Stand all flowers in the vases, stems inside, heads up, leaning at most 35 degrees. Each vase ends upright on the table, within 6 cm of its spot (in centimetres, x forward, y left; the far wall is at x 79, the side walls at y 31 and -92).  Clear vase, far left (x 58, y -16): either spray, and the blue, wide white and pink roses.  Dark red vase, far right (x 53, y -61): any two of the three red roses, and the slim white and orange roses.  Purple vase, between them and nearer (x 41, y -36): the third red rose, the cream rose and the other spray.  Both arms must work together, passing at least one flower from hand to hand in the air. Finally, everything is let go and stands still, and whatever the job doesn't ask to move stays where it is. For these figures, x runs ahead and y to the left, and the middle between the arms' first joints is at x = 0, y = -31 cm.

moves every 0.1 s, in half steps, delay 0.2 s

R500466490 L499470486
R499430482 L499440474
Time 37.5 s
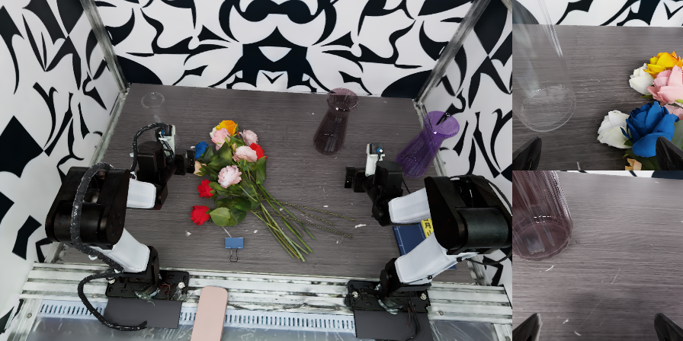C556 R589700388506554584600493498091 L447692397513542590599496487092

R495384476506498502500 L482408469514494501500
R489362477508498502500 L466400470522488503500
R472390493516490505500 L449436479526482503500
R454426506520486507500 L437468485526476505500
R441460519526480509500 L436482495530476504500
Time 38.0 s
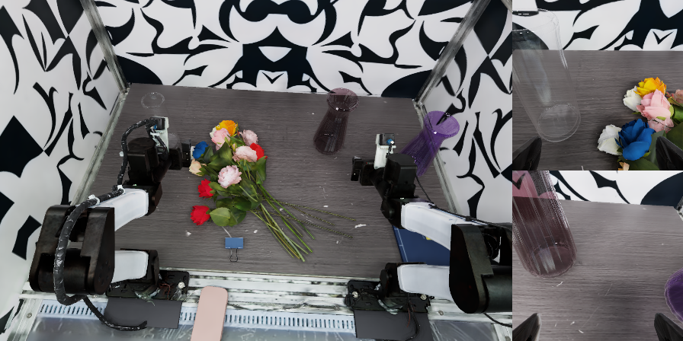C556 R589677386505544590600493498091 L444675393511530595599497490091

R435454531537478512500 L440460503538476506500
R438442537547480514500 L450444508542480506500
R440428539555480515500 L460434508542484506500
R448422533553484515500 L472442507532488504500
R459420526549486516500 L482452505524492503500
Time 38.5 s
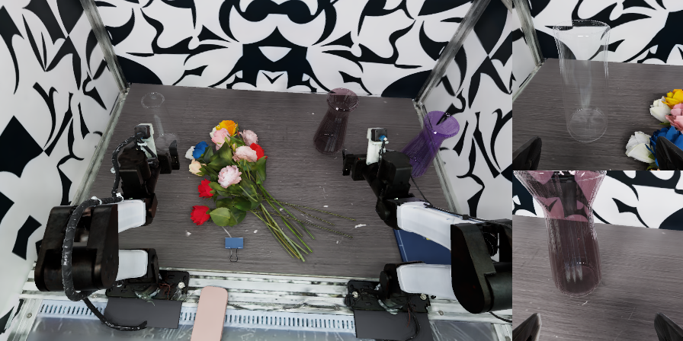C556 R578676390492533594599496510091 L435676392498518598600499502091

R473424515539492512500 L488464503518494503500
R484438509529494511500 L490474500512496503500
R488454503520496507500 L490482500508496502500
R492466502514498507500 L492486498506496502500
R494476500510498505500 L492488498506498502500
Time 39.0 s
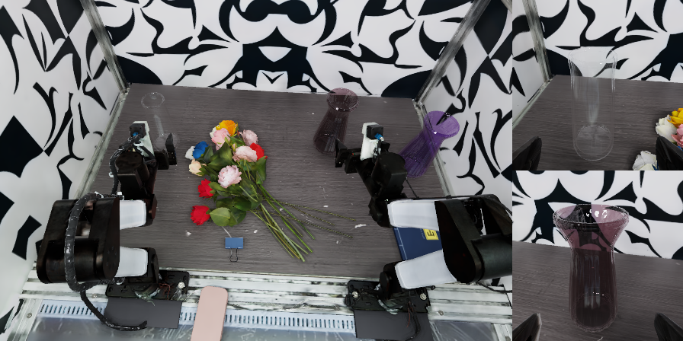C556 R574670393486517598599498515091 L433672393496511599600500504091

R494480500508498506500 L496490498
R494484500506498504500 L498494500
R496490500
R498496500
hold
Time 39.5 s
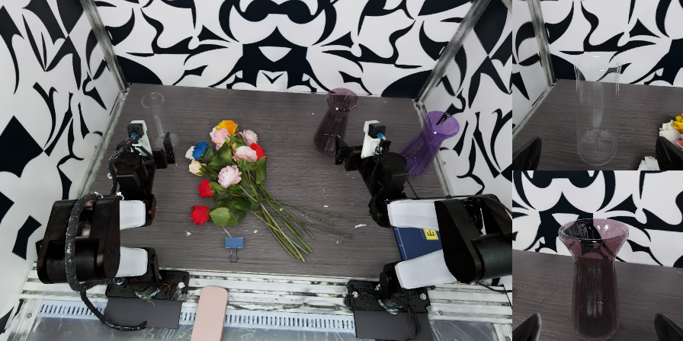C556 R573667393485512598599500515091 L432670393494508600600500506091

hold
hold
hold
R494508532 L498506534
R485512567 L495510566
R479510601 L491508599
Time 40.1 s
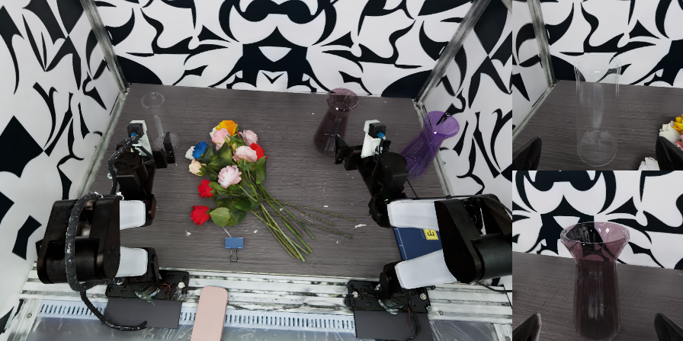C556 R573669395484514598599500516091 L432673395494510599600500506091

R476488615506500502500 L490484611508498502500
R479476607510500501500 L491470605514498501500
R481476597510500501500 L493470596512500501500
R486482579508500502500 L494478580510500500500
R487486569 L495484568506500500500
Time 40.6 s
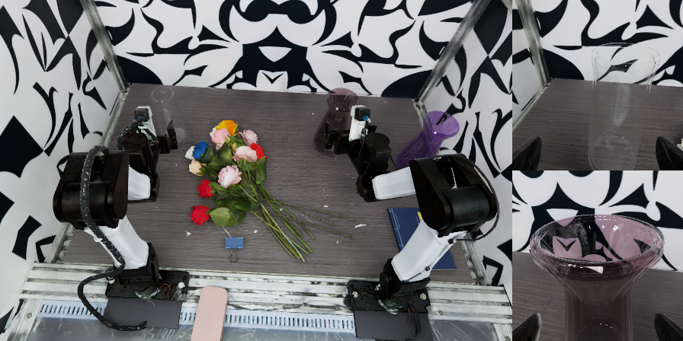C556 R569672414484515598599500516091 L431675413494511599600501506091

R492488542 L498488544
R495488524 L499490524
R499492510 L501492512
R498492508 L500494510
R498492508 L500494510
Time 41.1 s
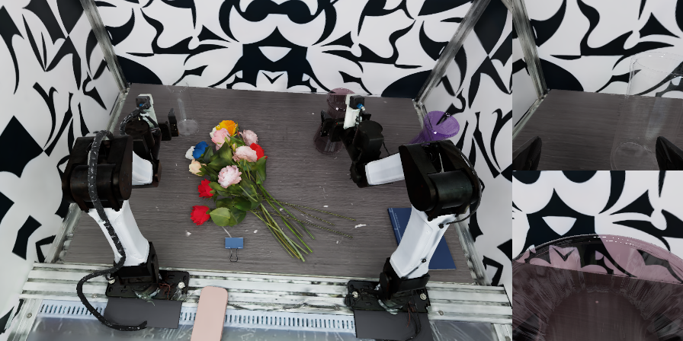C556 R567671422484513598599500516091 L430674420494509599600501506091

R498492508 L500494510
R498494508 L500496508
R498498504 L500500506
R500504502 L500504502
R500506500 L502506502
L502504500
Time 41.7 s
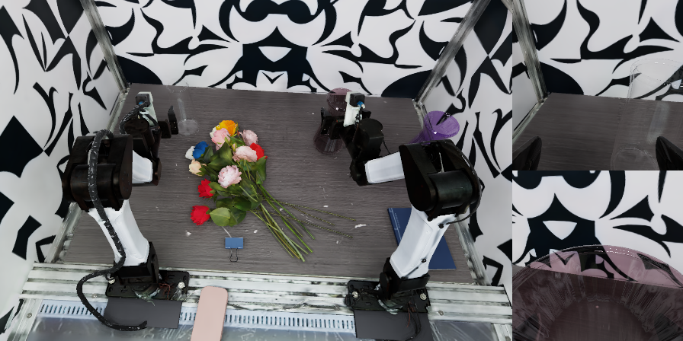C556 R567670423484511598599500517091 L430673421494508600600501506091

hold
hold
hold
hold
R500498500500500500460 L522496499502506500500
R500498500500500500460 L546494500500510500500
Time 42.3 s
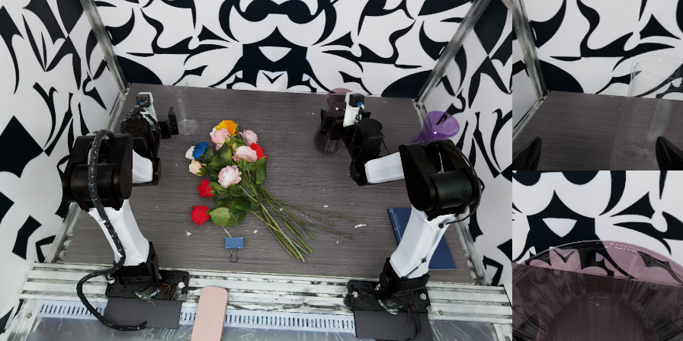C556 R567670423484512598599500517091 L430674421494509599600501506091

R500498500500500500460 L568492499500516500500
R500498500500500500460 L582488496500520500500
R500498500500500500460 L567486511502516500500
R500498500500500500460 L549482528504512500500
R500468500 L528482547506506500500
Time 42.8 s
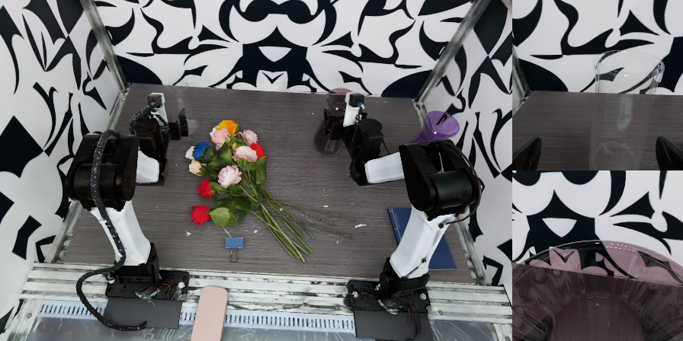C556 R567670423484512598599500516069 L441675422503511599600501497091

R500440500 L517496557
R508412500500502500490 L509512558
R518386497504504500490 L509512556
R561382509512514501490 L508508550
R599378519522522503490 L508506546
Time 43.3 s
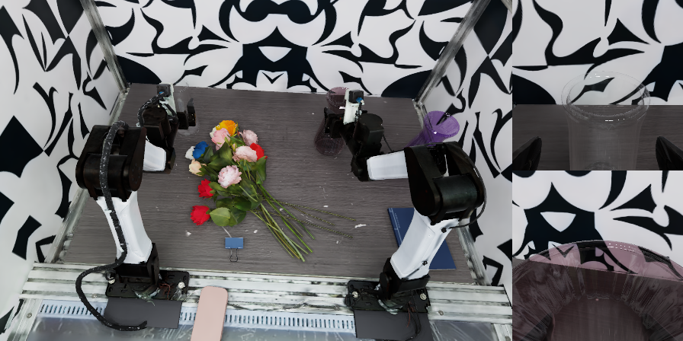C556 R567670423484523596599500516069 L444673433505507600600501495091

R634380529528530503490 L507506528
R646380533532534500490 L507506512
R618392528536526500490 L506506500
R591416525538520498490 L506504500
R553450519536512498490 L506502500
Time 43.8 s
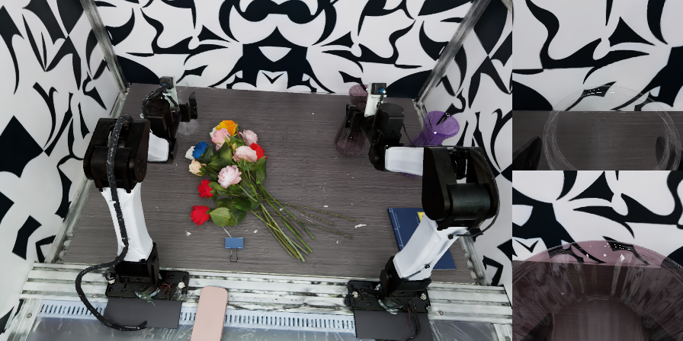C556 R590668426501529596600501499069 L445673439505508600600501495091

R523474519536506498490 L506502500
R509476512534504498490 L506502500
R508488504528502499490 L504502500
R508494498520504499490
R508502494516504499490
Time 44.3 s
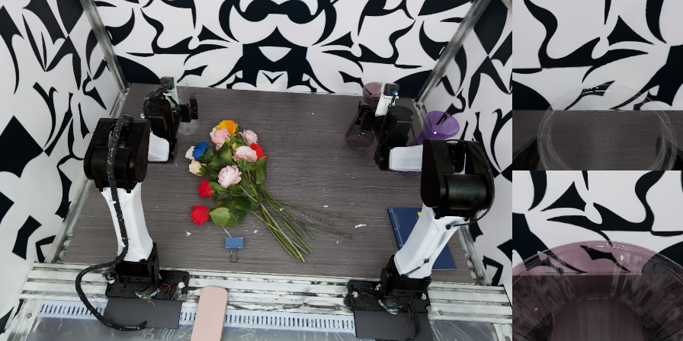C556 R595670430505519598600501495069 L445673439506508600600501494091

R508502494510504500490
R508500492508504500490
R508502492506504500490
R508500492506504500490
R510500492504504500490
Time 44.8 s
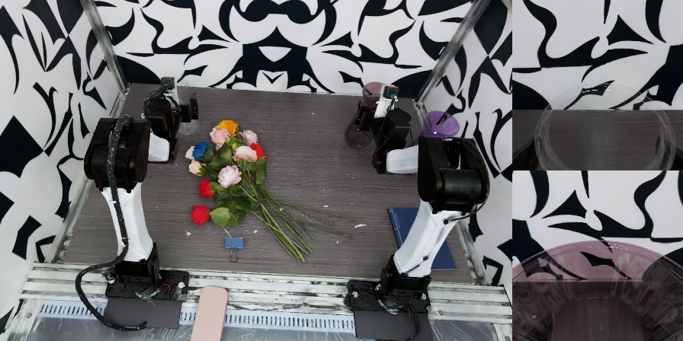C556 R595670430505515599600501495069 L445674439506508599600501494091

R507500490
R508500492
R508500494
R508500498
R506500500
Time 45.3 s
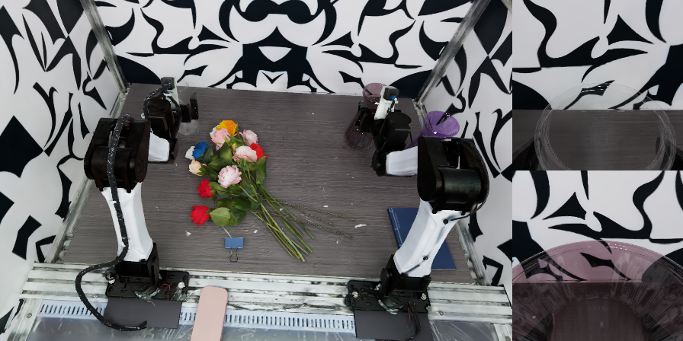C556 R596670429505513599600501495069 L445674439506508599600501494091

R504500500
hold
R502500500500500498523 L500498500500500500460
R502500500500500498523 L500498500500500500460
R500498466500500498520 L500498500500500500460
R495496430 L500498500500500500460
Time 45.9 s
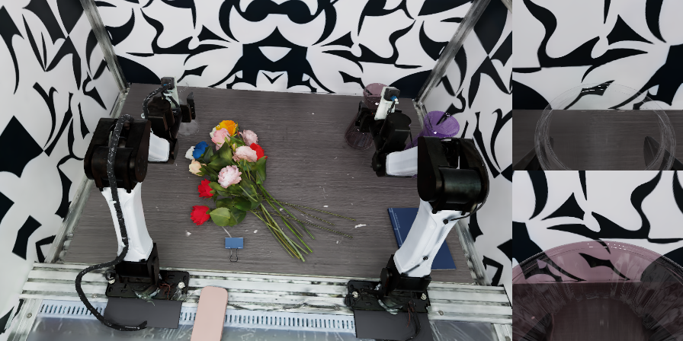C556 R596670429506513599600501493090 L446674439506508599600501494066

R493486392 L500498500500500500460
R494458378508498498500 L500498500500500500460
R506446374514502497500 L500472500
R516454375512508499500 L500444498
R534470376508514500500 L502416498
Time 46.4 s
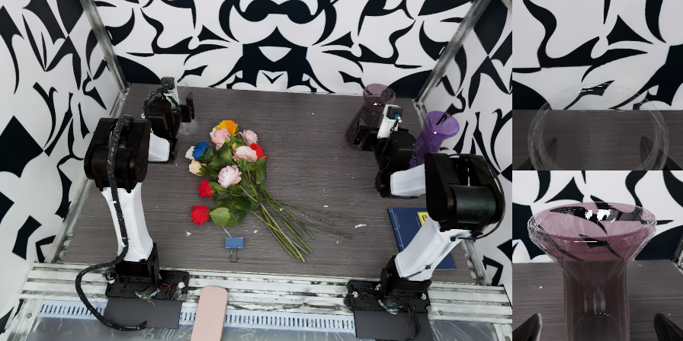C556 R595672408507517598600501493090 L446674439506508599600501494066

R544480378506518498500 L504388498
R560492383502522498500 L537380514510506500490
R569504388496526500500 L572374530518512499490
R582512416492528500500 L604378543524518499490
R591520437490530502500 L619390548526522497490
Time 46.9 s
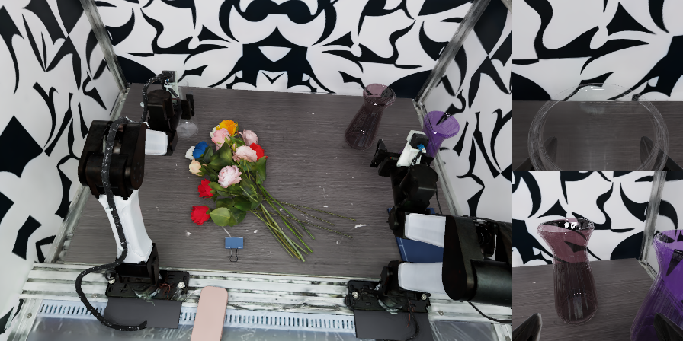C556 R606665382522508597598501478090 L449671440507520598600501493066

R578534466486524503500 L617412552524522497490
R557538479484516505500 L613434552520520497490
R524528493488504505500 L609446551518520497490
R504520500490496502500 L611442551520520495490
R492516504492492502500 L582450538522516493490
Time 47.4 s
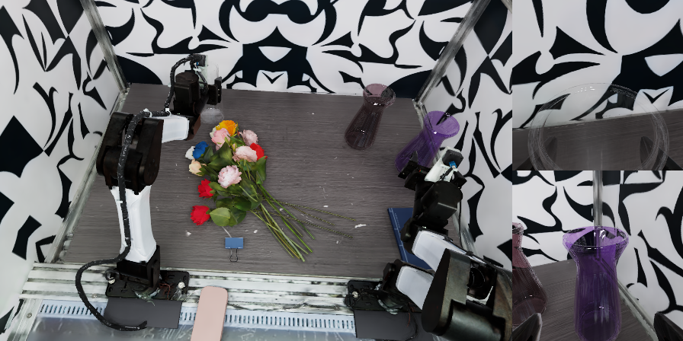C556 R623666373543510590590500457090 L476667451523519595597501476066

R490514506494492502500 L551462525524510493490
R490512506494492502500 L521480513524506493490
R490510506494492502500 L509488514528502493490
R492508504496494500500 L502480510528502493490
R496502504 L500488506522502493490
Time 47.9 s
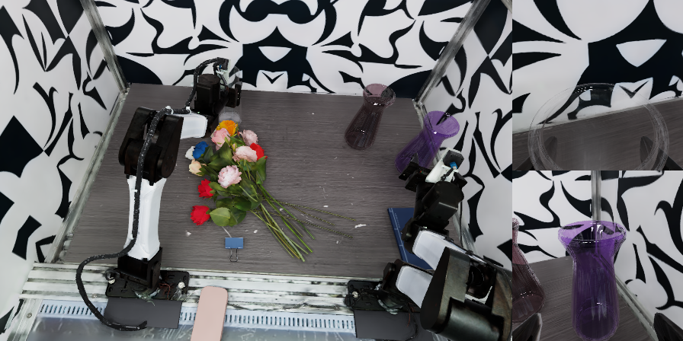C556 R623667373541512590591500459090 L485673455529517594596501471066

L500496502516502495490
L498502498512502495490
R502496502 L498502496510502498490
R502496502 L498500496506502498490
R502494500 L498500496
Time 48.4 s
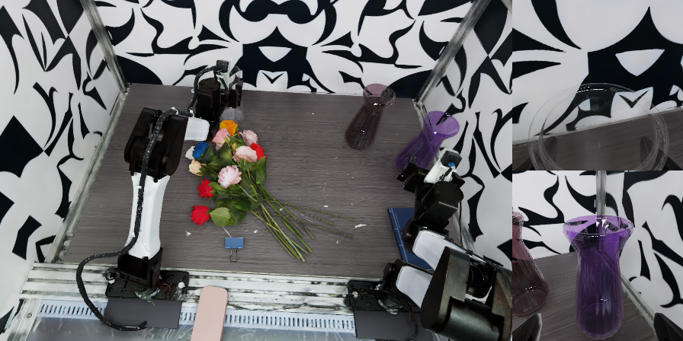C556 R622668373539513591592500460090 L486674456529511595596501471066

R502494500 L498500496
R502492500 L498500496
R500494500 L498500496
R500494502
R500494502
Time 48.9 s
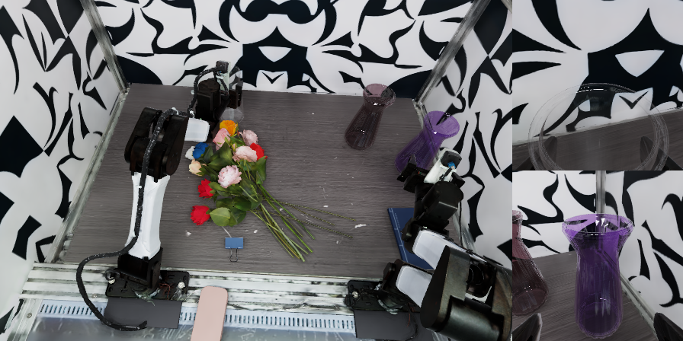C556 R622668373540514591592500460090 L486674455529510595596501471066

R500494502
R498494502
R498496500
R500496500
hold
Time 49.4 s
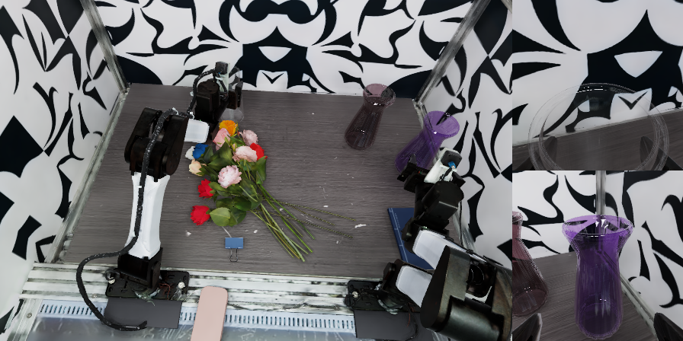C556 R622668373540513591592500460090 L485674455530509595595501470066

hold
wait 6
R514500531 L500500500502498500526
R527504565 L500500500500498500526
R539506594 L488498469500498500523
R541506602 L479502437
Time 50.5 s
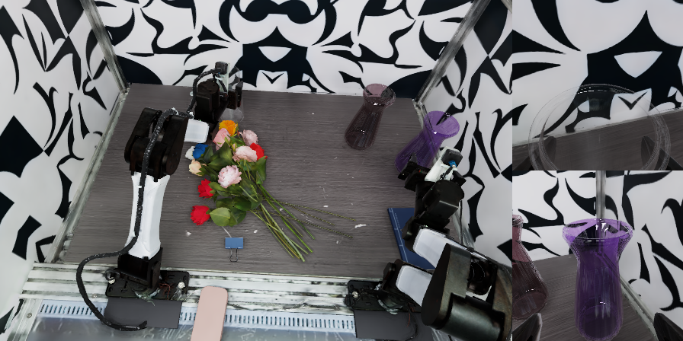C556 R624667377540513591592500460090 L485673455530507595595500470090

R537490592508500498500 L469494399
R534486584510500496500 L466452386504500500500
R527498567 L476414381506502502500
R523510555 L486404379502506504500
R512514531 L502418378489510511500
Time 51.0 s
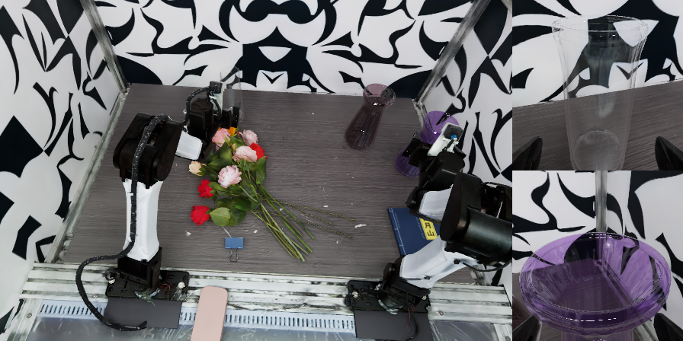C556 R633668398540512591592500460090 L479677434530516594595500470090

R505514514 L512446375471514517500
R500516502 L524474371457518524500
R500516500 L523498365447518529500
R500518500 L517520357440518533500
R500518500 L513534353436518535500
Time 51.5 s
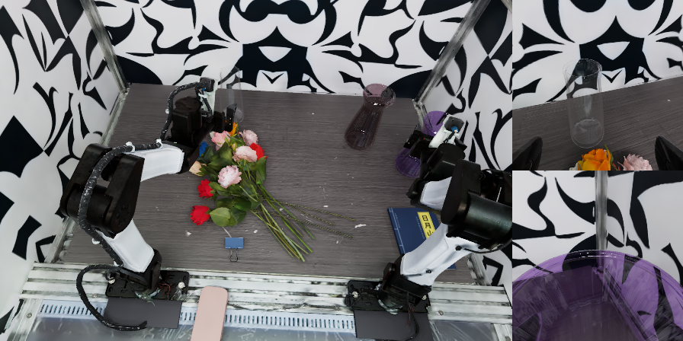C556 R634668401540511591592500460090 L481658411536526590593501462090

R500516500 L509528353436518537500
R500514498 L505510354440516537500
R500508498 L501500350444516535500
R500506498 L494498346444514535500
R500506498 L487504350444512535500
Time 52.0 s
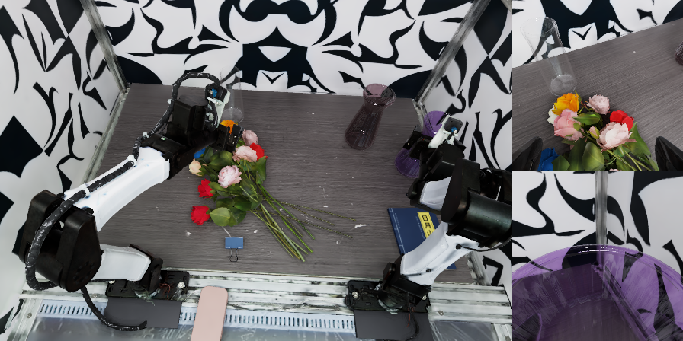C556 R634669401540512591592500460090 L487655386542556571586500449090

R500506498 L481506357446510535500
R500506498 L474508377454506532500
R500506498 L471508395461502530500
R498504498 L466510428473498523500
R498504498 L466510454483498519500
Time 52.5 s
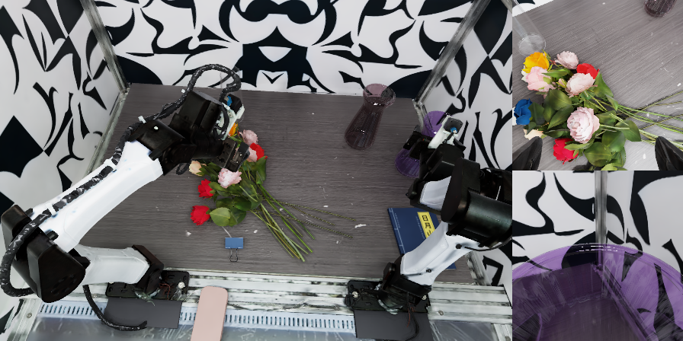C556 R634670401540512591592500460090 L490652365540576551581497441090

R498504498 L469512472489496515500
R498504498 L473504479495498512500
R498504498 L477500483497498510500
R498504498 L477498485497498510500
L481496485498498508500
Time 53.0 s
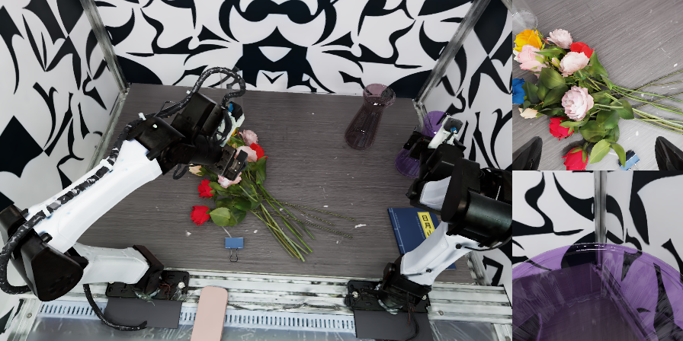C556 R634670401540512591592500460090 L488654362536580547582498442090

L487494489
L492496492
L498500496
hold
hold
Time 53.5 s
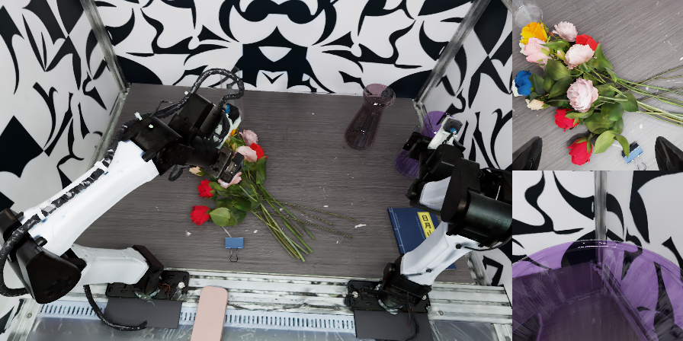C556 R634670401540512591592500460090 L486653361533581548582500443090

hold
hold
R500498500500500500460 L510508500496490500460
R500498500500500500460 L518514497492478498460
R500498500500500500460 L526524497486466499460
R502498500500500502460 L526532497484454499464
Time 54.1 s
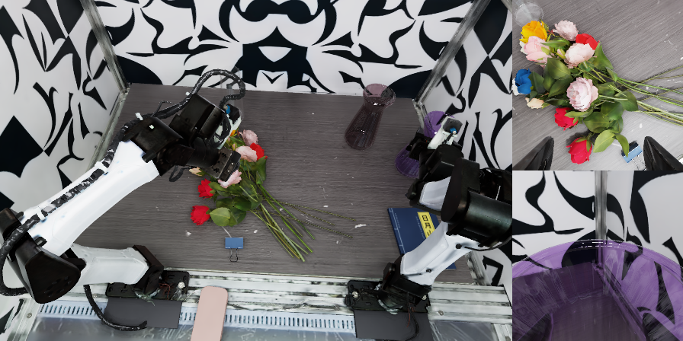C556 R634670401540512591592500460069 L487653360532582548583499445051

R502498500500500502460 L524536499482448501474
R502498500500500502460 L522536497482444501492
R502470500 L518534499482442501500
R502444500 L516534497482440501500
R498416500 L516536493482440501500
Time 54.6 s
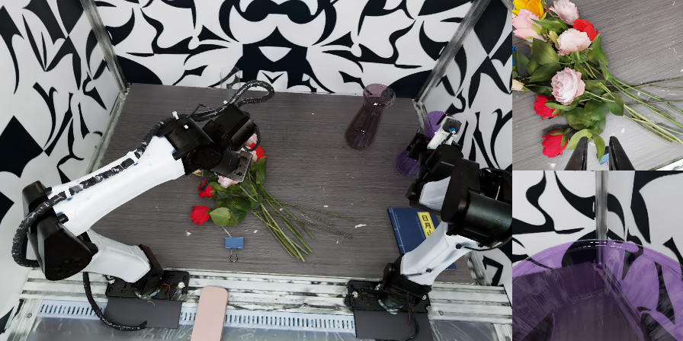C556 R634670400540514591592499460069 L496659358520587545595494471016

R494388502506498500490 L516538491482440501500
R458386500512488497490 L513540489482442503500
R422380496522478493490 L511540489480442505500
R388386494528468493490 L511540489480442505500
R373398486530466493490 L511540487480444507500
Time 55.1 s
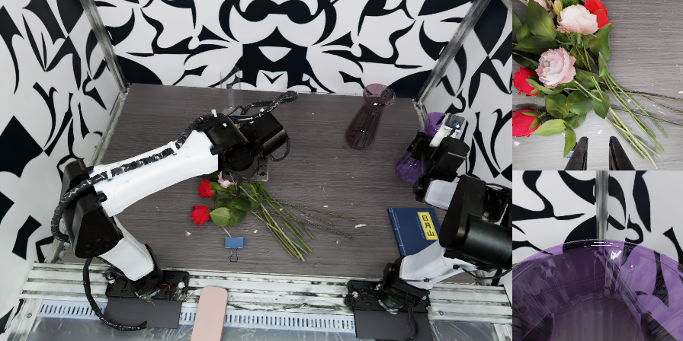C556 R629667398536526589593499463069 L503664357509591540600490500016

R373416480526464495490 L509542484478444507500
R375424480526466497490 L509542482478444507500
R377420484528466497490 L509544478476446507500
R375416486530466499490 L509546474474446507500
R376412504530468499490 L508566470472448509500
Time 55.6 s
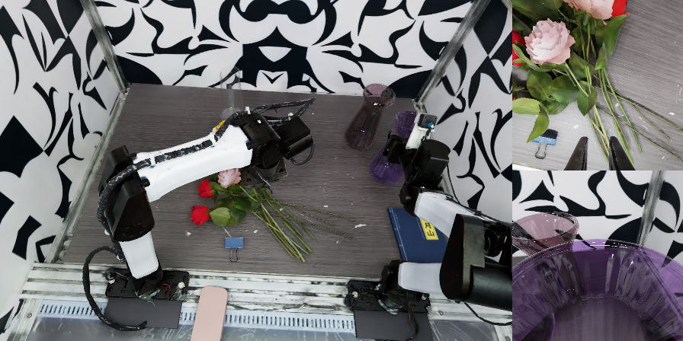C556 R603664393514526595599500486069 L511669357499594533594489533016

R381412518532470500490 L506586468472450509500
R386414534532474502490 L497610470477464511500
R390410546532476504490 L491624472480476509500
R389394558536476506490 L485614477484486509500
R385372564545476510490 L487600483488492507500
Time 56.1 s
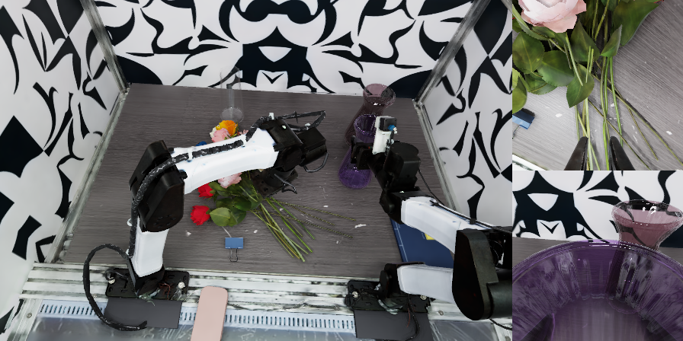C556 R575669393489533594599499513069 L515684355491597522582495557016

R381372564545474512490 L491566488490496504500
R379374562543474514490 L489546487490498506500
R379374562543474516490 L485532485490498508500
R375376560543472518490 L479532483489498511500
R400400549541478518490 L477532481489498513500
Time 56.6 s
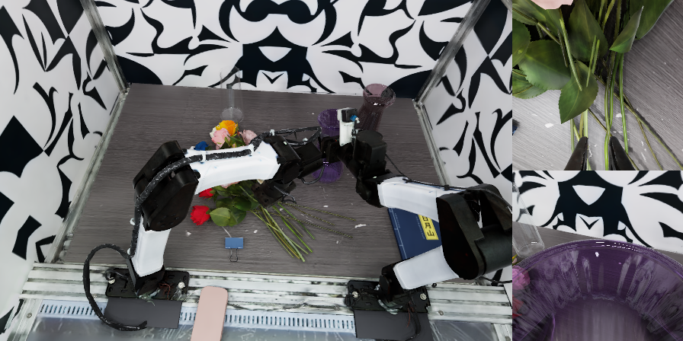C556 R552669402472533590595498530069 L516690356493597522581492559016

R426420540541484520490 L475530481489498513500
R457444528539490518490 L475528481489498513500
R473468523535494516490 L479518485491500510500
R483478515529496515490 L486506491494500506500
R486486507523496511490 L490500495
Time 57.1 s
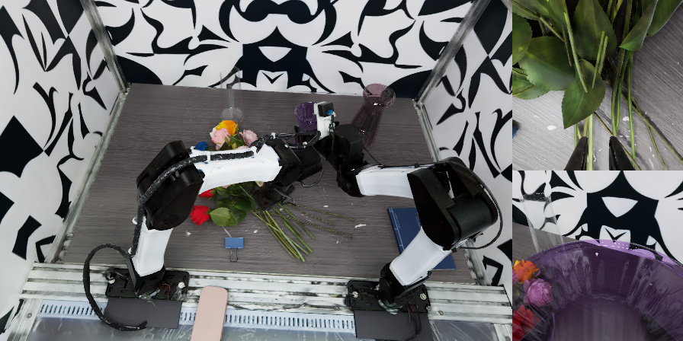C556 R542670407464524590593499537069 L515694354489598518581498559016

R488492501516496507490 L494500498
R490500500512496505490 L496498500
R490500500508496506490 L498498500
R490498499506496504490
R490498499504496502490
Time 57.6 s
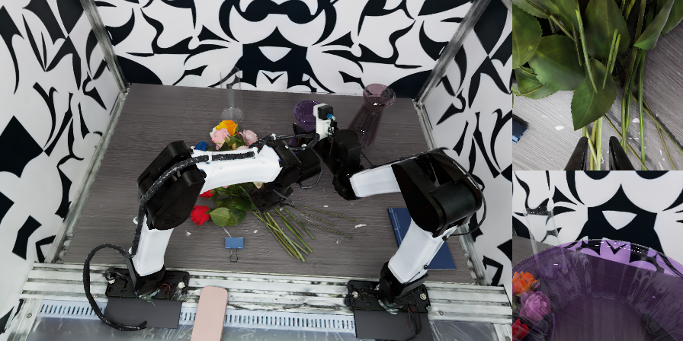C556 R541670408463515592593500537069 L513695353488598517581500559016

R492498498504496502490
R492498498504496502490
R492498496504496502490
R492498498
R492498498 L502496502
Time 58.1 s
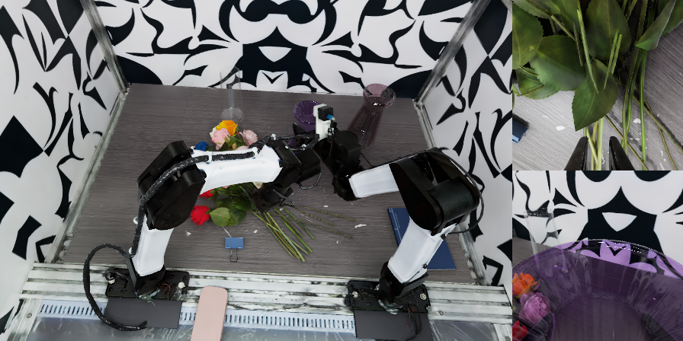C556 R541670408463514592593500537069 L513695353487598517581500559016

R494498498 L502496502
R496498498 L502496502
R496498498 L502496502
R496498498 L502496502
R496498498 L502496502
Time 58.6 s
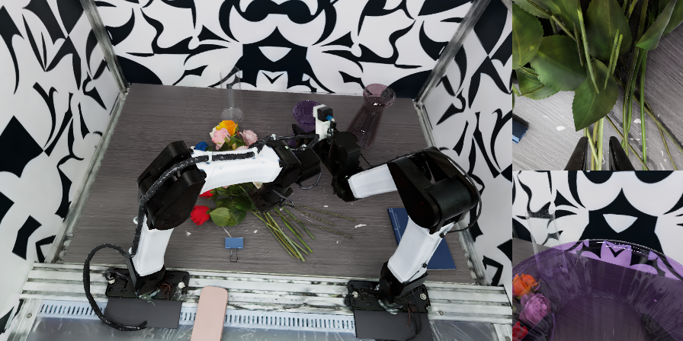C556 R541670408463513592593499538069 L513695353487598517581500559016

hold
L502496502
L502496502
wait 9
R500498500500500502523 L502512504
R500498500500500502523 L502528508
R514496469500500500521 L500536510
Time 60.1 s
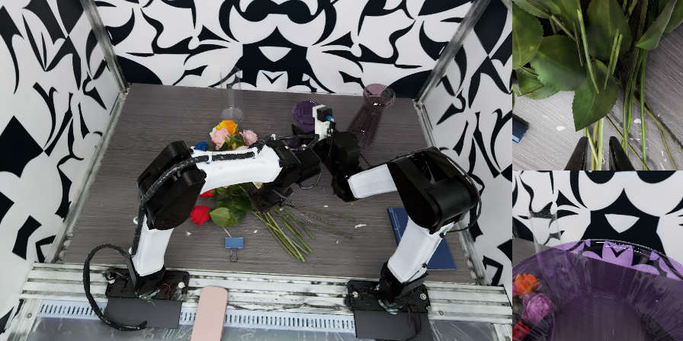C556 R540670408462513592592499538070 L513695353487598517581500559016

R533498440 L494546506
R551492405498502498500 L490546506
R559468393504500500500 L490546506
R557448401502488498500 L492544506
R556444413498476492500 L490546504
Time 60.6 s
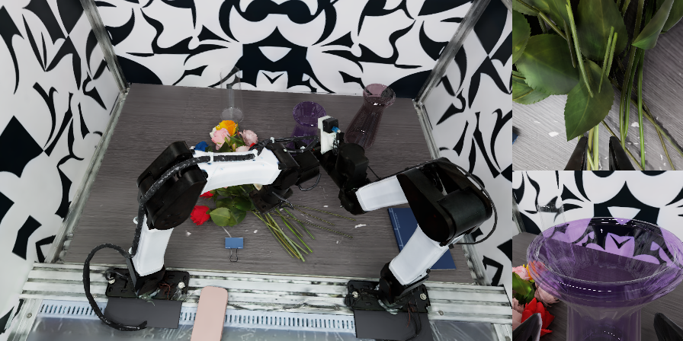C556 R546668391458512590591501542090 L514698354490598519581497558016

R549450435489464487500 L488548505
R535474444479454479500 L488550505498498506500
R517498449471446475500 L486546503496498506500
R509492449469442476500 L486542501496498508500
R509482441473440477500 L488538501496498508500
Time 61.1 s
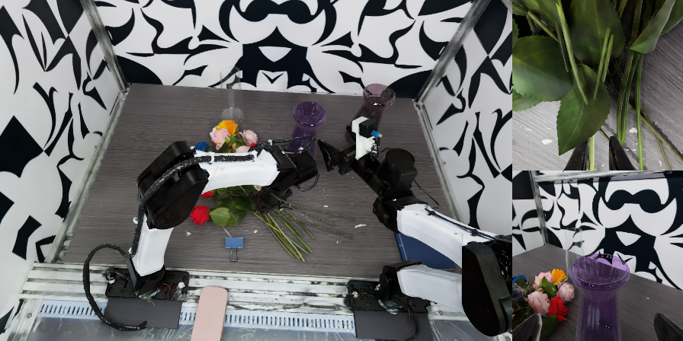C556 R556652381444510583583498556090 L514700355492598519581495558016

R511474435473440481500 L488536501496498508500
R511476433475442483500 L486536501496498508500
R511478431473444485500 L486534499496498508500
R507492438473452489500 L486530499496498508500
R505504444474460493500 L492518500
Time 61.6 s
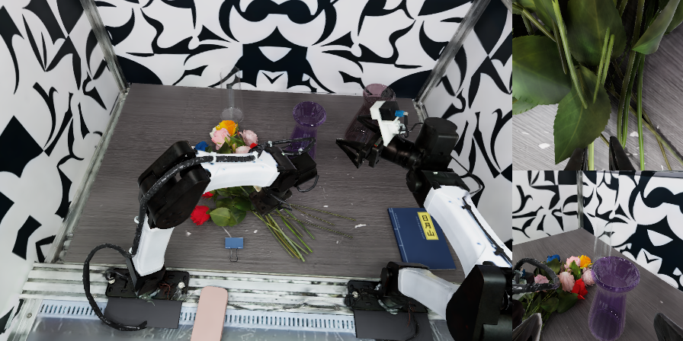C556 R562638375423524559559492580090 L513703355490598518581498559016

R500520450476472499500 L498506502
R498522460480482501500
R496520468484490503500
R499510478488494503500
R501506484490498502500
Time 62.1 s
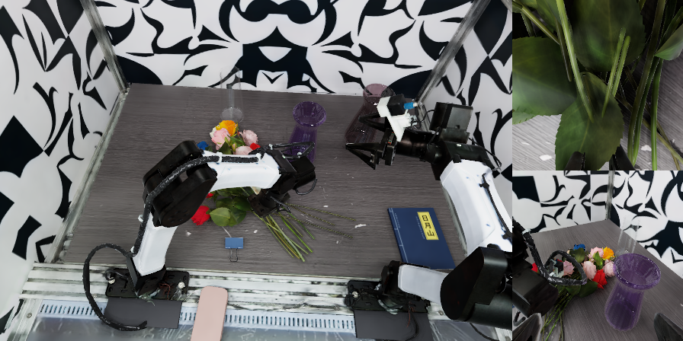C556 R562639370417530546548497588090 L513705355488598517581499559016

R501504486490498502500
R501504488490498502500
R501504490492500502500
R500506492492500502500
R500506496
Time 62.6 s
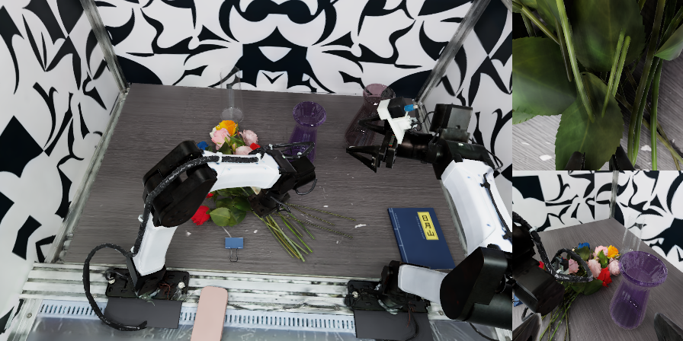C556 R562639368416530545546499589090 L513705355488598517581499559016

R500504498
hold
hold
hold
hold
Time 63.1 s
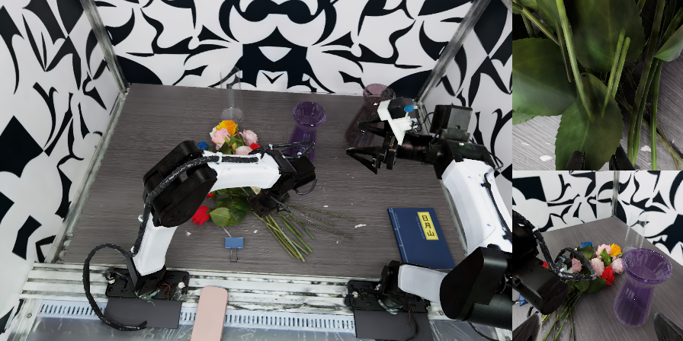C556 R562639368416531544546501589090 L513705355488598518581499559016

L500498500500500500484
L500498500500500500484
hold
hold
L496472502510500507500
L494446502521500513500
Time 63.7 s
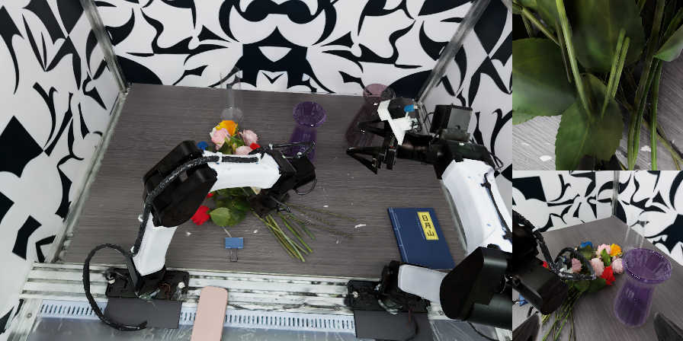C556 R562639368416531544546501589090 L513705355488598518581499559003

L492414506531500520498
L494394508539502524498
L487376519545508522498
L476368531549512520498
L466362542549518516498
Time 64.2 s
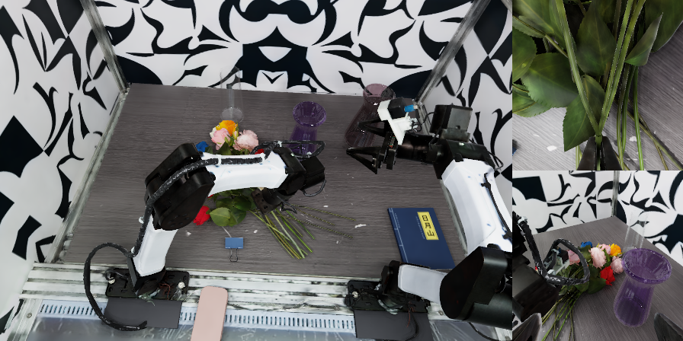C556 R562639368416531544546501589090 L514693357479592533582498557003

L468352550553524509498
L475346553552530507498
L479348555552534507498
L481352557553534509498
L485354559555534509498
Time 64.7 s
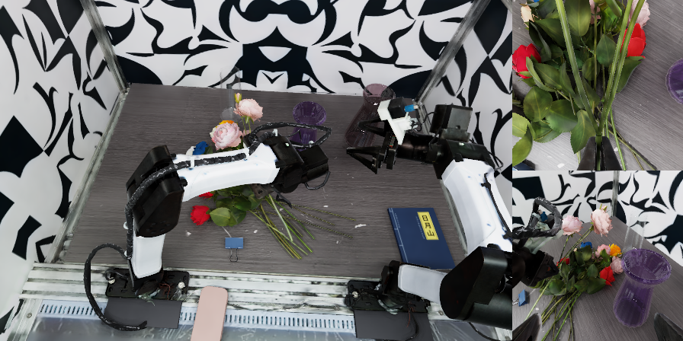C556 R562639368416531544546501589090 L508669365480576561590489542003

L481356565555534509498
L476356571555532511498
L474354581555532509498
L478348585556532507498
L482346589556532507498
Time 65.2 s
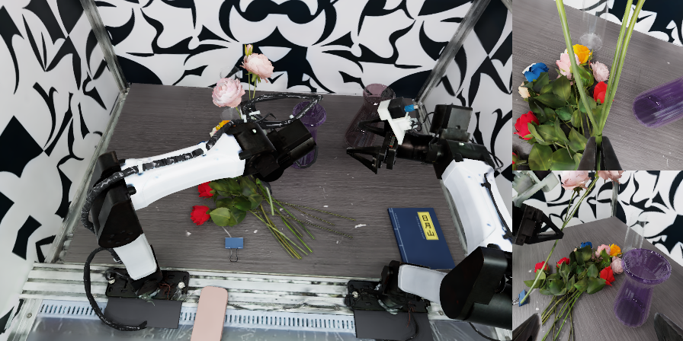C556 R562639368416531544546501589090 L503648375491558581597486521003

L485342591558534505498
L489340593558536503498
L493340590556538501498
L499336590554542499498
L502334590556544497498
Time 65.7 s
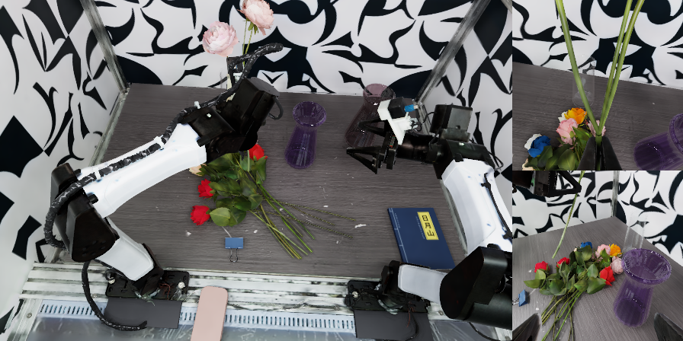C556 R562639368416531544546501589090 L494626396501534594600493502003

L501328592556544495498
L505326598558544493498
L505340604554542493498
L505356606552542495498
L511372604546538496498
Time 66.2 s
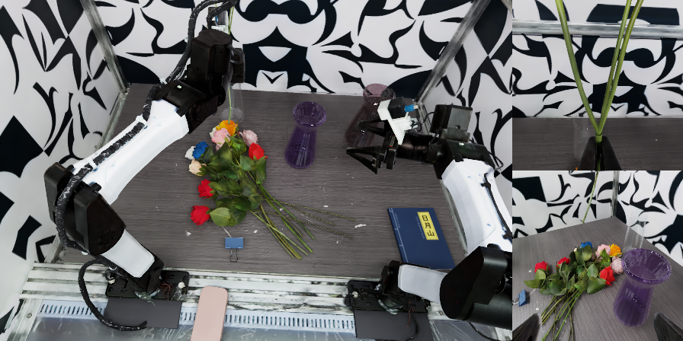C556 R562639368416531544546501589090 L486610416512518598599496488003

L515382597544536496498
L526396589540530494498
L532408582536524494498
L532420580532520494498
L528428581530518495498
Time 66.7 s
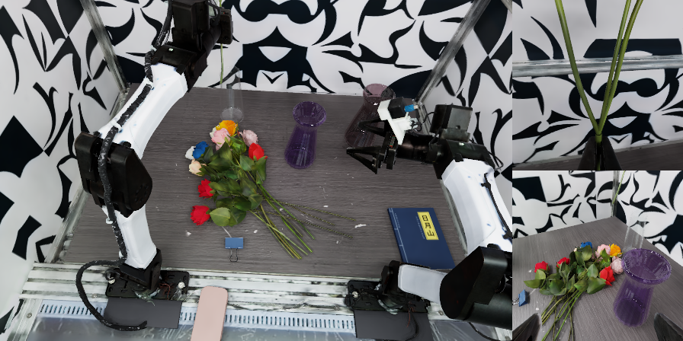C556 R562639368416531544546501589090 L483604442522510597597498478003

L519446567526514495498
L515462553522512495498
L516476531520512497498
L519476519522512495498
L516458503524512495498
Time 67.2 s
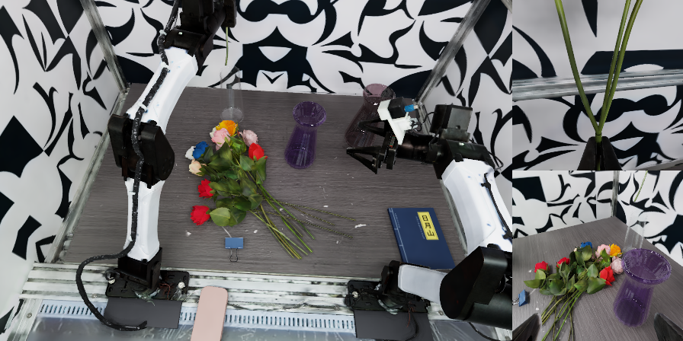C556 R562639368416531544546501589090 L485609459525508596597498475002

L516442495526512495498
L514438493526510495498
L514438493526510495498
L514438493526510495498
L514438493526510495498
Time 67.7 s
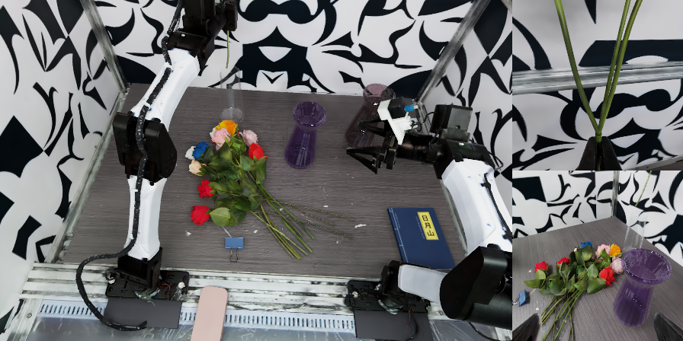C556 R562639368416531544546501589090 L485610460526508596597498474002

L512442493526508495498
L508448494522504495498
L504458496518502495498
L500470496512502497498
L500480496508500498498
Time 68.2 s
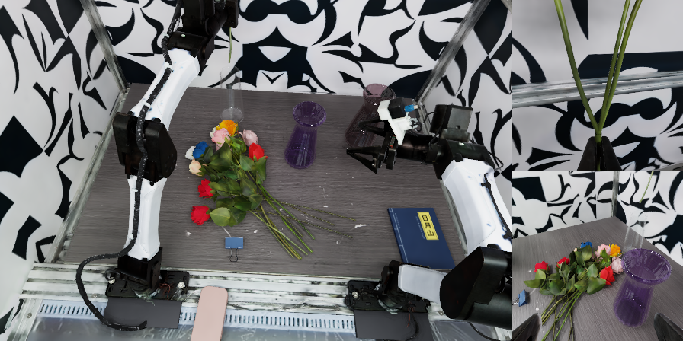C556 R562639368416531544546501589090 L487605460530500596595498470002

L500488496
L498496498
L498496496
L498496496
L498498496
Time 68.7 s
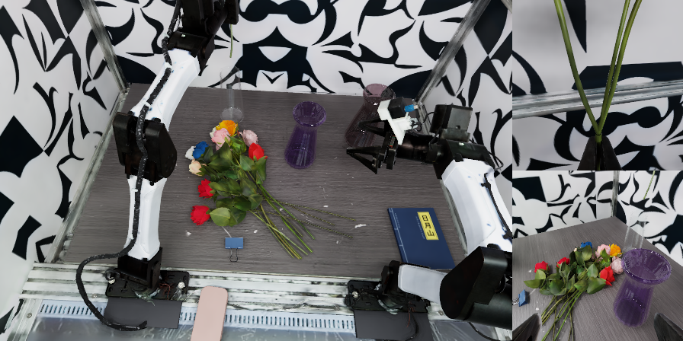C556 R562639368416531544546501589090 L487603460530497595595498470002

L498496496
L498496496
L498492496
L500492496
L500492496
L500492496
L498492496
L498492496
L498492496
L498512496
L500534496500500502498
L500552498
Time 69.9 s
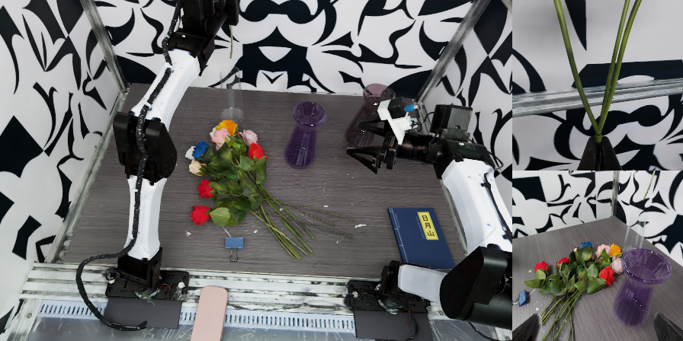C556 R562639368416531544546501589090 L487605459530498595595498470003

L500558502502500502498
L500566504
L500570502506500500498
L498582504506500500498
L498590508506500500498
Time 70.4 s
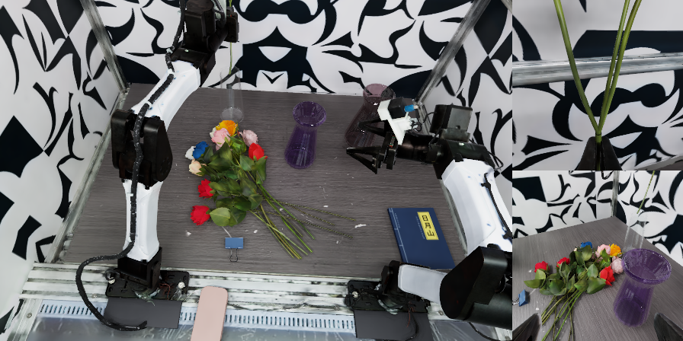C556 R562639368416531544546501589090 L487621459530504595595498470003

L501596512502500502498
L503602516498500502498
L501608514496500502498
L503628514494500504498
L501634512492500504498
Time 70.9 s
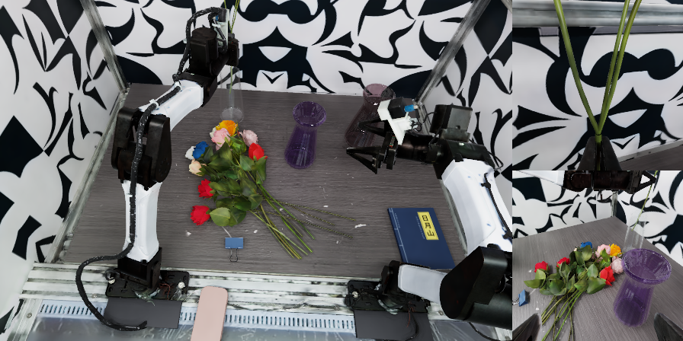C556 R562639368416531544546501589090 L487637459530506595595498470003

L501628512492500504498
L499590510
L499554510
L499536510
L499536510
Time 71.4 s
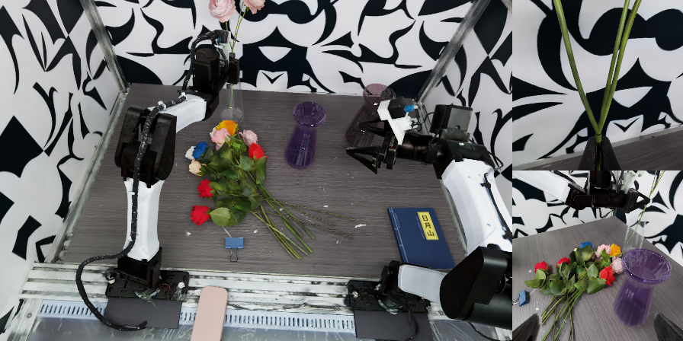C556 R562639368416531544546501589090 L487651458530510595595499470003

L499542510
L499544510
L498546508
L498540506494500502498
L498524504
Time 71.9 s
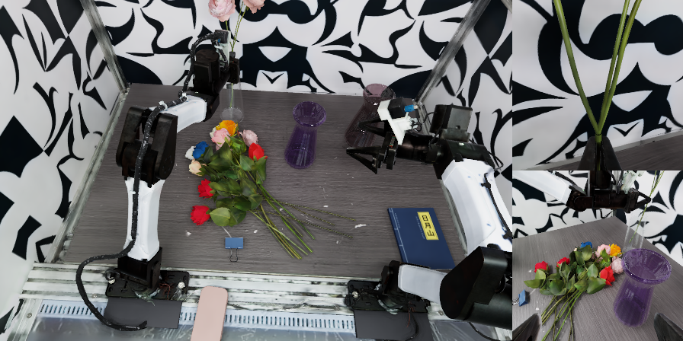C556 R562639368416531544546501589090 L487653459530509595595499470003

hold
L498492500
L500492500
L502492500
L502492500
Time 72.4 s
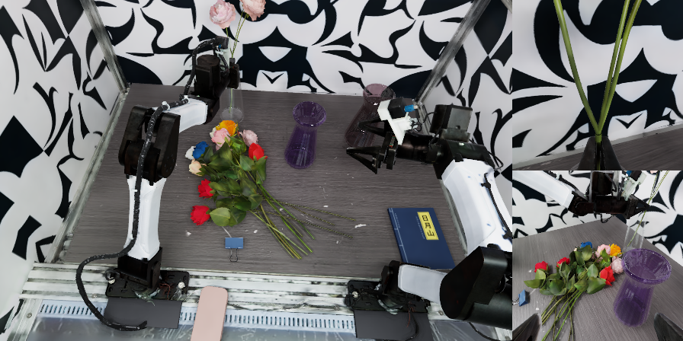C556 R562639368416531544546501589090 L487657459530511595595499470003

L502492500
L500492500
L500492500
L502492500
L500492500
L500492500
L500492500
L500492500
L500492500
L500494500
L500494500
L500492500502500500514
L500492500502500500514
L500492500500500500511
L500494500
L490490466
L481490433
L471490391496498500500
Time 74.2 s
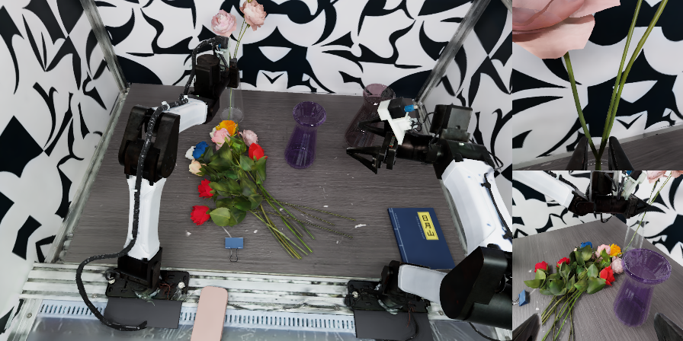C556 R562639368416531544546501589090 L487656459530511595595499470015

L469480369496496498500
L488488372486490497500
L504508384474484495500
L525536399458480496500
L529572402444476497500
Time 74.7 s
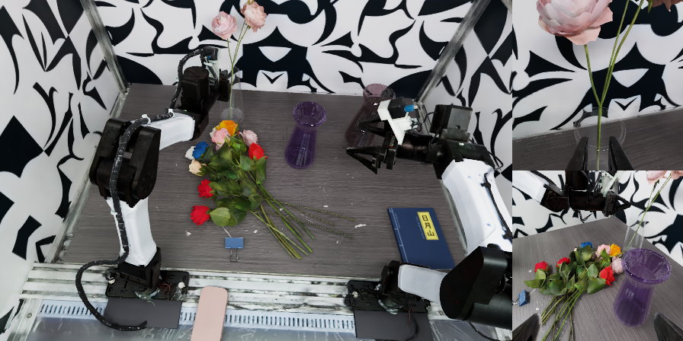C556 R562639368416531544546501589090 L482650437527514595596497473015

L519594407436472499500
L509602405432468501500
L505596404434468501500
L505578404436466501500
L505566402440466501500
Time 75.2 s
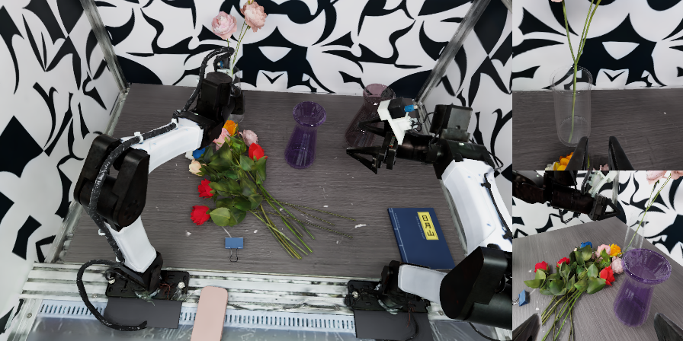C556 R562639368416531544546501589090 L491657420518540590598488486015

L503562398440466503500
L501568392438466505500
L497574390436466507500
L496582388434468509500
L496594386432468511500
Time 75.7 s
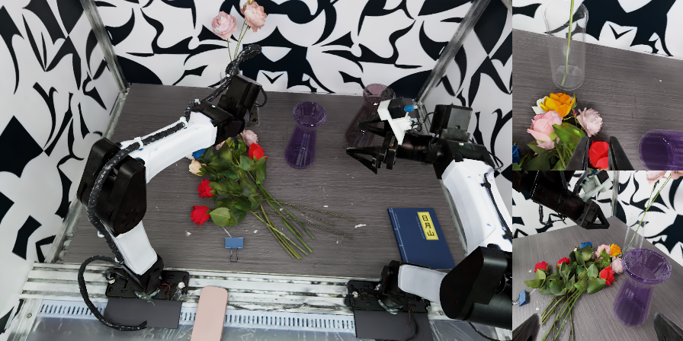C556 R562639368416531544546501589090 L498659405510563577598480504015

L496600382431468513500
L496596380431470513500
L498588378431470513500
L498584374429472514500
L500598374431472513500
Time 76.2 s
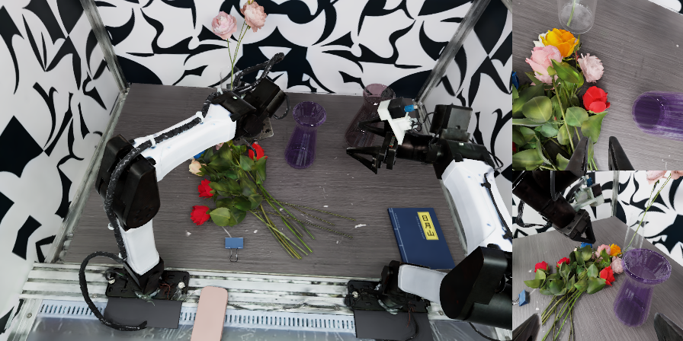C556 R562639368416531544546501589090 L505666388502585552595482526015

L498612372431474513500
L487636397445480517500
L480650421457484516500
L473644441469490518500
L476626457477494517500
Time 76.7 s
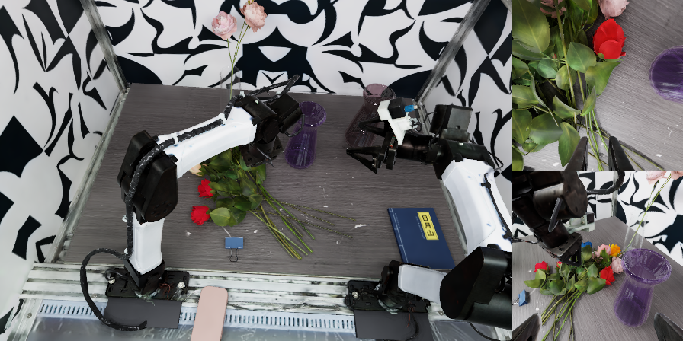C556 R562639368416531544546501589090 L509679375500595530591488539015

L482586469483496515500
L480558469485498515500
L476544467485498515500
L470544461483498517500
L468544460481498519500
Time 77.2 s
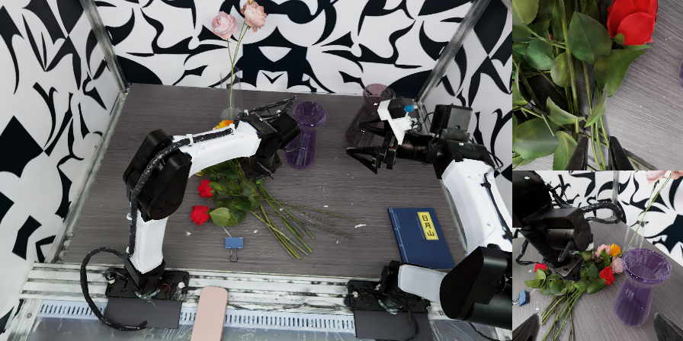C556 R562639368416531544546501589090 L510690375500596528590488541015

L464546458481498521500
L468540462483498519500
L472530467487500515500
L481514481491500510500
L490502491496500504500
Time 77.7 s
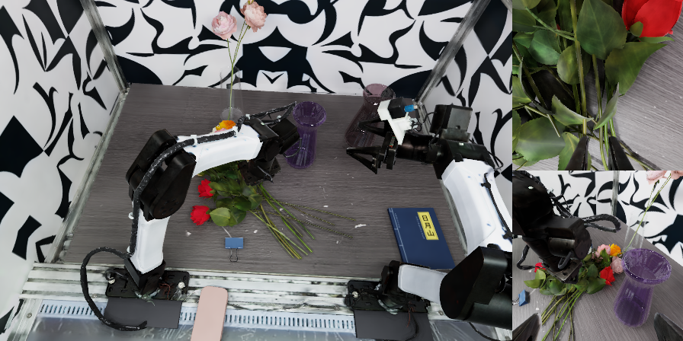C556 R562639368416531544546501589090 L507695371494597522590496542015

L496498498
hold
hold
hold
L502498502
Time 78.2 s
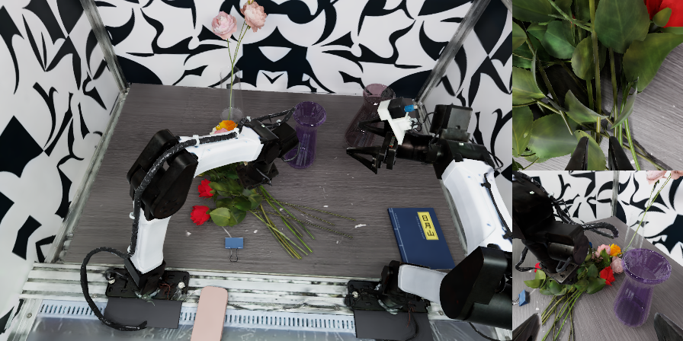C556 R562639368416531544546501589090 L506695370492598520590499543015

L502498502
L502498502
hold
hold
L502498502
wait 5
L498514508
L495530512500498500500
L493538512
L492544508
L492542508
L492538508
L492532508
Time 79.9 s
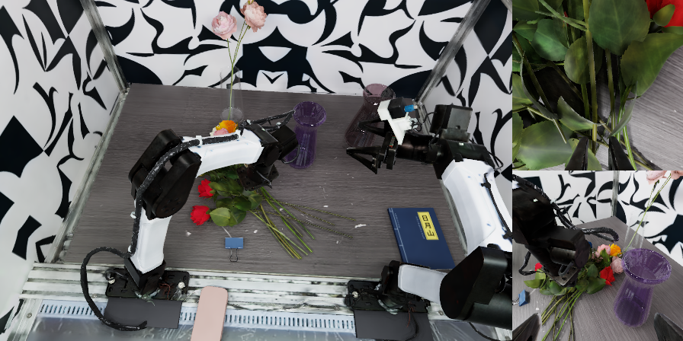C556 R562639368416531544546501589090 L506700371493598521590497543015

L490532508
L490532508
L488534507
L490528504
L490522502
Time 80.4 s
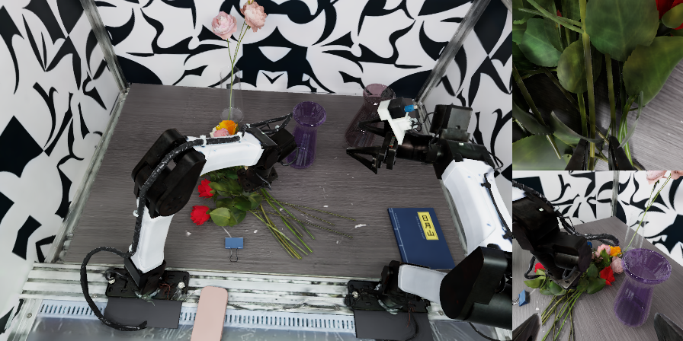C556 R562639368416531544546501589090 L506703372493597521590497543015

L490516502
L490516502
L488516501
L490514499
L492510498
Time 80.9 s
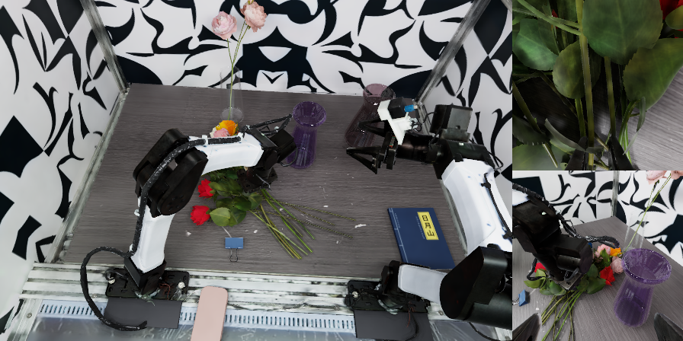C556 R562639368416531544546501589090 L506705373493597521590497543015

hold
hold
hold
hold
L500498500500500500484
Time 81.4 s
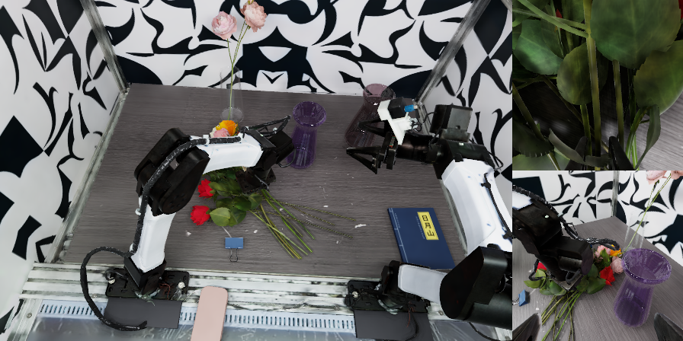C556 R562639368416531544546501589091 L505706372492598520590498543015

L500498500500500500484
hold
hold
L500470500510498505500
L498440500521498511500
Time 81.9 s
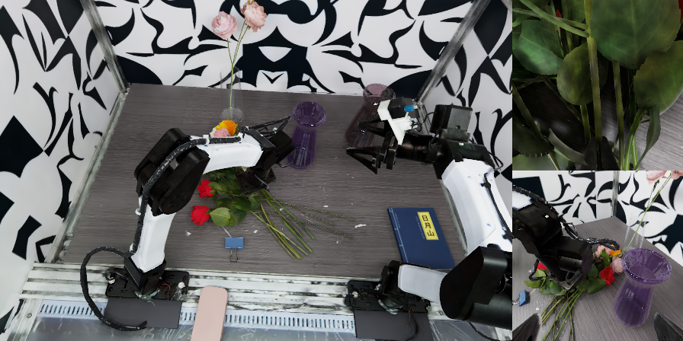C556 R562639368416531544546501589091 L505706372492598520590499543000

L496406502531498516500
L498374508541498520500
L497344518551500515500
L487332525557502513500
L473326529559504509500
L468322534560508507500
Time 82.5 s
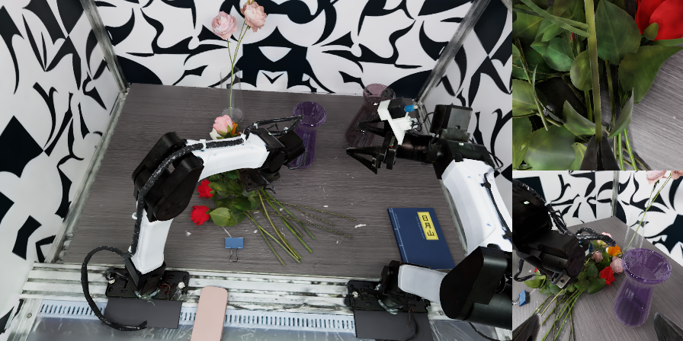C556 R562639368416531544546501589091 L505689372484591539592499540000

L470316538564512505500
L474312537566516505500
L476312537566516503500
L478312537566516503500
L478312539568516501500
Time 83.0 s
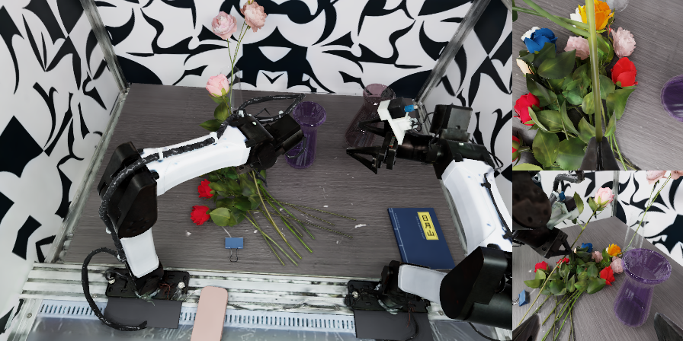C556 R562639368416531544546501589091 L499662377487574566595490530000

L480312539568516501500
L476316541570516499500
L470326542568516499500
L466334546566514501500
L464332550568514499500
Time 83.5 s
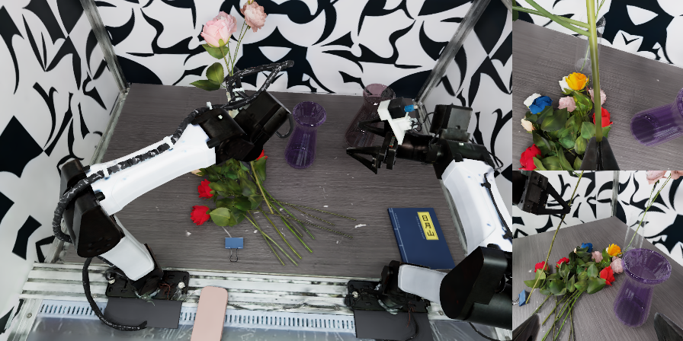C556 R562639368416531544546501589091 L497638382498551586598484512000

L466328550570514495500
L468326546570518493500
L470320544570522491500
L470318544572526488500
L468318542574528490500
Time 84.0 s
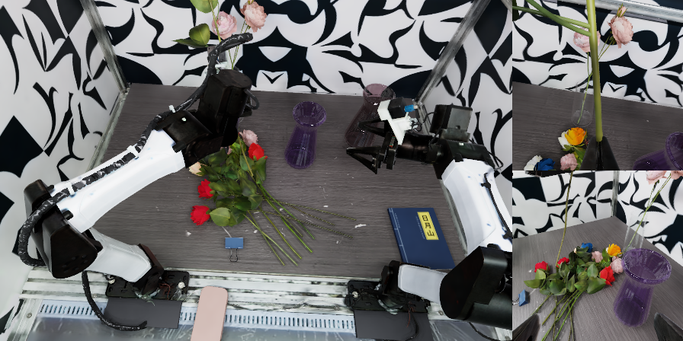C556 R562639368416531544546501589091 L488617393504522598599486499000

L468318540574530490500
L462322546576532490500
L459326552576532492500
L465344566568530493500
L475352567564530495500
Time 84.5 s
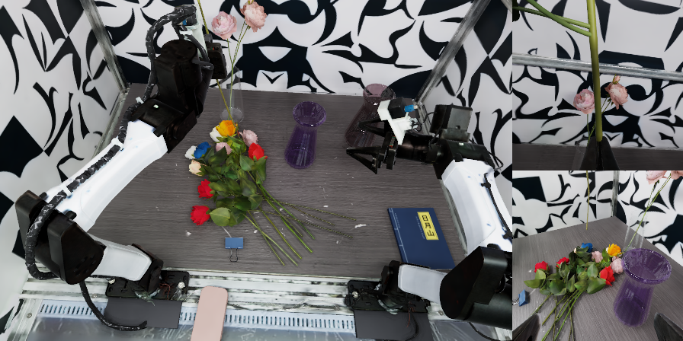C556 R562639368416531544546501589091 L474598412514490599598487485000

L491368563554528493500
L499384558546524494500
L505400558540518494500
L503410560536514492500
L500426550532512492500
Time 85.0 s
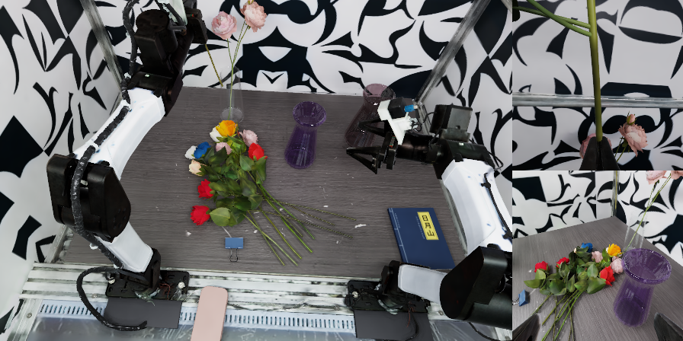C556 R562639368416531544546501589091 L469593432522479595597490476000

L498438538530510493500
L499448516528508493500
L500450502530506493500
L503436484532506492500
L501424476532506492500
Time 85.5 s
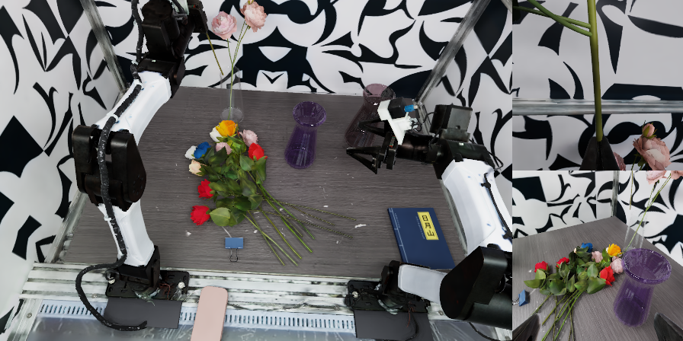C556 R562639368416531544546501589091 L468599446524479595596489474000

L501426474528504493500
L501432474526504493500
L501436476524504493500
L501438476524504493500
L501442478522504495500
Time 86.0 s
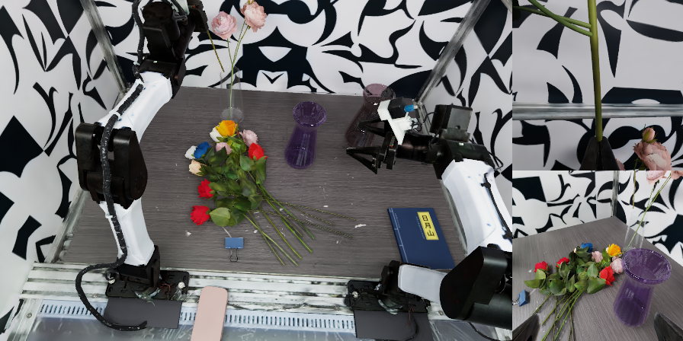C556 R562639368416531544546501589091 L468597446524475594595489472000

L501450480518502497500
L499462484514502497500
L499470488508500498500
L500478490
L500484492
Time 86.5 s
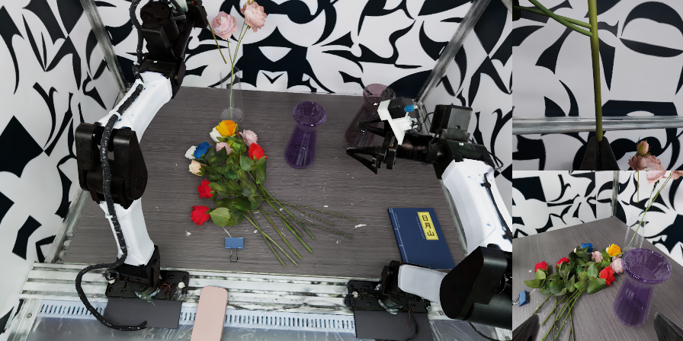C556 R562639368416531544546501589091 L469592444525467591595490470000

L498484492
L498486494
L500490494
L500494496
L500498496
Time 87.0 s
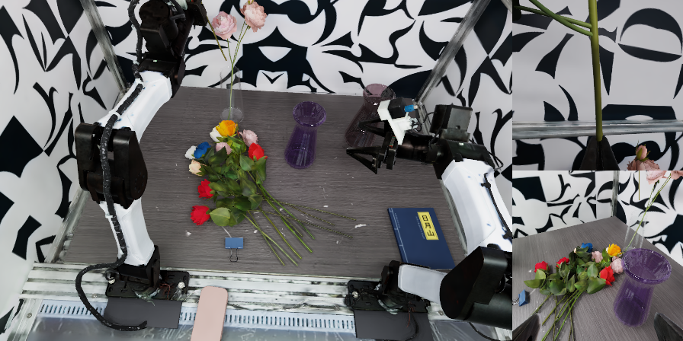C556 R562639368416531544546501589091 L468590444525466590595490470000

hold
hold
L500504502
L500508504
L500506504
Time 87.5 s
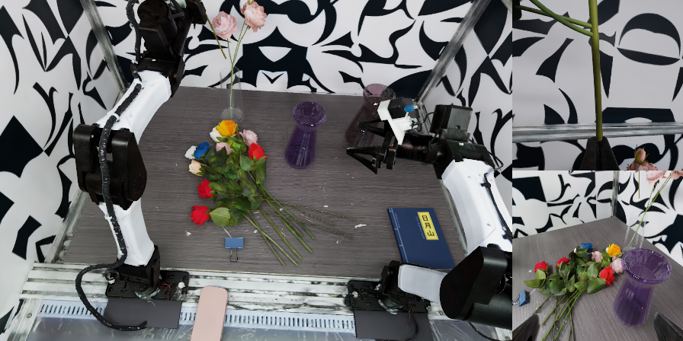C556 R562639368416531544546501589091 L468589443525465590595490470000

L500504502
hold
hold
hold
R472516495499494488460 L500516500502500500500
R443530489497488478460 L500530500504500498500
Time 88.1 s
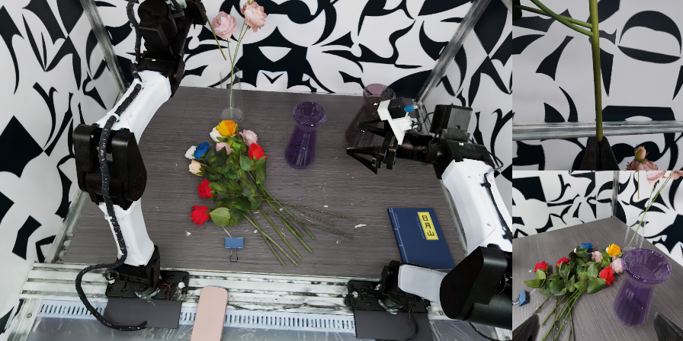C556 R562639368416531544546501589091 L468589443525466591595490470000

R413548484496484464460 L502544500
R403556487496484456464 L502554500506500498500
R404562493498486452474 L500556498506500498500
R408560501499488448491 L498556498508500496500
R408556503501490448500 L500568500506500498500
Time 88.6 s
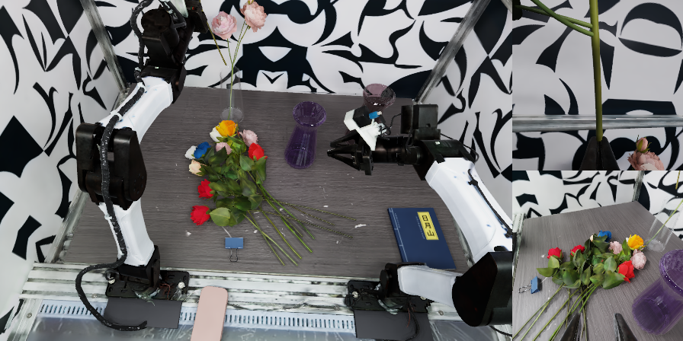C556 R544648363417548528531498595017 L468596443525465590595490470000

R408552503501490448500 L504578500
R408552503501490448500 L514602507
R410554502501490450500 L525622515500498498500
R410554502501490450500 L537640528494498500500
R410554499501490450500 L546654534488498503500
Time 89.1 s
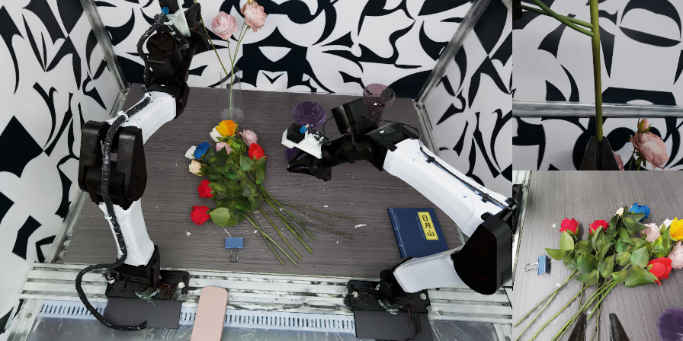C556 R522660359433573513513494599016 L469608442525462589595489469000

R408552499501490450500 L542654536484498505500
R408552495501488450500 L534650534484498507500
R410554493501488450500 L523642529488496507500
R411556488500486450500 L519636525490496504500
R421572486500486450500 L515620517492496504500
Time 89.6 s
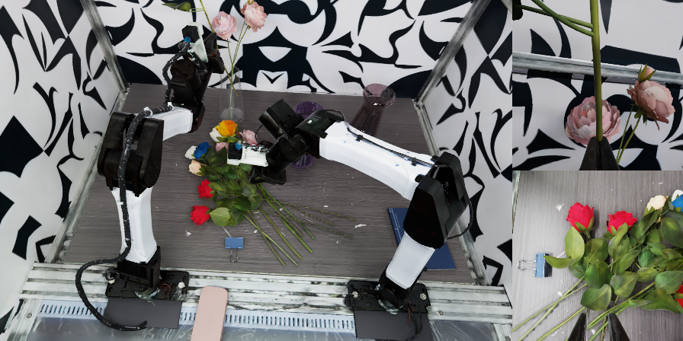C556 R496673357459591503495494600016 L477634449526470592594488469000

R431586483498486452500 L513604511494498504500
R467606486498492462500 L504576506496496504500
R494616490499496472500 L500556502
R512596495501500482500 L498546500496496504500
R504578504504502492500 L498546500496496504500
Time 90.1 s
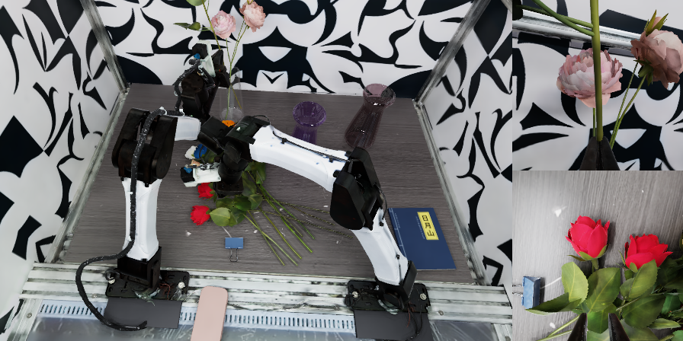C556 R484691353480598497485500599016 L479643451526472592594488469000

R497550510506502498500 L498548500494496504500
R494530508 L498546502494496504500
R494516508 L498536504494498504500
R498512506 L498518502
R502512502
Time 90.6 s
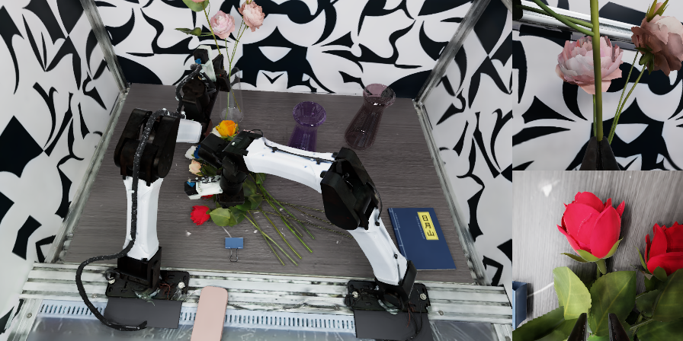C556 R484698354481598498485499599016 L479649451526474593595489471000

R504512502
R504514500
R504512498
R502508498
R500502496
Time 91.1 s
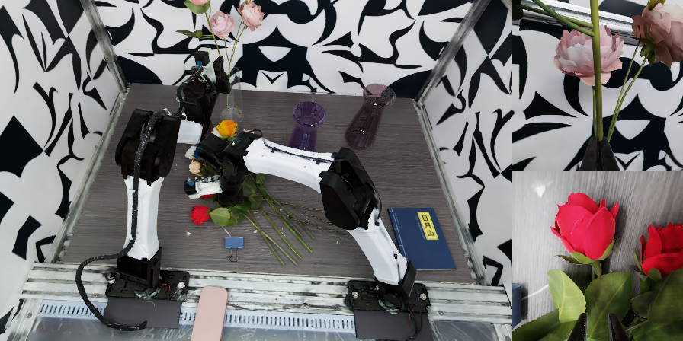C556 R485699355482598499486498599016 L479649451525474593595489471000

hold
R498498498
hold
hold
hold
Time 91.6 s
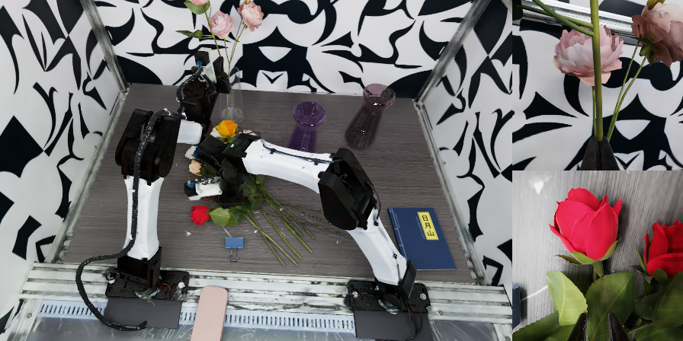C556 R485700354483599499486498599016 L479649451525474593595489471000

R496512498 L502500500500500500524
R494524496500498500500 L500498500500500500524
R492534496 L500498500500500498516
R492540494
R492534498 L493508470
R492524500 L483516441
R492518500 L471516405500502500500
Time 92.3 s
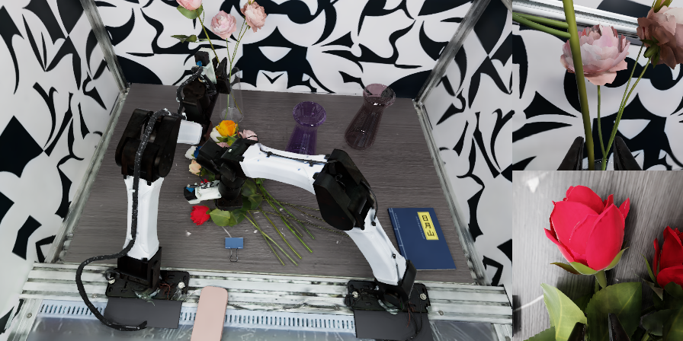C556 R484705354484599499485499599016 L479653449526477594595489471023

R494518500 L464478384508504498500
R496522498 L450430380512512501500
R496524498 L440406385512520505500
R496518498 L429398399505528512500
R496510500 L433416409495534518500
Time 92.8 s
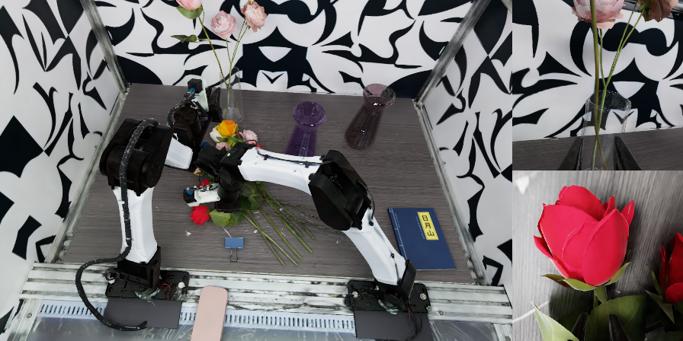C556 R483708354483599499485498599016 L469656427530485594594490469023

R498506500 L446444413481542525500
L456472412471546529500
L459492410463548530500
L461500406459550528500
R502504498 L461492406459550526500
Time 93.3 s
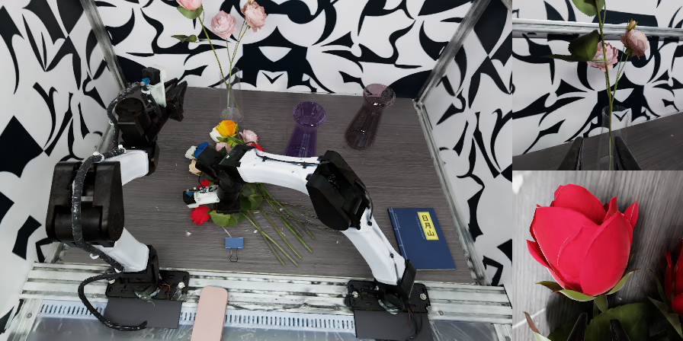C556 R482709354483598499485498599016 L452641412544493589590501456023

R502504498 L461478402461552526500
L465478400465550524500
L471484397465548518500
L487500407467542512500
L496510418468538504500
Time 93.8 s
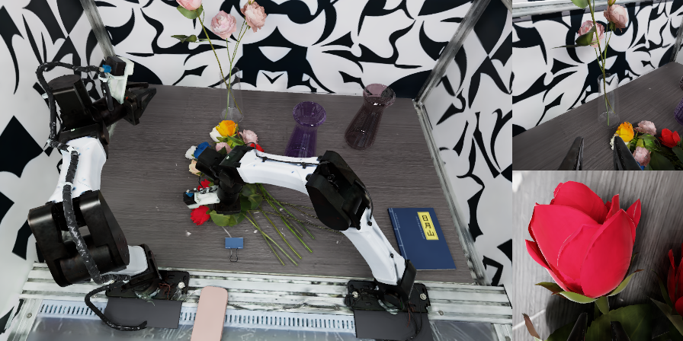C556 R483710354483599499485498599016 L436632397561521577577510437023

L507516436474528497500
L517514449482520491500
L526506461489516489500
L521492475496512490500
L515486483498508490500
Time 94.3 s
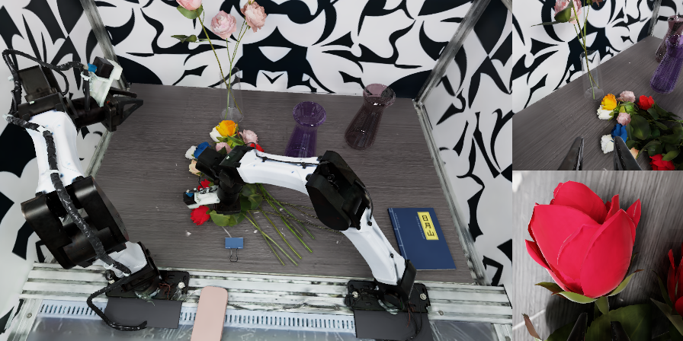C556 R483710354483599499485498599016 L434635390567532567569505428023

L511484487500506490500
L508484492500504492500
L504488494500504494500
L502492498
hold
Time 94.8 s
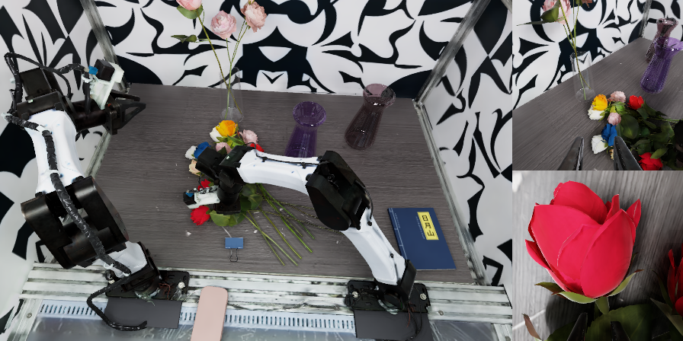C556 R483710354483599499485498599016 L436634388571530564566502425023

hold
hold
hold
R500498500500500500484
R500498500500500500484
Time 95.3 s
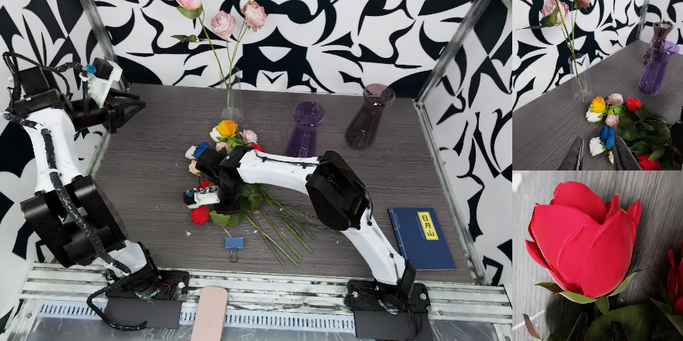C556 R483710354483599499485498599016 L436633388571530563566501425023

hold
hold
R505490490500498504500
R511480479500494506500
R526468453500490510498
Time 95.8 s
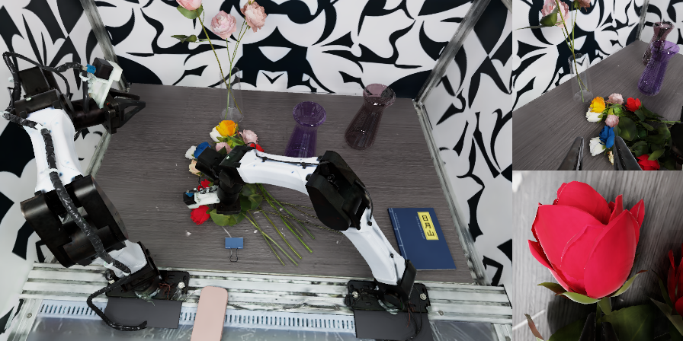C556 R483710354483599499485498599003 L436633388571530563566501425023

R537456430501484512498
R542450416501480512498
R536444414503478516498
R528448417503478518498
R530454418503478516498
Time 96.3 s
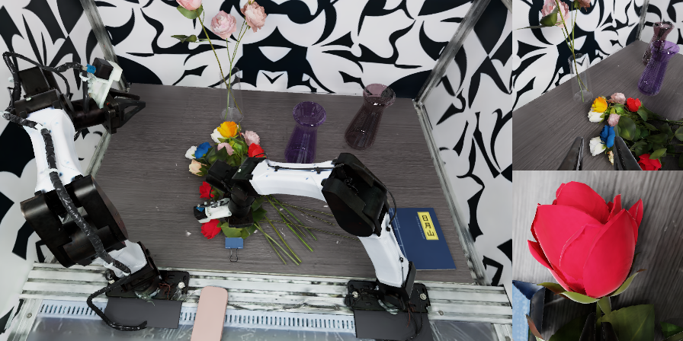C556 R493708340484599497478499598003 L436633388571530563566501425023

R530462418501478514498
R534468416500478510498
R536472414500478510498
R538474414500478508498
R540476414500478508498
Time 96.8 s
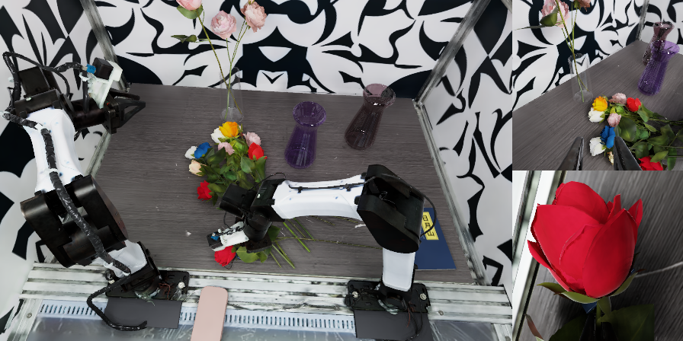C556 R503706322484599495465499594003 L436633388571530563566501425023

R540478416500480508498
R542466424501482512498
R541452430499486514498
R528422457497492522498
R517400477495496528498
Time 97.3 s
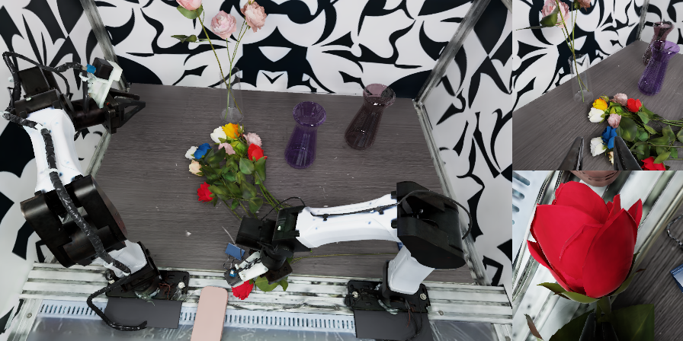C556 R514702304483598493451498587003 L436633388571530563566501425023

R516390491494500530498
R518390493491500528498
R522392497493500526498
R520390499493500528498
R518372507502508534498
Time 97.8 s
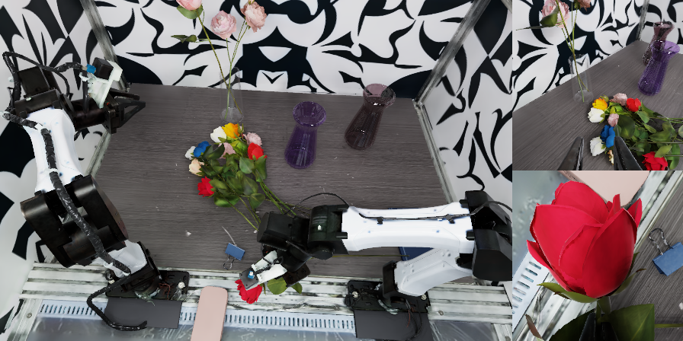C556 R517686302467594492452490587003 L436633388571530563566501425023

R519354513508516540498
R523350521516522541498
R525354529520530539498
R528362535522536537498
R530364539522538535498
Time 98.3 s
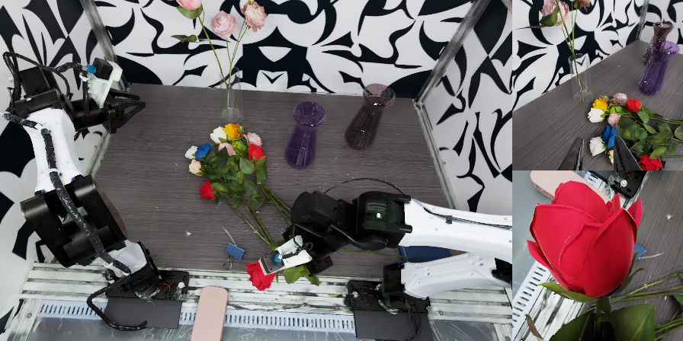C556 R522662305447585502464475590003 L436633388571530563566501425023

R530362539522540537498
R530356541524542539498
R532356542524542541498
R534354546524544543498
R534354548526544543498
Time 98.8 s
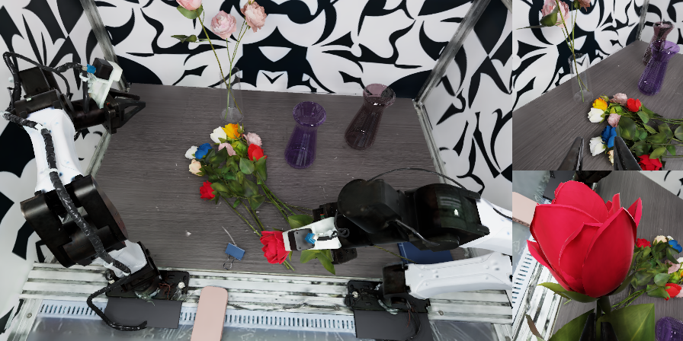C556 R528637309434570527490456589003 L436634388571530563566501425023

R534352548526546543498
R537352550526546543498
R539354554524548543498
R549356560524548545498
R555358563524548545498
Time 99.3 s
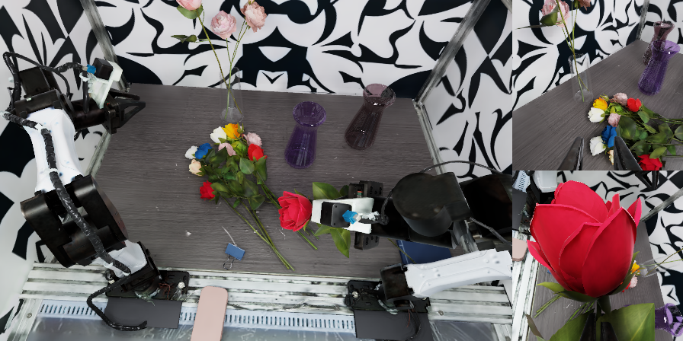C556 R533613314428549550518444581003 L436634388571530563566501425023

R563360567526548547498
R569356567524548549498
R571354565527546551498
R575346562527544553498
R579344560527542553498
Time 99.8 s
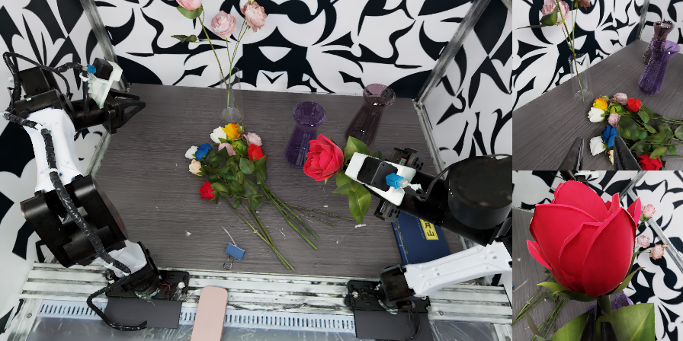C556 R541594323435526572546438563003 L436634388571530563566501425023

R583342560525542555498
R589348564527542555498
R595356563527540555498
R601368563529536555498
R599376557531528555498
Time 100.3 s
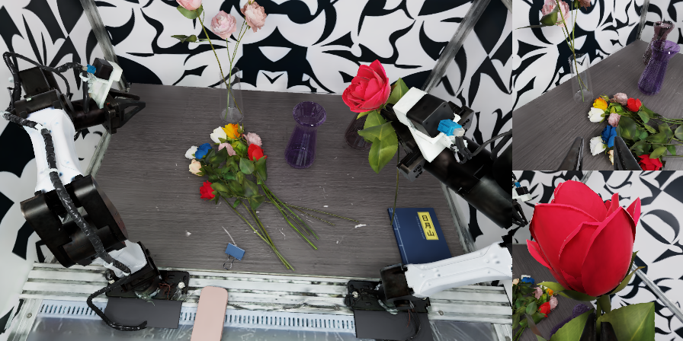C556 R551576335453503588571442540003 L436634388571530563566501425023

R597382549535520552498
R584384538539512552498
R574386530543502550498
R566386531546498548498
R570400543546498542498
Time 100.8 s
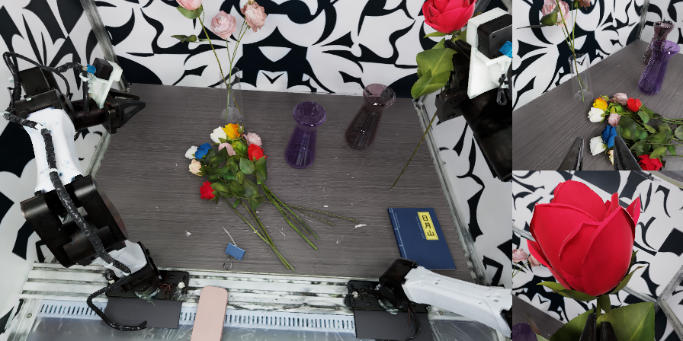C556 R577562354492482598592461501003 L436634388571530563566501425023

R572412546546496538498
R574420544546494532498
R576418538547496526498
R566420537545496518498
R556424537541496512498
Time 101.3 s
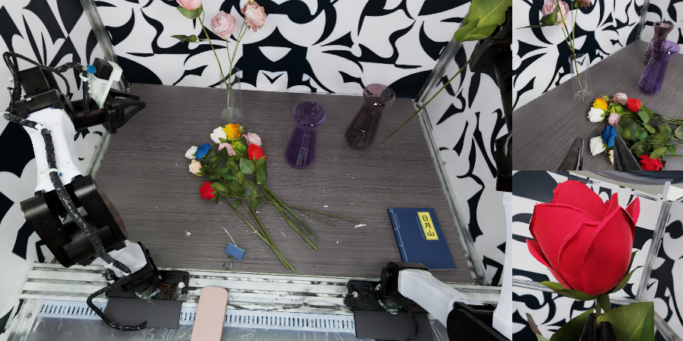C556 R597556369509470595597481485002 L436634388571530563566501425023

R546436542534494506498
R540438540532494500498
R536432532532496496498
R532430530532496492498
R525440517532496490498
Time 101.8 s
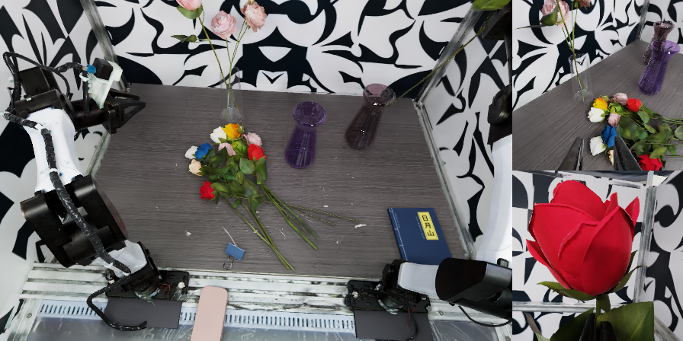C556 R612558392512467594598491484002 L436634388571530563566501425023

R520452509530496491498
R510464494528498491498
R503474486526498491498
R499474478524498493498
R497466474522500493498
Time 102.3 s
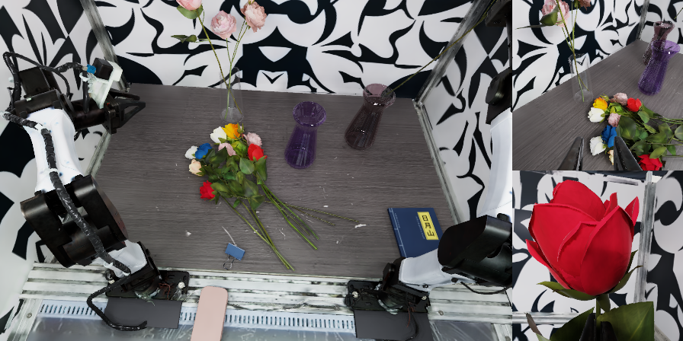C556 R617560399511463592598491485002 L436634388571530563566501425023

R494456468522500493498
R494456468520500493498
R497460470518500493499
R497464472516500493499
R497468474514500495499
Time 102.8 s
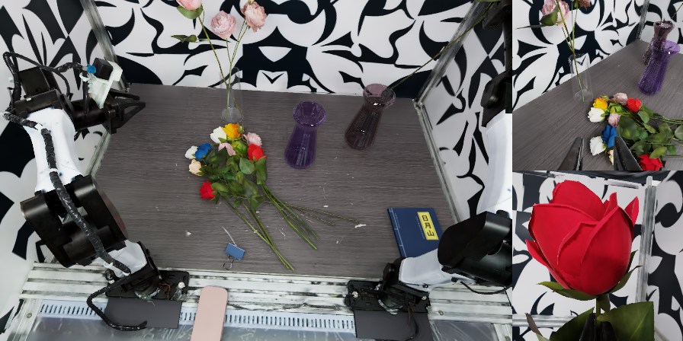C556 R617560399510460591598491485002 L436634388571530563566501425023

R495476480510500498499
R493482484506500498499
R495488486
R498492490
R498494492
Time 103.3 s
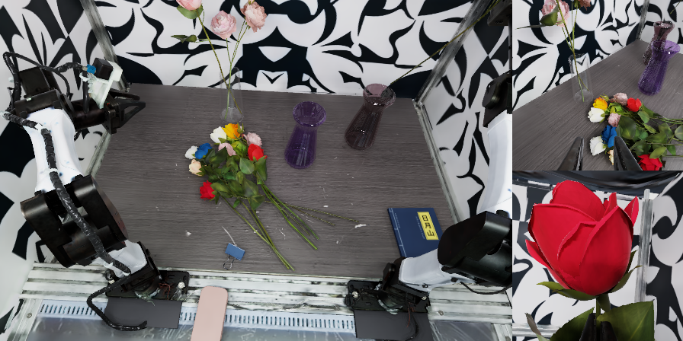C556 R617557397509455589598490485002 L436634388571530563566501425023

hold
hold
R502502502
R502502502
R502502502
R500502504
R500502502
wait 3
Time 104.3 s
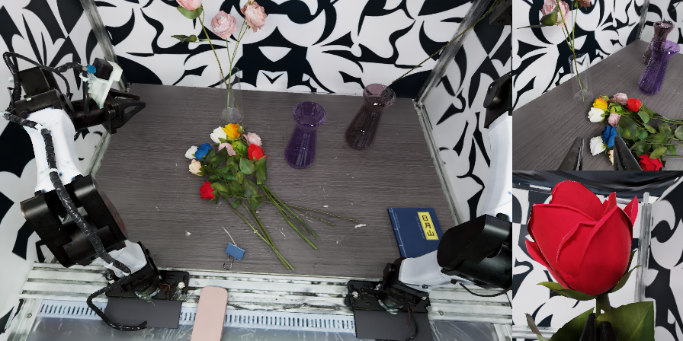C556 R617556396509454589598490485002 L436634388571530563566501425023

hold
hold
hold
R500512502502500502499 L519516477490496506540
R500528504502498504499 L538534456481492513540
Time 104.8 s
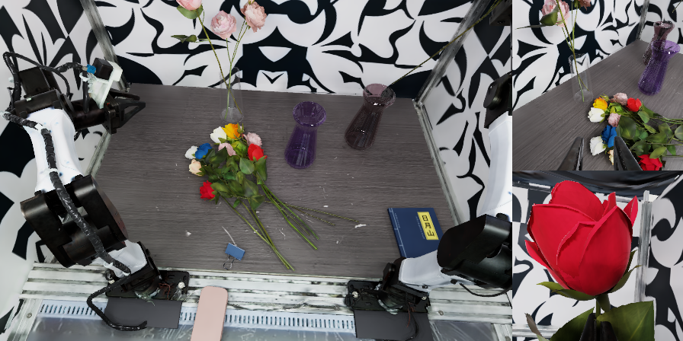C556 R617556396509455589598490485002 L436634388571530563566501425033

R500542504504498506499 L561548429471488521527
R502546502504498508499 L576548412467486528507
R500544496506498508499 L574554408464482532500
R498540490510498505499 L566564411460476532500
R494548490512500503499 L558574413456472532500
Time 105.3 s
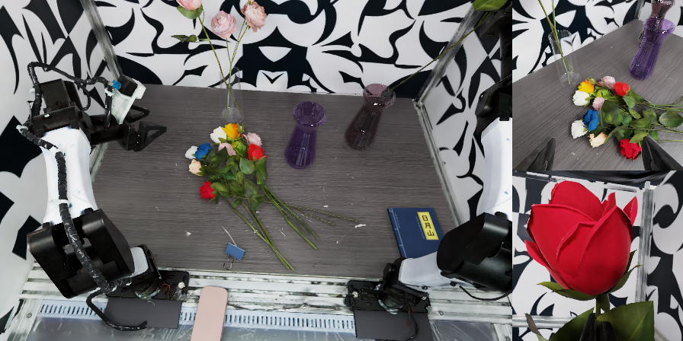C556 R618566398510458590599492486002 L449642374565547559568499426069

R490558495512500501499 L552576415454470532500
R483568517508500502499 L546574418454466532500
R478572535504502502499 L542574422456462534500
R479568561496502500499 L538574424458458536500
R486576587488504501499 L532572426462454536500
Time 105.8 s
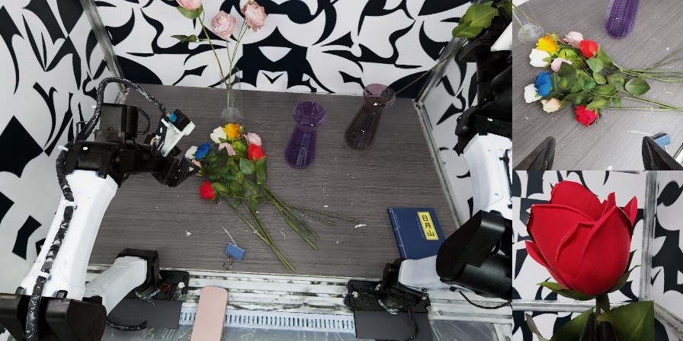C556 R615580401508458590599494488002 L468655354552574543569493428069

R497586602478506501499 L531568432464450538500
R499584604474508499499 L533566436466450538500
R497576594472508499499 L539562436468450536500
R494574586472506499499 L545554436472452533500
R491582569476506499499 L549554439477456527500
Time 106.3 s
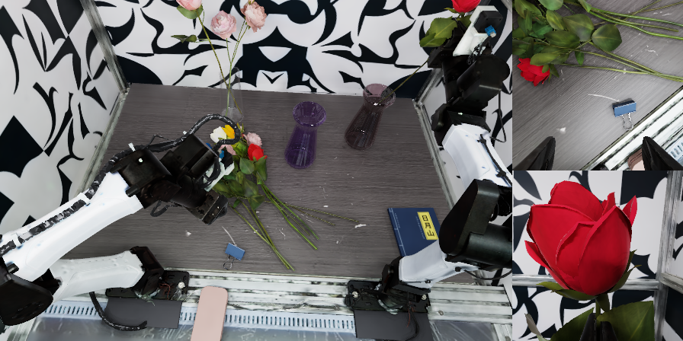C556 R612597419508473596599493490002 L482671334525594521577493437069

R489590557478506499499 L551556445481460521500
R488580537484504499499 L536576466489468515500
R487570525488504499499 L525590485494476506500
R495554514492504498499 L512582497500482500500
R499538510 L508568502502488496500
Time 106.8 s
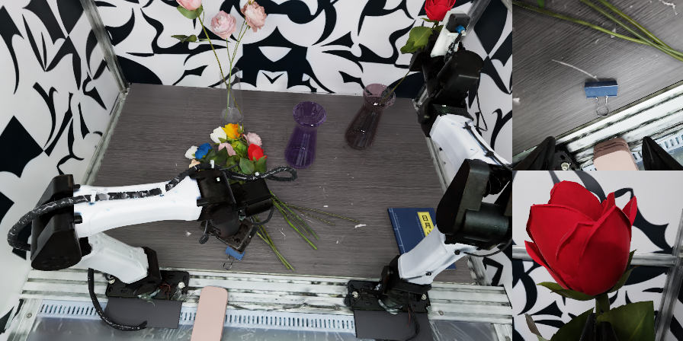C556 R609610429509485599599491490002 L491687322505599509587500451069

R500526508 L514534505504494492500
R500520506 L514512505504496494500
R498520506 L510500505
R498520506 L504500502
R498516506
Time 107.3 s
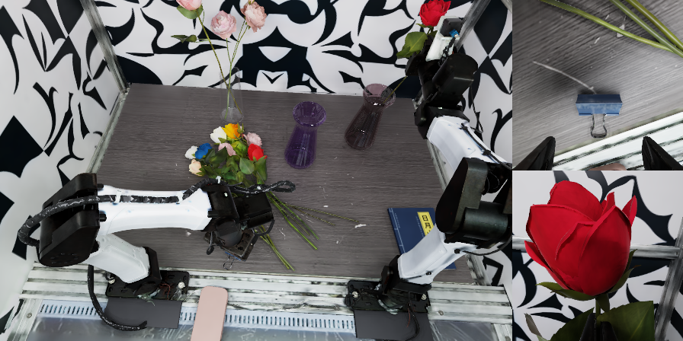C556 R609613429510488599599491489002 L492696322507599509589498454069

R500508504
hold
R500494498
L498498502
L498498502
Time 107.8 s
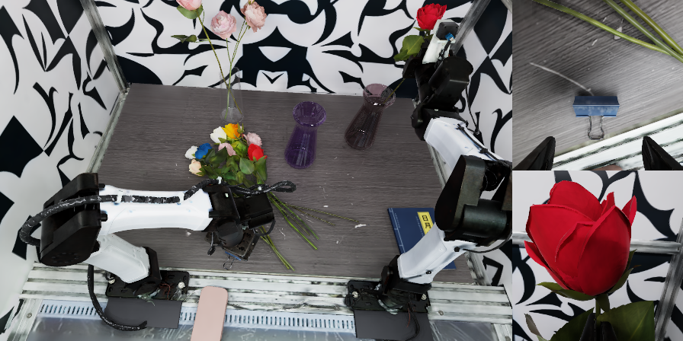C556 R609615430510488599599490489002 L492696322507599509589498455069

L498496504
L498496504
L498496504
L500496504
L502496504
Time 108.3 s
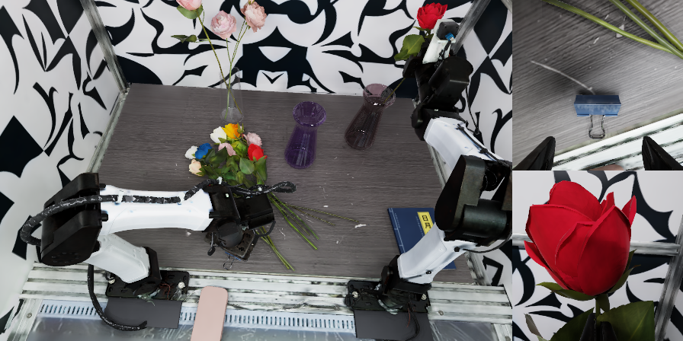C556 R609615430510487599599490488002 L492696322505599509589499455069

L502496502
L502498502
hold
hold
R500500500500500500523 L500514502
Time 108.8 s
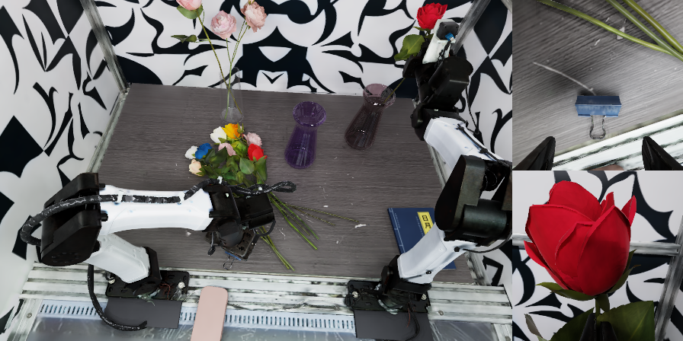C556 R609615430510487599599490489002 L492696322506599510589499455069

R500500500500500500523 L502528502
R500500500500500500516 L502542502
L498556500
R498506468 L496554500
R495512434 L498546502
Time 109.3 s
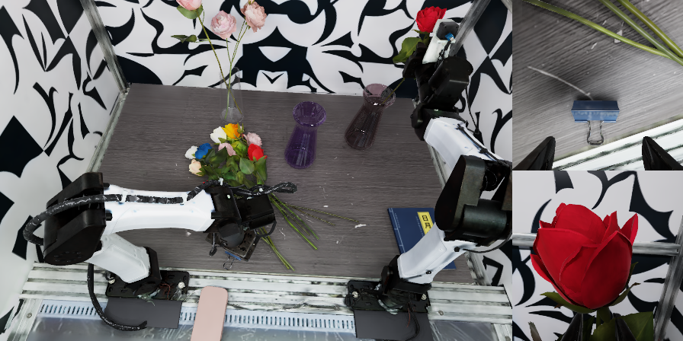C556 R609615430510487599599490489023 L493700323506599510589499455069

R489512396500498500500 L502538504
R486486371508494500500 L500534502
R468476377506480496500 L498534502
R455486396502468494500 L496532502
R442504425492458494500 L494530502
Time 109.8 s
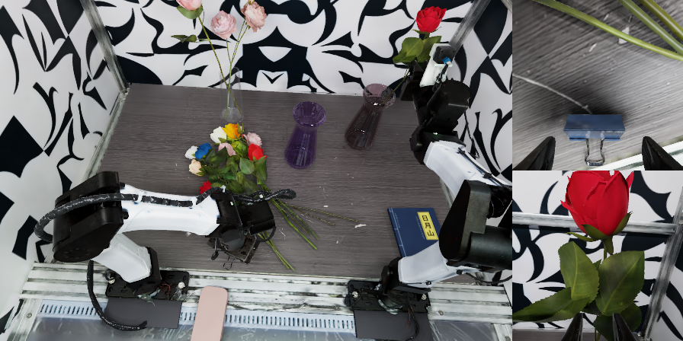C556 R606622412508492599599490491023 L493705323506599510589499455069

R433530443482450495500 L494528502
R429542451476448495500 L492522500
R427546450474446495500 L492518500
R425546446474446493500 L490516500
R425546442474444493500 L488516499
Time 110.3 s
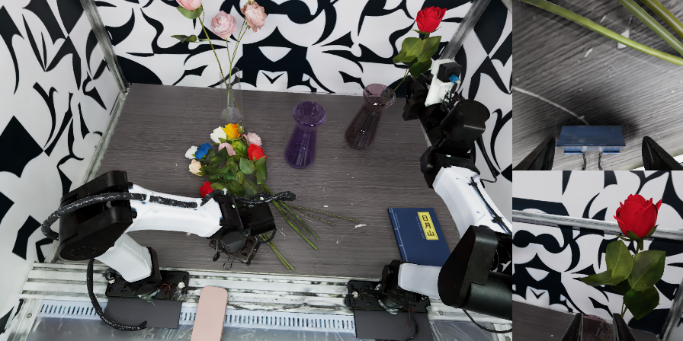C556 R596622399483496598598487517023 L494708323507599510589498455069

R427548440472444493500 L486516499
R427550440472444495500 L486516499
R427550438472444495500 L488512499
R427544434474444495500 L496506500
R428540431474446495500
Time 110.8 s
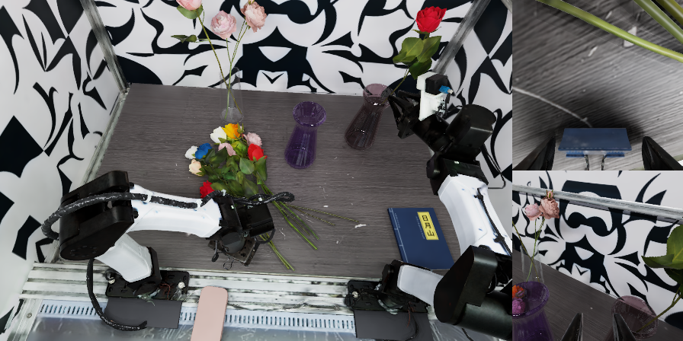C556 R584629389454510588587487547023 L493709323506599510589499455069

R428530429476446495500
R430522429478446497500
R428520427478444497500
R428524429478446499500
R432526431476448499500
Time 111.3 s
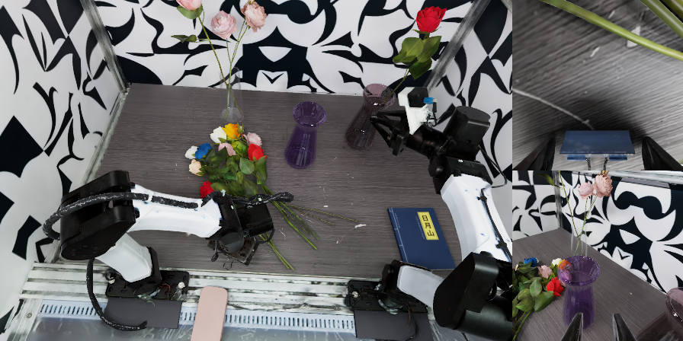C556 R572636378430524567567491573023 L493710323506599510589499455069

R447526441476456501500
R457518448478464503500
R470510459484474505500
R478500467488482507500
R487494475490488508500
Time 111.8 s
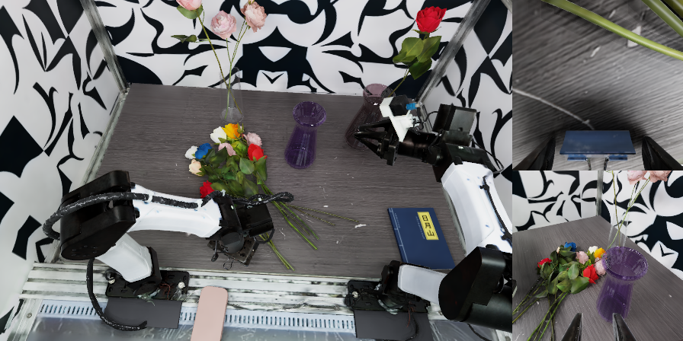C556 R564641371420532550551495586023 L493710323506599510589499455069

R489488481492490508500
R489486483492490508500
R489486485493492510500
R491488486494492508500
R494496490494496506500
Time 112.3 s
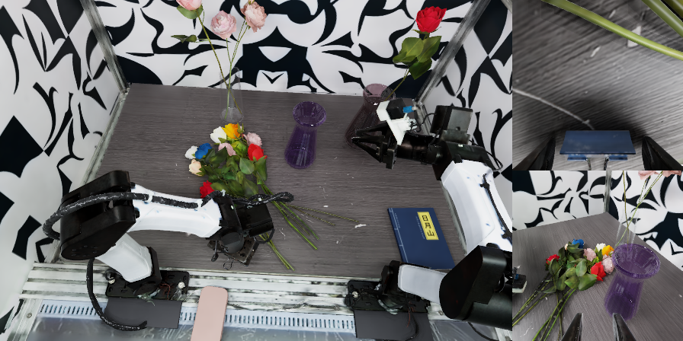C556 R564640370418532547549497587023 L493710323506599510589499455069

R496498494496498504500
hold
hold
hold
hold
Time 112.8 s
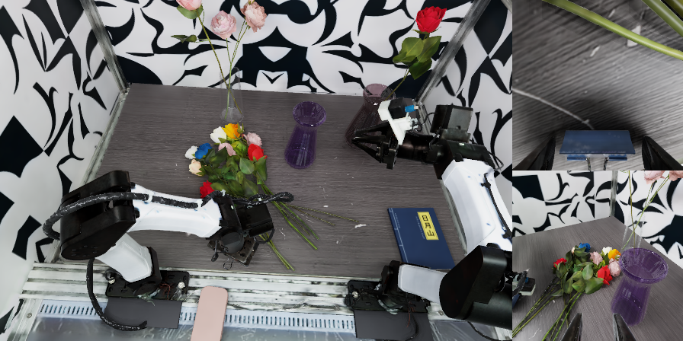C556 R563640369416531545547499588023 L493710323506599510589499455069

L500500498500500500473
L498500500500500500473
L498500500500500500486
L500500500500500500494
L500500500500500500494
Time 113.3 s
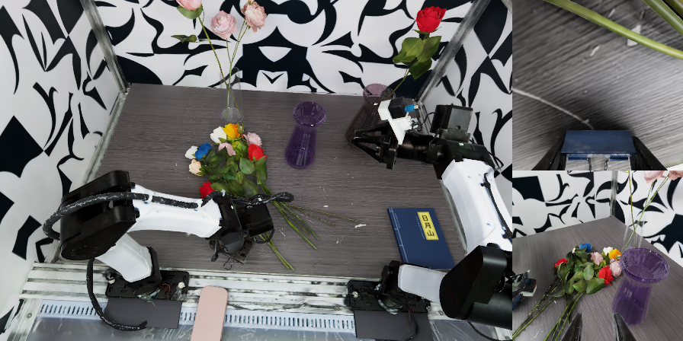C556 R563639369416531545547501588023 L493710323506599510589499455049

L500500500500500500494
L498500506500486500504
L497500512500472500500
L495500518500460500500
L495500520500454500500
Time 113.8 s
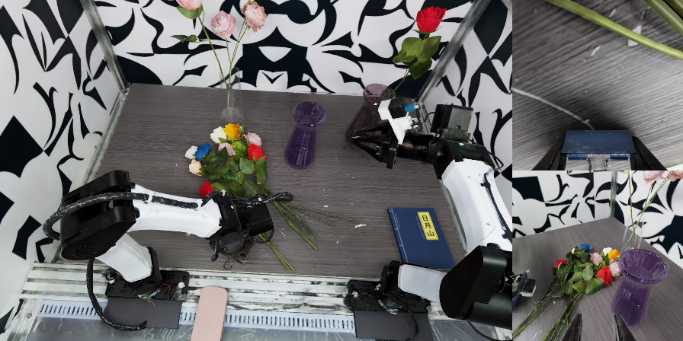C556 R563639369416530545547500588023 L493710324506599510592498460049

L497500516500466502500
L497500516500464502500
L495500518502462502500
L495500516502468502500
L495500518502464504500
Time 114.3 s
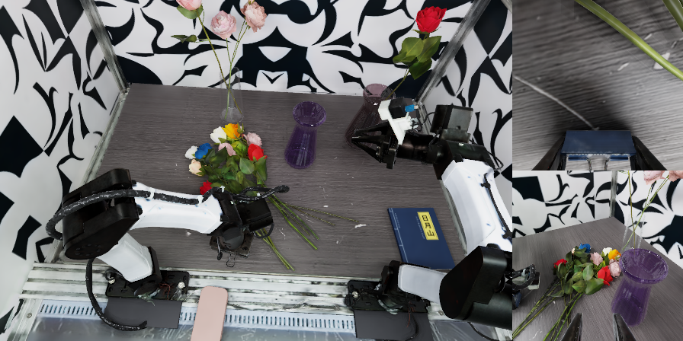C556 R563639369416530545547500588023 L493710326505599510598497479049

L495500520502460504500
L495500518502466504500
L495500514502478504500
L495500510504488504500
L495500510504492504500
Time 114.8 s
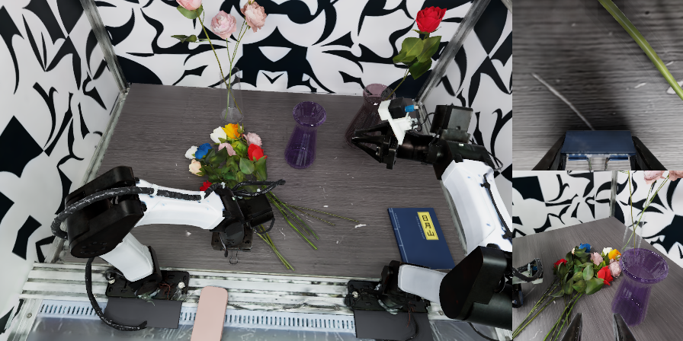C556 R563639369416530545547500588023 L493710328504599510600497497049

L494500508504494504500
L494500508504494504500
L494500508502496504500
L496500506
L498500504
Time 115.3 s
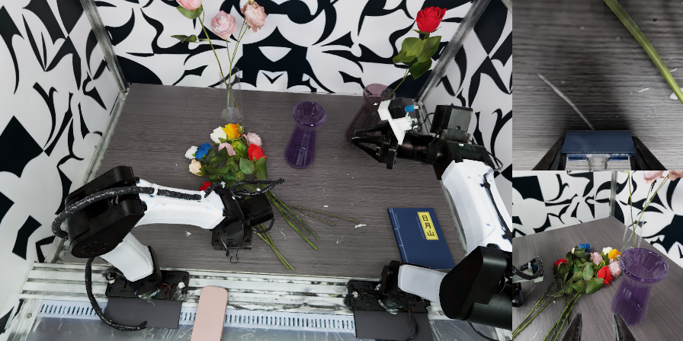C556 R563640369416531545547500588023 L492710329503599511600497500049

hold
hold
hold
hold
R482514499496496490492 L500498500500500500517
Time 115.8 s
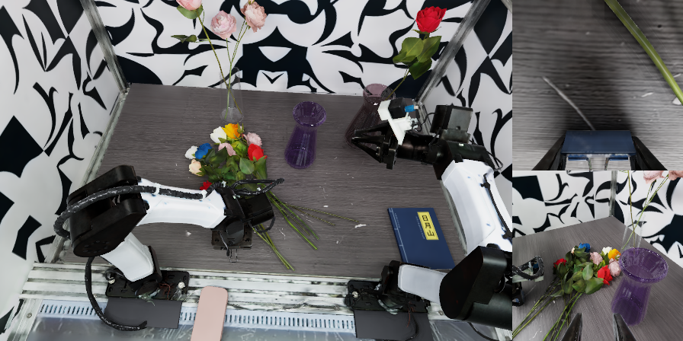C556 R563640369416531545547500588023 L492710329501599511600499500049

R464530496493494478492 L500498500500500500517
R444546495488492467500 L502476498500500500512
R440554499488492459500 L504452496
R440556507488494455500 L508416494
R442560509490496452500 L510388492504502494500
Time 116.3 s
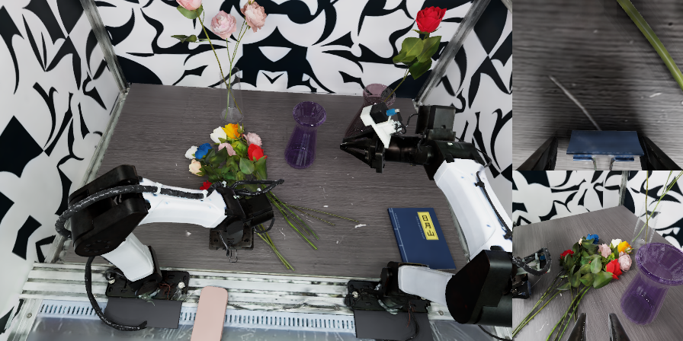C556 R552647365418546535539499592017 L491707329498599510600502501065

R444560511490498450500 L503366488504502494500
R444560511490498450500 L491358482504504498500
R445558513490498450500 L464372502512510495500
R445558513490500450500 L441390525522518495500
R445558513490500450500 L424410544532526492500
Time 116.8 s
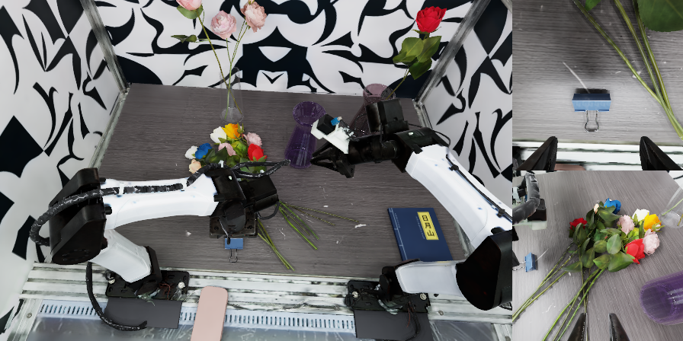C556 R538658364431568524529496596017 L493685330504599515600496501065

R444556511490500450500 L425416560538530490500
R444556511490500450500 L433420567541534488500
R446558509490500450500 L437426567544538490500
R446558507490500450500 L441430567544542490500
R446560505488498451500 L449430569546546490500
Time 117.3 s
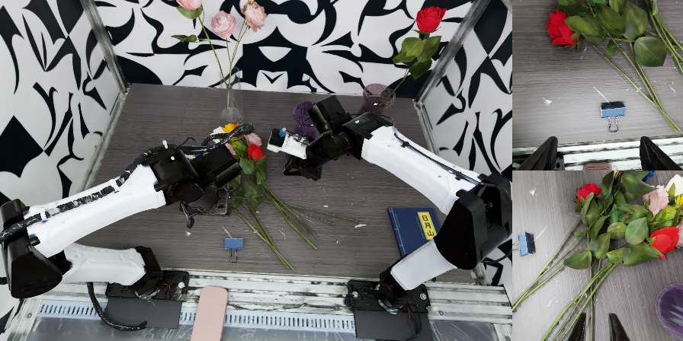C556 R522670363454588513519496598017 L477668341514593534599489490065

R452576502488498453500 L459426570547548486500
R460596502490500456500 L471422568547554482500
R484610499492502466500 L480420571551558479500
R498612504495504478500 L486416575555562479500
R504590510500506490500 L490410581561564479500
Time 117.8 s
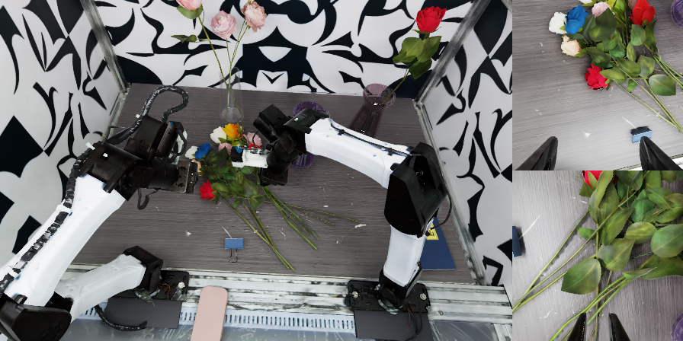C556 R510686362479598504513499599017 L459658354522584550597488478065

R503578512502504496500 L490404587567566479500
R499550514 L491396591571566478500
R497530514 L487392593575566480500
R497516512 L485388591579564482500
R500514508 L480384587583560484500
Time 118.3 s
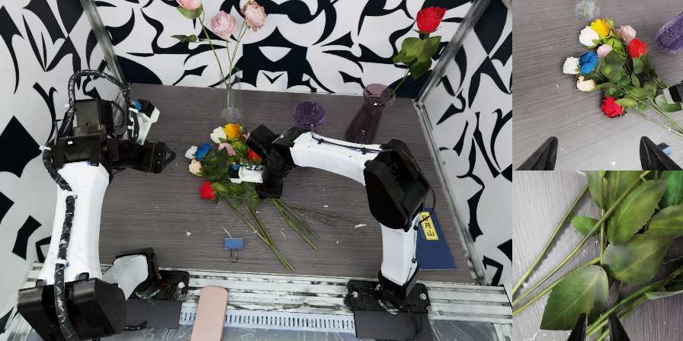C556 R511697362481598505513498599017 L445652370544567559588481455065

R504516504498504496500 L482384581581556486500
R506516504498504494500 L482388573577552486500
R506514502498502494500 L489398557570546489500
R504510502 L494408542562538491500
L509422522552530493500
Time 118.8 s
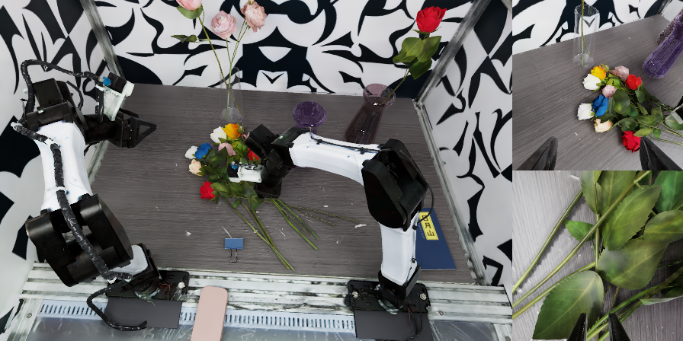C556 R511700363483598505514498599017 L435643386563545564575488435065

L518434507542524496500
R500496502 L520442501534518498500
R500494502 L518446501530516499500
R498494502 L516450501528514499500
R498496502 L516452501526512499500
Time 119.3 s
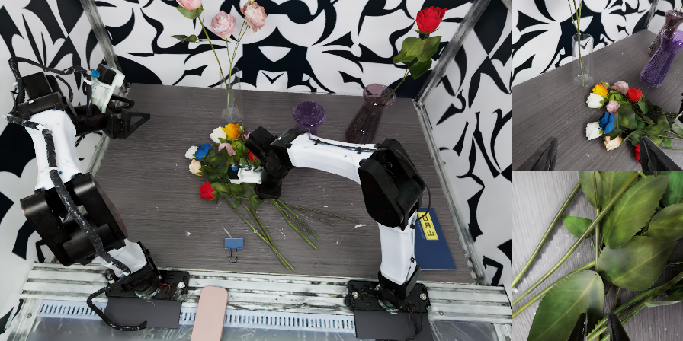C556 R511700363484599504514498599017 L434639387567538564570494429065

L514460499522510497500
L512468497516508497500
L510474498512506497500
L508482496508504500500
L506490496
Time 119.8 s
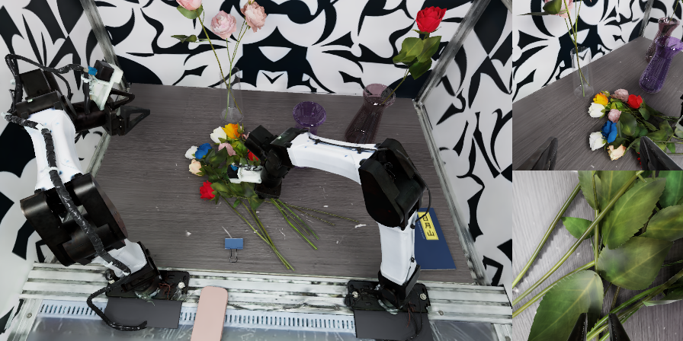C556 R511700363484599504514498599017 L436635388570531564567499426065

L504496496
hold
hold
L500504500
L500504500
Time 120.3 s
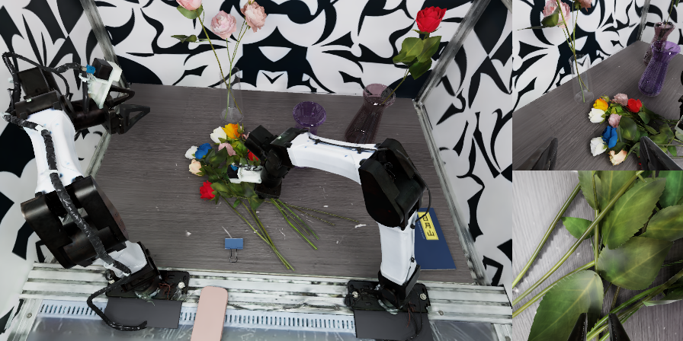C556 R511700363484599504514498599017 L436633388571530564567501425065

L498504500
L498504500
L498504500
L500504500
L500504500
L498504500
L498504500
L498504500
hold
R494512500
R490524500
R490534502
R490538500
R492534498
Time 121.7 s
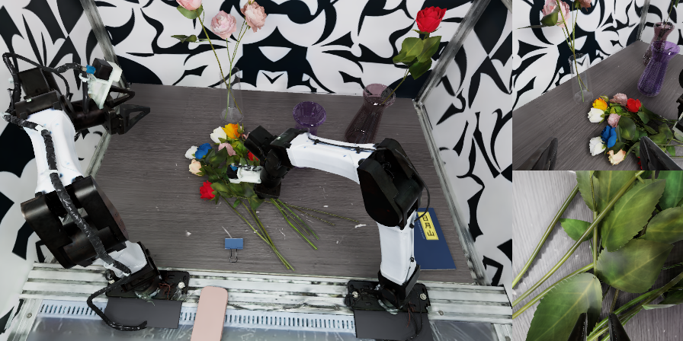C556 R510701363484599504514498599017 L436634387571530564567501425065

R496532494
R498532492
R498532490
R498532490
R497534488
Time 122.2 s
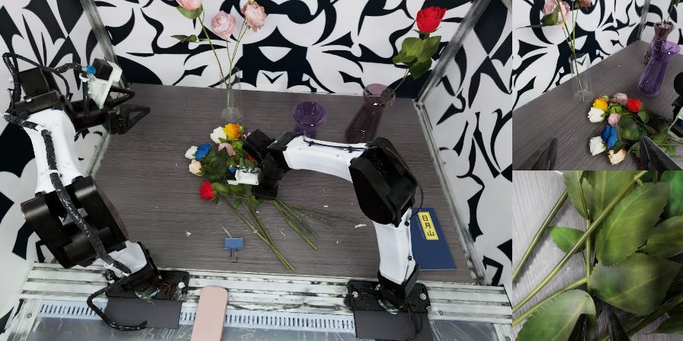C556 R509705365483598505514497599017 L436634387571530564567501425065

R499528488
R501522488
R503516490
R503514490
R503514488
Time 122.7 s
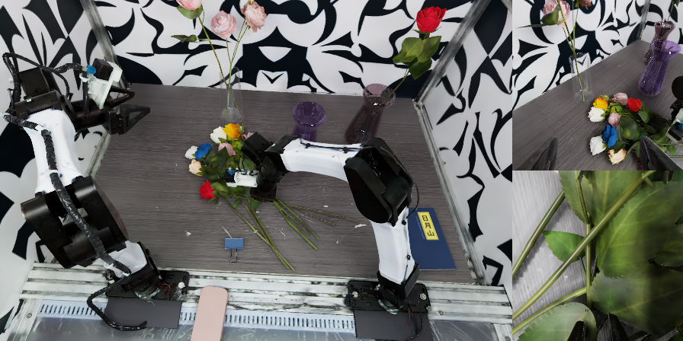C556 R508708365482598505514497599017 L436634387571530564567501426065

R503512490
R502508494
R502504498
hold
hold
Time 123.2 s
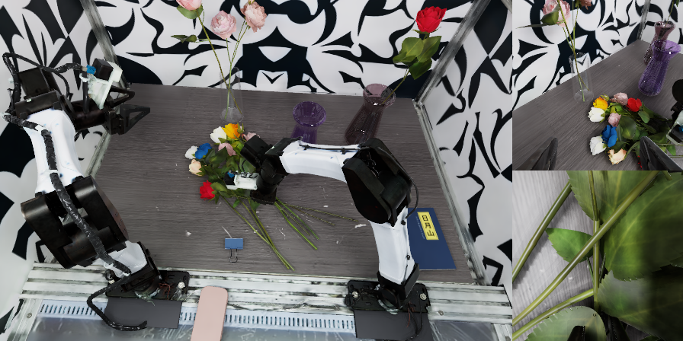C556 R508709363483599504514498599017 L436634387571530564567501426065

hold
hold
R500500500500500500484
R500498500500500500484
hold
R500500500
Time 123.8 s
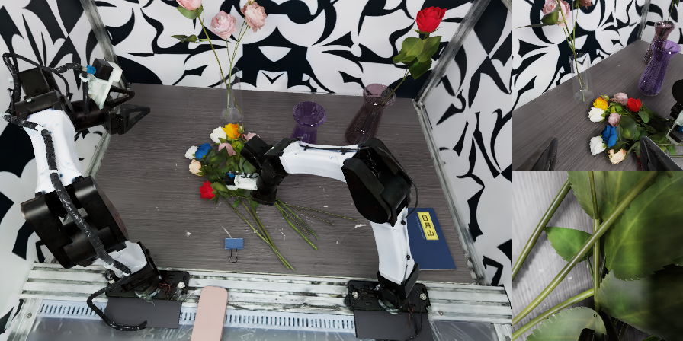C556 R509709363484599504514498599002 L436634387571530564567501426065

R504490496500500504500
R508482492500500506500
R523472471500498508499
R536460454500496510499
R541452442500494510499
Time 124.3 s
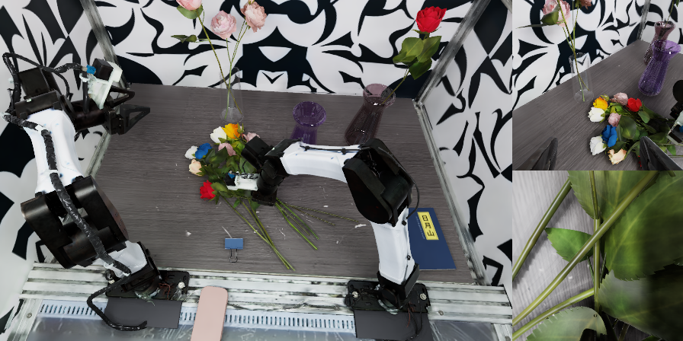C556 R510709362483598505514498599002 L436634387571530564567501426065

R533446444503492514499
R525442447505490516499
R523446445505490516499
R527454441503486514499
R531460436502484510499
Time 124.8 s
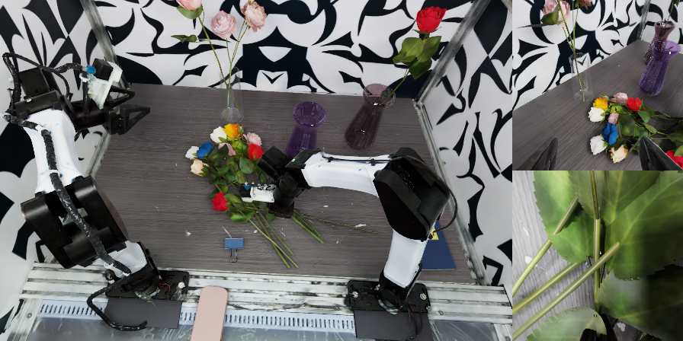C556 R521705349483598504513499599002 L436634388571530564567501426065

R535466434502482508499
R537470432500480506499
R541476430500480504499
R544480428500478502499
R546482424498476502499
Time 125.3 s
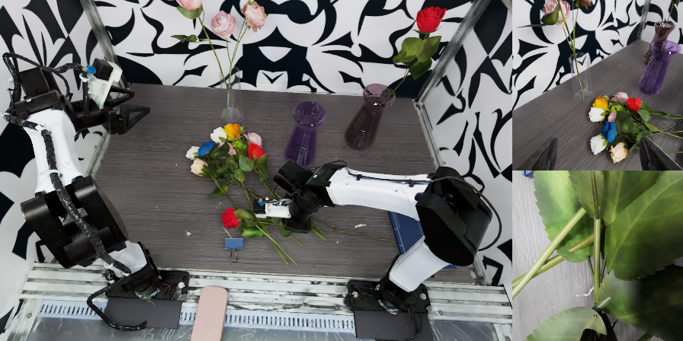C556 R530701337481598503505498600002 L436634388571530564567501426065

R548484425498474504499
R546488424498468504499
R544492420498462504499
R536476424496458508499
R533460430495456512499
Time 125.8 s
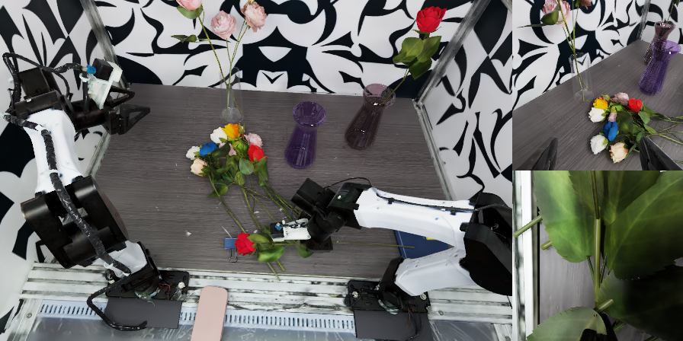C556 R540700322481598501489497599002 L436634388571530564567501426065

R526430455493468522499
R522412469491476528499
R521398481490486533499
R513386489490490537499
R508380498498498538499
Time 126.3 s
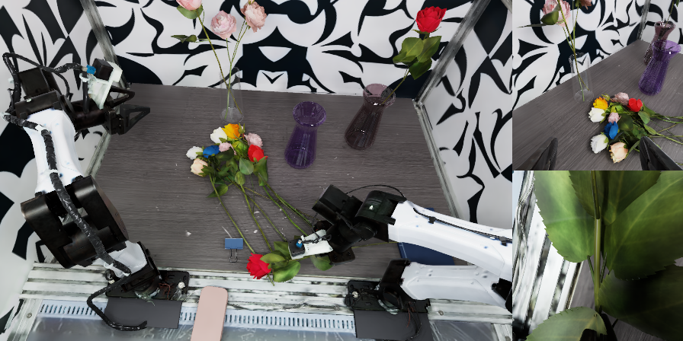C556 R546689316471596497475496597002 L436634388571530564567501426065

R510380503504506538499
R508388510512516533499
R507394518516522531499
R505400524517526529499
R506398532517532529499
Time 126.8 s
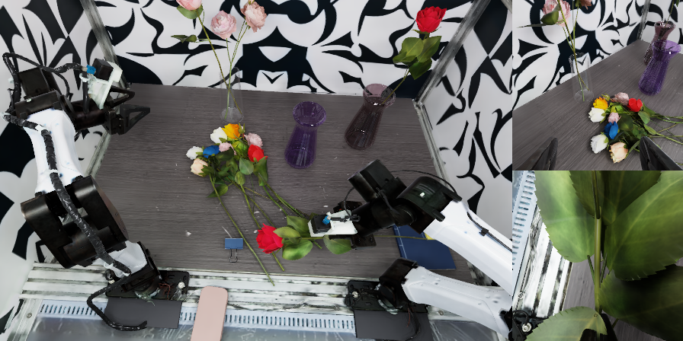C556 R549669320452588507487485598002 L436634388571530564567501426065

R508394536520536531499
R508392538524538531499
R508392542526538531499
R510390546528540531499
R511382554532542532499
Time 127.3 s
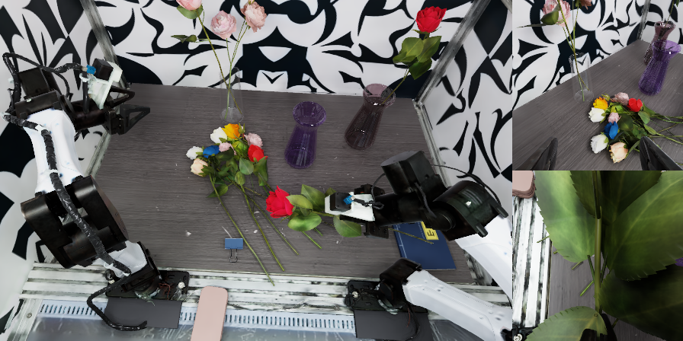C556 R551654325444578528511473596002 L436634388571530564567501426065

R511374558536544534499
R515364565538544534499
R520354571538546534499
R524342579540546536499
R524338583540544534499
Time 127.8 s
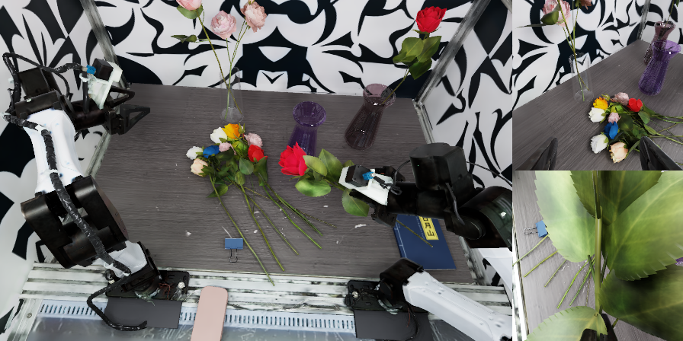C556 R555635335445562555542463583002 L436634388571530564567501426065

R526338585540544534499
R526334583542544534499
R530330581544544534499
R534326578544544536499
R544322580548546536499
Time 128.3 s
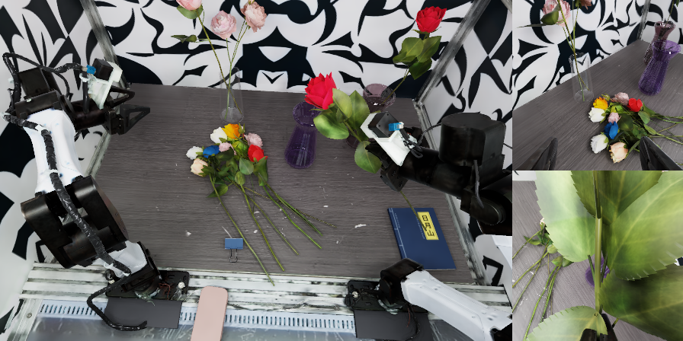C556 R558616349453547575564459566002 L436634388571530564567501426065

R550320578550546538499
R552322580550546538499
R554320583550546538499
R556322587552546535499
R561326589552544535499
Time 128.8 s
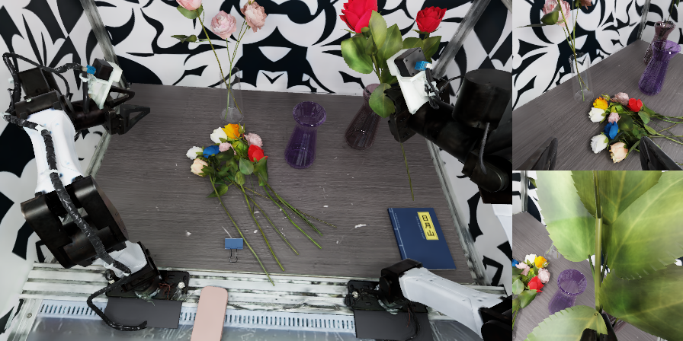C556 R564593369473526593585462536002 L436634388571530564567501426065

R565338593550542532499
R569342593550538532499
R569346593550534530499
R567356593547532528499
R559372589543526522499
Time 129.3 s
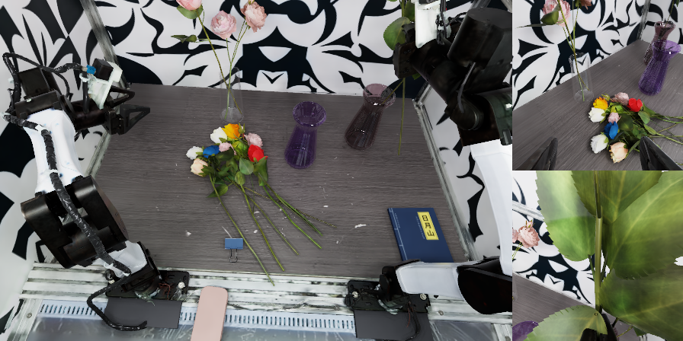C556 R574578394494511599595470509002 L436634388571530564567501426065

R552386585539520518499
R544404578535514514499
R538416574531508510499
R530430571528504507499
R526436573526502505499
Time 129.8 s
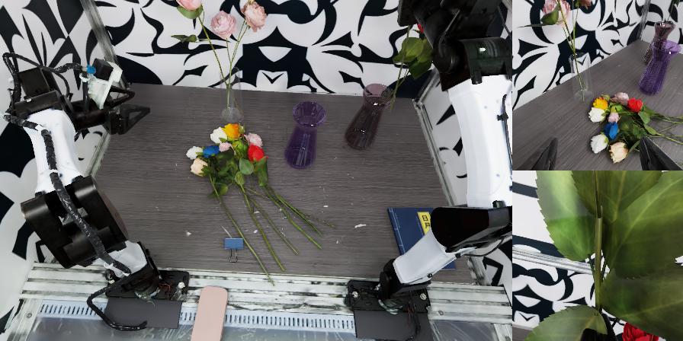C556 R580572416505504600597476496002 L436634388571530564567501426065

R519452559524500505499
R514462545524498505499
R513476521522498503499
R512470509526498503499
R510460498526498503499
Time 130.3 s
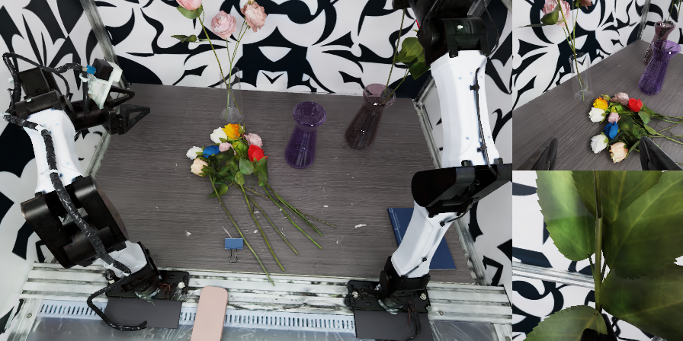C556 R584578434507504600597477495002 L436634388571530564567501426065

R509432478528498505499
R508400464534500504499
R510398461534500504499
R510404461530500504499
R508408462528500503499
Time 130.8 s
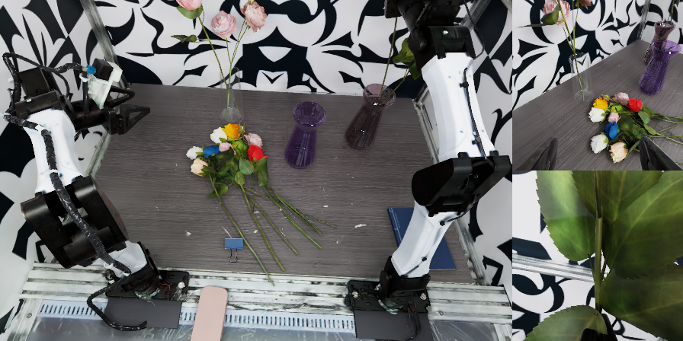C556 R584583437506506600597477495002 L436634388571530564567501426065

R508414462526500503499
R506424466524500503499
R505442476518500501499
R501472490510500501499
R500502506
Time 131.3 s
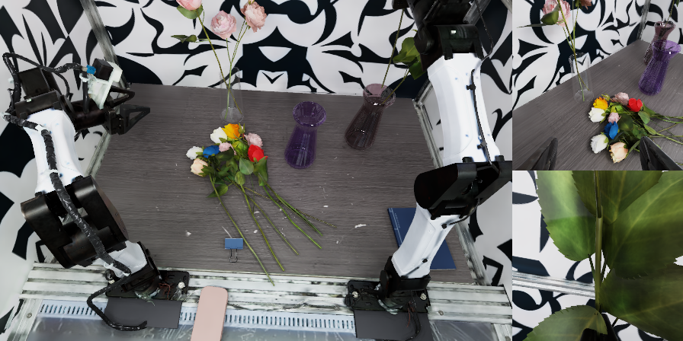C556 R585569431506491599598480492002 L436634388571530564567501426065

R499524514494500498499
R499528516492500498499
R499528516492500498499
R499528514492500498499
R499528514492500498499
R499528514492500498499
R499522512492500498499
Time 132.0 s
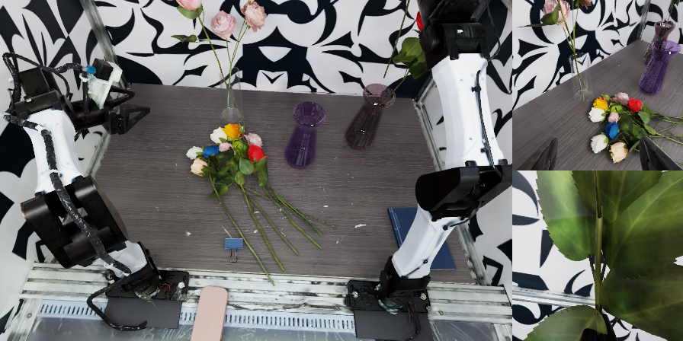C556 R585568431506490599598480492002 L436634388571530564567501426065

R500516510
R500512508
R500504504
R500492498
R500484492
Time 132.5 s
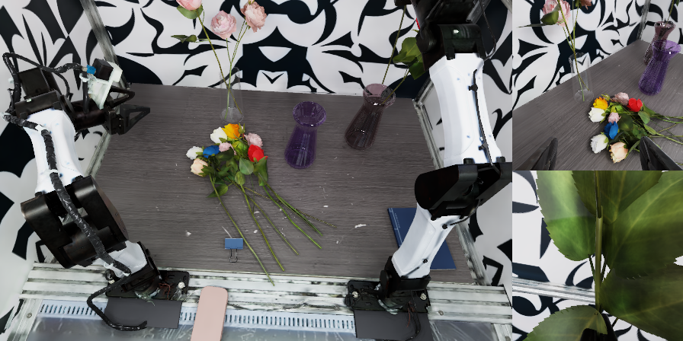C556 R585573433506495600598479493002 L436634388571530564567501426065

R502484494
R500488496
R500492496
R500496498
hold
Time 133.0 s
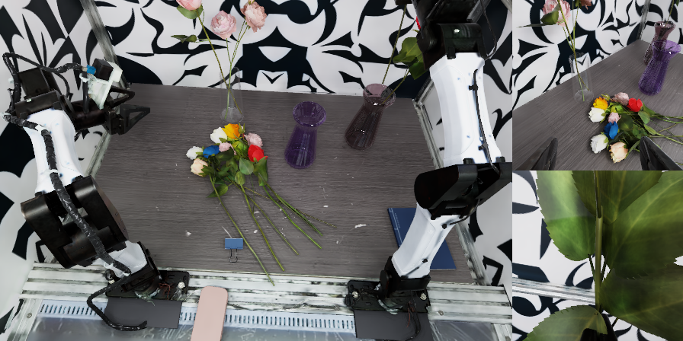C556 R585571432506493600598479493002 L436634388571530564567501426065

hold
R500514500504500500499 L514512493492490500460
R500528500506500498499 L525524485484482501460
R500542496506500498499 L537532474474470505469
R501524486512500497499 L541524474474462509489
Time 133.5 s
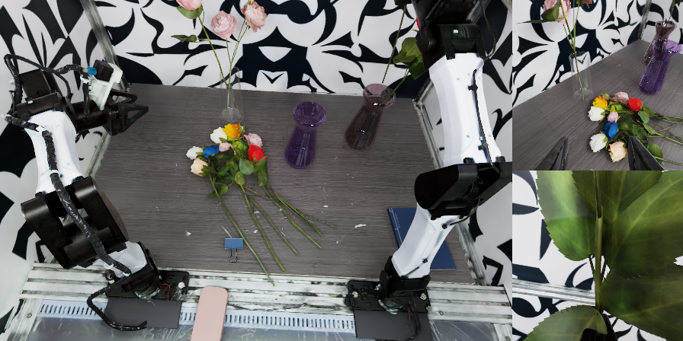C556 R585576434506495600597479493002 L438638386570533564569496427026

R503504474518500499499 L537526476472456509495
R502492468520500499499 L529534481468450508500
R502510468520500501499 L523538485466446508500
R503532474518500501499 L519540487466444508500
R503562486512500501499 L515540487468442508500
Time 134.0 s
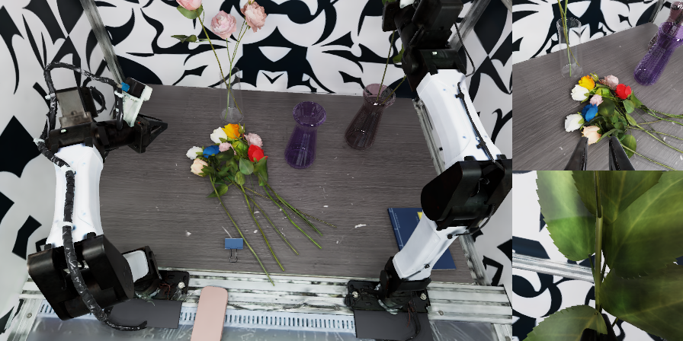C556 R585592435506497600597477494002 L452647377555552566581485444016

R504574496508500502499 L511538487468440510500
R506576506502500502499 L511538485468438510500
R507574512500500502499 L511538483468436510500
R509578514498500502499 L507542480468434510500
R509602520492500502499 L505542480470432509500
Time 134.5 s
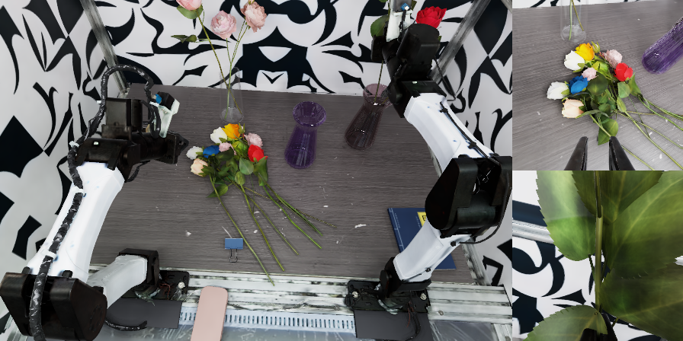C556 R585610436506501600597476494002 L463655371539568562592480465016

R509618518488500503499 L505542482470432509500
R509616512488500503499 L509538482472434509500
R506588502494498504499 L511528483474434509500
R506562496 L517518483478436507500
R504530496504498504499 L521514483480436507500
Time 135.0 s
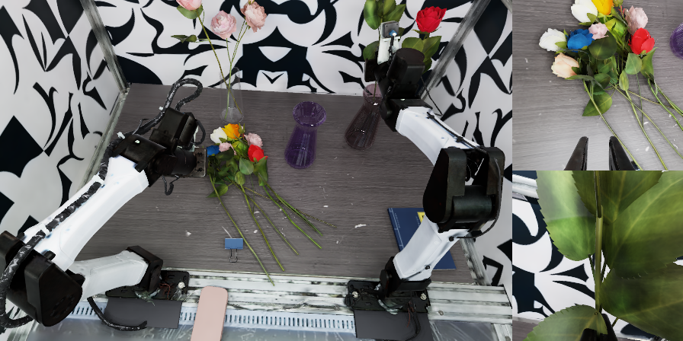C556 R587631438507510599597475496002 L471668363517586548598483496016

R500514498504500504499 L523518481478438507500
R498504500 L525522479476440507500
R498506500 L525524477476442507500
R498510500 L527540473476444509500
R498510500 L527556471476448509500
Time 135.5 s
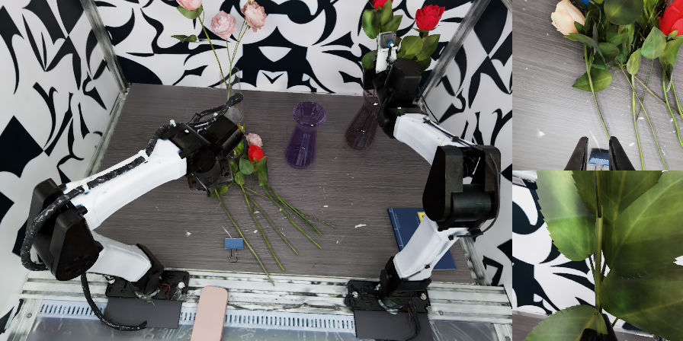C556 R588634438506508599597475496002 L481676358500595531596491528016

R498512498 L517580479484460507500
R498512500 L509596488492470502500
R500510500 L500588496500480500500
R500504500 L502574502502488500500
L511538511506494498500
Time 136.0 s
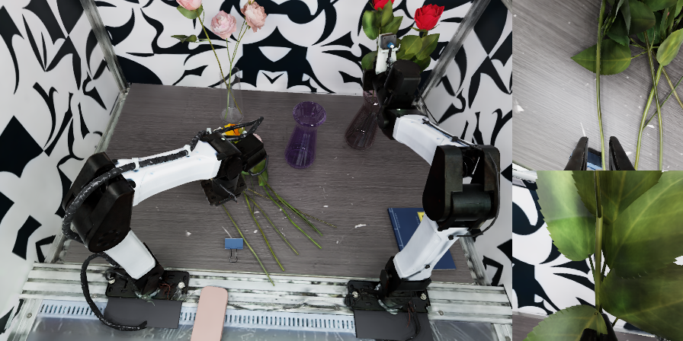C556 R588635438506508599597477496002 L484695353489598517587502549016

L511514511508496498500
L504500508506496498500
hold
L494500500
L492498500
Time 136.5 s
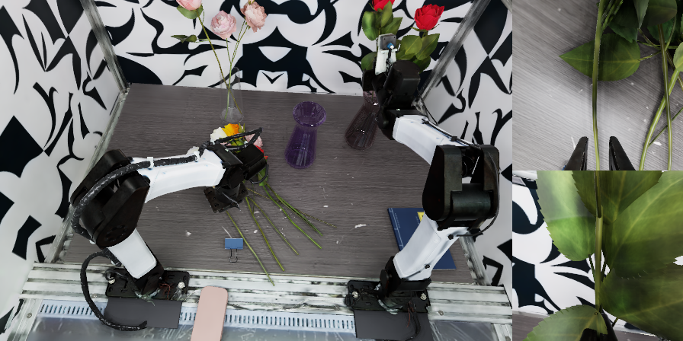C556 R588635438506508599597477496002 L486698354492598519587498550016

L492498498
L492498498
L492498500
L494498500
L494498500
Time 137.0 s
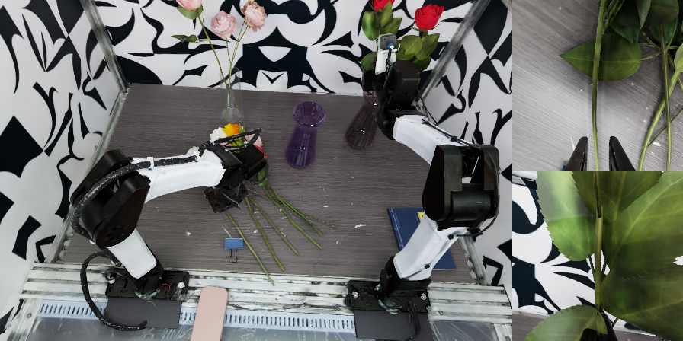C556 R588635438506508599597477496002 L486698354491598519586498551016

L494498500
L496498500
hold
hold
hold
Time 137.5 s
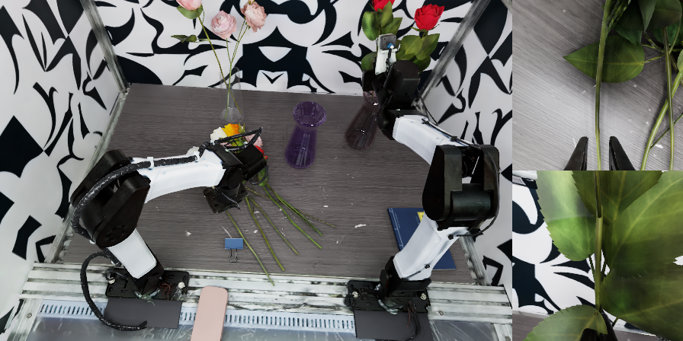C556 R588635438506508599597477496002 L485698354490598519586499551016

hold
R500498500500500500523 L498512506
R500498500500500500523 L497526510
R500498500500500500516 L497534512
L501536516
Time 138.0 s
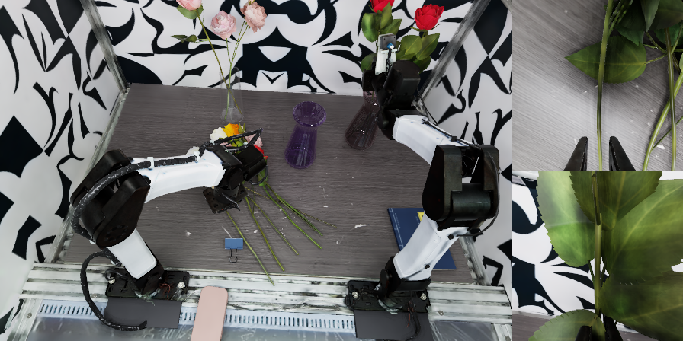C556 R588635438506508599597477496023 L484699354489598519586500551016

R498498466 L503532518
R499498432 L503530518
R497490392502496500500 L503528516
R494466372506494502500 L501528516
R480462379504480502500 L501528516
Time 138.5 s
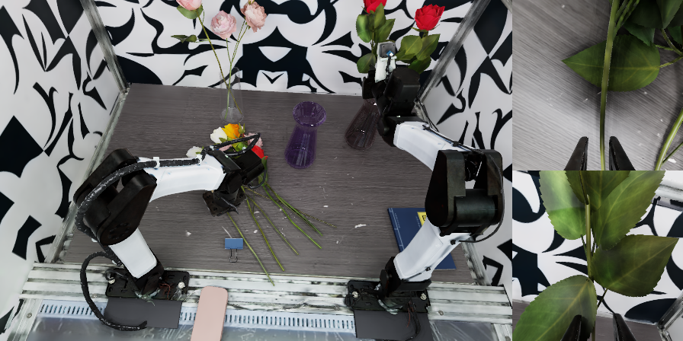C556 R588640429506513599597477497024 L484704354490598519586499551016

R469476393498468502500 L501528516
R460502416488456503500 L501522514
R456528428480452503500 L501516512
R451538434476448501500 L500512510
R444540431474444501500 L500512510
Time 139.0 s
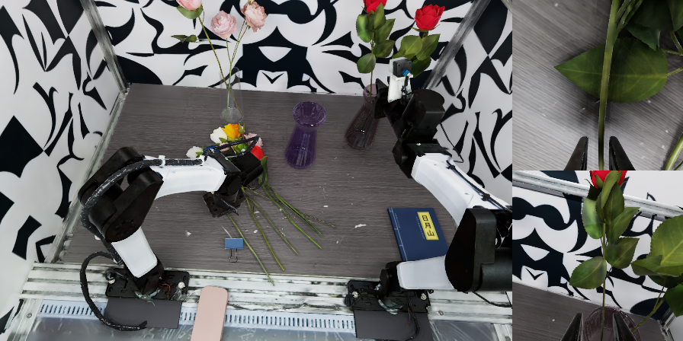C556 R584632406486510599596479516024 L484706355490598520586499551016

R444536429476442501500 L500512508
R444534425476442501500 L500510506
R442536421476442501500 L500506502
R442538419474442501500
R444536417474442501500
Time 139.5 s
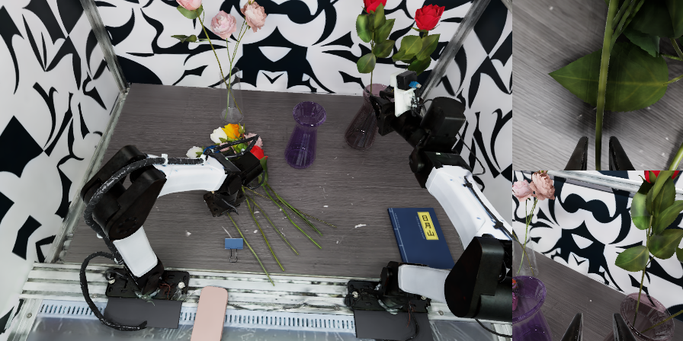C556 R577634395459518589588483544024 L484708356490598520586499551016

R446534417476442501500
R448528417476442503500
R448518415480442503500
R450508416482444503500
R452506416484446505500
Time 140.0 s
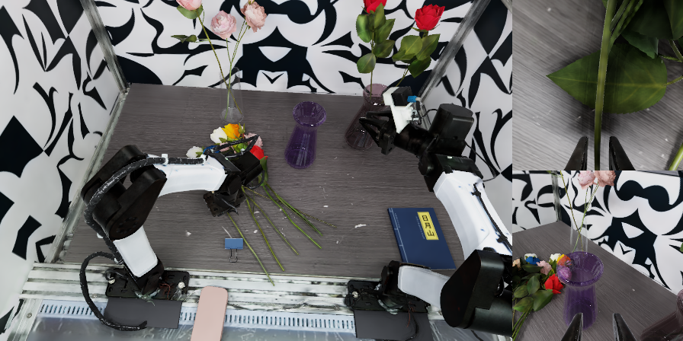C556 R569639381433528569570492571024 L484708356490597520586499551016

R460506428484454505500
R469510439484462505500
R480510459484474505500
R487508473486482505500
R493506480488488505500
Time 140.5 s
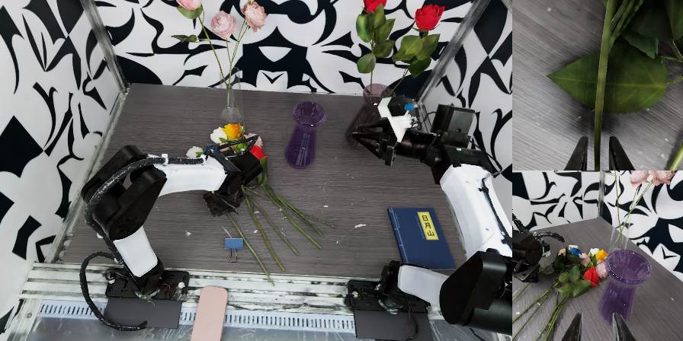C556 R563640371419531549550495586024 L484708356490597520586499551016

R495502486492492506500
R495500488492494506500
R496498490492494506500
R496500492492496504500
R498500496494498502500
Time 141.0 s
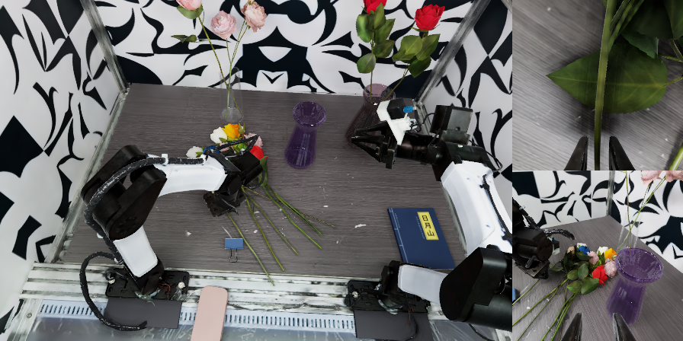C556 R563640369417531546548497588024 L484708356490598520586498551016

hold
hold
hold
hold
hold
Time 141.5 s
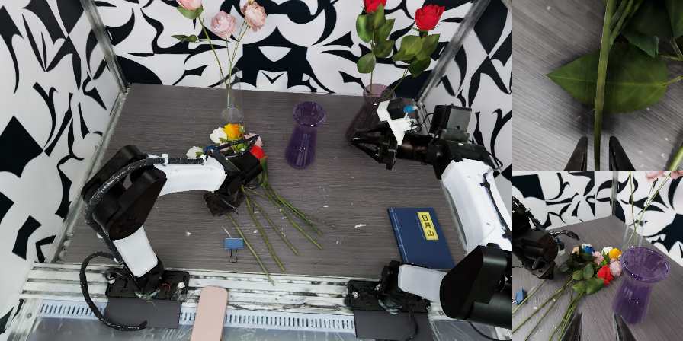C556 R562640368416531544547500588024 L484708356490598520586498551016

L500498500500502502484
L500498500500502502484
hold
hold
L506482500504500504500
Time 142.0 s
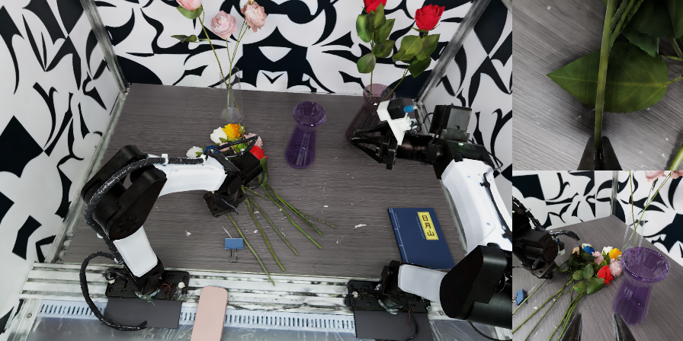C556 R562640368416531544547500588024 L484708356490598519586499551003

L510466500506498506500
L514434495517498511498
L520408493527498515498
L518388491537498516498
L510376492541496518498
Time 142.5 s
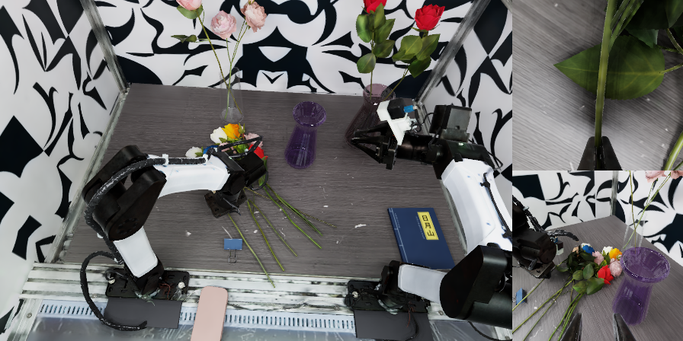C556 R563640368416531544547500588024 L487702353485596523587502549003

L498364504547498518498
L491356516549502520498
L486346531553508517498
L484338541555514517498
L482336545557520517498
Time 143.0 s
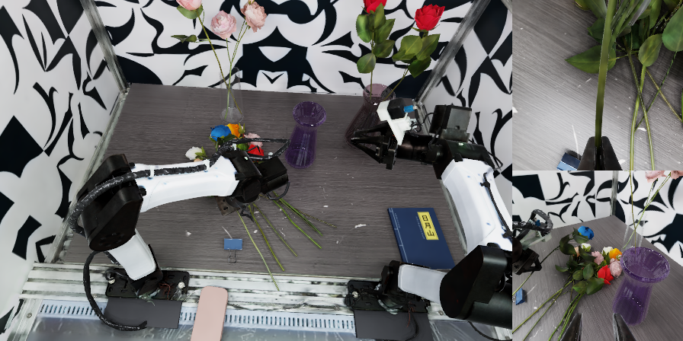C556 R563640368416531544547500588024 L490682353479588543589500545002

L482334547557524517498
L484332545557526519498
L488330545557526519498
L490328545557526517498
L490328545557528517498
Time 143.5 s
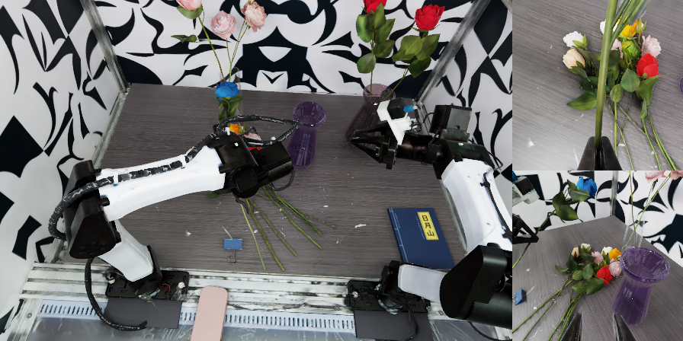C556 R563640369416531545547500588024 L489656360481571568595496531003

L490330549559528517498
L495330554559526515498
L499334560561526511498
L501334564561524509498
L499334566562524507498
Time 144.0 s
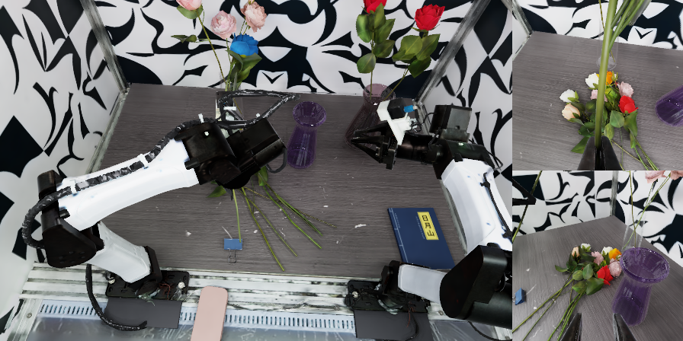C556 R563640369416531545547500588024 L489633367490549587599503510003

L501338564560524507498
L507340566560524507498
L513338565560530505498
L517340567560534503498
L517336567562538501498
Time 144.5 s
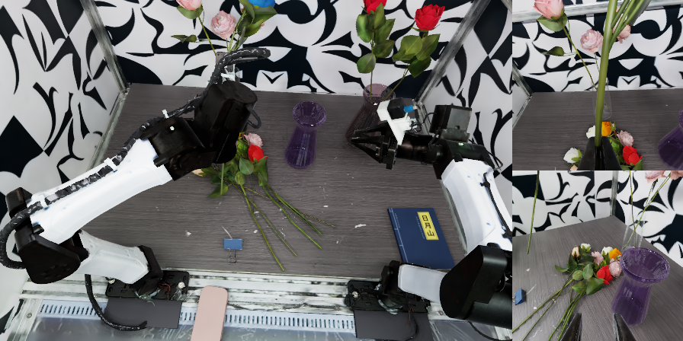C556 R563640369416531545547500588024 L488612381500522597599513497003

L522334573564540501498
L528334579564542501498
L530336589566542499498
L531332591566542497498
L532344584562538495498
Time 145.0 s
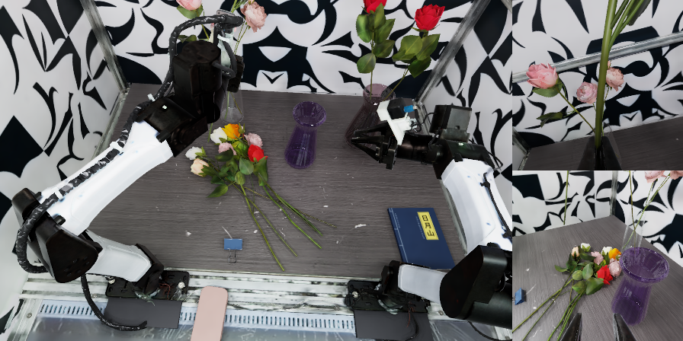C556 R563640369416531545547500588024 L487598402515503599596524485003

L536358578556534493498
L539378566548526492498
L537390562541520488498
L533402560537514488498
L527410563533510486498
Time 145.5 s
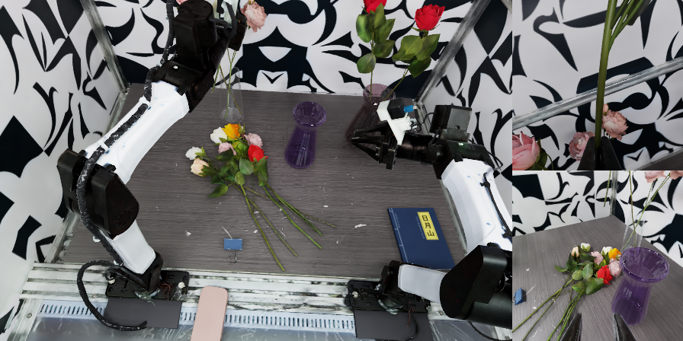C556 R563640369416531545547500588024 L493591426529490595592529475003

L516424549531508486498
L512436537529506487498
L505448516527506489498
L504448506529506487498
L500430490531506484498
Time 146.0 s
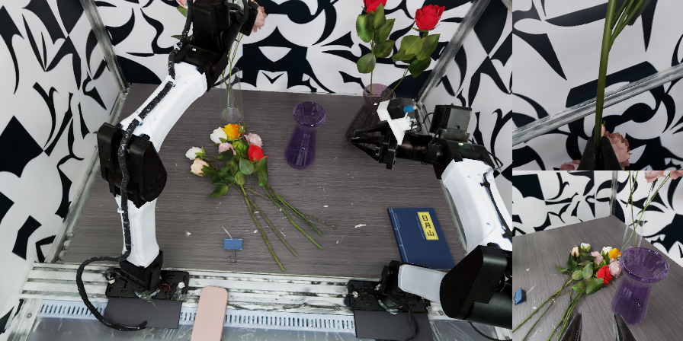C556 R563640369416531545547500588024 L498596442531490594591530473003

L497420482531504484498
L495424480529504487498
L495430480527504487498
L495434480525504489498
L495436482523504489498
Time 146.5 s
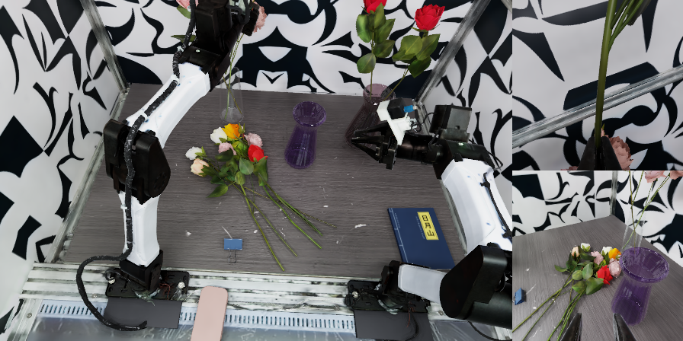C556 R563640369416531545547500588024 L499595443532486594592530474003

L495440482521504489498
L495446484520502491498
L495454484516502491498
L495464486512500493498
L496474490508500496498
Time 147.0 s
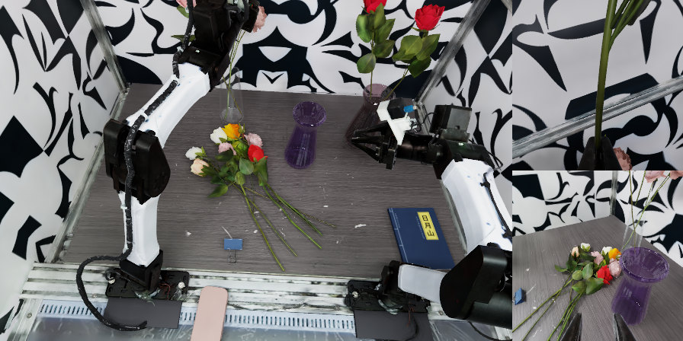C556 R563640369416531545547500588024 L499590442533478592592529474003

L496482492
L496488494
L498490494
L498492494
L498492494
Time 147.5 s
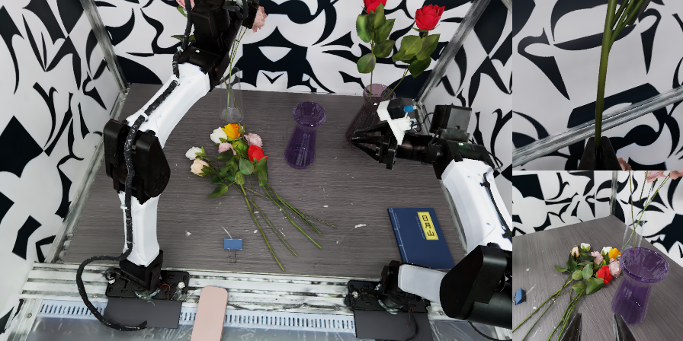C556 R563640369416531545547500588024 L499588442532475591593528475003

L498492494
L498494496
L498496496
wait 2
L500504502
L500506502
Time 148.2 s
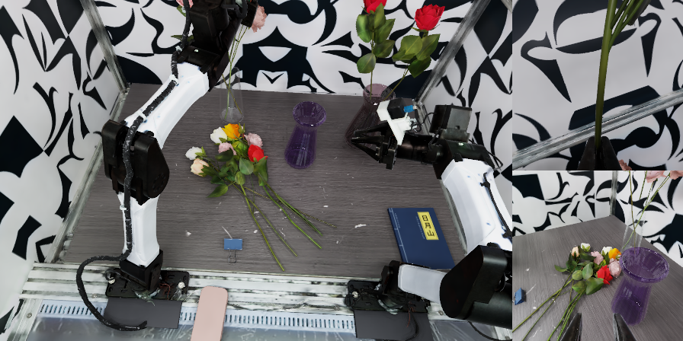C556 R563640369416531545547500588024 L498587441532474591593528475003

L500506502
L500506502
L502524502
L502546504
L502562504500500498498
L502564504
L498560502508500496498
L494552498512500493498
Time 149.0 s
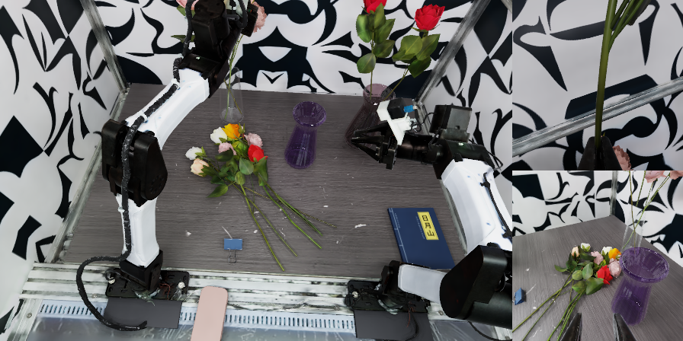C556 R563640369416531545547500588024 L499598442533479592592528474003

L486558501512500493498
L480566507512500493498
L481580519508500496498
L486594531504502496498
L496614540498504498498
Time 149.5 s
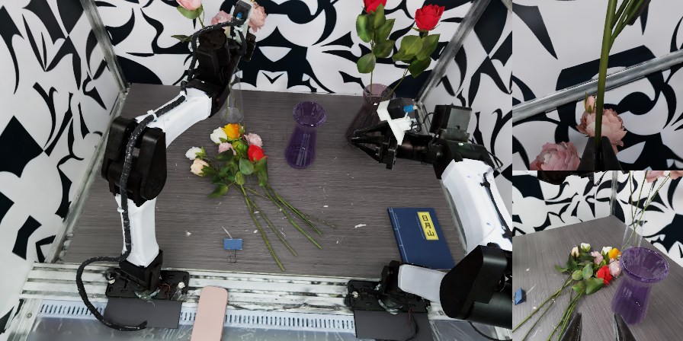C556 R563640369416531545547500588024 L496615443532479593593528475003

L504646548490504502498
L504656544486504505498
L502648534486504505498
L499616522492504502498
L499592514
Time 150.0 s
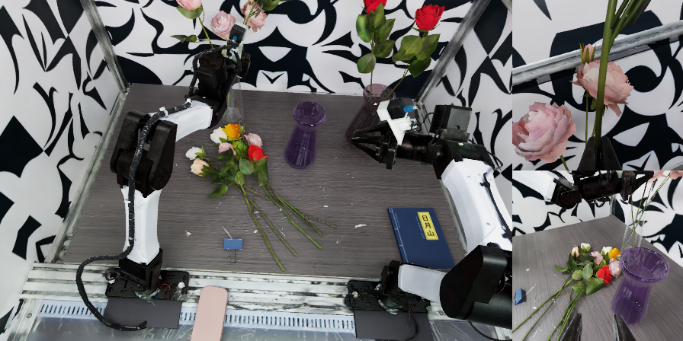C556 R563640369416531545547500588024 L494635449532484594592528473003

L502562510
L506546506
L508536504
L510536503
L510538503
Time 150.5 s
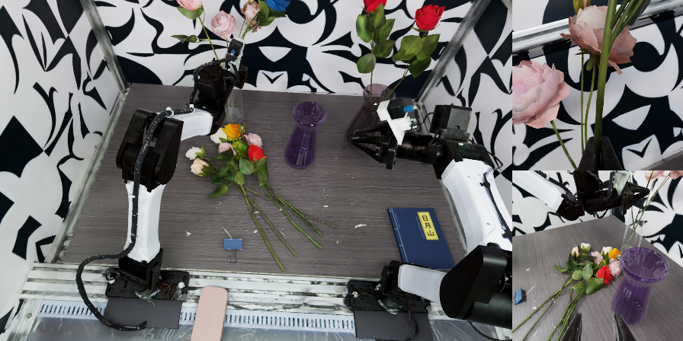C556 R563640369416531545547500588024 L492642451531484594592527474003

L510540505
L508538506
L506532504
L504516500
hold
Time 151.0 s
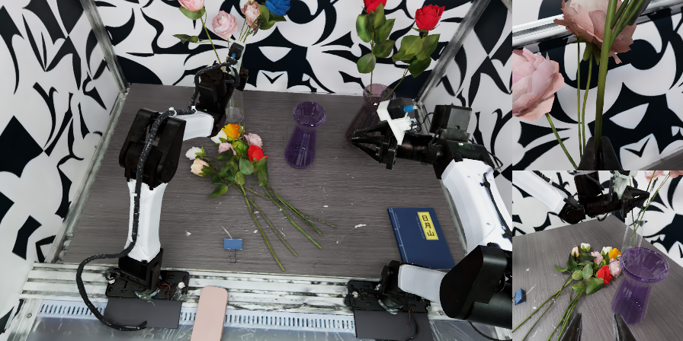C556 R563640369416531545547500588024 L493646451533485593592527472003

hold
L500504502
hold
L500504502
L498504502
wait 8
L500502502498498500514
L500502502498498500514
L500502502498498500511
L500494500
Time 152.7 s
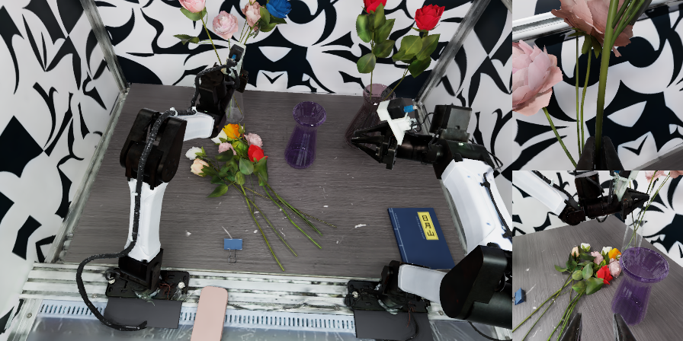C556 R563640369416531545547500588024 L494647451534486593592527471015

L488494465
L476500429
L464504388502496498500
L457468366508494494500
L468434381505484486500
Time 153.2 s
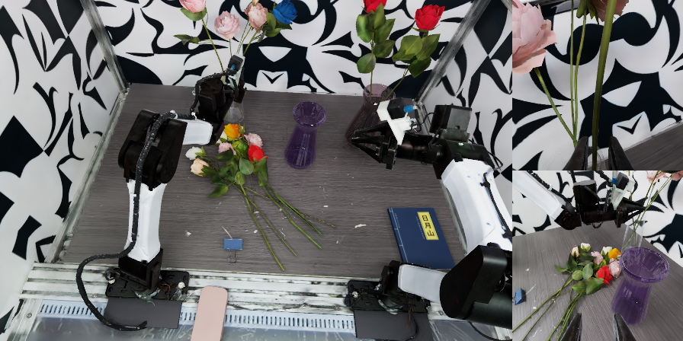C556 R563640369416531545547500588024 L489662441533499594591527468015

L485426403499476478500
L498446426487470477500
L495486438473466477500
L485516445461462480500
L479530445457460482500
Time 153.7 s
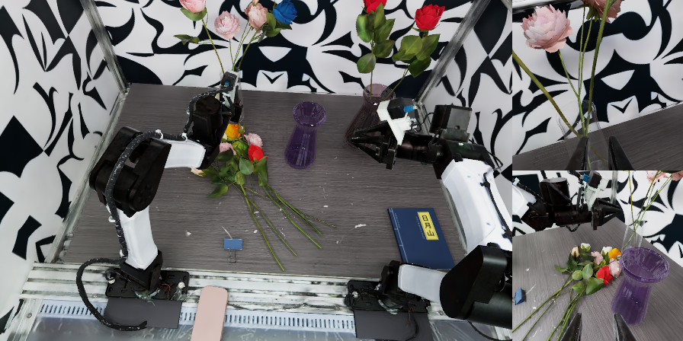C556 R563640369416531545547500588024 L490654424524501597596516476015

L477530441455460482500
L479524441457460482500
L481514441459460482500
L483506443461460482500
L483506439461460482500
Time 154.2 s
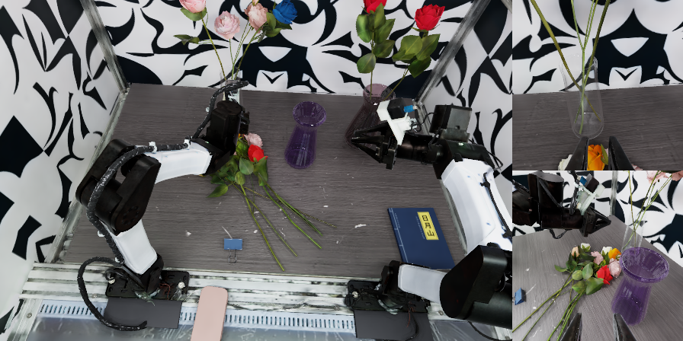C556 R563640369416531545547500588024 L490662414505529596600502494015

L481510437459460482500
L479514433459460484500
L479516431457462484500
L478524429455462486500
L480534427453462488500
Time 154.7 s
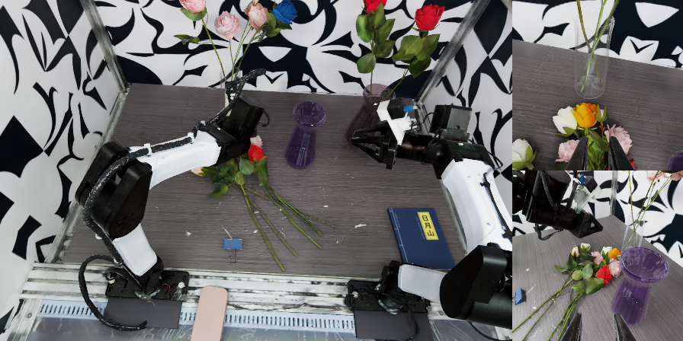C556 R563640369416531545547500588024 L492664404492554584598488517015

L482544425451464490500
L484548421450466493500
L486544419447468491500
L488540419449468489500
L490536416449470489500
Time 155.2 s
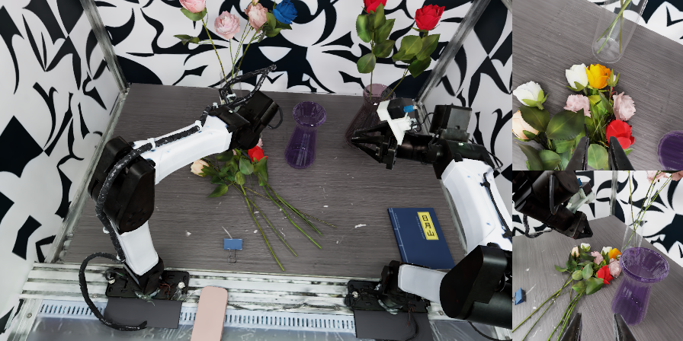C556 R563640369416531545547500588024 L492669395484573566591486539015

L492538412447470489500
L494536412447470489500
L494534412447470489500
L494546412447472489500
L492558412447472489500
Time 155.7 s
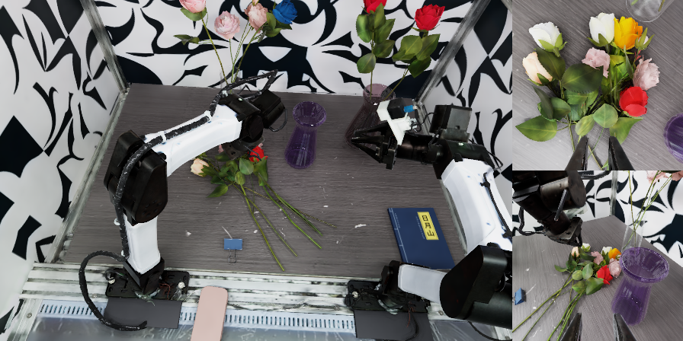C556 R563640369416531545547500588024 L493674385484590541580488559015

L490588428458478492500
L487614445468486498500
L482614461476490503500
L489594479486494503500
L496550492494498500500
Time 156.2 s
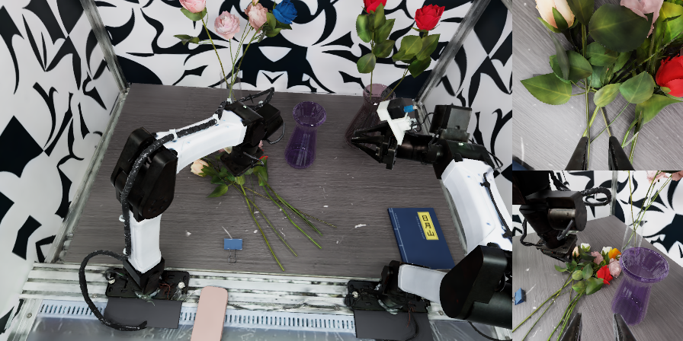C556 R563640369416531545547500588024 L494691374486597518572498569015

L494522492
L490508491
L483506485494500506500
L479508483492500508500
L479508481492500508500
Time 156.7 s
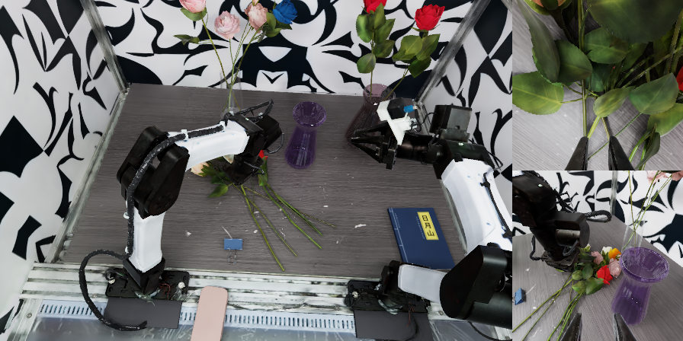C556 R563640369416531545547500588024 L496696375489597519571495570015

L479506481492500508500
L483502485492500506500
L488500491494500504500
L492498494
hold
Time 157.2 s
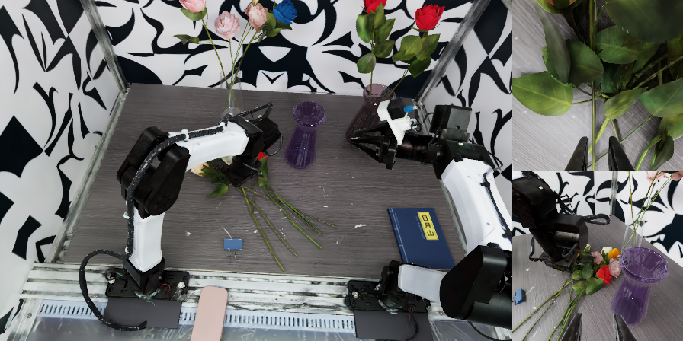C556 R563640369416531545547500588024 L493697373486598516571499570015

hold
hold
L504498502
L504498502
L504498502
L502498502
L502498502
L502498502
L502498502
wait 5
L502510502502500500500
L502524502504498500500
L502534504
L498540502
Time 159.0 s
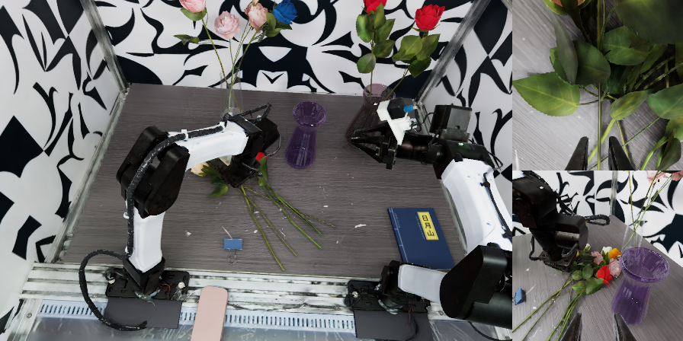C556 R563640369416531545547500588024 L493698373486598515571499570015

L498538504
L496536504
L494536504
L492536504
L492536504
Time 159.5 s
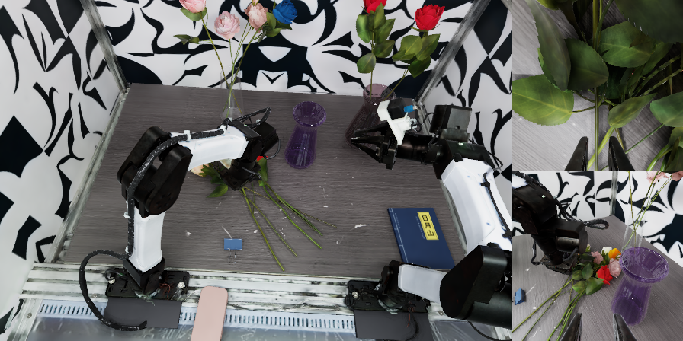C556 R563640369416531545547500588024 L493702373487598517571498570015

L490538504
L492532502
L492526502
L492520500
L492518500
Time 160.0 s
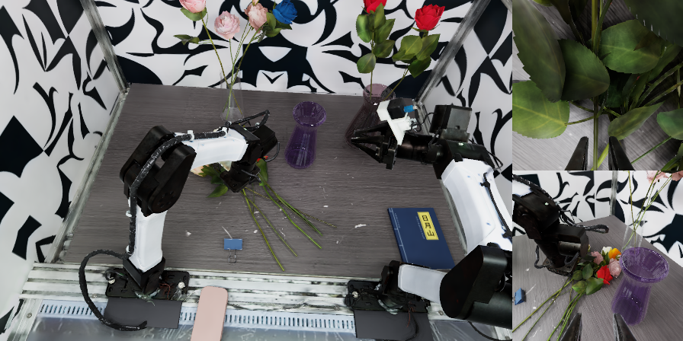C556 R563640369416531545547500588024 L493705374487598517571497571015

L492518498
L490518499
L492516498
L494510500
L496502502
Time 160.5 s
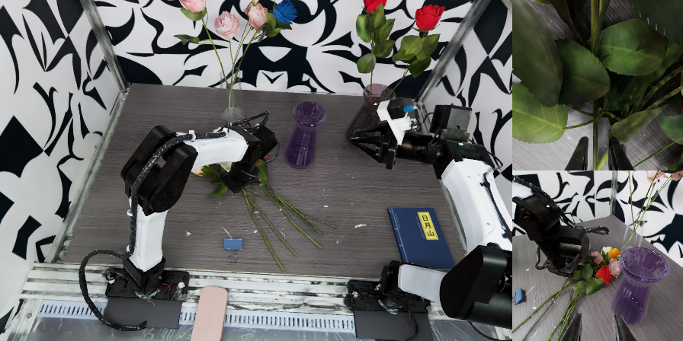C556 R563640369416531545547500588024 L492707374486598516571499571015

hold
hold
hold
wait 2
L500498500500500500484
L500498500500500500484
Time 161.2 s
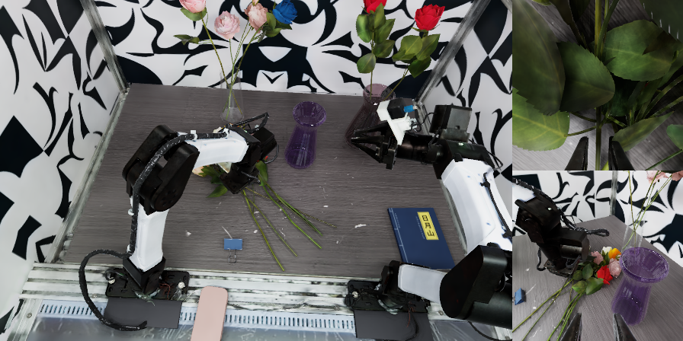C556 R563640369416531545547500588024 L492707374485598516571499571015

hold
hold
L500468500508500508500
L498438500517500513500
L498406502525500521500
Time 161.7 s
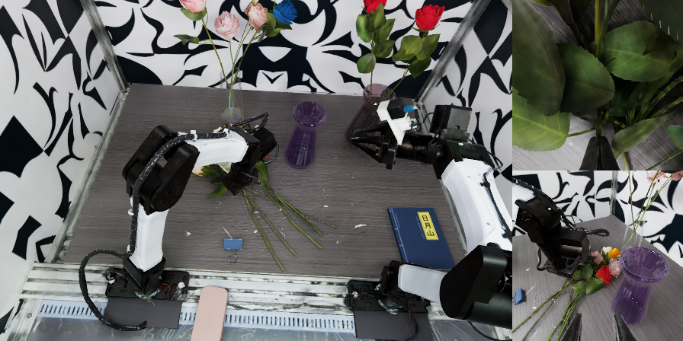C556 R563640369416531545547500588024 L492707374485597516571499571000

L502378506533500522500
L500358510539502520500
L493354510541504520500
L485346515543508518500
L485338519547514516500
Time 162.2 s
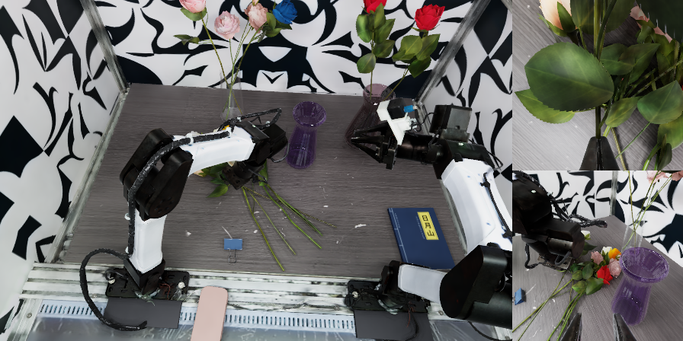C556 R563640369416531545547500588024 L492688375473590534573497568000

L485332521551520513500
L485328523553524511500
L487328525553526511500
L491328526553526513500
L493328526553528513500
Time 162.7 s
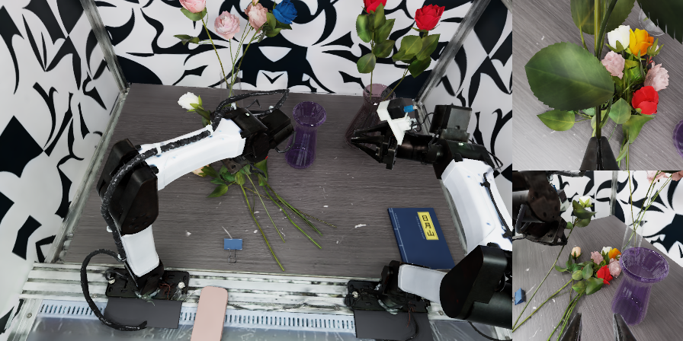C556 R563640369416531545547500588024 L490664378473577558581485557000

L497326526555528511500
L496326530555528509500
L500322532556528507500
L500326536558528507500
L500328540558528505500
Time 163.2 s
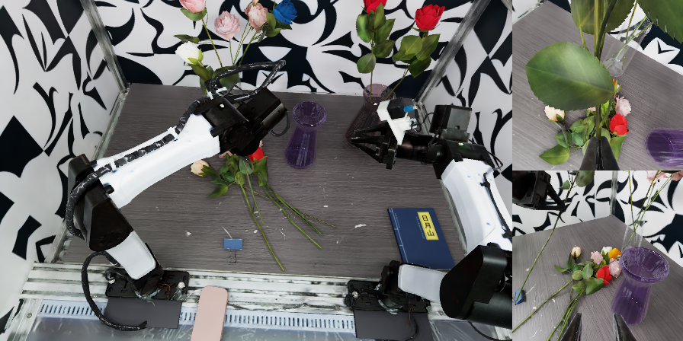C556 R563640369416531545547500588024 L488639382480556580591481537000

L498332540560528505500
L494340542558528505500
L498342542558528505500
L504336542558532501500
L510334544560538499500
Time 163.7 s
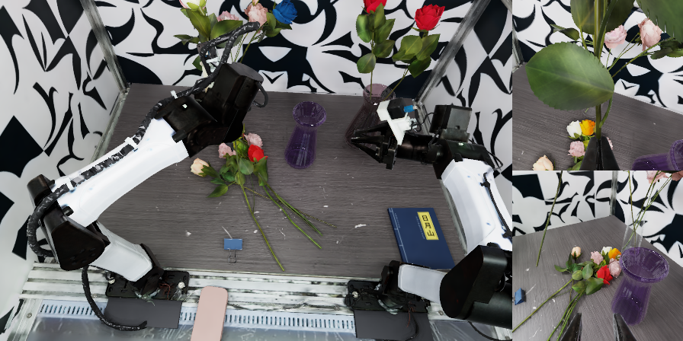C556 R563640369416531545547500588024 L485616389491530595597481516000

L510334542562540499500
L512334539564542501500
L514330537564546501500
L512330545566546501500
L513326555568548501500
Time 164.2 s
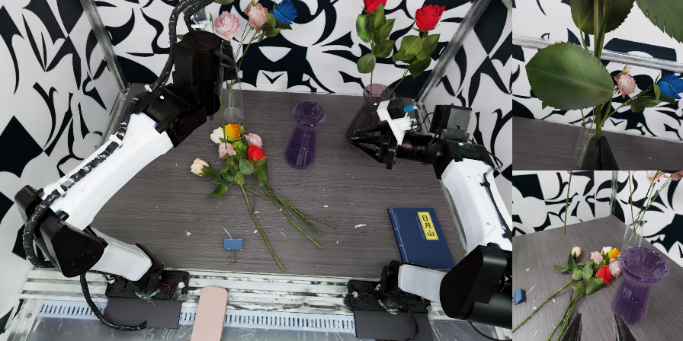C556 R563640369416531545547500588024 L480596403506504600599487495000

L519340567566544499500
L524356571562542499500
L534380570550536498500
L537398566542530498500
L537408562536524496500
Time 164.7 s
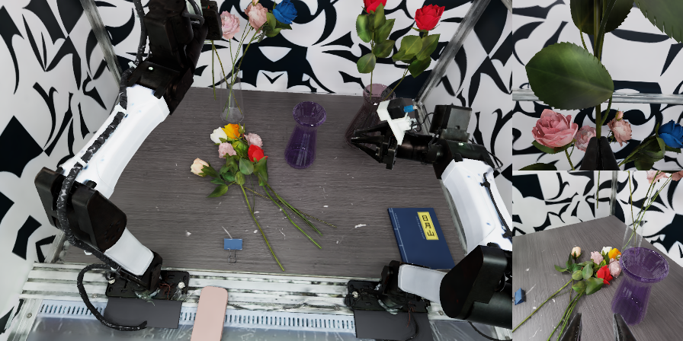C556 R563640369416531545547500588024 L478585423519487597598491480000

L533416560534520494500
L524430549532516494500
L520446537530514493500
L517458517528514493500
L516456503530512493500
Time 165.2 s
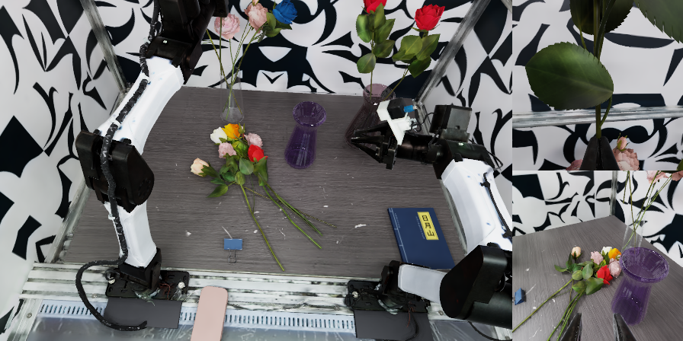C556 R563640369416531545547500588024 L481587442524485596596493475000

L513438487532512490500
L511430479532512490500
L511434477528512493500
L511440479526510493500
L511444479522510493500
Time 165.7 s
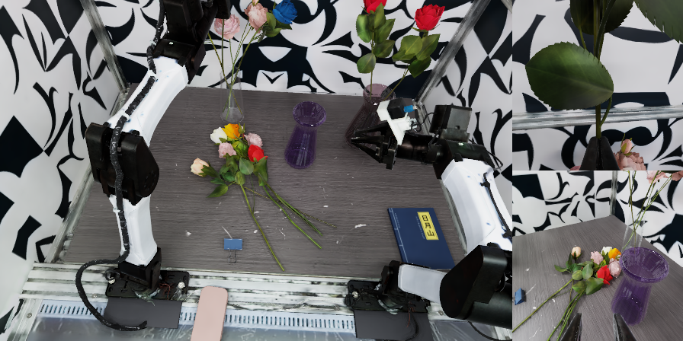C556 R563640369416531545547500588024 L482588445525481595596493473000

L513446479522510493500
L511450481520510495500
L507456484518508495500
L503464488514504495500
L500474490510502496500
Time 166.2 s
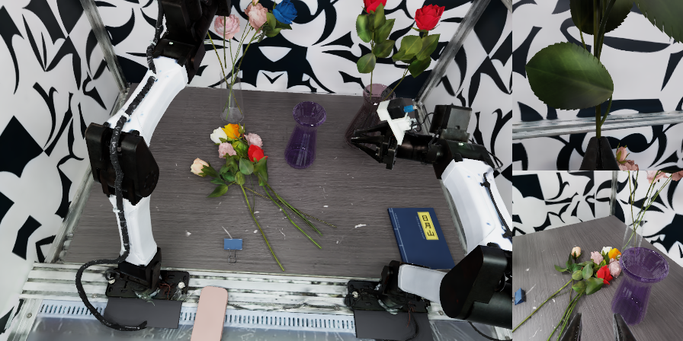C556 R563640369416531545547500588024 L483585444528476593595494469000

L498484494
L498490496
L498496498
L498498498
hold
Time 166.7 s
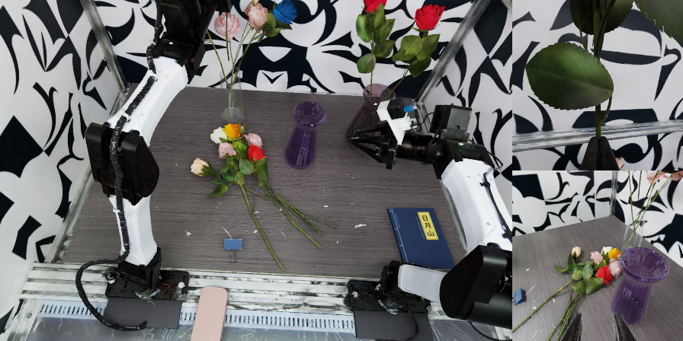C556 R563640369416531545547500588024 L484582443529471591594493468000

R484510507492506496492 L500512500
R469522514484514493492 L500526500502498500500
R453536522475522487495 L500540502
R449544531469532482500 L498548500502498500500
R452548538467540480500 L496540494506498500500
R456550546465544478500 L493532486510498498500
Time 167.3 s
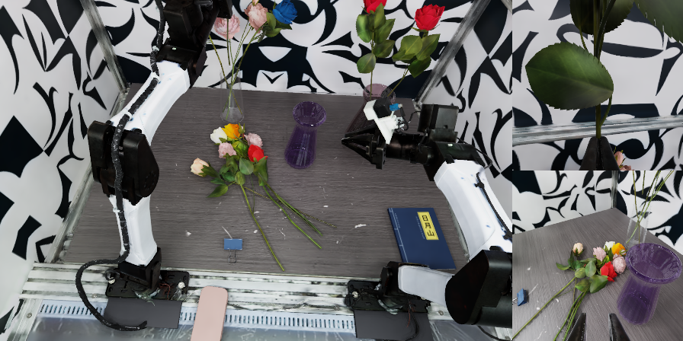C556 R555644370419540543550506587016 L484590445529473592594493468000

R459550552465548478500 L493536484510498498500
R461544558467550478500 L493538482512498497500
R461536556471550477500 L499550484512498499500
R463532554471550477500 L505564486514498501500
R462534550471550477500 L515578487514496505500
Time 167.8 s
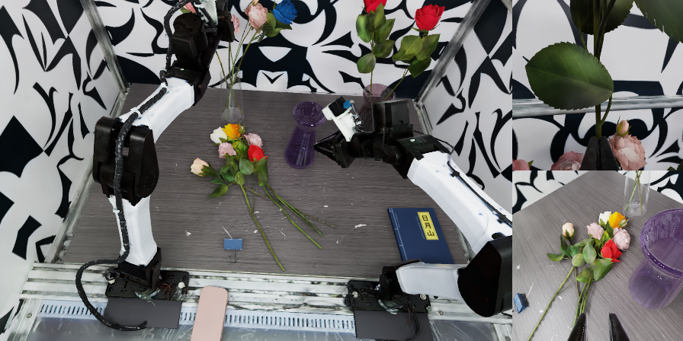C556 R541655375436563544566516573016 L485606446529474592594493468000

R460538548471548477500 L522592491514496509500
R460538544471548477500 L524612501513496513500
R460538542469546478500 L528632507511496517500
R460538540469546478500 L518628509509496518500
R460540536469546476500 L508612508509496516500
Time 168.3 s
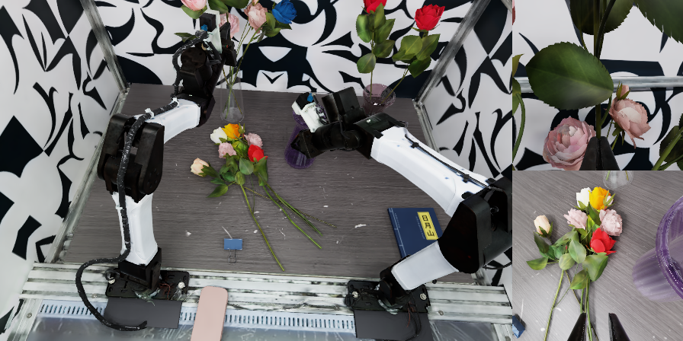C556 R528664383458582539584518551016 L487627446531470590595501468000

R459542530469544476500 L502580504509496512500
R461544526469542476500 L500562502508496510500
R463546524467542474500 L500538498506498508500
R465548520467542474500 L500526496504498506500
R469566514464538470500 L500520496
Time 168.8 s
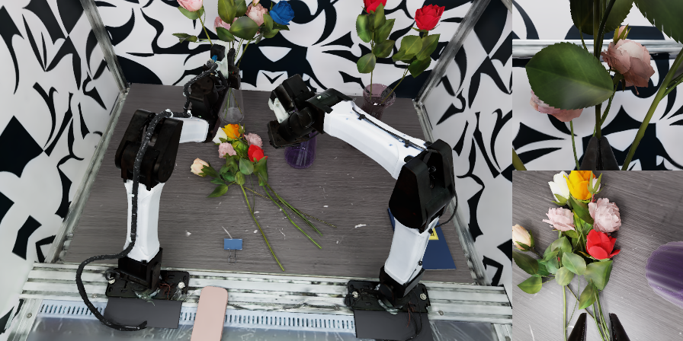C556 R516671390475592529594516531016 L488640447531468590595506469000

R478586503462536468500 L500520498
R498606494464526468500 L500524500498498506500
R515618483468520468500 L500526500498498506500
R525600479475512471500 L500526502496498506500
R519574487483508477500 L500522502496498504500
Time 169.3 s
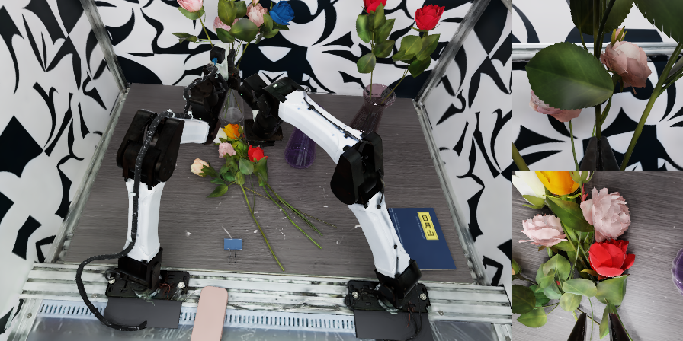C556 R507688395492599511599506512016 L488639446532466589595507469000

R512538495493504486500 L500516504
R510514498500504490500 L500508502
R508502498502502492500 L500506502
R508502498502502492500
R508502498502502492500
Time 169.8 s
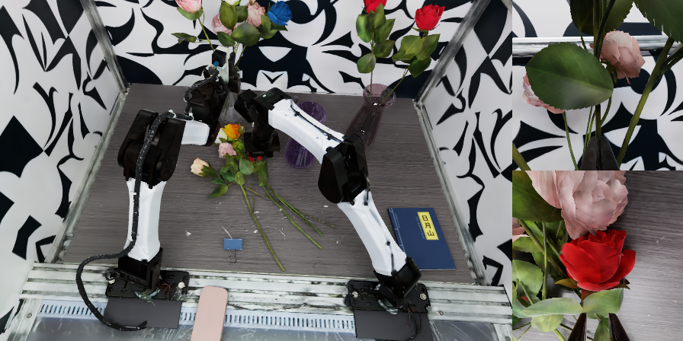C556 R508697394498600504600501510016 L489642446532468589595509469000

R508502498502502492500
R506502498502502494500
R504504498
R504506498
R502504500
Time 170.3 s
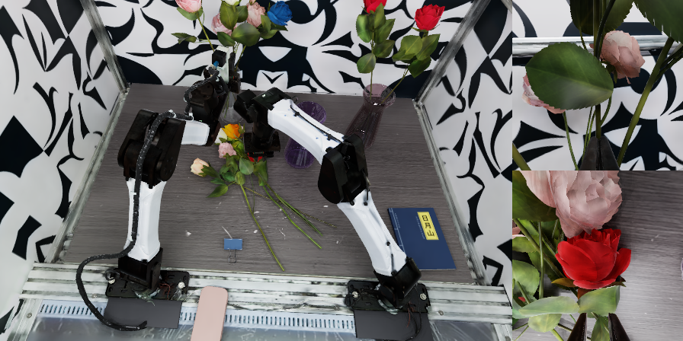C556 R509697394501600506600499509016 L489642446532468589595509469000

R502504500
R502504498
R500504500
hold
hold
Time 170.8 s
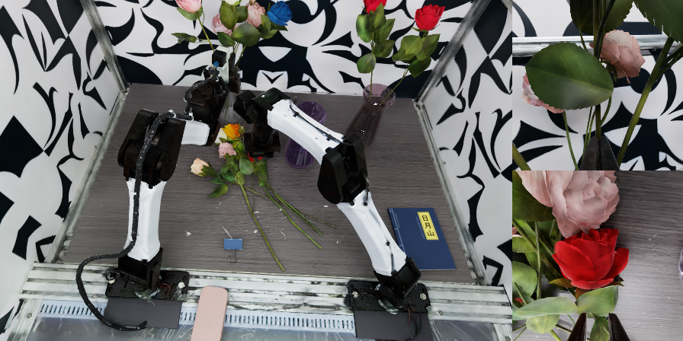C556 R509697393502600505600498509016 L489642446532468589595509469000

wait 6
R500516500 L498498500500500500524
R500532502 L500498500500500500524
R500540500 L500498500500500500516
R498532504
R496520508 L491508470
R496518506 L481520443
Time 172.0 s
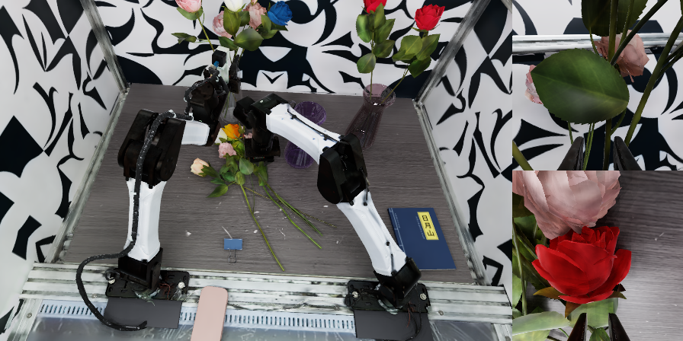C556 R510703393503600503600496509016 L488643446532469590595509470023

R496514506 L465520408500502500500
R498516504 L456480384510504498500
R500516504 L438428379514512497500
R502522502 L422402386512516499500
R504518500 L413396398502524502500
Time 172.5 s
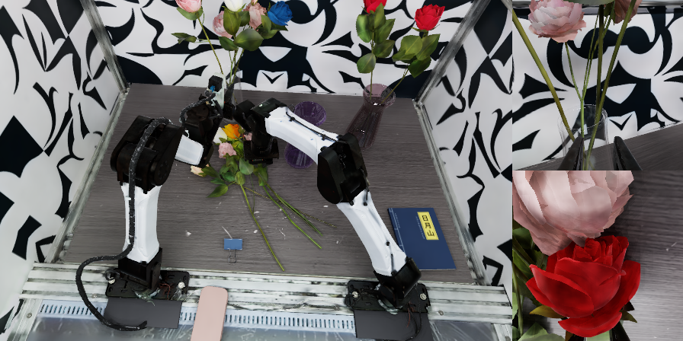C556 R509706394502600505600497509016 L480657429534483593594509467023

R504516500 L419412408488532507500
R504508500 L432442413475540511500
R504504500 L442472413463544516500
R504504500 L447496411455546516500
R504504498 L449508406449548517500
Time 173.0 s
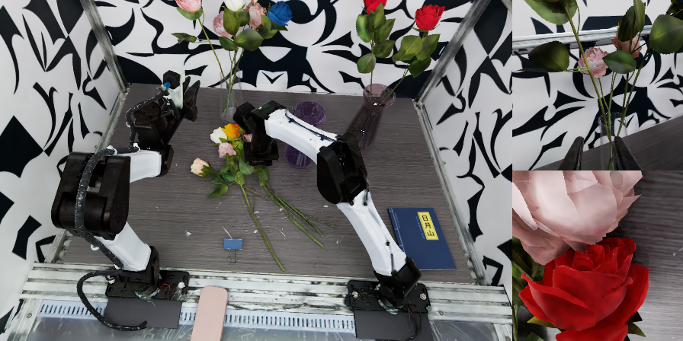C556 R509708394502600505600498509016 L458639412544489589590513457023

R504504498 L449500406451548516500
L449482402455550516500
L457478400459550514500
R500494500 L465484396458548510500
R498494500 L483496405462542504500
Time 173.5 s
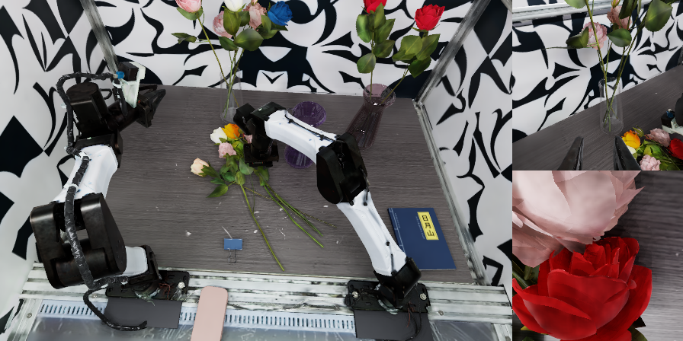C556 R509709393503600505600497509016 L439634399558518580579511440023

R498494500 L492510416464538498500
R498494500 L509514433474530493500
R498494502 L523506447483522489500
R498494502 L532496456493516488500
R498494502 L525482471499512488500
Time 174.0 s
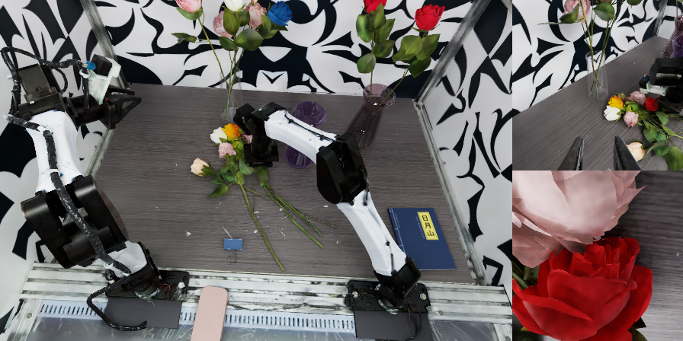C556 R509709393503600504600497509016 L433636391566534567571504429023

R498494502 L519476479503510490500
R498494502 L517474483503508490500
R498494502 L513474487506506492500
R498494502 L508476492506504494500
R498494502 L504482494
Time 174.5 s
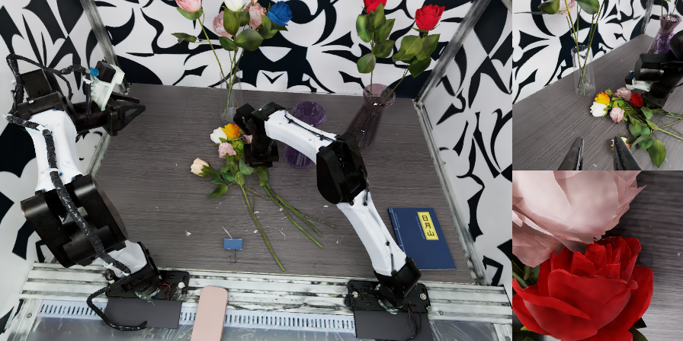C556 R509709393502600504600497509016 L436636388570532564567500426023

R498494502 L502488496
R498494502 L502494498
R498494502
R498494502
R498494502 L498504502
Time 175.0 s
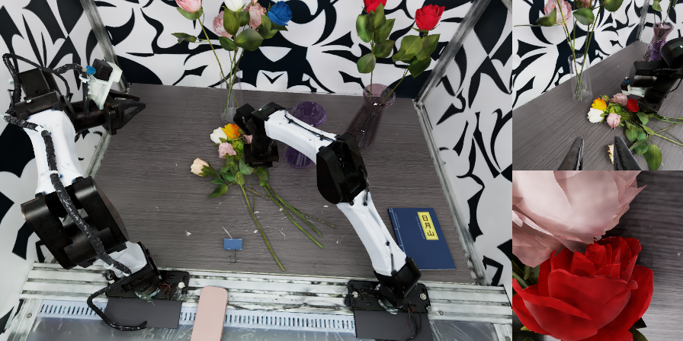C556 R509709393502600504600497509016 L437633387571529564567501425023

R498496502 L498504502
R498496502 L498504502
R498496502 L498504502
R498496502 L498504502
R498496502 L498504502
R500496502 L498504502
L498504502
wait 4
R500498498498498500484 L500504502
R500498498498498500484 L500502502
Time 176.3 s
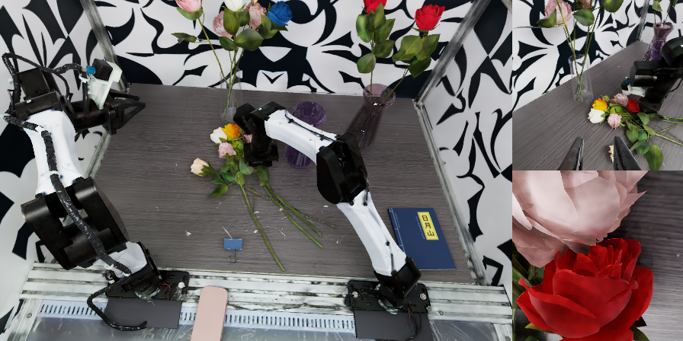C556 R509708394502600505600498509016 L436633387571529564567501425023

hold
L500504500
R511496487498500494500
R519490479500500490497 L500502500
R536486462501500484497
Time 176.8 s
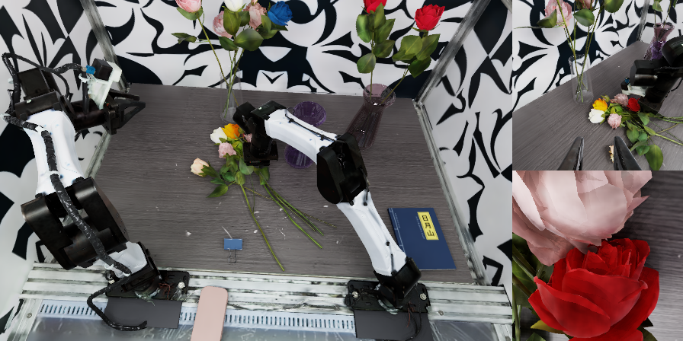C556 R509708394501600505600498510004 L436633387571529564567501425023

R551486447503500478497
R555486439505500478497
R549490439507500480497
R553498439507502482497
R557502441509504482497
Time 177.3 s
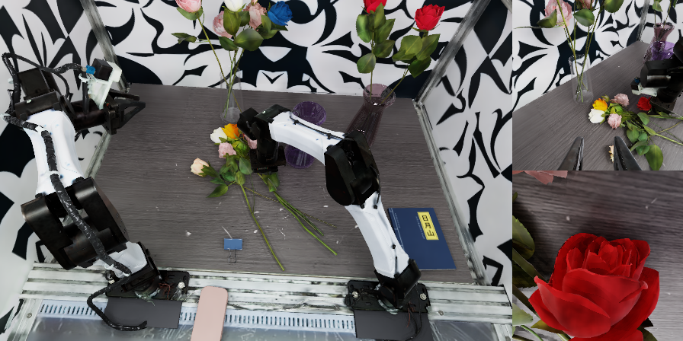C556 R517705383511599503599489512004 L436633387571529564567501425023

R561502441509506484497
R561502441509508486497
R565502443507516488497
R569504442507522490497
R575506444506530492497
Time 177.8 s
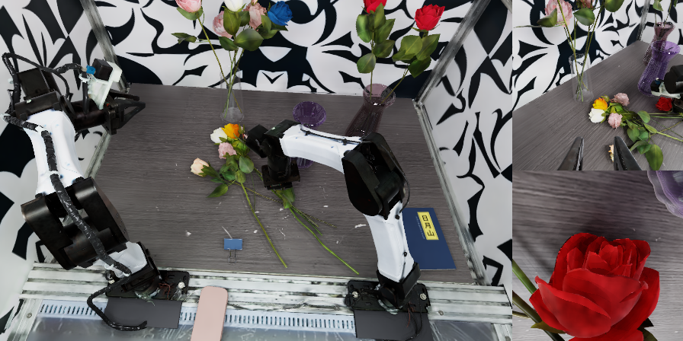C556 R528704369519598503598481510004 L436634387571530564567501426023

R581508442506534494497
R585508444506540494497
R587510442504542496497
R589510443504544496497
R591510441502546498497
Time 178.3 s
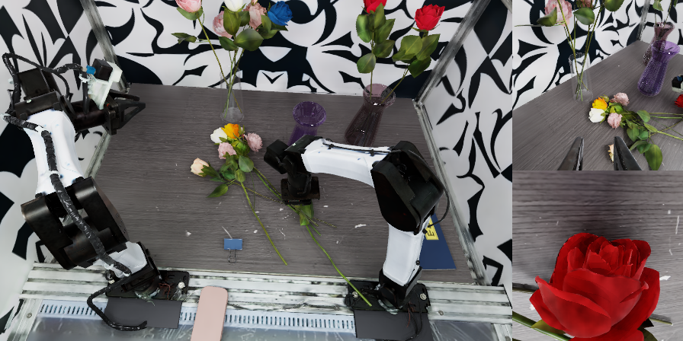C556 R542703357521598501598479493004 L436634387571530564567501426023

R579488444508542500497
R568466449514538501497
R542438464520526501497
R531424476524518499497
R519418485526508497497
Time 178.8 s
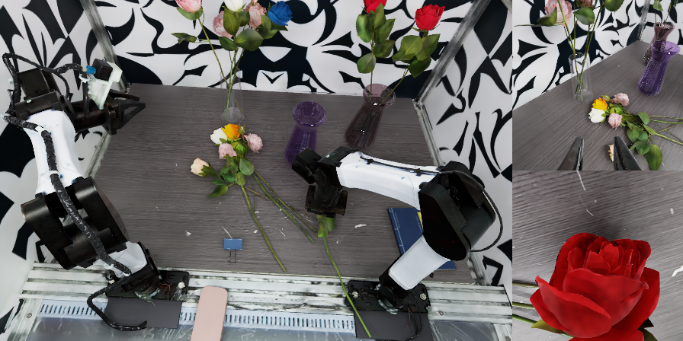C556 R555694348514599508594489469004 L436634387571530564567501426023

R510410494528502499497
R492398508532496504497
R483394519536490508497
R475396523537486512497
R471400527537482512497
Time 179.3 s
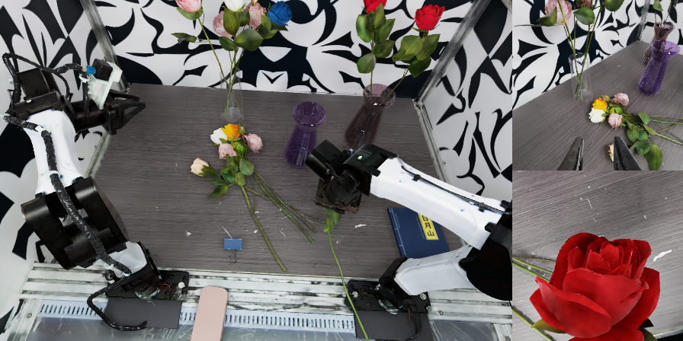C556 R553674347505596526596503471004 L436634387571530564567501426023

R466400532537480514497
R460398534539478516497
R456394536541478518497
R450390541543476520497
R446384543545476522497 L525496479502500496500
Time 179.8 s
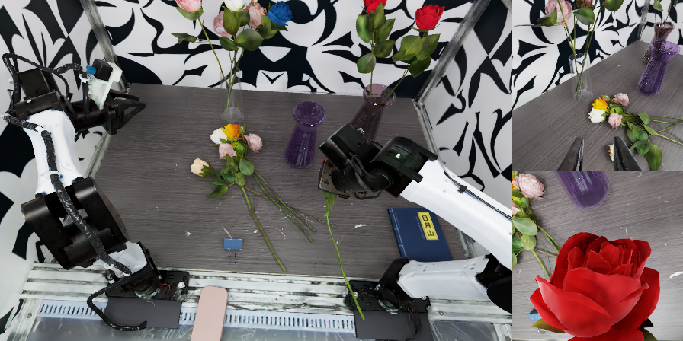C556 R546652350485587547597523488004 L436634387571530564567501426023

R442384545545476524497 L550494457506502492500
R438390543545476526497 L581490432511504487500
R434396541545474528497 L602478417515506483500
R430406542546474532497 L606470417519506481500
R426410542548472534497 L602466421519504479500
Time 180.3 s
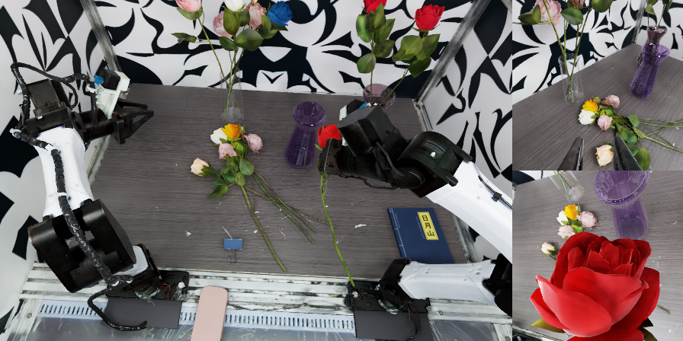C556 R539633355466571562593536510004 L449634376574524563566499424023

R426414542548472536497 L595472431515502477500
R426424540548470536497 L589476439511498475500
R426424542548472536497 L587476442511496475500
R426418540550470538497 L585476442513492475500
R426410538550470538497 L585470446515488475500
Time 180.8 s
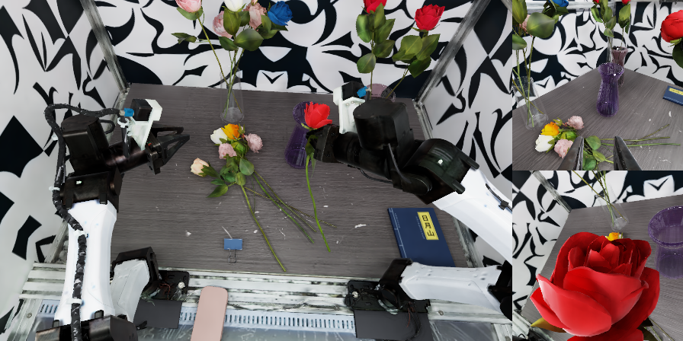C556 R530624358446550568583546532004 L471631358581511558558498419023

R430406536552470539497 L582472454513482475500
R432408533550470540497 L576474492511474477500
R431418531548472536497 L566474529511466479500
R441432527542476530497 L539472568509458482500
R451438520537480526497 L524468577511462483500
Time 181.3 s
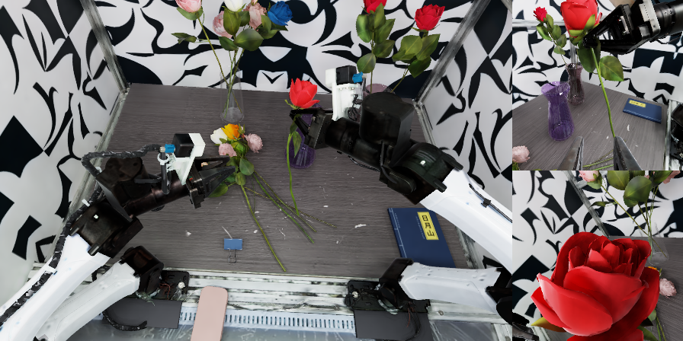C556 R521612364428523566567550556004 L495629341589501547547497412023

R469452514529486521497 L501460556513470481500
R479466511521492517497 L489452529515482481500
R484480509515496511497 L485452513515488481500
R487490511510498509497 L486454505513492483500
R489494513508500508497 L488460503513494485500
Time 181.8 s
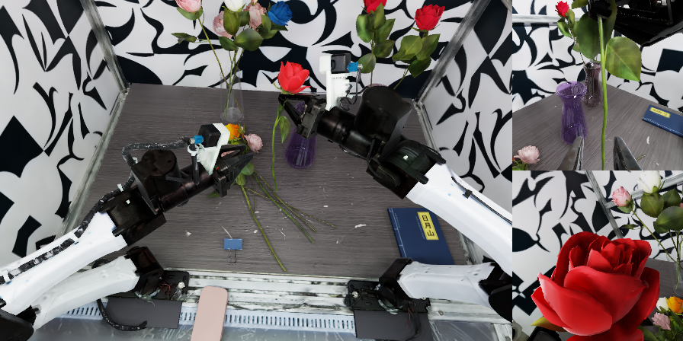C556 R516605365422507562557548567004 L500630351581501559559496419023

R489496513506500506497 L490464502511496485500
R491496510506500506497 L490470500509496488500
R494490506506500506497 L496480500508498492500
R498488502506500506497 L498494502
R500486502 L500504502
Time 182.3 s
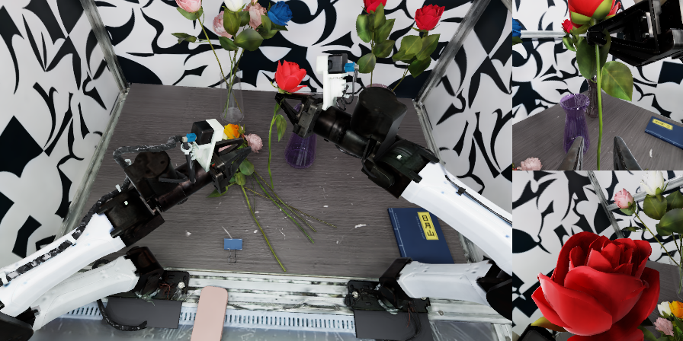C556 R515606366421505561556547568004 L499625351579493560560497420023

R500492500 L502510500
L502508500
L502506500
R500504502
R500506502
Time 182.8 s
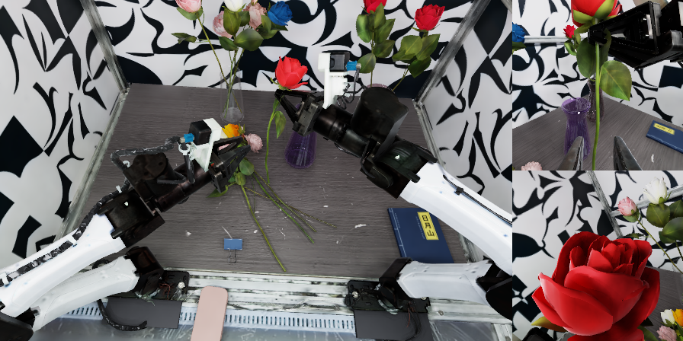C556 R515604366421502561555547569004 L499625351579492561561497420023

R500504502
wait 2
L523496519
L546492538496500502500
L561484551
L563466551500500498500
L548448538506500492500
L537434528511500485500
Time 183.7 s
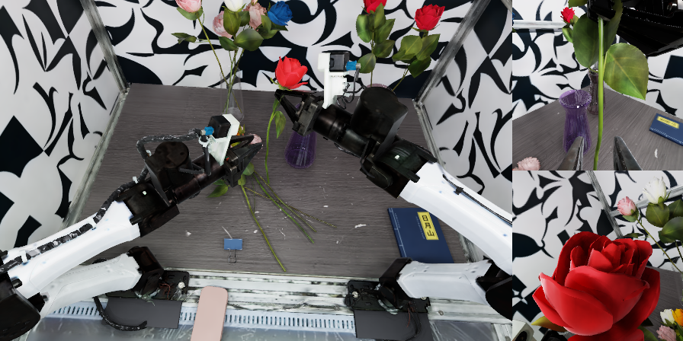C556 R515604366421502562555547569004 L508632359579503561561496421023

L523438515511500485500
L512452505509500488500
L504456498507502490500
L502456498507502490500
L502460498506502492500
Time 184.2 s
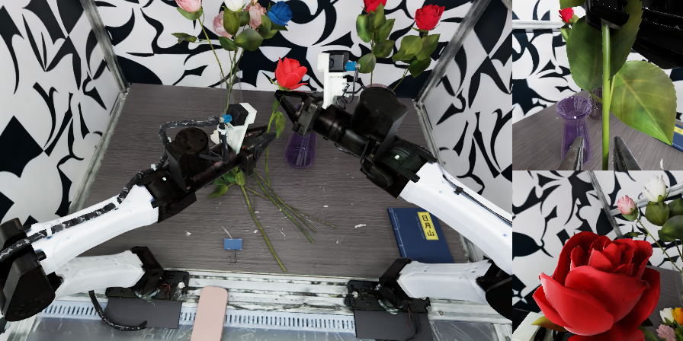C556 R515605366421503562555547569004 L512629363579500561561497421023

L502460498506502492500
L502466498506500492500
L502480498
L502496498
hold
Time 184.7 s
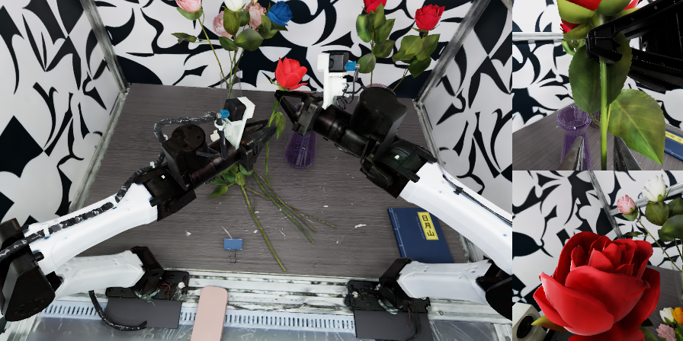C556 R515605366421503562555547569003 L512624362579495561561497421023

hold
hold
L500502500498500502476
L500502502498500502476
L500502502500500502493
hold
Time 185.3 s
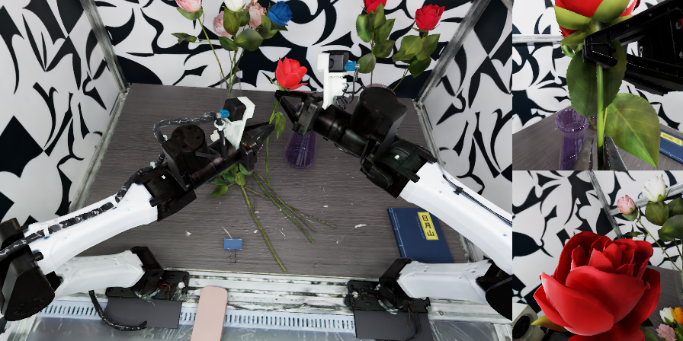C556 R515605367421503562556547569003 L513623362579495561560496420002

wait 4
R500498498500500500522
R500498498500500500522
R529498479500500500515
R556500457
R591508435502498496500
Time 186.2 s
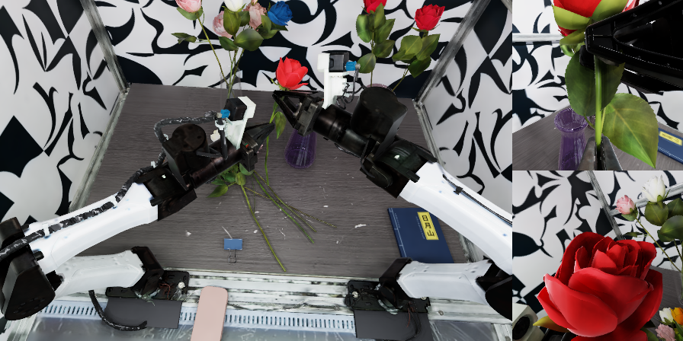C556 R515605367421503562556547569023 L513624362579495561560496420002

R612520426502496494500
R608556457507490480500 L479478481
R593594487508482466500 L456458466
R573626516508474454500 L461414476500498500498
R557640523507466450500 L478380497500496500498
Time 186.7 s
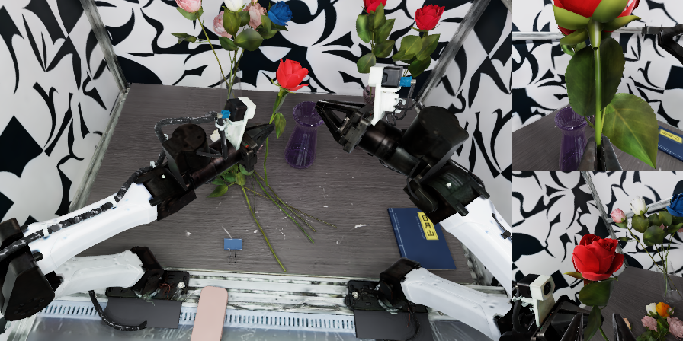C556 R541606359423502564560537571023 L510620360579496561560497420002

R553634515511458449500 L512382533496492504498
R553626511516456451500 L537412558491492512498
R552616507518456455500 L550440574485490517498
R550606501518458459500 L550442578485488519498
R538578494518462469500 L550438578487488515498
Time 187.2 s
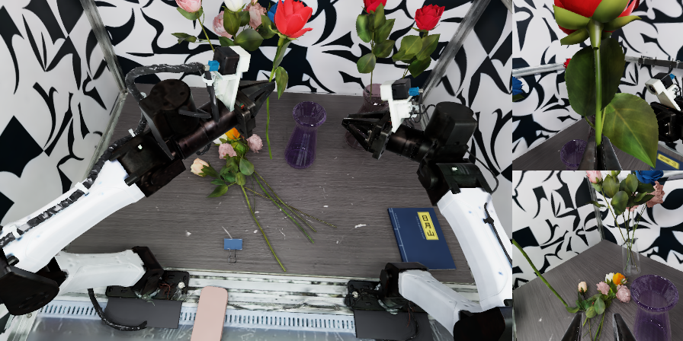C556 R556628369420522556560517578023 L514593365578492562562497422002

R528556491517468475500 L550436582489486513498
R507534480511474485500 L559464593491488512498
R497518476506482494500 L569492605489488513498
R491508474500488500500 L576530614489490515498
R493504480498492504500 L582546618489492513498
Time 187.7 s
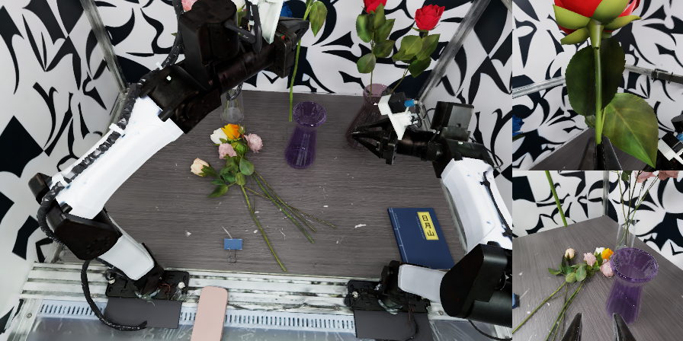C556 R563640371418532547550499587023 L527575382575496567567498425002

R493502482494494506500 L569558605491494510498
R493502482494494506500 L561558591494496506498
R495502484494496506500 L539556564496498504498
R497502488494496504500 L528546547
R498502492 L511522525
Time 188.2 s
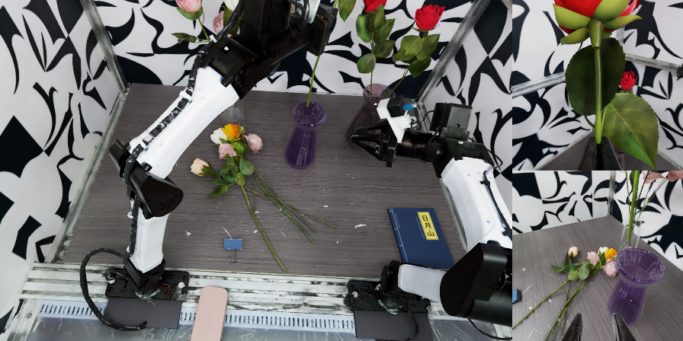C556 R563639369416531545547499588023 L543587403572505569570498428002

R498504496 L507506516
L505506512
L503510512
L503512512
L503514512
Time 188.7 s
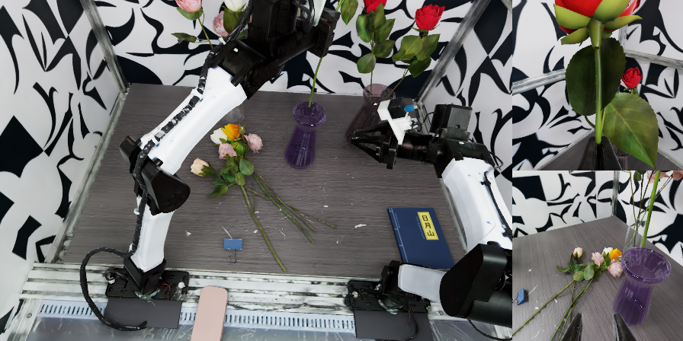C556 R563640368416531544546501589023 L544587404572503570570498428002

L502512510
L502508506
L504502502
L504502500
hold
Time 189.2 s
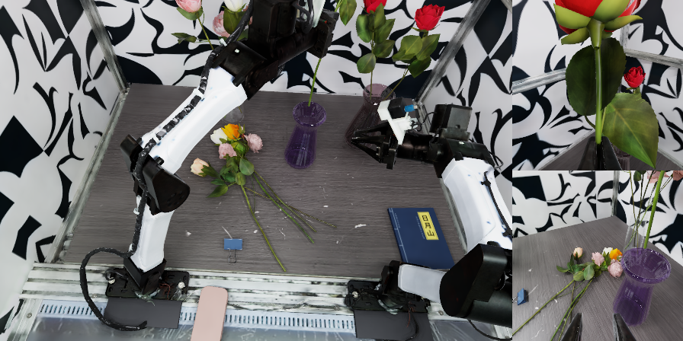C556 R563640368416531544546501589023 L544588405572503570570498428002

L502504500
L502504502
L502504500
L502504500
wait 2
L500518500500500498498
L500534500502500496498
L498548498
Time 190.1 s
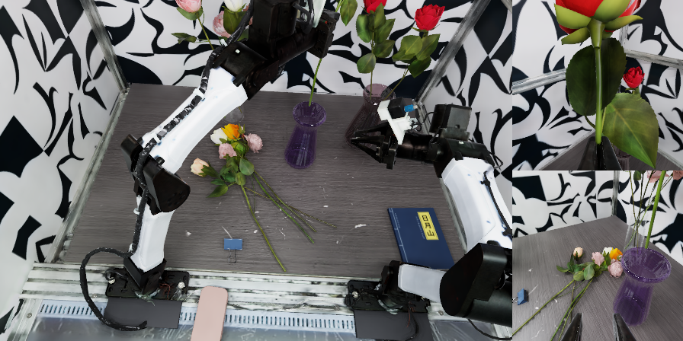C556 R563640368416531544546501589023 L545592407572505570570498428002

L487522489507500490498
L481496481515500483498
L477488477519500479498
L485504489517500481498
L496528502513500483498
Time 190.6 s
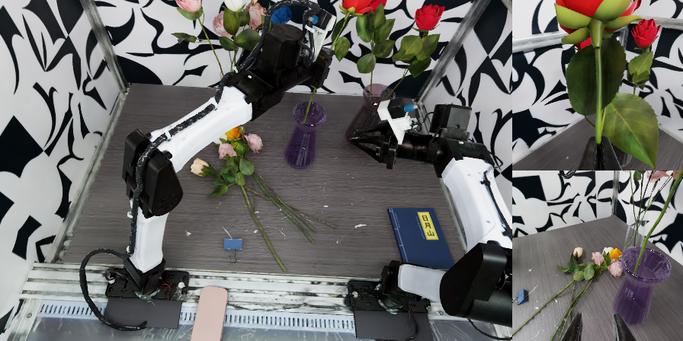C556 R563640368415531544546501589023 L547614408571512569570498428002

L509544520506500492498
L516558535498498498498
L520576545488498509498
L520602549479498517498
L512598535479500517498
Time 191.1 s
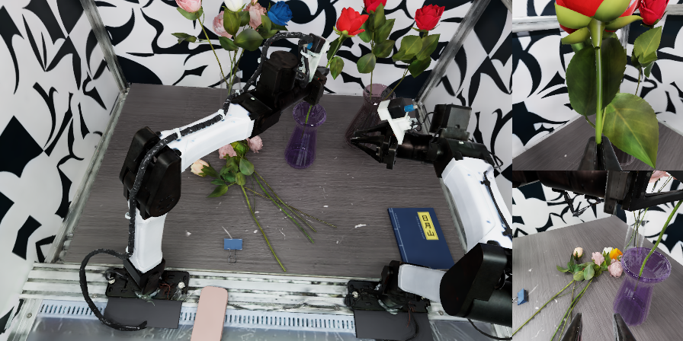C556 R563640368416531544546501589023 L549630412571513569570498428002

L501584522481500515498
L492562506487500511498
L490552499490500506498
L492538496492500504498
L494524498
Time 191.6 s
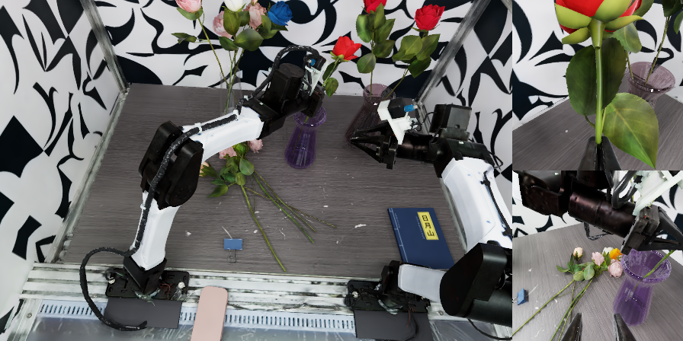C556 R563640368416531544546501589023 L550649416569528567570498429002

L496502500
L496502500
L496502500
L496502500
L496502500
L496502500
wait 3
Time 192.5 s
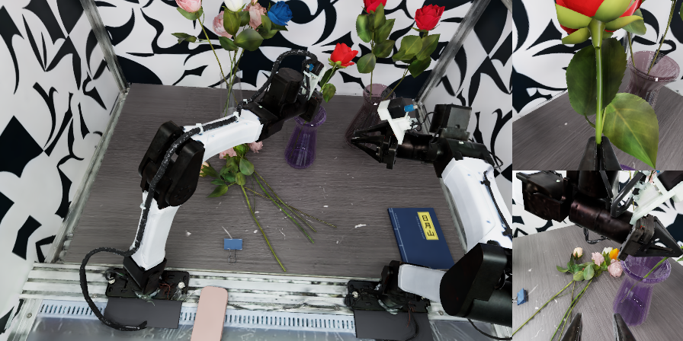C556 R563640369416531544546501589023 L549651416569530566570497429002

hold
R480514501494506492492 L498502498500500500522
R460526500485512487492 L498500498500500500522
R438542499477520479500 L500498498500500500516
R432554497471528475500 L502486500
R434564505467536472500 L477474477
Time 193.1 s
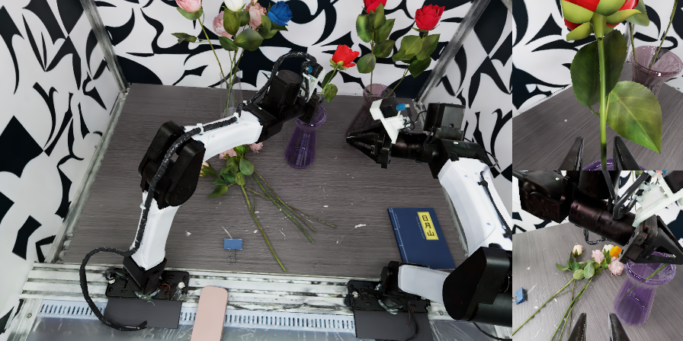C556 R556642368418537543547501588016 L549653416568531566570497429023

R441568513465542472500 L452464452
R445570517464546470500 L418450428
R447570521466548470500 L400432419506500496500
R447564523468548468500 L385428434508502496500
R447552523472548469500 L373436450508502496500
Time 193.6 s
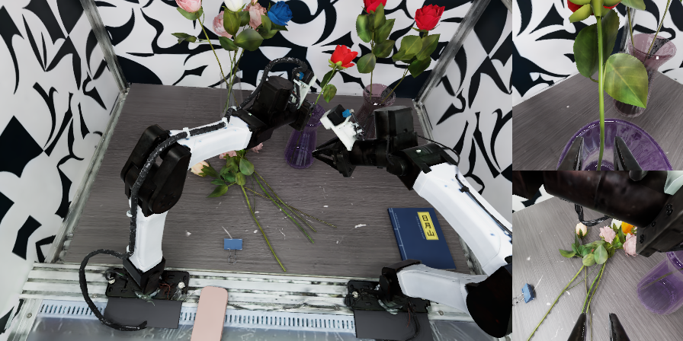C556 R538654365433562541558509581016 L538652406567534566571496429023

R447546521472548469500 L366458467506504500500
R447548517472546469500 L366480471504506504500
R447550515472546467500 L372490468502510506500
R448552511472544467500 L376492464502512508500
R448552507472542467500 L378490462502514506500
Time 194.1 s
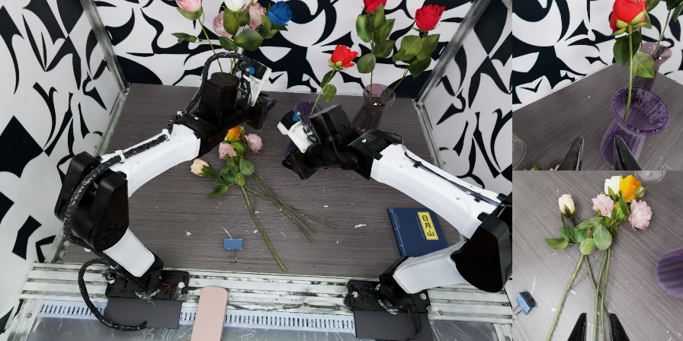C556 R520665367458583536575510565016 L505642400566529569573496432023

R450554502472542467500 L378490460502516506500
R448554497470540467500 L380494460500516506500
R450556493470538465500 L384498458498518508500
R457574490472536467500 L388500456498520508500
R465594486472534467500 L390502453496522506500
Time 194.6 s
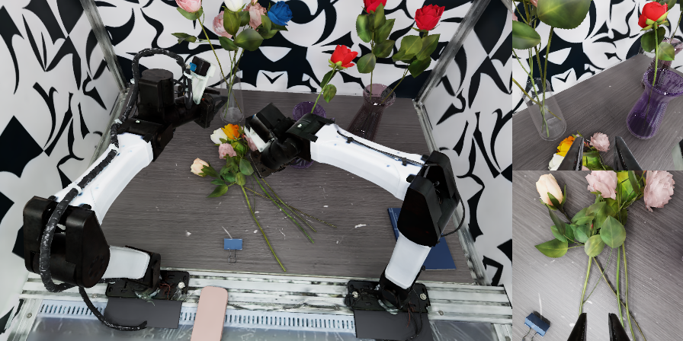C556 R502676369479594526587506549016 L474637397565529571574499433023

R491610484479526473500 L390496453498522504500
R507614488487518479500 L392486453500524504500
R518592491495512486500 L402476455504524504500
R514576497502508492500 L410482458502526502500
R506550502504506496500 L436496461498524498500
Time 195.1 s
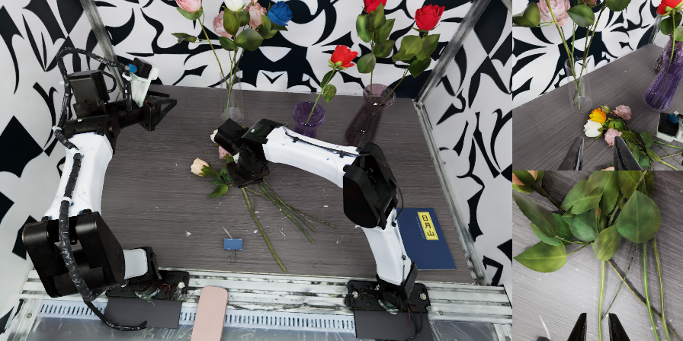C556 R498693367493599516592500539016 L447635393563531571574502433023

R506532502504504496500 L456500464496522496500
R506520500504504496500 L492502468496522494500
R510518498502502494500 L511498475498518492500
R514518495502502492500 L521498481498514492500
R514518493500502492500 L517496485498510492500
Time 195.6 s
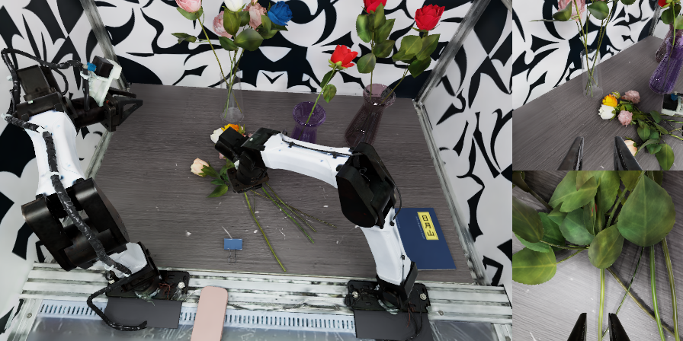C556 R497697368492598517593501538016 L434634389567533567570503429023

R514516493500502492500 L515494489500510492500
R508510496 L514494491500508492500
R506508496 L510494496500506494500
R504506498 L506496498500504496500
R504504498 L504498500
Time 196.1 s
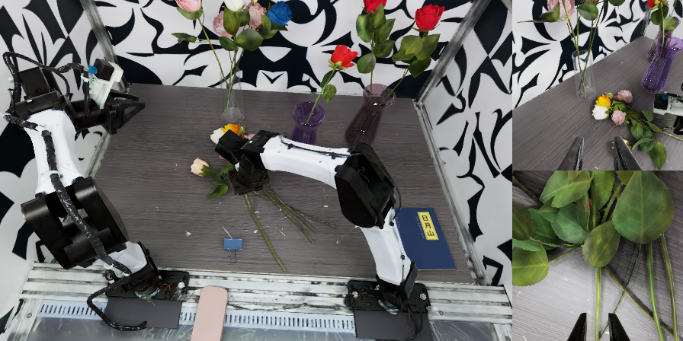C556 R499699368495598518593498537016 L436634388570532564567502426023

hold
hold
hold
R502514498
R500530496
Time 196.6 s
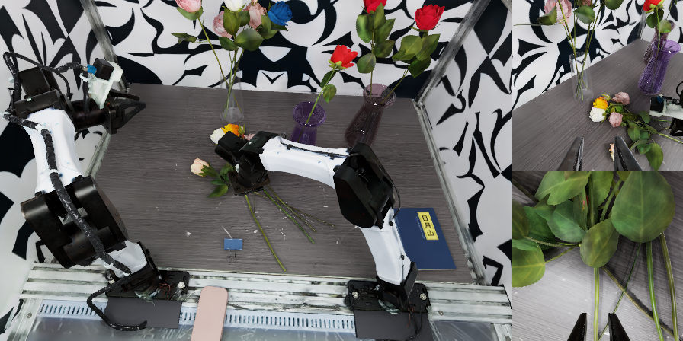C556 R499700367496598517593498537016 L436634388571531564567501425023

R498538500
R492536504
R489526511
R487518511504500506500
R489514511504500506500
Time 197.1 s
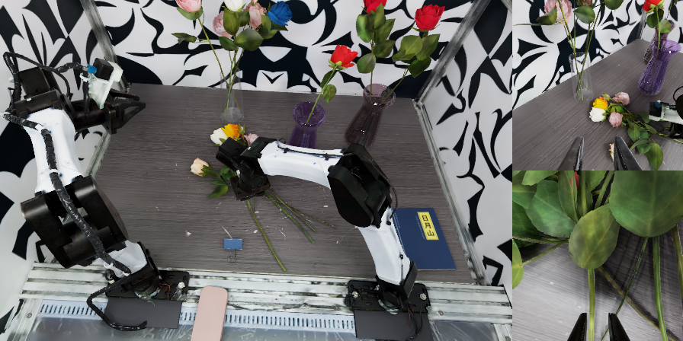C556 R500706366498599516593496537016 L436634388571531564567501425023

R489516511
R491516510
R491518510
R494512508
R494506508
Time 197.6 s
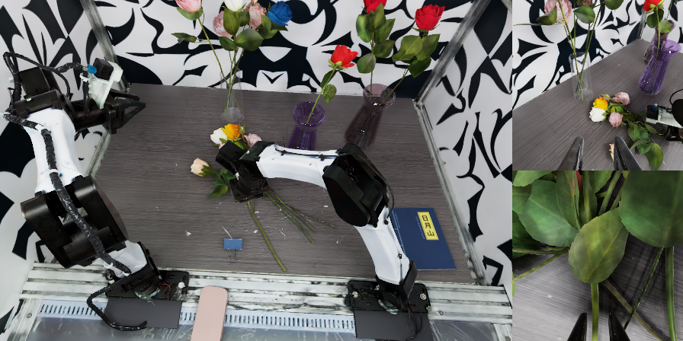C556 R499710367497599516593497537016 L436634388571531564567501425024

R494502508
R494502508
R494502508
R494502508
R494502508
R494502508
R494502508502500504484
R496500508502500504484
R498502506
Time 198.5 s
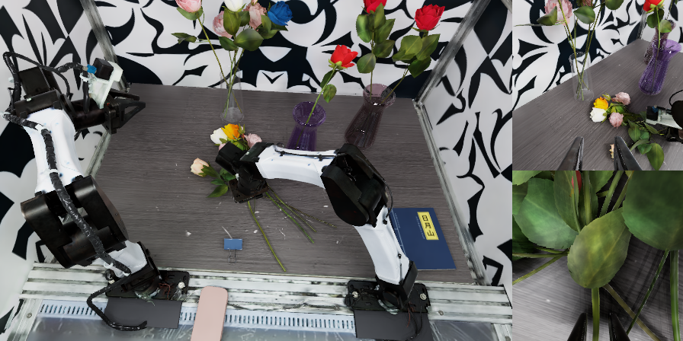C556 R499710368496599517593497537004 L436634388571531564567502425024

R498502504
R492496498498508508500
R488490491497518514500
R497482472495526520498
R506474456493532526498
R515470443489528527498
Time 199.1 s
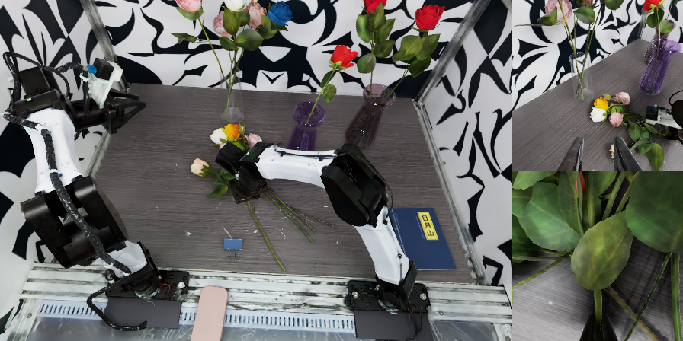C556 R500710367494598518595500532003 L436634388571531564567502425024

R513464439489520525498
R502466456491512518498
R492468468491506514498
R485472481493504512498
R487474483493502510498
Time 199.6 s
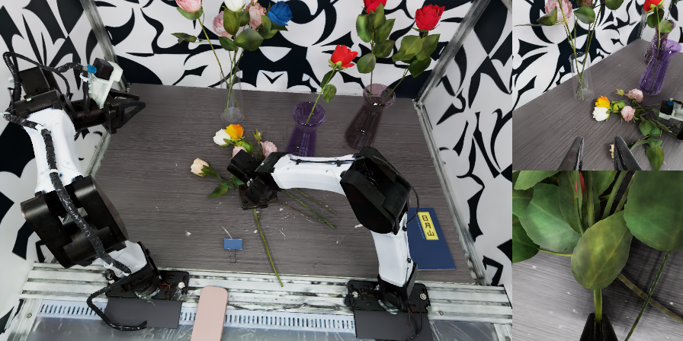C556 R504708361490598518597506522003 L436634388571531564567502425024

R489474483495500510498
R491474482494500508498
R491476484494500508498
R493482488496498504498
R498488494
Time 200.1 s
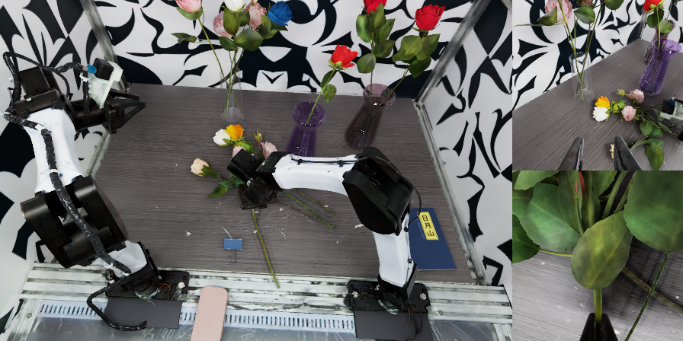C556 R502706359486598515597511521003 L436634388571531564567502425024

R500494500
R500494504
R500496506
R498496506
R498496506
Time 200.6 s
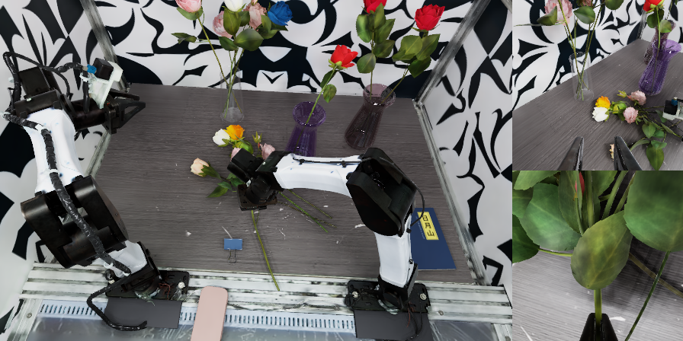C556 R502705358485598513597512521003 L436634388571531564567502425024

R498496506
R498496506
R498496506
R498496506
R498496506
R498496506
R496496506
R496496506
R498498504
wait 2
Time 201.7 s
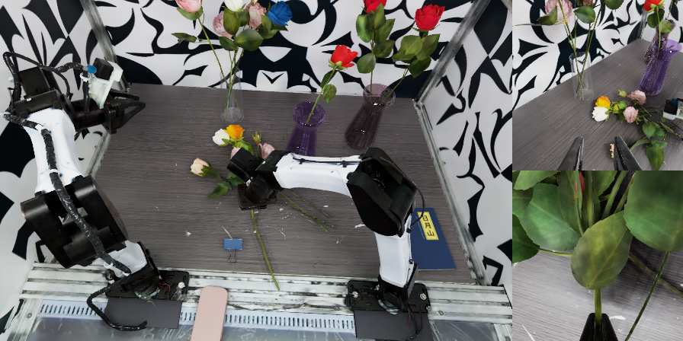C556 R502705358485598513597512521003 L436634388571531564567502425024

hold
R513500473
R523498443502502500498
R537496408500504500498
R539496392500506500498
R543500394498510502498
R547506398498512500498
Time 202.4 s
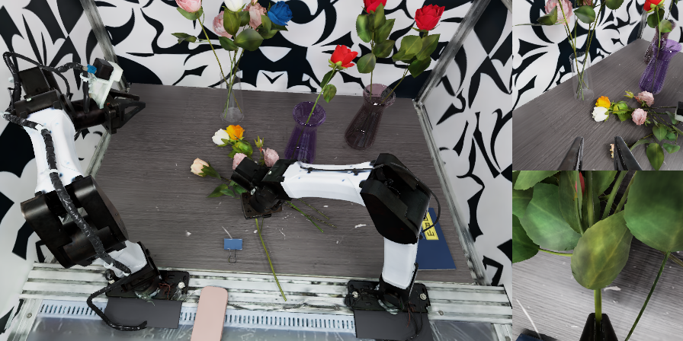C556 R507702344484598514596512524003 L436634388571531564567502425024

R557510397498514500498
R561512395498516498498
R567512395496516498498
R569512396496518498498
R577514396496518496498
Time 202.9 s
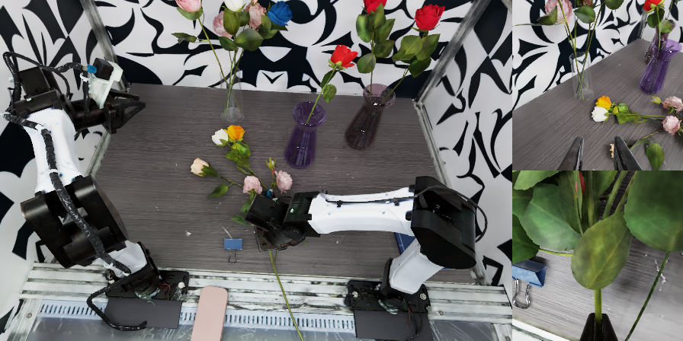C556 R516701322482597514596515523003 L436634388571531564567502425024

R581516396496518492498
R585518398496520490498
R589520399496520490498
R591522403495522488498
R592520409497524488498
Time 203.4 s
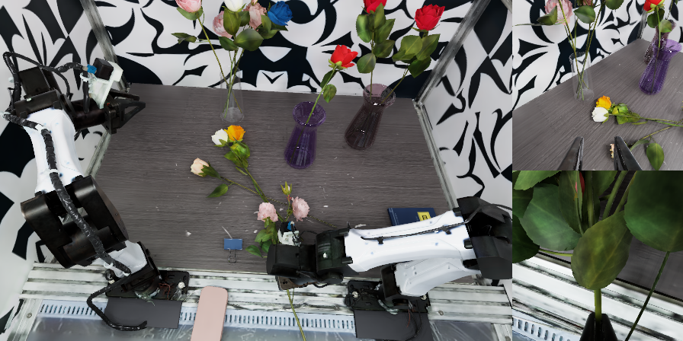C556 R527699298479597512596519522003 L436634388571531564567502425024

R581520432499524486498
R574522452501524486498
R557524485505524486498
R544524506507518486498
R535524518507516486498
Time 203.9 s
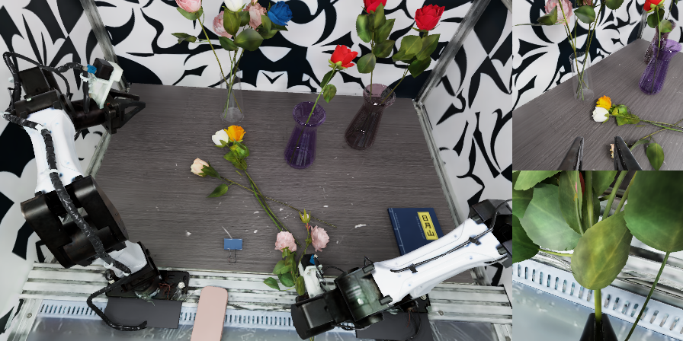C556 R535699283478597508597520516003 L436634388571531564567502425024

R531522518509510488498
R531522518509508488498
R531522518509506488498
R527520515507504488498
R516514509506502492498
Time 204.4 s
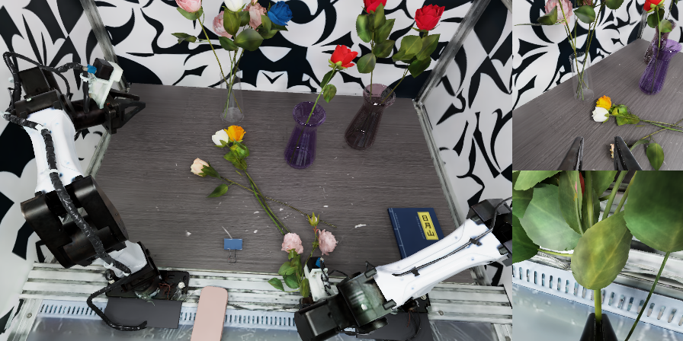C556 R537700284481598511598518511003 L436634388571531564567501425024

R508508504504500494498
R504504502
hold
hold
hold
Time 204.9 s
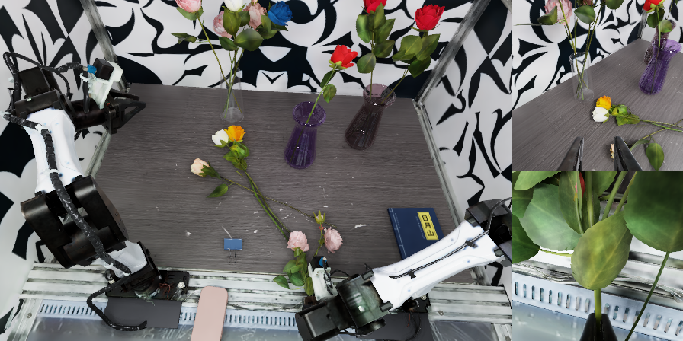C556 R539701285485598513598514511003 L436634388571531564567501426024

hold
R493466512508500500498
R487432527516500497498
R473406559522498495498
R466398590524494493498
R474418623525490483498
R479434633523482477498
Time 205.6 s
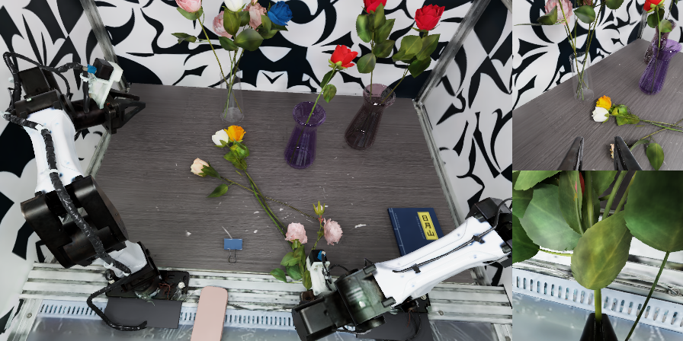C556 R535690291485597520599514509003 L436634388571531564567501426024

R475436631523476475498
R470432628523472477498
R474416589527474487498
R483404557534478492498
R497392518538482500498
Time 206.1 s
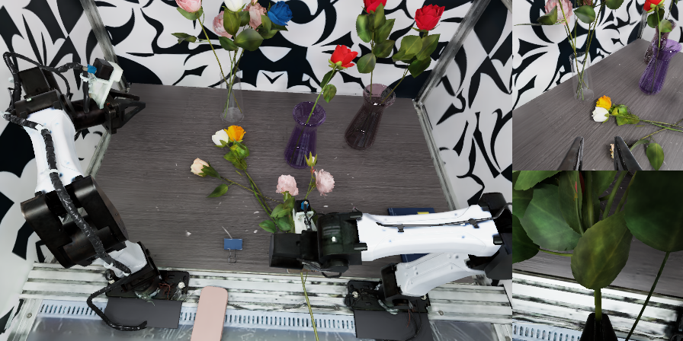C556 R529678317496594533599499513003 L436634388571531564567501426024

R504388502542490506498
R510386505549494510498
R515380519553498513498
R514380539555498515498
R513380551557496517498
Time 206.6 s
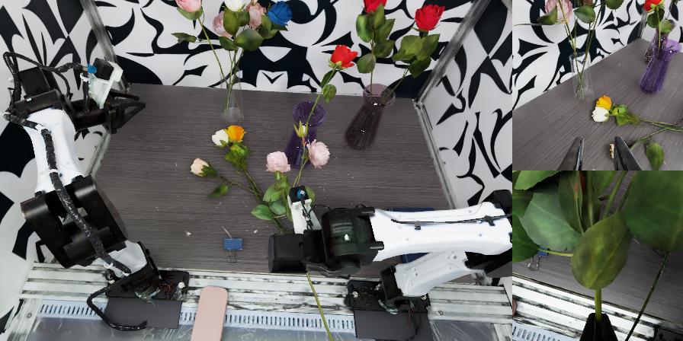C556 R528660316491584554597494525003 L436634388571531564567501426024

R513384555559494517498
R509382556559490517498
R507372556561488515498
R503362558561488515498
R501346560561488515498
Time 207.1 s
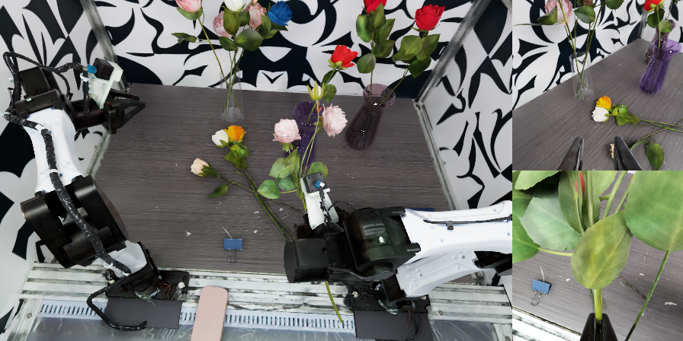C556 R531643324483562577595491529003 L436634388571531564567501426024

R501332564559490517498
R503320566557492517498
R503314566555492517498
R501316568555490515498
R498322570555488515498
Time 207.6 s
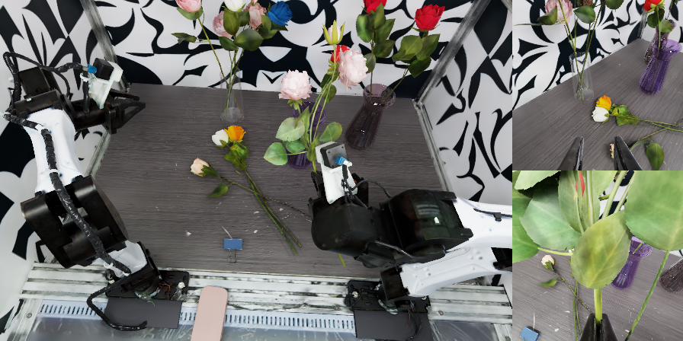C556 R533619335472533590593486534003 L436634388571531564567501426024

R494328574555484513498
R486330573555476515498
R484334581555470517498
R482336585557466517498
R472352587553466519498
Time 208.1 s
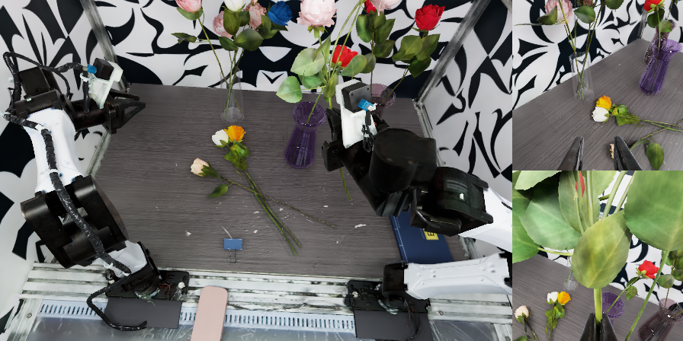C556 R537596354473509596593477528003 L436634388571531564567501426024

R464360584551464519498
R454382574543466520498
R451396569537468520498
R451406563533474520498
R459410564531478520498
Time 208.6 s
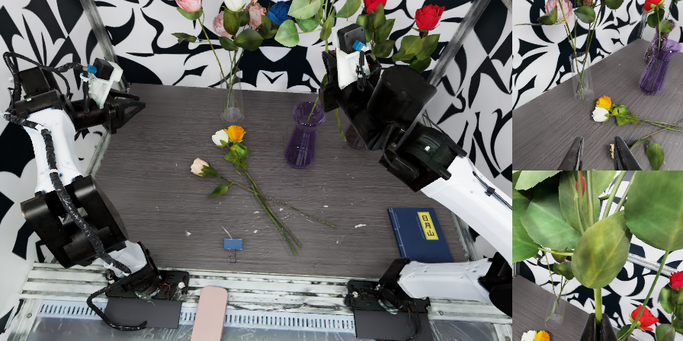C556 R532589381466498594591473532003 L436634388571531564567501426024

R469420552529482523498
R476430541529484523498
R485438519529486523498
R490442508529486525498
R496436494529488523498
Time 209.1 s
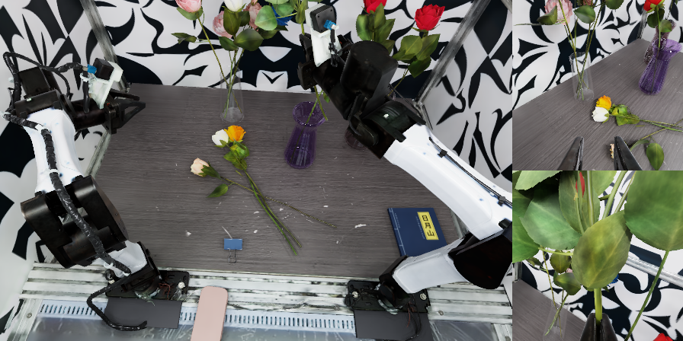C556 R526593395463498593589472535003 L436634388571531564567501426024

R499436488525490521498
R499434486523490519498
R501436484523490519498
R501438486521490517498
R501440486521492517498
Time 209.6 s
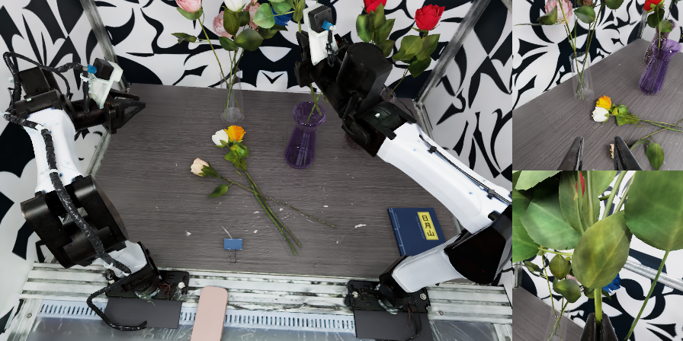C556 R525593396462493592590474535003 L436634388571531564567501426024

R503444486519492515498
R503452488517494513498
R503462490512496509498
R504472492508500506498
R504482494
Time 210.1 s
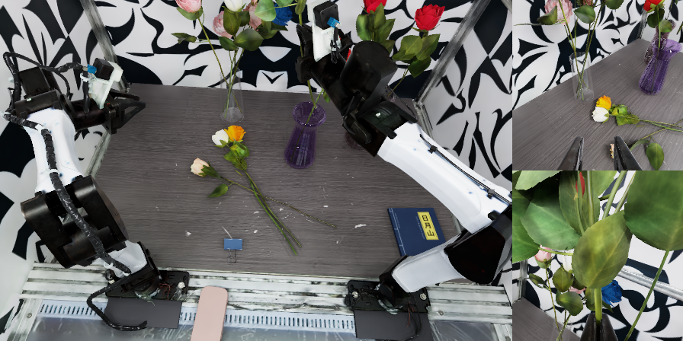C556 R525588395459485590590477537003 L436634388571531564567501426024

R504488496
R504492496
R504494496
R504494496
R504494498
R504494498
R504494498
R504494498
R504494498
R504494498
R502496500
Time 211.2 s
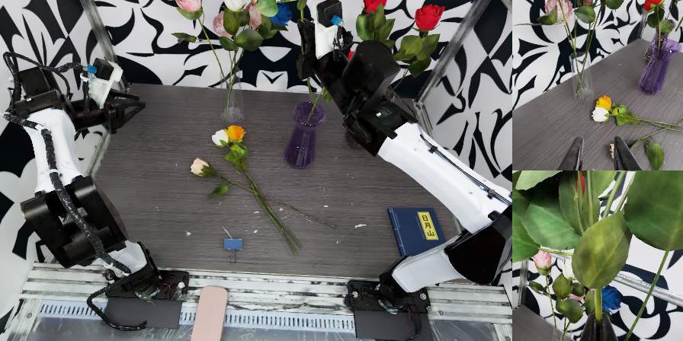C556 R525586395459483589590477537003 L436634388571531564567501426024

hold
hold
R500506502
R500506502
R500504502
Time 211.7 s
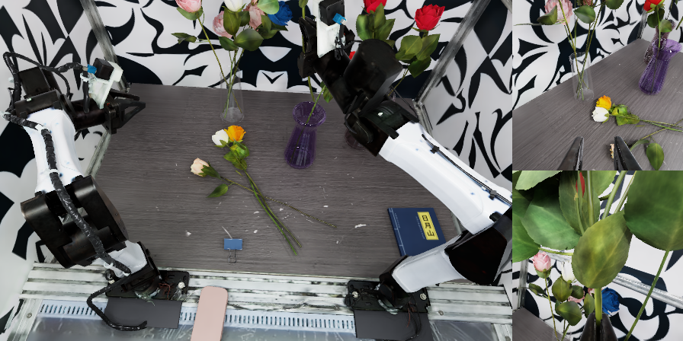C556 R525585395459482589590477537003 L436634388571531564567501426024

hold
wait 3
R498516500502498502498
R498530500504498502498
R498546498506498504498
R496556498506496504498
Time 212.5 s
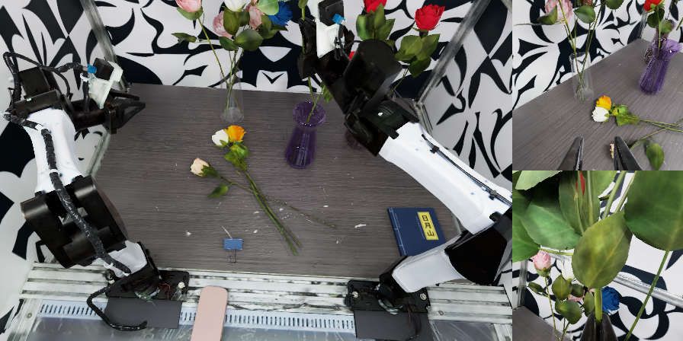C556 R525586395459482589590477537003 L436634388571531564567501426024

R496556498506496504498
R498552498506496504498
R502562498506496504498
R506574500506498504498
R512594507504498504498
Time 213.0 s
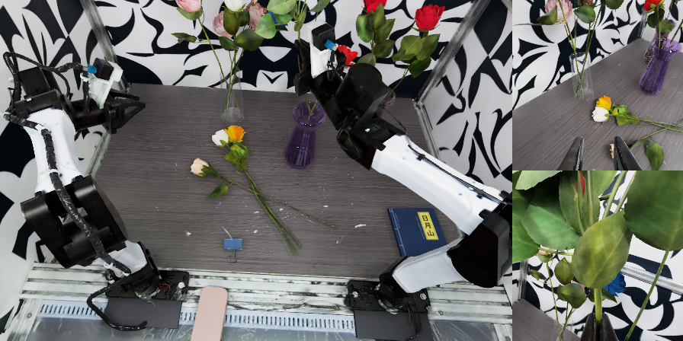C556 R525601395459483590590477536003 L436634388571531564567501426024

R515604517504496502498
R513610525500496502498
R504618532496494500498
R496632532492492498498
R495638528490492499498
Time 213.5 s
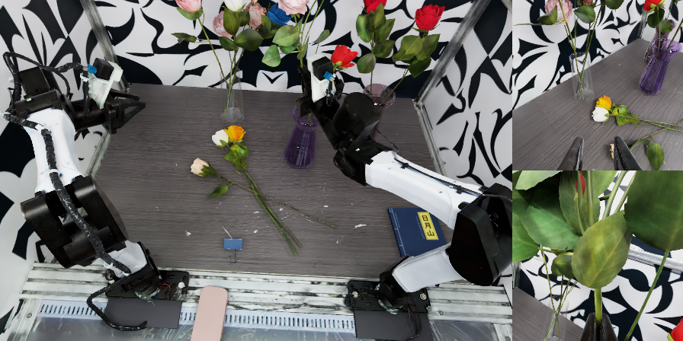C556 R529621400461485591590476535003 L436634388571531564567501426024

R501628518490492500498
R502612510494494502498
R506586502498494504498
R506570500500494506498
R504546496500494506498
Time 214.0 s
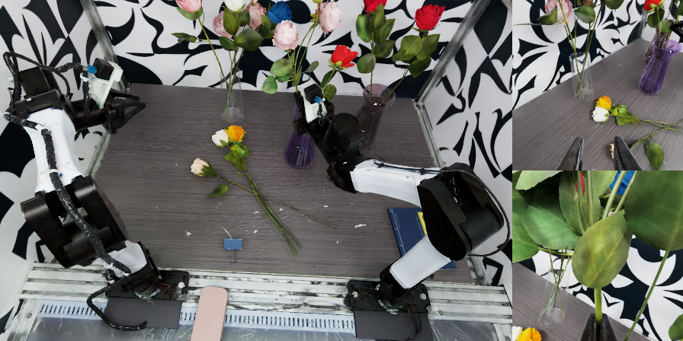C556 R531642404460493591589475537003 L436634388571531564567501426024

R500528494500494506498
R498520494500494506498
R496522494498494504498
R496528494496494502498
R498532496494494500498
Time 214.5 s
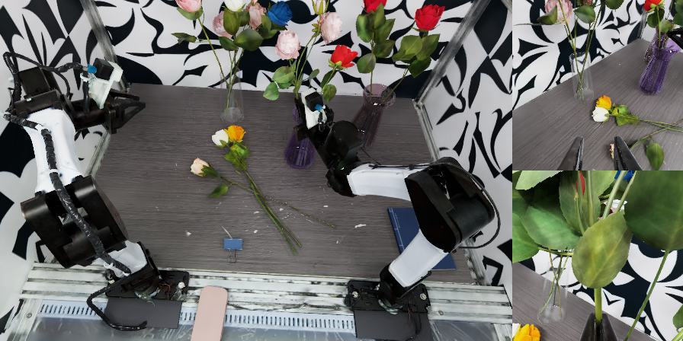C556 R532644404460489591590476537003 L436634388571531564567501426024

R498530498494496500498
R498520500
R498508498
hold
hold
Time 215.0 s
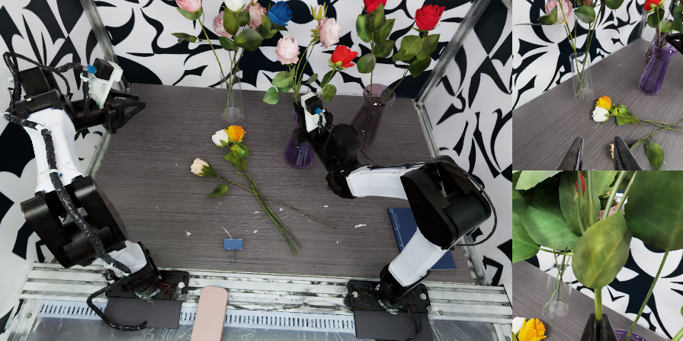C556 R531648404458492590589477539003 L436634388571531564567501426024

hold
hold
R500500500500500500514
R500498500500500500514
R500500500500500500511
hold
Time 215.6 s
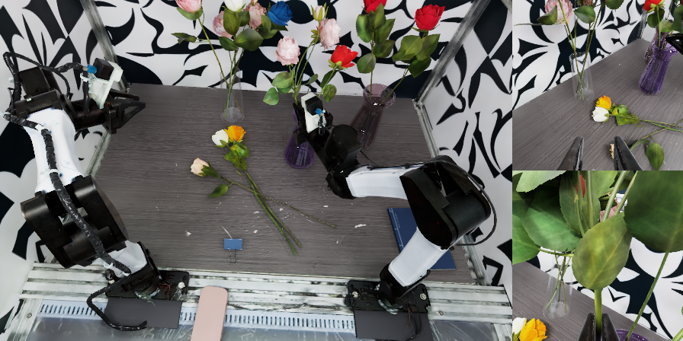C556 R531648403458491590589478540015 L436634388571531564567501426024

R516506467
R533512436
R545514402494502498500
R546508388492502496500
R518504417480504493500
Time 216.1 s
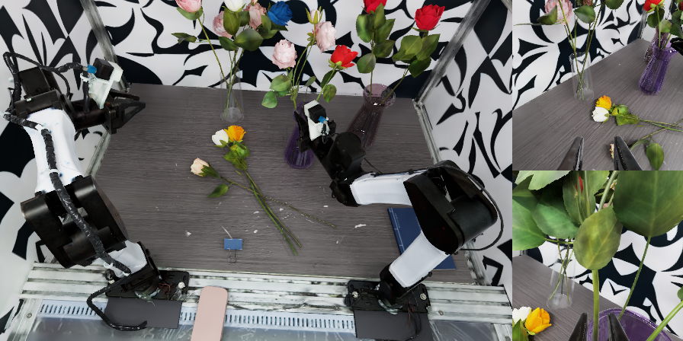C556 R537652392457495590588477541015 L436634388571531564567501426024

R490520452465506488500
R469548488449508481500
R466566502441510475500
R468564502439512473500
R472560495441512473500
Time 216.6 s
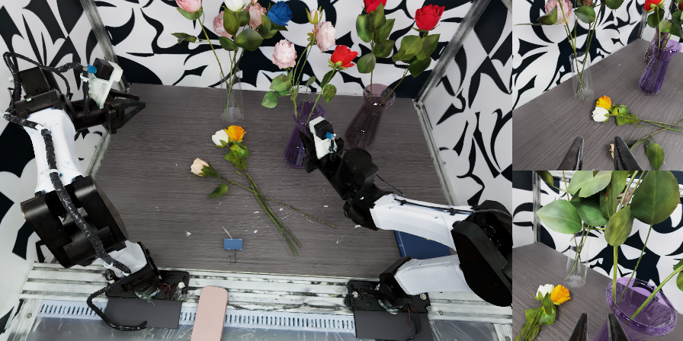C556 R532653383456515589587480546015 L436634388571531564567501426024

R472560491441512473500
R474566491438512471500
R473574487436510471500
R477572483438510471500
R479568479438510471500
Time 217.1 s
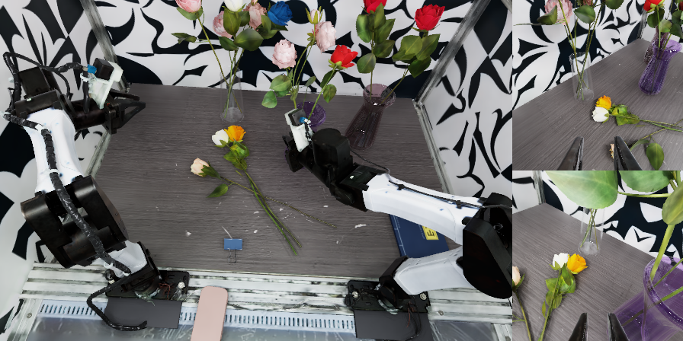C556 R524658383462544581586485549015 L436634388571531564567501426024

R479562477440510469500
R479558475440508469500
R479558471440506471500
R480560465440506471500
R480560461438504471500
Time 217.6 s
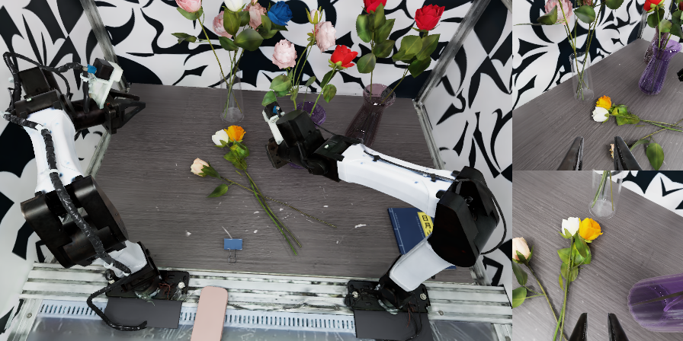C556 R515666383472572563586490549015 L436634388571531564567501426024

R480558457436504471500
R482556455436502471500
R484568451436502469500
R487582445436502469500
R501610446449500473500
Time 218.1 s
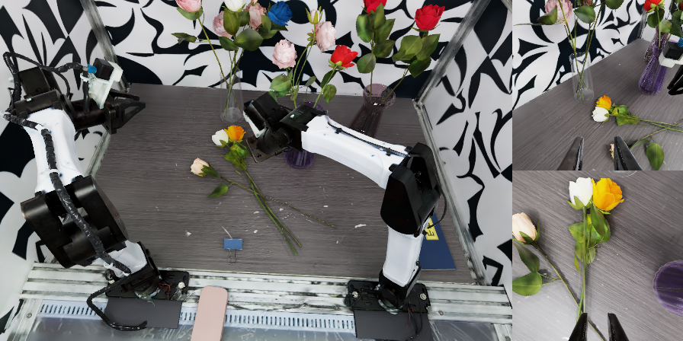C556 R504675383483592535587497549015 L436634388571531564567501426024

R513626447461500478500
R522612455475498483500
R514592469483498489500
R505556482492498494500
R503532486494498494500
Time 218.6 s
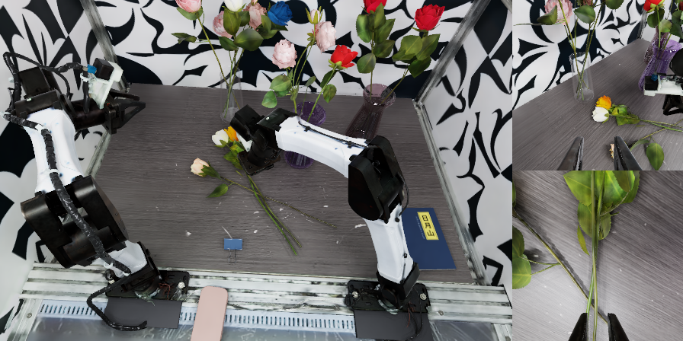C556 R505694378491598519587498549015 L436634388571531564567501426024

R505518484494498494500
R509514482492498492500
R511516479492498490500
R513516477492498490500
R513516479492498490500
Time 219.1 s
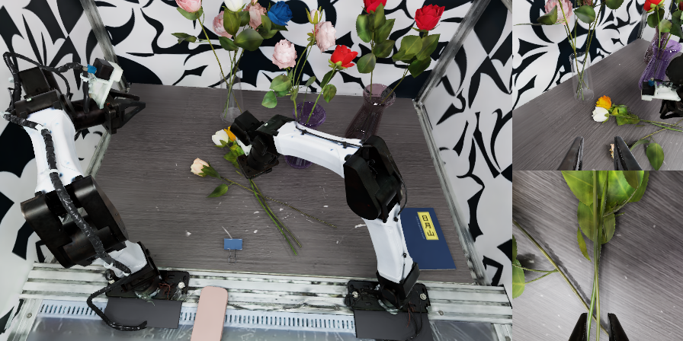C556 R504695379489597520587500548015 L436634388571531564567501426024

R513514481492498492500
R511512487494498494500
R508506494
R504502498
hold
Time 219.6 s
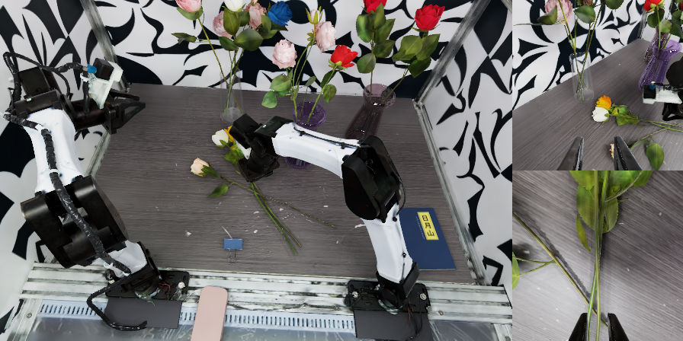C556 R505697377493598516587498549015 L436634388571531564567501426024

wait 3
R506514498498500498500
R510530494494502496500
R508538496494502496500
R502536502
R496526508
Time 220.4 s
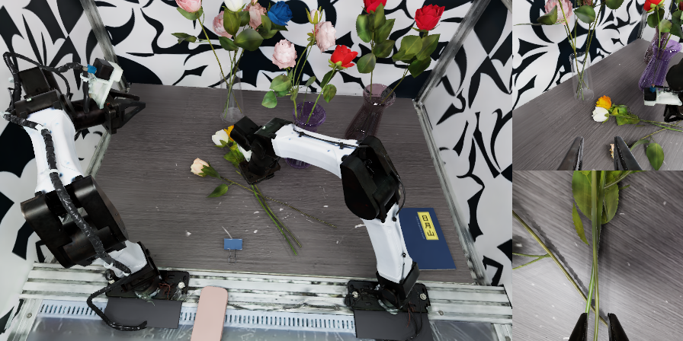C556 R506701375495599513587498549015 L436634388571531564567501426024

R493516510
R491512512
R493514510
R495518510
R497518510
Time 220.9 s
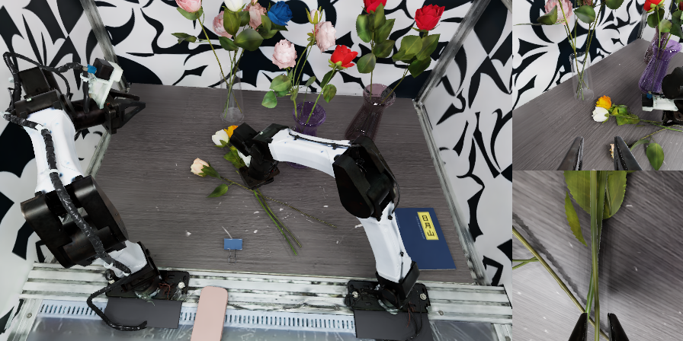C556 R506706375496599512587498550015 L436634388571531564567501426024

R497512510
R494504508
R496502508
R496502506
R498502506
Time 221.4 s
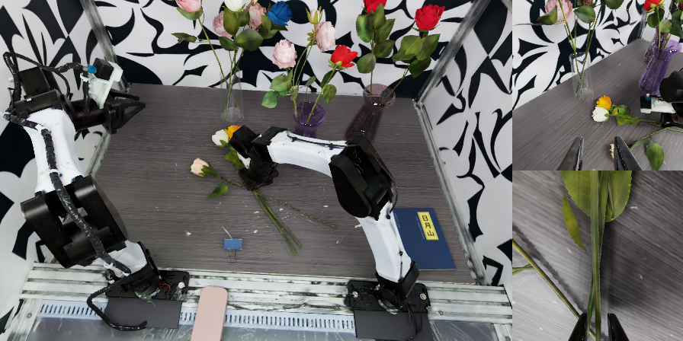C556 R506707375495599512587498550015 L436634388571531564567501426024

R498502506
R498502504
hold
hold
hold
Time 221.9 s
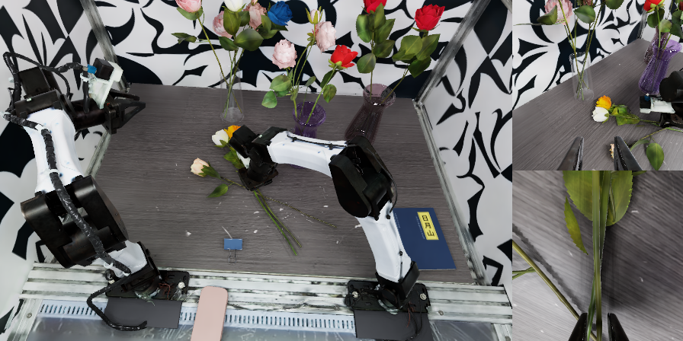C556 R505708376495599513587498550015 L436634388571531564567501426024

hold
R502498502500500500484
R502498500500500500484
R502500500
hold
R502470500510500505500
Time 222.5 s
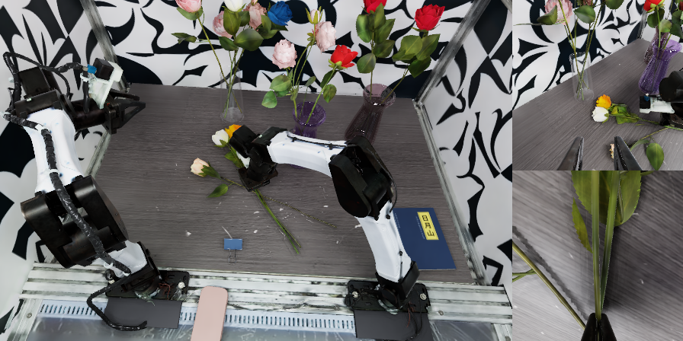C556 R505708376494599513587498549000 L436634388571531564567501426024

R500442502519500513500
R500408504531500518500
R493376512539502524500
R489340519551504527500
R489320517560506529500
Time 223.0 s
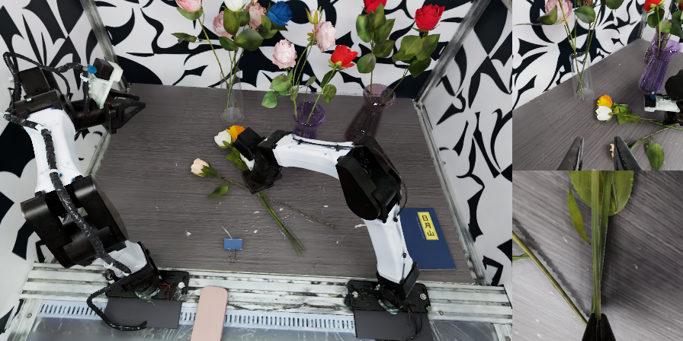C556 R509702374490597520587498549000 L436634388571531564567501426024

R498312506563510523500
R508312500563512519500
R518312499565516517500
R526314497565520515500
R532314494565522515500
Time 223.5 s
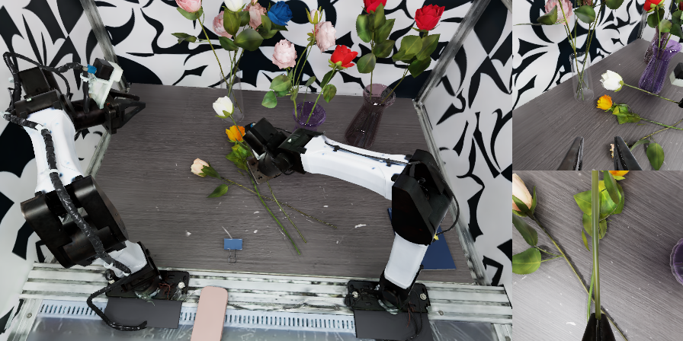C556 R509676372482586547588493547000 L436634388571531564567501426024

R534312494565522515500
R546314496565524515500
R554312499565524515500
R567312509565524515500
R573310516565524515500
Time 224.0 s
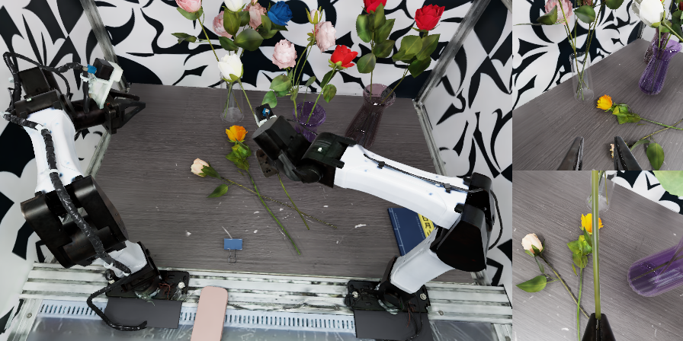C556 R514648369483565574592483536000 L436634388571531564567501426024

R579308520565522517500
R581310520565522517500
R587314522565522517500
R593316527565522517500
R602322533565520517500
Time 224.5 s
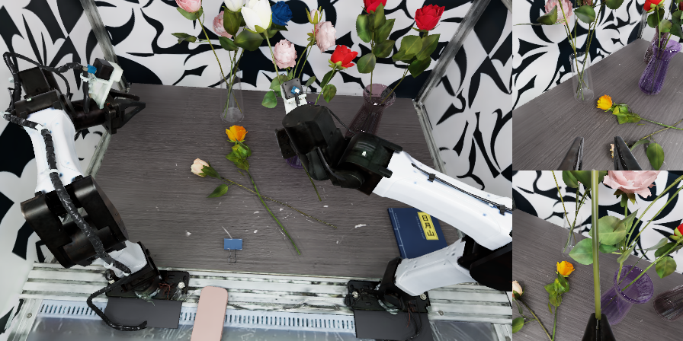C556 R526621371487537592595477522000 L436634388571531564567501426024

R604324535565518517500
R608328537565516519500
R606332535565510519500
R608346539563506517500
R608356539561502515500
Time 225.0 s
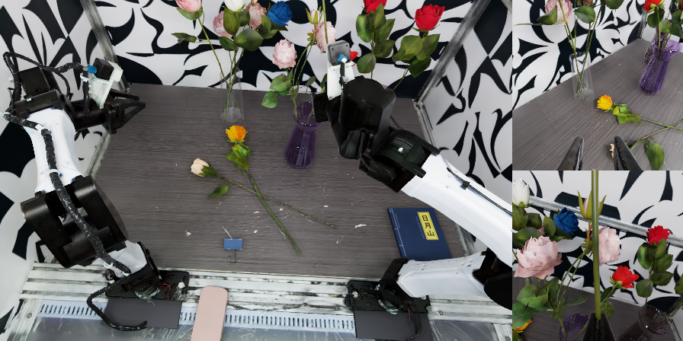C556 R546600383500507600597475502000 L436634388571531564567501426024

R596374541553496515500
R582388544549492514500
R557412555539488510500
R539426564530486508500
R529428563528484509500
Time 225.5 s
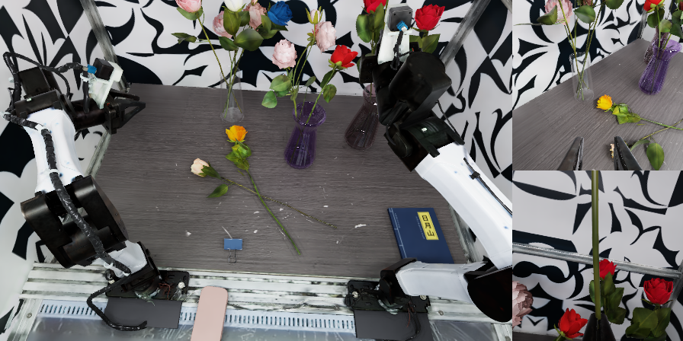C556 R569590399509488599597478488000 L436634388571531564567501426024

R533422556531484510500
R528426541531486510500
R522434531531488510500
R509444512531490510500
R506448502531490510500
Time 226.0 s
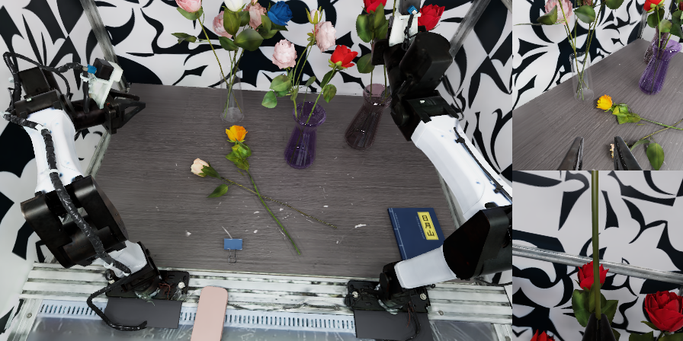C556 R579596418506490599597479492000 L436634388571531564567501426024

R501440486530492508500
R501438480528496509500
R497440478524496507500
R497442480522496507500
R497446480520498507500
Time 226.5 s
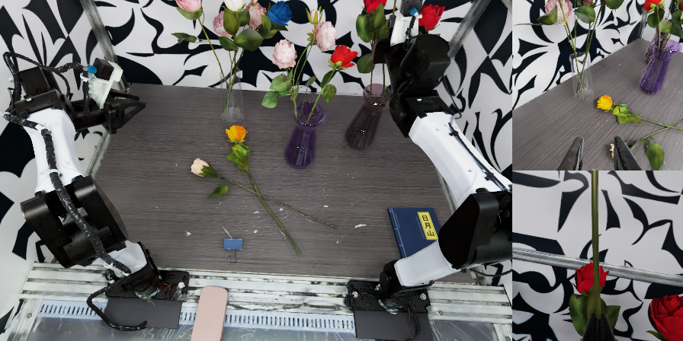C556 R579596420504485599598480493000 L436634388571531564567501426024

R497448480520498507500
R499452482518498505500
R501460484514500503500
R501470486510500501500
R501478488506500502500
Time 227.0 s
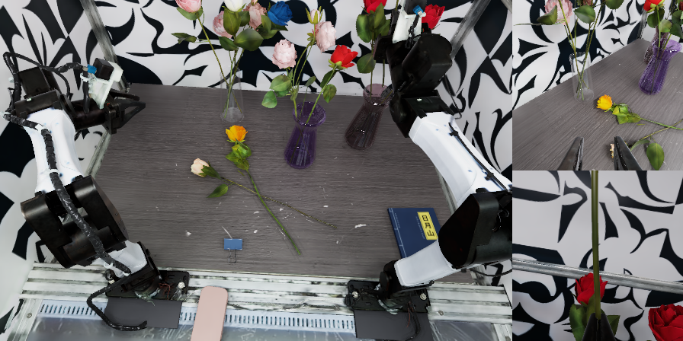C556 R579592419503479598598483493000 L436634388571531564567501426024

R501484490
R502486492
R502488492
R502490494
R500492496
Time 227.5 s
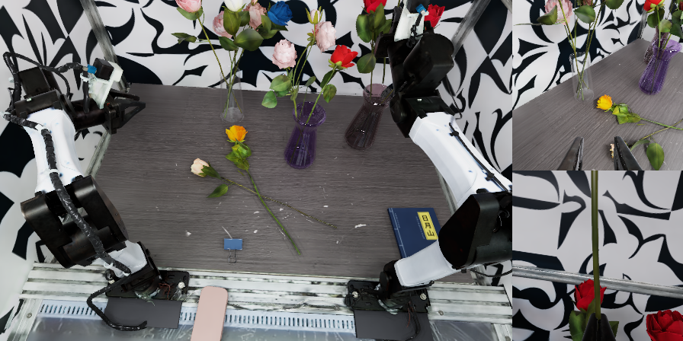C556 R579590418503477597598484493000 L436634388571531564567501426024

hold
hold
hold
R500520502
R500542502
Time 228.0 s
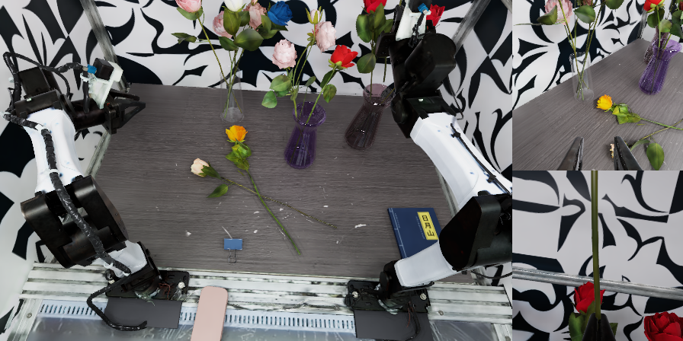C556 R579589417503476597598484493000 L436634388571531564567501426024

R500564502500498500500
R500580504
R500586506
R498582502504498500500
R506596510
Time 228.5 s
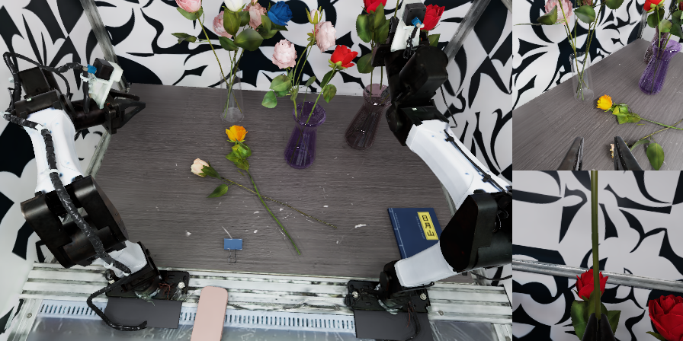C556 R579599417503477597598484493000 L436634388571531564567501426024

R515610517502500500500
R528628533496500500500
R534640544490500500500
R534646546488498501500
R528646543486498501500
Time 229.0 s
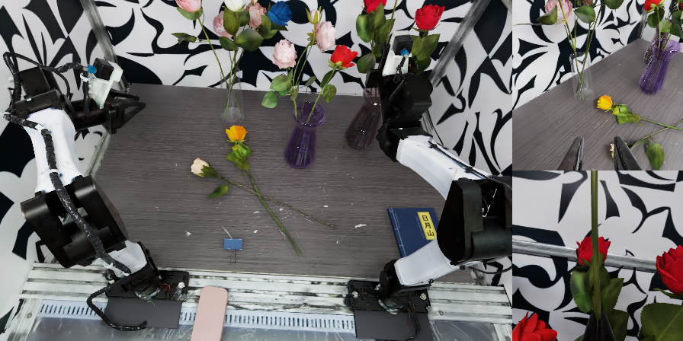C556 R584619421503478598598484493000 L436634388571531564567501426024

R524642531486498501500
R517634523488498501500
R511610511492498500500
R508594506
R504564500
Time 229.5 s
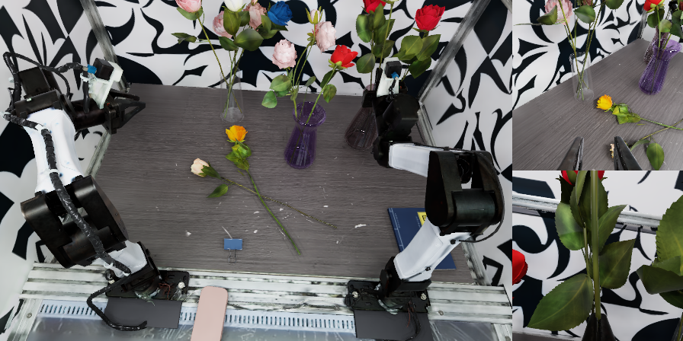C556 R588642427504486599598484494000 L436634388571531564567501426024

R500544496
R500534496
R500534496
R500540498492498500500
R500544498492500500500
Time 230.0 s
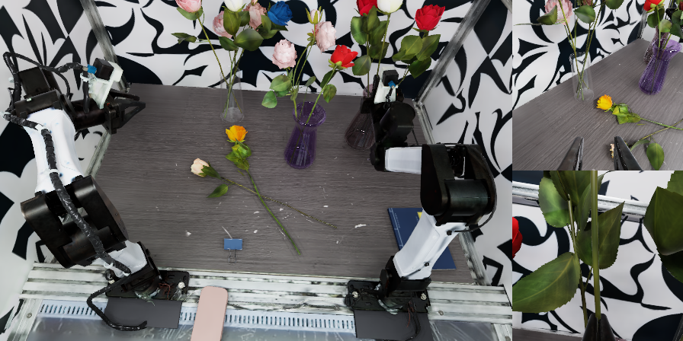C556 R588643427503483599599484494000 L436634388571531564567501426024

R502540500492500500500
R502530502494500500500
R500516502
R498504500
hold
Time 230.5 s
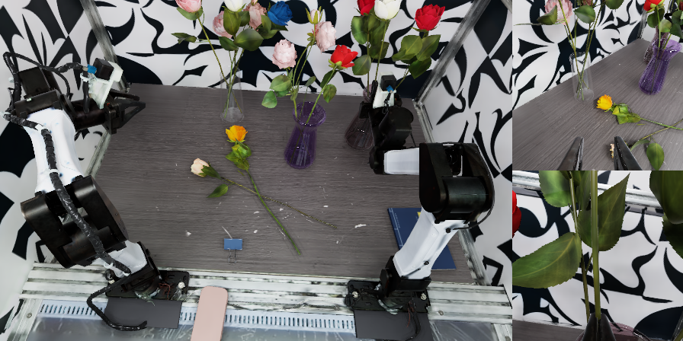C556 R589648427503486599599484495000 L436634388571531564567501426024

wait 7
R500502500498500500516
R500502500498500500516
R500502500498500500512
hold
R502508466
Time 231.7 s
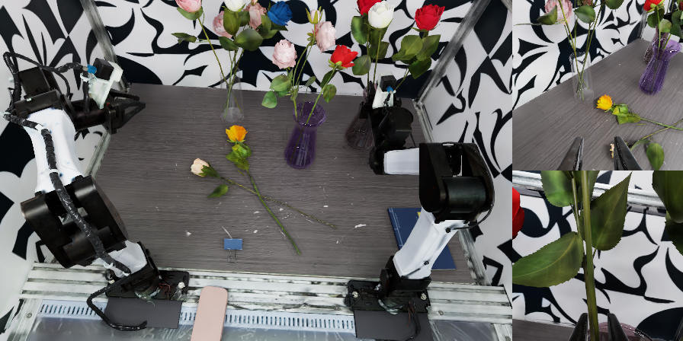C556 R588648427502486599599484496015 L436634388571531564567501426024

R503516432
R497522392494500500500
R490514376494500500500
R472502379486498499500
R455496392478498497500
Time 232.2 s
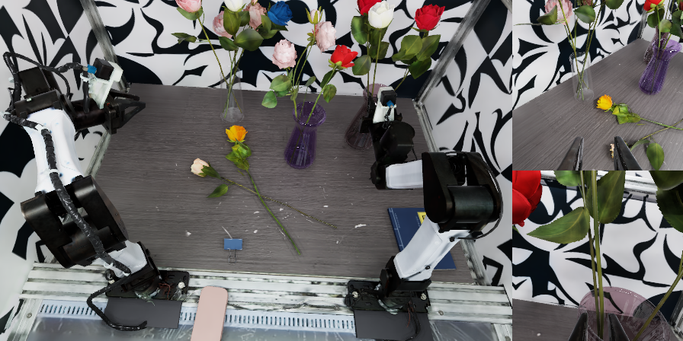C556 R588656412501494600599484497015 L436634388571531564567501426024

R437498409468496496500
R438522421456498492500
R444554427443500491500
R448574426435502489500
R450574424435504487500
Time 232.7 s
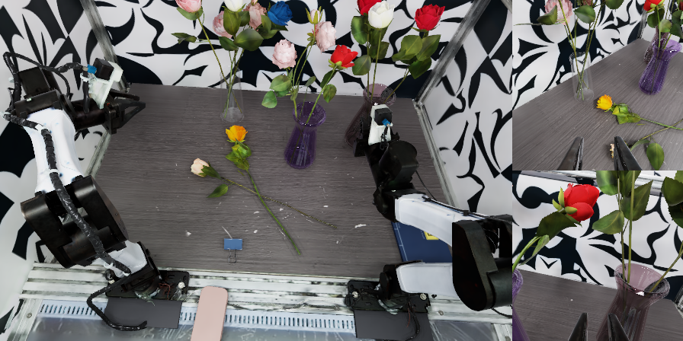C556 R574653392494508599598483508015 L436634388571531564567501426024

R452558422437504487500
R452542424441506489500
R456538424443506489500
R449538438445506489500
R444540453445506489500
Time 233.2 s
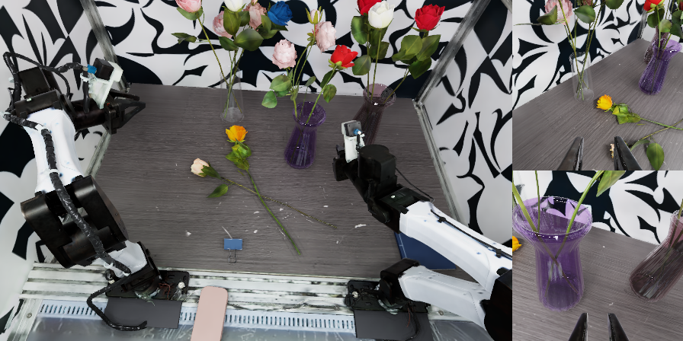C556 R557664376488548587596483522015 L436634388571531564567501426024

R429540480445506489500
R418536496447506489500
R410528506449504491500
R404524507452500492500
R400524503450498495500
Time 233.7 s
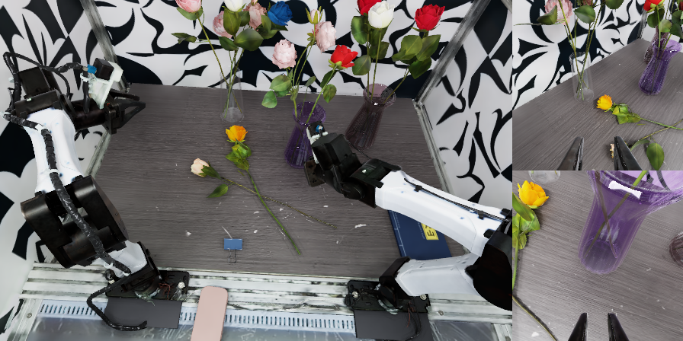C556 R540672375492574567594484529015 L436634388571531564567501426024

R396524499448496495500
R396528497446494493500
R397530491444492493500
R407546487443492491500
R415564480445492491500
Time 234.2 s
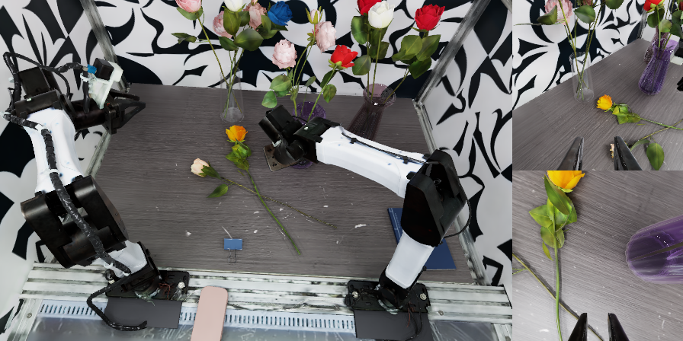C556 R516677381492591542594492535015 L436634388571531564567501426024

R449590473457492490500
R478606467468494492500
R500590466480496493500
R499572480490498497500
R496542490
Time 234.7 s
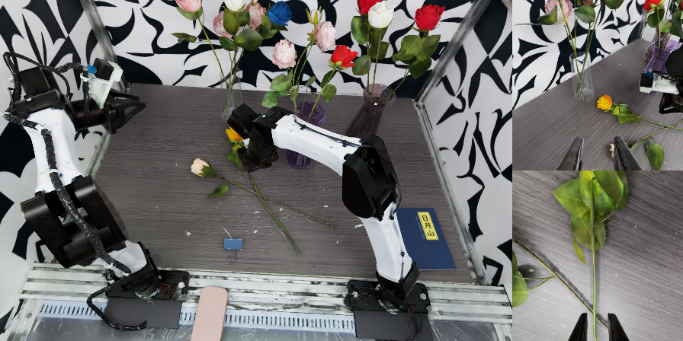C556 R505694380495598519592497538015 L436634388571531564567501426024

R494520494
R496508492
R498504490
R501506488
R501506488496496496500
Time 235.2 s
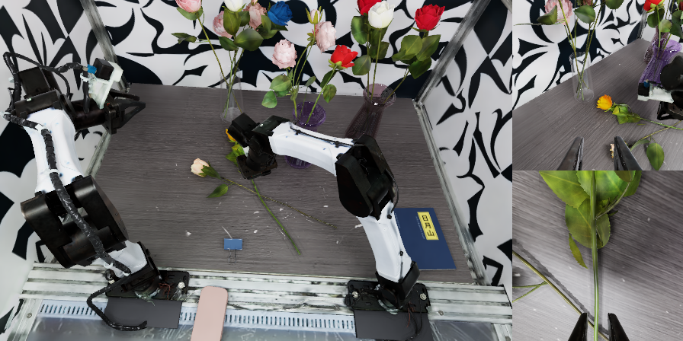C556 R504699381494598519593499538015 L436634388571531564567501426024

R503506488496496496500
R503506490496496496500
R506504492
R506504494
R504504496
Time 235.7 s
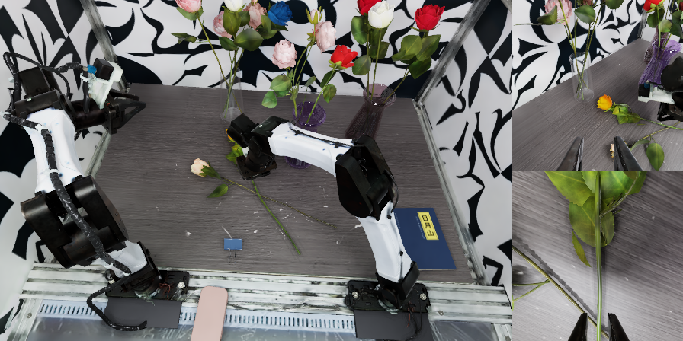C556 R504699379494598517592499538015 L436634388571531564567501426024

hold
hold
hold
hold
hold
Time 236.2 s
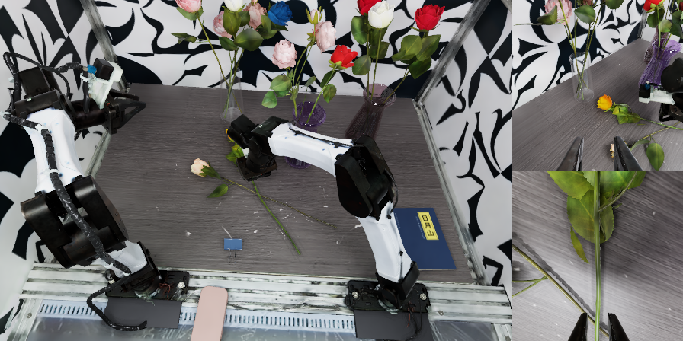C556 R504700379495598517592498539015 L436634388571531564567501426024

hold
R498514504
R498530508500502500500
R497538510
R495536512
R493524514
R491514516506502506500
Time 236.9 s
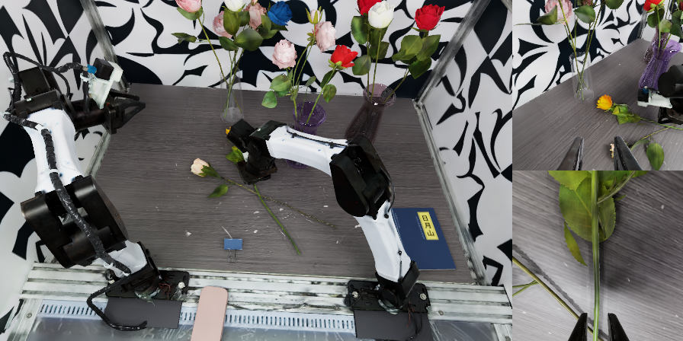C556 R505706378497599515592497539015 L436634388571531564567501426024

R491510518506502506500
R493512516504502504500
R493514516
R495514516
R495506516504502504500
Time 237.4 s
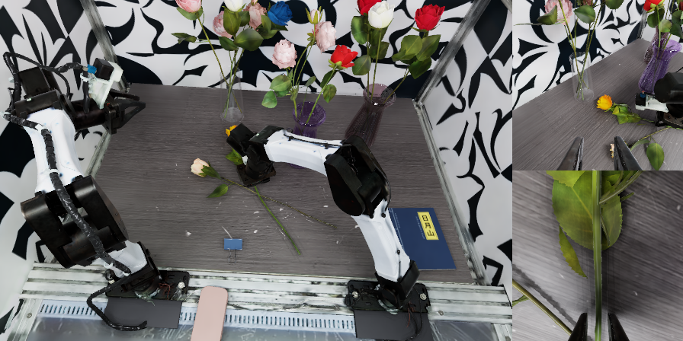C556 R504710379497599515592497539015 L436634388571531564567501426024

R497502514504502504500
R497502514504502504500
R497502514504502504500
R497502514504502504500
R497502514504502504500
R497502514504502504500
R497502514504502504500
R497502514504502504484
R497500514504502504484
R499502514
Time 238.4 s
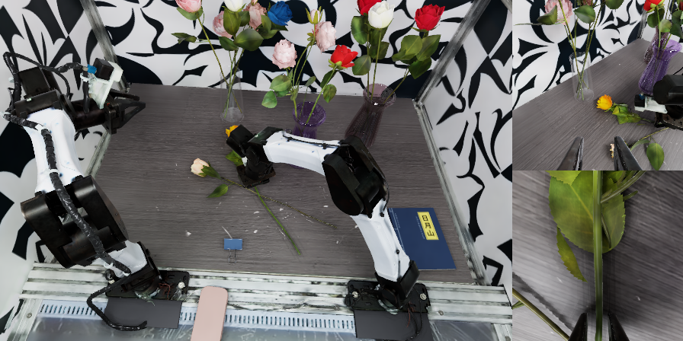C556 R504710379496599515592498540004 L436634388571531564567501426024

R499502512
R509484490508502506500
R520468469514502507500
R536448450518502509498
R537430440521502511499
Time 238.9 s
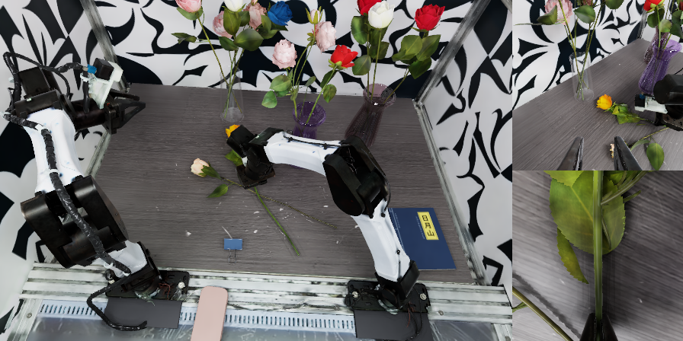C556 R505710378493598518592499540002 L436634388571531564567501426024

R527412443527504515499
R518394455533506522499
R514386463535506524499
R518388463535508524499
R518380467537508526499
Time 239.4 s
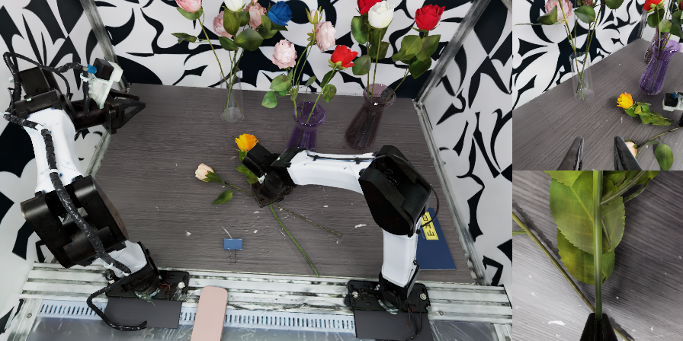C556 R516700360490596526591498542002 L436634388571531564567501426024

R520372467539508526499
R517350477546510530499
R515336483548510532499
R517332485550510532499
R525336483548510530499
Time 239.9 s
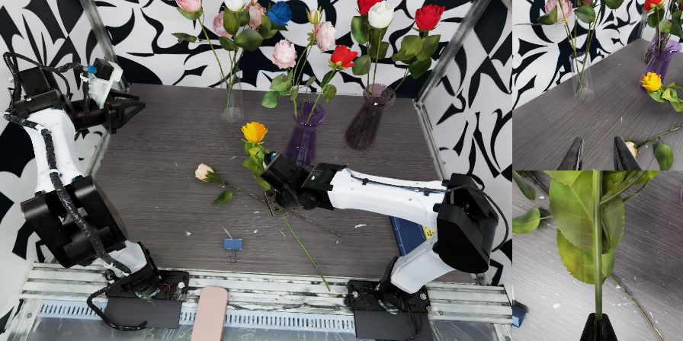C556 R519680351477587544590502543002 L436634388571531564567501426024

R531340480547512528499
R535340482545512528499
R535338482545514528499
R535328484548514532499
R533314484550514536499
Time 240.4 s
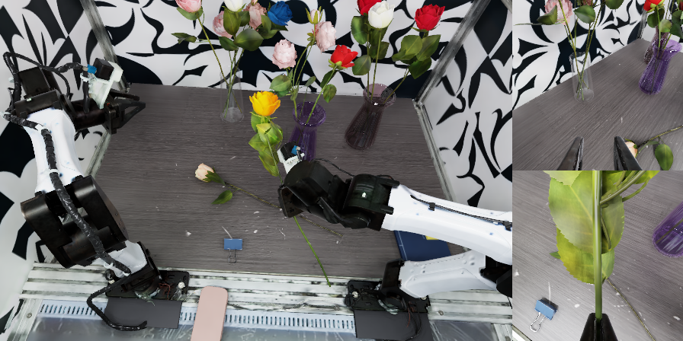C556 R522653343463566565589504546002 L436634388571531564567501426024

R535308482552516537499
R537310482552520537499
R541316480552522535499
R543320482552526537499
R547320482552528539499
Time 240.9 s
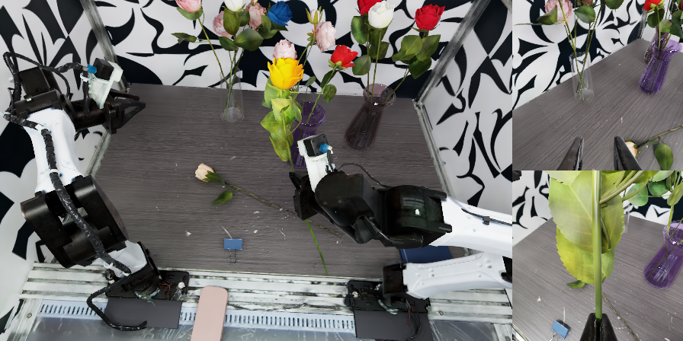C556 R523629336455542579588504548002 L436634388571531564567501426024

R553318483552530543499
R559316487550532546499
R580326508548534546499
R597346527546536542499
R621364552544536536499
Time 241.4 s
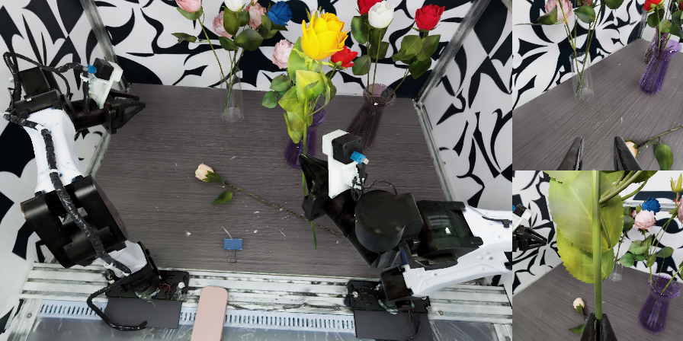C556 R525604330456507590590503544002 L436634388571531564567501426024

R638366569544534536499
R646374579546532534499
R634382569548522530499
R611402567547514522499
R593420567545508514499
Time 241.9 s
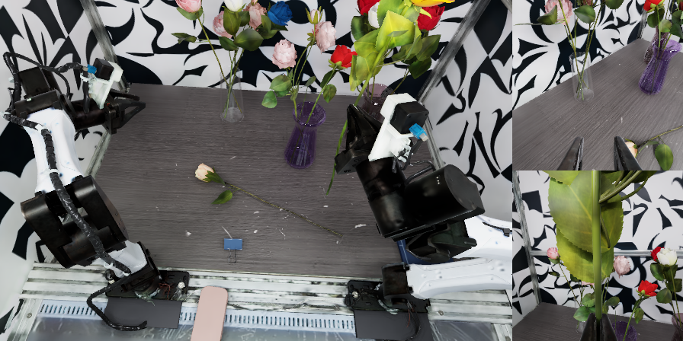C556 R548586346484479596598508518002 L436634388571531564567501426024

R580436570540502508499
R572446569536496506499
R562452571532492506499
R556454575530490504499
R550450570530488506499
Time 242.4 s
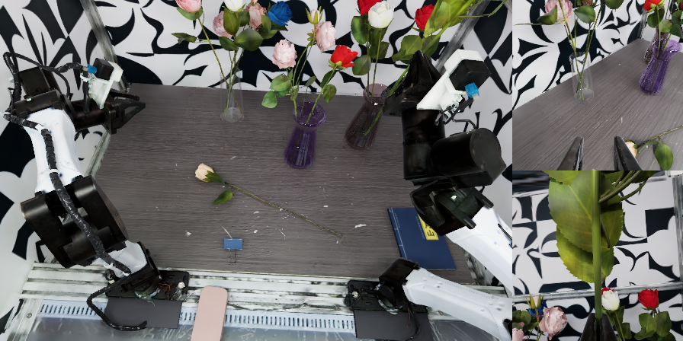C556 R573578367507460591600507496002 L436634388571531564567501426024

R547440558532486508499
R542430544533484510499
R543412528537484510499
R543412524537484510499
R542424530534486508499
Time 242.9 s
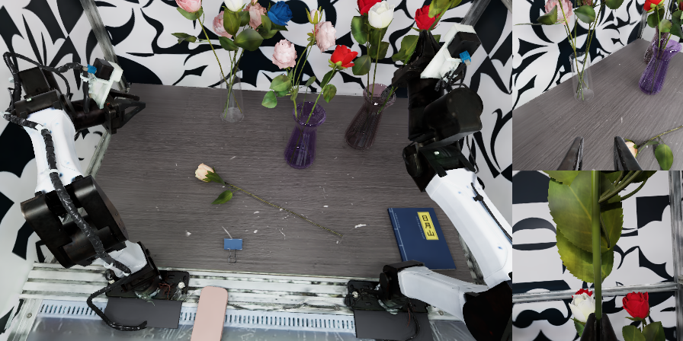C556 R586584392509460591600508494002 L436634388571531564567501426024

R531442522530486506499
R525452515528488505499
R514456493528488503499
R509458482530490502499
R502450470528492503499
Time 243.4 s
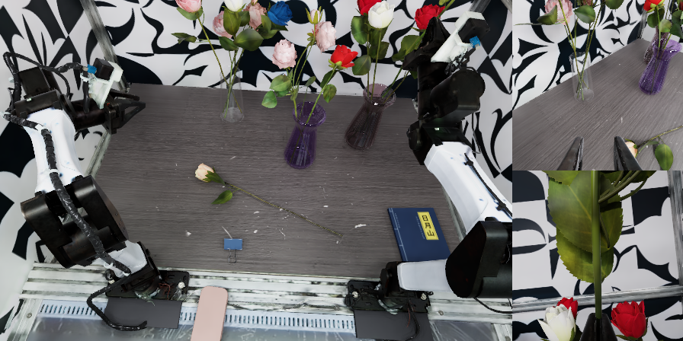C556 R594588404507458590599510497002 L436634388571531564567501426024

R500452468524494503499
R498454468520496503499
R500456470518498503499
R501460472516498503499
R501464476514498501499
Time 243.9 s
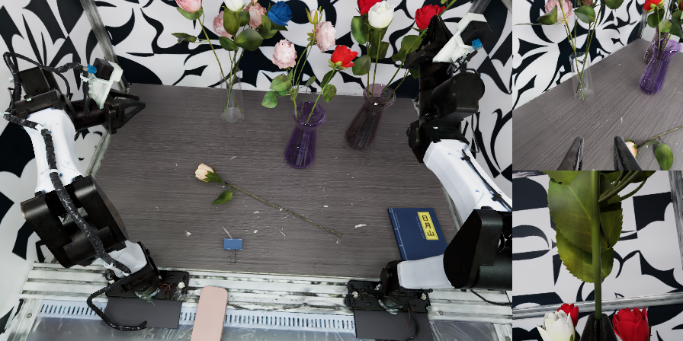C556 R594585403504452588599510500002 L436634388571531564567501426024

R501472480510498501499
R501476484508500502499
R499482486
R499484488
R500488492
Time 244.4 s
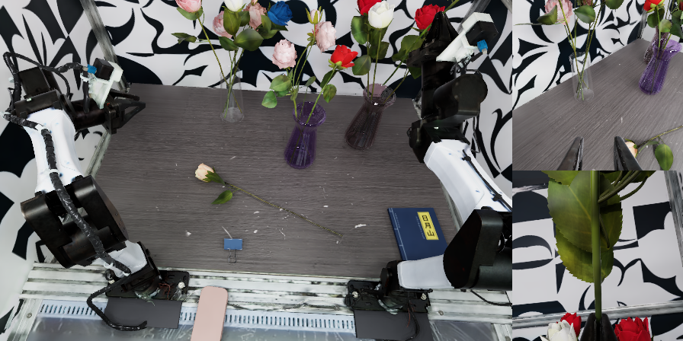C556 R594583402504449586599511502002 L436634388571531564567501426024

R500494498
hold
hold
R502500502
R504500502
R504500502
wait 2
R500502504
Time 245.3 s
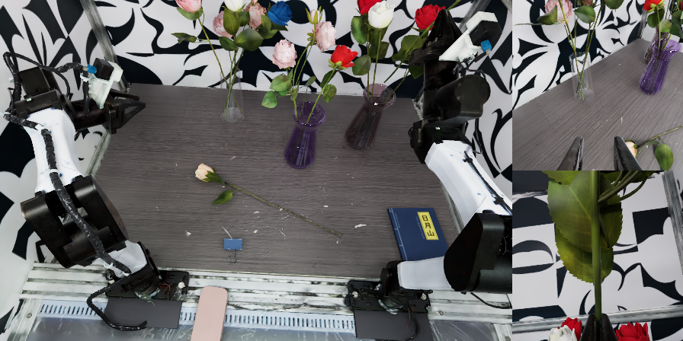C556 R594581400505447585599511502002 L436634388571531564567501426024

R500504504
R500504504
R500506504
R500506504
R500506504
R500524504
R500544504
R498562504500500498499
R498576504502498498499
R498574502
R498570498
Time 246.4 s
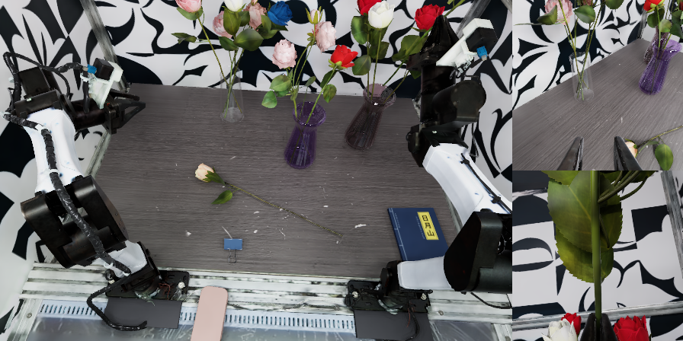C556 R594587401505448585599511501002 L436634388571531564567501426024

R496576500506498500499
R494584502506498500499
R495600522502498500499
R498608536498500500499
R502604546492500498499
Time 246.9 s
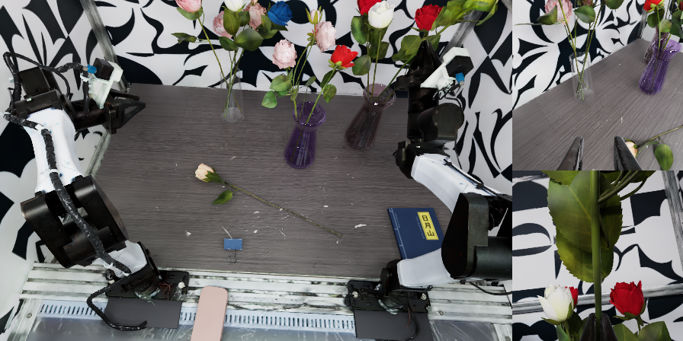C556 R594606405505449586599511501002 L436634388571531564567501426024

R504602550486500499499
R506600548482500499499
R506604548480498499499
R506602540482498499499
R506596532486498499499
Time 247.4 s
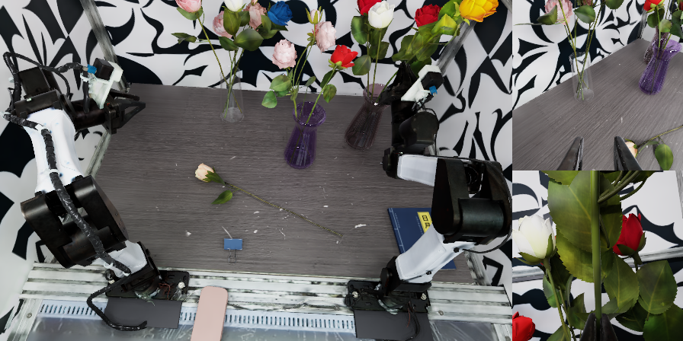C556 R595626415505460592599512500002 L436634388571531564567501426024

R501574518494498498499
R498556508498496498499
R496528498
R496510492506496498499
R495500488506496498499
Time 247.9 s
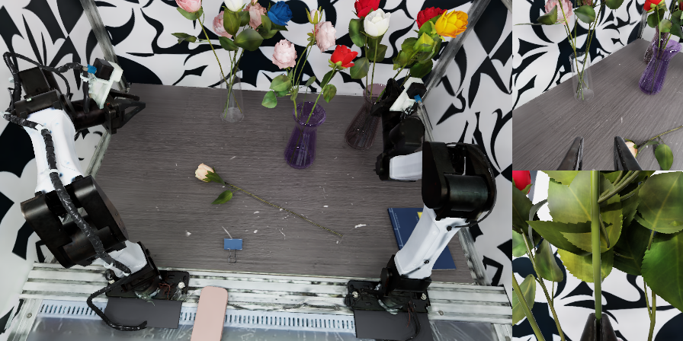C556 R597642421506470595599513497002 L436634388571531564567501426024

R496502490506496498499
R496508492
R496508492
R496510494
R496508494
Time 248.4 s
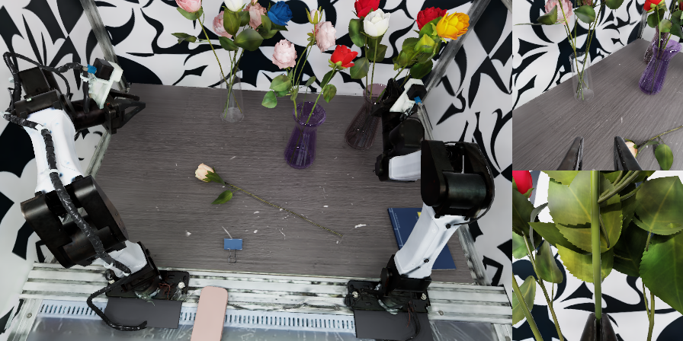C556 R597641421506466594599512498002 L436634388571531564567501426024

R498506496
R500506498
R500504500
R500504502
hold
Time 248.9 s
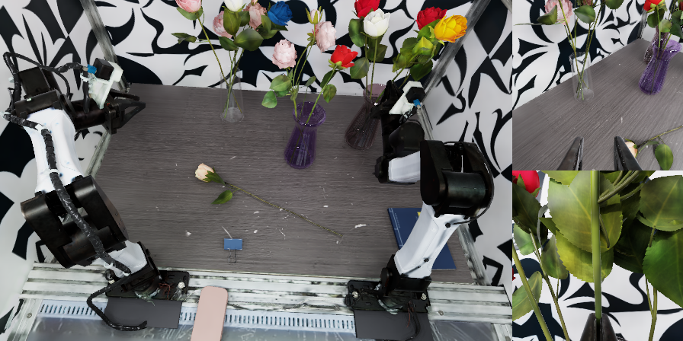C556 R596641420504466594599511500002 L436634388571531564567501426024

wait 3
R500500500498500500515
R500500500498500500515
R500500500498500500511
hold
R499508470490500500500
R499514438480500501500
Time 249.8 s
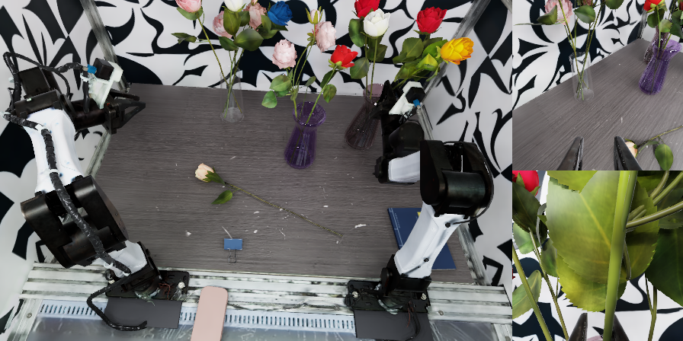C556 R596642420504466594599511500016 L436634388571531564567501426024

R496504412468500502500
R493480404464500502500
R488482411458500502500
R482510419446500503500
R476548429434498501500
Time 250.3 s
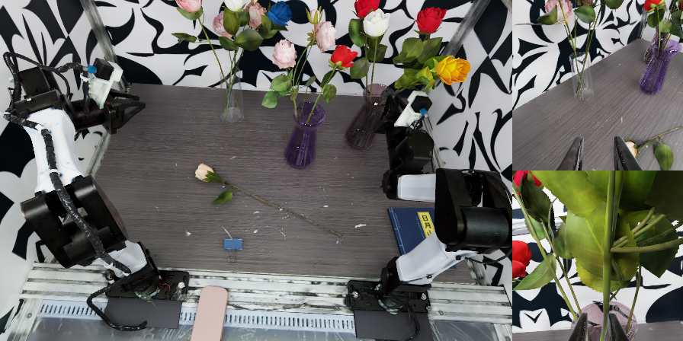C556 R595637401505482598599512498016 L436634388571531564567501426024

R471572431426498500500
R459582440428490494500
R449576446431484487500
R442558455441476483500
R432546455449468481500
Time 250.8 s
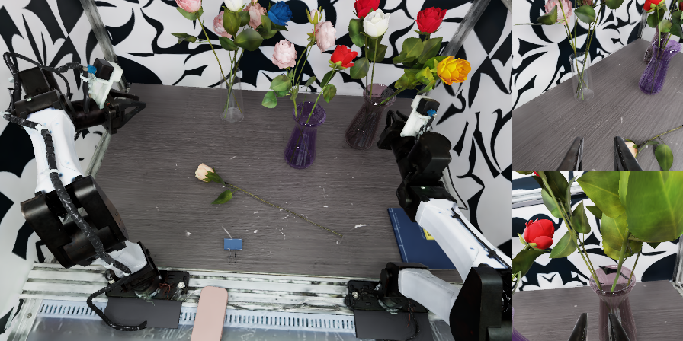C556 R588644388499518598600510499016 L436634388571531564567501426024

R428536454455464480500
R423530450459462480500
R423522450461462482500
R425518448463460482500
R427516448463460482500
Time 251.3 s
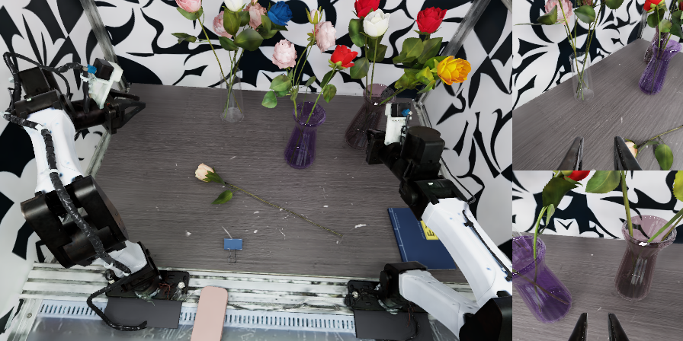C556 R574651380483546587598502519016 L436634388571531564567501426024

R427522448461460482500
R423528450461460480500
R421532452463462480500
R416538460467462476500
R414540468469464474500
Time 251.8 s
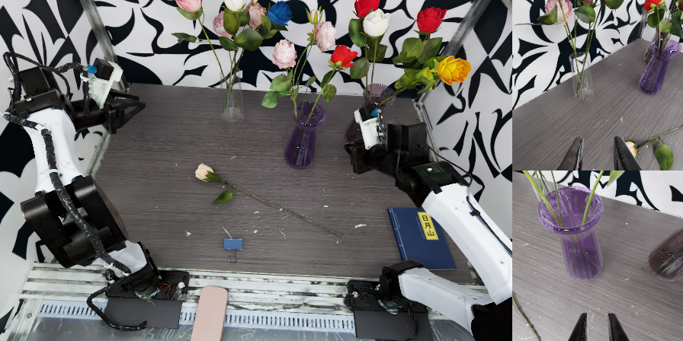C556 R561656372470566569592499540016 L436634388571531564567501426024

R415542476473464471500
R417540482475466471500
R417538484477466471500
R417536484477466471500
R417536482477466471500
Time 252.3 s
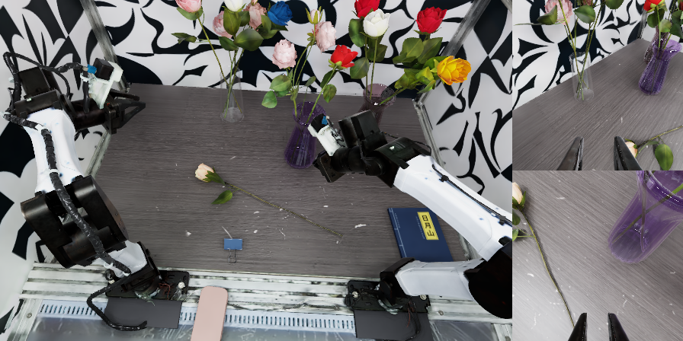C556 R539667367468585542576496565016 L436634388571531564567501426024

R417538482477466471500
R419542480476464469500
R419544478474464469500
R427560476474464469500
R431574473475466471500
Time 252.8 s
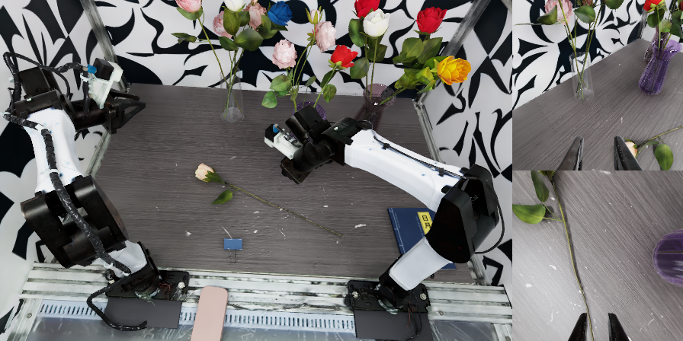C556 R522676366475594524560496580016 L436634388571531564567501426024

R459596474479474477500
R481608477485482483500
R497592484492490490500
R499578488496494496500
R496546492
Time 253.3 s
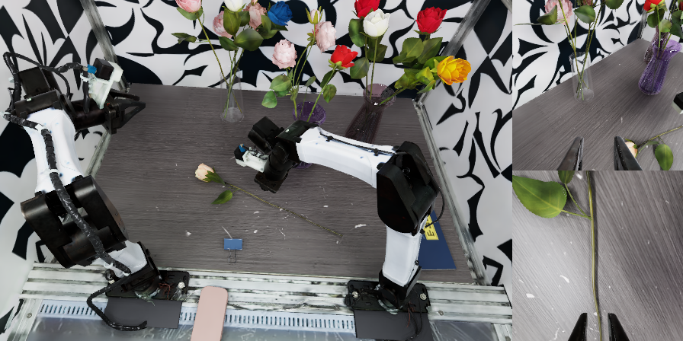C556 R514694364486599510549498587016 L436634388571531564567501426024

R494524494
R494510494
R498510490498494498500
R501510486496494496500
R503510486496494496500
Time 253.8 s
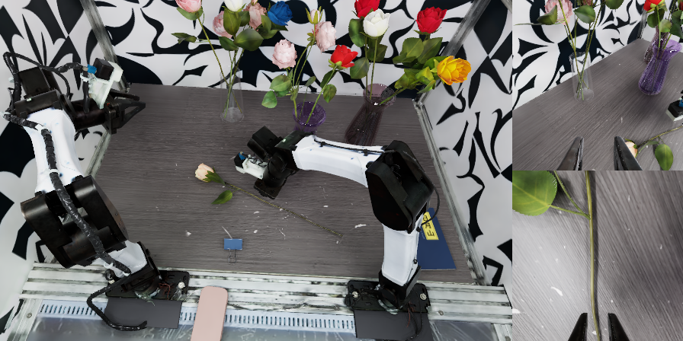C556 R512699365484598511548498587016 L436634388571531564567501426024

R505512486496496494500
R505510488494498496500
R505508490496498496500
R506504492
R504500494
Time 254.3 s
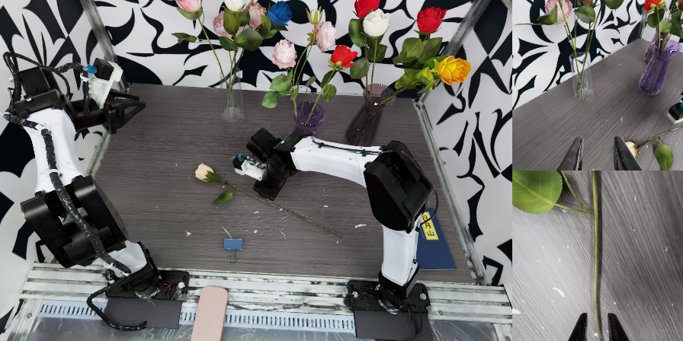C556 R513700364486598510546498589016 L436634388571531564567501426024

hold
hold
hold
hold
hold
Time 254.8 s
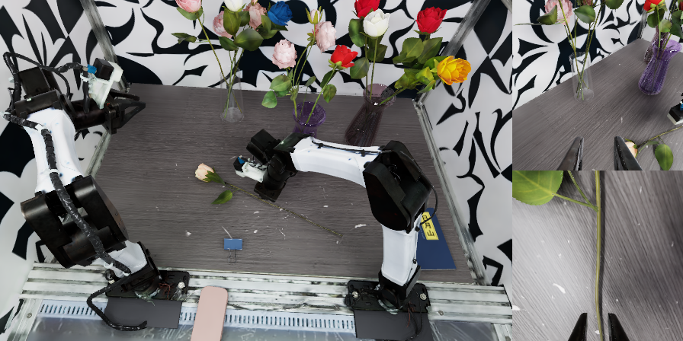C556 R513701363486599509546498589016 L436634388571531564567501426024

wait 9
R496510504
R494524504
R492532506
R490540506
R490540508
R492540506
R492536506
R492534506
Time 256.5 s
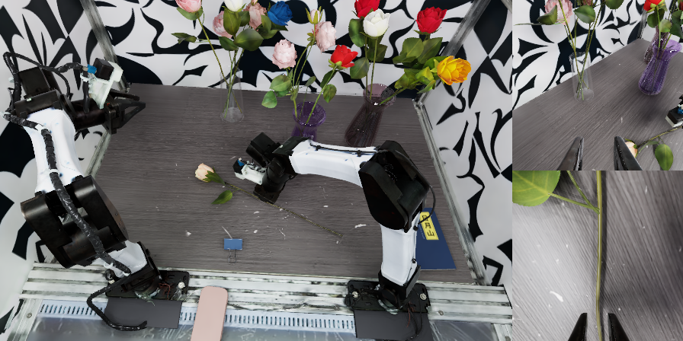C556 R513704363486599509546498589016 L436634388571531564567501426024

R490536506
R492538504
R494532502
R496524502
R496518504
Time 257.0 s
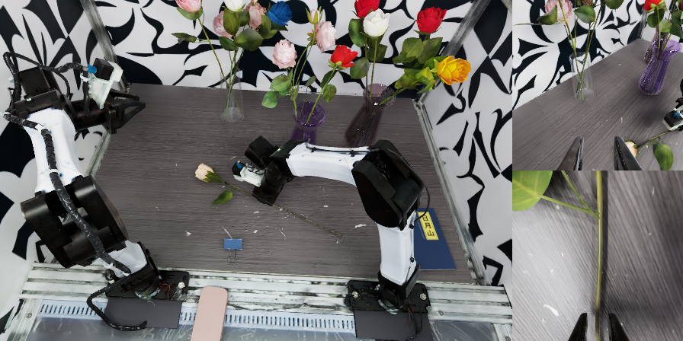C556 R512708364486598510546498589016 L436634388571531564567501426024

R498518504
R498518504
R498518502
R500516502
R500508502
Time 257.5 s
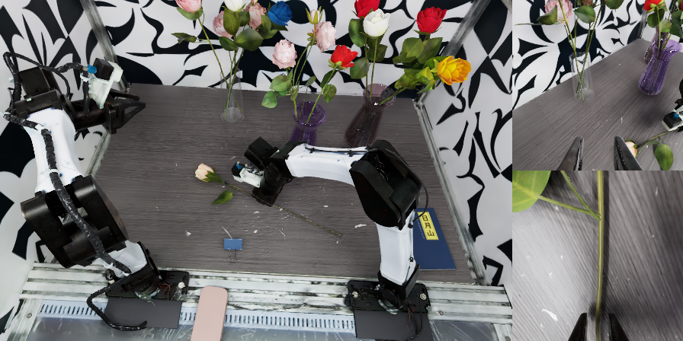C556 R511709364486599509546498589016 L436634388571531564567501426024

hold
hold
hold
R500500502500500502484
R500500502500500502484
hold
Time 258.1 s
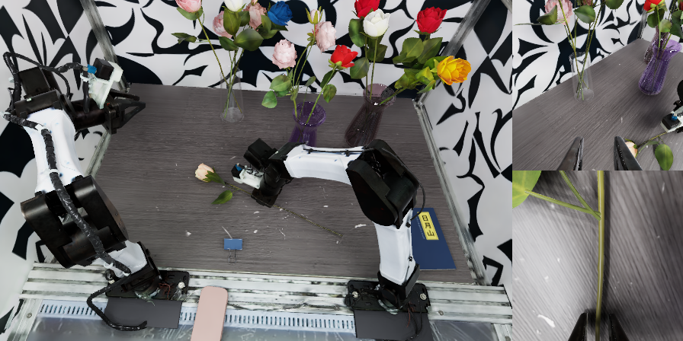C556 R511710364486599509546498589004 L436634388571531564567501426024

hold
R498472502504502510500
R496442502509502520500
R494410502515500529498
R486380507520500539498
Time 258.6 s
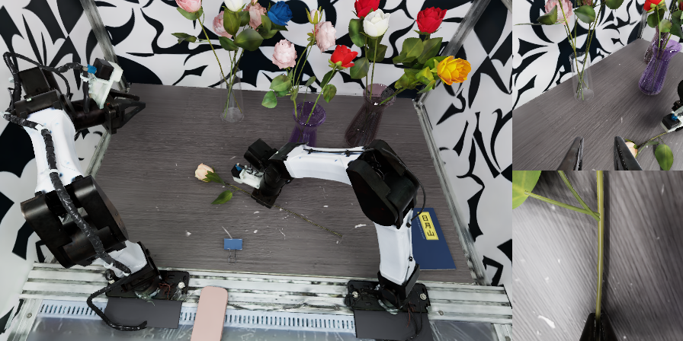C556 R512709362483598510545499589003 L436634388571531564567501426024

R485354517526504545498
R487346523528508547498
R497342520530512545498
R503338518530518545498
R509334516532522544498
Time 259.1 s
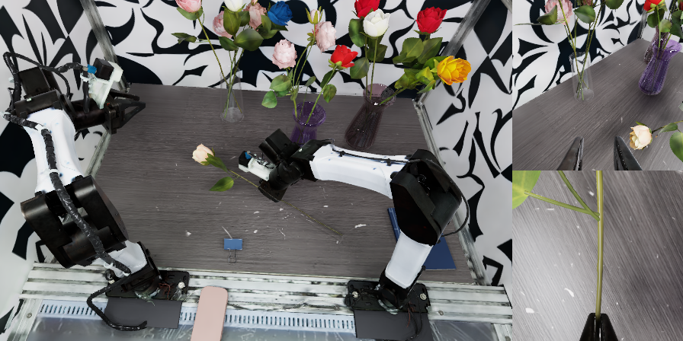C556 R512686363462589524548497588003 L436634388571531564567501426024

R511328517532524546498
R515326519534526546498
R519326523534528546498
R521328523536530544498
R523326523536530544498
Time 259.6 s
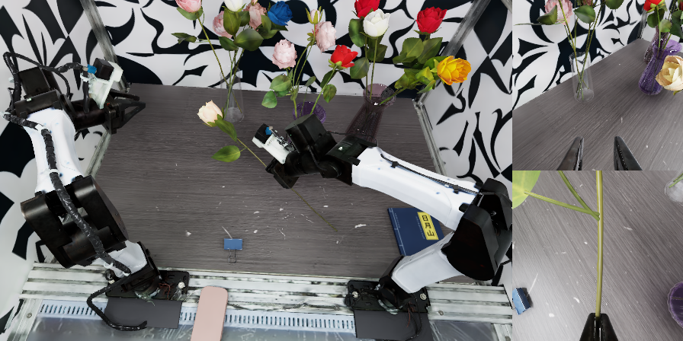C556 R514661363446574541557497582003 L436634388571531564567501426024

R527322525538530546498
R529312525538532548498
R533302526543532552498
R539292526545532554498
R545290524545532556498
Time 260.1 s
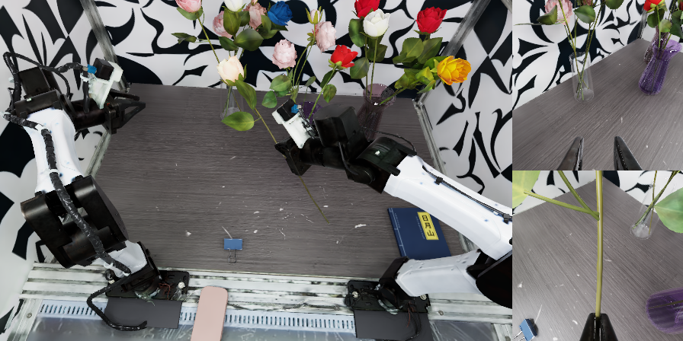C556 R518639365441555559569497572003 L436634388571531564567501426024

R549288522547532558498
R555290519547532558498
R559292515547532558498
R569298513547532558498
R577304510547532560498
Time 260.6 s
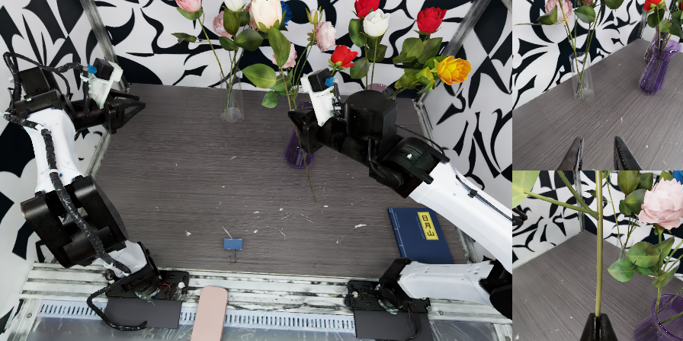C556 R524615368441528575579501561003 L436634388571531564567501426024

R586310508547532560498
R590314503549532562498
R602322501549530562498
R614332498549530562498
R623356514545526554498
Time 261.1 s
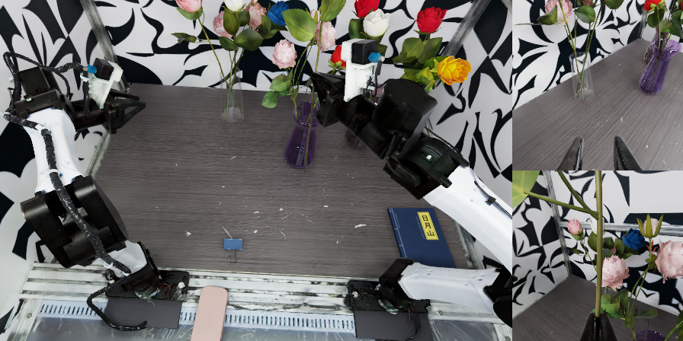C556 R534594373451499587586511549003 L436634388571531564567501426024

R618382528540522546498
R593414549532512534498
R561438561523500523498
R540458570519494515498
R533456568519492513498
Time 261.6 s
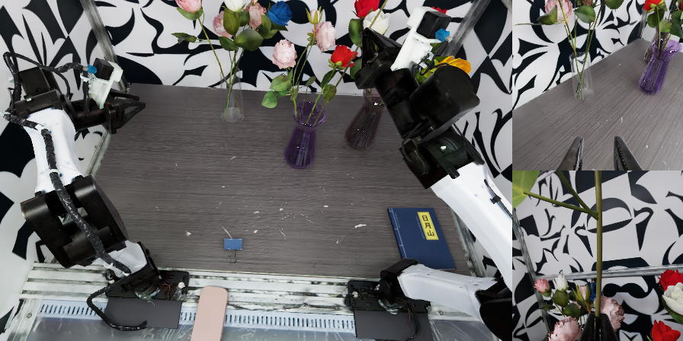C556 R555582385470477592591522535003 L436634388571531564567501426024

R528446545523492513498
R527440525527492513498
R520444503529492511498
R518452493529494511498
R511454485526496509498
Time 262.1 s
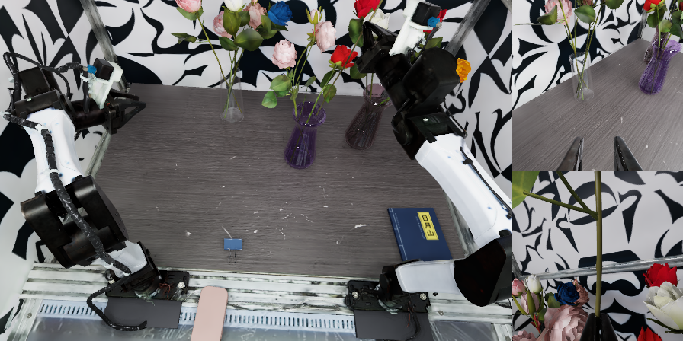C556 R560589402467479592589525538003 L436634388571531564567501426024

R509460484520498507498
R507456484518500507498
R509456482516502507498
R511458483516502507498
R511460483514502507498
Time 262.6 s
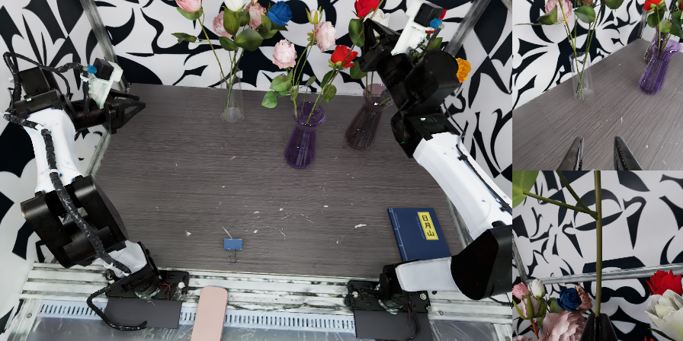C556 R560588402465475590588525541003 L436634388571531564567501426024

R509466486512504505498
R507474488508504504498
R508480492506504502498
R508486492
R506488494
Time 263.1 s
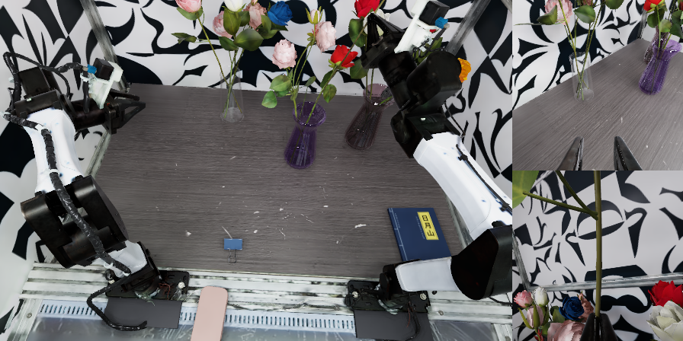C556 R561585401466470589588525541003 L436634388571531564567501426024

R504490494
R502492494
R502494496
R500496498
hold
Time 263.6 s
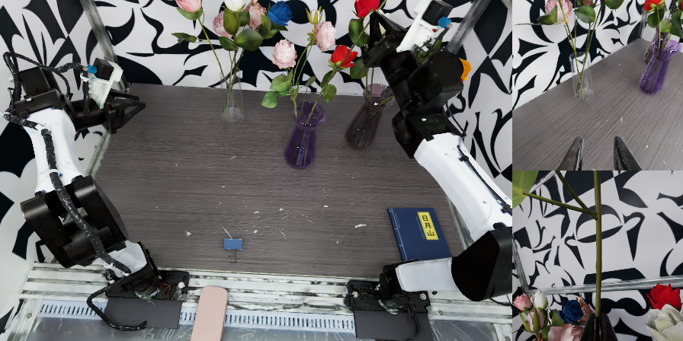C556 R561584401468468589588525541002 L436634388571531564567501426024

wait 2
R498520502
R496542502498498500498
R496562502496498500498
R496576502494498498498
R494580500
R492580496
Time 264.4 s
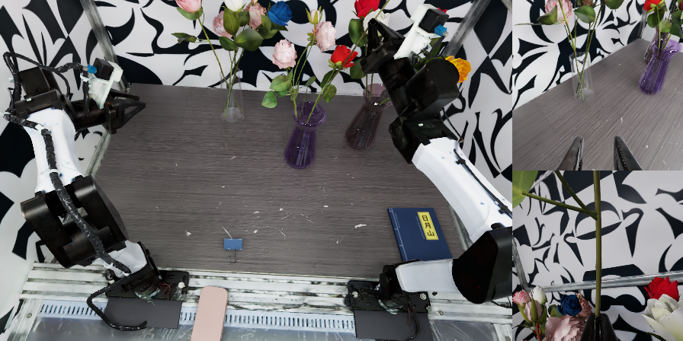C556 R561591401468470590588525540002 L436634388571531564567501426024

R484592497500498500498
R478602497
R468614504500498498498
R463626512496500496498
R463634516492500494499
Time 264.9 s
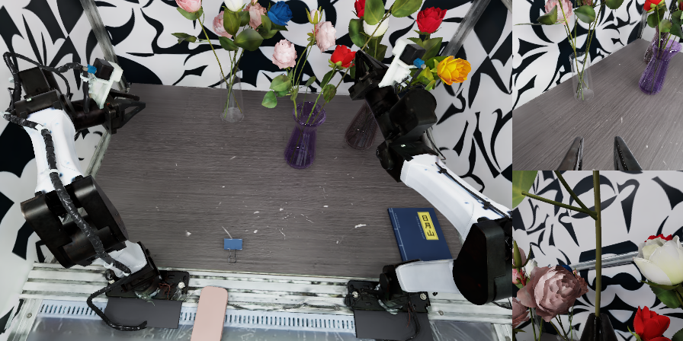C556 R558612401466474590588526540002 L436634388571531564567501426024

R463636514490502493499
R470622507494502494498
R476612503496502494498
R484590499
R488572495
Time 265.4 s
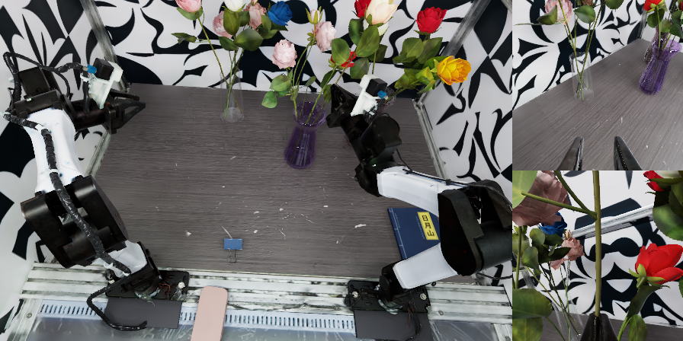C556 R552636403465483592589527538002 L436634388571531564567501426024

R492540492
R494520492
R496508492
R496512494
R494520496
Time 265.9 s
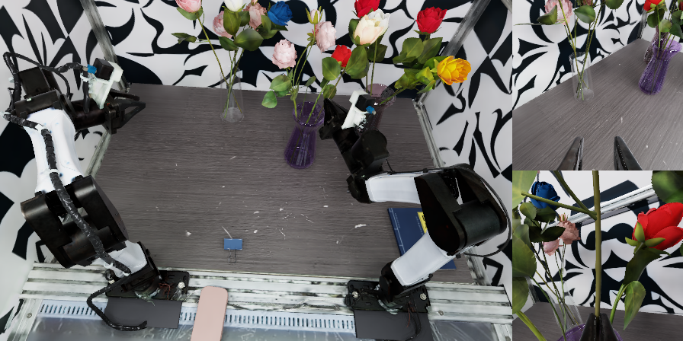C556 R551643403466481592589526538002 L436634388571531564567501426024

R494524496
R494524496
R496518498
R498508500
hold
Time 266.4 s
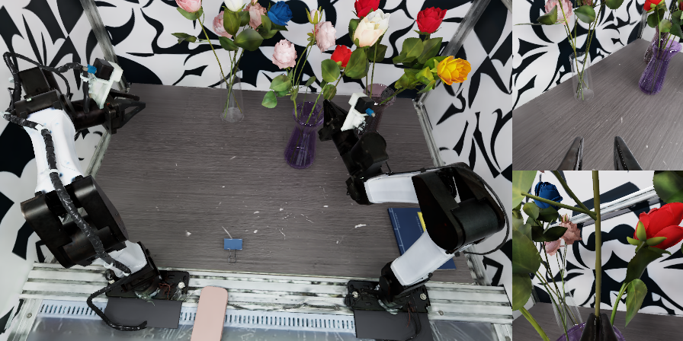C556 R551645403466482592589525538002 L436634388571531564567501426024

hold
R500500500498500500523
R500500500498500500523
R500500500498500500516
hold
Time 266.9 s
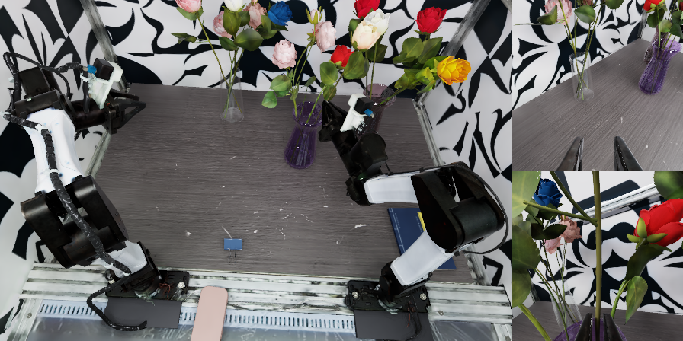C556 R551645403466482592589525538023 L436634388571531564567501426024

R512508467
R525516435
R539506398501502490500
R546478382509502484500
R544456386511504473500
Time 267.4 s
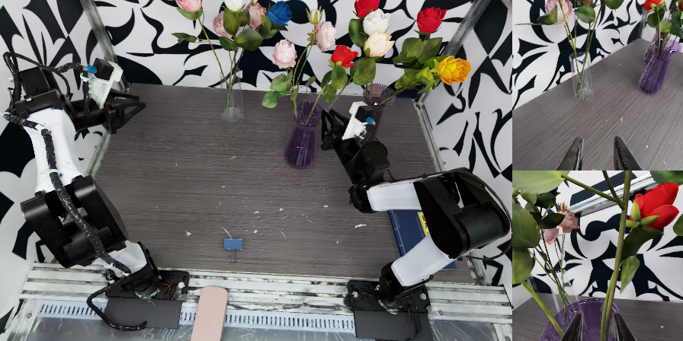C556 R555649391466487593590524537024 L436634388571531564567501426024

R541460400506506464500
R528488428496506460500
R520522453486506461500
R507554486476504469500
R500564504477502477500
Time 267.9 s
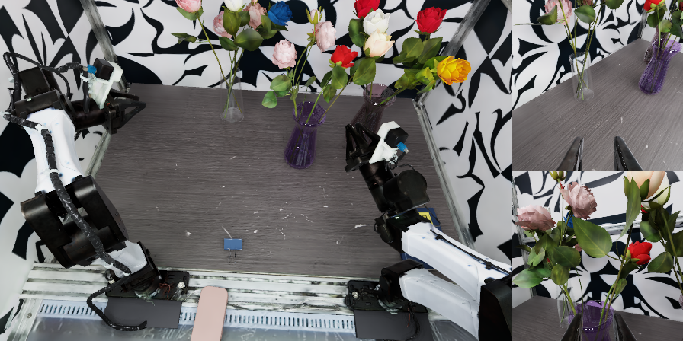C556 R562634371467478592594505535024 L436634388571531564567501426024

R499554510481500485500
R498536506488500491500
R500522504492498494500
R500514502494498496500
R500508500
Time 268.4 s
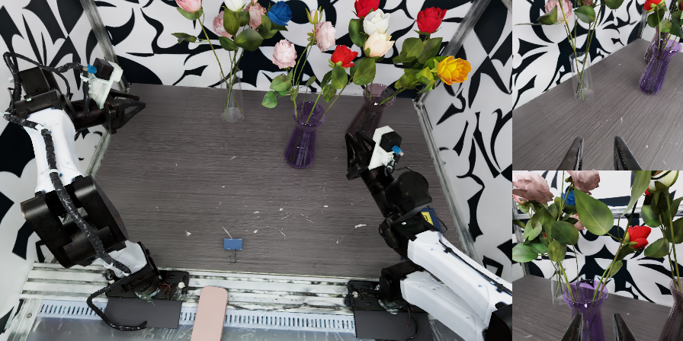C556 R561641372466489594594501534024 L436634388571531564567501426024

hold
hold
R500494500
R502494500
R502496500
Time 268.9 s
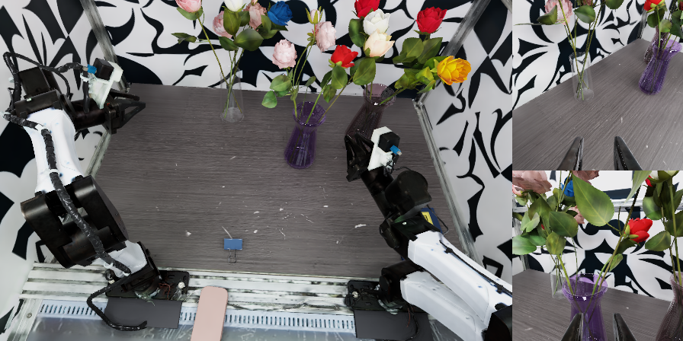C556 R562643372466491594594501534024 L436634388571531564567501426024

R500494500
R500496500
R500496500
R500496500
R500496500
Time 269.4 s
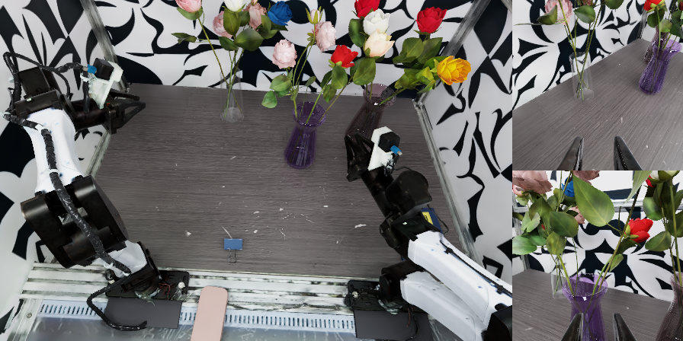C556 R562643372466491594594501535024 L436634388571531564567501426024

R500496500
R500496500
R500496500
R500496500
R500496500
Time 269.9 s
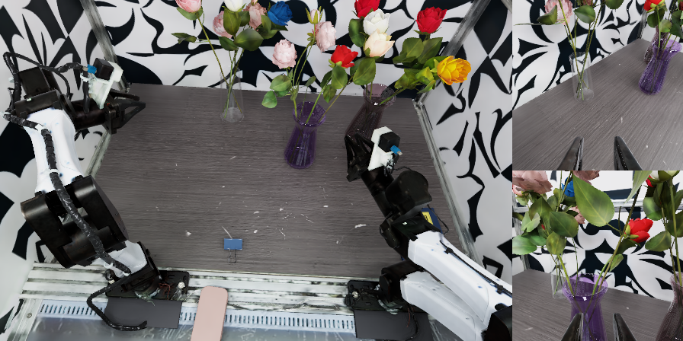C556 R562643372466491594594501535024 L436634388571531564567501426024

R500496500
R500496500
R500496500
hold
hold
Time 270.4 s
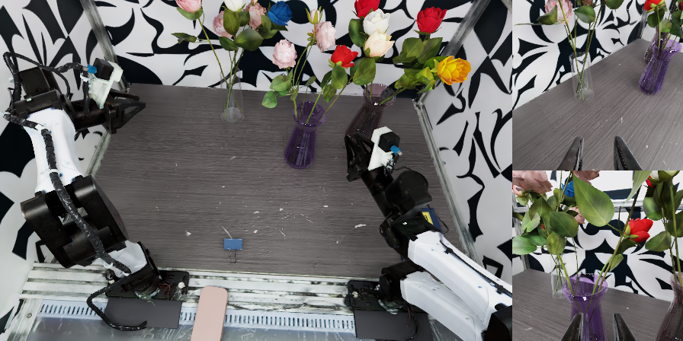C556 R562643372466491594594501535024 L436634388571531564567501426024

R500496500
hold
R500496500
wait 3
R500496500
done
